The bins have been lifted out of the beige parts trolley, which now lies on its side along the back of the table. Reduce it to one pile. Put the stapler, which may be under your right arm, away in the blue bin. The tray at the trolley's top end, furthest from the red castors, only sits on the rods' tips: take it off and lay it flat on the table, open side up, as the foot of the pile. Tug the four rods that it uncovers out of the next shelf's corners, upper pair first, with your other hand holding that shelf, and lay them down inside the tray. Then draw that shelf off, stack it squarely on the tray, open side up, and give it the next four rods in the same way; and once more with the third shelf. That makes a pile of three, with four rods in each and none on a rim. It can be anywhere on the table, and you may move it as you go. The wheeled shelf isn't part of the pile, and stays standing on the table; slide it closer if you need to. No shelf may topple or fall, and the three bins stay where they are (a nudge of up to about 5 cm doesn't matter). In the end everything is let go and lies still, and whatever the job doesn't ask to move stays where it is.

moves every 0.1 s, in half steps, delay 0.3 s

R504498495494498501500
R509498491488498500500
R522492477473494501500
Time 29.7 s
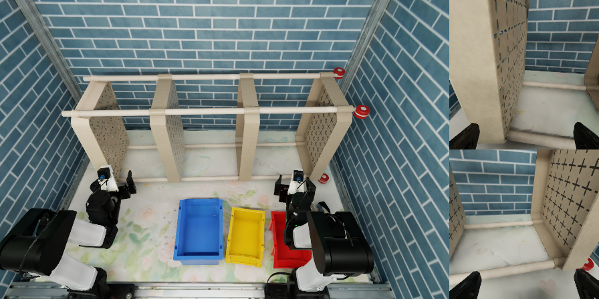C550 R567693371518514597598491483089 L402691373482510598598501518089

R530494468460490501500
R540500456437486502500
R538518445418480504500
R535544431401476506500
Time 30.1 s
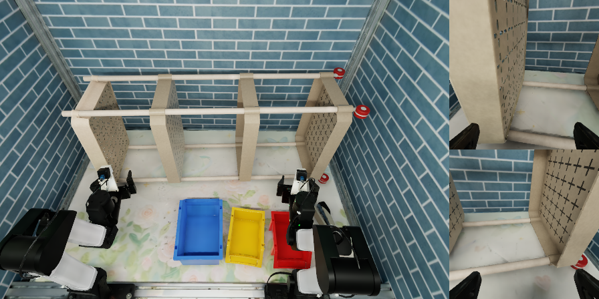C550 R569692369518517597598491483089 L402691373482510598598501518089

R531560415391472509500
R526570401389470513500
R522566394392468516500
R523580387397468515500
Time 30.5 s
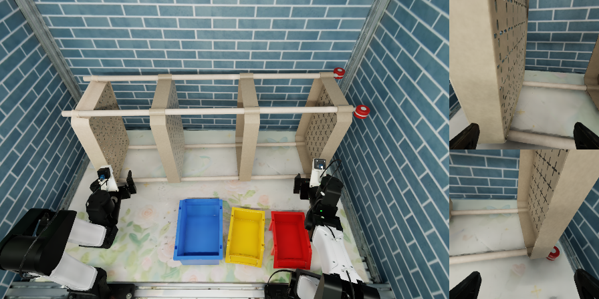C550 R580682365518536591598486486089 L402691373482510598598501518089

R529584382401468515500
R530596383410470515500
R532602391419472515500
R523604417437476509500
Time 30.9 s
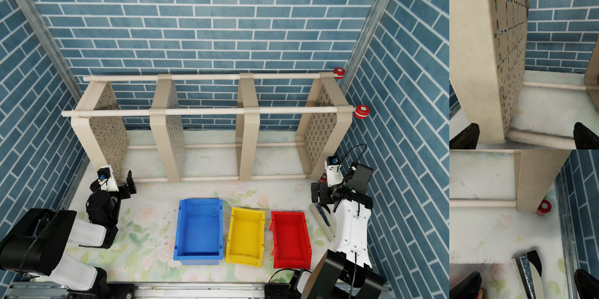C550 R591686355510576565599487500089 L402691373482510598598501518089

R517600440453480505500
R506580469473484501500
R500572484485490501500
R496554493493494499500
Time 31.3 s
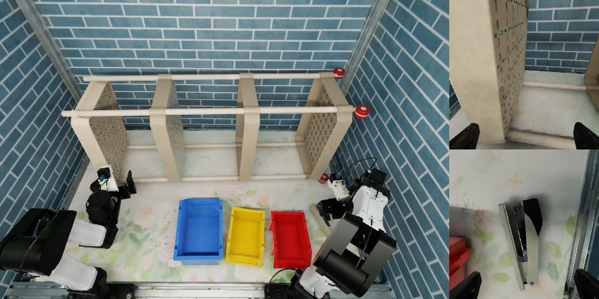C550 R599704340498596526599498514089 L402691373482510598598501518089

R499538498
R499522498
R496512497
R493510495495498503500
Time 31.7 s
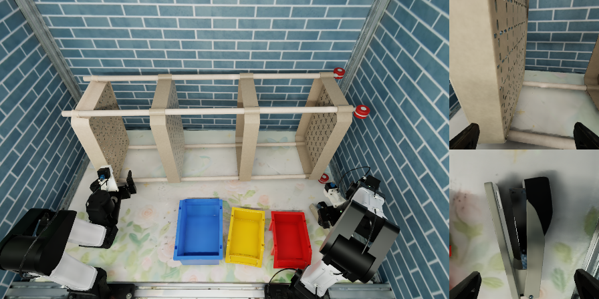C550 R600714337497598519598500518089 L402691373482510598598501518089

R490510490494496506500
R487510489494496506500
R488510491494496506500
R490508490494498506500
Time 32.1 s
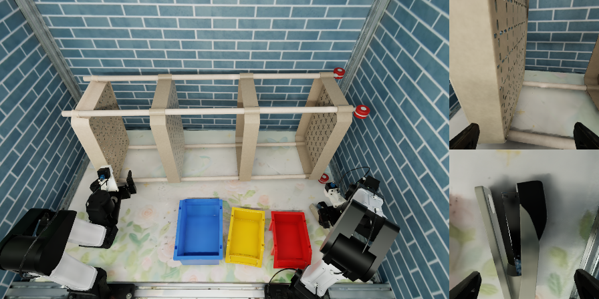C550 R601715338499598520598497518089 L402691373482510598598501518089

R491506491496498505500
R492502493
R494500497
R496500497
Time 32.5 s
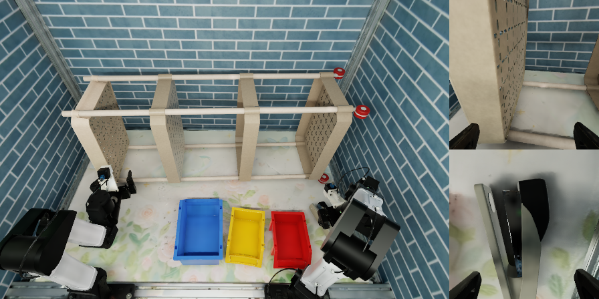C550 R601716338498598519598498519089 L402691373482510598598501518089

hold
hold
hold
hold
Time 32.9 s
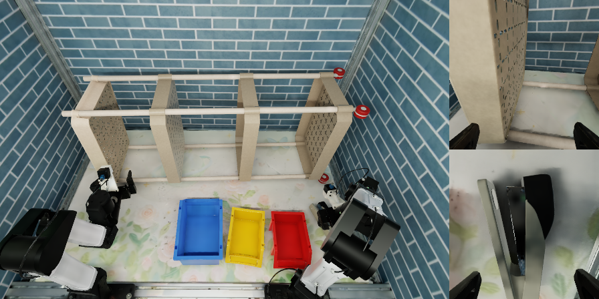C550 R600717337497598518598499520089 L402691373482510598598501518089

R496518505500502500500
R495536507500504500500
R495542507500504500486
R501534511502506499486
R510518515505506497480
R511508517506506494487
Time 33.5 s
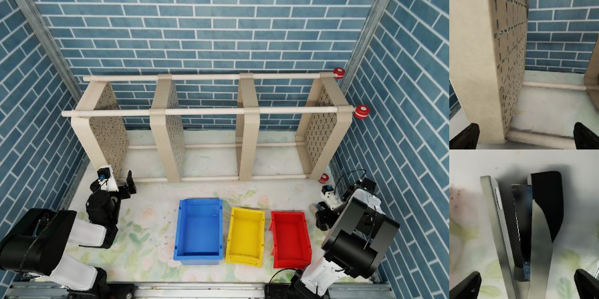C550 R599720337495599516598501521086 L402691373482510598598501518089

R508504511504506495460
R507502508504506498460
R506502506504506498460
R506502503501506497460
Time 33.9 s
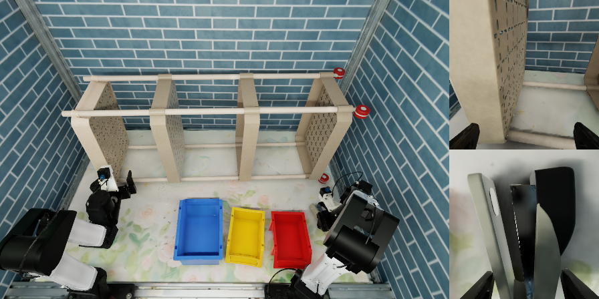C550 R599723337496599516598501520055 L402691373482510598598501518089

R506502503501506497460
R505502502502506499460
R505490502
R505476502
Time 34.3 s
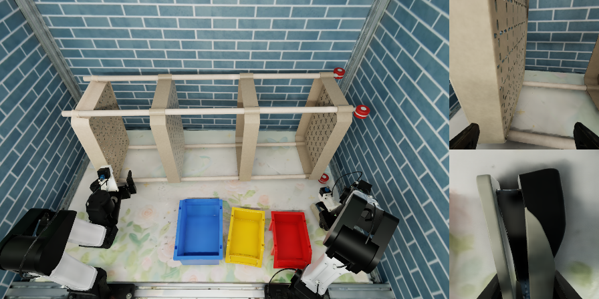C550 R599723338496599517598501520042 L402691373482510598598501518089

R498438501
R492400502
R477352504504502495490
R462324505506502494490
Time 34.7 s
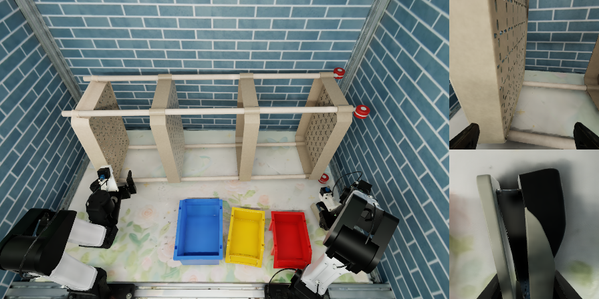C550 R599723338496598517598501518042 L402691373482510598598501518089

R448336497504504495490
R442362482498506501490
R453404473495508503490
R469430476495508503490
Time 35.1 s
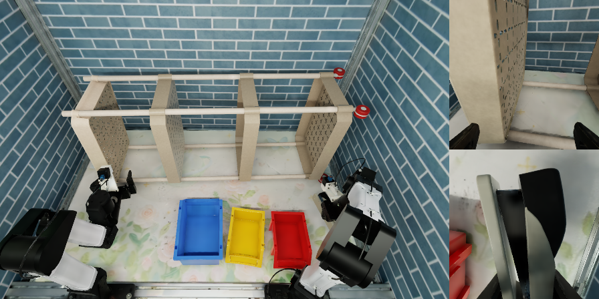C550 R596708339497598518598500518042 L402691373482510598598501518089

R484452484497506499490
R493462492
R502466499504502495490
R504466503508500493490
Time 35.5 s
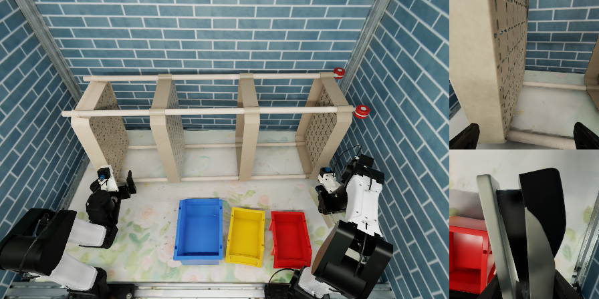C550 R588692337496599516599502515042 L402691373482510598598501518089

R506466506508500493490
R507466508510498492490
R506470506509498495490
R502482504507498496490
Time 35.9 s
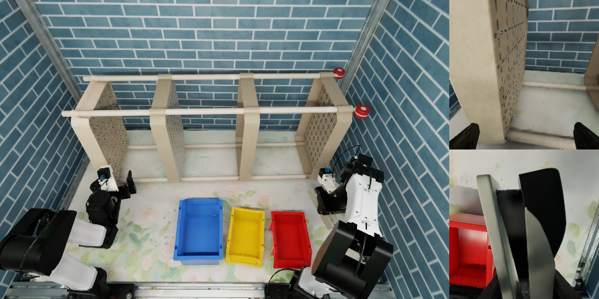C550 R587691336495599514599503514042 L402691373482510598598501518089

R500494500
hold
hold
hold
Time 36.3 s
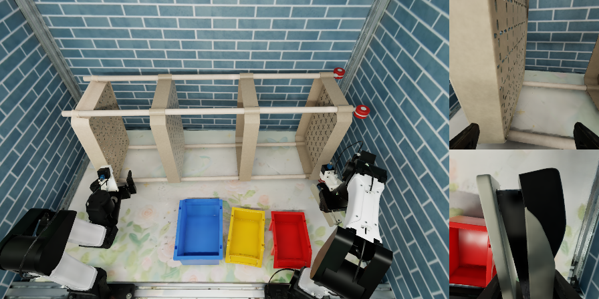C550 R588687337498598518599500514042 L402691373482510598598501518089

hold
hold
R488502500
R476502497
R436500492498502501490
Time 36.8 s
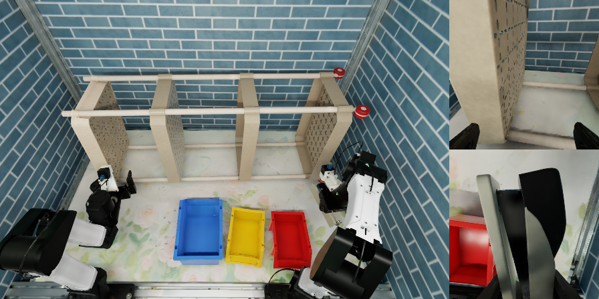C550 R587687337497598518599500514042 L402691373482510598598501518089

R405502484498506501490
R368502476497512504490
R350504468496518505490
R342504466493524504490
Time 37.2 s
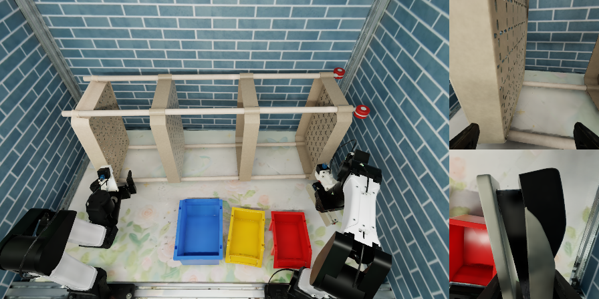C550 R582686337498598519598499518042 L402691373482510598598501518089

R342506466493530504490
R348508467494536501490
R351506470496538500490
R355504477496540497490
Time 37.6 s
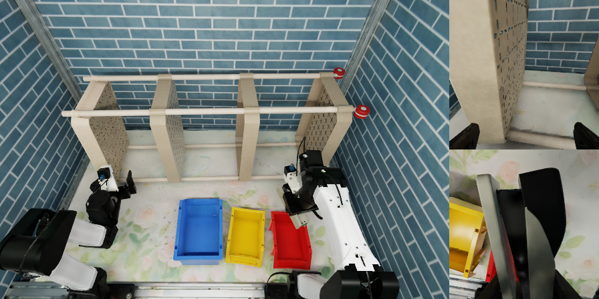C550 R555685334495598519597500524042 L402691373482510598598501518089

R352498488499542498490
R349494494504540498490
R346494493504538500490
R353496494504536498490
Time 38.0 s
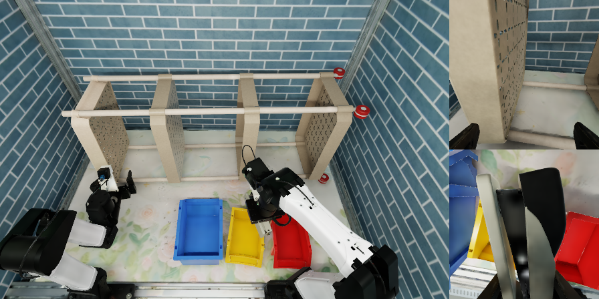C550 R527685327495599515598501522042 L402691373482510598598501518089

R360500494505534497490
R387524498505530497490
R412548498506526494490
R455592504505522493490
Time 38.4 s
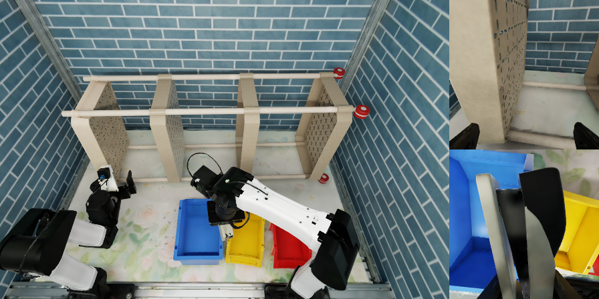C550 R498684324495599514599503514042 L402691373482510598598501518089

R474622514506518494490
R487636518508512498490
R493640517510510497490
R488618520512508500490
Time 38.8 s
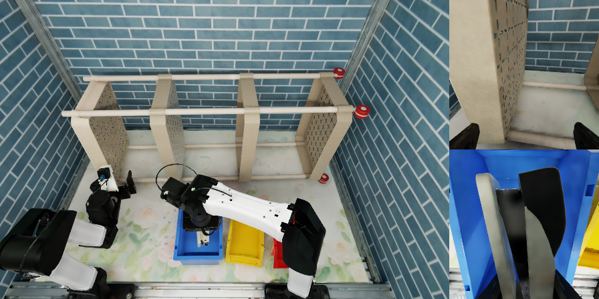C550 R484692322498599513600502507042 L402691373482510598598501518089

R487598523511506503490
R486568521511506503490
R492550518510506501490
R498532517509506500490
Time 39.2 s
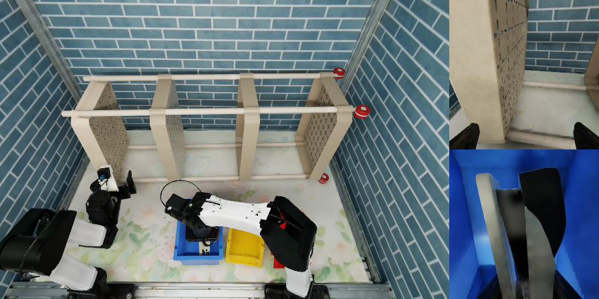C550 R485712321500599512600499504042 L402691373482510598598501518089

R507524512507506496490
R512522509506506494490
R515520507505506493490
R517520507504506491490
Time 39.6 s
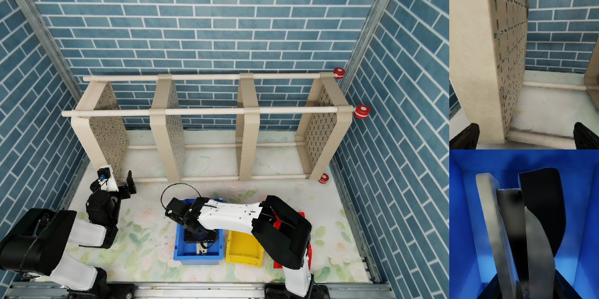C550 R482718323496599515600503504042 L402691373482510598598501518089

R517520507504506491490
R515518506504504491490
R512512505503504494490
R506504503
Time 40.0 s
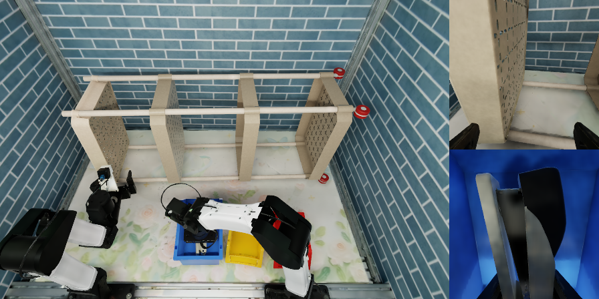C550 R482718323496599516600503503042 L402691373482510598598501518089

hold
hold
hold
hold
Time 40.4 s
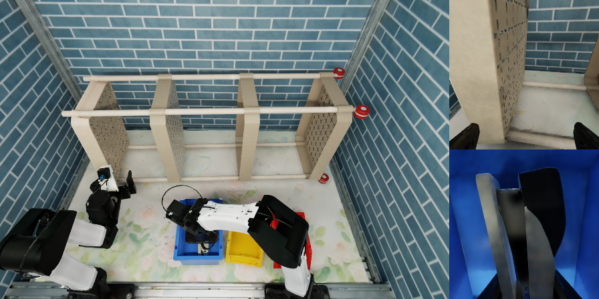C550 R483720324500599517600500502042 L402691373482510598598501518089

hold
R499498498500498500518 L488492500500502496500
R499498498500498500518 L477486496502506492500
R499498498500498500516 L446462493505514479489
R499500498 L425444488510524467488
R501488497 L404424487512538455481
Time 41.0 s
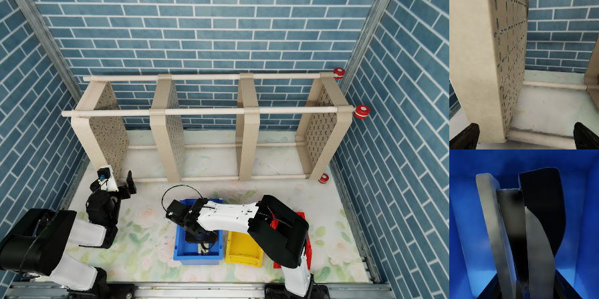C550 R483720324500598518600500501050 L401691373482511598598500518089

R500474496 L406416490511552446487
R500436496 L423410513509564441485
R498398496 L446406530507572437491
R496354497 L487412573500572438492
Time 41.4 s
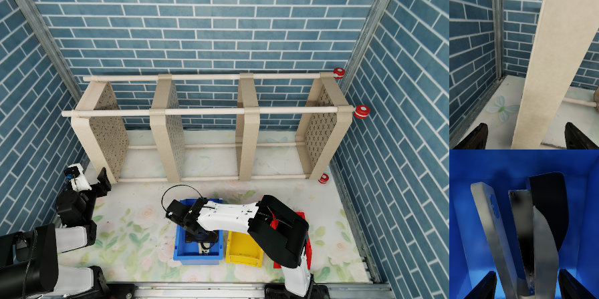C550 R483720324500598518600500501058 L384683370482506598598489519072

R506332494 L510418602492568440500
R510342497505500497500 L532420626487556448500
R514360501511500492500 L539422638483548452500
R503404519530500488506 L539430643480540454500
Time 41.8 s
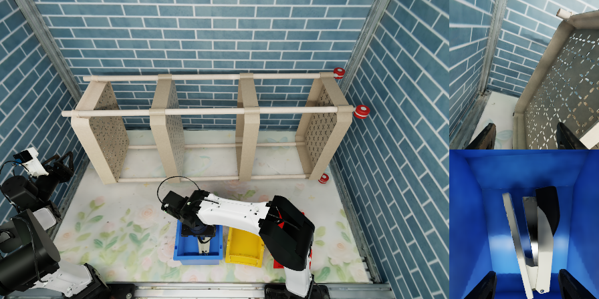C550 R481705326497598520600503501058 L365664378508498600592461492056

R492434536543502488506 L531436645476536456500
R476460556558504489507 L526444623466530450500
R461468574570506494500 L528448601458528443500
R448468588579506498507 L534460554448526435500
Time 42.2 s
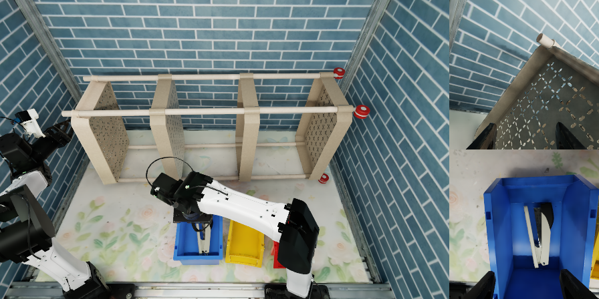C550 R478684328493596527600506502060 L369649399530496595580447472055

R436464596585506501505 L536472524441524430500
R436464599588504502507 L538486502436524428500
R435464597587504500505 L538490498434522429500
R432460596588504502507 L535496497440520437500
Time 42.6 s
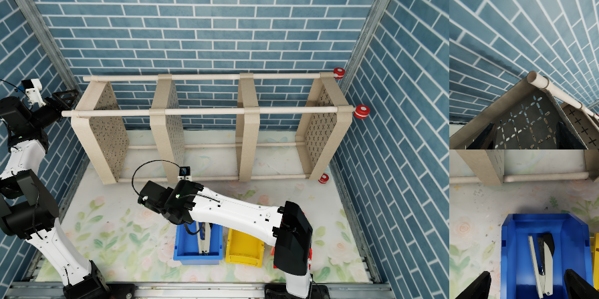C550 R473678336497581558600501504070 L374635418545499590559425470055

R428450594589504504500 L534500495447518445500
R430448588587504505506 L525508496458516457500
R431444583583504507500 L519510497468512467500
R442440593576504509500 L513510500479508478500
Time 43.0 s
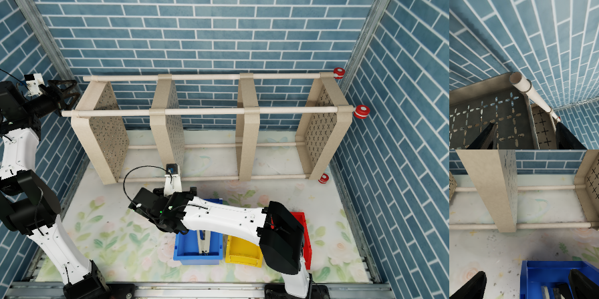C550 R464676349497552585600499504079 L378629417553506584531406487055

R450438605569504510500 L511508499485506485500
R469444626554504511500 L509504500491506491500
R487452639542504509500 L507502501495506496500
R492452623528500510500 L508502502498504496500
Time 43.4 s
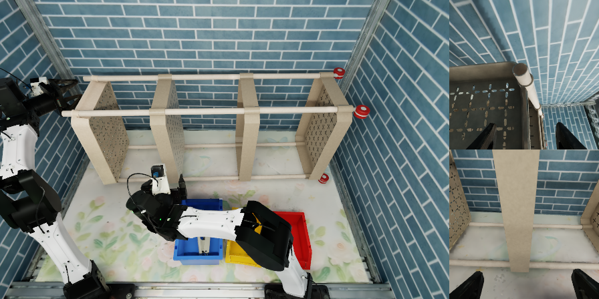C550 R454674359495521598600496506084 L380629417557509581517401499055

R488448595519494510500 L508504502
R480456559514490508500 L505504502
R474476537508488507500 L504504503
R478494521505490502500
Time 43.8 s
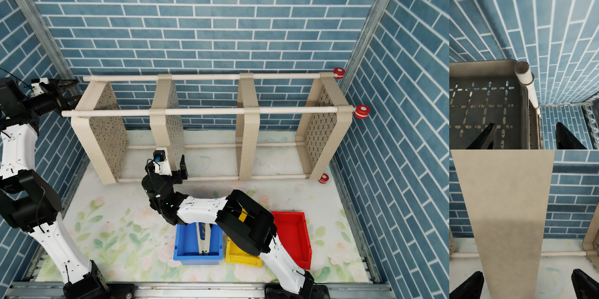C550 R454673378501505600600495499084 L381629416558509581515401501055

R481502515503492501500
R482502510503492501500
R484498509504492503500 L500496500
R484498509504494503500
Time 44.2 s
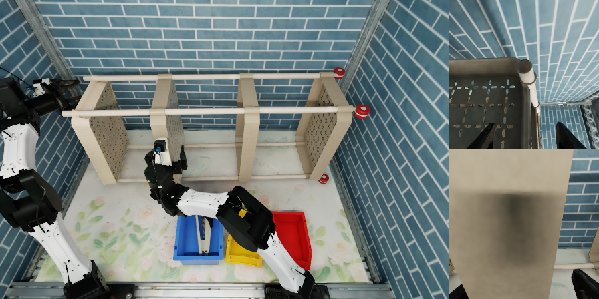C550 R453668385500501600600498500084 L382630417559510580513401502055

R487498509504494503500
R489498508504494503500
R494498506
R497494504
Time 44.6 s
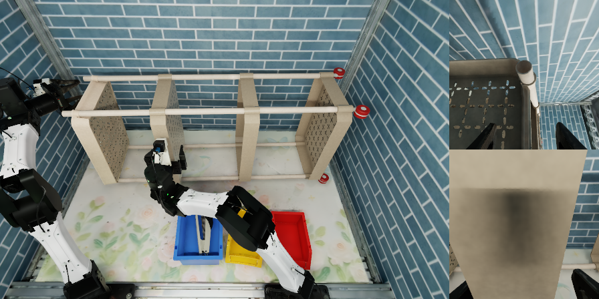C550 R452668385499501600600498501084 L382630417559509580513401501055

R498496501
hold
hold
hold
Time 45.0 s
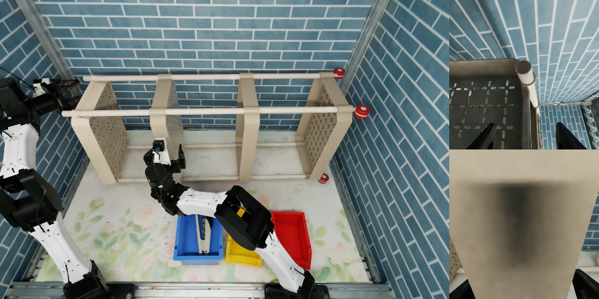C550 R451668386496500600600499504084 L382630417559509580514401501055

hold
R499502498499502498475 L515502503
R497502495499502498475 L529506507
R497500495499502498460 L542506511
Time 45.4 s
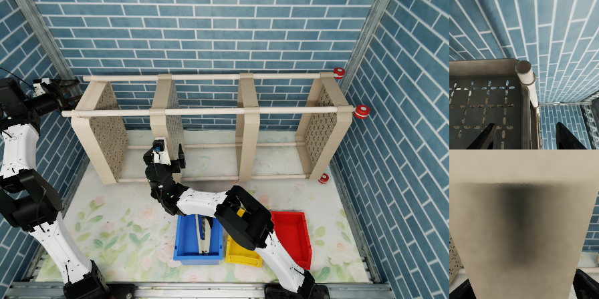C550 R451668386496499600600500504084 L382630417559509580514401501055

R498502496499502498460 L548498513
R502504499499502498460 L539484504504496503479
R504504498499502498460 L527478495504494503479
R504504498499502498460 L510474490505494502460
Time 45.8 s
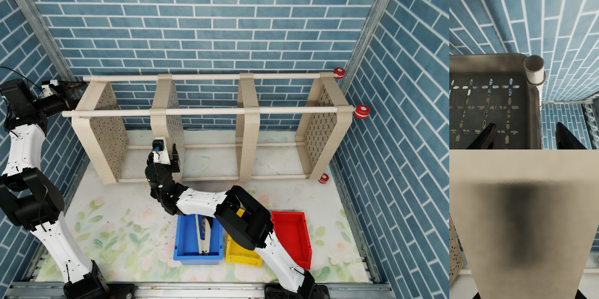C550 R451667386496499600600500504047 L387633419561510578513401503055

R502504499 L507470487504494503465
R504504498 L508486489500496500482
R502504499 L505504493495498498500
R502504499 L505504493495498498500
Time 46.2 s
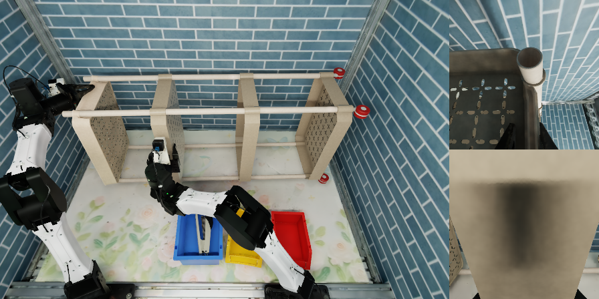C550 R451667387496499600600500504047 L391632420561509579514401501019

R502504499 L505504493494498497500
L505504493494498497498
L503504494494500497498
R507502501499504498490 L498504496494502497498
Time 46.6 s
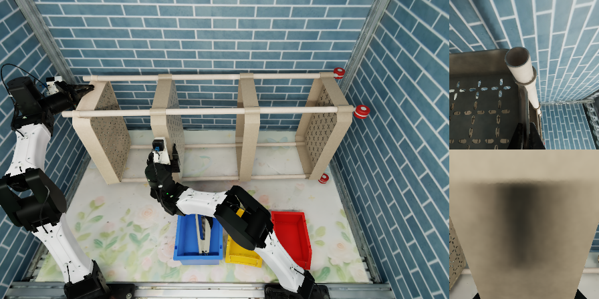C550 R451667387496499600600500504047 L391630420560508580515401499003

R514502504499506498490 L494504497494502497498
R528502510499510498490 L477502496495502496498
R542504514499516498490 L463500495495502496498
R554504516499522498490 L450498496497502495498
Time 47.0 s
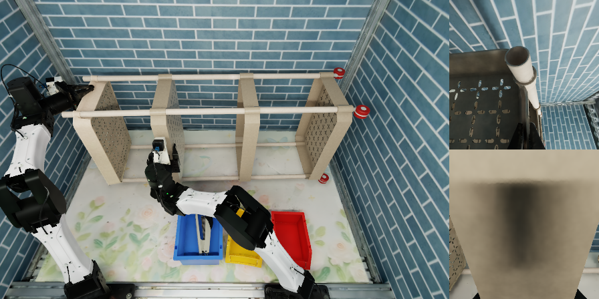C550 R451667386496499600600500504047 L391630419559508580515401499003

R568504520499526498490 L440498499
R585504522499528498490 L434494500
R600504525497530499490 L432494501
R614504524496530497490 L442494502
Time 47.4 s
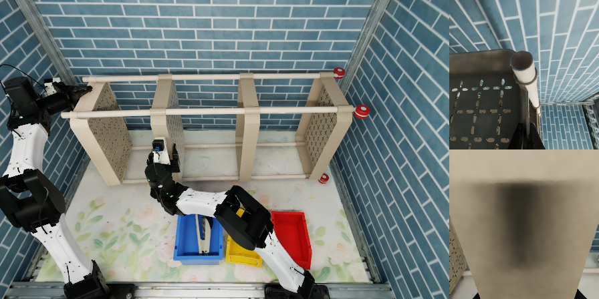C550 R451667386496499600600500504047 L389630418560510580513401502003

R623504529495530496490 L451494502
R625506529495530496490 L465494503
R620506528495528496490 L472494504506500503498
R605504525496526497490 L477496504506500503498
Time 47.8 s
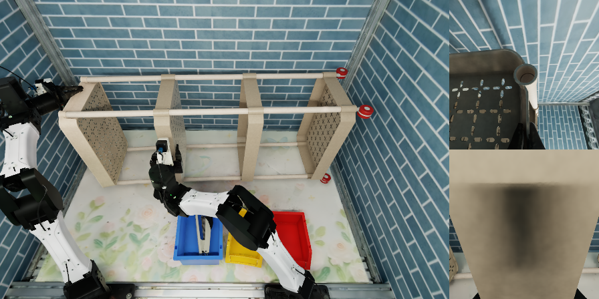C550 R453667386496498600600501504047 L382630418560510579511401504003

R592504523496524497490 L477496504506500503498
R580504520496524497490 L477496504506500503498
R571504518495522496490 L478496505506500503498
R524504503495506496540 L481496503506498503498
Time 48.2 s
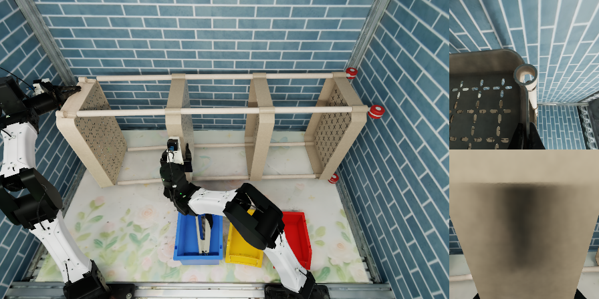C550 R462667387499498600600501501046 L380630418560510579510401504003

R481504485497490495540 L486496503506498503498
R482502487498490496535 L493496504506498503498
R480496488499490498500 L497496504505498504498
R486496492498492501500 L499496503505500504498
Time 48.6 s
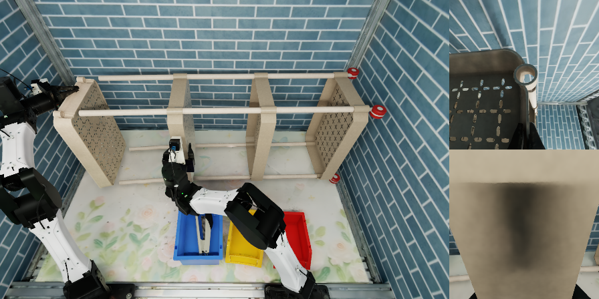C550 R464668388500499600600500500067 L378630418561509579510401504003

R488496495498492501500 L501496502
R491494496499492503500 L501494502
R491490496500492504500 L501494502
R491490496502494504500 L501494502
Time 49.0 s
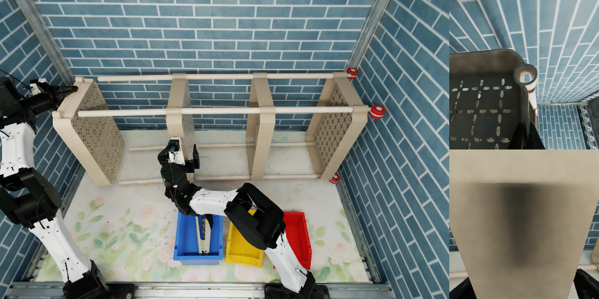C550 R464669387500500600600498500086 L378630418561509579511401503003

R495490496502496504500 L502494499
R498488496 L504494498
R501490497 L504494498
R502490499 L504494498
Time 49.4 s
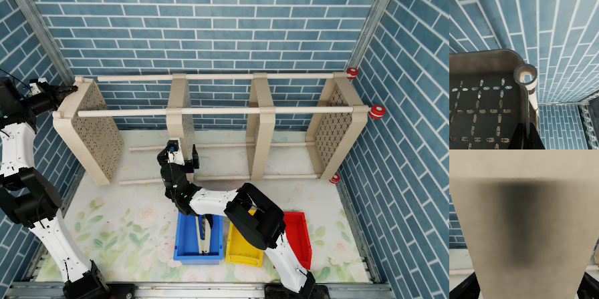C550 R463669387498501600600497502086 L377630418560509579512401502003

R504490498 L504494498
R504490498 L504496498
R504490498
R504492498
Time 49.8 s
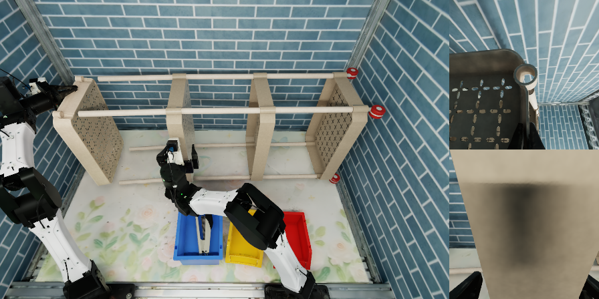C550 R462669387497501600600497503086 L377630418560508579512401501003

R502496499
hold
hold
hold
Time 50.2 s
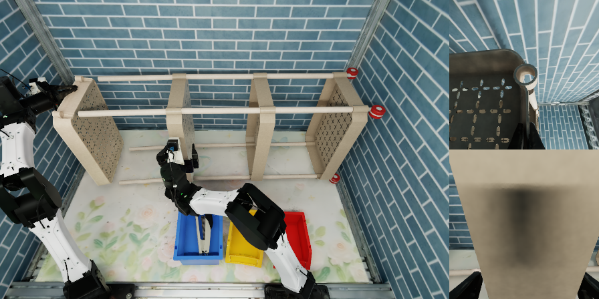C550 R462668387497500600600498503086 L377630418560509579512401501003

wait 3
R501502490 L501494486
R502502478 L501492472501498502498
R503502448 L503484435500498504498
R509494424 L503472398500496509498
R517488415 L503464355498494513498
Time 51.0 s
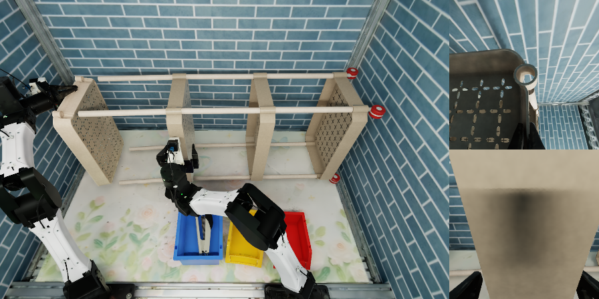C550 R462669386497500600600498503087 L377630418560509579512401502003

R526484418503504505500 L506460328501494518498
R559486445503506505500 L518472312502496524498
R587492471502508504500 L528488309501498527498
R603494489502508504500 L531508314497500529498
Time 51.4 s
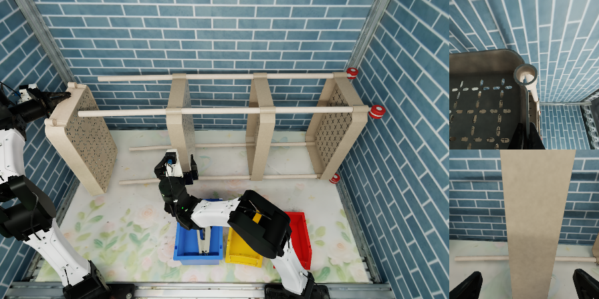C550 R462670374494501600600497506087 L376628404556512582515401505003

R607490501502506504500 L532526321494500526498
R592492506502504504500 L538538336491502525498
R574494505 L549546348490504524498
R544496506 L586558382492510527498
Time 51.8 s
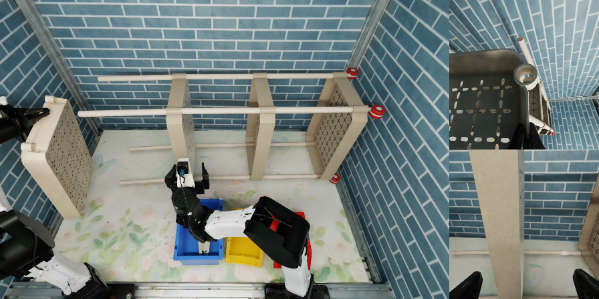C550 R472669366494501600600497506087 L377621378549518585528404504003

R527502503 L614568413492514532498
R512502505 L645584448492518543498
R506504506 L654588473492518552498
R501502506 L638602493496516559498
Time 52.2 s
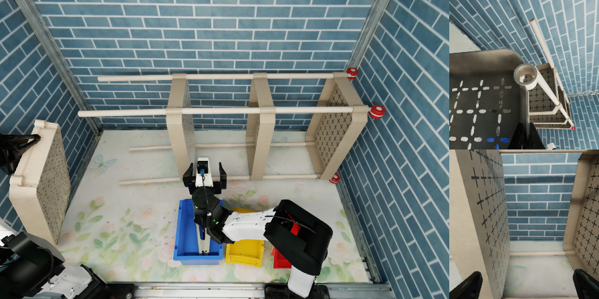C550 R487667366497500600600499503087 L382626353541530586545411509003

R504504507 L611610508499506560498
R504504507 L583624523502496563498
R504504507 L570630532505490563498
R503504505 L552634537510482565498
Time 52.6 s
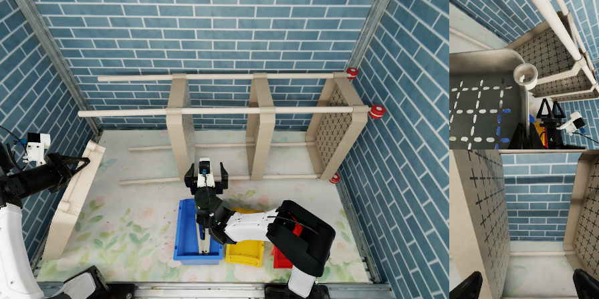C550 R487667366496499600600499504087 L412640345548544576566425501003

R501502502 L544632542515478565498
R498504501 L531636545519474565498
R498502501 L522638545521472564498
L511644544521470559498
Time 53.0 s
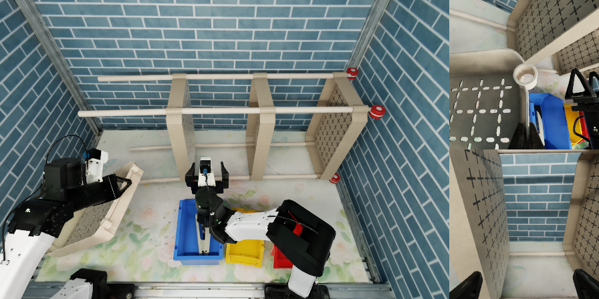C550 R488667366496499600600499504087 L433663343542560568585448493003

L505644538521472555498
L497630531520476549498
L494618526519478542498
L489600522518482533498
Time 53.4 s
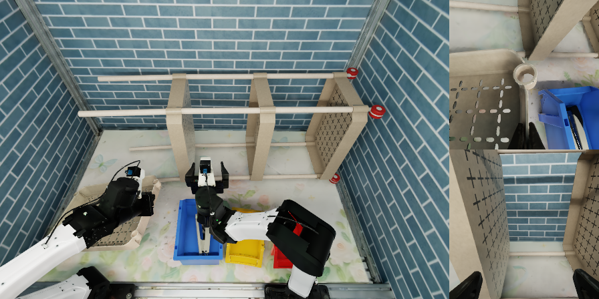C550 R488667366496499600600499504087 L443688345522568570597478491003

L486590517516484530498
L483572511514488522498
L484560509511490519498
L481544503508492514498
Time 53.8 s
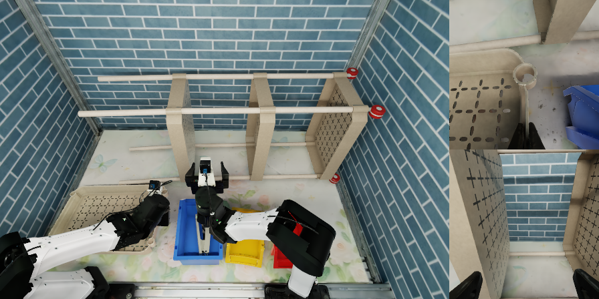C550 R488667366496499600600499504087 L445708347504568573600500495003

L483536498506494511498
L480526493503494510498
L481524490500496509498
L480520488499496507498
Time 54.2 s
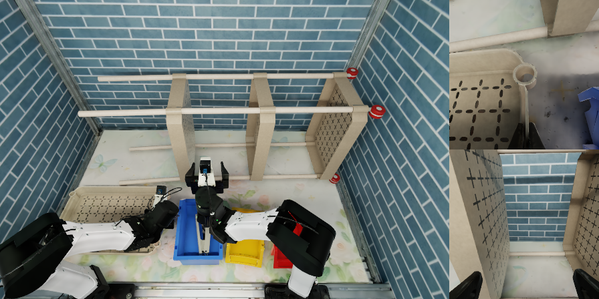C550 R488667366496499600600499504087 L446715349497565576600508498003

L480518488499496507498
L480518488499496507498
L480518488499496507498
L481516490500496504498
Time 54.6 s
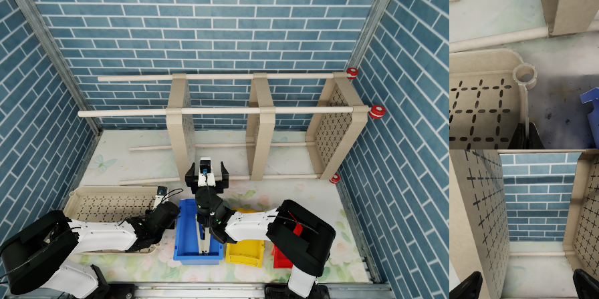C550 R488667366496499600600499504087 L446717350496564577600509498003

L483512493500496504498
L489506497
L493502499
L496500500
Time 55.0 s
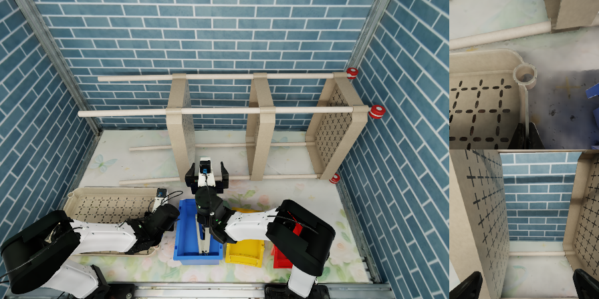C550 R488668366496500600600499504087 L444718349494564577599511499003

hold
L497500499500498500520
L497500499500498500520
L497488499498500501515
L499476498
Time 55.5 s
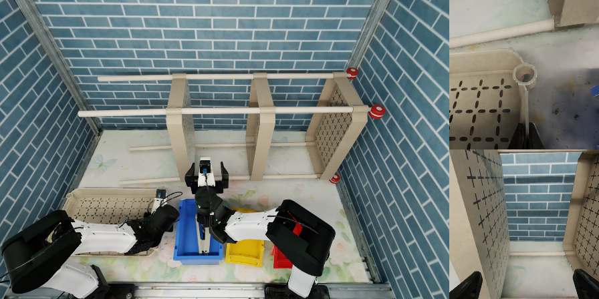C550 R488668367496500600600499504087 L444719348493563577599511499005

L499440498500502500500
L504404503502502495500
L497384511506496481505
L486390512507490471505
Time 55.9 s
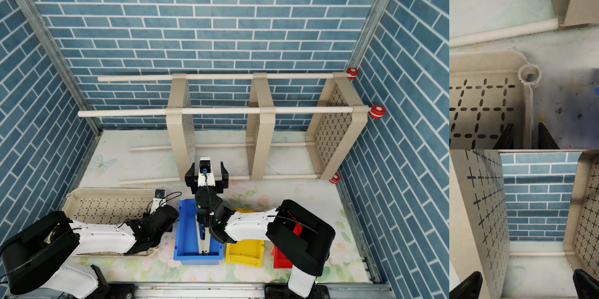C550 R488668367496500600600499504087 L443717348492564577599511501021

L471404514507484459508
L472412515509484450506
L478402521512484439509
L485392527518484433506
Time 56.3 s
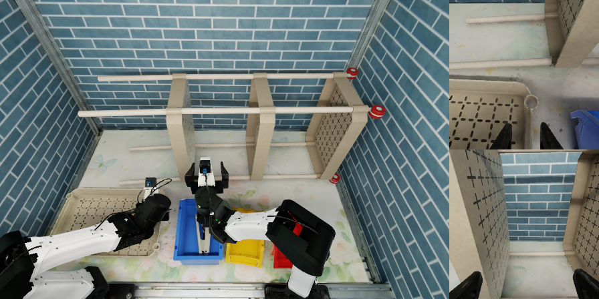C550 R488668367496500600600499504087 L442699351495557582600498507027

R486500499 L489384529521486429509
R472500499 L491384530521486427506
R432500496 L489380531523486426509
R401500490 L492376532525486425506
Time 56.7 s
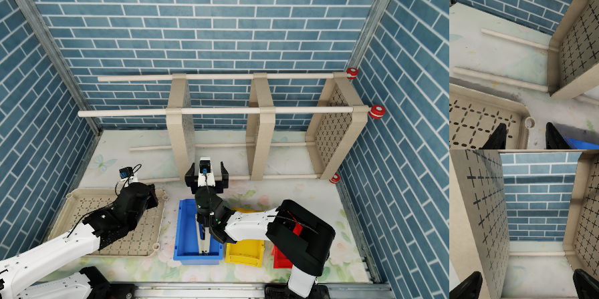C550 R488668367496500600600499504087 L435687354498551586595473519036

R385502499 L492370532527486424509
R393504513 L490366533529486425506
R437506555498506496500 L488364532531484424509
R466506584497504495500 L487362530533484423506
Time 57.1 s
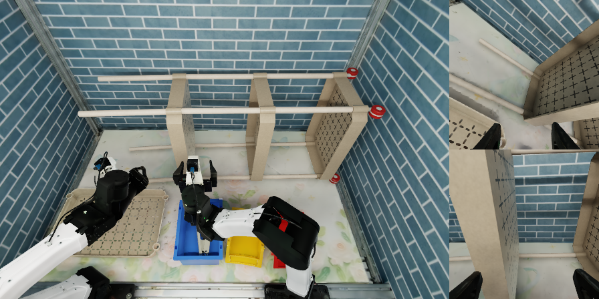C550 R475667367495499600600500505087 L430670360500540592573438527048

R495506594497504495500 L487362530534484424508
R503508594497502495500 L485364531532484425506
R499510564497498495500 L485380535529486432507
R492512539497494495500 L486390537526488440505
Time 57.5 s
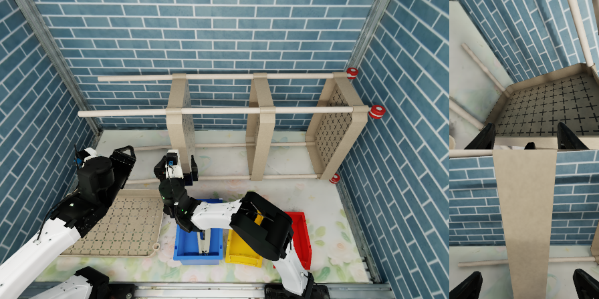C550 R463667376497498600600501503087 L426652366498527596542413525059

R487512514497492495500 L490414553521494454500
R489508504498494496500 L496430568517498468500
R491506500 L501450561513502482500
R493504499 L509462545510508490500
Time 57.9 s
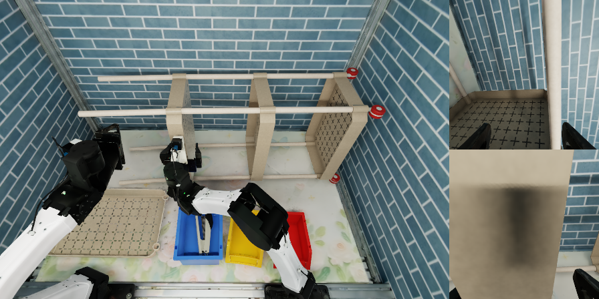C550 R465667387499499600600500501087 L422637372493516599509402516067

R494504501 L512464521511510494500
R496504500 L512460509510510497500
R496504500 L514462504511510499500
L513464502509510500500
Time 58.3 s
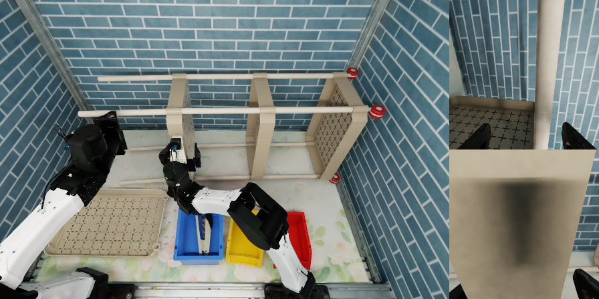C550 R464667388498500600600499502087 L420634381489515598499401515067

L513470502507510501500
L513472502507510501500
L510476501507508501500
L507486501504506503500
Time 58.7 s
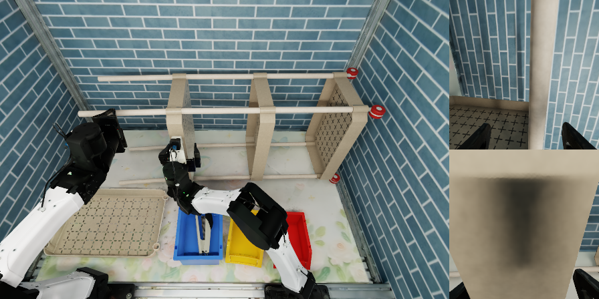C550 R464668388497500600600499503087 L420632382490513599498401513067

L504492500
L502494499
hold
hold
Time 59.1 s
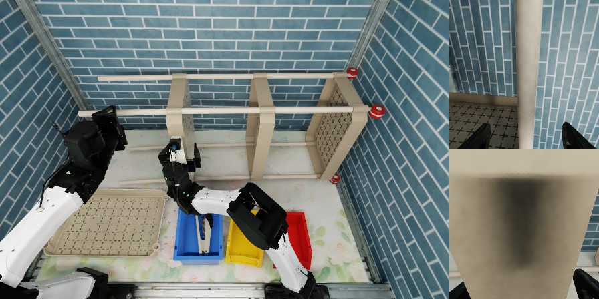C550 R464668388497500600600499503087 L422630382493511599497401511067

hold
R496500497500500500472 L497506520500500500489
R493500495500500500472 L496508539500500500489
R495500496500500500460 L499510544500500500482
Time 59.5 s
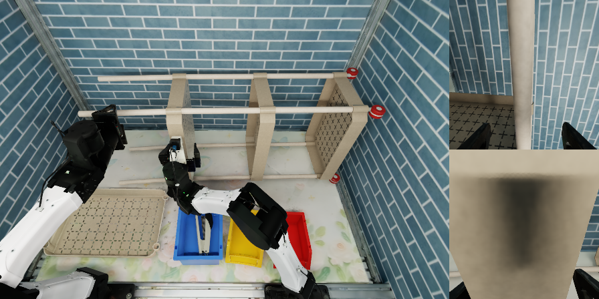C550 R464668388497500600600499503087 L422629382494510599498401510067

R495500496500500500460 L502506538500500500488
R500502496500500500460 L503498519504502498479
R500502496500500500460 L500488509505500497485
R500502496500500500460 L500490504504500498462
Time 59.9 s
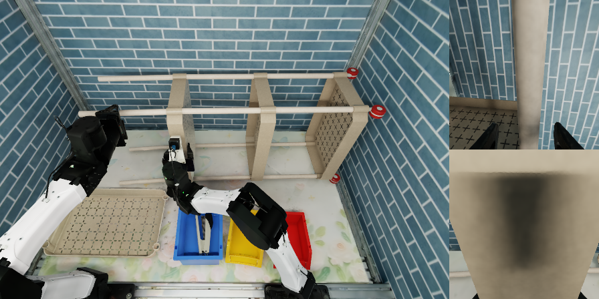C550 R463668388496500600600499504047 L421631388493512599499401512048

R500502496500502500460 L502494504502500499469
R500502496 L502498504502500499483
R500502496 L502500504502500499483
L497498495502502499483
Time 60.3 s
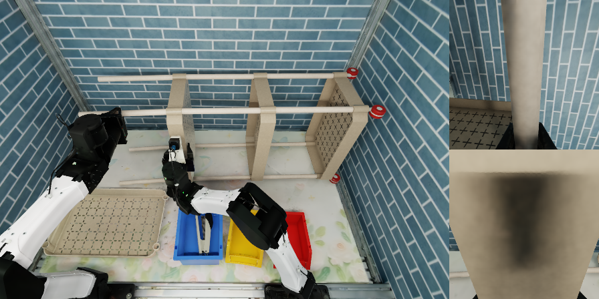C550 R463668388496500600600499504047 L421630389494511599499401511018

L491498484
L483498482
L474500478500496500490
L462502473500492500490
R502502504 L454504470500486500490
R503502505 L443506467500482500490
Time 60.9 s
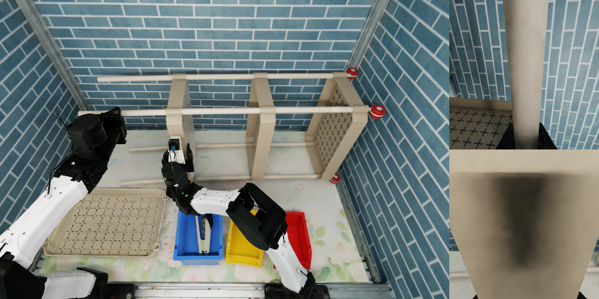C550 R463668387497500600600500503047 L421630389495511599499401511018

R506502506 L435508465500480500490
R506502506 L431508465500482500490
R506502506 L428510464499484498490
R506502506 L444510473499488498490
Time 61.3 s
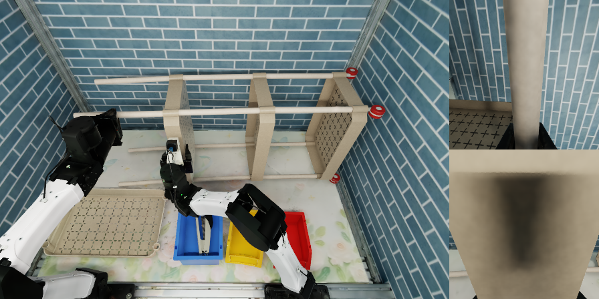C550 R462667386496500600600498504047 L417630387494510599499401510018

R505502504 L478512480
R502502504 L500516488
R502502504 L504518491
R502502504 L504514491
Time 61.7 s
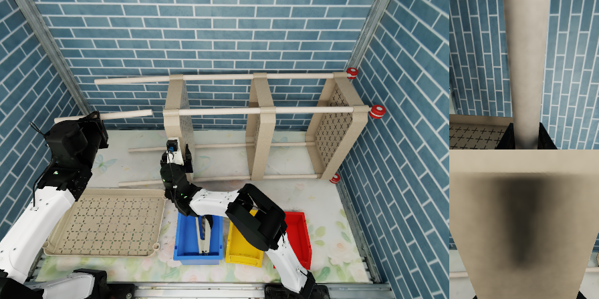C550 R462667386496500600600498504047 L407629384485509598498400508018

R502502504 L503514489
L502512492
L502506492
L503502496
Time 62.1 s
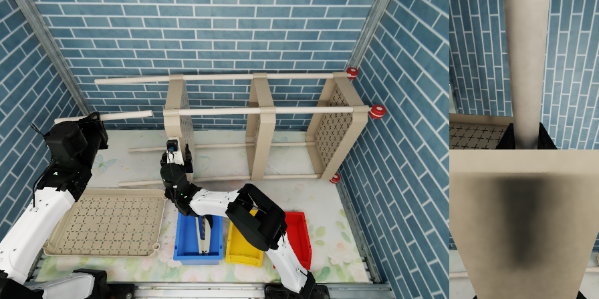C550 R462667386496500600600499504047 L407630383485509598498400509018

hold
hold
hold
L499510498496500500490
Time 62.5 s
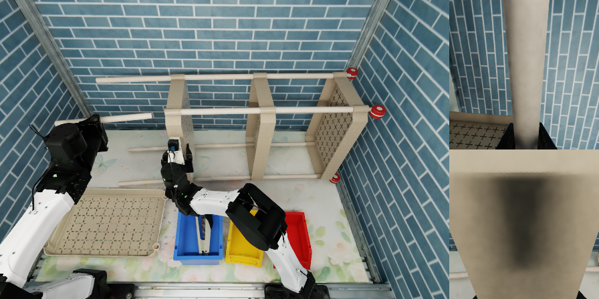C550 R462667387497500600600500503047 L407631382485510598498401510018

L497520495488500500490
L491546487475502500490
L488568479462504498490
L480596468448504497490
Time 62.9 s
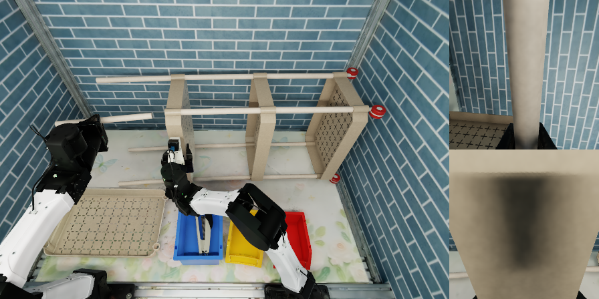C550 R462667387497500600600500503047 L407632382485511598497401511018

L478616460436506496490
L478626455429506495490
L480630451425508496490
L481638453422510495490
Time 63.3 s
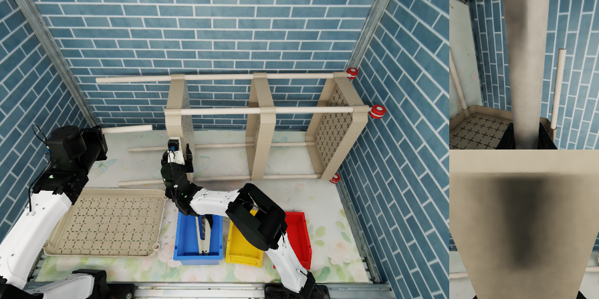C550 R462667387497500600600500503047 L405644379487530594497405530018

L482648451417512495490
L482650446416512496490
L483642443418512497490
L482636442419514498490
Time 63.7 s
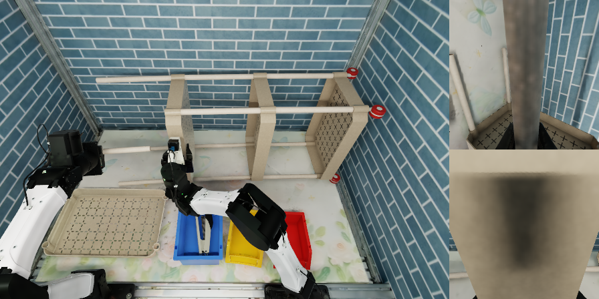C550 R462668387497500600600500503047 L401663372490562578494421562018

L478634439421514498490
L477636442423512497490
L478638444426512497490
L484634454442510498490
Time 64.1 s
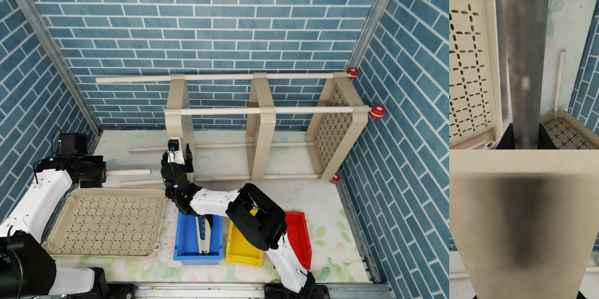C550 R462668387497500600600500503047 L397685364495588547495453588018

L486628466459510500490
L488610474476508502490
L490600482486506503490
L489572492493504504490
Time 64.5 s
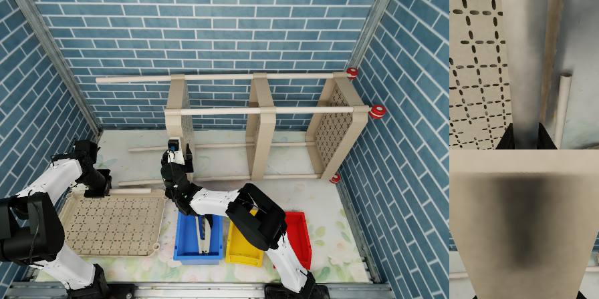C550 R462668387497500600600500503047 L395707358499599516498484599018

L489552497496502505490
L489530497496502505490
L489522492493502504490
L491520487490502503490
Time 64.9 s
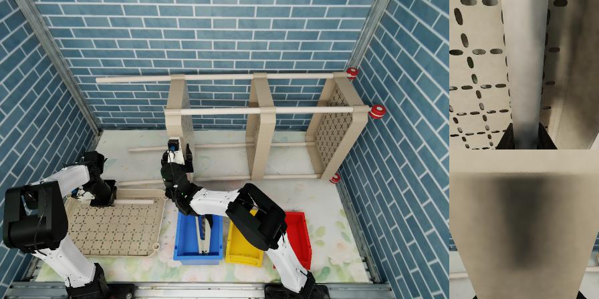C550 R462668387497500600600500503047 L395720356501600510499490600018

L492520481488502502490
L493520479488502502490
L493520479486502503490
L493516479488502502490
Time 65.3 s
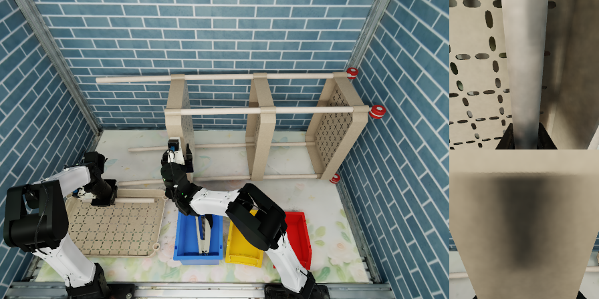C550 R462668387497500600600500503047 L395721358500599514500486599018

L495510482489500501490
L496502489494500501490
L499500494
hold
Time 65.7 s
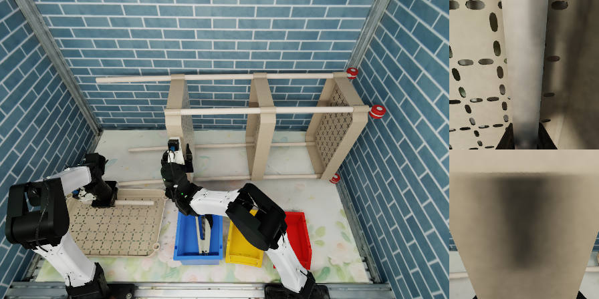C550 R462668387497500600600500503047 L394723357499599510500490599018

hold
hold
hold
hold
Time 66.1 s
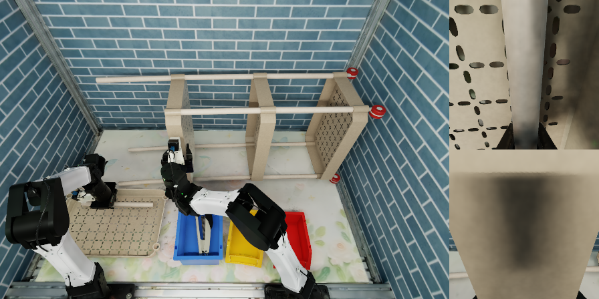C550 R462668387497500600600500503047 L394724355499600508500492600018

L500498504
L500498504
L500498504
L500498504
L500498504
L500496504502500499514
L501496502502500499513
L501484502500500500511
L502472499
L503432501
L503398496503500501500
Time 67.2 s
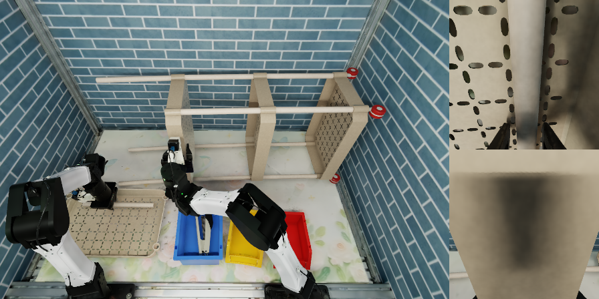C550 R462668387497500600600500503047 L393723356499600508500492600029

L513360520521498500506
L526338538537498500506
L540338565555498500510
L552348583564496497507
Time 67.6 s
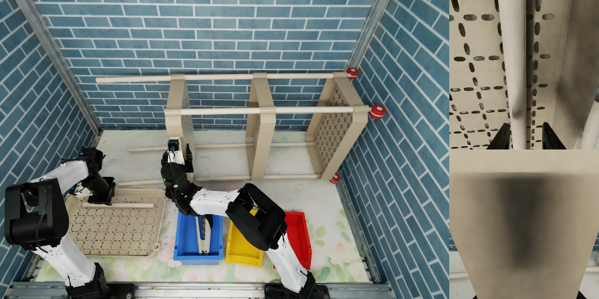C550 R462668387497500600600500503047 L393717357499600507500493600029

L555356597572494495510
L554352612579492495507
L552340624587492496511
L549326631591492496507
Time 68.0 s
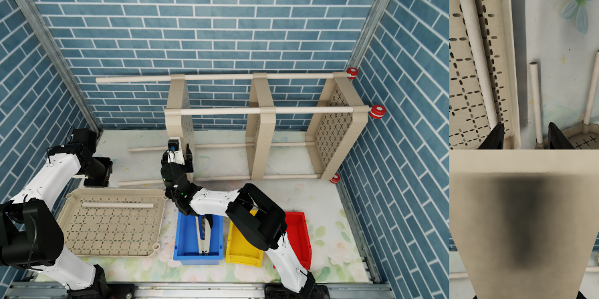C550 R462668387497500600600500503047 L398691368497594534502466594042

L543316634597490497511
L541308633600490495507
L541302633601490497511
L541296633603490496507
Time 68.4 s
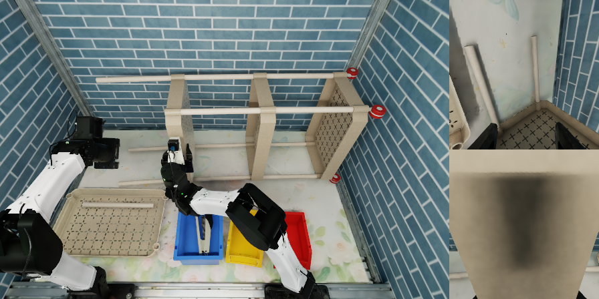C550 R462668387497500600600500503047 L407676382498580560502440580054

L539304634598492496510
L536316628593492495506
L523346617575494495505
L512370605559496495500
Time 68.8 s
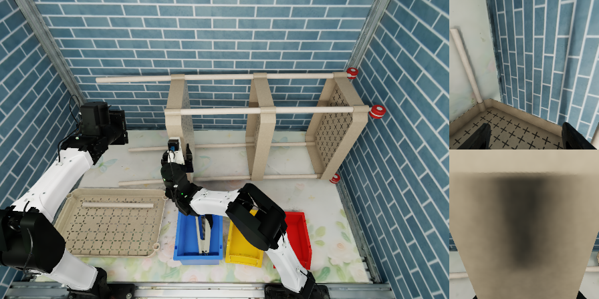C550 R462668387497500600600500503047 L414654401496549587501413549067

L502400574542496498500
L500426550529498498500
L499448523521500500500
L499458510516500500500
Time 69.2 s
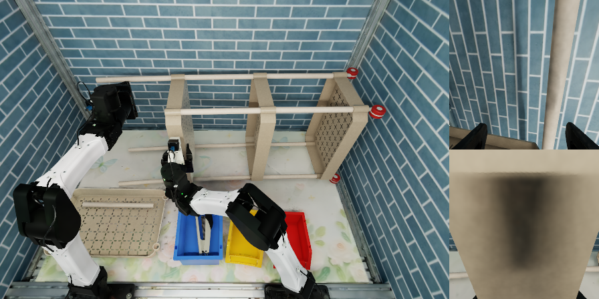C550 R462668387497500600600500503047 L419636424494517598498402517074

L499466503514500501500
L501466502514500501500
L501466502513500500500
L501466502513502500500
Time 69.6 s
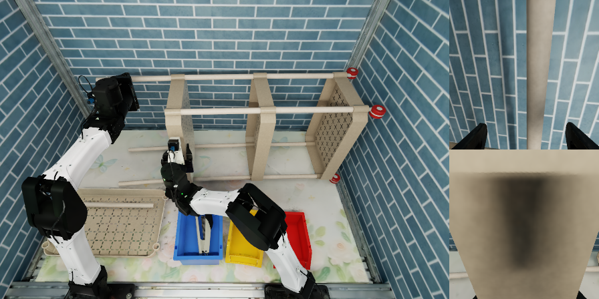C550 R462668387497500600600500503047 L420632428494513599498401513074

L501468502513502500500
L501476502512502500500
L501484502507502501500
L501494502
hold
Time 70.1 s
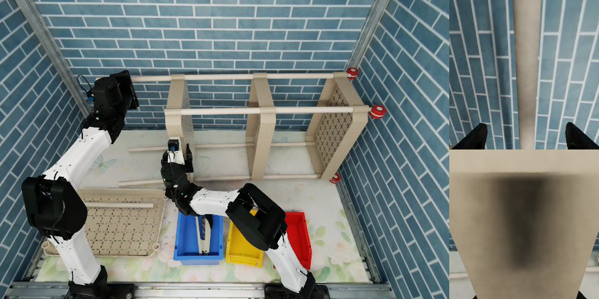C550 R462668387497500600600500503047 L420630428494509599498400509074

hold
hold
hold
hold
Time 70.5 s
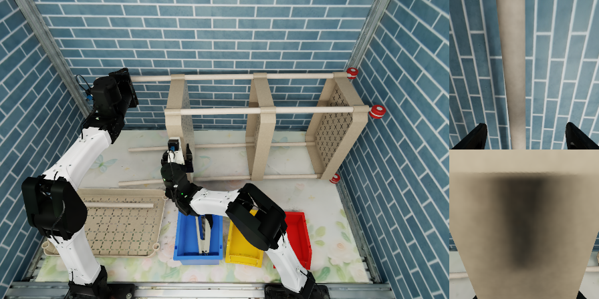C550 R462668387497500600600500503047 L420628428494506600498400506074

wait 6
L500508516497500499482
L498512533496498500482
L498516538496498500478
L498522533496500500488
L498518517496500500479
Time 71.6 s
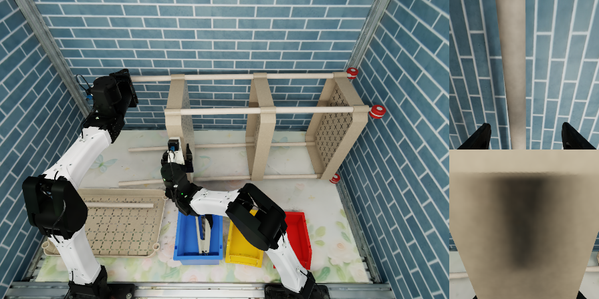C550 R462668387497500600600500503047 L419628430494506600498400506062

L498508508497500499485
L499500503500500500462
L500496500500500500469
L500500500500500500483
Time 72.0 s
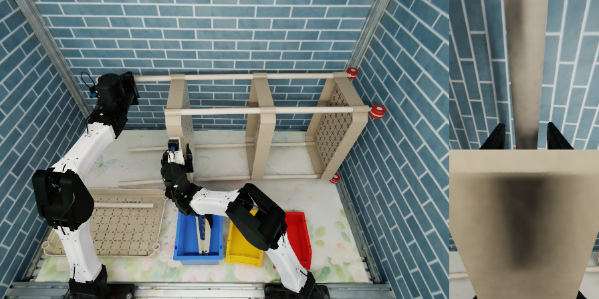C550 R462668387497500600600500503047 L419631435494508600498400507038

L500498500500500500483
L498498492500500500483
L494496485
L485498481500498500490
L477498478500494500490
L464500476499490498490
L453502473497486499490
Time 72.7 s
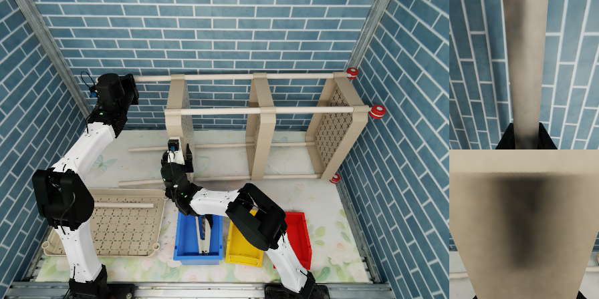C550 R462668387497500600600500503047 L419631435494508600498400508018

L443504470497484499490
L434504468496482502490
R504502500 L428504464496482502490
R509502500 L424504462495484503490
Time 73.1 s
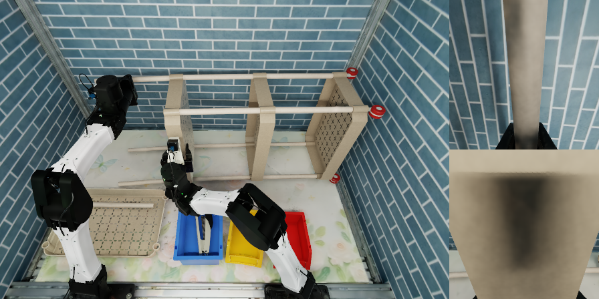C550 R462667387496500600600499504047 L418631435493506600497400506018

R513502500500506504490 L425504454495486503490
R516502500499508507490 L427504451495490503490
R517502502499508507490 L436504446495492503490
R523502504499510510490 L442502445495492503490
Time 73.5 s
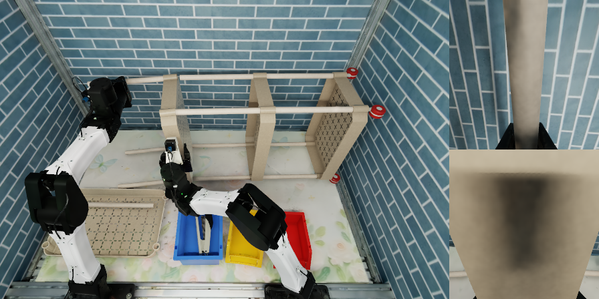C550 R460667386492500600600496508046 L411631432489505599496400505018

R524502507499510510490 L456502453494494506490
R523502508499510510490 L466504466493494504490
R512502505 L482496476
L503486480
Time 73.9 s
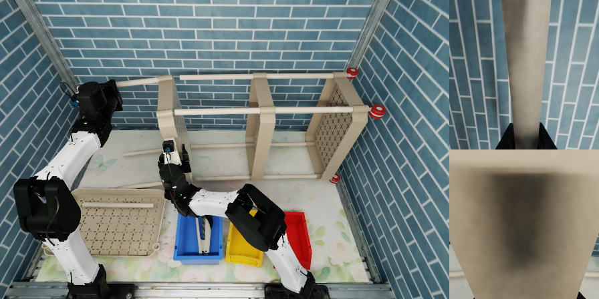C550 R460667386492500600600496508046 L404632427487506599496400505018

R495500503501494493490 L506484481
R494500501501494493490 L506482481
R494500501501494493490 L504480482
R495500503501494493490 L504480486
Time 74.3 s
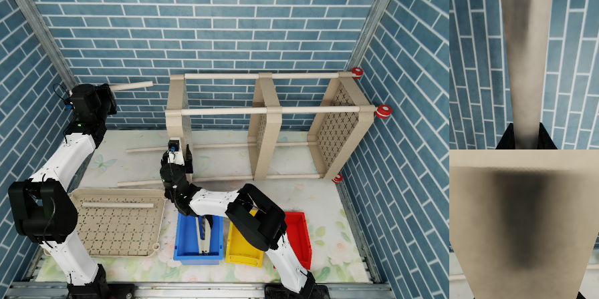C550 R462668386498500600600502502046 L399634426484510598497400509018

R495500503501494493490 L503488494
R494500501501494493490
R495500503501494493490 L502508504
R495500503501494493490 L502508504
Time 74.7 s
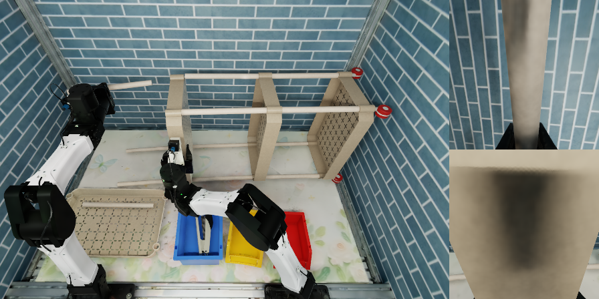C550 R462668386498500600600502502046 L399632423484508598497400508018

R494500501501494493490 L499506503
R494500501501494493490 L499506503
R495500503501494493490 L499504503
R494500501501494493490 L499504503
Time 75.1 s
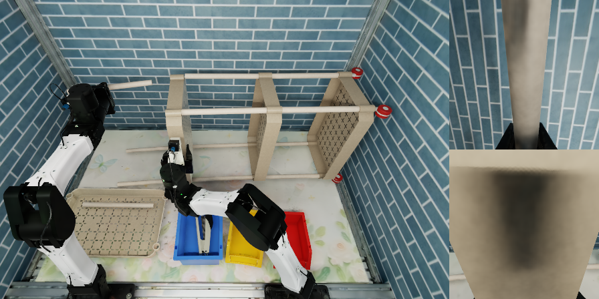C550 R462668386498500600600502502046 L400631423484508598497400507018

R494500501501494493490 L499504503
R494500501501494493490 L499504503
R494500501501494493490
R495500503501494493490 L499512494496500500490
R495500503501494493490 L498522483491500500490
R495500503501494493490 L496550455474502498490
R494500501501494493490 L494562426462504498490
R494500501501494493490 L492578393450506496490
R494500501501494493490 L489592372440508494490
R494500501501494493490 L484618363428508494490
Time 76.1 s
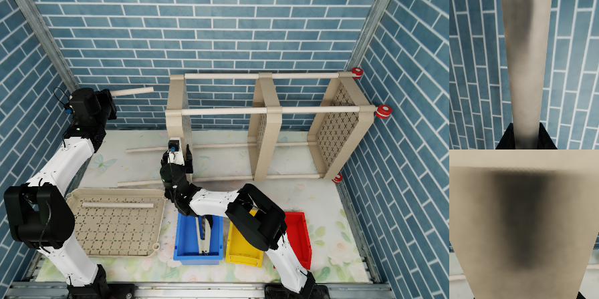C550 R462668386498500600600502502046 L400639420485517597497401516018

R494500501501494493490 L487640359421508493490
R494500501501494493490 L492656356417510493490
R494500501501494493490 L494662348414512492490
R494500501501494493490 L494656344413512491490
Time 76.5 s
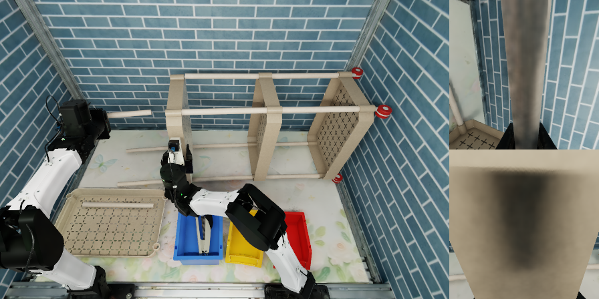C550 R462668386498500600600502502046 L398648405487538592496407538018

R494500501501494493490 L493648342414510492490
R494500501501494493490 L496642338416510491490
R494500501501494493490 L497642335416510491490
R494500501501494493490 L495640336417510491490
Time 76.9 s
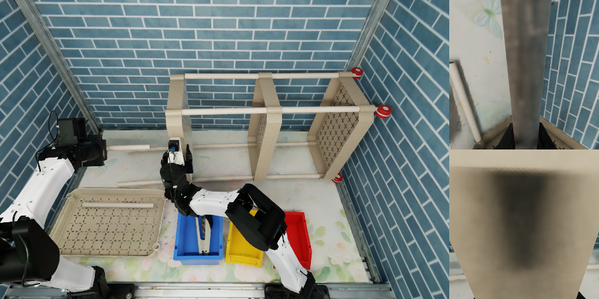C550 R462668386498500600600502502046 L396673382493574567496433574018

R494500501501494493490 L495638341418510492490
R494500501501494493490 L497644369432508492490
R495500503501494493490 L499648398444506494490
R494500501501494493490 L498630435464504497490
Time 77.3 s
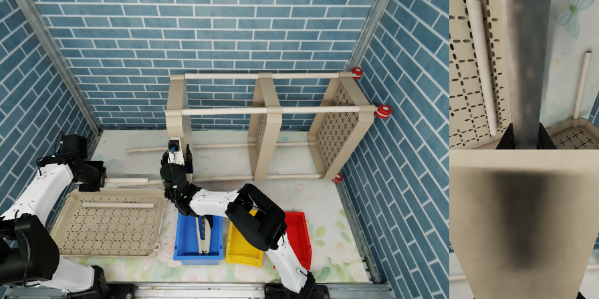C550 R462668386498500600600502502046 L395691363498592539497461592018

R495500503501494493490 L495606466481502499490
R494500501501494493490 L492570489494500501490
R494500501501494493490 L491548496
R494500501501494493490 L493526495
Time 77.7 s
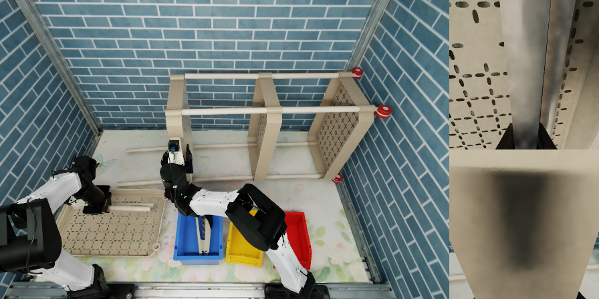C550 R463668386498500600600502502046 L395716346503599510501490600018

R494500501501494493490 L494516489494496501490
R495500503501494493490 L495512482489496501490
R495500503501494493490 L496512475487496500490
R494500501501494493490 L496512472486496499490
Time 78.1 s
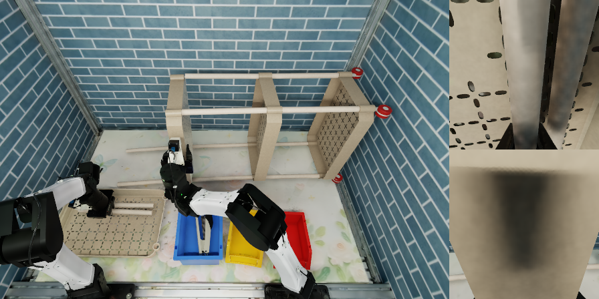C550 R463668386498500600600502502046 L395722348502599513502487599018

R494500501501494493490 L498512471486496499490
R495500503501494493490 L498512471486496499490
R494500501501494493490 L498508476488498500490
R494500501501494493490 L499504482491498500490
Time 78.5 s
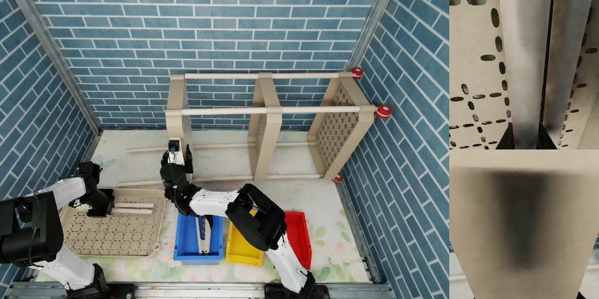C550 R463668386498500600600502502046 L395722348502599513502487599018

R494500501501494493490 L499502489
R494500501501494493490 L500500496
R494500501501494493490
R494500501501494493490
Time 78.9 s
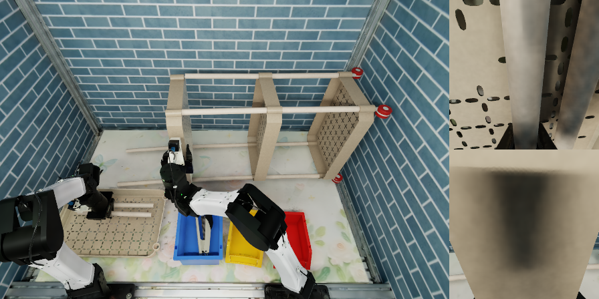C550 R463668386498500600600502502046 L394723346502600509501491600018

R494500501501494493490
R495500503501494493490
R494500501501494493490
R494500501501494493490
R494500501501494493490
R494500501501494493490
R495500503501494493490
R494500501501494493490 L500498504502500499514
R495500503501494493490 L500498504502500499513
R494500501501494493490 L499486503502500499511
R494500501501494493490 L499476503
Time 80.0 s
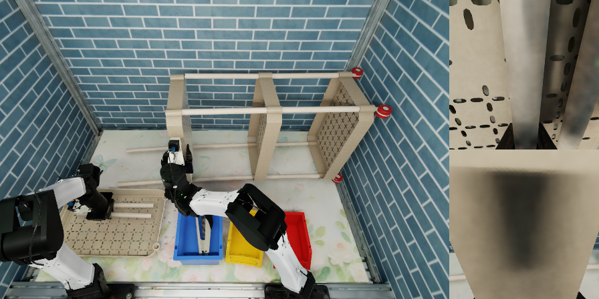C550 R463668386498500600600502502046 L394724345502600507501493600018

R494500501501494493490 L499442503
R494500501501494493490 L502412504
R495500503501494493490 L510396515
R494500501501494493490 L521396522
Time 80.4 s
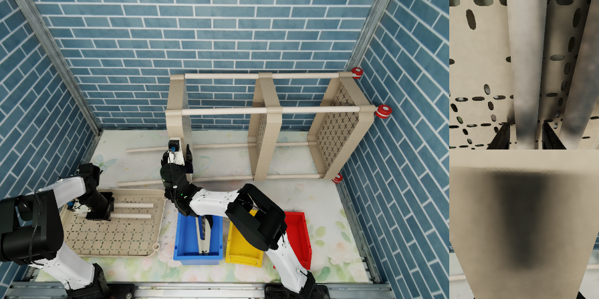C550 R463668386498500600600502502046 L394723345502600506501494600029

R494500501501494493490 L547430545497498499507
R494500501501494493490 L570458566493498499507
R494500501501494493490 L587484592491494500509
R494500501501494493490 L590494606491490500506
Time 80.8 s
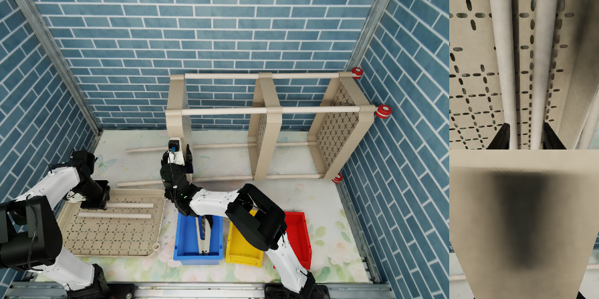C550 R463668386498500600600502502046 L395708350501599510500490599031

R494500501501494493490 L584492607494488501508
R494500501501494493490 L577490604496488502505
R494500501501494493490 L561508578495486503505
R494500501501494493490 L550528557493486504500
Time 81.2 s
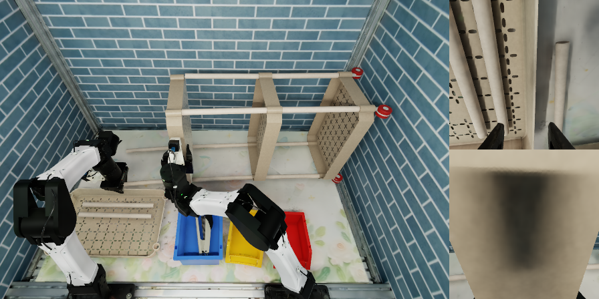C550 R463668386498500600600502502046 L407705365502600508502492600041

R494500501501494493490 L528554521489486506500
R494500501501494493490 L515570506491486505500
R494500501501494493490 L505560497496490505500
R494500501501494493490 L504548498497492504500
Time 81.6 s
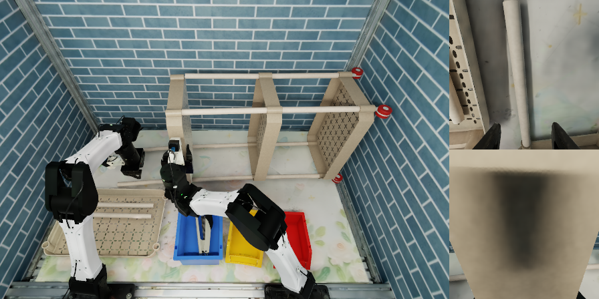C550 R463668386498500600600502502046 L419706382501600509498491600047

R494500501501494493490 L505530502
R494500501501494493490 L506518503
R494500501501494493490 L506512499
R494500501501494493490 L504510495
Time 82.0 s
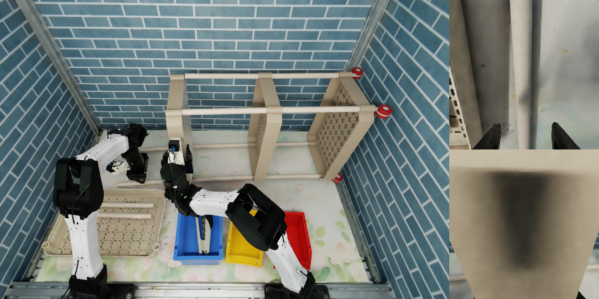C550 R463668386498500600600502502046 L420715383498600504491496600047

R494500501501494493490 L504510495
R494500501501494493490 L502508495
R494500501501494493490 L501504497
R494500501501494493490
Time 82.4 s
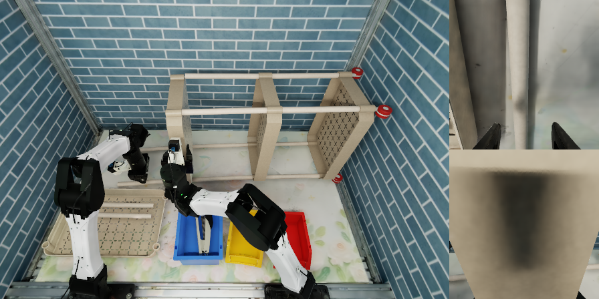C550 R463668386498500600600502502046 L420716383498600505491495599047

R495500503501494493490
R494500501501494493490
R494500501501494493490
R494500501501494493490
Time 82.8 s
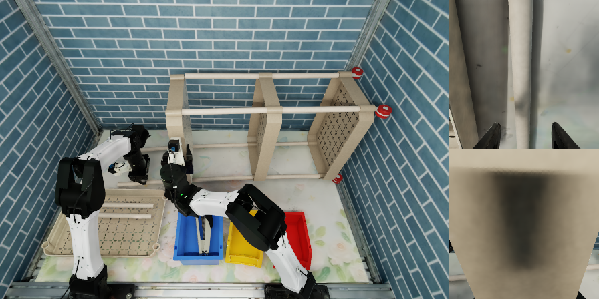C550 R463668386498500600600502502046 L421717383498600504491495599047

R494500501501494493490
R494500501501494493490 L500512500500500500495
R492500502501494493490 L500526500500500500495
R492500502501494493490 L500542500500500500491
R494500501501494493490 L499550503502500499494
R494500501501494493490 L501542506502500499493
R494500501501494493490 L500528509504500500495
R492500502501494493490 L500514513506500499494
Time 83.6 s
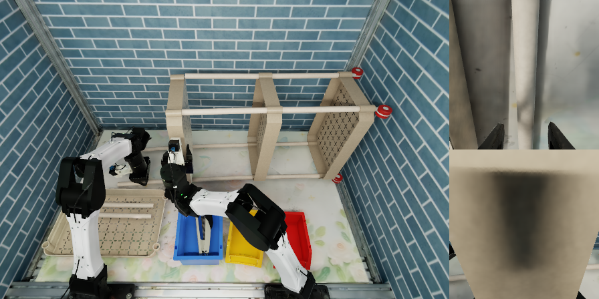C550 R463668386498500600600502502046 L420720382497600504491496600040

R494500501501494493490 L500510509
R494500501501494493490 L499506507504500500494
R492500502501494493490 L500504504502500499495
R492500502501494493490 L500504504502500499471
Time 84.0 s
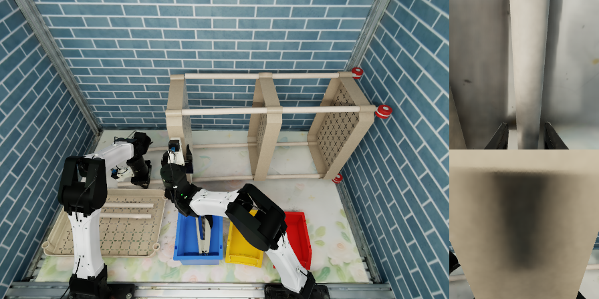C550 R463668386498499600600502502046 L420726382497600504491496599032

R493500504501494493490 L498504505502500499473
R492500502501494493490 L499504503500500500483
R494500501501494493490 L499504503500500500483
R494500501501496493490 L498494505500502500483
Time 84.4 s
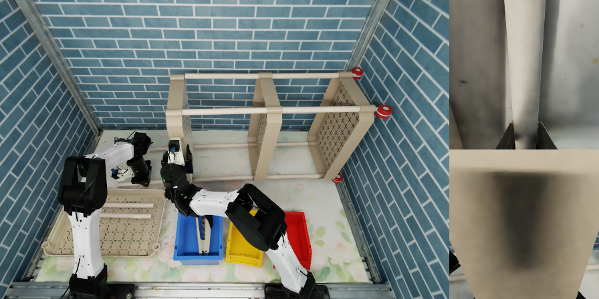C550 R463668386498499600600502502046 L421726382498600504491496599018

R494500501499496494490 L498486505
R494500501499496494490 L496486505
R494500501499496494490 L493486504
R494500501499496494490 L485484501
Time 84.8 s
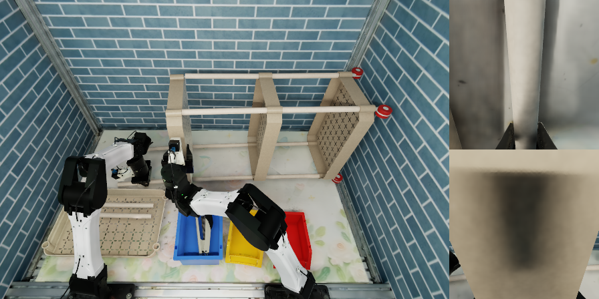C550 R463668386497499600600502503046 L421726382498600504491495599018

R494500501499496494490 L479482500
R494500501499496494490 L467480498
R493500499499496494490 L456478494
R495502498499498494490 L444474490
R495500498499498494490 L439470488500500500490
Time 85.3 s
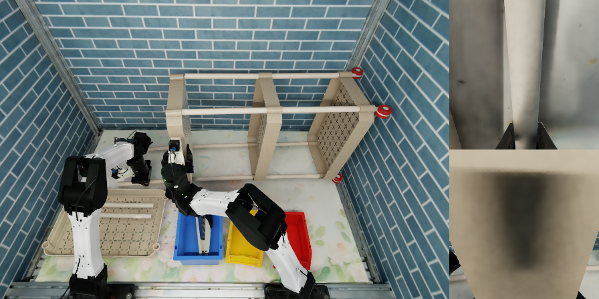C550 R463668386497499600600502503046 L420726383498600504491495599018

R495500498499498494490 L432466485
R495500498499498494490 L432460485
R496500497499498494490 L457460487
R496500497 L482462492504506503490
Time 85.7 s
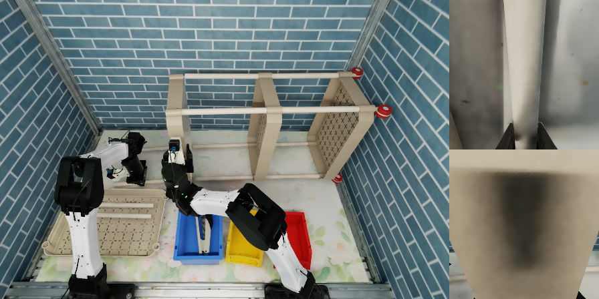C550 R462668387496499600600502504046 L416726383499600504491496600018

L495462496505506502490
L498462496505504502490
L497462499507504501490
L498460501507504501490
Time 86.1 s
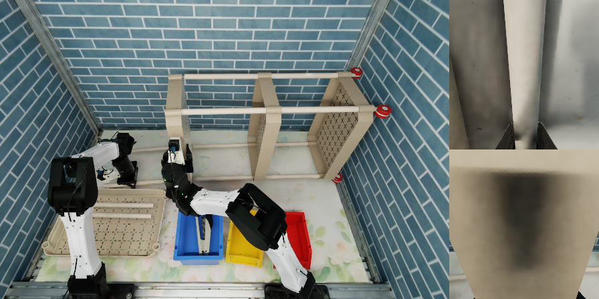C550 R462668387495499600600501505046 L407726381498600502488498599018

L498464501506504499490
L498478501
L499496498
hold
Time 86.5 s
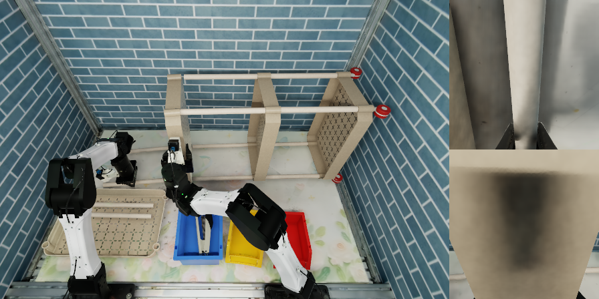C550 R462668387495499600600501505046 L407723381498600504490496599018

L503504501
L501504502
L501504502
L501504502
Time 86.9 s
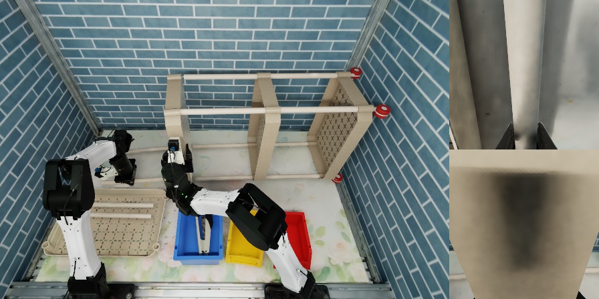C550 R462668387495499600600500505046 L407721380498600505491495599018

L503504501
L503504501
L503504501
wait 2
L496490502
L494478501501502502490
L483444498504510503490
L470412496506514503490
L461400467506516503490
L457398439509514504490
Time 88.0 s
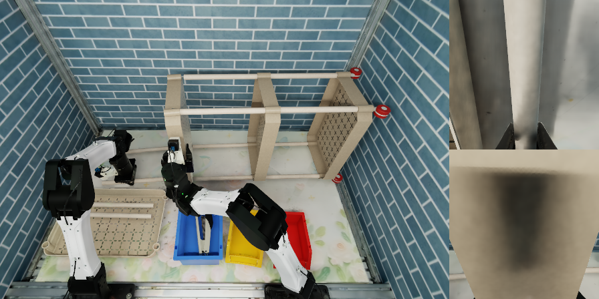C550 R462668387495500600600500505046 L407720380498600505491495600018

L462430389506510503490
L466466350499508503490
L467492336
L468496349
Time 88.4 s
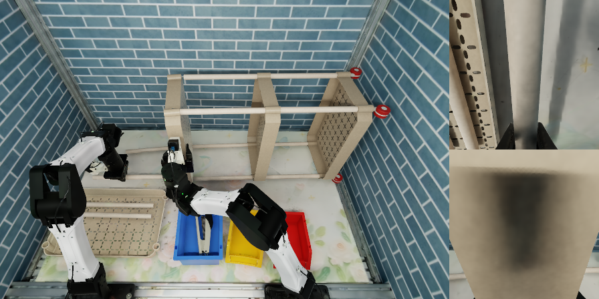C550 R462668387495500600600499505046 L402708375498600509498491600018

L470502375508504502490
L475506395508504502490
L482538434508504502490
L487570464505504502490
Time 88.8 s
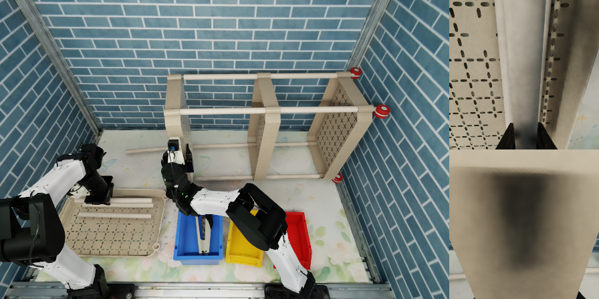C550 R462668387495500600600499505046 L397706347497600505499495600018

L493586492505504502490
L492586511507504501490
L490564524510502501490
L491546525511500503490
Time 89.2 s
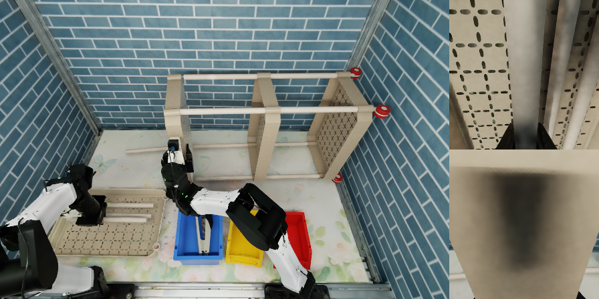C550 R462668387495500600600499505046 L395713333497600505499495600018

L492522523511500503490
L493512517508500502490
L496508509
L496508502
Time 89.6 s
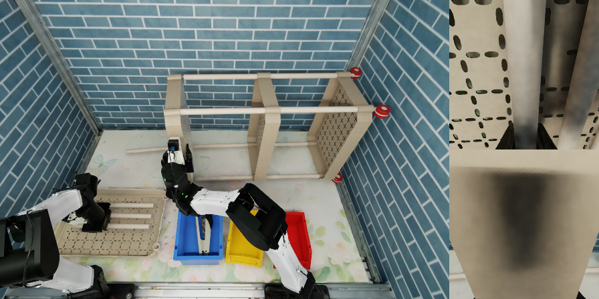C550 R462668387495500600600499505046 L395722334498600506501494600018

L497508499
L497508499
L499506498
L497504499
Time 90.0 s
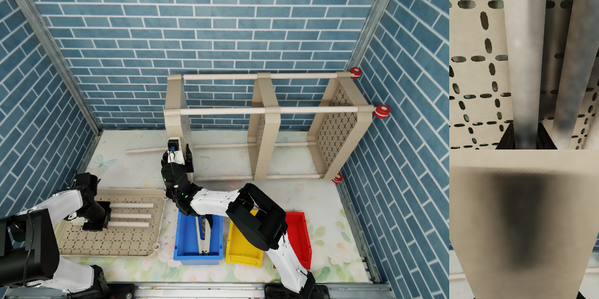C550 R462668387495500600600499505046 L394723335497600509501491600018

hold
hold
hold
hold
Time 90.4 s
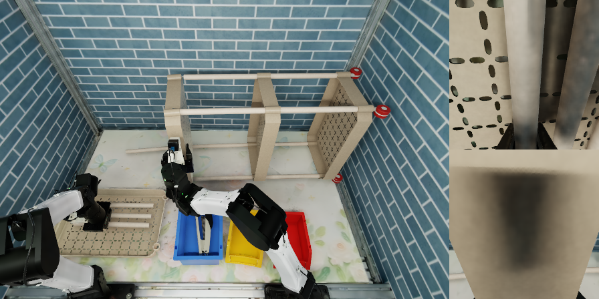C550 R462668386495500600600499505046 L394724335497600508501492600018

hold
L501500497500500500514
L501498497500500500513
L501486497500500500511
L500474500
L500438500
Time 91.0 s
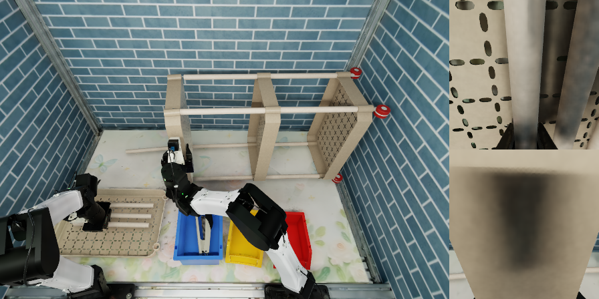C550 R462668386495500600600499505046 L394724335497600508501492600024

L498404505
L504388528507500501500
L510398535504498500500
L527432565504496498507
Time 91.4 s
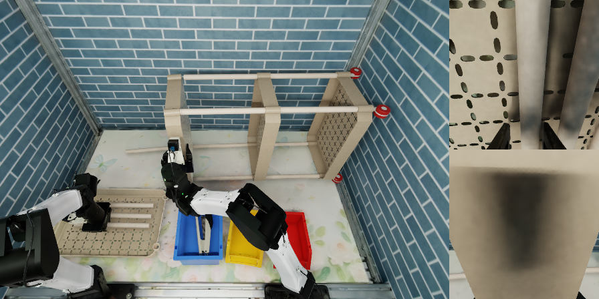C550 R462668386496500600600499504046 L394721335497600507501493600029

L538460595505494497507
L543480629510490497509
L542484648514486497505
L540482665521484497506
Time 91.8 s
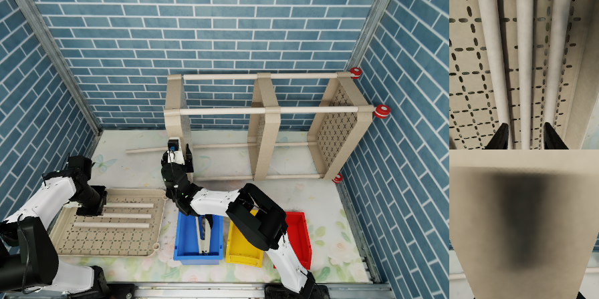C550 R462668386496500600600499504046 L394706342496599514501486599032

L540482674527484499500
L542490673527484499500
L541498671525484500500
L541506671525484500500
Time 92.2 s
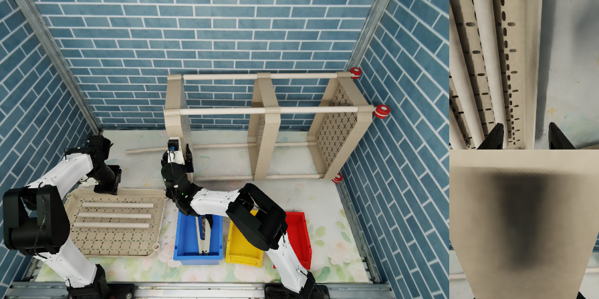C550 R462668386496500600600499504046 L402705367498598518500482598042

L541512671523486501500
L541514662523486501500
L539514654521486500500
L532510626518488499500
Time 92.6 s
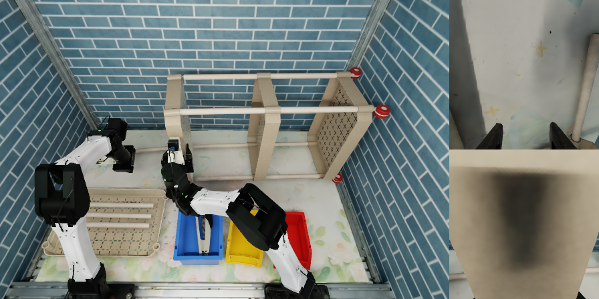C550 R462668386496500600600499504046 L408707391498596527496473596043

L527508604514488501500
L518506563507490501500
L514502542505492502500
L510502518501494502500
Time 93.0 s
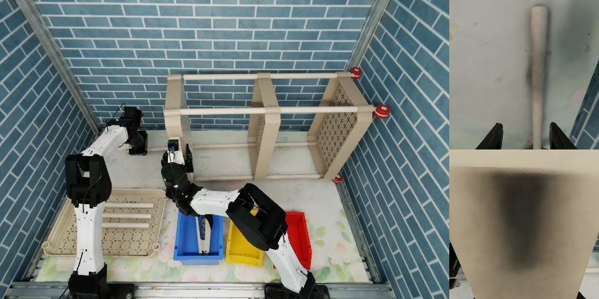C550 R462668386496500600600499504046 L415711419498592539492461592043

L506500506501494502500
L505498504
L505498504
L505498504
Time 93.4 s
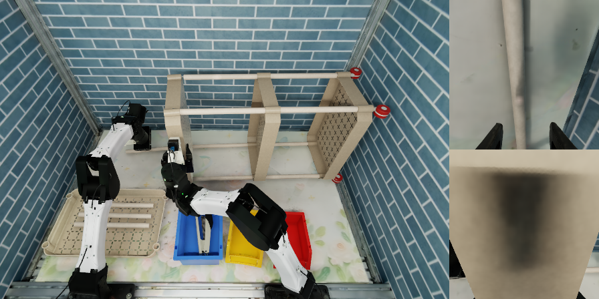C550 R462668386496500600600499504046 L416713425497591541490459591043

L505498504
L506498506
L505498504
L502500504
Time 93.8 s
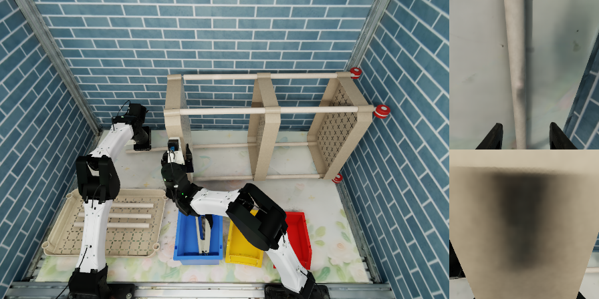C550 R462668386496500600600499504046 L416713425496591540489460591043

hold
hold
hold
L499530507
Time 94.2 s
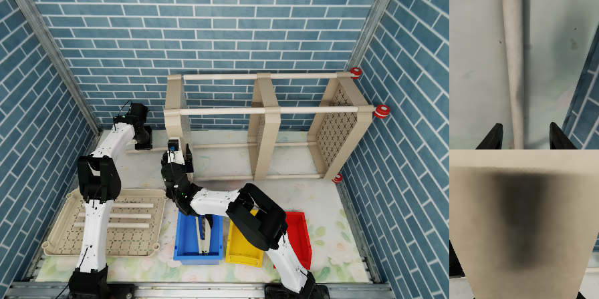C550 R462668386496500600600499504046 L417712426495591541488459590043

L499560514
L497572515500500500494
L498576513497500499494
L498554508498500501492
L499530510502500499495
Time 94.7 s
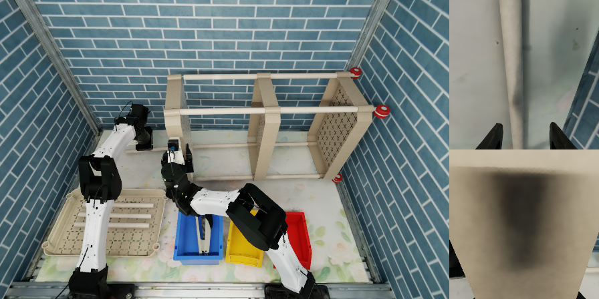C550 R462668386496500600600499504046 L417716427495591541488458590042

L499510510504500500494
L498508508
L497512504502500499494
L496514500500500500495
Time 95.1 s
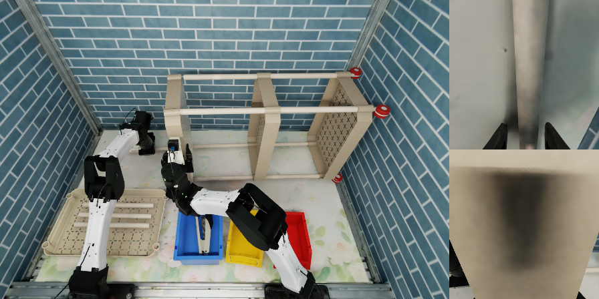C550 R462668386496500600600499504046 L417724428495592540488460591033

L496516497498500501471
L498516496497502499473
L498516496497500499483
L498516496497500499483
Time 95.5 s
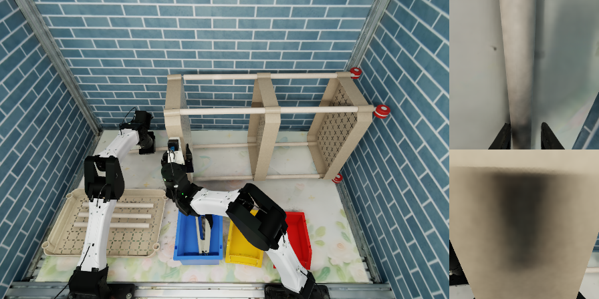C550 R462668386496500600600499504046 L417724429495591542488458590023

L496510497498502501483
L494504497498504501490
L485502494
L479500491
L466498487497500499490
L455496484
L441492480496496500490
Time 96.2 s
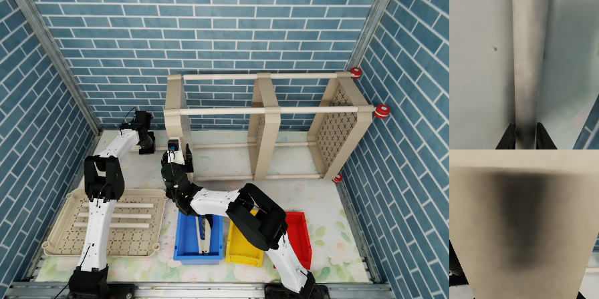C550 R462668386496500600600499504046 L417724429495591541488458590018

L427490479496494500490
L416484471496492500490
L407480464495492503490
L408476457495492503490
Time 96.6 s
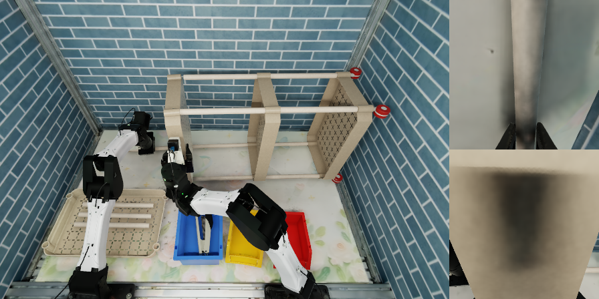C550 R462668386495500600600499505046 L417724429497590543489457590018

R505502502 L413470454496492505490
R505502502 L432464455497496504490
R505502502 L455460456
R505502502 L477460471
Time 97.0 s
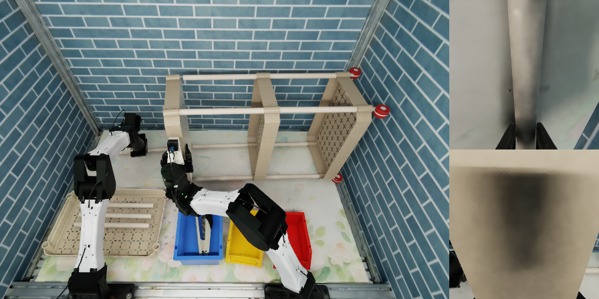C550 R461668386494500600600500506046 L409725427497591542487458590018

R504502503 L489460483504504503490
R504500503 L492460493505504504490
L493462492504504503490
L493460495504504503490
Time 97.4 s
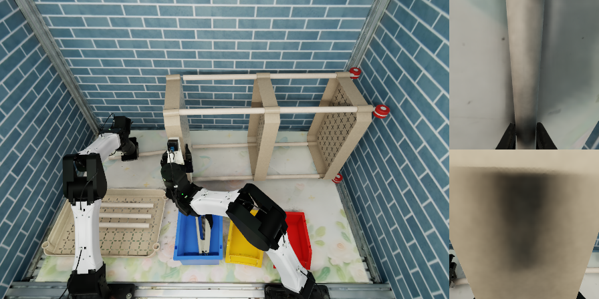C550 R462668386494500600600500506046 L400725420495592539484461591018

L493460492504504503490
L494462497504504503490
L494466501505502502490
L497474506505500502490
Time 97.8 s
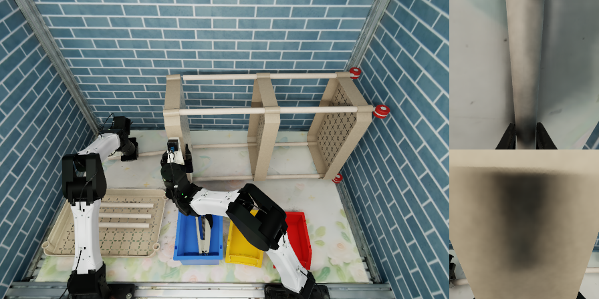C550 R462668386495500600600500505046 L400724419495592538485461591018

L498488505
L500498504
L500500504
L502500504
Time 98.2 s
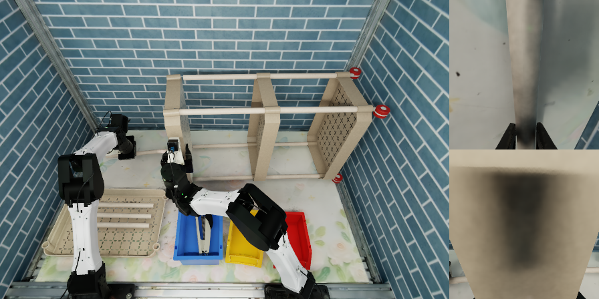C550 R462668386495500600600499505046 L399720418495592540486460591018

L502500504
L502500504
L502500504
L502500504
L502500504
L502500504
L502500504
R500500500 L500494491
L497488479497500499490
L494470444495502498490
L491450413491504500490
L486430373488506500490
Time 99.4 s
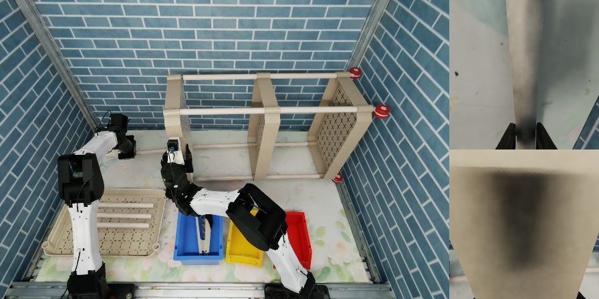C550 R462668386495500600600499505046 L399720418494592540486460590018

L482418355486508499490
R500500500500500500540 L486442332481512499490
R500500500500500500540 L492472319476514497490
R500500500500500500533 L498506309472514495490
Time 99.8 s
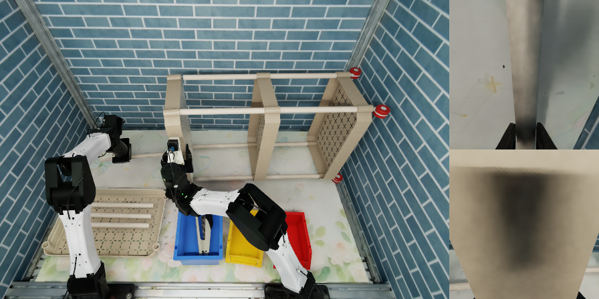C550 R462668386495500600600499505046 L398711405494593537487463592018

R482490492503492505500 L501520306470516496490
R474484487504488507500 L502522307472516495490
R473484485505488509500 L503518309472516495490
R477484487504490507500 L503516314474516494490
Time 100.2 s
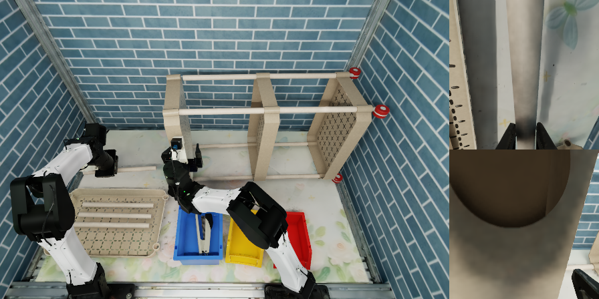C550 R466670389502502600600495498084 L395703379494595530490469595018

R485486493504492507500 L505518313472516495490
R494488497504496507500 L506526328472514495490
R500490500503498505500 L509530345474514494490
R503492501 L510562385476512493490
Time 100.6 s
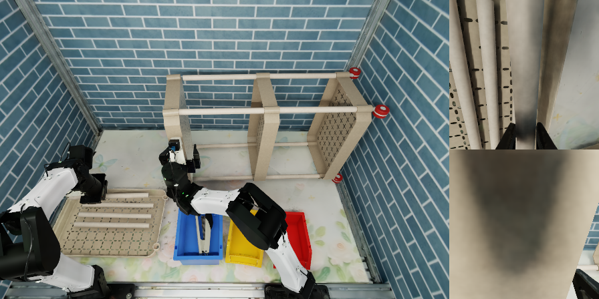C550 R464669387498501600600496502084 L393703351495598522494478597018

R503496501 L511590416478512494490
R503496501 L513606449483510493490
R503496501 L508604477490508494490
R503498501 L504580495497504495490
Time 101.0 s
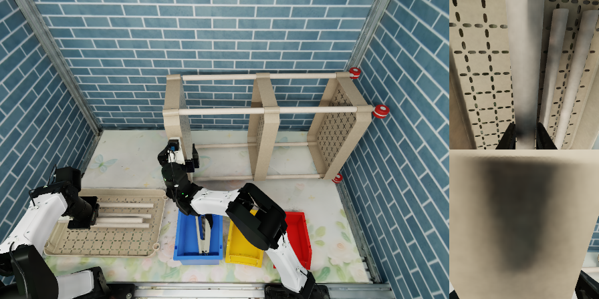C550 R463668387497500600600498503084 L392705332495599516497484599018

R503498501 L503562501
R503496501 L503538501
R503496501 L506526494
R503498501 L505522488495502496490
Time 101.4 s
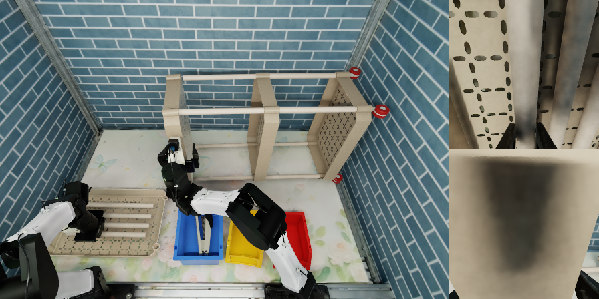C550 R463668387496500600600498504084 L393720326497600508500491600018

L507522483493502495490
L506522478491502496490
L508522477489502497490
L508520477489502497490
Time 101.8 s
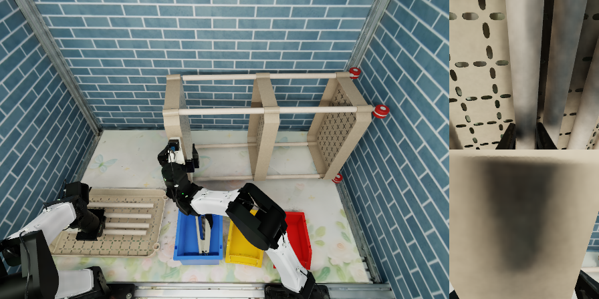C550 R463668387496500600600498504084 L393721328497599512500488599018

L506516478490502499490
L505512479490502499490
L504508482491502500490
L504508482493502499490
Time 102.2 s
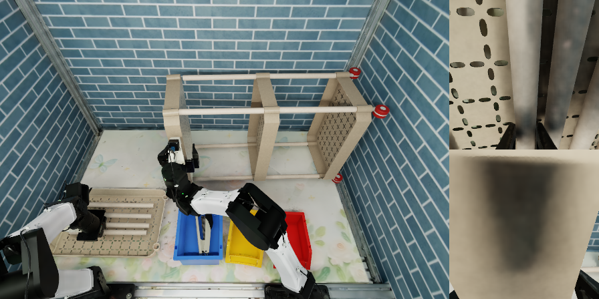C550 R463668387496500600600498504084 L393722328498599512500488599018

L502508483493502499490
L502508483493500499490
L502508483493502499490
L504508482493502499490
L504508482493502499490
L504508482493502499490
L502508483493502499490
L502506483493502499490
R501498486 L504506482493502499514
R502498474 L504506482493502499513
R503498439 L504492482493502499511
R500494409 L501466502
R514492397 L501426502
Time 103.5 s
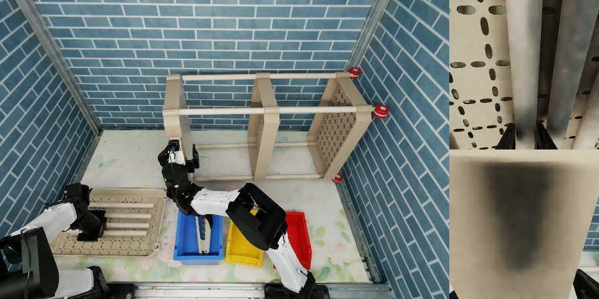C550 R463668387496500600600498504084 L393723328499599512500488599018

R531488403503502505500 L501386515507500501500
R580488442504506507500 L515352553528504496500
R613488473504508507500 L535342572541508491500
R648488496504506507500 L563350591553514480506
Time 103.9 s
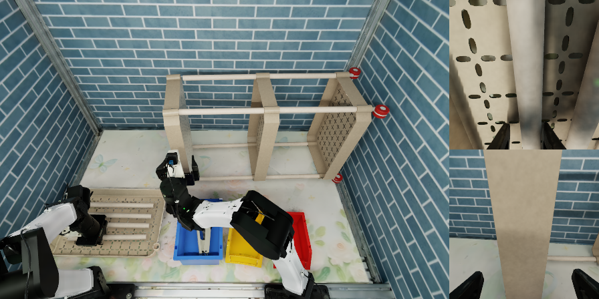C550 R463670375494502600600495506084 L394723322500600503501497600029

R661486508505504509500 L580356609563518473506
R663488507505500509500 L589356625572520470507
R653488505507496508500 L591348637579520466500
R645494503506492506500 L590336647586520466506
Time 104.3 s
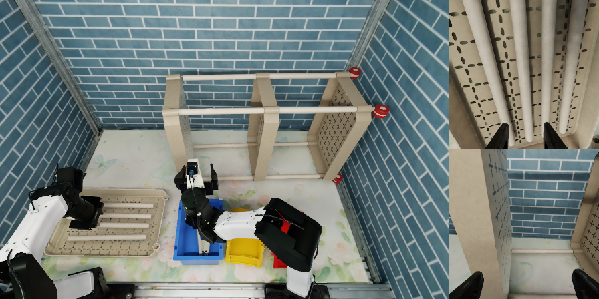C550 R479670366496502600600495504084 L396703331500598519507482598032

R643496504505488504500 L591322653592520464500
R630498504504486503500 L593314657594522464506
R617500505500484500500 L593306657596524463500
R581510524496482497500 L595300658596526463505
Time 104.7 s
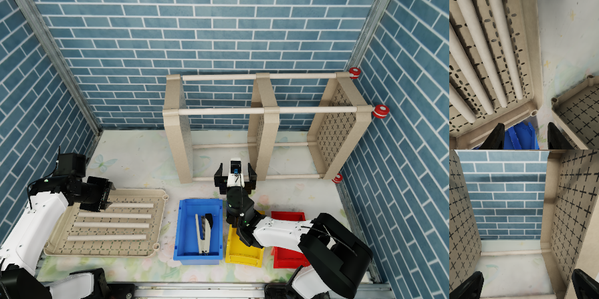C550 R515668366501500600600498499084 L409687349516587546515452586040

R555518543494482497500 L594292656599526464500
R513524575491480496500 L596282650602528465505
R486522599492482498500 L595270644605530463500
R470500603499484498500 L597268636602528465505
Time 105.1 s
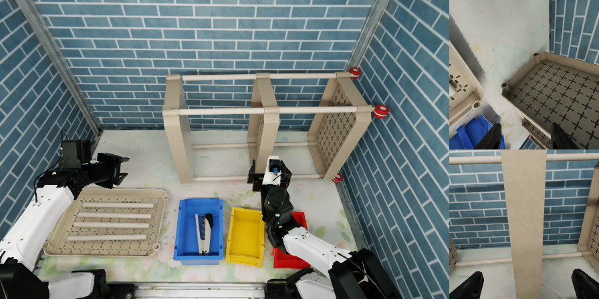C550 R539665368503496600600501497084 L421671369532565569515424564047

R468482592505488502500 L599270626596528468500
R478474564510492501500 L596292600580522475500
R487476548508496502500 L588316577564518479500
R491484530508496502500 L566348546548512483500
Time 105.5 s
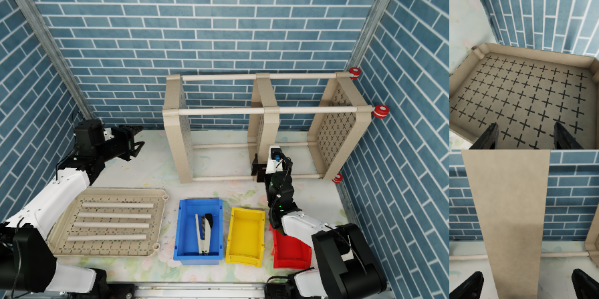C550 R541671380499504600600498501084 L432658389544538581510408538051

R494488522505498502500 L548374529538508486500
R495492516 L525396512530504488500
R495490516 L514406504526504490500
R497490515 L508410498526504490500
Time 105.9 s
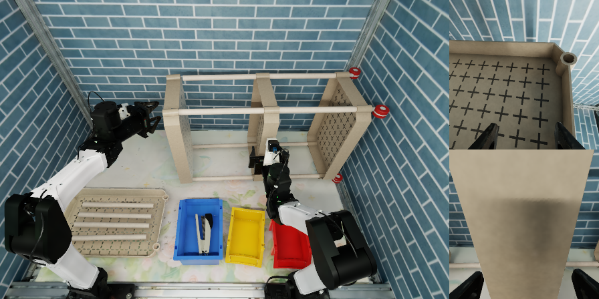C550 R539669387496502600600499504084 L446643405554516583506401516053

R497492515 L509410495526506490500
R498492513 L509412495525506491500
R499496507 L509412495525506491500
R499496503 L509420495525504491500
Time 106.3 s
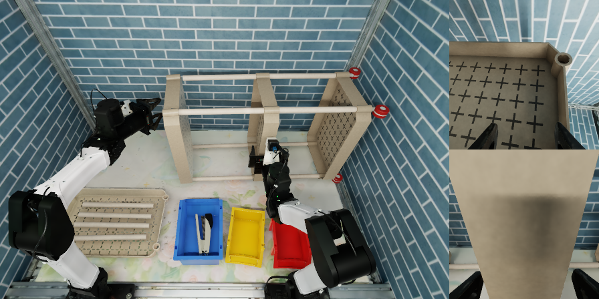C550 R539669388496502600600499505084 L448641408553514583505401513053

L508444493519504492500
L508470493509504495500
L505482493505504497500
L503490494
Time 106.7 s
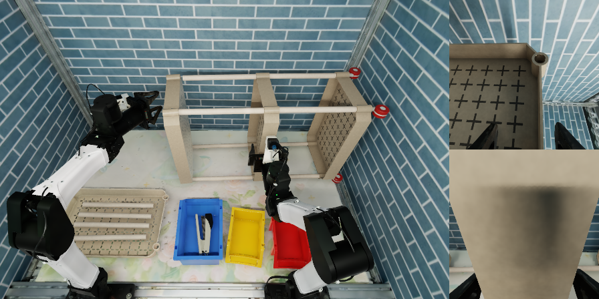C550 R538668389495501600600499505084 L448634408554507584503400507053

L502492495
L500496496
hold
hold
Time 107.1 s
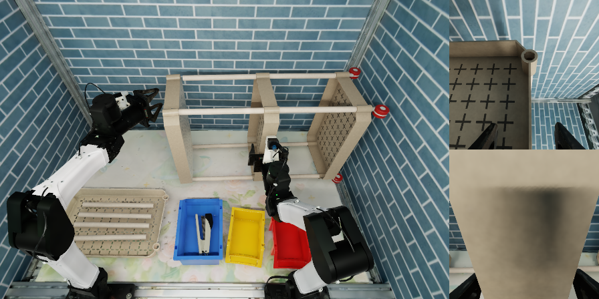C550 R538668389495500600600500505084 L449631408555502583500400503053

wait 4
R501500502500500500474 L513496502
R501500502500500500474 L527494508502500499500
R501500502500500500460 L540494515
R501500502500500500460 L545498523
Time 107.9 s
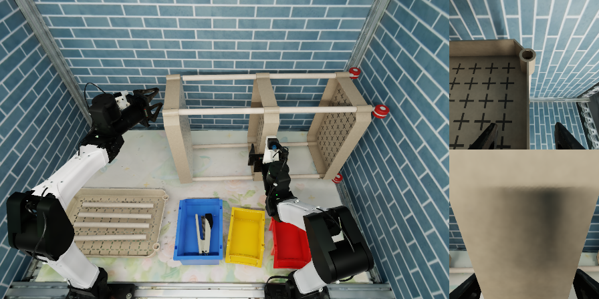C550 R538668389495500600600500505084 L449631408555502583500400502053

R501500502500500500460 L533512527497494499481
R501500502500500500460 L525530530494492501481
R501502502500500500460 L511536528491492500460
L502526524494492501465
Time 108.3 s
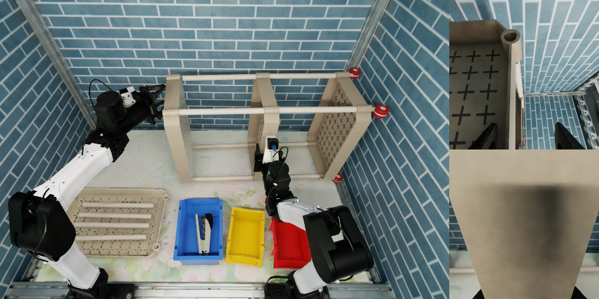C550 R538668389495500600600500505047 L457625406558498581499400498049

L500518521496496500482
L502506517
L501502515
L501502515
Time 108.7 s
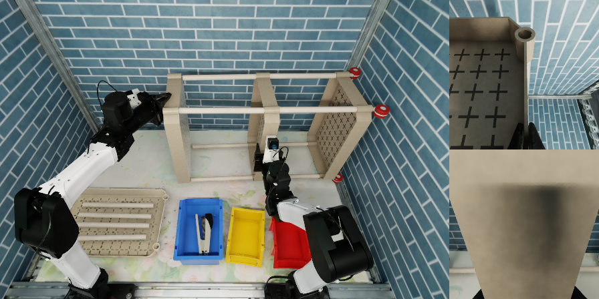C550 R538668389495500600600500505047 L459629408557502582500400502003

L503502514
L501502511
L498500505
L495500503
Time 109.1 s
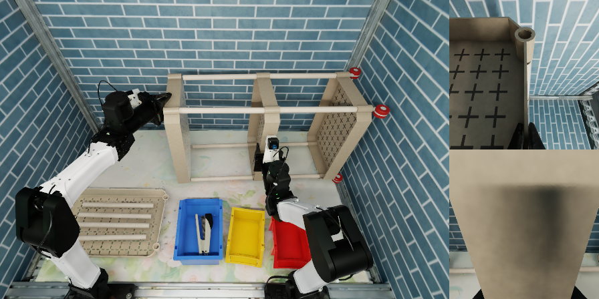C550 R538668389495500600600500505047 L459629409556502583500400502003

L484498500
L472496499
L461494499
L448490497
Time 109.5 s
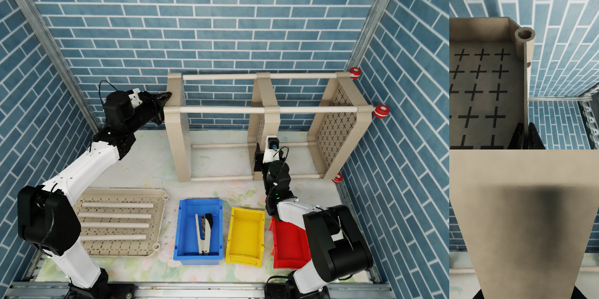C550 R538668389495500600600500505047 L459630409556502583500400502003

L443488495
L444486490
L457486485
L467484482
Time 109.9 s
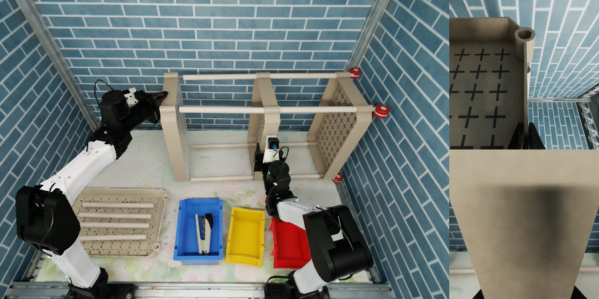C550 R538668389495500600600500505047 L454630411556502583499400502003

R499500498499500498537 L480484479
R499500498499500498537 L484486479
R499500498499500498531 L487484480
L487484480
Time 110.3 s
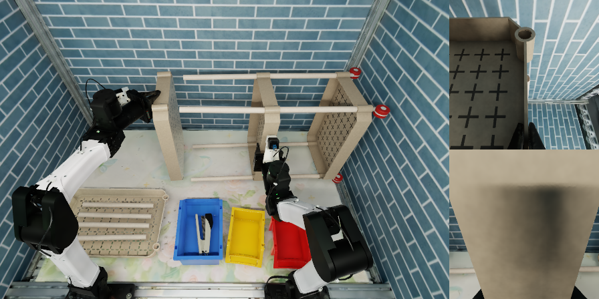C550 R538668389495500600600500505047 L449629412556502583499400503003

L487484480
L487484480
L488486482
L492488486
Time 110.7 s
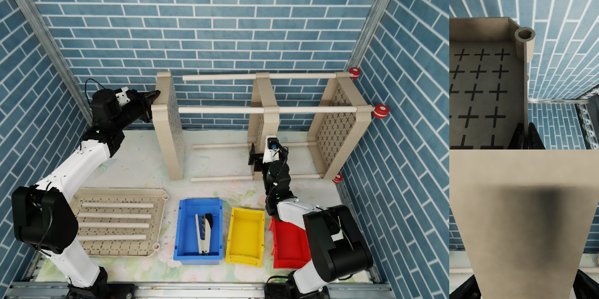C550 R538668389495500600600499505082 L449629411556502583499400503003

L498492492
R502496499 L501498497
R502496499
R502494499
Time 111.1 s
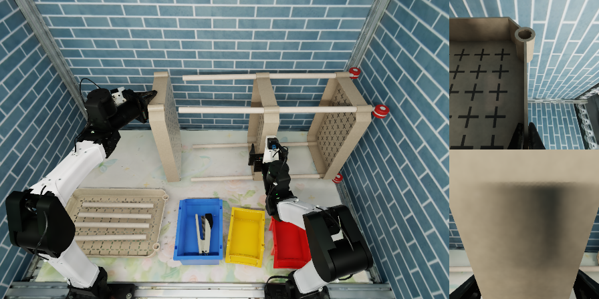C550 R538668389495501600600499505082 L447628409556502583499400503003

R502494499 L501494502
R502494499 L501494502
R500494500 L501494502
L501494502
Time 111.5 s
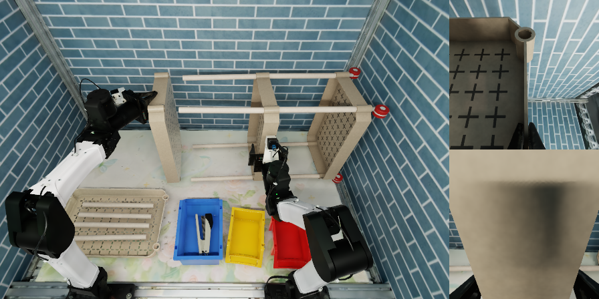C550 R538669389495501600600499505082 L447628409556503583499400504003

L501494502
L501494502
L501496502
hold
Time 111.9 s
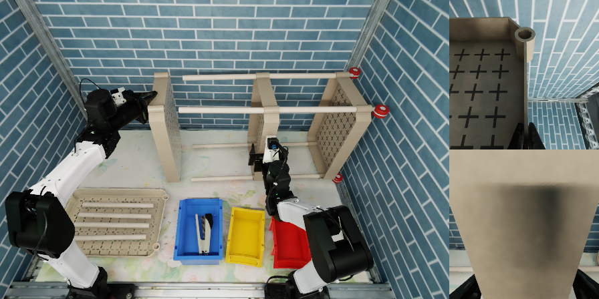C550 R538668389495501600600499505082 L447628409556502583500400503003

hold
hold
hold
hold
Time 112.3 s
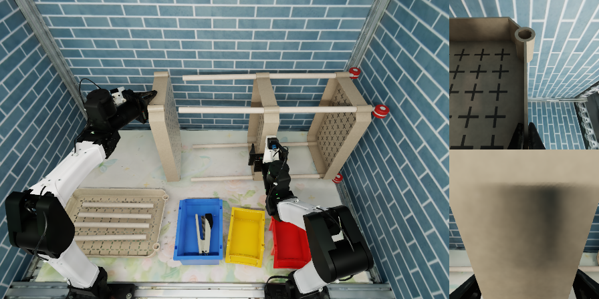C550 R538668389495501600600499505082 L447628409556502583500400502003

R500498488 L500500500501500506498
R501500477 L500504500500500512498
R504502441 L500508500499500528498
R507516412 L501514502497502540498
R520524403 L501522502496504559498
R536522412 L499540503492504573498
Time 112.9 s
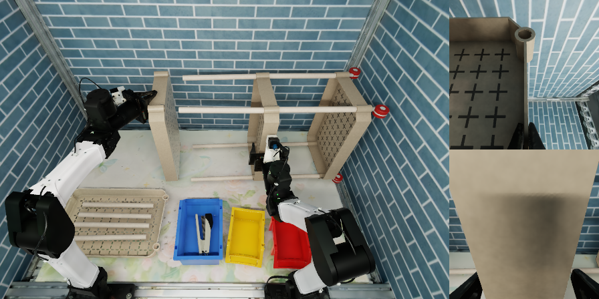C550 R539666388495499600600499505082 L447628409556502583503400501003

R577526444495504498500 L499564507486504583498
R606532469492502498500 L496588509480502588498
R636538490489500497500 L498602505477502592498
R636540494487490498500 L496606502476502593498
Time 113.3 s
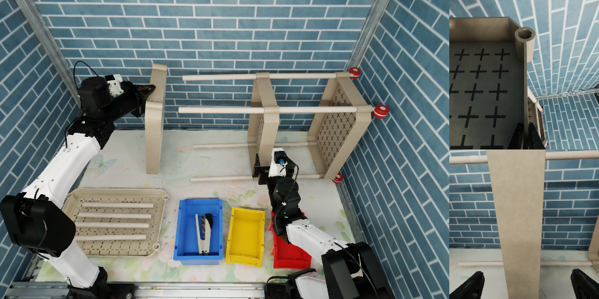C550 R542664373495496600600500505082 L446622408555511583527404495003

R629536493488484500500 L492604493476502593498
R621534496488478500500 L486598487479502591498
R615522501493474499500 L482612455480500584498
R617502505499474498500 L480626426481500579498
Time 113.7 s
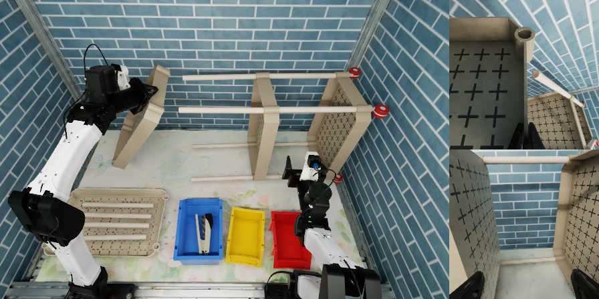C550 R567664371505495600600499495082 L447625409548530582558419496003

R606492506504474498500 L477640387483498569498
R597492506505476497500 L473622360491496559498
R569496526505480497500 L471594352503496551498
R553500546503482496500 L473576362510494547498
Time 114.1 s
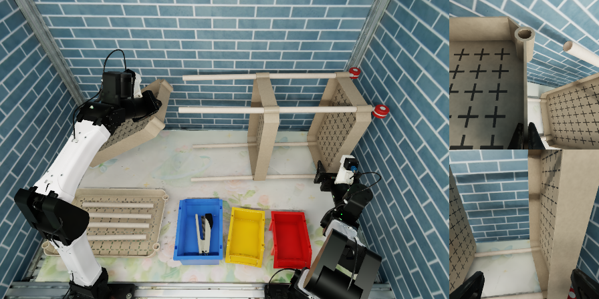C550 R597669369505502600600502495082 L447641403533553578586448499003

R521502575501486497500 L471580372512494546498
R502504592502490499500 L470596375507492546498
R488512591 L468610374505490547498
R490520581 L465616373504488548498
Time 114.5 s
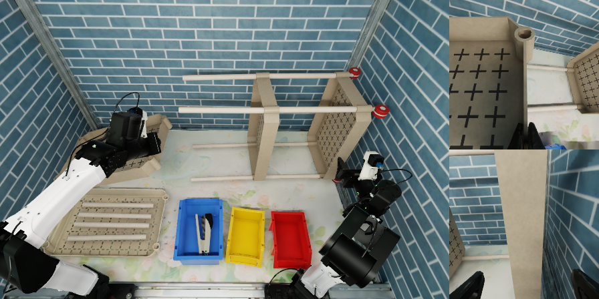C550 R612667374499500600600501501082 L447657377523562575595468497003

R503520555496506502500 L463620383502484542498
R508520539495508503500 L461626391502482538498
R510524522495508503500 L460624415501480531498
R510528515493506504500 L461622428501478527498
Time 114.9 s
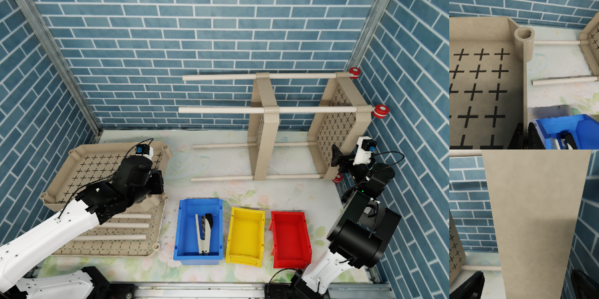C550 R610665388492498600600499508082 L448673354516562576598485492003

R509532509493504504500 L460600451503478521498
R507530508493502504500 L459586463506480519498
R507528508495502503500 L460566476506482519498
R507528508495502503500 L459554484503484521498
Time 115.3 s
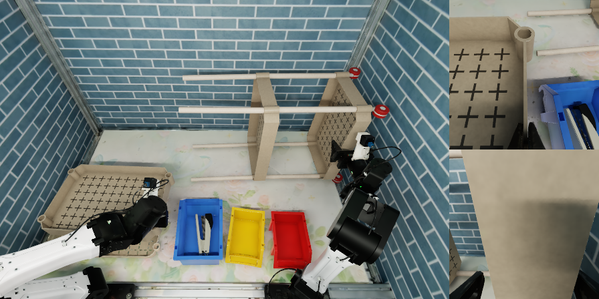C550 R610664390494497600600499506082 L450690339511564576599492492003

R504524507 L457538492501484522498
R502514504 L454532495502486524498
R499504503 L451532495499488528498
L451534493498490530498
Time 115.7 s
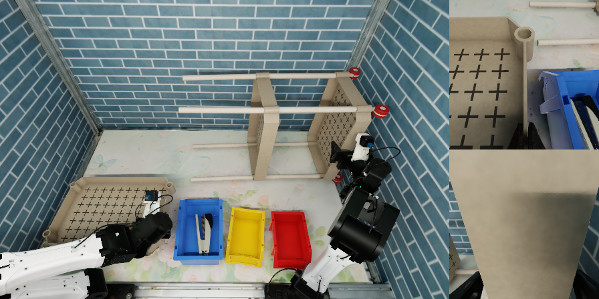C550 R611667391495499600600501505082 L451697335511562578599489495003

L450534491497492531498
L450534491497492531498
L454530491497494529498
L461524492497496524498
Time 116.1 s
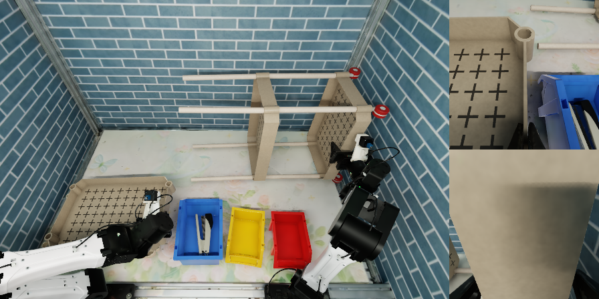C550 R611668391496500600600502504082 L451697335510561579599488497003

L467516493498496522498
L477510495497498515498
L489504497498500508498
hold
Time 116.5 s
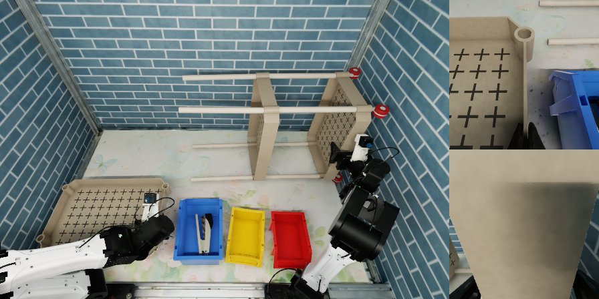C550 R611668392496500600600501504082 L447700335503562579600496500003

hold
L504498500
L505498502
L505498502
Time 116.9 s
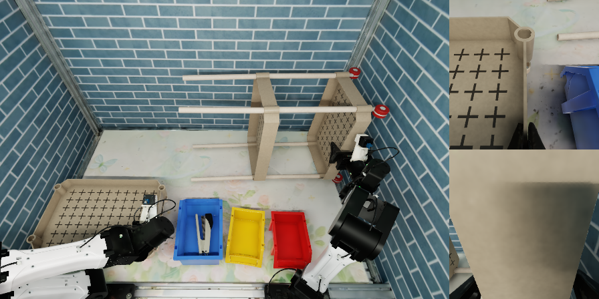C550 R611668392496500600600501504082 L444701334499562578600501501003

L505498502
L504498500
L504498500
L504498500
L504498500
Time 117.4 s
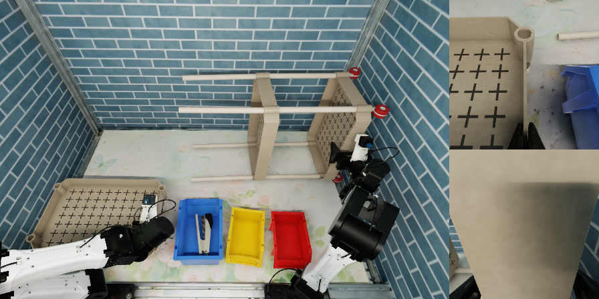C550 R611668392496500600600501504082 L444701334498563578600502500003

R500500500500500500476 L501502502
R502500499500500500476 L499506503
R502498499500500500460 L497514504
R500498500500500500460 L496524502
R500500500500500500460 L496532500
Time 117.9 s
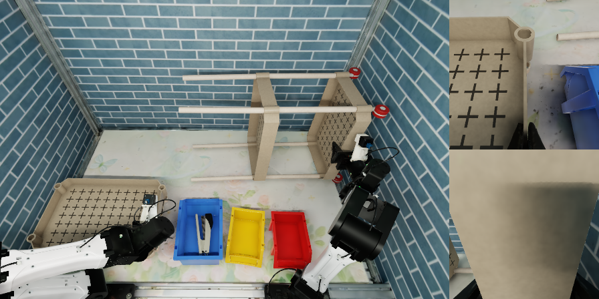C550 R611668392496500600600501504065 L444701334499562578600501500003

R502500499500500500460 L499534498
R502500499500500500460 L501530497
L501526497
L501520497
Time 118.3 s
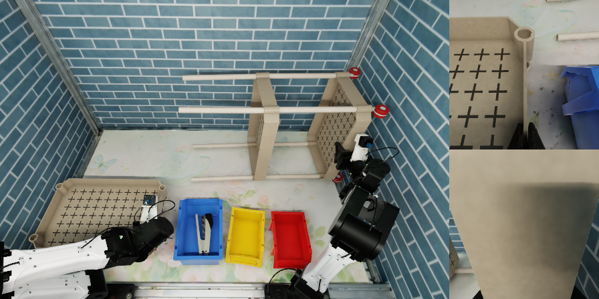C550 R611668392495500600600501505047 L444703335499561579600501500003

L501518497
L498516496
L498516496
L497516495
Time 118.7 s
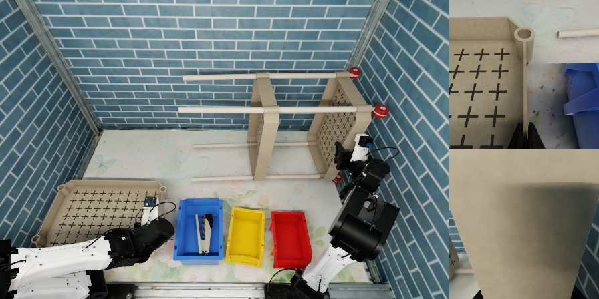C550 R611668392495500600600501505047 L444705335500561579600501500003

L495514496
L495512496
L498508496
hold
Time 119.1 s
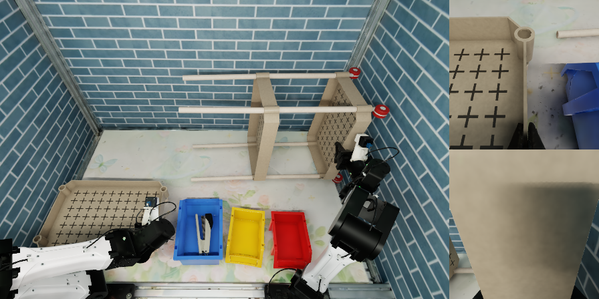C550 R611668392495500600600501505047 L445706335500561579600500500003

hold
hold
R494500501 L498500501500500500520
R487498500500496500490 L498500501500500500520
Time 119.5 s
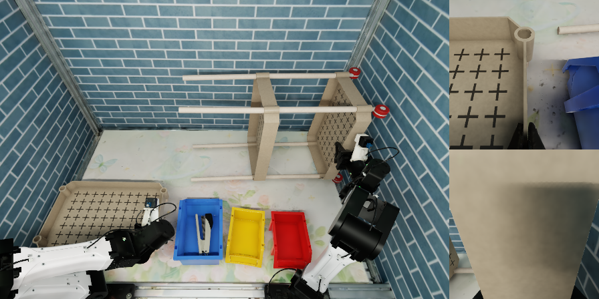C550 R611668392495500600600501505047 L444707334500562578600501499003

R470498496 L500488500499498498515
R451498495500492500490 L500474500
R422500490500494500490 L500438500501496493500
R393500488498492501490 L503398505504496486500
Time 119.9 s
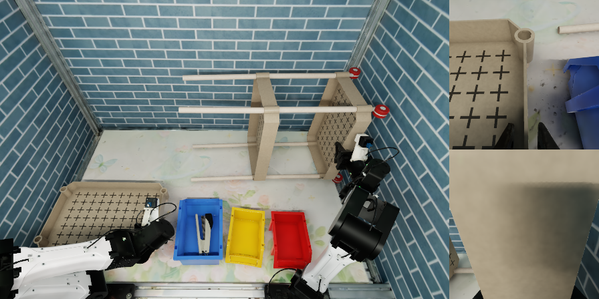C550 R611668392495500600600501505047 L444707335500562578600502499021

R361502483497492504490 L499380514508490473505
R340504483498490505490 L488388520509484463505
R327506480498488508490 L478404526510480451509
R325508480498488508490 L478408530512478439507
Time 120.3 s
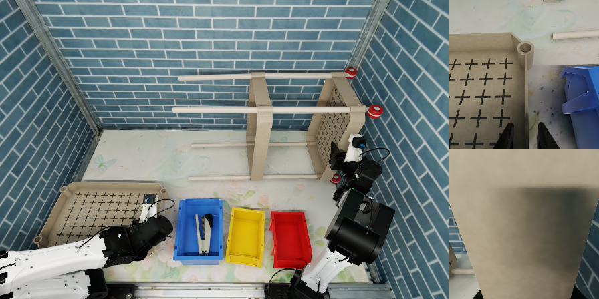C550 R607668391499499600600498501047 L444701335500562578600502499021

R330508477498492508490 L485398535515478428510
R338508475496496509490 L495388541520480420506
R349508473496498509490 L503380544522480415509
R358510473497500511490 L504376545525480413507
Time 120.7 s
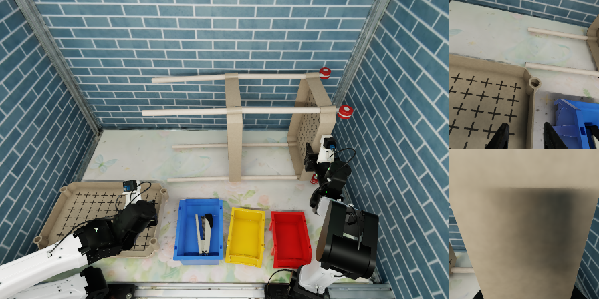C550 R580668390498499600600496502047 L438684340501555584597480512033

R375510475497502511490 L504372545527482412510
R388510475497502511490 L503368546531482410506
R411508478496500509490 L502364545532482408509
R426506481496498509490 L502358545533482407507
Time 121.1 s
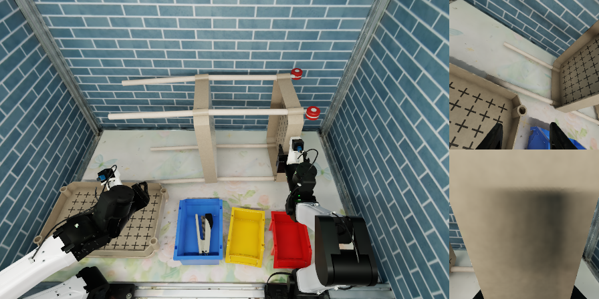C550 R556668388497499600600495503047 L434671347504546589583449523045

R446506484496496509490 L500360546532482409510
R455506488496494509490 L499364544532482412506
R464506492496492509490 L499376539531484419507
R469506494496490509490 L499384532529486425500
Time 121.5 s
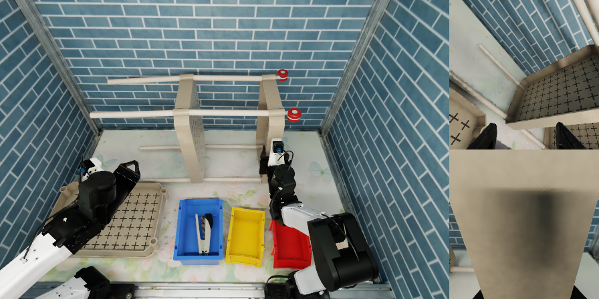C550 R544668386500499600600495500047 L431658354504534594558423525055

R493506495498494508540 L500398525526490435505
R516506496498500508540 L500408521524492444500
R514506497498500508534 L500422513522496456500
R513506495497500506500 L502434508518498465500
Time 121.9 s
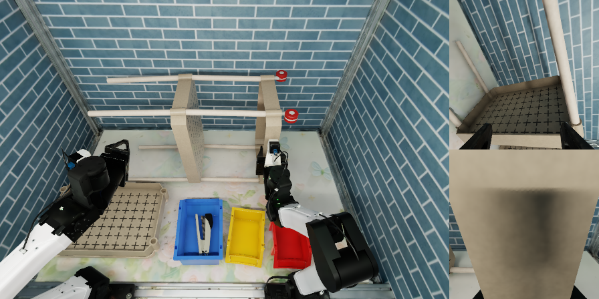C550 R541668385502499600600495498047 L429644361500522597527406521064

R506506494497500506500 L504446503515500473500
R502506492 L505452502514502479500
R502504492 L504458500513502482500
R502504492 L504458500512502484500
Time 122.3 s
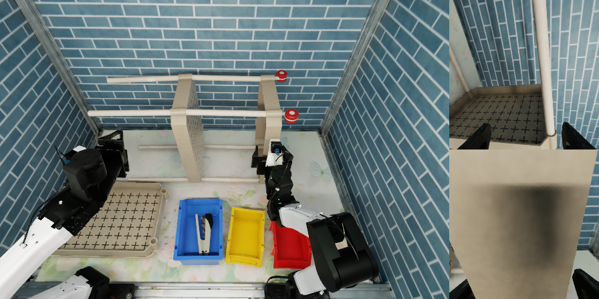C550 R542668385502499600600497498086 L428637364498517599508402517066

R502502492 L506458499513502486500
R502502495 L506458499513504486500
R502504495 L505464497510504490500
R503508496 L505476497507504492500
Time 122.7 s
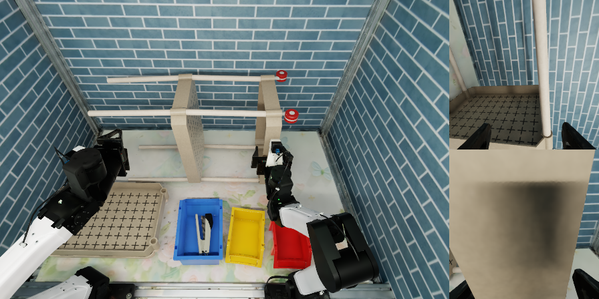C550 R542668385502500600600499498086 L428637364498516599505401516066

R501506497 L504488498504504495500
L504496498
hold
hold
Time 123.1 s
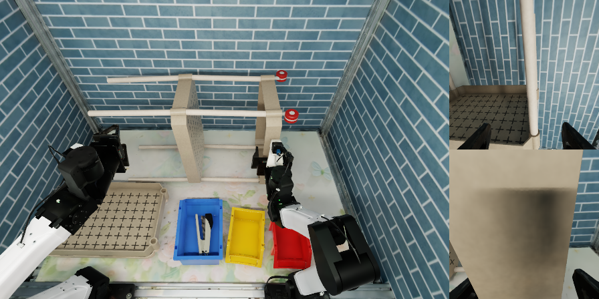C550 R542668385502500600600500498086 L428632365498512599500401512066

hold
hold
L500504500
L500506500
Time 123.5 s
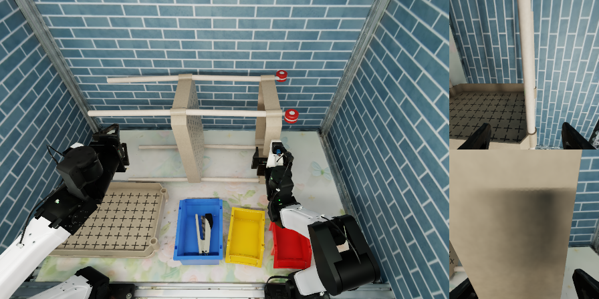C550 R542668385502501600600500498086 L428631365500510599499401510066

L500506500
L500506500
L500506500
R500500487 L498504513
R500500475 L496502523
R498500442 L491498555498502501500
R496498418 L493490579
R476500410 L494478590501508502500
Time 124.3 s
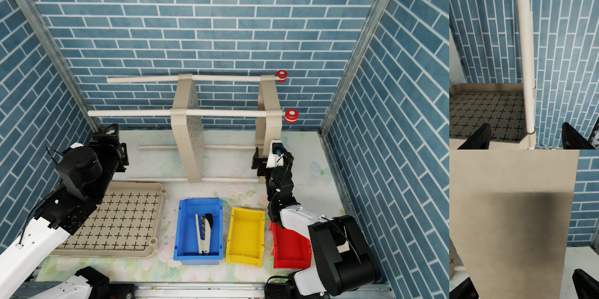C550 R543668384502501600600500498086 L428631364500510599499401510066

R463502420 L500472587505512502500
R426512452496504497500 L505470563507512501500
R400520475493508495500 L507474546507510501500
R374520494493510495500 L511476524505508502500
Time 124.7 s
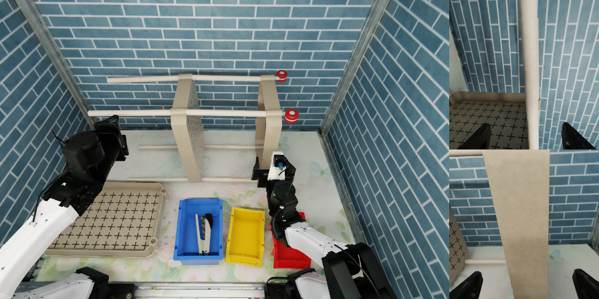C550 R541667372500498600600501500086 L425633375498514599499401514066

R364496501499514498500 L509478513505506502500
R361474505506518503500 L507482508504504503500
R360470503508518507500 L504486507
R360478502507518505500 L502488508
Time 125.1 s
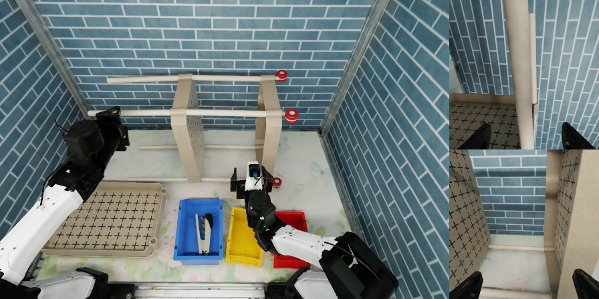C550 R523671365494503600600498506086 L424631383501513599499401513066

R357484501505516504500 L501490506
R363490500503514501500 L503494505
R370494500501512502500 L502496504
R398502522498510496500
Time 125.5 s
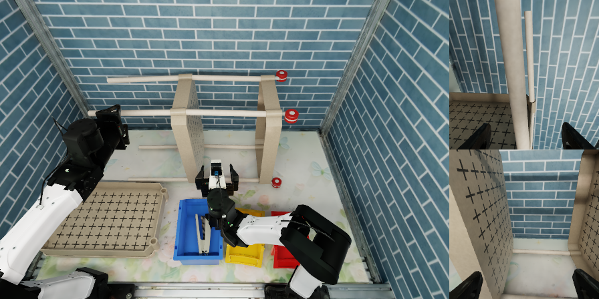C550 R492669365495501600600499505086 L425630383503512599499401512066

R417508541498510492500
R455514572497508490500
R478518594497506490500
R496518598497504490500
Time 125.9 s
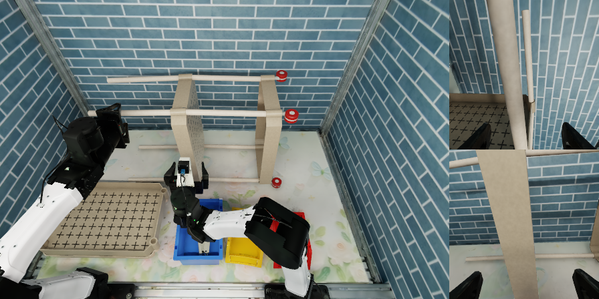C550 R470666366497498600600503503086 L425629384503512599500401512066

R495518587497500490500
R486518558495494491500
R479518537495492491500
R477518520496494493500
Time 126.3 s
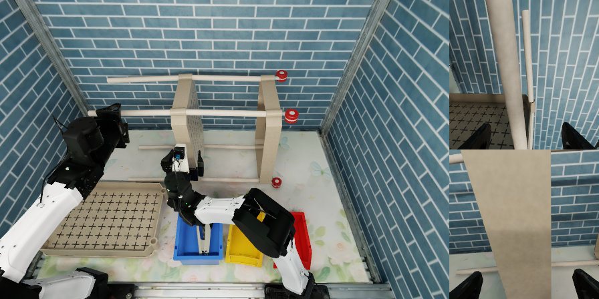C550 R469665380504498600600503496086 L425629384503512599500401512066

R479520512496496493500
R481520508496496493500
R483520507497496495500
R485518506497498495500
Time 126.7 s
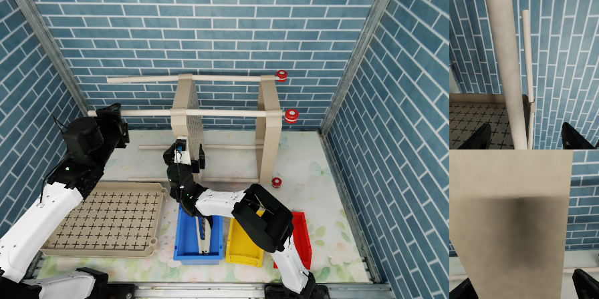C550 R469665385502498600600502498086 L425629384503512599500401512066

R485518506
R489516504
R495510503
hold
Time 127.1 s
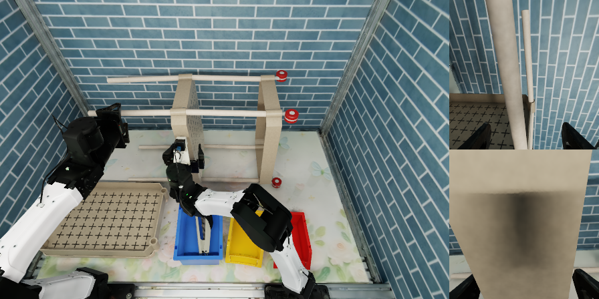C550 R468666386501499600600501499086 L425629384503512599500401512066

hold
hold
hold
hold
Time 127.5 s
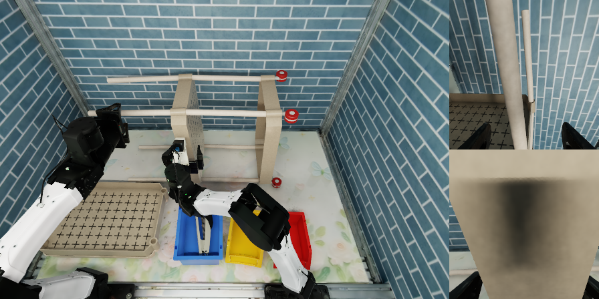C550 R467668386501500600600499499086 L425629384503512599500401512066

hold
R506498499500500500473 L500502504502500499500
R511498496502500499473 L500504509
R511498496502500499460 L501512527504500498490
R511498494500500500460 L500522541502500499490
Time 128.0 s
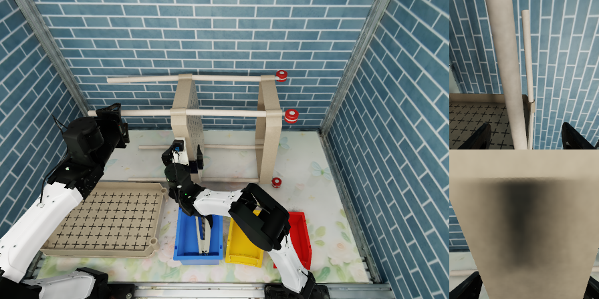C550 R467668386501500600600499499080 L425629384503512599500401512066

R505498493501498502460 L501524543502500499482
R503498494502496504460 L501518536502500499487
R503498494500496504460 L502504520504502498479
R503498494 L499494510504502500485
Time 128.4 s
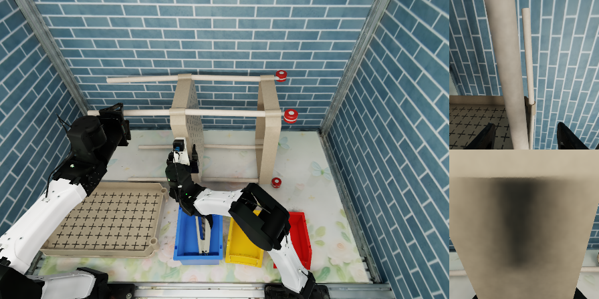C550 R468668387503500600600497497047 L425631388503511599500401511055

R502498495 L497492504504500500462
R500498496 L499494503504500498469
R497498495 L499500503500500500482
R495496496 L499510503496500502483
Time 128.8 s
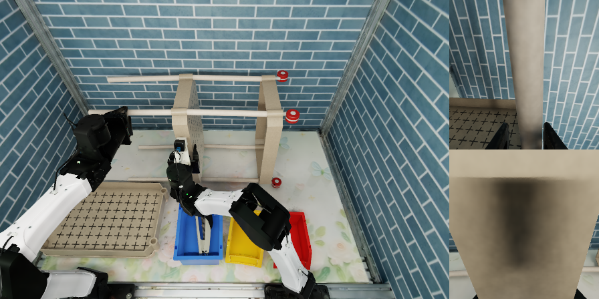C550 R469668387503500600600497497047 L426633392503511599499401511025

R495498496 L500506496496498502483
R495498498 L500502488496496502490
R495496498 L504496482496494502490
R496498497 L503492476496492502490
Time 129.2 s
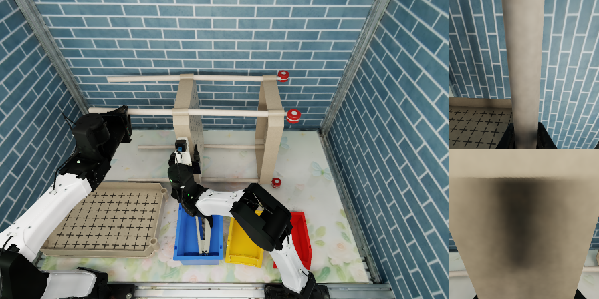C550 R470668387502500600600498498046 L426631392504509600499400509018

R495498498 L497492474496492502490
R494498497 L493494474498492501490
R494498497 L484496475498492501490
R495498498 L476496472498492501490
R495498498 L464500472498488501490
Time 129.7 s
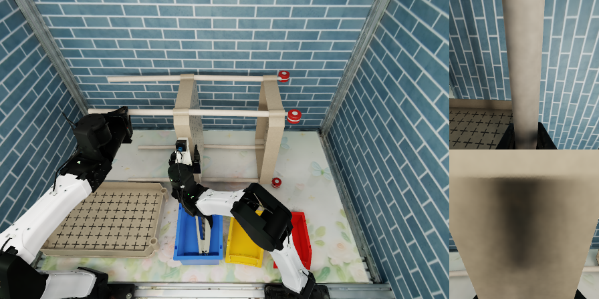C550 R470668387502500600600498498046 L426631391501510600499400510018

R497498499 L459504470500486500490
L444506469500484500490
R503498505 L435508469500480500490
R508498507 L431508469498482501490
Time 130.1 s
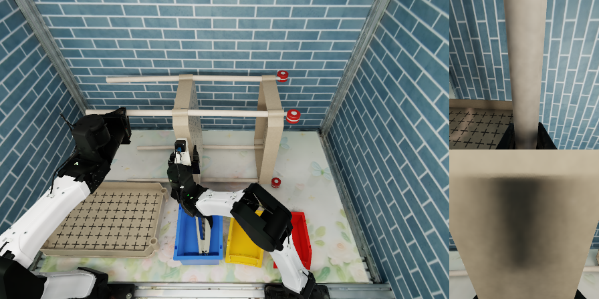C550 R469668386501500600600498499046 L425630389499510599499401510018

R511498508502506504490 L429508470498486501490
R511498508502506504490 L445508475498488501490
R509498504 L469506481498494501490
R506496503 L498504488
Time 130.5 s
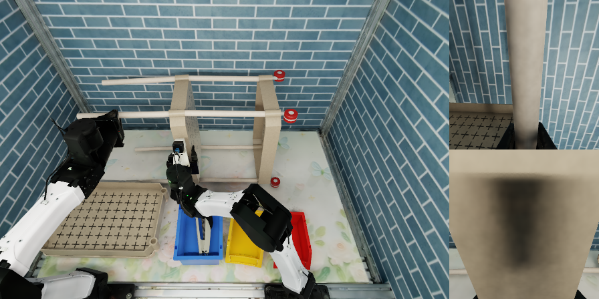C550 R467668385499500600600497501046 L418631386494510599498400509018

R503496501 L503506489
R503496501 L506504490
R503496501 L506504490
R503496501 L504502491
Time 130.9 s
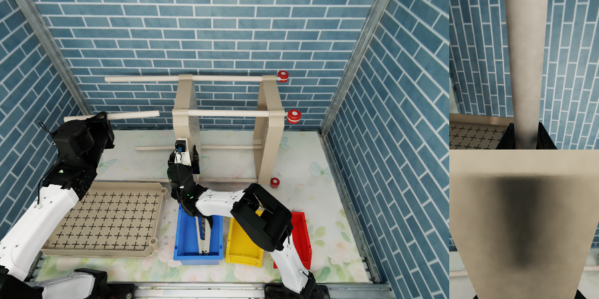C550 R469668386500500600600500500046 L411631385488510599498401510018

R503496501 L502500492
L503498496
hold
hold
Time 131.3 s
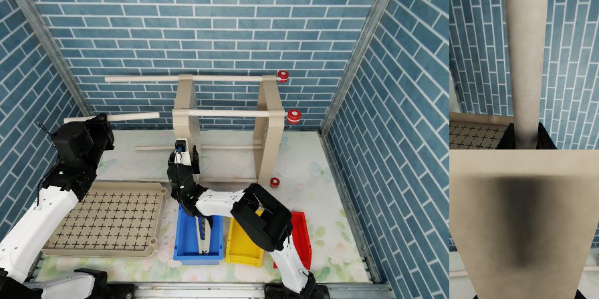C550 R469668386500500600600500500046 L411632384489511599498401510018

hold
hold
hold
L499510498495500498490
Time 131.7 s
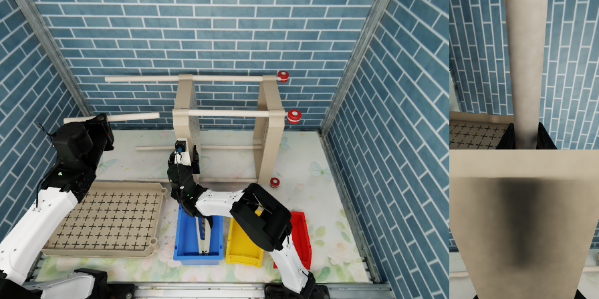C550 R469668386501500600600500499046 L412631384489510599498401510018

L496518493490500499490
L490540485477502499490
L482556476464502497490
L474580464448502497490
L465592457436502496490
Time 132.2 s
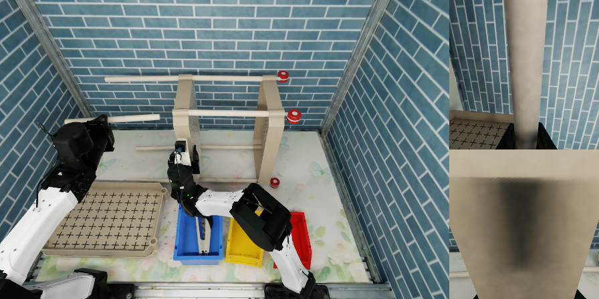C550 R469668386501500600600499499046 L412633383489512599498401512018

L466602450430502493490
L469612447424504491490
L470630446418506492490
L469638444415506494490
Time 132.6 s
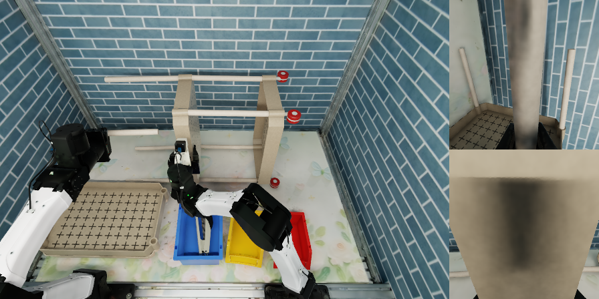C550 R469668386501500600600499499046 L408645378491537592499407537018

L472634440413506495490
L472626436416506496490
L471620434417506495490
L469620430417506495490
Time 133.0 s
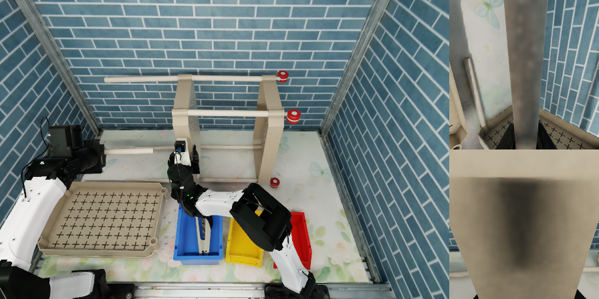C550 R469668386501500600600499499046 L403660372494565576497424565018

L470620432420506496490
L471620434425506496490
L476622444442504498490
L480622456456504499490
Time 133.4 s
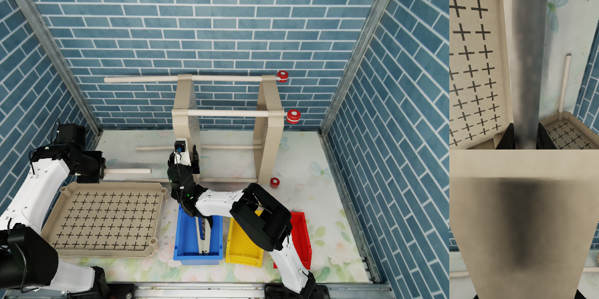C550 R469668386501500600600499499046 L398681364498592539498461592018

L486612466472502499490
L487602480482500501490
L487572493492498502490
L488550500495496503490
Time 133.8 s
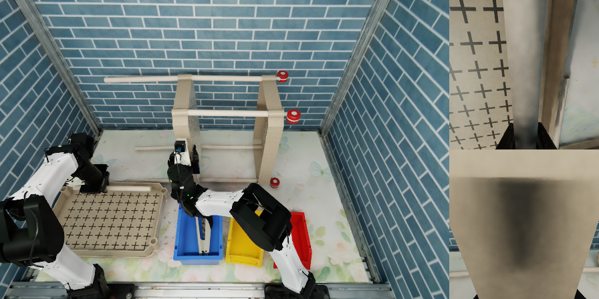C550 R469668386501500600600498499046 L396697358501599516501484599018

L487530498495496503490
L489520492493496504490
L491518487490496503490
L492518481489496501490
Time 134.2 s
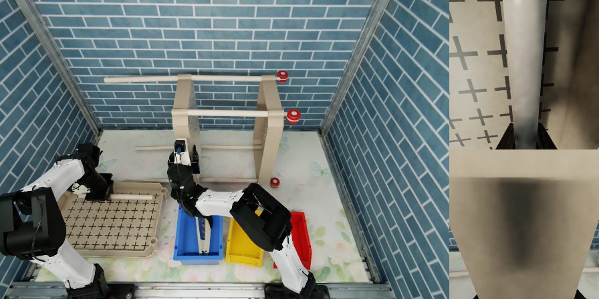C550 R468668386501500600600498499046 L395709357501599511502488599018

L491518480488496502490
L493518479488496502490
L492514481488496502490
L492510481489496501490
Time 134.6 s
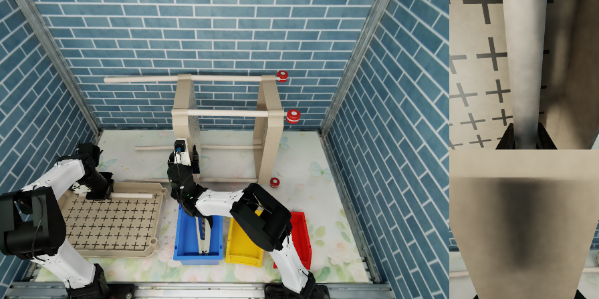C550 R468668386501500600600498499046 L395710358501599513502487599018

L495504487494496501490
L496500493
hold
hold
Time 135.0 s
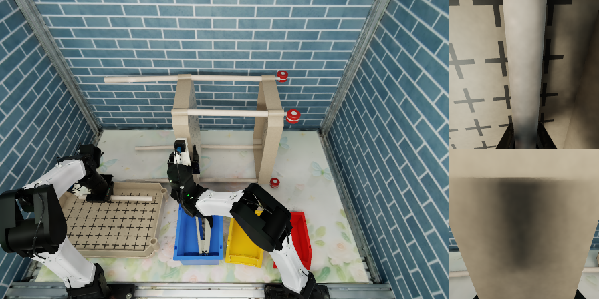C550 R468668386501500600600498499046 L394712356500600509502491600018

hold
hold
hold
L500498500500500500514
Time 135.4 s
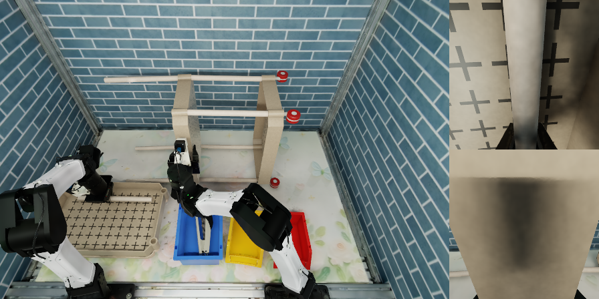C550 R468668386501500600600498499046 L394712355500600508501492600018

L500498500500500500513
L500484500500500500511
L500470500
L502430504
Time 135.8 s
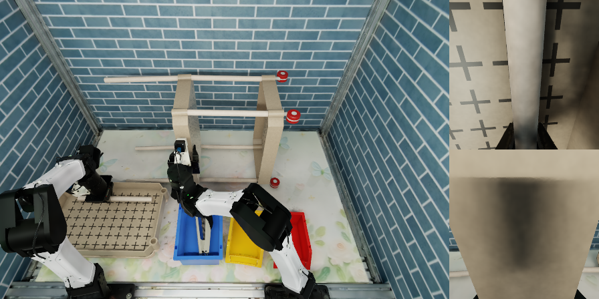C550 R468668386501500600600498499046 L394712355500600508501492600018

L500392509
L512360534523500501505
L527350549538500499505
L546354571556500499510
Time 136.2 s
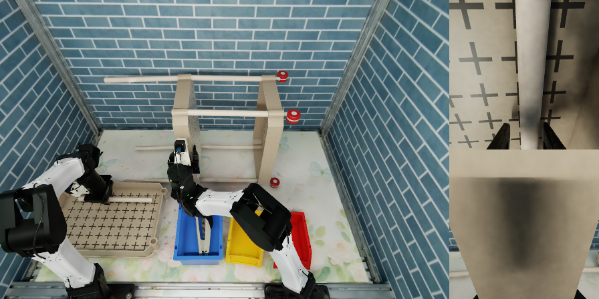C550 R469668386501500600600498499046 L394708355500600506500494600029

L563362593567500498508
L569366613577500494511
L567360630586498494507
L562350642593496495511
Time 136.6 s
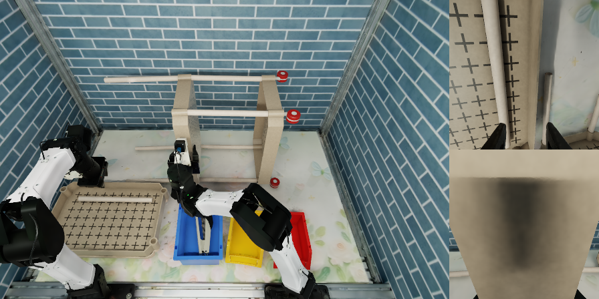C550 R469668386501500600600498499046 L397688363498597524500476597039

L561338649598496496507
L557326651603496496511
L557316651606494497507
L556308649607494496511
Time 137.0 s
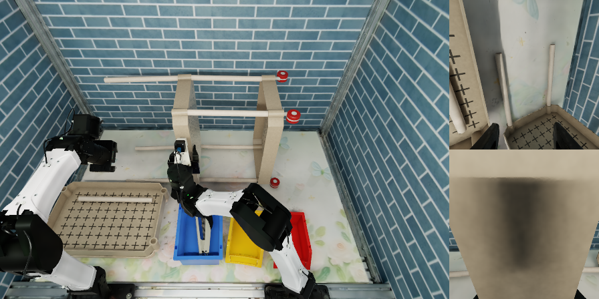C550 R469668386501500600600498499046 L407674378500584554500446584052

L557306646607494496507
L554314648603496496510
L551318643598496496506
L537338630580496497505
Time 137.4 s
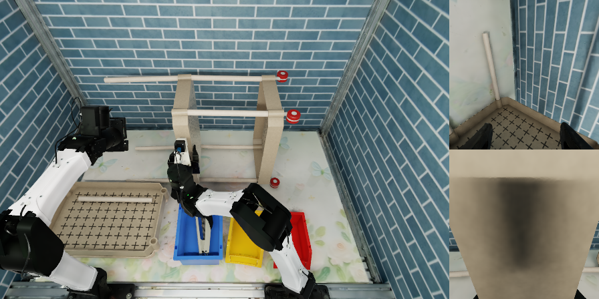C550 R469668386501500600600498499046 L415659395499560580499420560063

L526356614565498498500
L513384582547498499500
L508410557535500501500
L508434527524502503500
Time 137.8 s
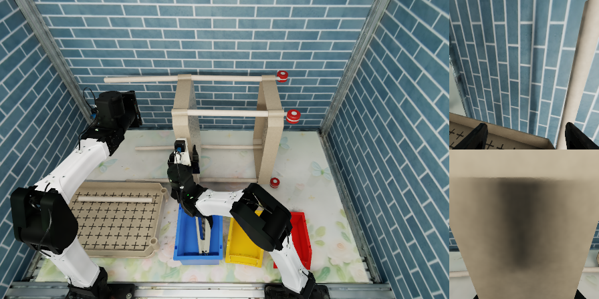C550 R469668386501500600600498499046 L423644417498527596496404527073

L509444516521502505500
L509452509518504504500
L511452508518504504500
L511452508518504504500
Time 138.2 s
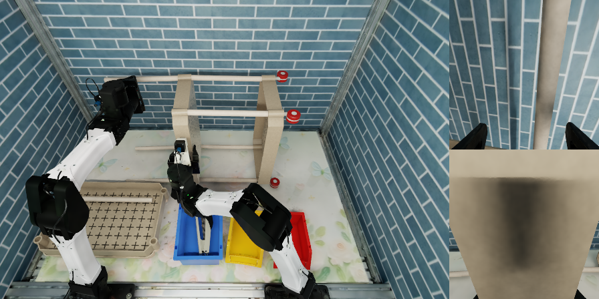C550 R469668386501500600600498499046 L424635428497515599495401515074

L511452508518504504500
L510458506515504503500
L506470503513502502500
L505484502507502501500
L503496501
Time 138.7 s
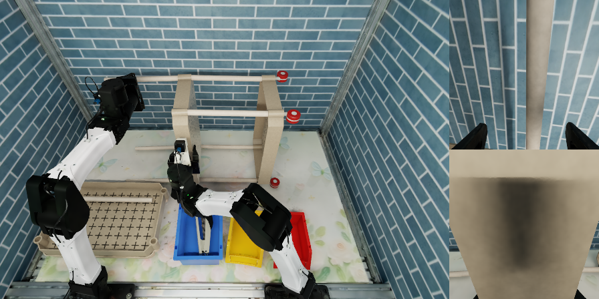C550 R469668386501500600600498499046 L424632429497511599496401511074

L503504501
L501506502
L500506500
L500506500
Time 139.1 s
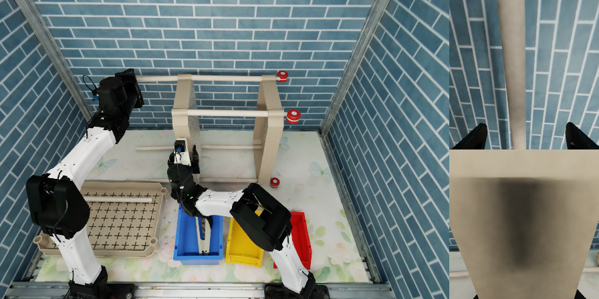C550 R469668386501500600600498499046 L424629429497506600496400506074

L502504499
L502504499
L502504499
L500504500
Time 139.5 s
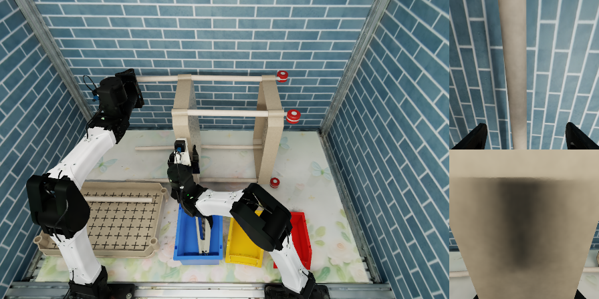C550 R469668386501500600600498499046 L424629429497506600496400506074

L500504500
L501510518498500501482
L500514537498500501482
L501514543498500501478
L501514538498502501488
L500506521498502501479
L496496509500500500485
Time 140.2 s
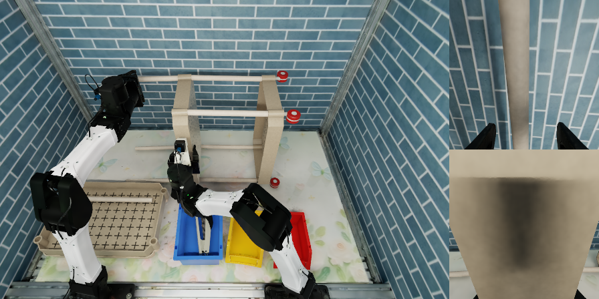C550 R469668386501500600600498499046 L425630432497506600496400506054

L495490503502500499462
L492492502500498500469
L492496502500498500483
L492498502500498500483
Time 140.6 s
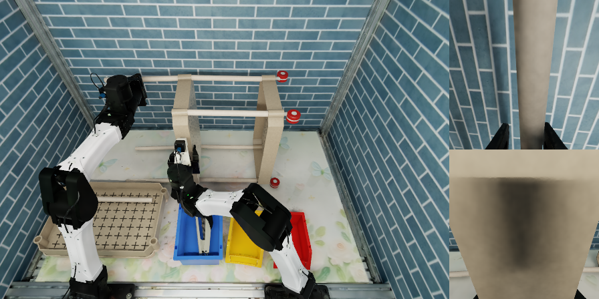C550 R469668386501500600600498499046 L426632436498508600497400508031

L494496494500498500483
L494494485
L490496482
L488496479500496500490
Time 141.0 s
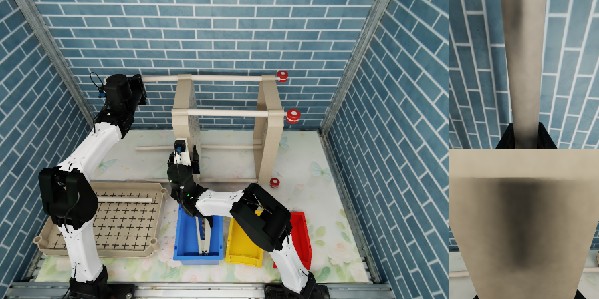C550 R469668386501500600600498499046 L426632436498507600497400507018

L479498478500492500490
L470498475498490501490
L461498474498488501490
L451500472496484502490
L439502472496482502490
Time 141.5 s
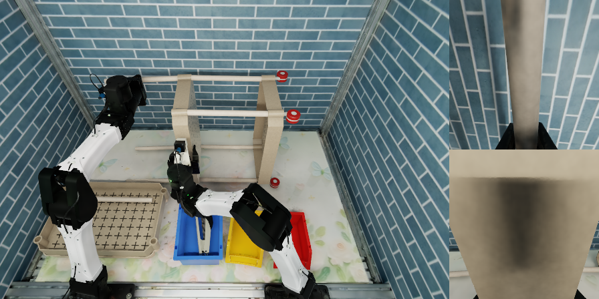C550 R468668386501500600600498499046 L426632436497506600496400506018

L429502470496478502490
L421502468496480502490
R505502504499502507490 L415502465497480504490
R507502505499502507490 L411502458496482505490
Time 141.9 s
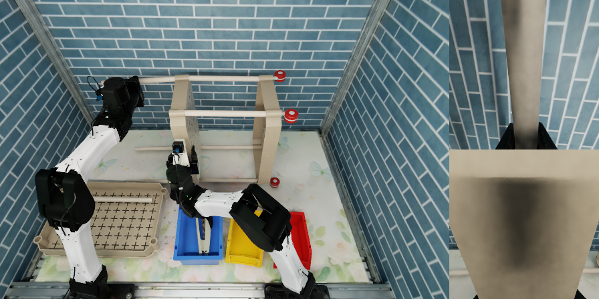C550 R467668385499500600600496500046 L423632434496506600495400506018

R510502506500504509490 L413502454496484505490
R510500506500504509490 L424502448496488505490
R507500505499502507490 L442496448497492504490
R495500498 L479480457
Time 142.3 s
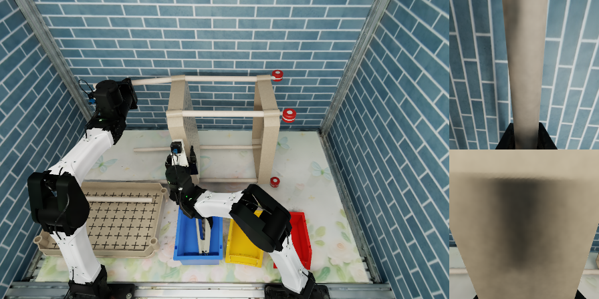C550 R467668385498500600600495502046 L416633431492506599494400505018

R490500494 L498464467505500502490
R490500494 L507464476508502502490
R490500494 L506468478505502502490
R493500495 L505470479505502502490
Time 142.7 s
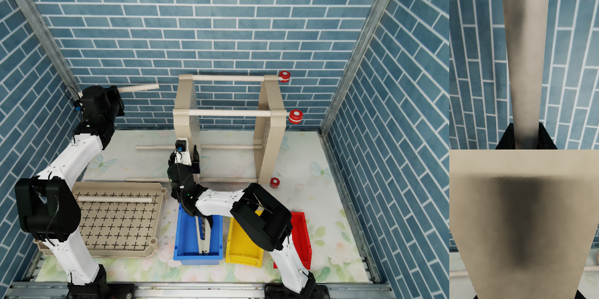C550 R469668386501500600600499499046 L405637427485510598495401510018

R495500498 L506470478505502502490
R495500498 L506472481507502501490
R495500498 L505480488
R495500498 L505494497
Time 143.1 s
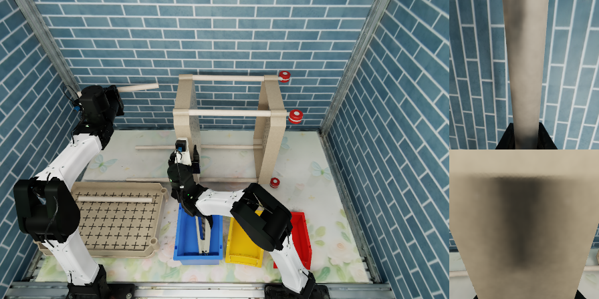C550 R469668386501500600600499499046 L405636426485510598495401509018

R495500498 L504502503
R497500499 L504506503
R496500497 L502502504
R496500497
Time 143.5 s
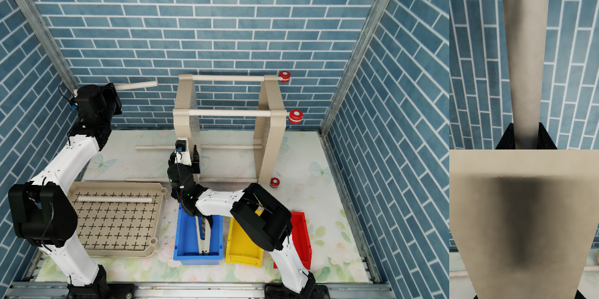C550 R469668386501500600600499499046 L405632424485507599495400507018

R497500499
hold
hold
L499504503
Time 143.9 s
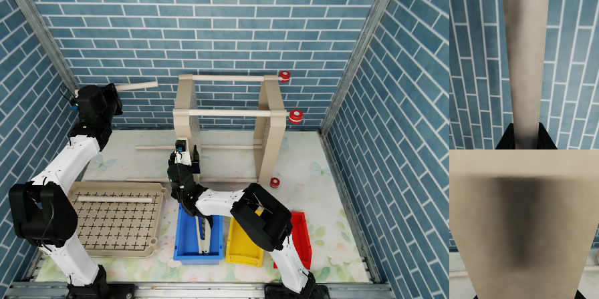C550 R469668386501500600600499499046 L405632424486507599495400506018

L499504503
L499504503
L498512492494500501490
L496520484488500500490
L491544455472502499490
L487564425459504500490
L482580389443506497490
L475590368434506495490
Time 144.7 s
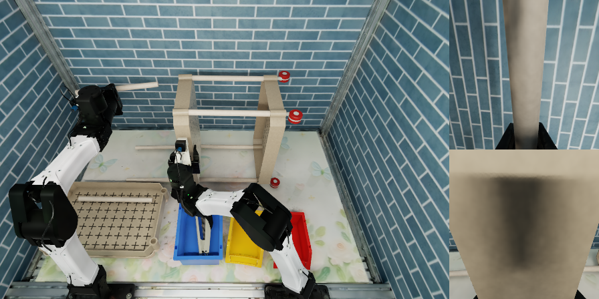C550 R469668386501500600600499499046 L405633424486507599495400507018

L470612354423504497490
L474636348414506497490
L478654343409508495490
L478660339404508495490
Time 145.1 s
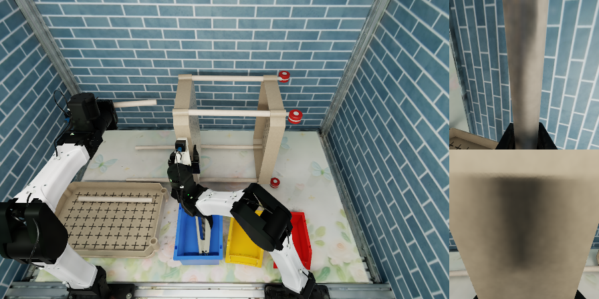C550 R469668386501500600600499499046 L404643409489531594495405531018

L479656332404508495490
L480648326406508495490
L483642318406508495490
L483634315408510494490
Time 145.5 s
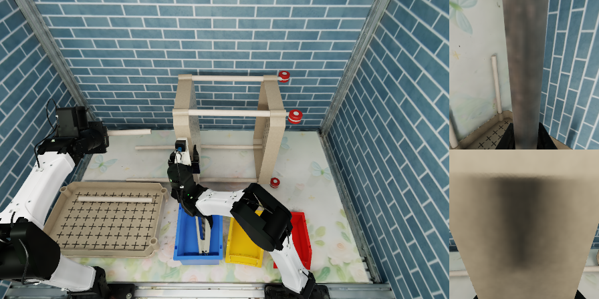C550 R469668386501500600600499499046 L400657391492561579495420560018

L485632319410510494490
L485632323413510495490
L489634355429508495490
L493636387446506497490
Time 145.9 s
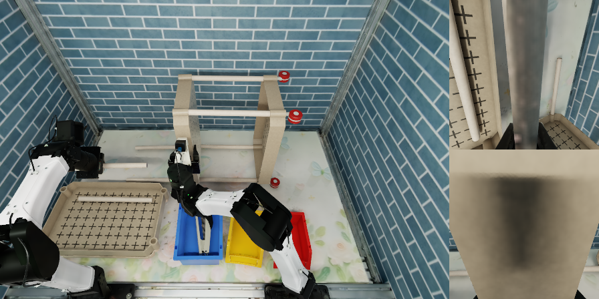C550 R469668386501500600600499499046 L396680366497590544497456590018

L495622428463502500490
L493606458478500501490
L489570481488498502490
L488550486490498503490
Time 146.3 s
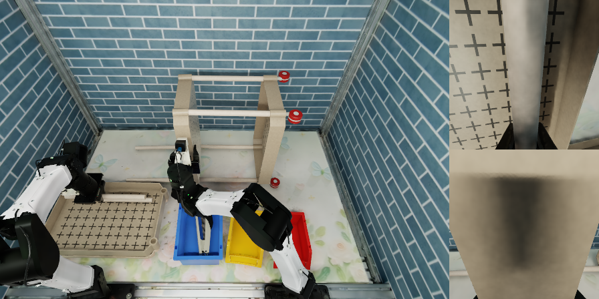C550 R469668386501500600600499499046 L395699348501599515500485599018

L489528483490498503490
L490520478488496502490
L493516470485496501490
L494516464483496502490
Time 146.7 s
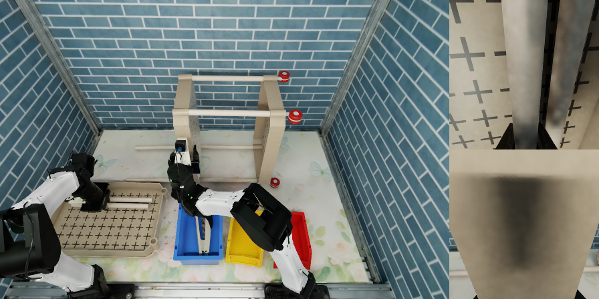C550 R469668386501500600600499499046 L395710348501599514502486599018

L494516464483496502490
L493516463482496501490
L495514466484496500490
L498510471487498500490
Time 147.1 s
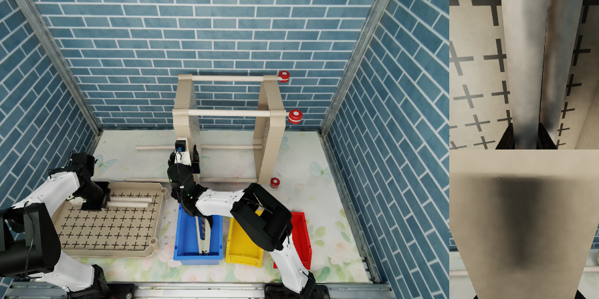C550 R469668386501500600600499499046 L395710349500599515502485599018

L500506479491498500490
L500502488
hold
hold
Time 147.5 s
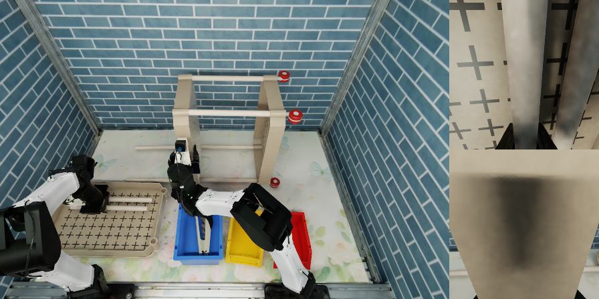C550 R469668386501500600600499499046 L394711346500599510501490599018

hold
hold
L501498502500500500514
L501498502500500500513
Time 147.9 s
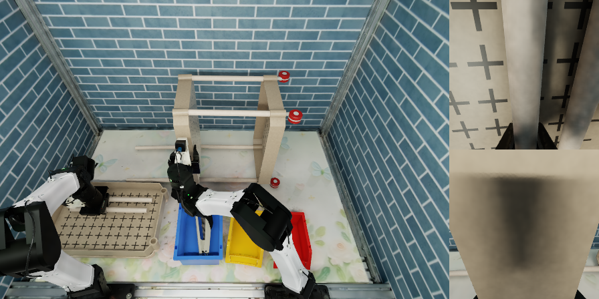C550 R469668386501500600600499499046 L394712344500600508501492600018

L501484502500500500511
L499470503
L500434504
L501400511
L516392525
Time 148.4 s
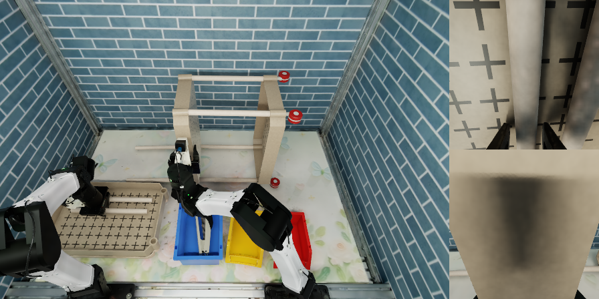C550 R469668386501500600600499499046 L394712343500600506501494600030

L534400534
L566434562502500499507
L588466586498498496507
L604490612496494497509
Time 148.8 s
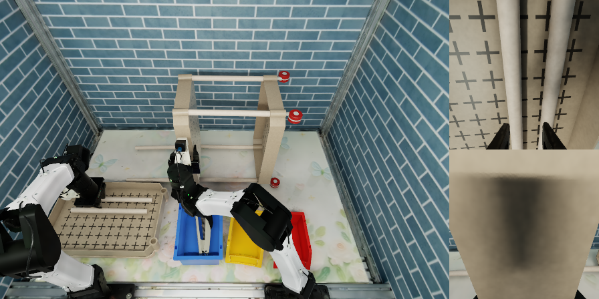C550 R469668386501500600600499499046 L394699347499600509501491600030

L607494624497492499506
L603488626502490499507
L597484620504488498505
L578504592499488498505
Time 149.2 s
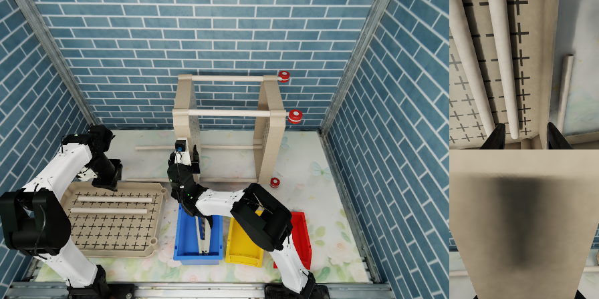C550 R469668386501500600600499499046 L409694363500600509504491600039

L563526570496490500500
L538572532491492500500
L520606512489492501500
L508614502493494499500
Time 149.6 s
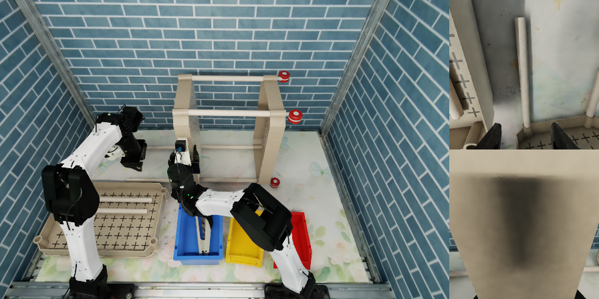C550 R469668386501500600600499499046 L423692382501599512503488599046

L506612511497496499500
L508584519
L510558522505498497500
L510528522508498498500
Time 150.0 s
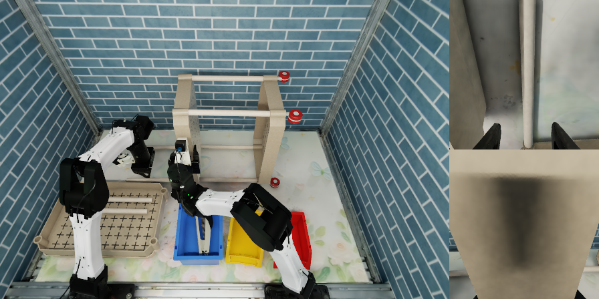C550 R469668386501500600600499499046 L427708383500600503499497600047

L510514518507500496500
L508510510
L506508506
L507506505
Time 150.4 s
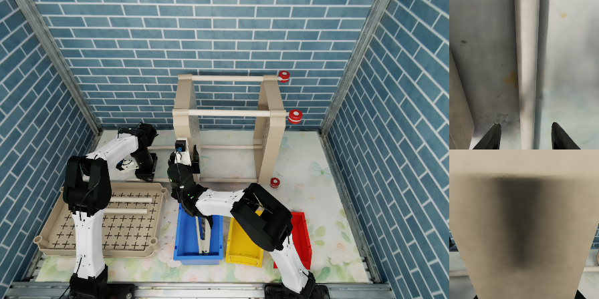C550 R469668386501500600600499499046 L427717385500600504499496600047

L508506502
L508506502
L504506500
L504504500
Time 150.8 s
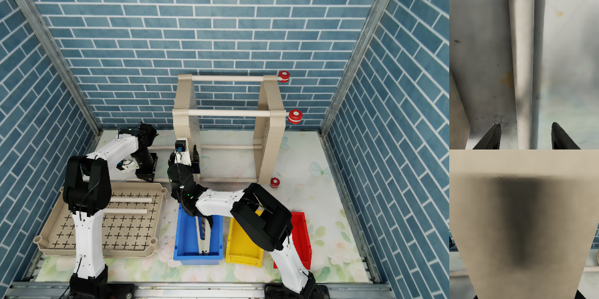C550 R469668386501500600600499499046 L428717385500600505498495600047

L504504498
L502504499
hold
hold
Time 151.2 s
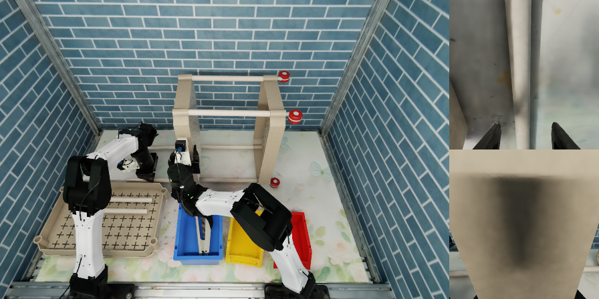C550 R469668386501500600600499499046 L428717386501600506498494600047

hold
hold
L500506500501500502495
L500514500501500502495
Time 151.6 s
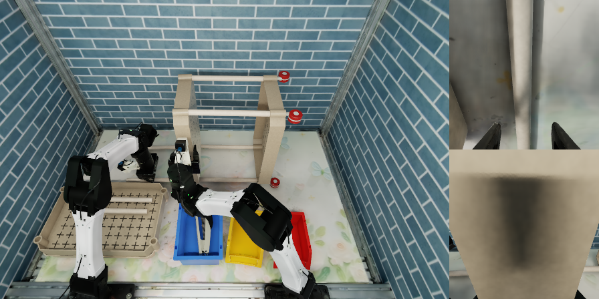C550 R469668386501500600600499499046 L428718386502600505498495600047

L500530500499500503492
L500542500501500502494
L501540502501500502492
L501530502501500502495
L502516508503500501495
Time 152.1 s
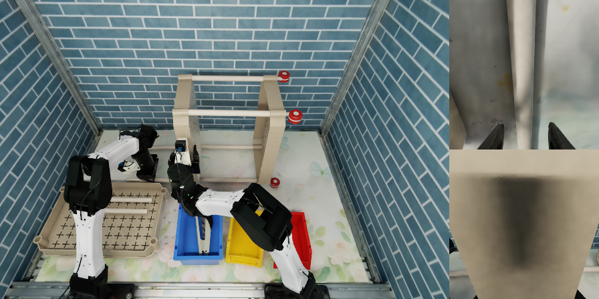C550 R469668386501500600600499499046 L428721385501600504499496600039

L502508508
L500506504503500501494
L500506500501500502495
L500506500501500502471
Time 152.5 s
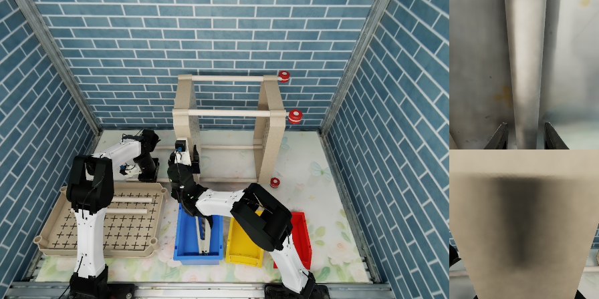C550 R469668386501500600600499499046 L428725385501600504499496600032

L500504500501500502473
L500504500501500502483
L500504500501500502483
L496500497501496502483
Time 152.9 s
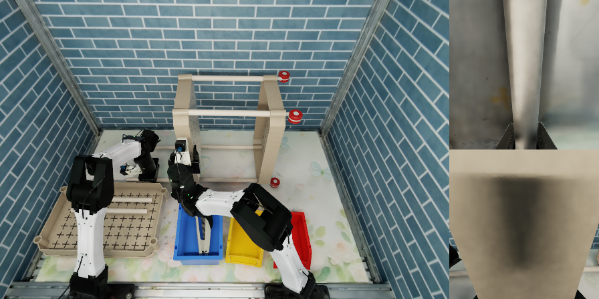C550 R469668386501500600600499499046 L428726385501600504499496600018

L494494494501494502490
L485494494501494502490
L476492493501494502490
L464490492498494501490
L456488490
L441484489498494501490
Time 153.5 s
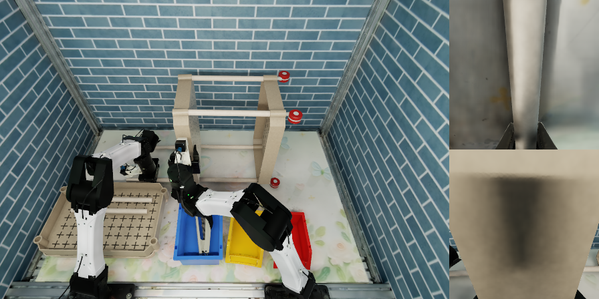C550 R469668386501500600600499499046 L428726385502600505499495600018

L429480487498494501490
L419474485497494504490
L418470488498496505490
R507500501 L433470491499496507490
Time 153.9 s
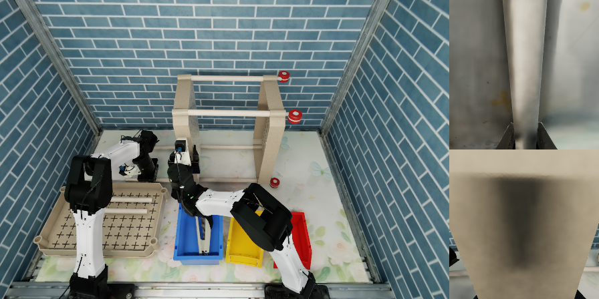C550 R469668386500500600600499500046 L428726385502600506498494600018

R510500501501506497490 L448470492501498506490
R510500501501506497490 L468470495503500505490
R508500502501506497490 L485470494
R507500501501506497490 L489470497
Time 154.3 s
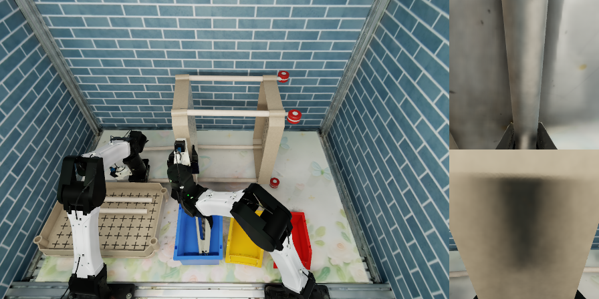C550 R467668386498500600600500502046 L418726384503600503495497600018

R507500501501506497490 L489470497
R507502501 L491470500
R505502502 L492474502
L494486501
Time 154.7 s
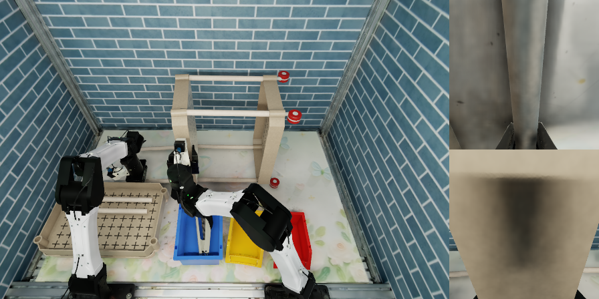C550 R467668386498500600600500502046 L416726383502600503495497600018

L496496502
hold
hold
hold
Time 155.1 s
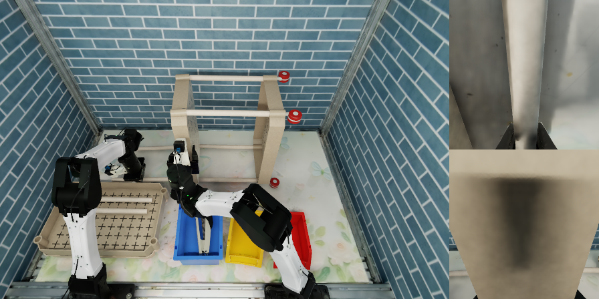C550 R468668386499500600600498501046 L415722383501600505496495600018

L502502504
L502502504
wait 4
L497488504
L494476501
L482438501501502502490
L470404496502506504490
L460368490505508504490
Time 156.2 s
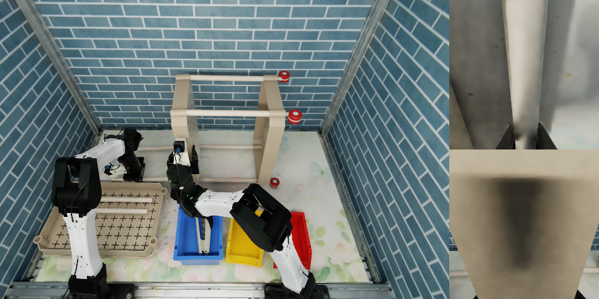C550 R468668386500500600600498500046 L415721384501600505496495600018

L454346479505508504490
L455368443502508504490
L455402409497508504490
L455454356493506504490
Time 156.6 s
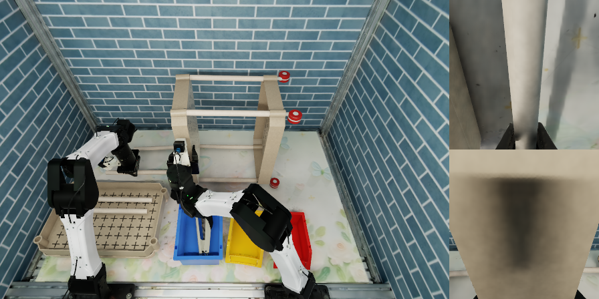C550 R468668386500500600600498500046 L411709386501600508497492600018

L456486328492506502490
L457502321495504503490
L455498338
L460502365505506502490
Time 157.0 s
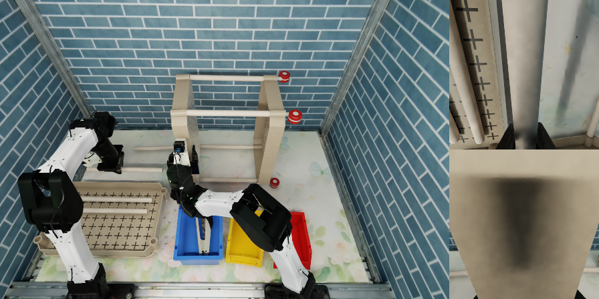C550 R468668386500499600600498500046 L404693371500600509498491600018

L464510380505506502490
L478546418503508501490
L487576448503508501490
L494596481502508499490
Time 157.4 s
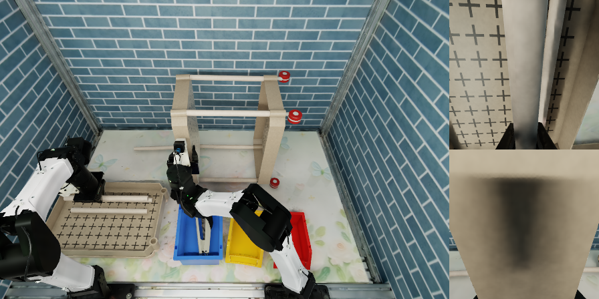C550 R468668386500499600600498500046 L397692345499600507497493600018

L495596503504506500490
L494570519510504501490
L496554523510504501490
L497532520509502500490
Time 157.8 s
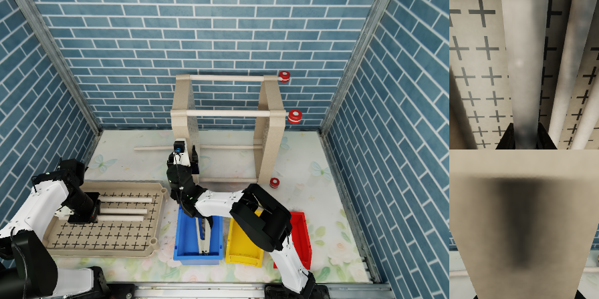C550 R468668386500499600600498500046 L394703331499600504499496600018

L499520514506502499490
L502514508
L503514501
L504516498
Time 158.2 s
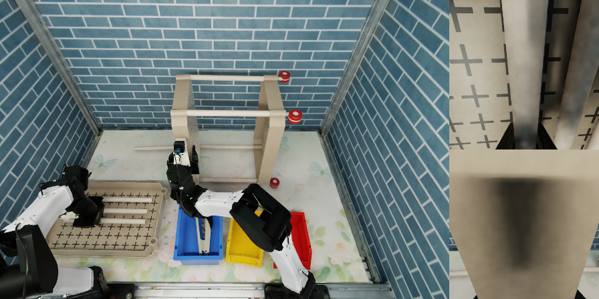C550 R468668386500499600600498500046 L393710333498600508500492600018

L504516495
L505512497
L504506498
hold
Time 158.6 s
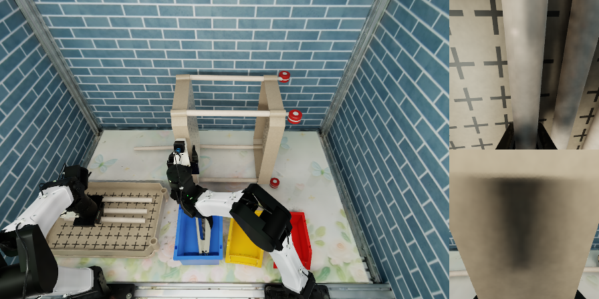C550 R468668386500499600600498500046 L393710334498600509500491600018

hold
hold
hold
L499500498498500501514
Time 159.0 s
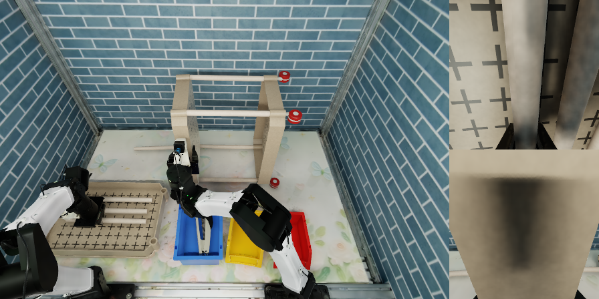C550 R468668386500499600600498500046 L394711334499600509500491600018

L499500498498500501513
L499486498498500501511
L499472498
L500434500
L498398505
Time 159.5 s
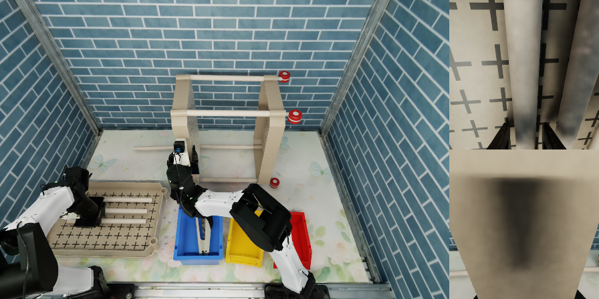C550 R468668386500500600600498500046 L394712334499600509500491600029

L507390530505500502500
L519402542507500501500
L538438577509498500508
L550466612510494497508
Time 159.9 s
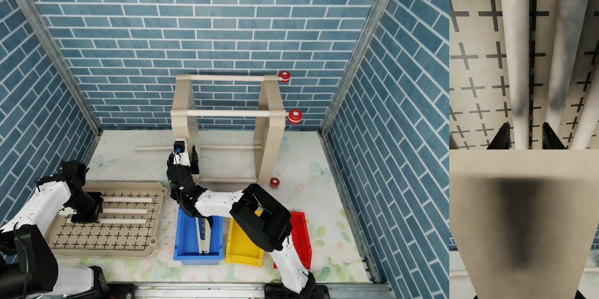C550 R468668386500500600600498500046 L393703336499600509500491600029

L555482643514492497509
L553482665521488497505
L554484678529486498506
L554490682531486499500
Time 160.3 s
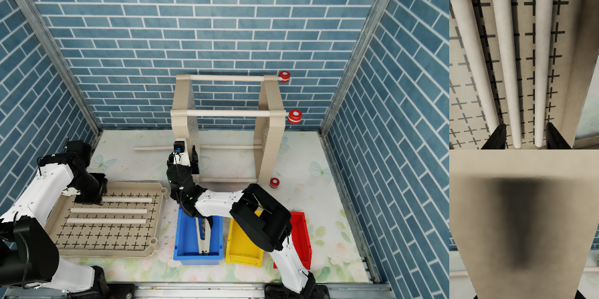C550 R468668386500500600600498500046 L399694349500599514504486599038

L555508680531486499500
L554520678531488499500
L553534676530488500500
L551540677530488500500
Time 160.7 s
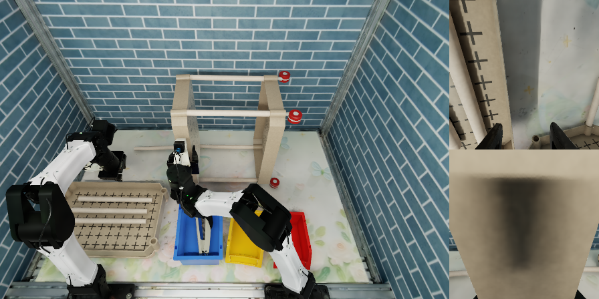C550 R468668386500500600600498500046 L408695376501597523502477597044

L551542673530488500500
L550542666530490500500
L544532642528490501500
L539524622525492500500
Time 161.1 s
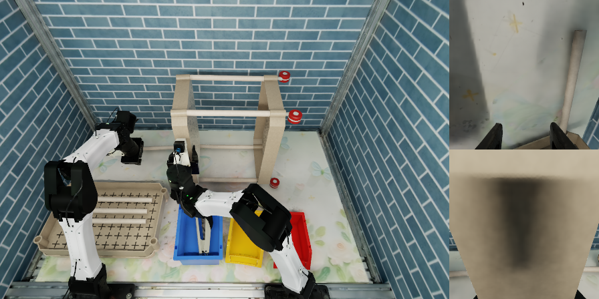C550 R468668386500500600600498500046 L417704401501595532499468595044

L526510586518492499500
L518500563516492500500
L510492535510494501500
L509490520507494501500
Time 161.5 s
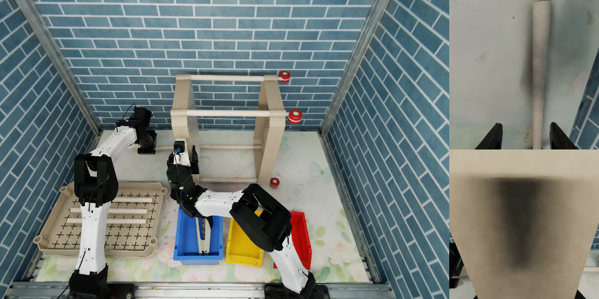C550 R468668386500500600600498500046 L424713422501591541498459591044

L508490514505496502500
L508494510
L508496510
L508496510
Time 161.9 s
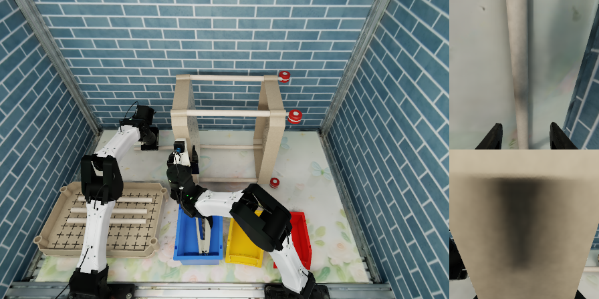C550 R468668386500500600600498500046 L425714427500589545496455589044

L508496507
L505498504
hold
L497500504
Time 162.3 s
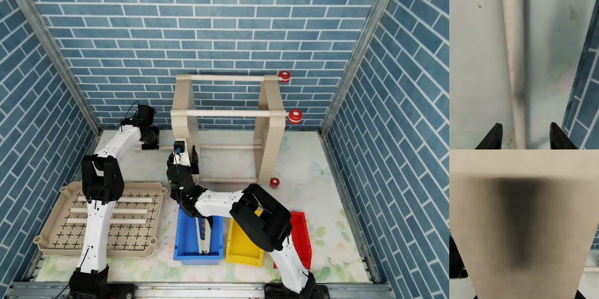C550 R468668386500500600600498500046 L425713428500589546496454589044

hold
hold
hold
hold
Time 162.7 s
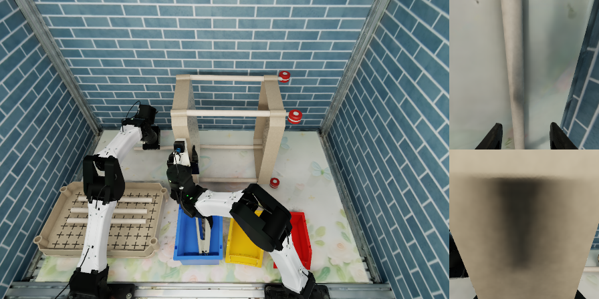C550 R468668386500500600600498500046 L426713428499589546495454589044

L499526507
L500554513
L501566518502500499493
L500570516499500498493
L500552509499500498492
L502532508502500499495
L502514508504500498494
L503512505
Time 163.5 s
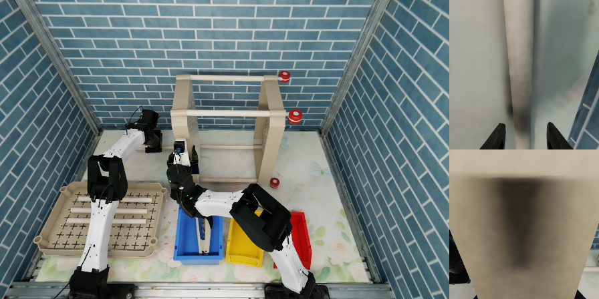C550 R468668386500500600600498500046 L426721430499589546495454589038

L500516500499502498494
L501518497497502499495
L501516497497502499471
L501512497499500498473
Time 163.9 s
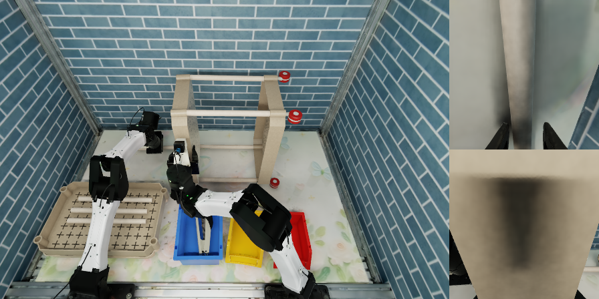C550 R468668386500500600600498500046 L426724432499588547495453588031

L501508497499500498483
L502508499499500498483
L497506495500500500483
L495502491
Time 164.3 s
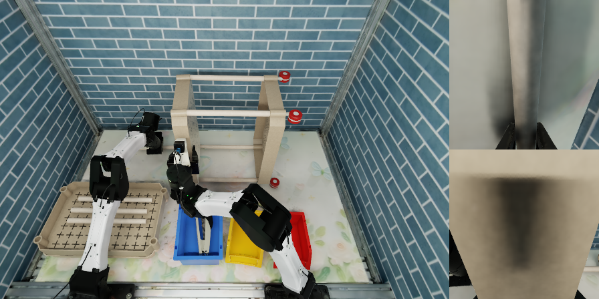C550 R468668386500500600600498500046 L426725431499588547495453588018

L485500490499498498490
L477498487
L465496485497496499490
L454494482497494499490
L438490479495492498490
L428486478495490498490
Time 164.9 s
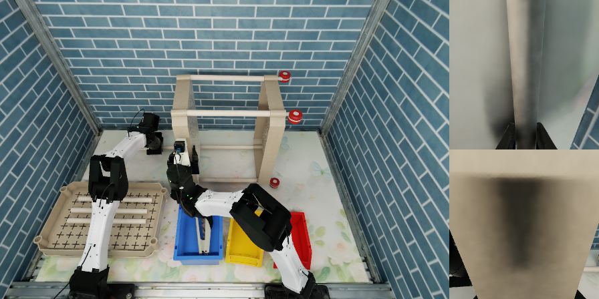C550 R468668386500500600600498500046 L426725432499588548495452587018

L421482472493490499490
L416480468494490501490
R507500501499504494490 L417476461495492503490
R511502503499506489490 L420472455496492505490
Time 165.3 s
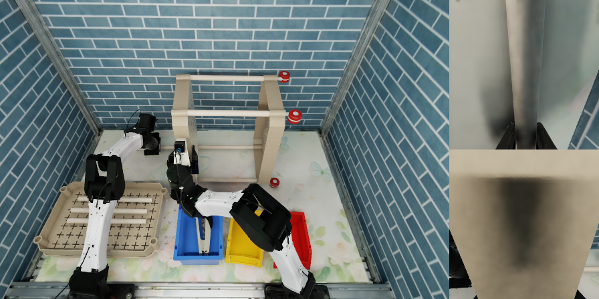C550 R467668386499500600600501501046 L424725431500587549495451587018

R515504506499508489490 L425470450494494506490
R521504509498510488490 L434466450494496506490
R521506509499510489490 L452466458495500507490
R506506503497502495490 L475462475
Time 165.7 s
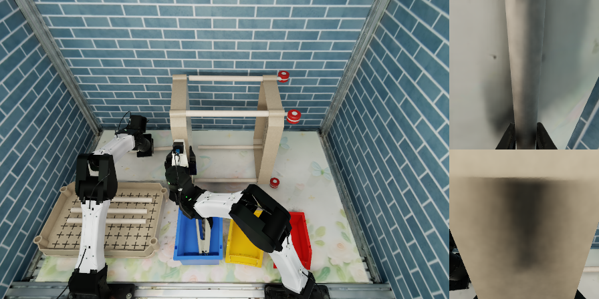C550 R465667384495499600600504505046 L415724428501587549490451587018

R488508495496494497490 L494460489
R479508491497490499490 L497460495
R479508491497490499490 L499460494
R482508492497490499490 L499460494
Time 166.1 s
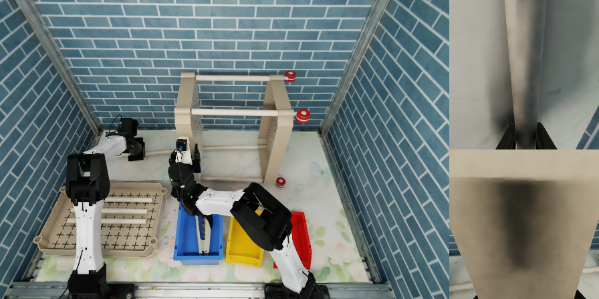C550 R470667387504498600600499496046 L408725422498589545489455588018

R484508495497492499490 L498462496
R486506496498492501490 L499466503
R489502497499494503490 L500480504
R491500496 L499496503
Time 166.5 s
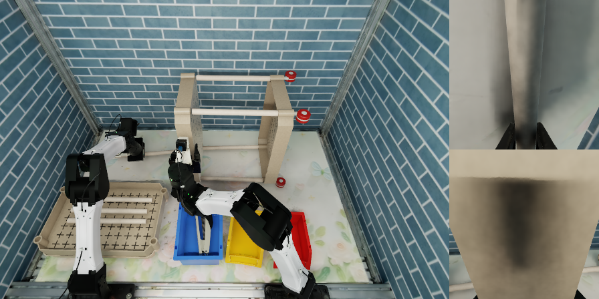C550 R470667387504499600600498496046 L408724421498590545490455589018

R494500497 L500506500
R494500497 L500506500
R494500497 L500506500
R494500497 L500506500
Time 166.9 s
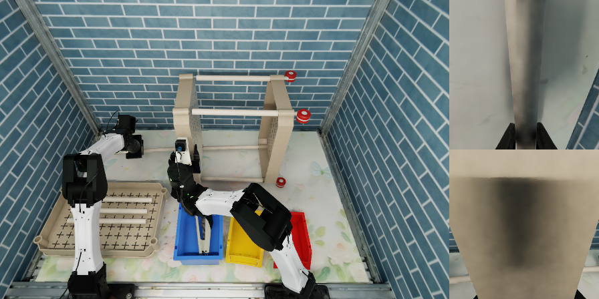C550 R470668387503500600600498497046 L407720422497588547491453588018

R494500497 L500506500
R494500497 L500506500
R494500497 L500504500
R496500497 L500504500
L500504500
L500504500
L500504500
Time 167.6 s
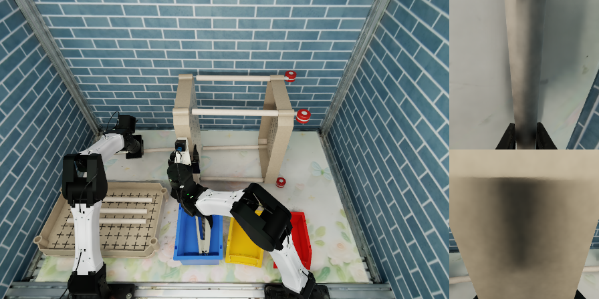C550 R469668386502500600600499498046 L407720422497588547491453588018

L501504502
R501500502 L498496492
R500498500 L495486482497500499490
L488460454493500499490
L484424433493502499490
L472378408493504499490
L465352394493504499490
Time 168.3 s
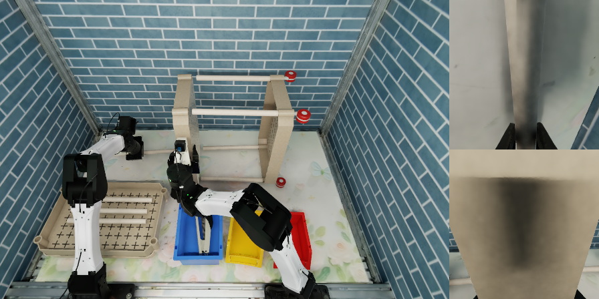C550 R469668386501500600600499499046 L407722420497590544491456589018

R501498502500500500540 L466362371488506500490
R501496502500500500540 L470388350483506498490
R501498502500500500533 L480440326473508497490
R504498503 L485474314470510496490
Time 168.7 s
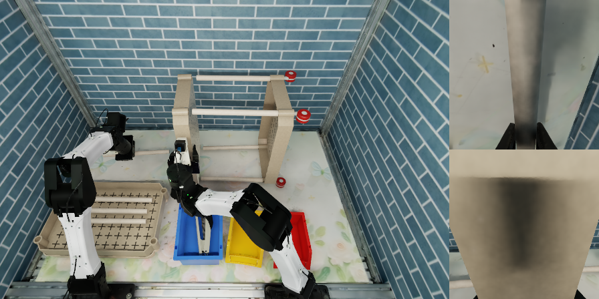C550 R468668386501500600600499499048 L403705407496591542492458590018

R505500502 L489498310469510497490
R505500502 L492502311471510497490
R504500503 L492498315473510497490
R504500503 L492496318476510497490
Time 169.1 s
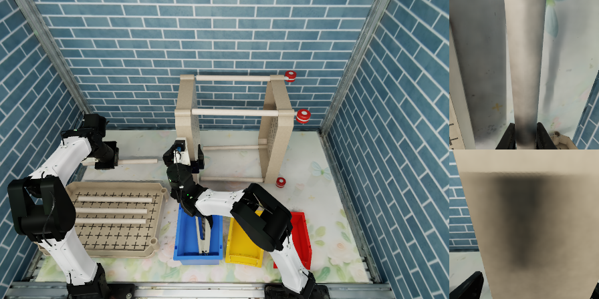C550 R468668386500500600600500500084 L398694381496594533493467594018

L492498319475510496490
L494502319473510497490
L498510337475510496490
L500516354475510496490
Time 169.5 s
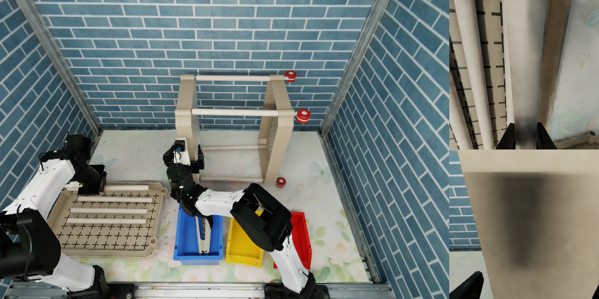C550 R468668386500500600600499500084 L395693357496597524496476597018

L504548395479508495490
L505574426484508495490
L506590460488506495490
L500586488496504497490
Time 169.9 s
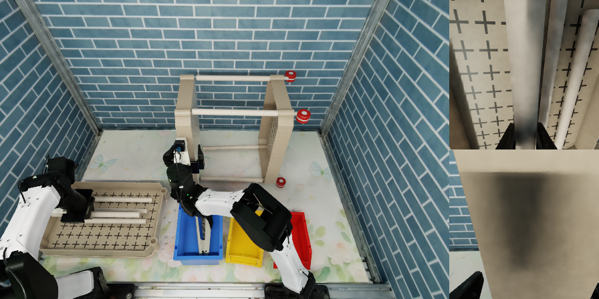C550 R468668386500500600600499500084 L393694330496599514498486599018

L498560508
L496542514
L496520514
L498512508
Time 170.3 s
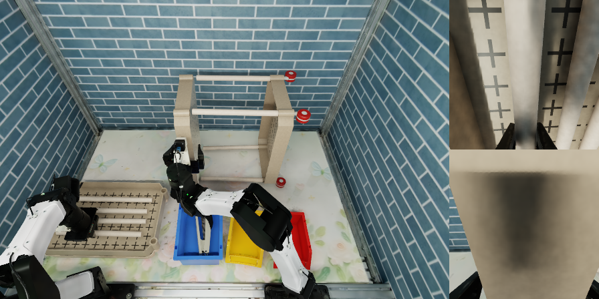C550 R468667386500500600600499500084 L394708321498600506500494600018

L496510502
L496510500
L496510500
L496510500
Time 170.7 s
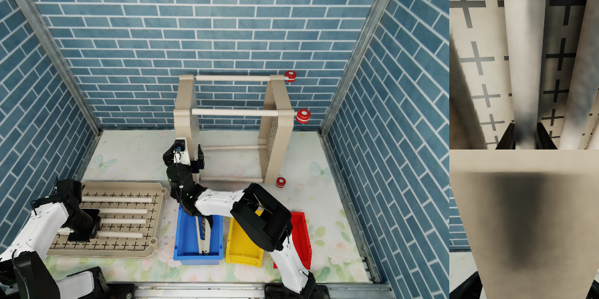C550 R468667386500500600600499500084 L394711322499600508502492600018

L496508500
L495506498
L496504497
L496502497
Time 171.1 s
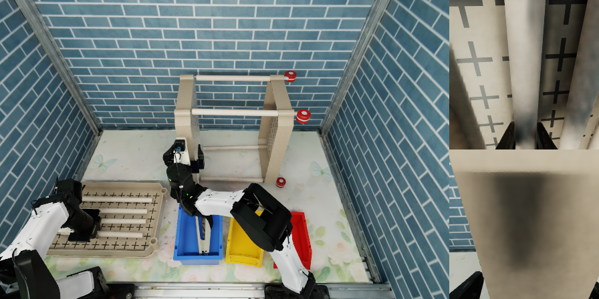C550 R468667386500500600600499500084 L394711322500600508502492600018

L497500499
L497500499
hold
hold
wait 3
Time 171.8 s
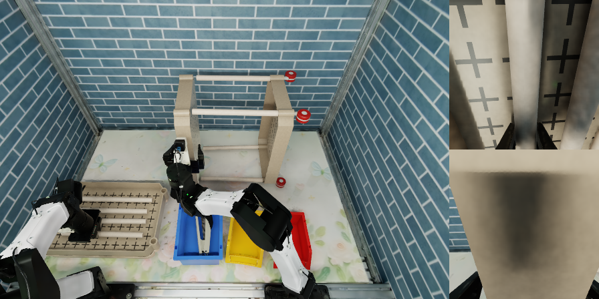C550 R468667386500500600600499500084 L394712322500600508501492600018

hold
hold
R501502486 L497500499498500501514
R503502473 L497500499498500501513
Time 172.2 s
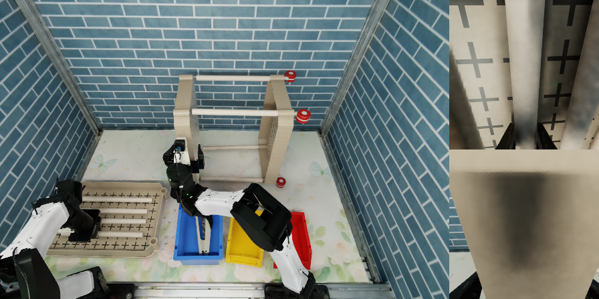C550 R468667386500500600600499500084 L394712322500600508501492600018

R507504437 L499488498498502501511
R510504401 L510472497499504494500
R529498391 L516436496500504491500
R548492401 L518402499501504490500
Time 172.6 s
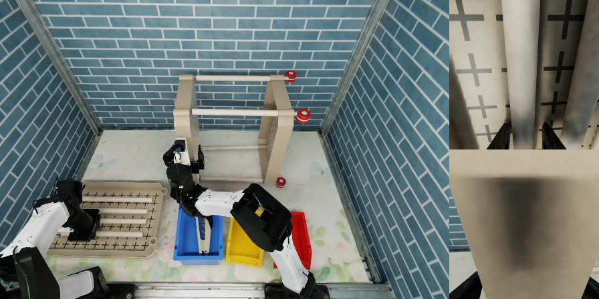C550 R468668386500500600600499500084 L392712323496600508500492600029

R599492439505504504500 L532376517514508488500
R636494469504506503500 L547370524520510482500
R666498487504504503500 L576380547533518473505
R673494495 L599388573545524466505
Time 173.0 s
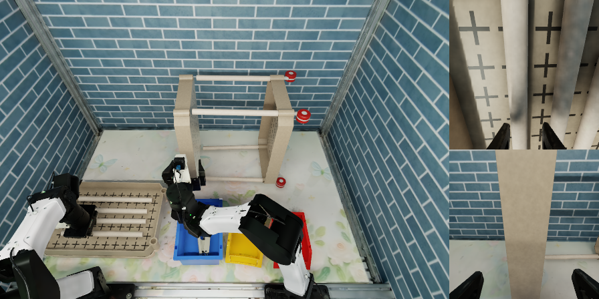C550 R471668368497501600600498503084 L391704325494599509500491600029

R667496493504496503500 L614394592554530461506
R659500491503492501500 L618390607563530461500
R655506491502488499500 L615382619569530460505
R650514491501486497500 L615372626574530460500
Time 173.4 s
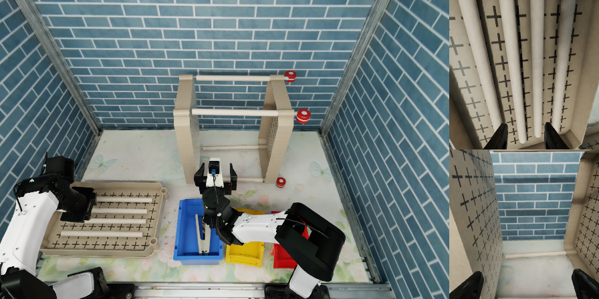C550 R500667366504500600600499496084 L398688334499597526507474596034

R637522491497484495500 L615364631578532460506
R619530492493480492500 L614358634579534461500
R586534512489478492500 L615358635579536461505
R560540531487476493500 L615350635582538462500
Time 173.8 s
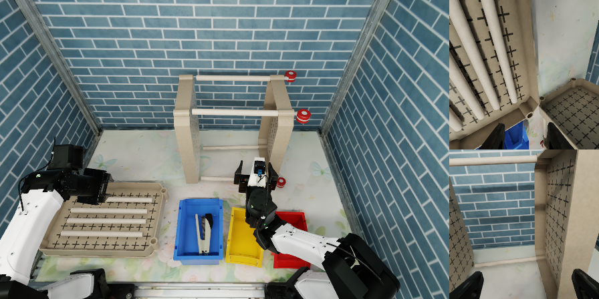C550 R528664365507496600600502493084 L410678348513587548513451586039

R516544567485474494500 L616342633586538465505
R488534591489476497500 L616332628588540465500
R468508595497478499500 L616324626591542466505
R470484583508484502500 L615316622592542468500
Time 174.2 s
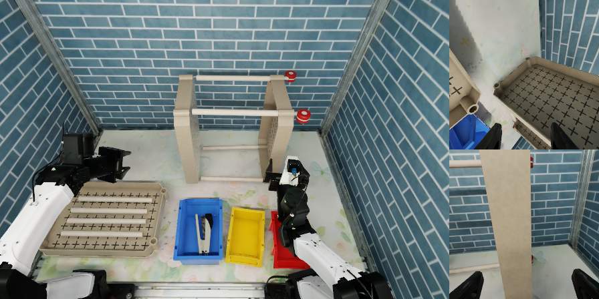C550 R552663366510495599600501490084 L423666368529565570513425565045

R481474556513490502500 L613322611585540472500
R489482538510494501500 L613328598578536476500
R494490519507496501500 L604348573563530482500
R496494509505496502500 L593372554548526488500
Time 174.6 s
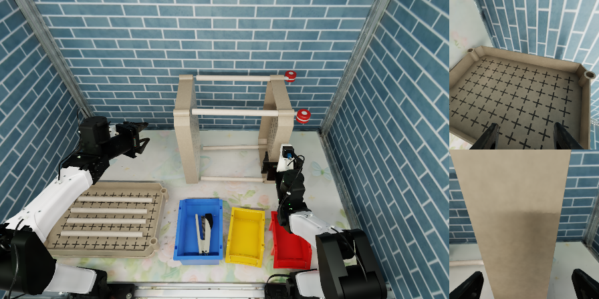C550 R550670381501504600600499499084 L438653389545536582507407536051

R497496504 L570398528535520492500
R497498504 L552420515525516496500
R497500504 L534440500519514497500
R497500504 L524450494515514499500
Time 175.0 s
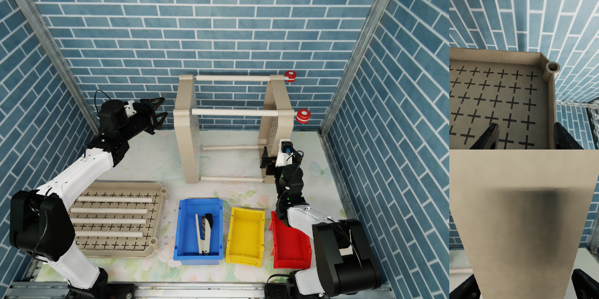C550 R550668385500501600600499500084 L453638408555509583501401510051

L521458488513514500500
L521458488513514500500
L521458488513514500500
L521458488513514500500
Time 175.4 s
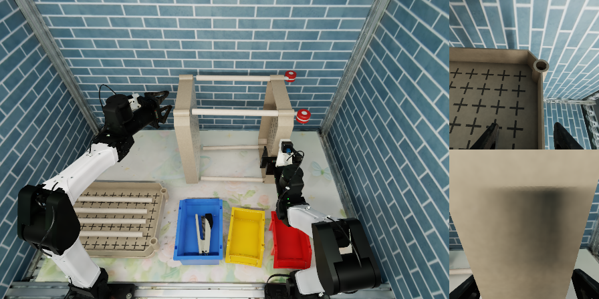C550 R549668386499500600600500501084 L456635410556506583499400507051

L518462488513512500500
L517476489510512501500
L511490492505508502500
L506494494504506503500
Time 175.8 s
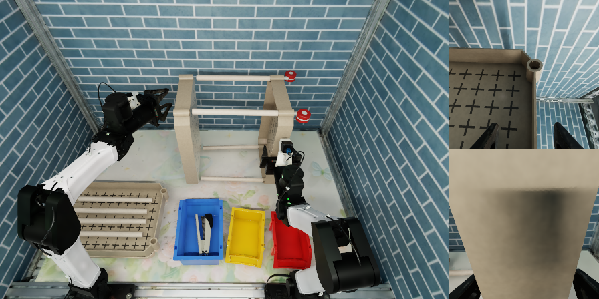C550 R549668386498499600600500502084 L457632410557503582499400504051

L504498498
hold
hold
hold
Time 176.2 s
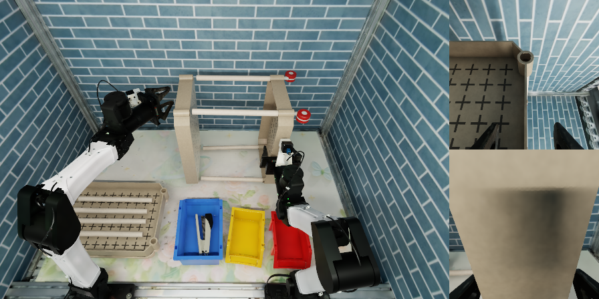C550 R549668386498499600600500502084 L459630409560501580499400502051

hold
hold
R500502500497502499474 L512502505
R500504500497502499474 L527502508
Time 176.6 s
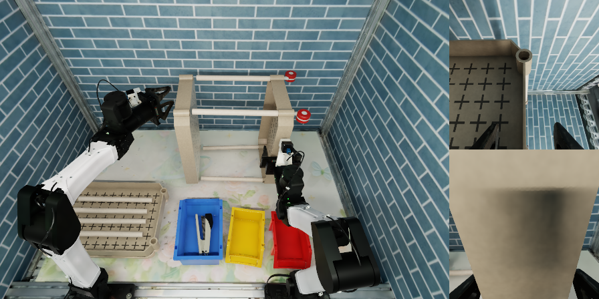C550 R549668386498499600600500502084 L459630409561500579499400501051

R500502500497502499460 L541502512
R500502500497500499460 L544502514
R502502499499502498460 L534504511498494501483
R500502500499502498460 L522508506498492501483
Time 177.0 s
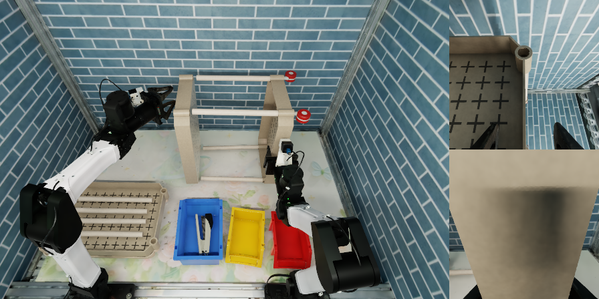C550 R549668386498499600600500502059 L461629409562500579499400501051

R500502500499500498460 L506508503496492500460
L497506506496494500465
L492506507496494500483
L491500505
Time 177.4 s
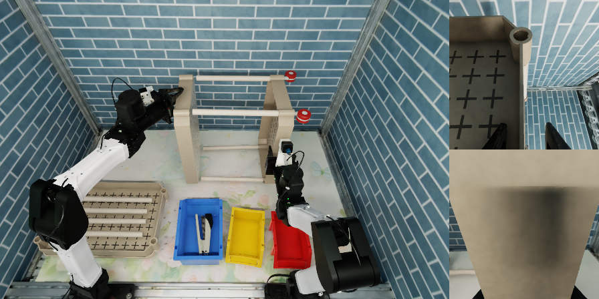C550 R549668386498500600600500502047 L469629409563499578499400500026

L491500505
L491500505
L491500505
L491500505
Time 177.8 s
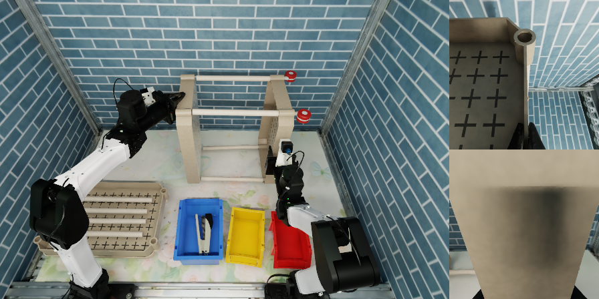C550 R549668386498500600600500502047 L470630410563500578500400501003

L490500503
L488500502
L478498501
L470496500
L456494499
L446490497
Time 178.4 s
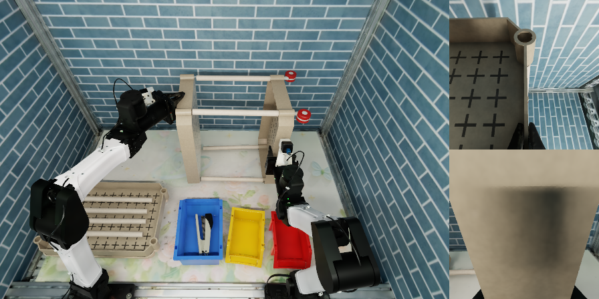C550 R549668386498500600600500502047 L469630410562500579500400501003

L443488492
L447486486
L458486482
L470486478
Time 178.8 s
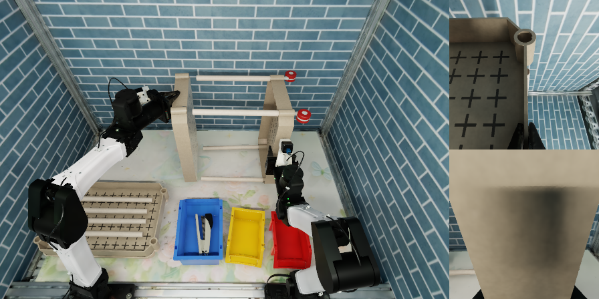C550 R549668386498500600600500502047 L464630412560500580499400501003

L485486476503506501498
L494486476503506501498
L496486475503506501498
L496486477503506501498
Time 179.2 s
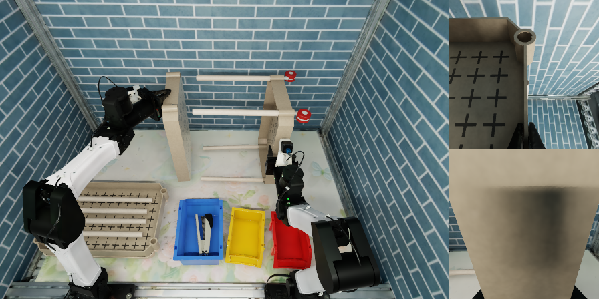C550 R549668386498500600600500502047 L457630413559501581499400502003

L496486477503506501498
L496486477503506501498
L497486479
L500488484
L504488491
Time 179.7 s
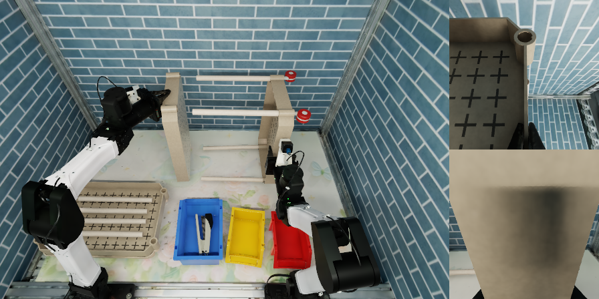C550 R549668386498500600600500502047 L457630412560502580499400503003

L503488496
L501488497
L502488499
L500488500
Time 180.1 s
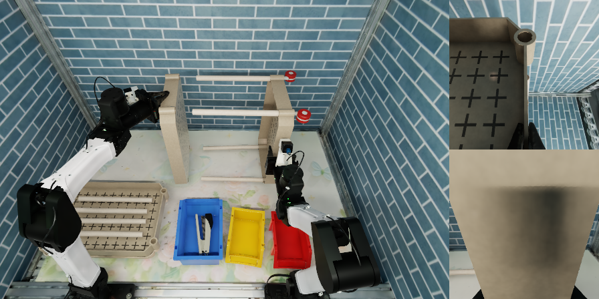C550 R549668386498500600600500502047 L456629410561503579500400503003

L500490500
L500488500
L500490500
L500490500
L500490500
L500492500
L500494500
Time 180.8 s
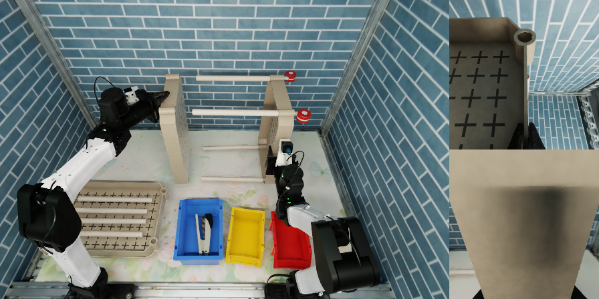C550 R549668386498500600600500502047 L457629410561502579500400503003

L500496500
hold
hold
hold
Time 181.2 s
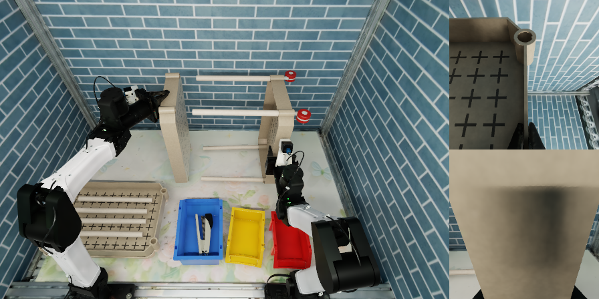C550 R549668386498500600600500502047 L457628410561501579499400502003

L500500500500500504498
L497502499501500511498
L496506500500500525498
L493510499499500539498
L490514499499500557498
L487528500497500570498
L484550504492500582498
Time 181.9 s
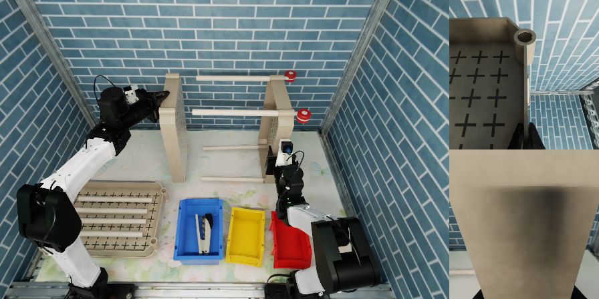C550 R549668386498500600600500502047 L457629410561504579505400501003

L482574510488498586498
L483598514484498591498
L482620517478496594498
L485626510474498594498
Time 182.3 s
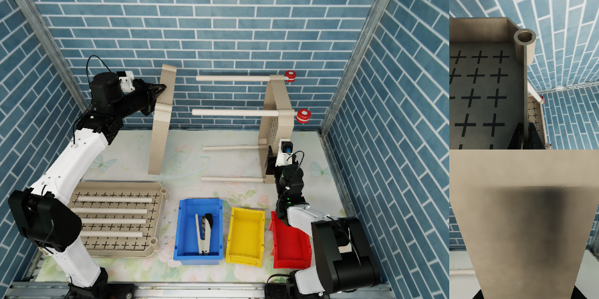C550 R549668386498500600600500502047 L454621408558515580533406493003

L482618505477498595498
L478618476479498587498
L473622451482498583498
L469634410480498572498
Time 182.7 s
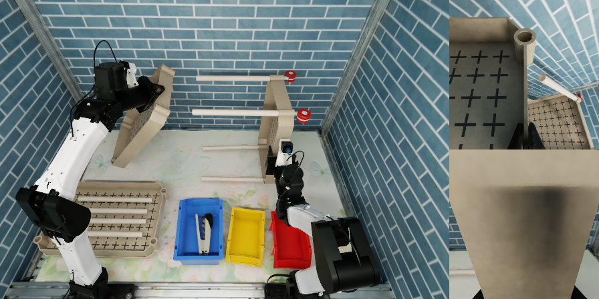C550 R549668386498500600600500502047 L452625409546535581566425495003

L465620373485498565498
L462596355495498557498
L463574358504498553498
L465572369507496551498
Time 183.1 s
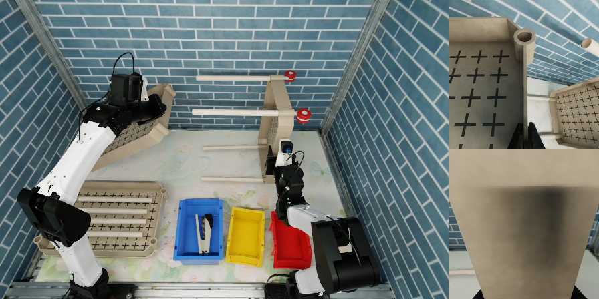C550 R549668386498500600600500502047 L451642400532556577587451500003

L463586374504494553498
L461604375499492553498
L459612374497490552498
L460620385496488548498
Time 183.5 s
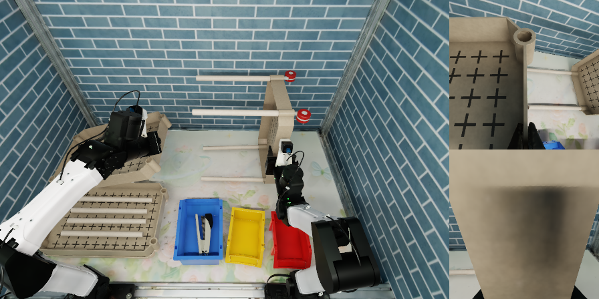C550 R549668386498500600600500502047 L448652373522561576595470496003

L460626394496486543498
L464626417497484536498
L465624435497482531498
L467604456500482525498
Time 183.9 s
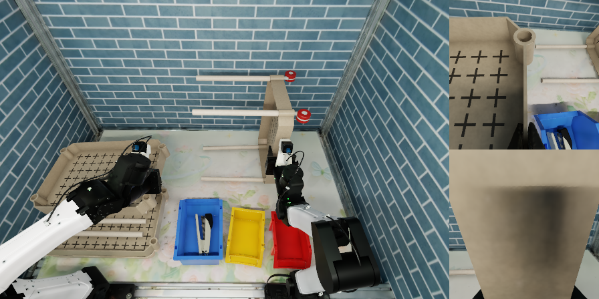C550 R549668386498500600600500502047 L448664353516562577598484493003

L468590467501482522498
L466566480502484520498
L466550487500486521498
L462536493501488522498
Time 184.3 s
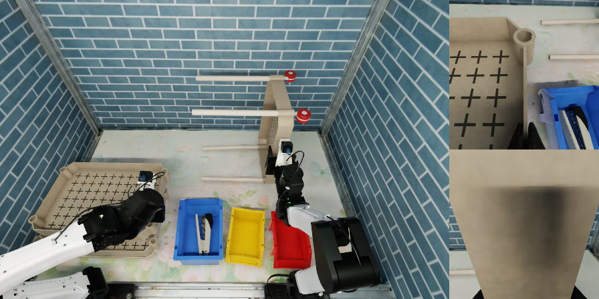C550 R549668386498500600600500502047 L448681340511564576599491493003

L463532495500490525498
L460532494498492526498
L460534494497492527498
L459534493495492528498
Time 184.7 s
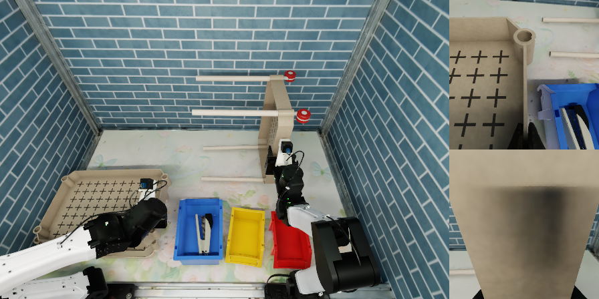C550 R549668386498500600600500502047 L449686338510563577599489496003

L461536492493492529498
L464534492493494529498
L464532492494494526498
L465524494495494523498
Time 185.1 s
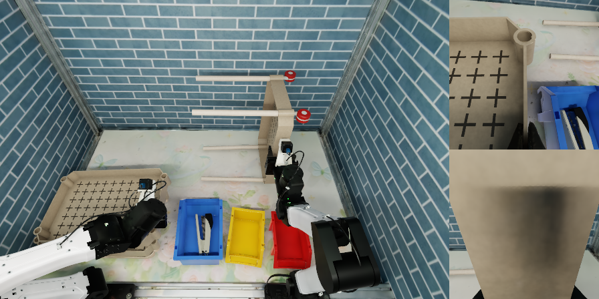C550 R549668386498500600600500502047 L449686338510562578599488497003

L471516493496496518498
L483510493498498513498
hold
L507498501
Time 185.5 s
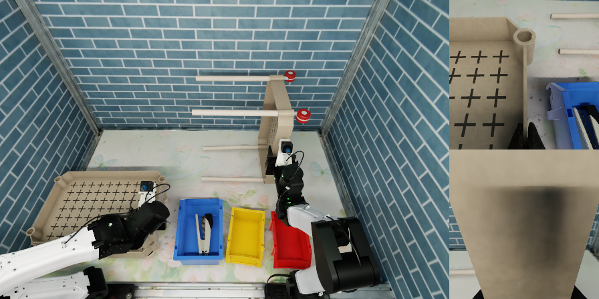C550 R549668386498500600600500502047 L447689337504563577600495499003

L508498502
L510498501
L510498501
L510498501
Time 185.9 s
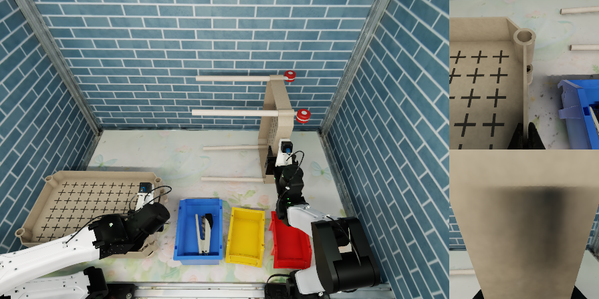C550 R549668386498500600600500502047 L443690337498564577600502501003

L509498500
L509500500
L506500499
L504500500
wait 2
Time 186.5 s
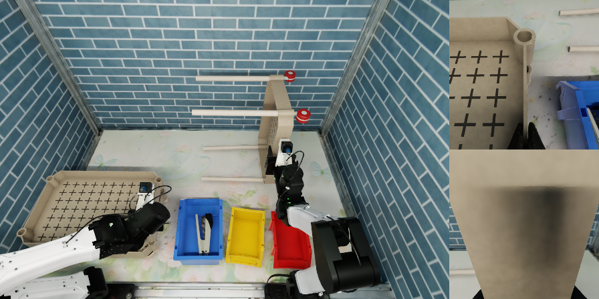C550 R549668386498500600600500502047 L444690337499564577600501501003

hold
hold
hold
hold
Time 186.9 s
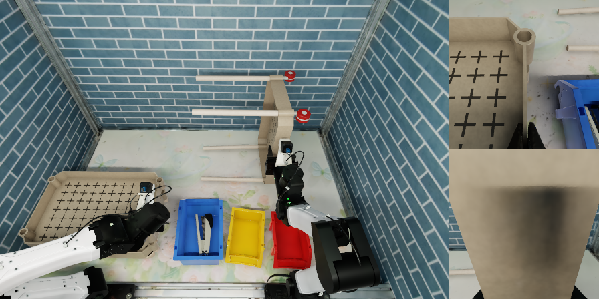C550 R549668386498500600600500502047 L444690337500564577600500500003

L497502499
L493506499
L491514500
L490524499
L492528498
L496524500
L498518501
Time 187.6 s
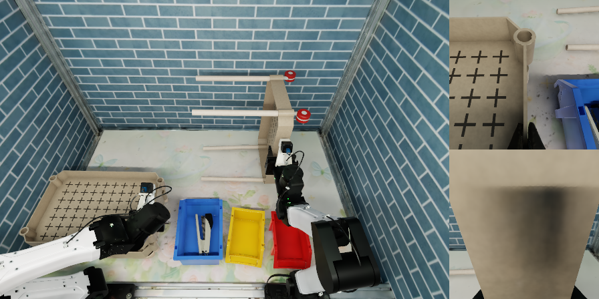C550 R549668386498500600600500502047 L444691337500564577600501499003

L499516503
L498516501
L498514501
L496512500
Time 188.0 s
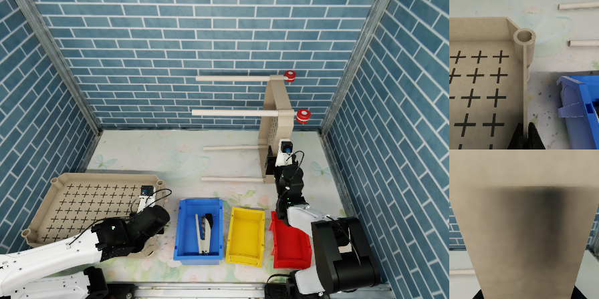C550 R549668386498500600600500502047 L444694337500564577600500499003

L496510500
L495510498
L495510498
L495510498
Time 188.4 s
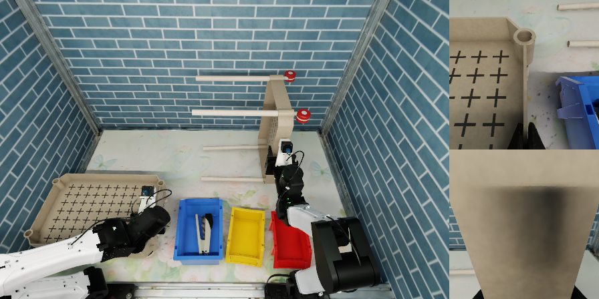C550 R549668386498500600600500502047 L444695337501564577600500499003

L495508498
L495508498
L495508498
L495508498
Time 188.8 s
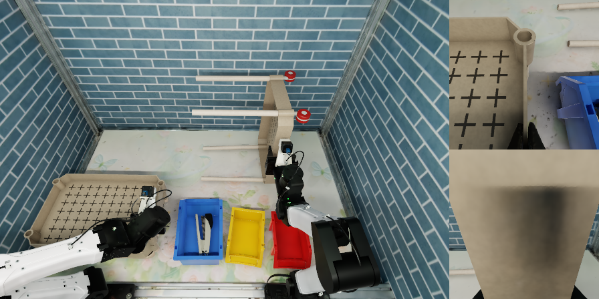C550 R549668386498500600600500502047 L444695337501564577600500499003

L495508498
L495506498
L495506498
L495506498
L495504498
L495504498
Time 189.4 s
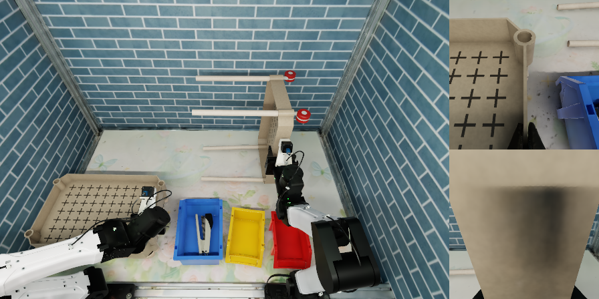C550 R549668386498500600600500502047 L444695337501563577600499499003

L495504498
L495504498
L495504498
L495504498
L495504498
R496496500 L495504498498500501520
R488494500502502504490 L496504497498500501520
R473488501503502505490 L498488496498500501515
R462482501505502509490 L506474494
R436480503506500511490 L505436497498500496500
R413476507505498513490 L507400501500500491500
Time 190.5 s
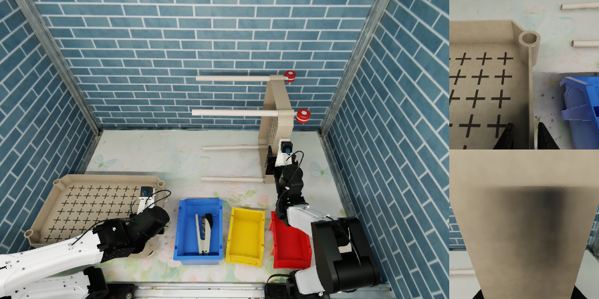C550 R549668386499500600600499501047 L443696337499563578600501500021

R384476509506494515490 L508380511508494473505
R362476510508490519490 L502380520512490459505
R345476509508490519490 L494396526516484446508
R339474510507490521490 L497400536518480433506
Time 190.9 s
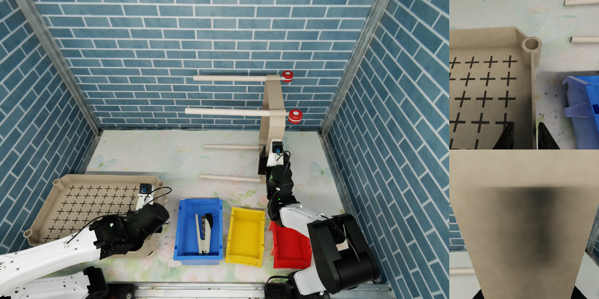C550 R542668385506500600600496494047 L442690337497565576600504501022

R338472509508490523490 L502392542525480420509
R342470507509492525490 L511380549529478411507
R344468506509492525490 L514368551535480406510
R344466506510492526490 L516364555537480405507
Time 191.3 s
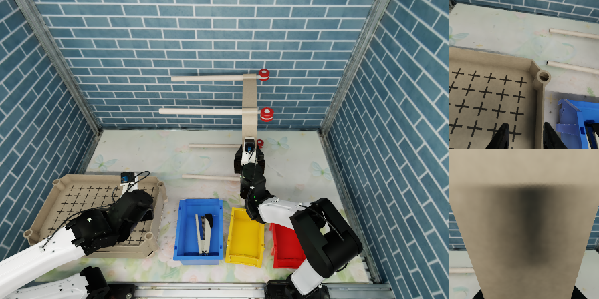C550 R521668387506500600600493494047 L436679341498560580598486513032

R345464505510492526490 L515360556539480404509
R346462502511492528490 L514354554541480405506
R360466502509490529490 L511348553543480404510
R372470499509490529490 L508344553546480404507
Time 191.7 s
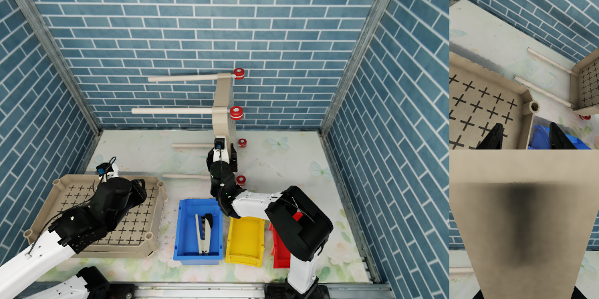C550 R499668388508501600599490493047 L432669348503551586584453525044

R397480499508490527490 L505346552544480405509
R413490500507490526490 L505348552545480407506
R431496499505488527490 L506356545543482415508
R440500499504486525490 L505360538541484421505
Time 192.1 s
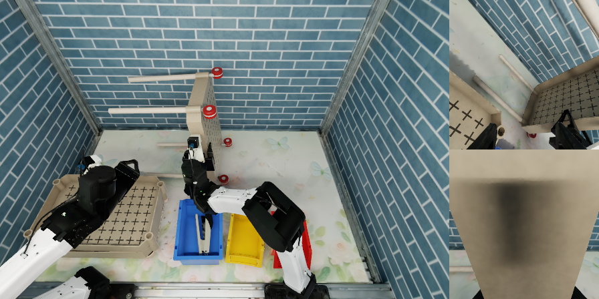C550 R481668389509501600599488491047 L429657356503537593557423529056

R446500497505484527490 L503372530540488431505
R448500497505482527490 L500380525537490439500
R451500497505482527490 L501396518533494452500
R451498497505480527490 L504404511529496461500
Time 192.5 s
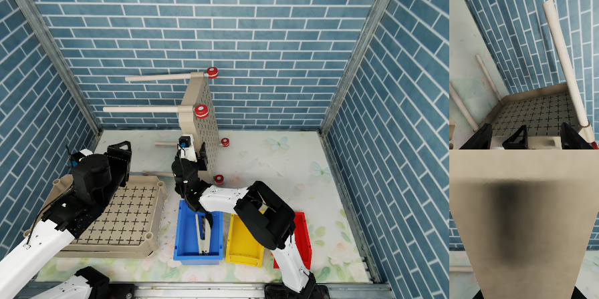C550 R477668389512501599598487488047 L428646363500526597525407525064

R451498497505480527490 L507414505525500470500
R454498495505482527490 L510420501524502478500
R459498495504482525490 L509426500522504481500
R465500494504484523490 L511430499521504484500
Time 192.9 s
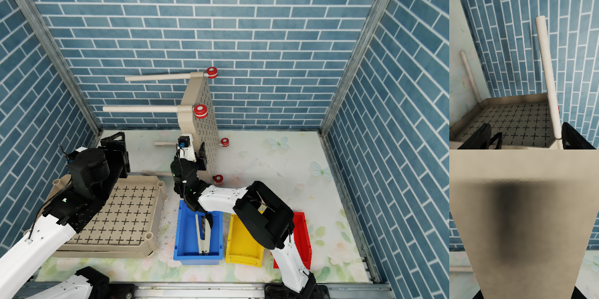C550 R476668389513501599598487487047 L427641366498520598508402520066

R470500496505484522490 L511430499521504484500
R476500497504488520490 L511430499521504484500
R480500497502490517490 L511440499517504486500
R486500496501492515490 L509460500513504491500
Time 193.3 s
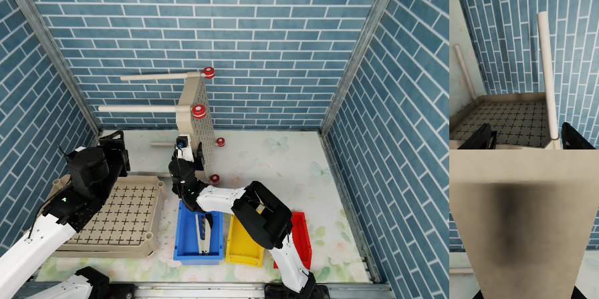C550 R474668389510501600599490490047 L427640366497519598506402519066

R492500498501494511490 L506484499506504494500
R497500499501498506490 L506496499
L504502500
R504500500 L504504498
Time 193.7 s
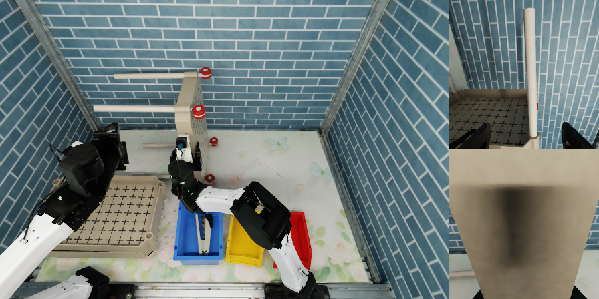C550 R471668389505500600600496495047 L427632367498511599499401511066

R505500502 L504504498
R504500500 L502504499
R504500500
R504500500
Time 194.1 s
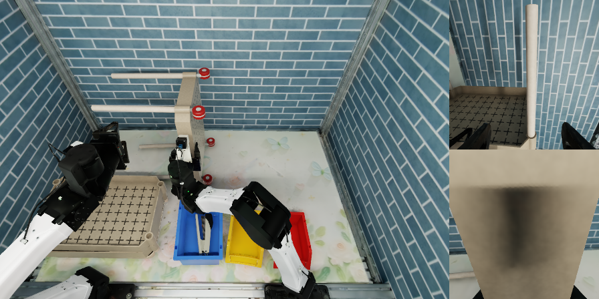C550 R470668389504500600600498496047 L427631367498510599499400510066

R504500500
R504500500
R504500500
R504500500
R504500500 L500502512
R504500500 L499502523
R504500500 L499498557498504501500
R504500500 L498492588500506500500
R504500500 L497482602504506498500
L503476597505508497500
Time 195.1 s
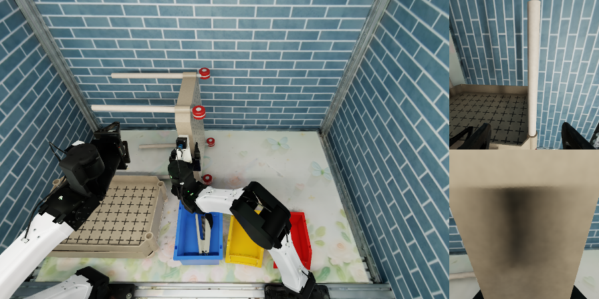C550 R470668389504500600600499496047 L428632367500510599499401510066

L505472572507508496500
L503470551508508498500
L502476529508506498500
L500480516506502499500
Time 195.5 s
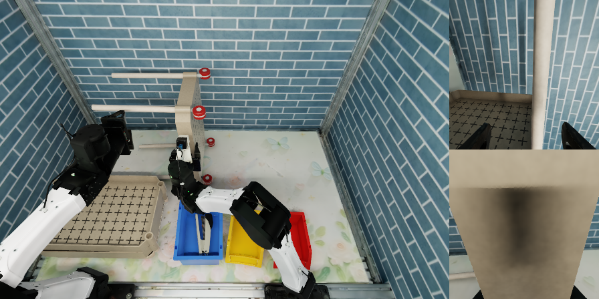C550 R470668389504500600600499496047 L427633383501514599499401514066

L500486512
L497488511
L499488510
L499490510
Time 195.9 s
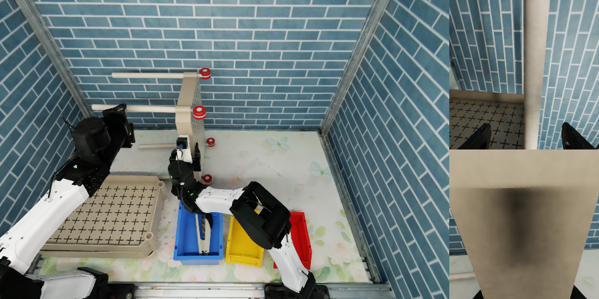C550 R470668389504500600600499496047 L428632387504512599498401512066

L498490508
L496494505
L496496502
hold
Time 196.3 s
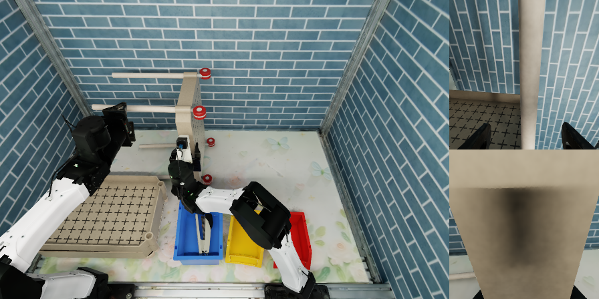C550 R470668389504500600600499496047 L428631387504512599497401512066

hold
hold
L500502521500500500490
L501504538500500500490
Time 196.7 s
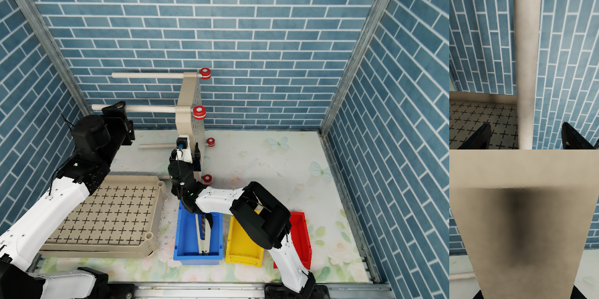C550 R470668389504500600600499496047 L428630388504511599497401511066

L502506545500500500482
L504508537498502501487
L503502519500502500479
L502494508503502501485
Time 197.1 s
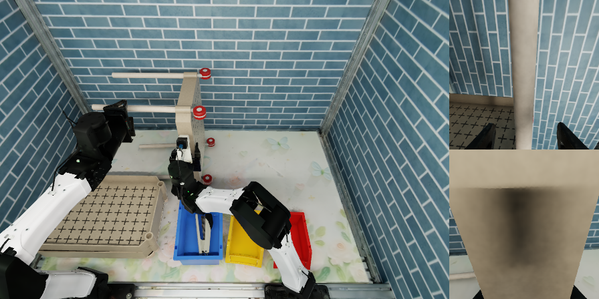C550 R470668389504500600600499496047 L428630392503511599497401511054

L502494504503502501462
L501498502500502500469
L501500502500500500483
L501500502500500500483
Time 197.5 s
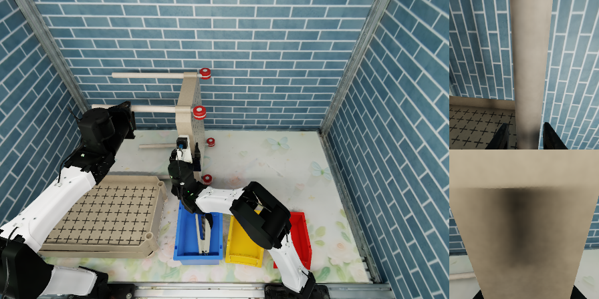C550 R470668389504500600600499496047 L428631395503511599497401511031

L500500496500498500483
L499502489
L500502484500496500490
L500502479
L494504476499494498490
L490504474499494498490
L481504474499492498490
L474506473499490498490
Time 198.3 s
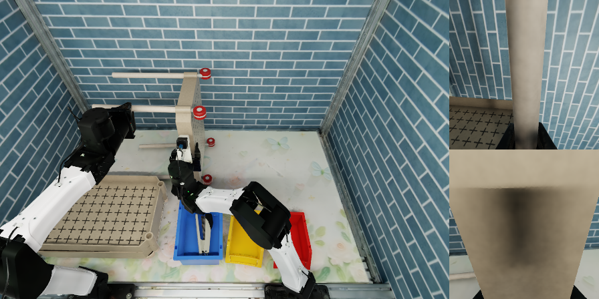C550 R470668389504500600600499496047 L428631395504511599498401511018

R504500503 L464508472499488498490
R505500504 L458510468499486498490
R506500503 L446510468499484498490
R509500504 L439512467499480498490
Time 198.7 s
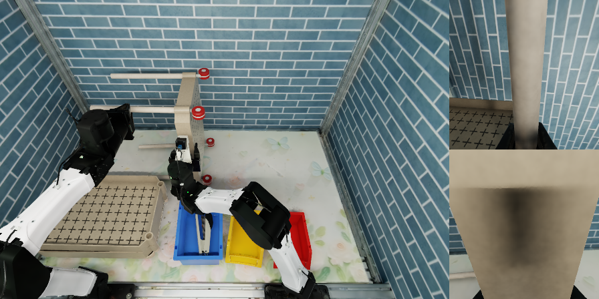C550 R470668388504500600600498496047 L427631394501511599498401511018

R512500505498504505490 L433512468498482501490
R511500503498504505490 L431512469498486501490
R511500503498504505490 L444510473498490501490
R506500503 L468510479498494501490
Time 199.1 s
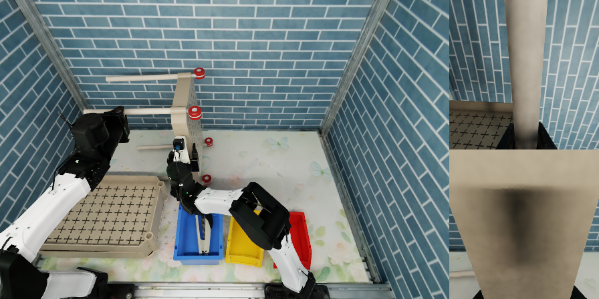C550 R468668388501499600600496499047 L423631392498510599497401510018

L499512485
L507516487
L505516488
L505516488
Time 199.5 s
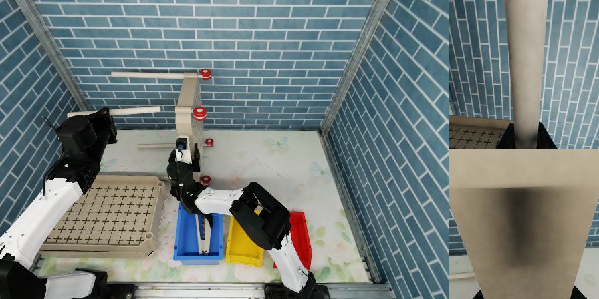C550 R470668388504500600600501496047 L412630389489509599496400508018

L506512490
L505504493
L504500495
hold
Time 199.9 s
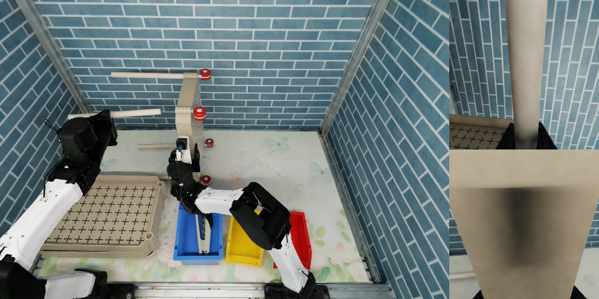C550 R470668388504500600600501496047 L412632389490510599496401510018

hold
hold
hold
hold
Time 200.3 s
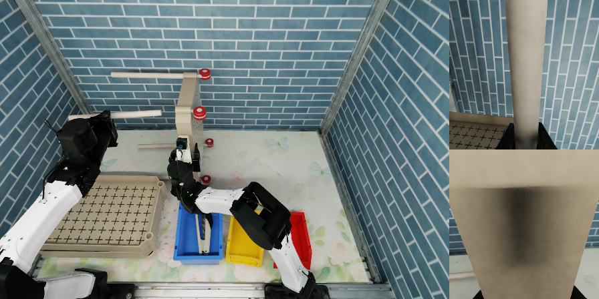C550 R470668388504500600600500496047 L413632388490510599496401510018

hold
hold
hold
hold
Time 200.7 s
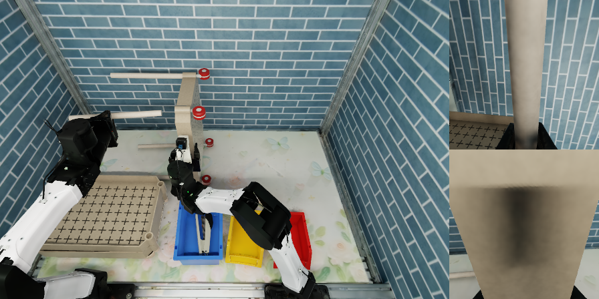C550 R470668388503500600600500497047 L413632388490510599496401510018

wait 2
L496508497495500498490
L494514494488500500490
L486532483475502500490
L481540474465502499490
L471552459451504497490
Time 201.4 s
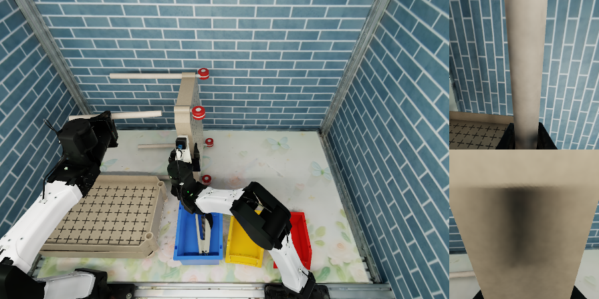C550 R470668388503500600600499497047 L413633388491512599497401511018

L466562450439504497490
L464578442429504495490
L467596436422506495490
L467612436416506496490
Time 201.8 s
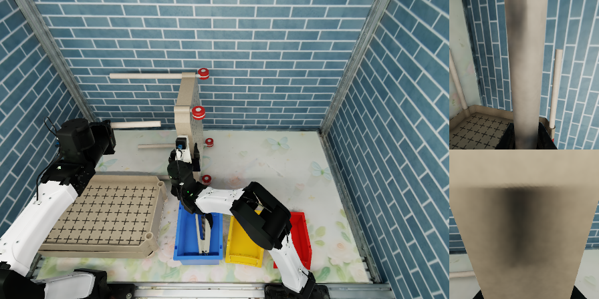C550 R470668388503500600600499497047 L410641384492530595498405530018

L469624435409508497490
L469624430409508497490
L469618426411508496490
L468610421411508496490
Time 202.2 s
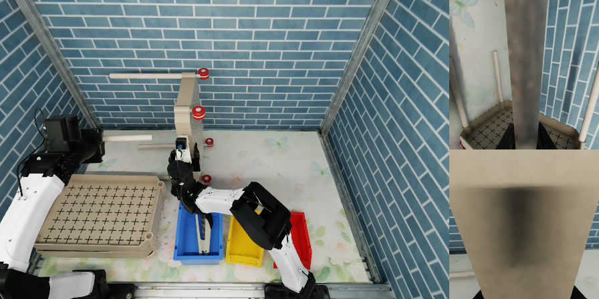C550 R470668388503500600600499497047 L405648376493555583497417555018

L468604420413508495490
L468604421418508497490
L470606421421506498490
L478614435437504498490
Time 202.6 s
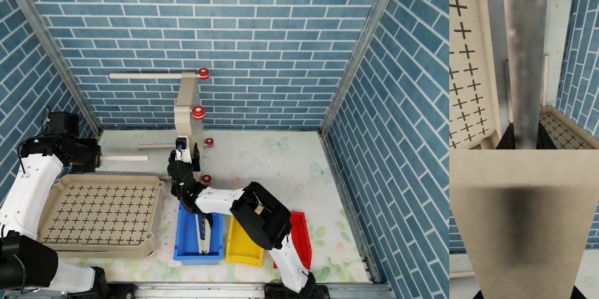C550 R470668388503500600600499497047 L399667367496587549498451587018

L481620449452502499490
L484614463469500501490
L485602476480500502490
L485572493490498503490
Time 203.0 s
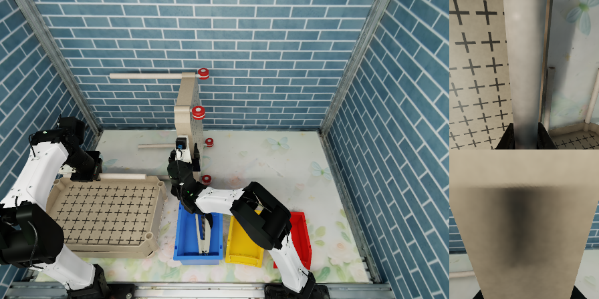C550 R470668388503500600600499497047 L395683359499598519501481598018

L484550500495498503490
L485530501495496503490
L486522496492496502490
L488520491490496503490
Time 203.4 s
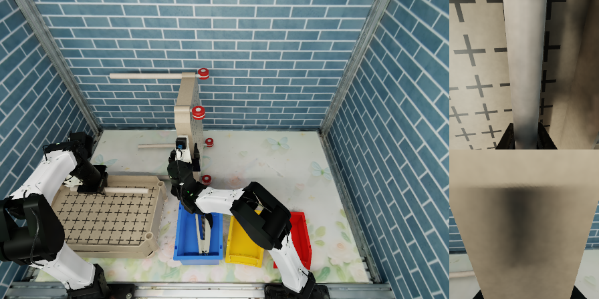C550 R470668388503500600600499497047 L395696356500599511503489599018

L490520485488496502490
L490520482488496502490
L489518481485496501490
L490516482488496502490
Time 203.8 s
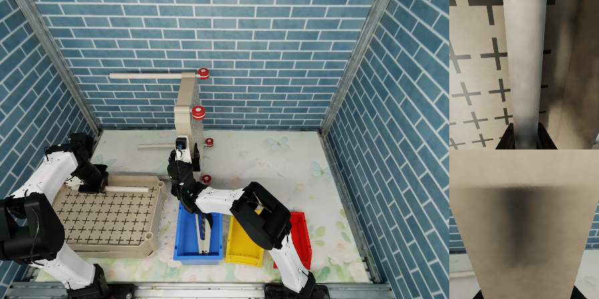C550 R470668388503500600600499497047 L395697358500599514503486599018

L494510485489496501490
L497502490
L501500493
hold
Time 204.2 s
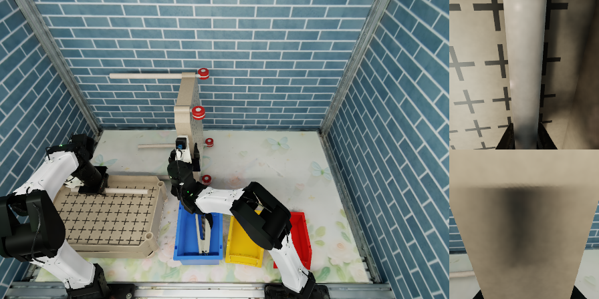C550 R470668388503500600600499497047 L393700357499600510502490600018

hold
hold
hold
hold
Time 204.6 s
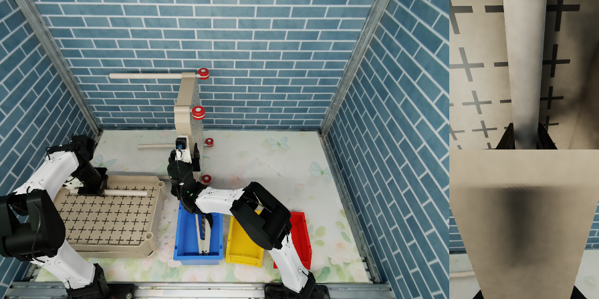C550 R470668388503500600600499497047 L393700355498600507502493600018

L499498503
L499498503
L499498503
L499498503
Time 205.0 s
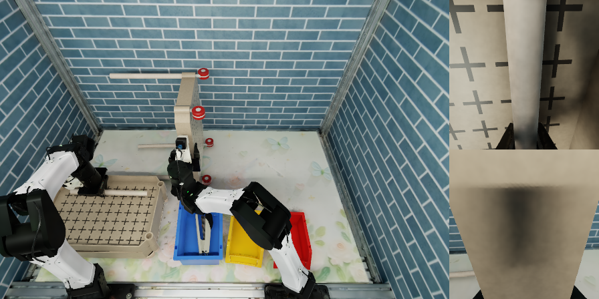C550 R470668388503500600600499497047 L393700355498600507502493600018

L499498503
L499496503502500499514
L499496503502500499513
L499482503502500499511
L501470502
L503432501
L505404497
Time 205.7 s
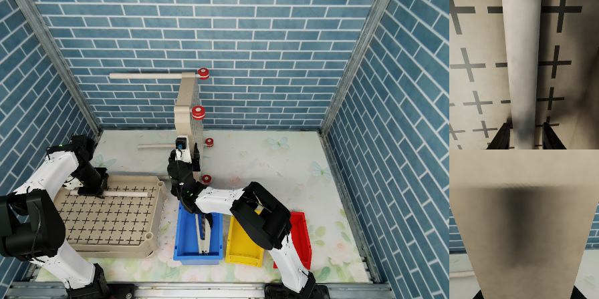C550 R470668388503500600600499497047 L393700355498600507501493600029

L518386515513502500505
L532388530524502498505
L554402557541502496509
L569400585558502493507
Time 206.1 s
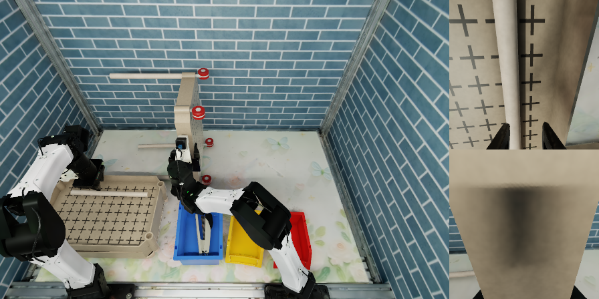C550 R470668388503500600600499497047 L392688359497599512501488599030

L574392610576502493511
L573382629587500491508
L571372642594500492511
L571368646596500493507
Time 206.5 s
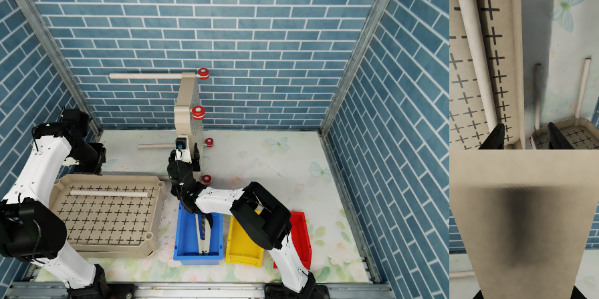C550 R470668388503500600600499497047 L397676366497597526502474597040

L569366647598498492511
L566362646599496494507
L564356645602496494511
L563352648602496494507
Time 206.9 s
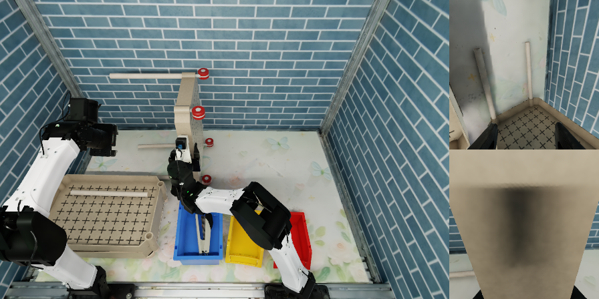C550 R470668388503500600600499497047 L410661387501577563502437577055

L559364650597496495510
L557370646593498495506
L544376631577498494505
L530372613564498497500
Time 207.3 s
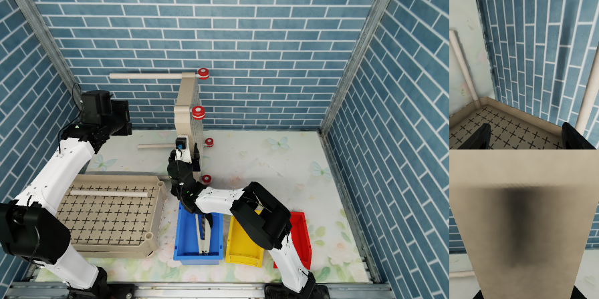C550 R470668388503500600600499497047 L419647405502548587500412548067

L515384578549498498500
L510410552534500500500
L508442523522502502500
L508462511515502503500
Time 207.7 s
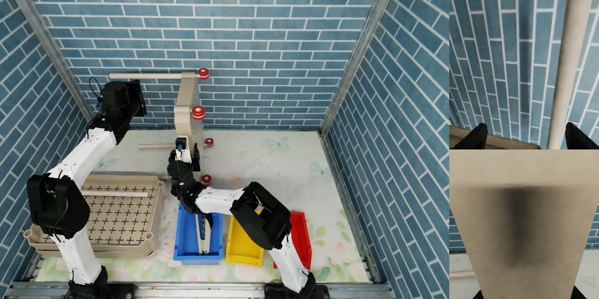C550 R470668388503500600600499497047 L427638429501519598497402519073

L511476503514502504500
L511478503511502503500
L510478501511502503500
L508478502511502503500
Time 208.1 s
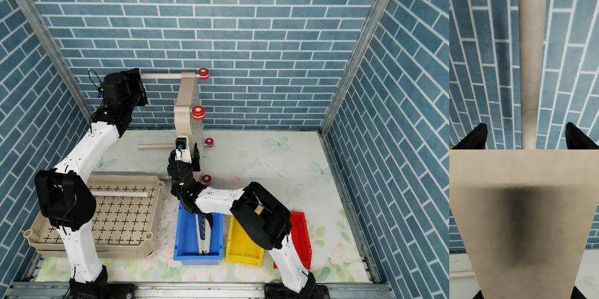C550 R470668388503500600600499497047 L427631434501512599496401512073

L506478503511502503500
L506482503508502502500
L505488502505502502500
L506494499
L506494499
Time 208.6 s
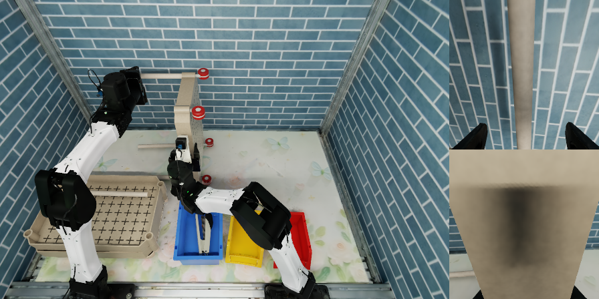C550 R470668388503500600600499497047 L427630434501509600497400509073

L504496498
hold
hold
hold
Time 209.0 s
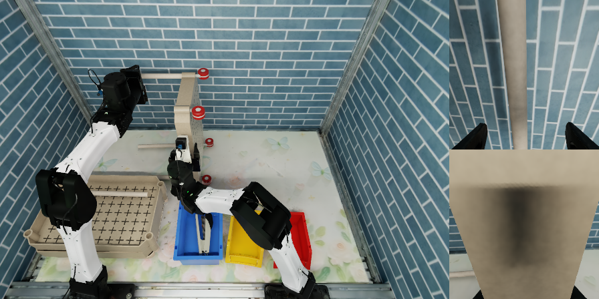C550 R470668388503500600600499497047 L428629435501507600498400507073

L500504516500500500483
L500510534499500498483
L501516540497500499478
L500530537496500500487
L498532522493500499479
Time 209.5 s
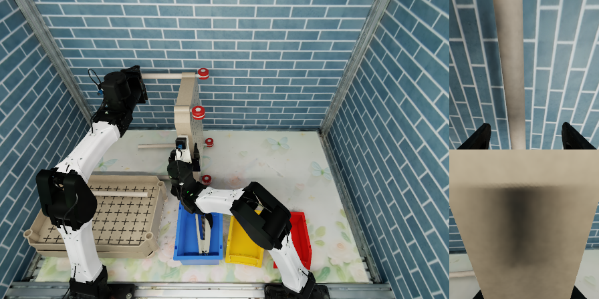C550 R470668388503500600600499497047 L428628435501506600498400506067

L498522513494500501485
L498510505496502500462
L499506503497502499469
L499508503497502499482
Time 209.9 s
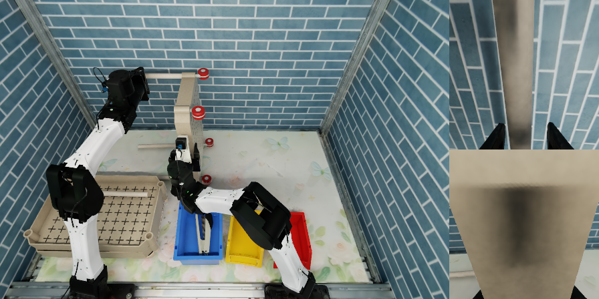C550 R470668388503500600600499497047 L429630441501505600498400505035

L499504503498502496483
L499502494498500496483
L499500485498498496490
L495500482
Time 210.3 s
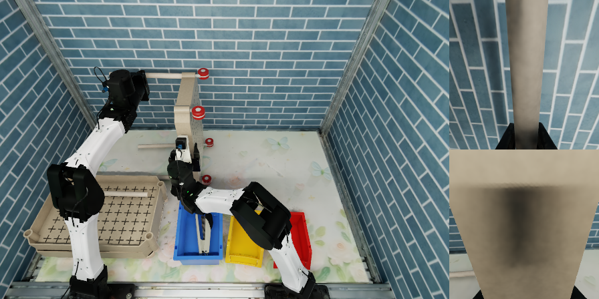C550 R470668388503500600600499497047 L429630441501506600499400506018

L491500480499496498490
L479498478497492499490
L473498476497490499490
L463500474496488500490
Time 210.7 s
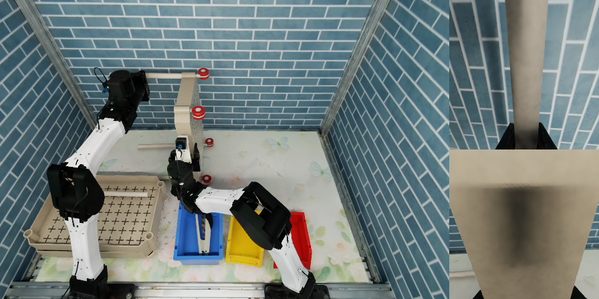C550 R470668388503500600600499497047 L429631441501506600498400506018

L453502473496486502490
L442502473496484502490
R504500500 L433504473496482502490
R507500501500504504490 L429504470495484503490
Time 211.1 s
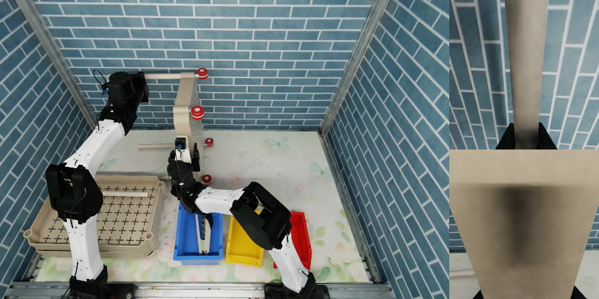C550 R469668388502500600600498498047 L427631440499505600497400505018

R511500499501506506490 L423504467495486503490
R513502500500508509490 L422504461495488503490
R517502502500510509490 L421504456493490504490
R521500505501512511490 L426502452494490506490
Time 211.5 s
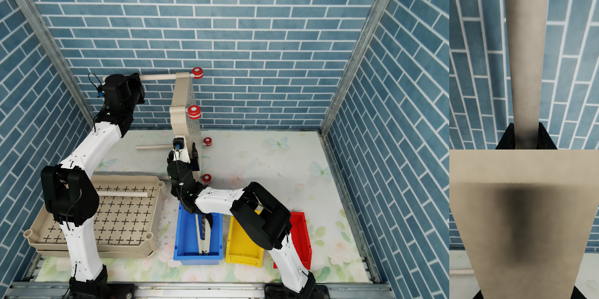C550 R467668388499500600600495501047 L423632438496505600495400504018

R524500507501512511490 L433500448494492506490
R524500507501512511490 L446500456494494506490
R515500506501506506490 L462496468496494505490
R488500500502494495490 L490486478
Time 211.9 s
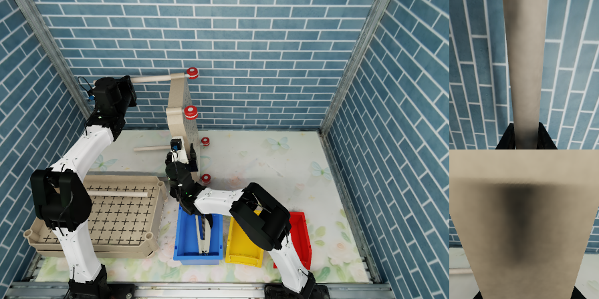C550 R466668387497500600600493503046 L416632435494505600495400504018

R478502498500488488490 L500484479
R478502498500488488490 L500484479
R478502498499488489490 L500484479
R481502499500490491490 L501482481
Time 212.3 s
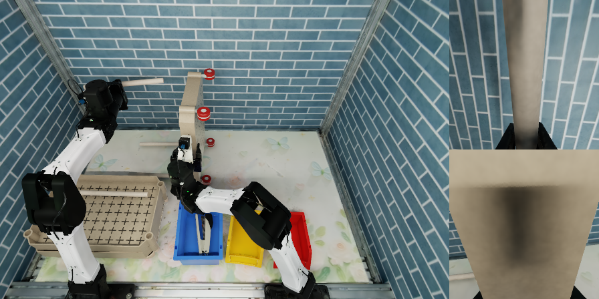C550 R472667388508500600600503492046 L408634432489508599496400507018

R486500499501492493490 L502484487
R490498499501494497490 L502492495
R494498497
R495498498 L502510504
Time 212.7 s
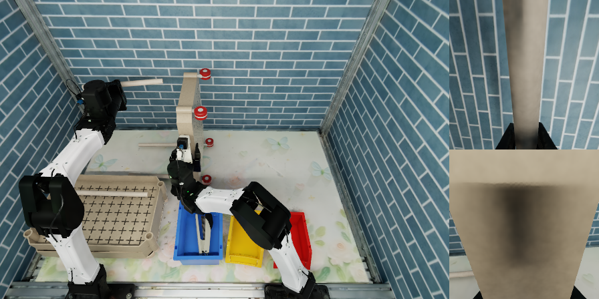C550 R471668389505500600600500495046 L408632430489508599497400507018

L502508504
L502506504
L499504503
L499504503
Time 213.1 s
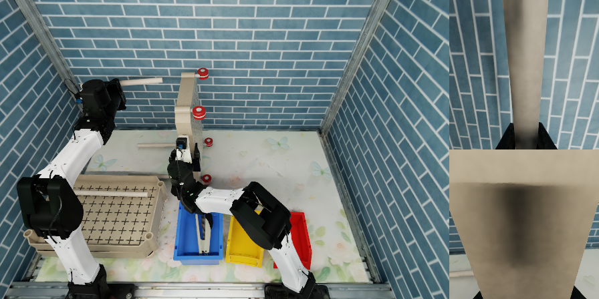C550 R470668389504500600600499496046 L408631429489507599497400507018

L497504504
L497504504
L497504504
L497504504
L496510493495500498490
L495516482490500499490
L489536451474502498490
L486546421462504498490
L481552383450506496490
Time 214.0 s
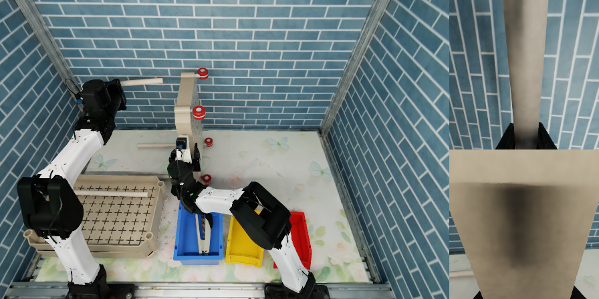C550 R470668389504500600600499496046 L409632429489508599497400508018

L471556359441506496490
L467576345429506495490
L470600341420506496490
L475622338413508495490
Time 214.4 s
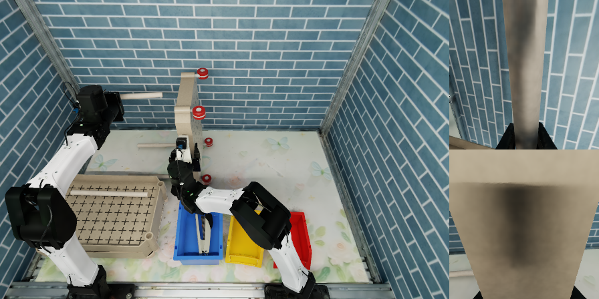C550 R470668389504500600600499496046 L407640418491527596497404527018

L479634332409508495490
L477634325409508495490
L479626320409508495490
L479618316410510494490
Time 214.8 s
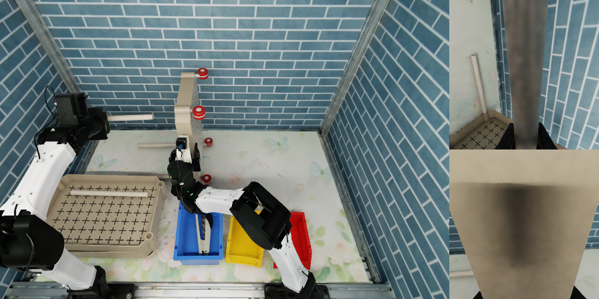C550 R470668389504500600600499496046 L401649396493557582497418557018

L481610315410510494490
L482612316412510493490
L484612320415510494490
L491618354434508495490
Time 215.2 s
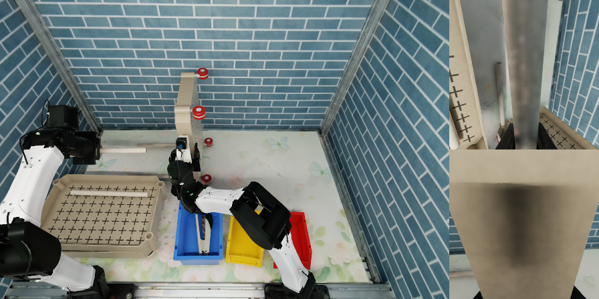C550 R470668389504500600600499496046 L397666373497585552497448585018

L496620388450506496490
L497604431471504497490
L492586465488502502490
L490556490
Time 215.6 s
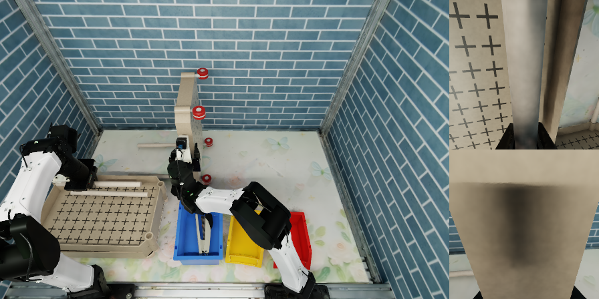C550 R470668389504500600600499496046 L394681353500598521500479598018

L491536496
L492516498
L493508492
L494504485495496503490
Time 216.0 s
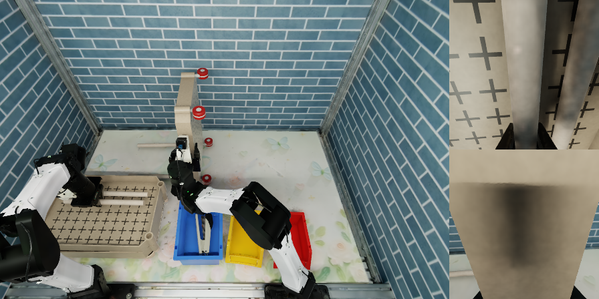C550 R470668389504500600600499496046 L394698345503600509502491600018

L496504480492496502490
L496506480492496502490
L497504479491498500490
L498502480493498499490
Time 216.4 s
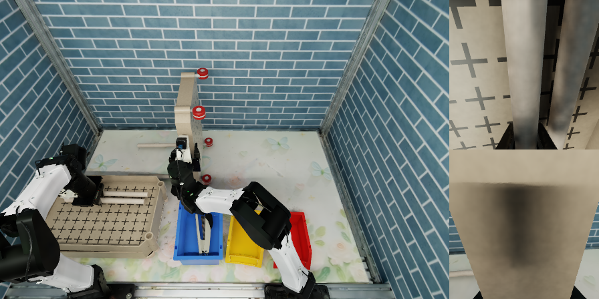C550 R470668389504500600600499496046 L394699347502599512502488599018

L500500487
L500500491
hold
hold
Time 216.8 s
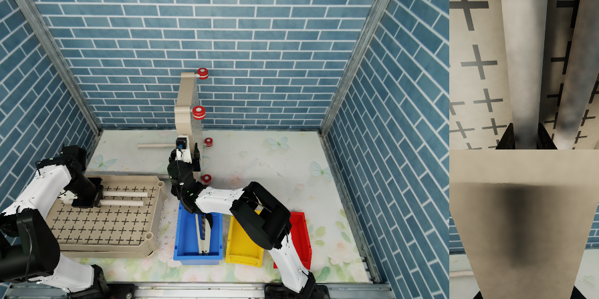C550 R470668389504500600600499496046 L393700345501600509502491600018

hold
hold
hold
L499498503500500500514
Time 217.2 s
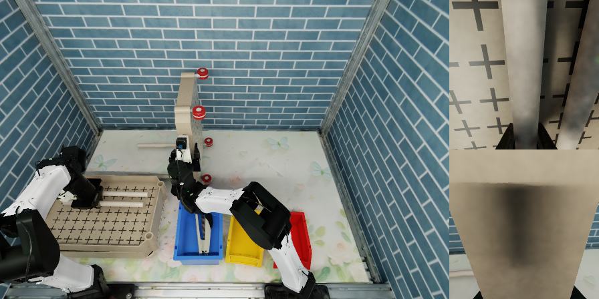C550 R470668389504500600600499496046 L393700344501600508502492600018

L499498503500500500513
L499484503500500500511
L499470503
L500432504
L501400506
L518398524504500500500
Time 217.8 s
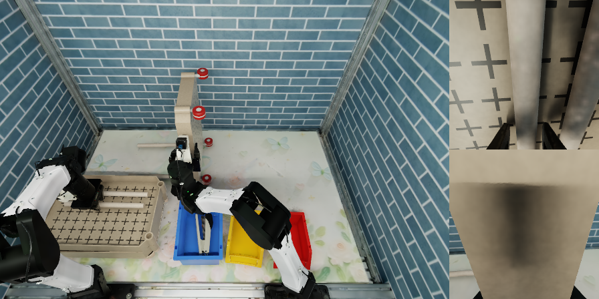C550 R470668389504500600600499496046 L393699343501600507502493600030

L537416534
L569454567499500498507
L590486599499498498507
L603504626504496498508
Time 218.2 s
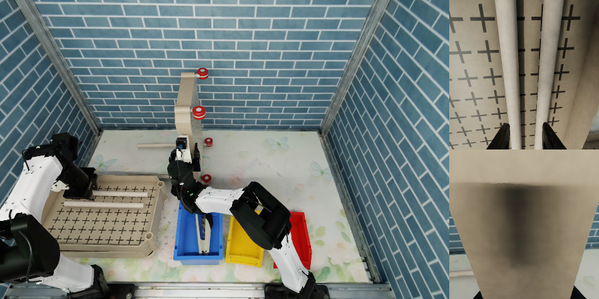C550 R470668389504500600600499496046 L393684347500599513502487599030

L604506639508492498505
L601498648513490500507
L600496650515490499505
L588512627511492499506
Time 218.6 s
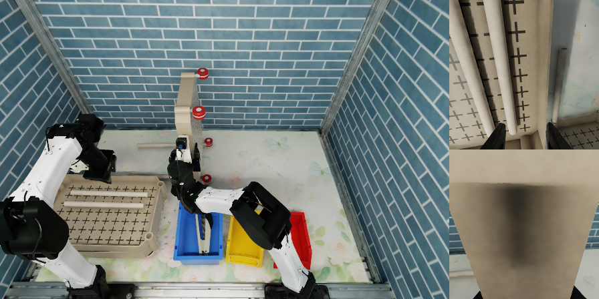C550 R470668389504500600600499496046 L408680362502599514506486599039

L574530603504492500500
L546576559492492502500
L528612535485494501500
L513650516479496503500
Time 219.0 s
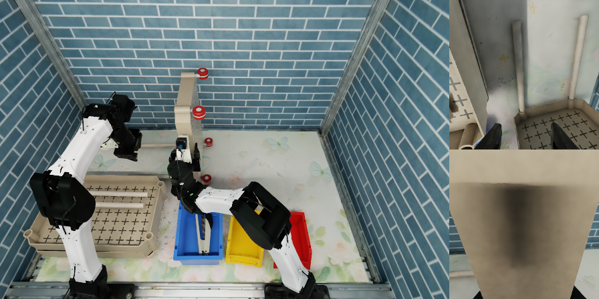C550 R470668389504500600600499496046 L424679385503597523505477597046

L510672515476498502500
L511664517480500502500
L512646518486500499500
L514604517492500498500
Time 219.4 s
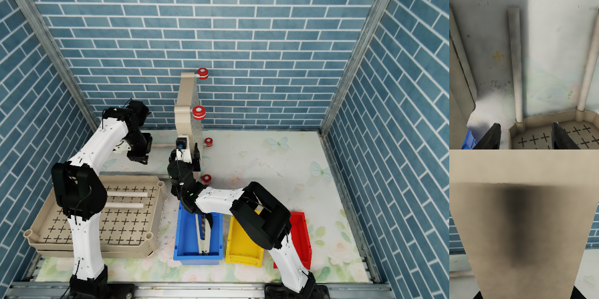C550 R470668389504500600600499496046 L428690389501599517503483599047

L514572517
L515546515
L513534507
L512530505
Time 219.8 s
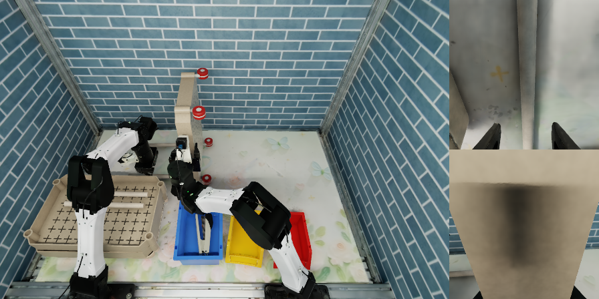C550 R470668389504500600600499496046 L428713389499600505503495600047

L512530500494502497500
L511530499494502497500
L511530499494502497500
L510524501
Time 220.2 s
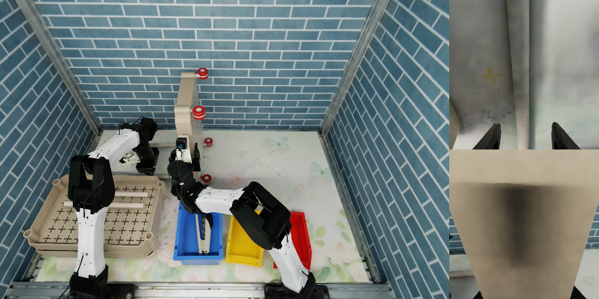C550 R470668389504500600600499496046 L428714391500600507503493600047

L508512502
L506502503
L503496505
L501494506
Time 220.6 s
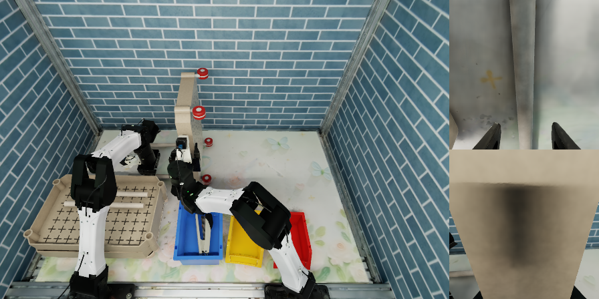C550 R470668389504500600600499496046 L429718390500600504503496600047

L500494504
L501496502
hold
hold
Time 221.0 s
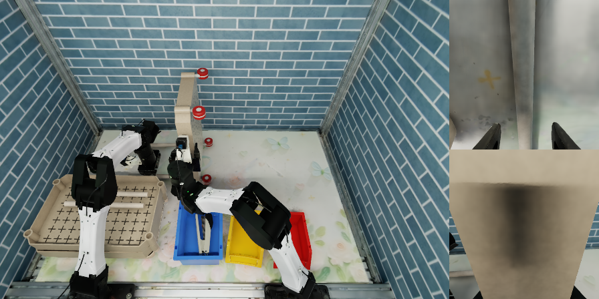C550 R470668389504500600600499496046 L429718390501600504503496600047

L499508498500500500495
L499516498500500500495
L499530498500500500491
L499546494498500501494
L498546492496500502493
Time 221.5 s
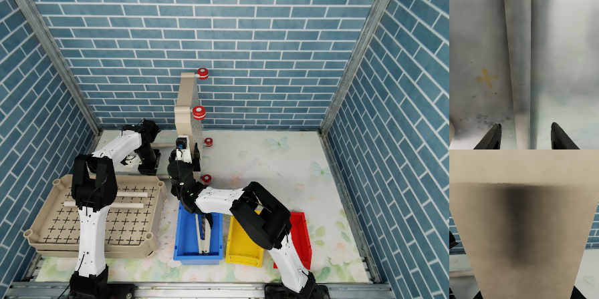C550 R470668389504500600600499496046 L429718391501600505503495600046

L499542494
L500532496498500501494
L499526494
L498522492496500502494
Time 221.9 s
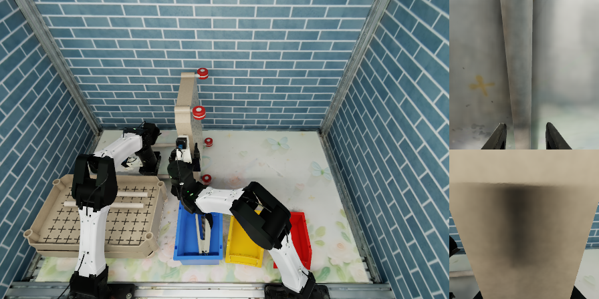C550 R470668389504500600600499496046 L429722391501600505503495600035

L498518492496500502495
L498518492496500502471
L498518492496500502473
L498518492496500502483
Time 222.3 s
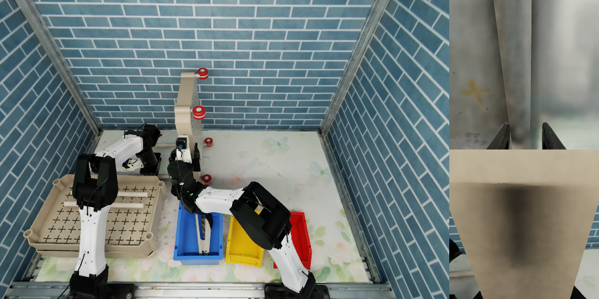C550 R470668389504500600600499496046 L429724391502600506503494600028

L498518492496500502483
L494512485496494502483
L493508479496488500490
L484506479496488500490
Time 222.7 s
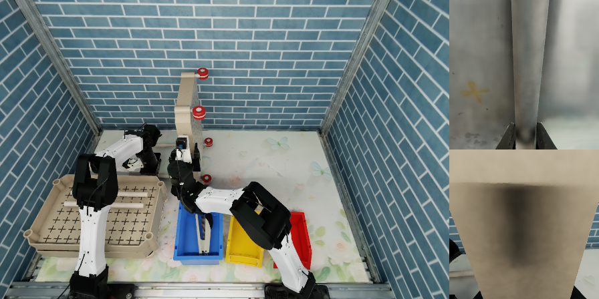C550 R470668389504500600600499496046 L429724391502600506504494600018

L474504478494488501490
L465502478492490502490
L454500478492490502490
L439498476489490501490
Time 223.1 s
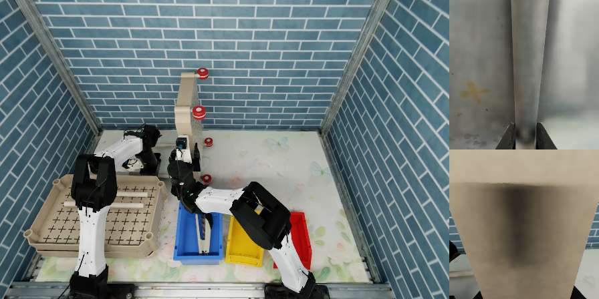C550 R470668389504500600600499496046 L429724391502600508504492600018

L425494475489490501490
L416488475490490503490
L412484477492490507490
R504500500 L425484479492490511490
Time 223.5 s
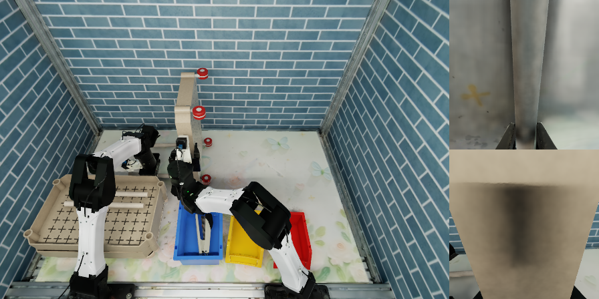C550 R469668389503500600600500497046 L428724391504600508503491600018

R506500499 L438484482495492512490
R508500498 L447482486496492514490
R506500499 L469480489499496510490
R506500499 L476480490498498508490
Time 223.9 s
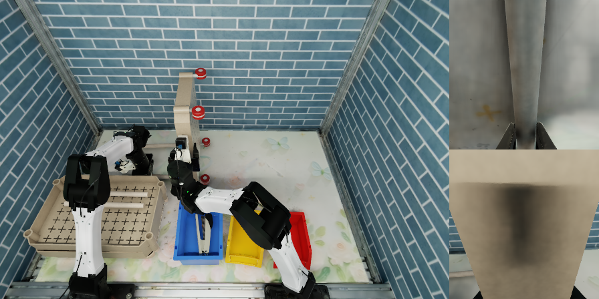C550 R469668389501500600600500499046 L421724390506600506501494600018

R506500499 L476480490498498508490
L478482489498498508490
L480482493499498507490
L489484497
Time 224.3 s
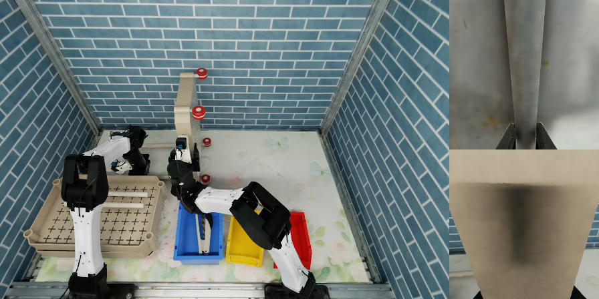C550 R469668389503500600600500497046 L419724389505600505499495600018

L496488502
L505492504
L510496506
L510496506
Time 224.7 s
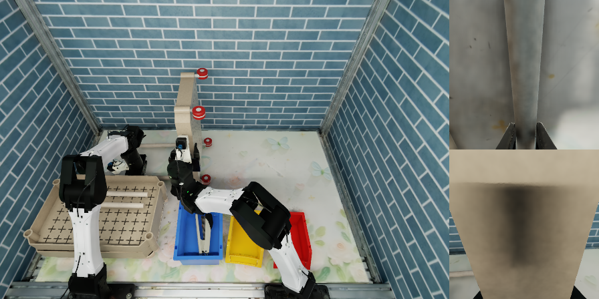C550 R469668389503500600600500497046 L415723388500600503498497600018

L510496506
L510496506
L510496506
L510498506
L507498505
L506500503
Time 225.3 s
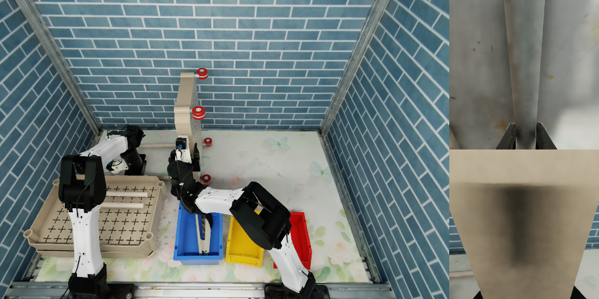C550 R469668388503500600600499497046 L415722388499600503498497600018

L504500503
hold
hold
hold
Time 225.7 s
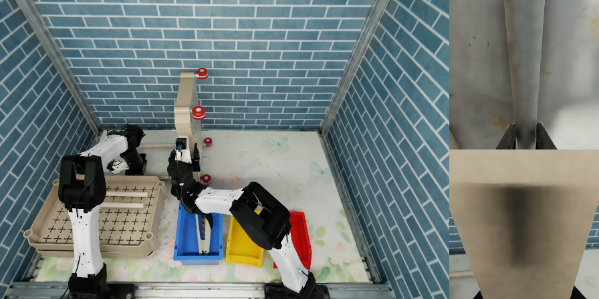C550 R469668388503500600600499497046 L416722388501600504498496600018

hold
L498488501
L494476501503502501490
L487438505508502502490
L479404507511502503490
L469362510515502503490
L459336513518502504490
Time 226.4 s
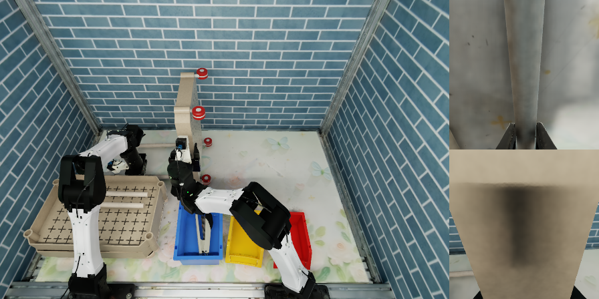C550 R470668388503500600600499497046 L416722388501600504498496600018

R499496498 L455338502516502505490
R498492496 L458352489512502505490
R499484485 L460396451
R500478475 L460430424494502506490
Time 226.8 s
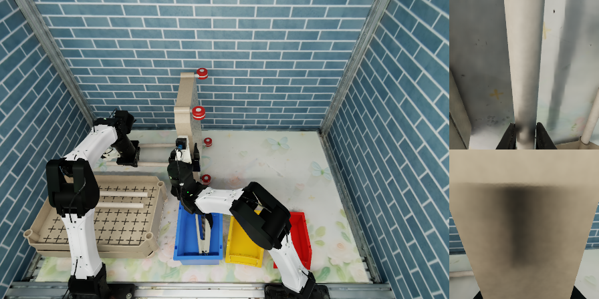C550 R470668388503500600600499497046 L413700392502599517500483599018

R504478461 L458468377487502505490
R500480450 L456490353484502504490
R497488449 L454504336484500504490
R495496457 L455504342488500502490
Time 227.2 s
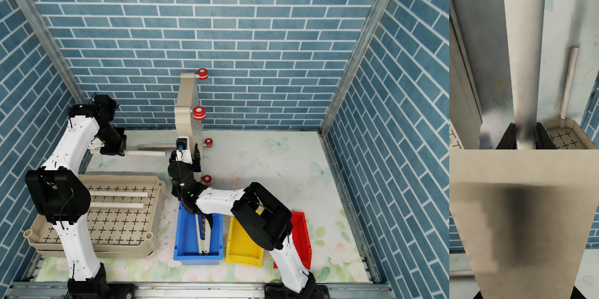C550 R470668387503501600600499497046 L407681386501597523501477597018

R496498472 L457506350489502501490
R496502484 L457506355489502501490
R494500489 L464516372488504502490
R494498489 L472524386487504500490
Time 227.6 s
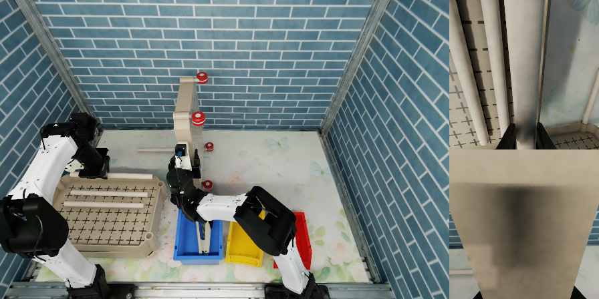C550 R471668381504501600600498496046 L400680359499599515500485599018

R492498490 L483554423488506500490
R492498490 L488582452488506500490
R491498491 L491594484493506499490
R491498491 L490590508
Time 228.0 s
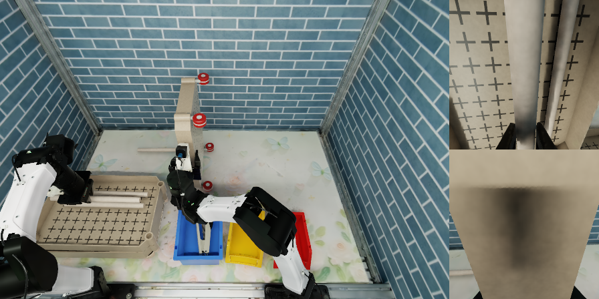C550 R471668380504500600600499496046 L395680339498599513499487599018

R492498493 L489564522
R493498495 L491544525506500503490
R494498497 L490524524505498502490
R495498498 L491516516
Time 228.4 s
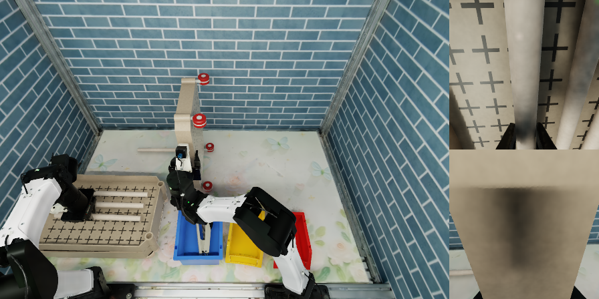C550 R471668380505500600600499495046 L394695330500600505502495600018

R495498498 L491514512
R496498500 L490512510
R497498499 L489512508
L489512508
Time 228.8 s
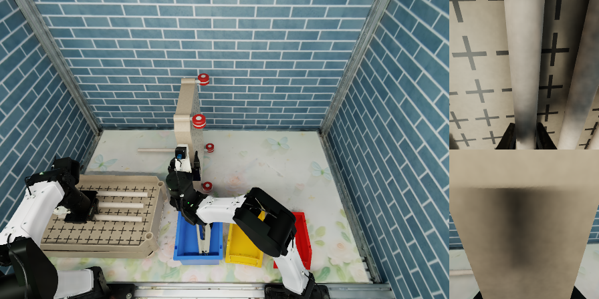C550 R471668379505500600600498495046 L394698331501600508503492600018

L489512508
L489512508
L489508506
L489504506503498505490
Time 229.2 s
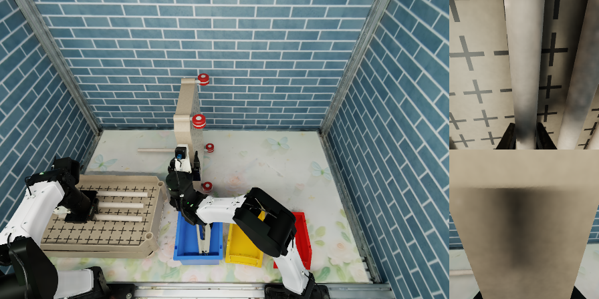C550 R471668379505500600600498495046 L394698332501600508503492600018

L489502506503498505490
L489502506503498505490
L489502506
L489502506503498505490
L489502506
L489502506
L491502505
L491502505
L491502505
L491502505
L491502505
L491502505503498505514
L491502505501498506513
L491490505500498504512
L503472494
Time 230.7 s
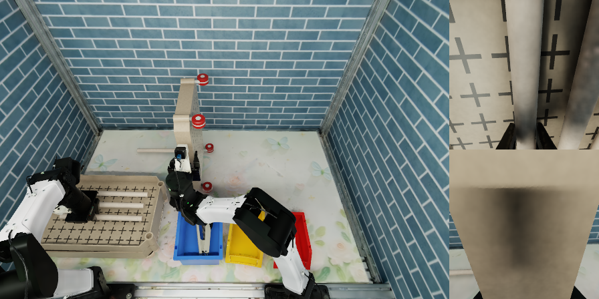C550 R471668379504500600600498496046 L394699332502600507502493600018

L510436490
L512404489497502495500
L522396502499502494500
L533408510495502491500
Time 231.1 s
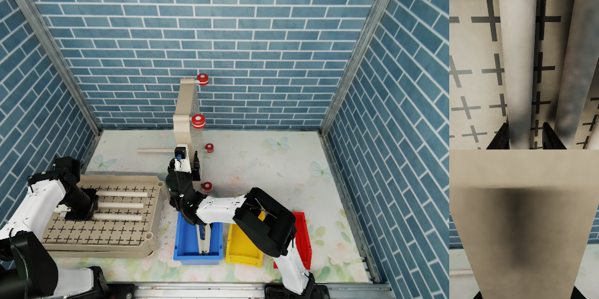C550 R471668379504500600600498496046 L391699335496599510501490600030

L553440542496502489506
L568464574500502488506
L577478604508500489508
L577480624513498491505
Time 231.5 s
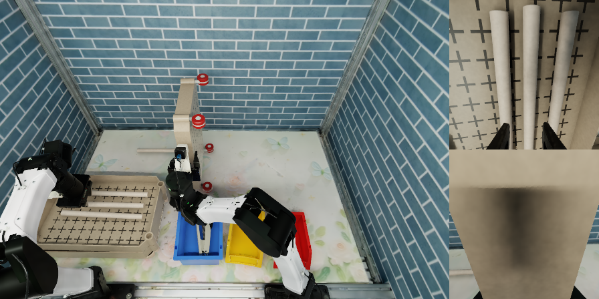C550 R471668379504500600600498496046 L391684341494599516501484599031

L574482640519496489506
L572486645522496490500
L571506643523496492505
L572520641521496493500
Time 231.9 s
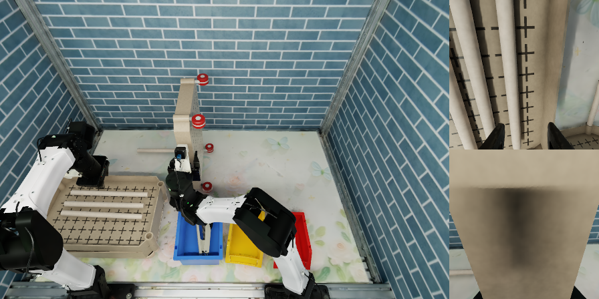C550 R471668379504500600600498496046 L401682360497598520503480598040

L570542637521498493500
L568554636521498493500
L566566633524500494500
L567568634526500493500
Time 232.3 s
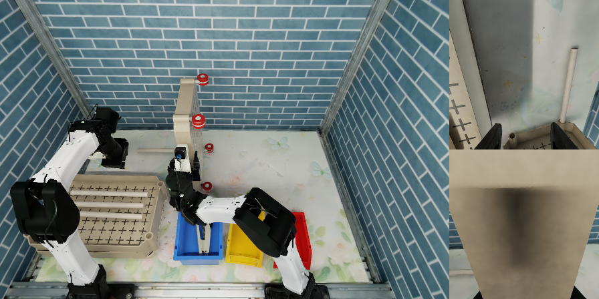C550 R471668379504500600600498496046 L411687383497595530501470595045

L567564630526500493500
L567558630526502493500
L559542612522502495500
L553532592519502494500
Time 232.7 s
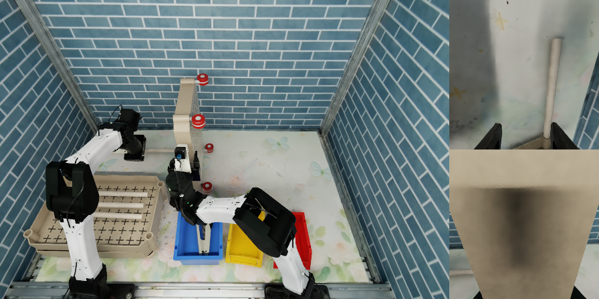C550 R471668379504500600600498496046 L418700401497593537500463593045

L543514561513504495500
L535504543509504495500
L528494521504504495500
L524490510503506496500
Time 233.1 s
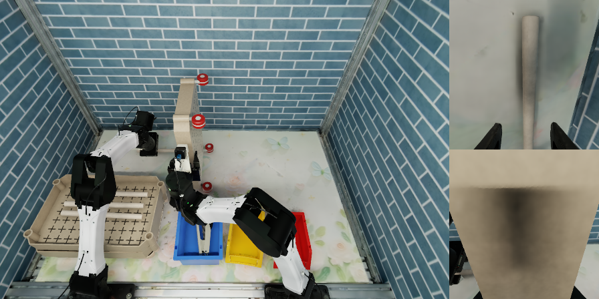C550 R470668379504500600600498496046 L425713419497588547498453588045

L523492501500506496500
L524492498498506496500
L523494496497506495500
L523494496497506495500
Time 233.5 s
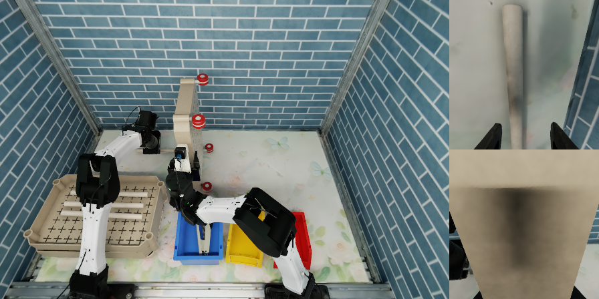C550 R470668379504500600600499496046 L426714425497586551497449586045

L522496495495506496500
L517500493495506496500
L511506492496504497500
L505508493
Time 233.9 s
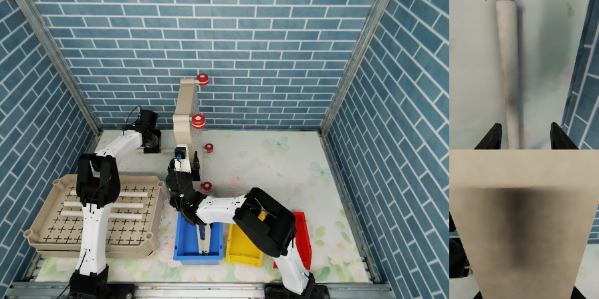C550 R470668379504500600600499496046 L427713425497585552497448585045

L500508496
L500508496
L500508496
L498506496
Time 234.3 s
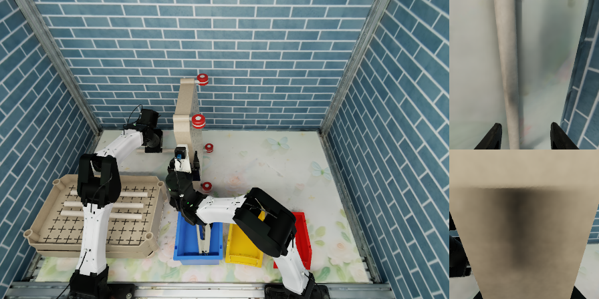C550 R470668379504500600600499496046 L429713425499586551498449586045

L498506496
hold
hold
L499496503
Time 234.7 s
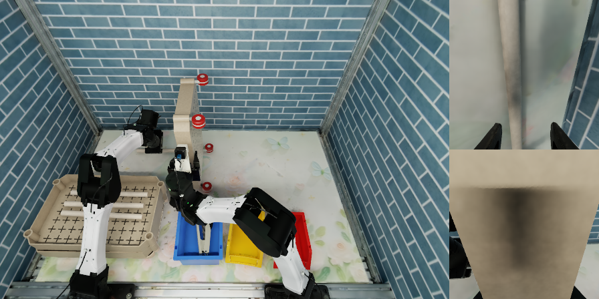C550 R470668379504500600600499496046 L429713424500586551498449586045

L500494504
L500494504
L500494504
L499494503
L499494503
L499496503
L498496501
L498496501
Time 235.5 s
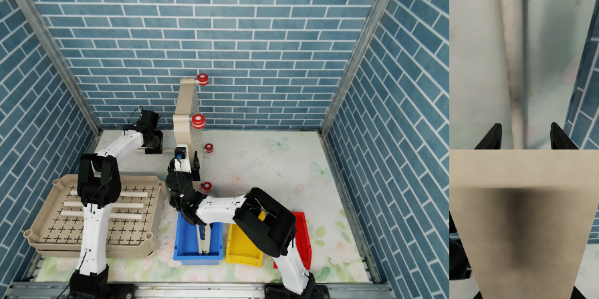C550 R470668379504500600600499496046 L429714424500586550498450586045

L499520507499502498500
L500544513
L502560517499502498492
L504568516497504499492
L503552514499504498491
L503532514501502497495
L504516511502502499494
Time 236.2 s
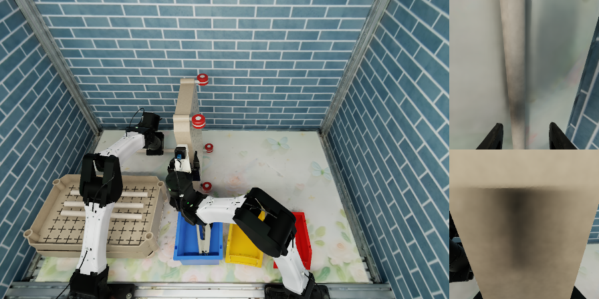C550 R470668379504500600600499496046 L430719426500587550498450587040

L503510510
L502510508502502499494
L500510509502502499495
L499510507500502500471
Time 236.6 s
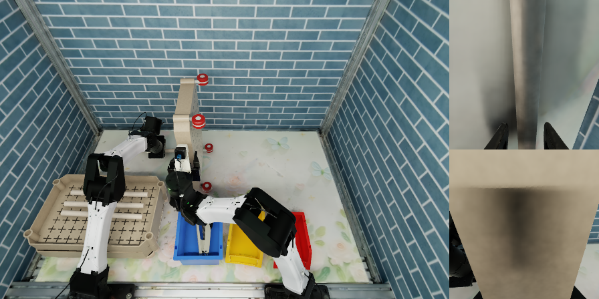C550 R470668379504500600600499496046 L430724426500587549498451587032

L500512504500502500473
L499510503499502498483
L499510503497502499483
L497508499497500499483
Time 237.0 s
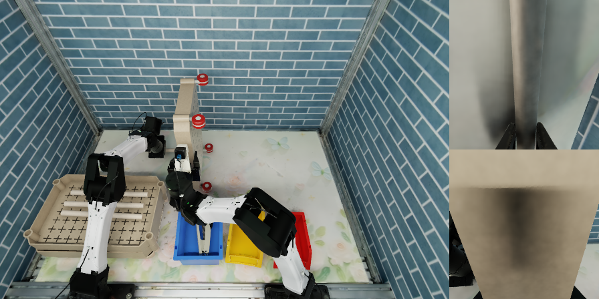C550 R470668379504500600600499496046 L430724427500586550498450586018

L496504493
L486502492500498500490
L478500489500496500490
L466498487
L453496485497492499490
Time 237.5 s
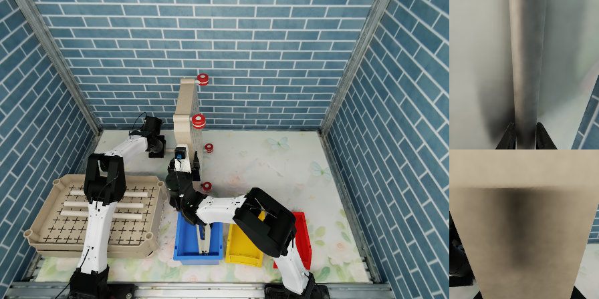C550 R470668379504500600600499496046 L430725427501586550499450586018

L439494483496490500490
L428490480494488501490
L422486474494490501490
R507500501 L417484470494490501490
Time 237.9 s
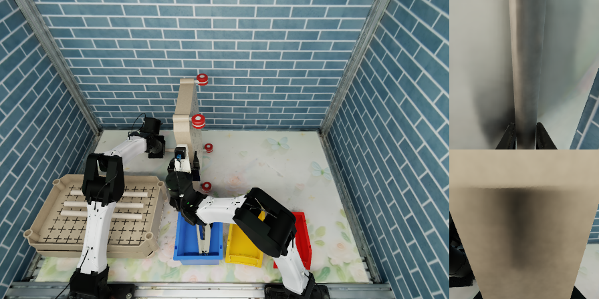C550 R470668379503500600600499497046 L429725427501585552499448585018

R513500502501508497490 L419478464496490502490
R517500507500510496490 L422474461496490502490
R521500509500512496490 L427470458497490504490
R527502512500514496490 L433464457497492504490
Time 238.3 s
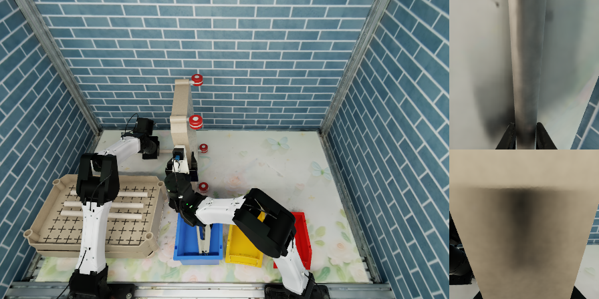C550 R467668378498500600600501502046 L423724425502586551498449586018

R528502514499514494490 L445464466498492505490
R528502514499514494490 L461466474498496505490
R519502510500510496490 L477466483
R484500495501494502490 L489464492
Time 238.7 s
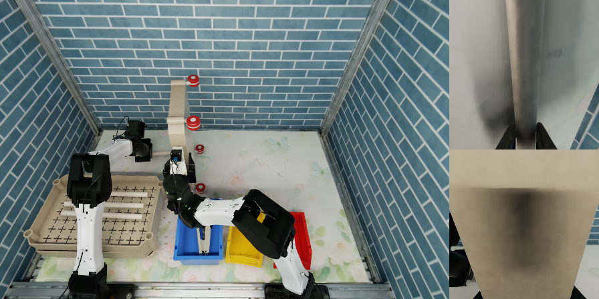C550 R465668376496500600600502504046 L417724422501586551495449586018

R460500485500482504490 L492462493
R450500484501476506490 L492462493
R458500489501480506490 L491464496
R471500497500484504490 L493472499
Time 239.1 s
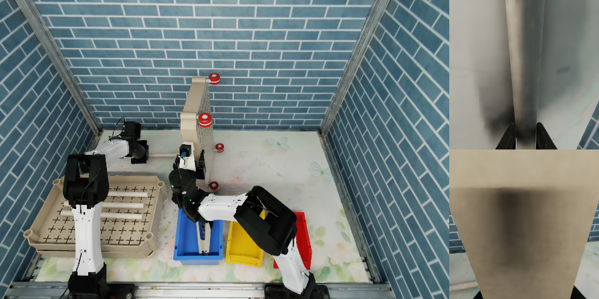C550 R477668381514500599599496486046 L413725419500588548495452587018

R486500503500490504490 L494488501
R496500505 L495502498
R498500505 L496510497
L499508498
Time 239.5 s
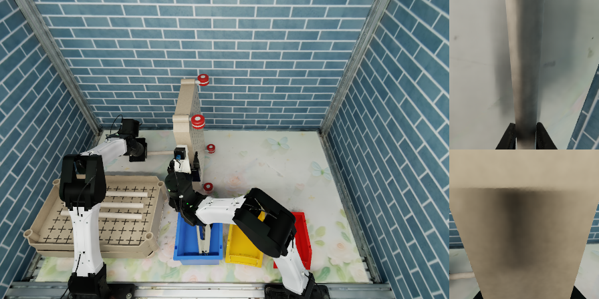C550 R471668378505500600600497495046 L412719419499586550495450586018

L500508500
L500506500
L500506500
L500506500
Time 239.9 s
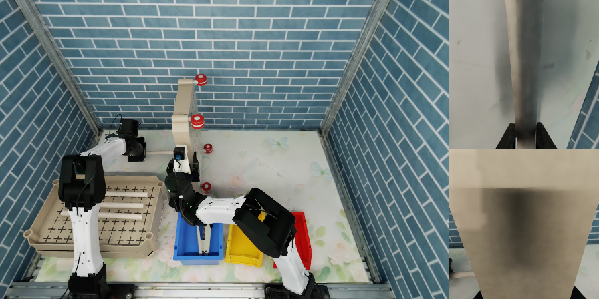C550 R470668378503500600600498497046 L411719418498586550495450586018

L500506500
L500506500
L500506500
R500500500 L499496494
R502502499 L495486487497500499490
L489456467495502498490
L483422452493502499490
L475374434495502498490
L474342423495504498490
R500500500500500500539 L473334410492504498490
R500500500500500500539 L475344400487506498490
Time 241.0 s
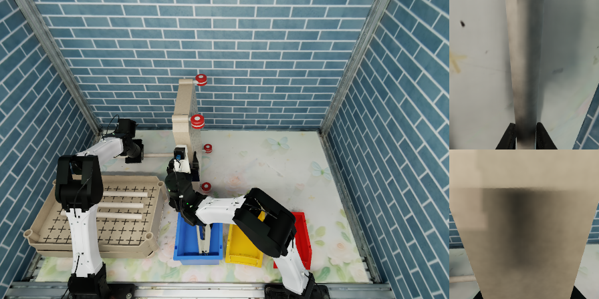C550 R470668378503500600600499497046 L409716413497589546495454589018

R502500499499500498533 L478372384483506498490
R504508498 L482396366478506498490
R504510500497502495500 L486438341473508497490
R504510500497502495500 L490470323470508496490
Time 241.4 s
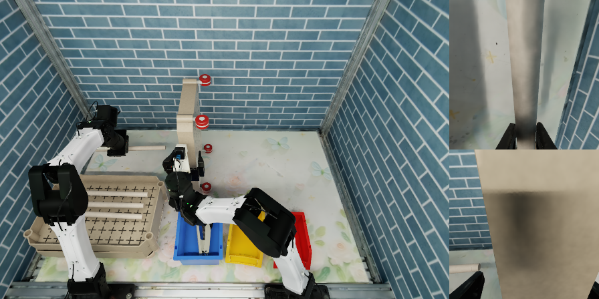C550 R469667378502499600600501498083 L402692402497589545495455589018

R504510500497502495500 L492498311469508497490
R504508500497502495500 L493504312470508496490
R504508500 L492500319473508497490
R504508498 L493496324473508497490
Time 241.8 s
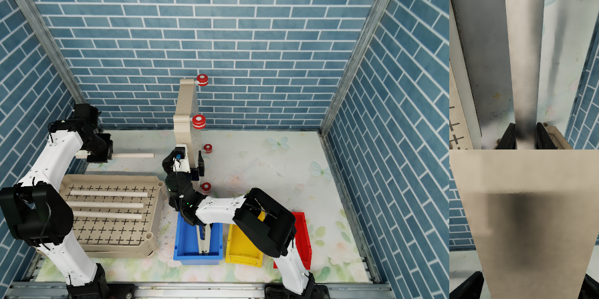C550 R469667379502499600600501498084 L398681384496593538496462593018

R504504498 L493498328474508498490
R504504498 L495502327473508497490
R504504498 L498512346475508496490
R504502498 L500518366477508496490
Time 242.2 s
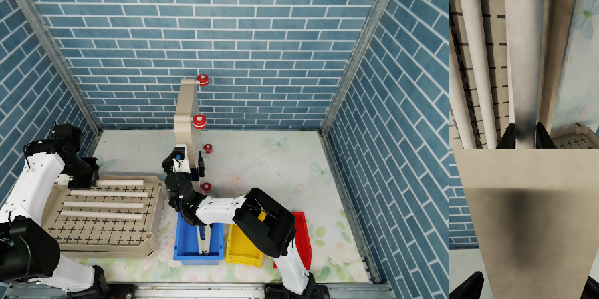C550 R469667379502500600600499498084 L394681352496597523497477597018

L505550409482508496490
L506576440485508497490
L507586471491506496490
L500580496
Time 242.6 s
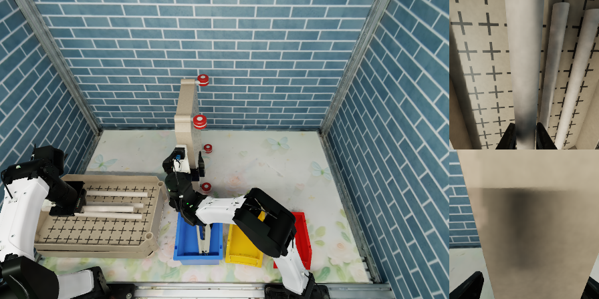C550 R469668378502500600600499498084 L392682329496599513498486599018

L497554511505502502490
L497536515508502502490
L499514514508502502490
L499508510
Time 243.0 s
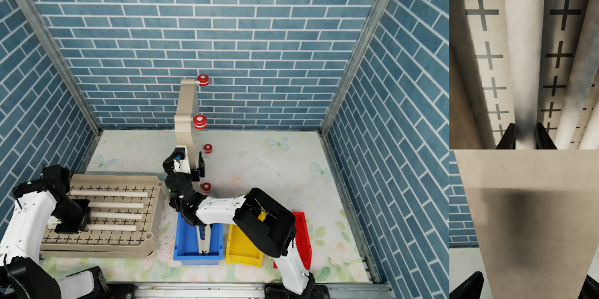C550 R470668378503500600600499497084 L393696322499600505500495600018

L498506505
L498506505
L497506504
L497506504
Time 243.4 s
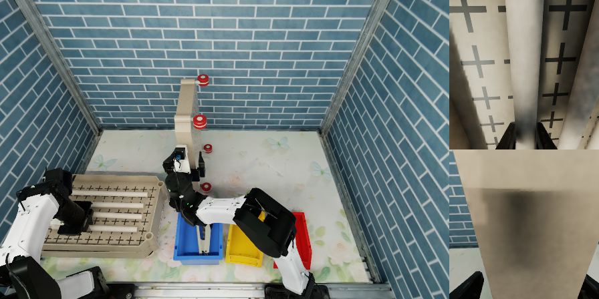C550 R470668378503500600600499497084 L393699322499600507502493600018

L499504503
L499502503
L497502504
L496502502
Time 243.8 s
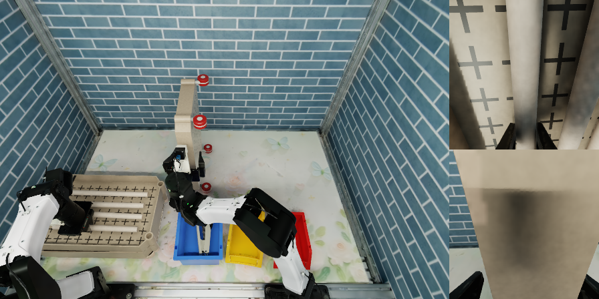C550 R470668378503500600600499497084 L393699323499600507502493600018

L496502502
L496502502
L496502502
L496502502
L496502502
L496502502
hold
R500500488 L498502501500498500514
R501500477 L498500501500498500513
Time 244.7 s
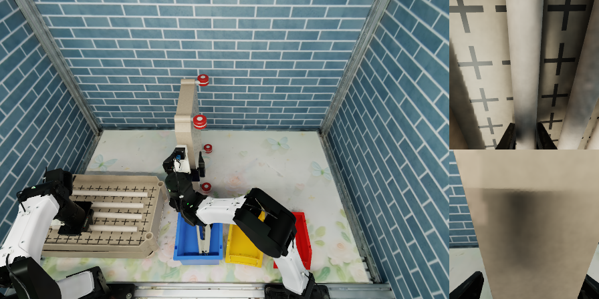C550 R470668378503500600600499497084 L393699323499600508502492600018

R507500446 L498486501501500502511
R506496419 L506468494501502497500
R503492409 L510432492504502495500
R505490417503502505500 L510396492509502495500
R509492445503504505500 L512386489513502495500
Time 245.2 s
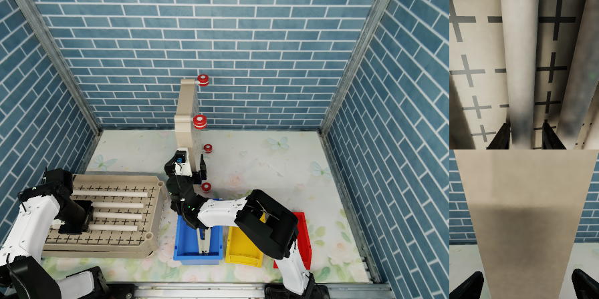C550 R471669374503501600600496497084 L391700324496599510501490599029

R512496464500506504500 L516394480510504492500
R508498482500506504500 L522426470501504490500
R504498491 L525448470498506488500
R500500496 L524470473496508489500
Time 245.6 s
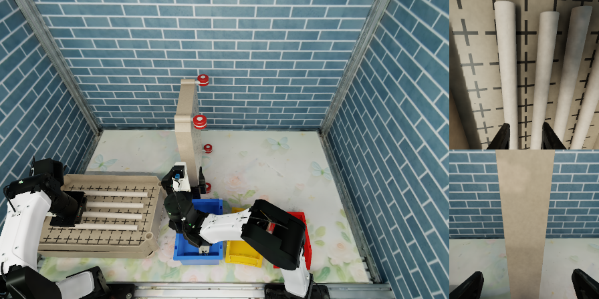C550 R471668362501500600600497499084 L390688327494598517500483599029

R498502496 L522480477496508489500
R497500495 L520482482497508490500
R495502496 L519482485500506491500
R496500497 L518482488500506491500
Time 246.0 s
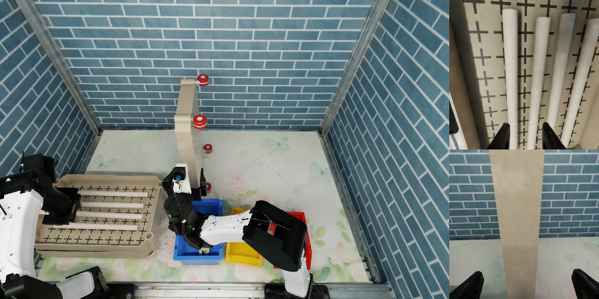C550 R472668360504500600600498496084 L390680326494598519499481598029

L518482488501508493500
L515486490501506493500
L511492492500504496500
L508496493
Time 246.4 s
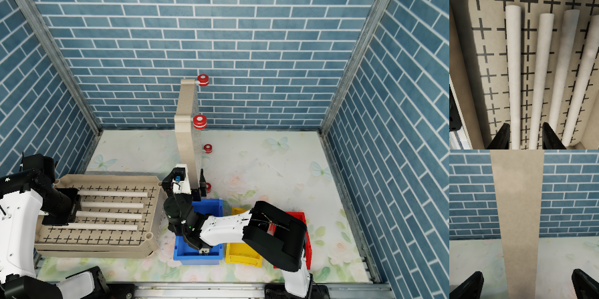C550 R472668360504500600600498496084 L391680325495598518499482598029

L504498498
hold
hold
hold
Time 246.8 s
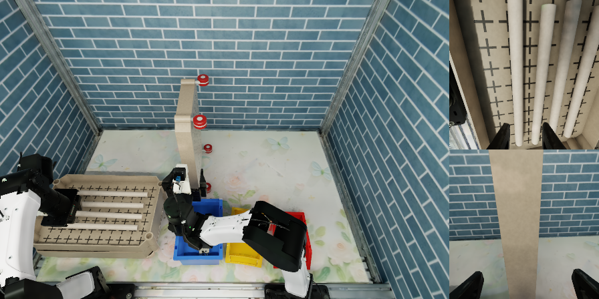C550 R472668360504500600600499496084 L392678323499598518501482598029

hold
hold
hold
hold
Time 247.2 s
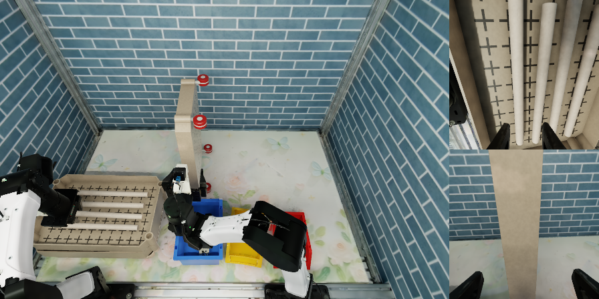C550 R472668360504500600600499496084 L393678323499598518501482598029

hold
hold
hold
hold
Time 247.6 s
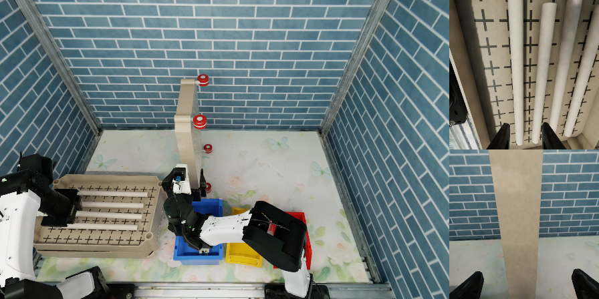C550 R472668360504500600600499496084 L393678323499598518501482598029

hold
hold
hold
hold
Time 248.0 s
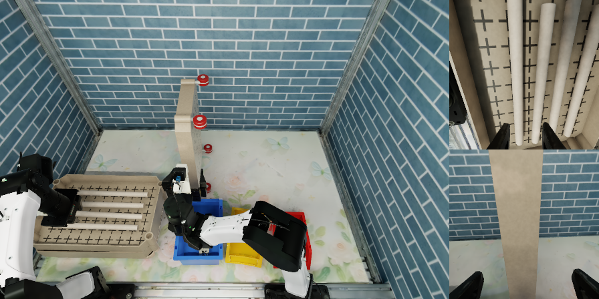C550 R472668360504500600600499496084 L392678323499598518501482598029

done
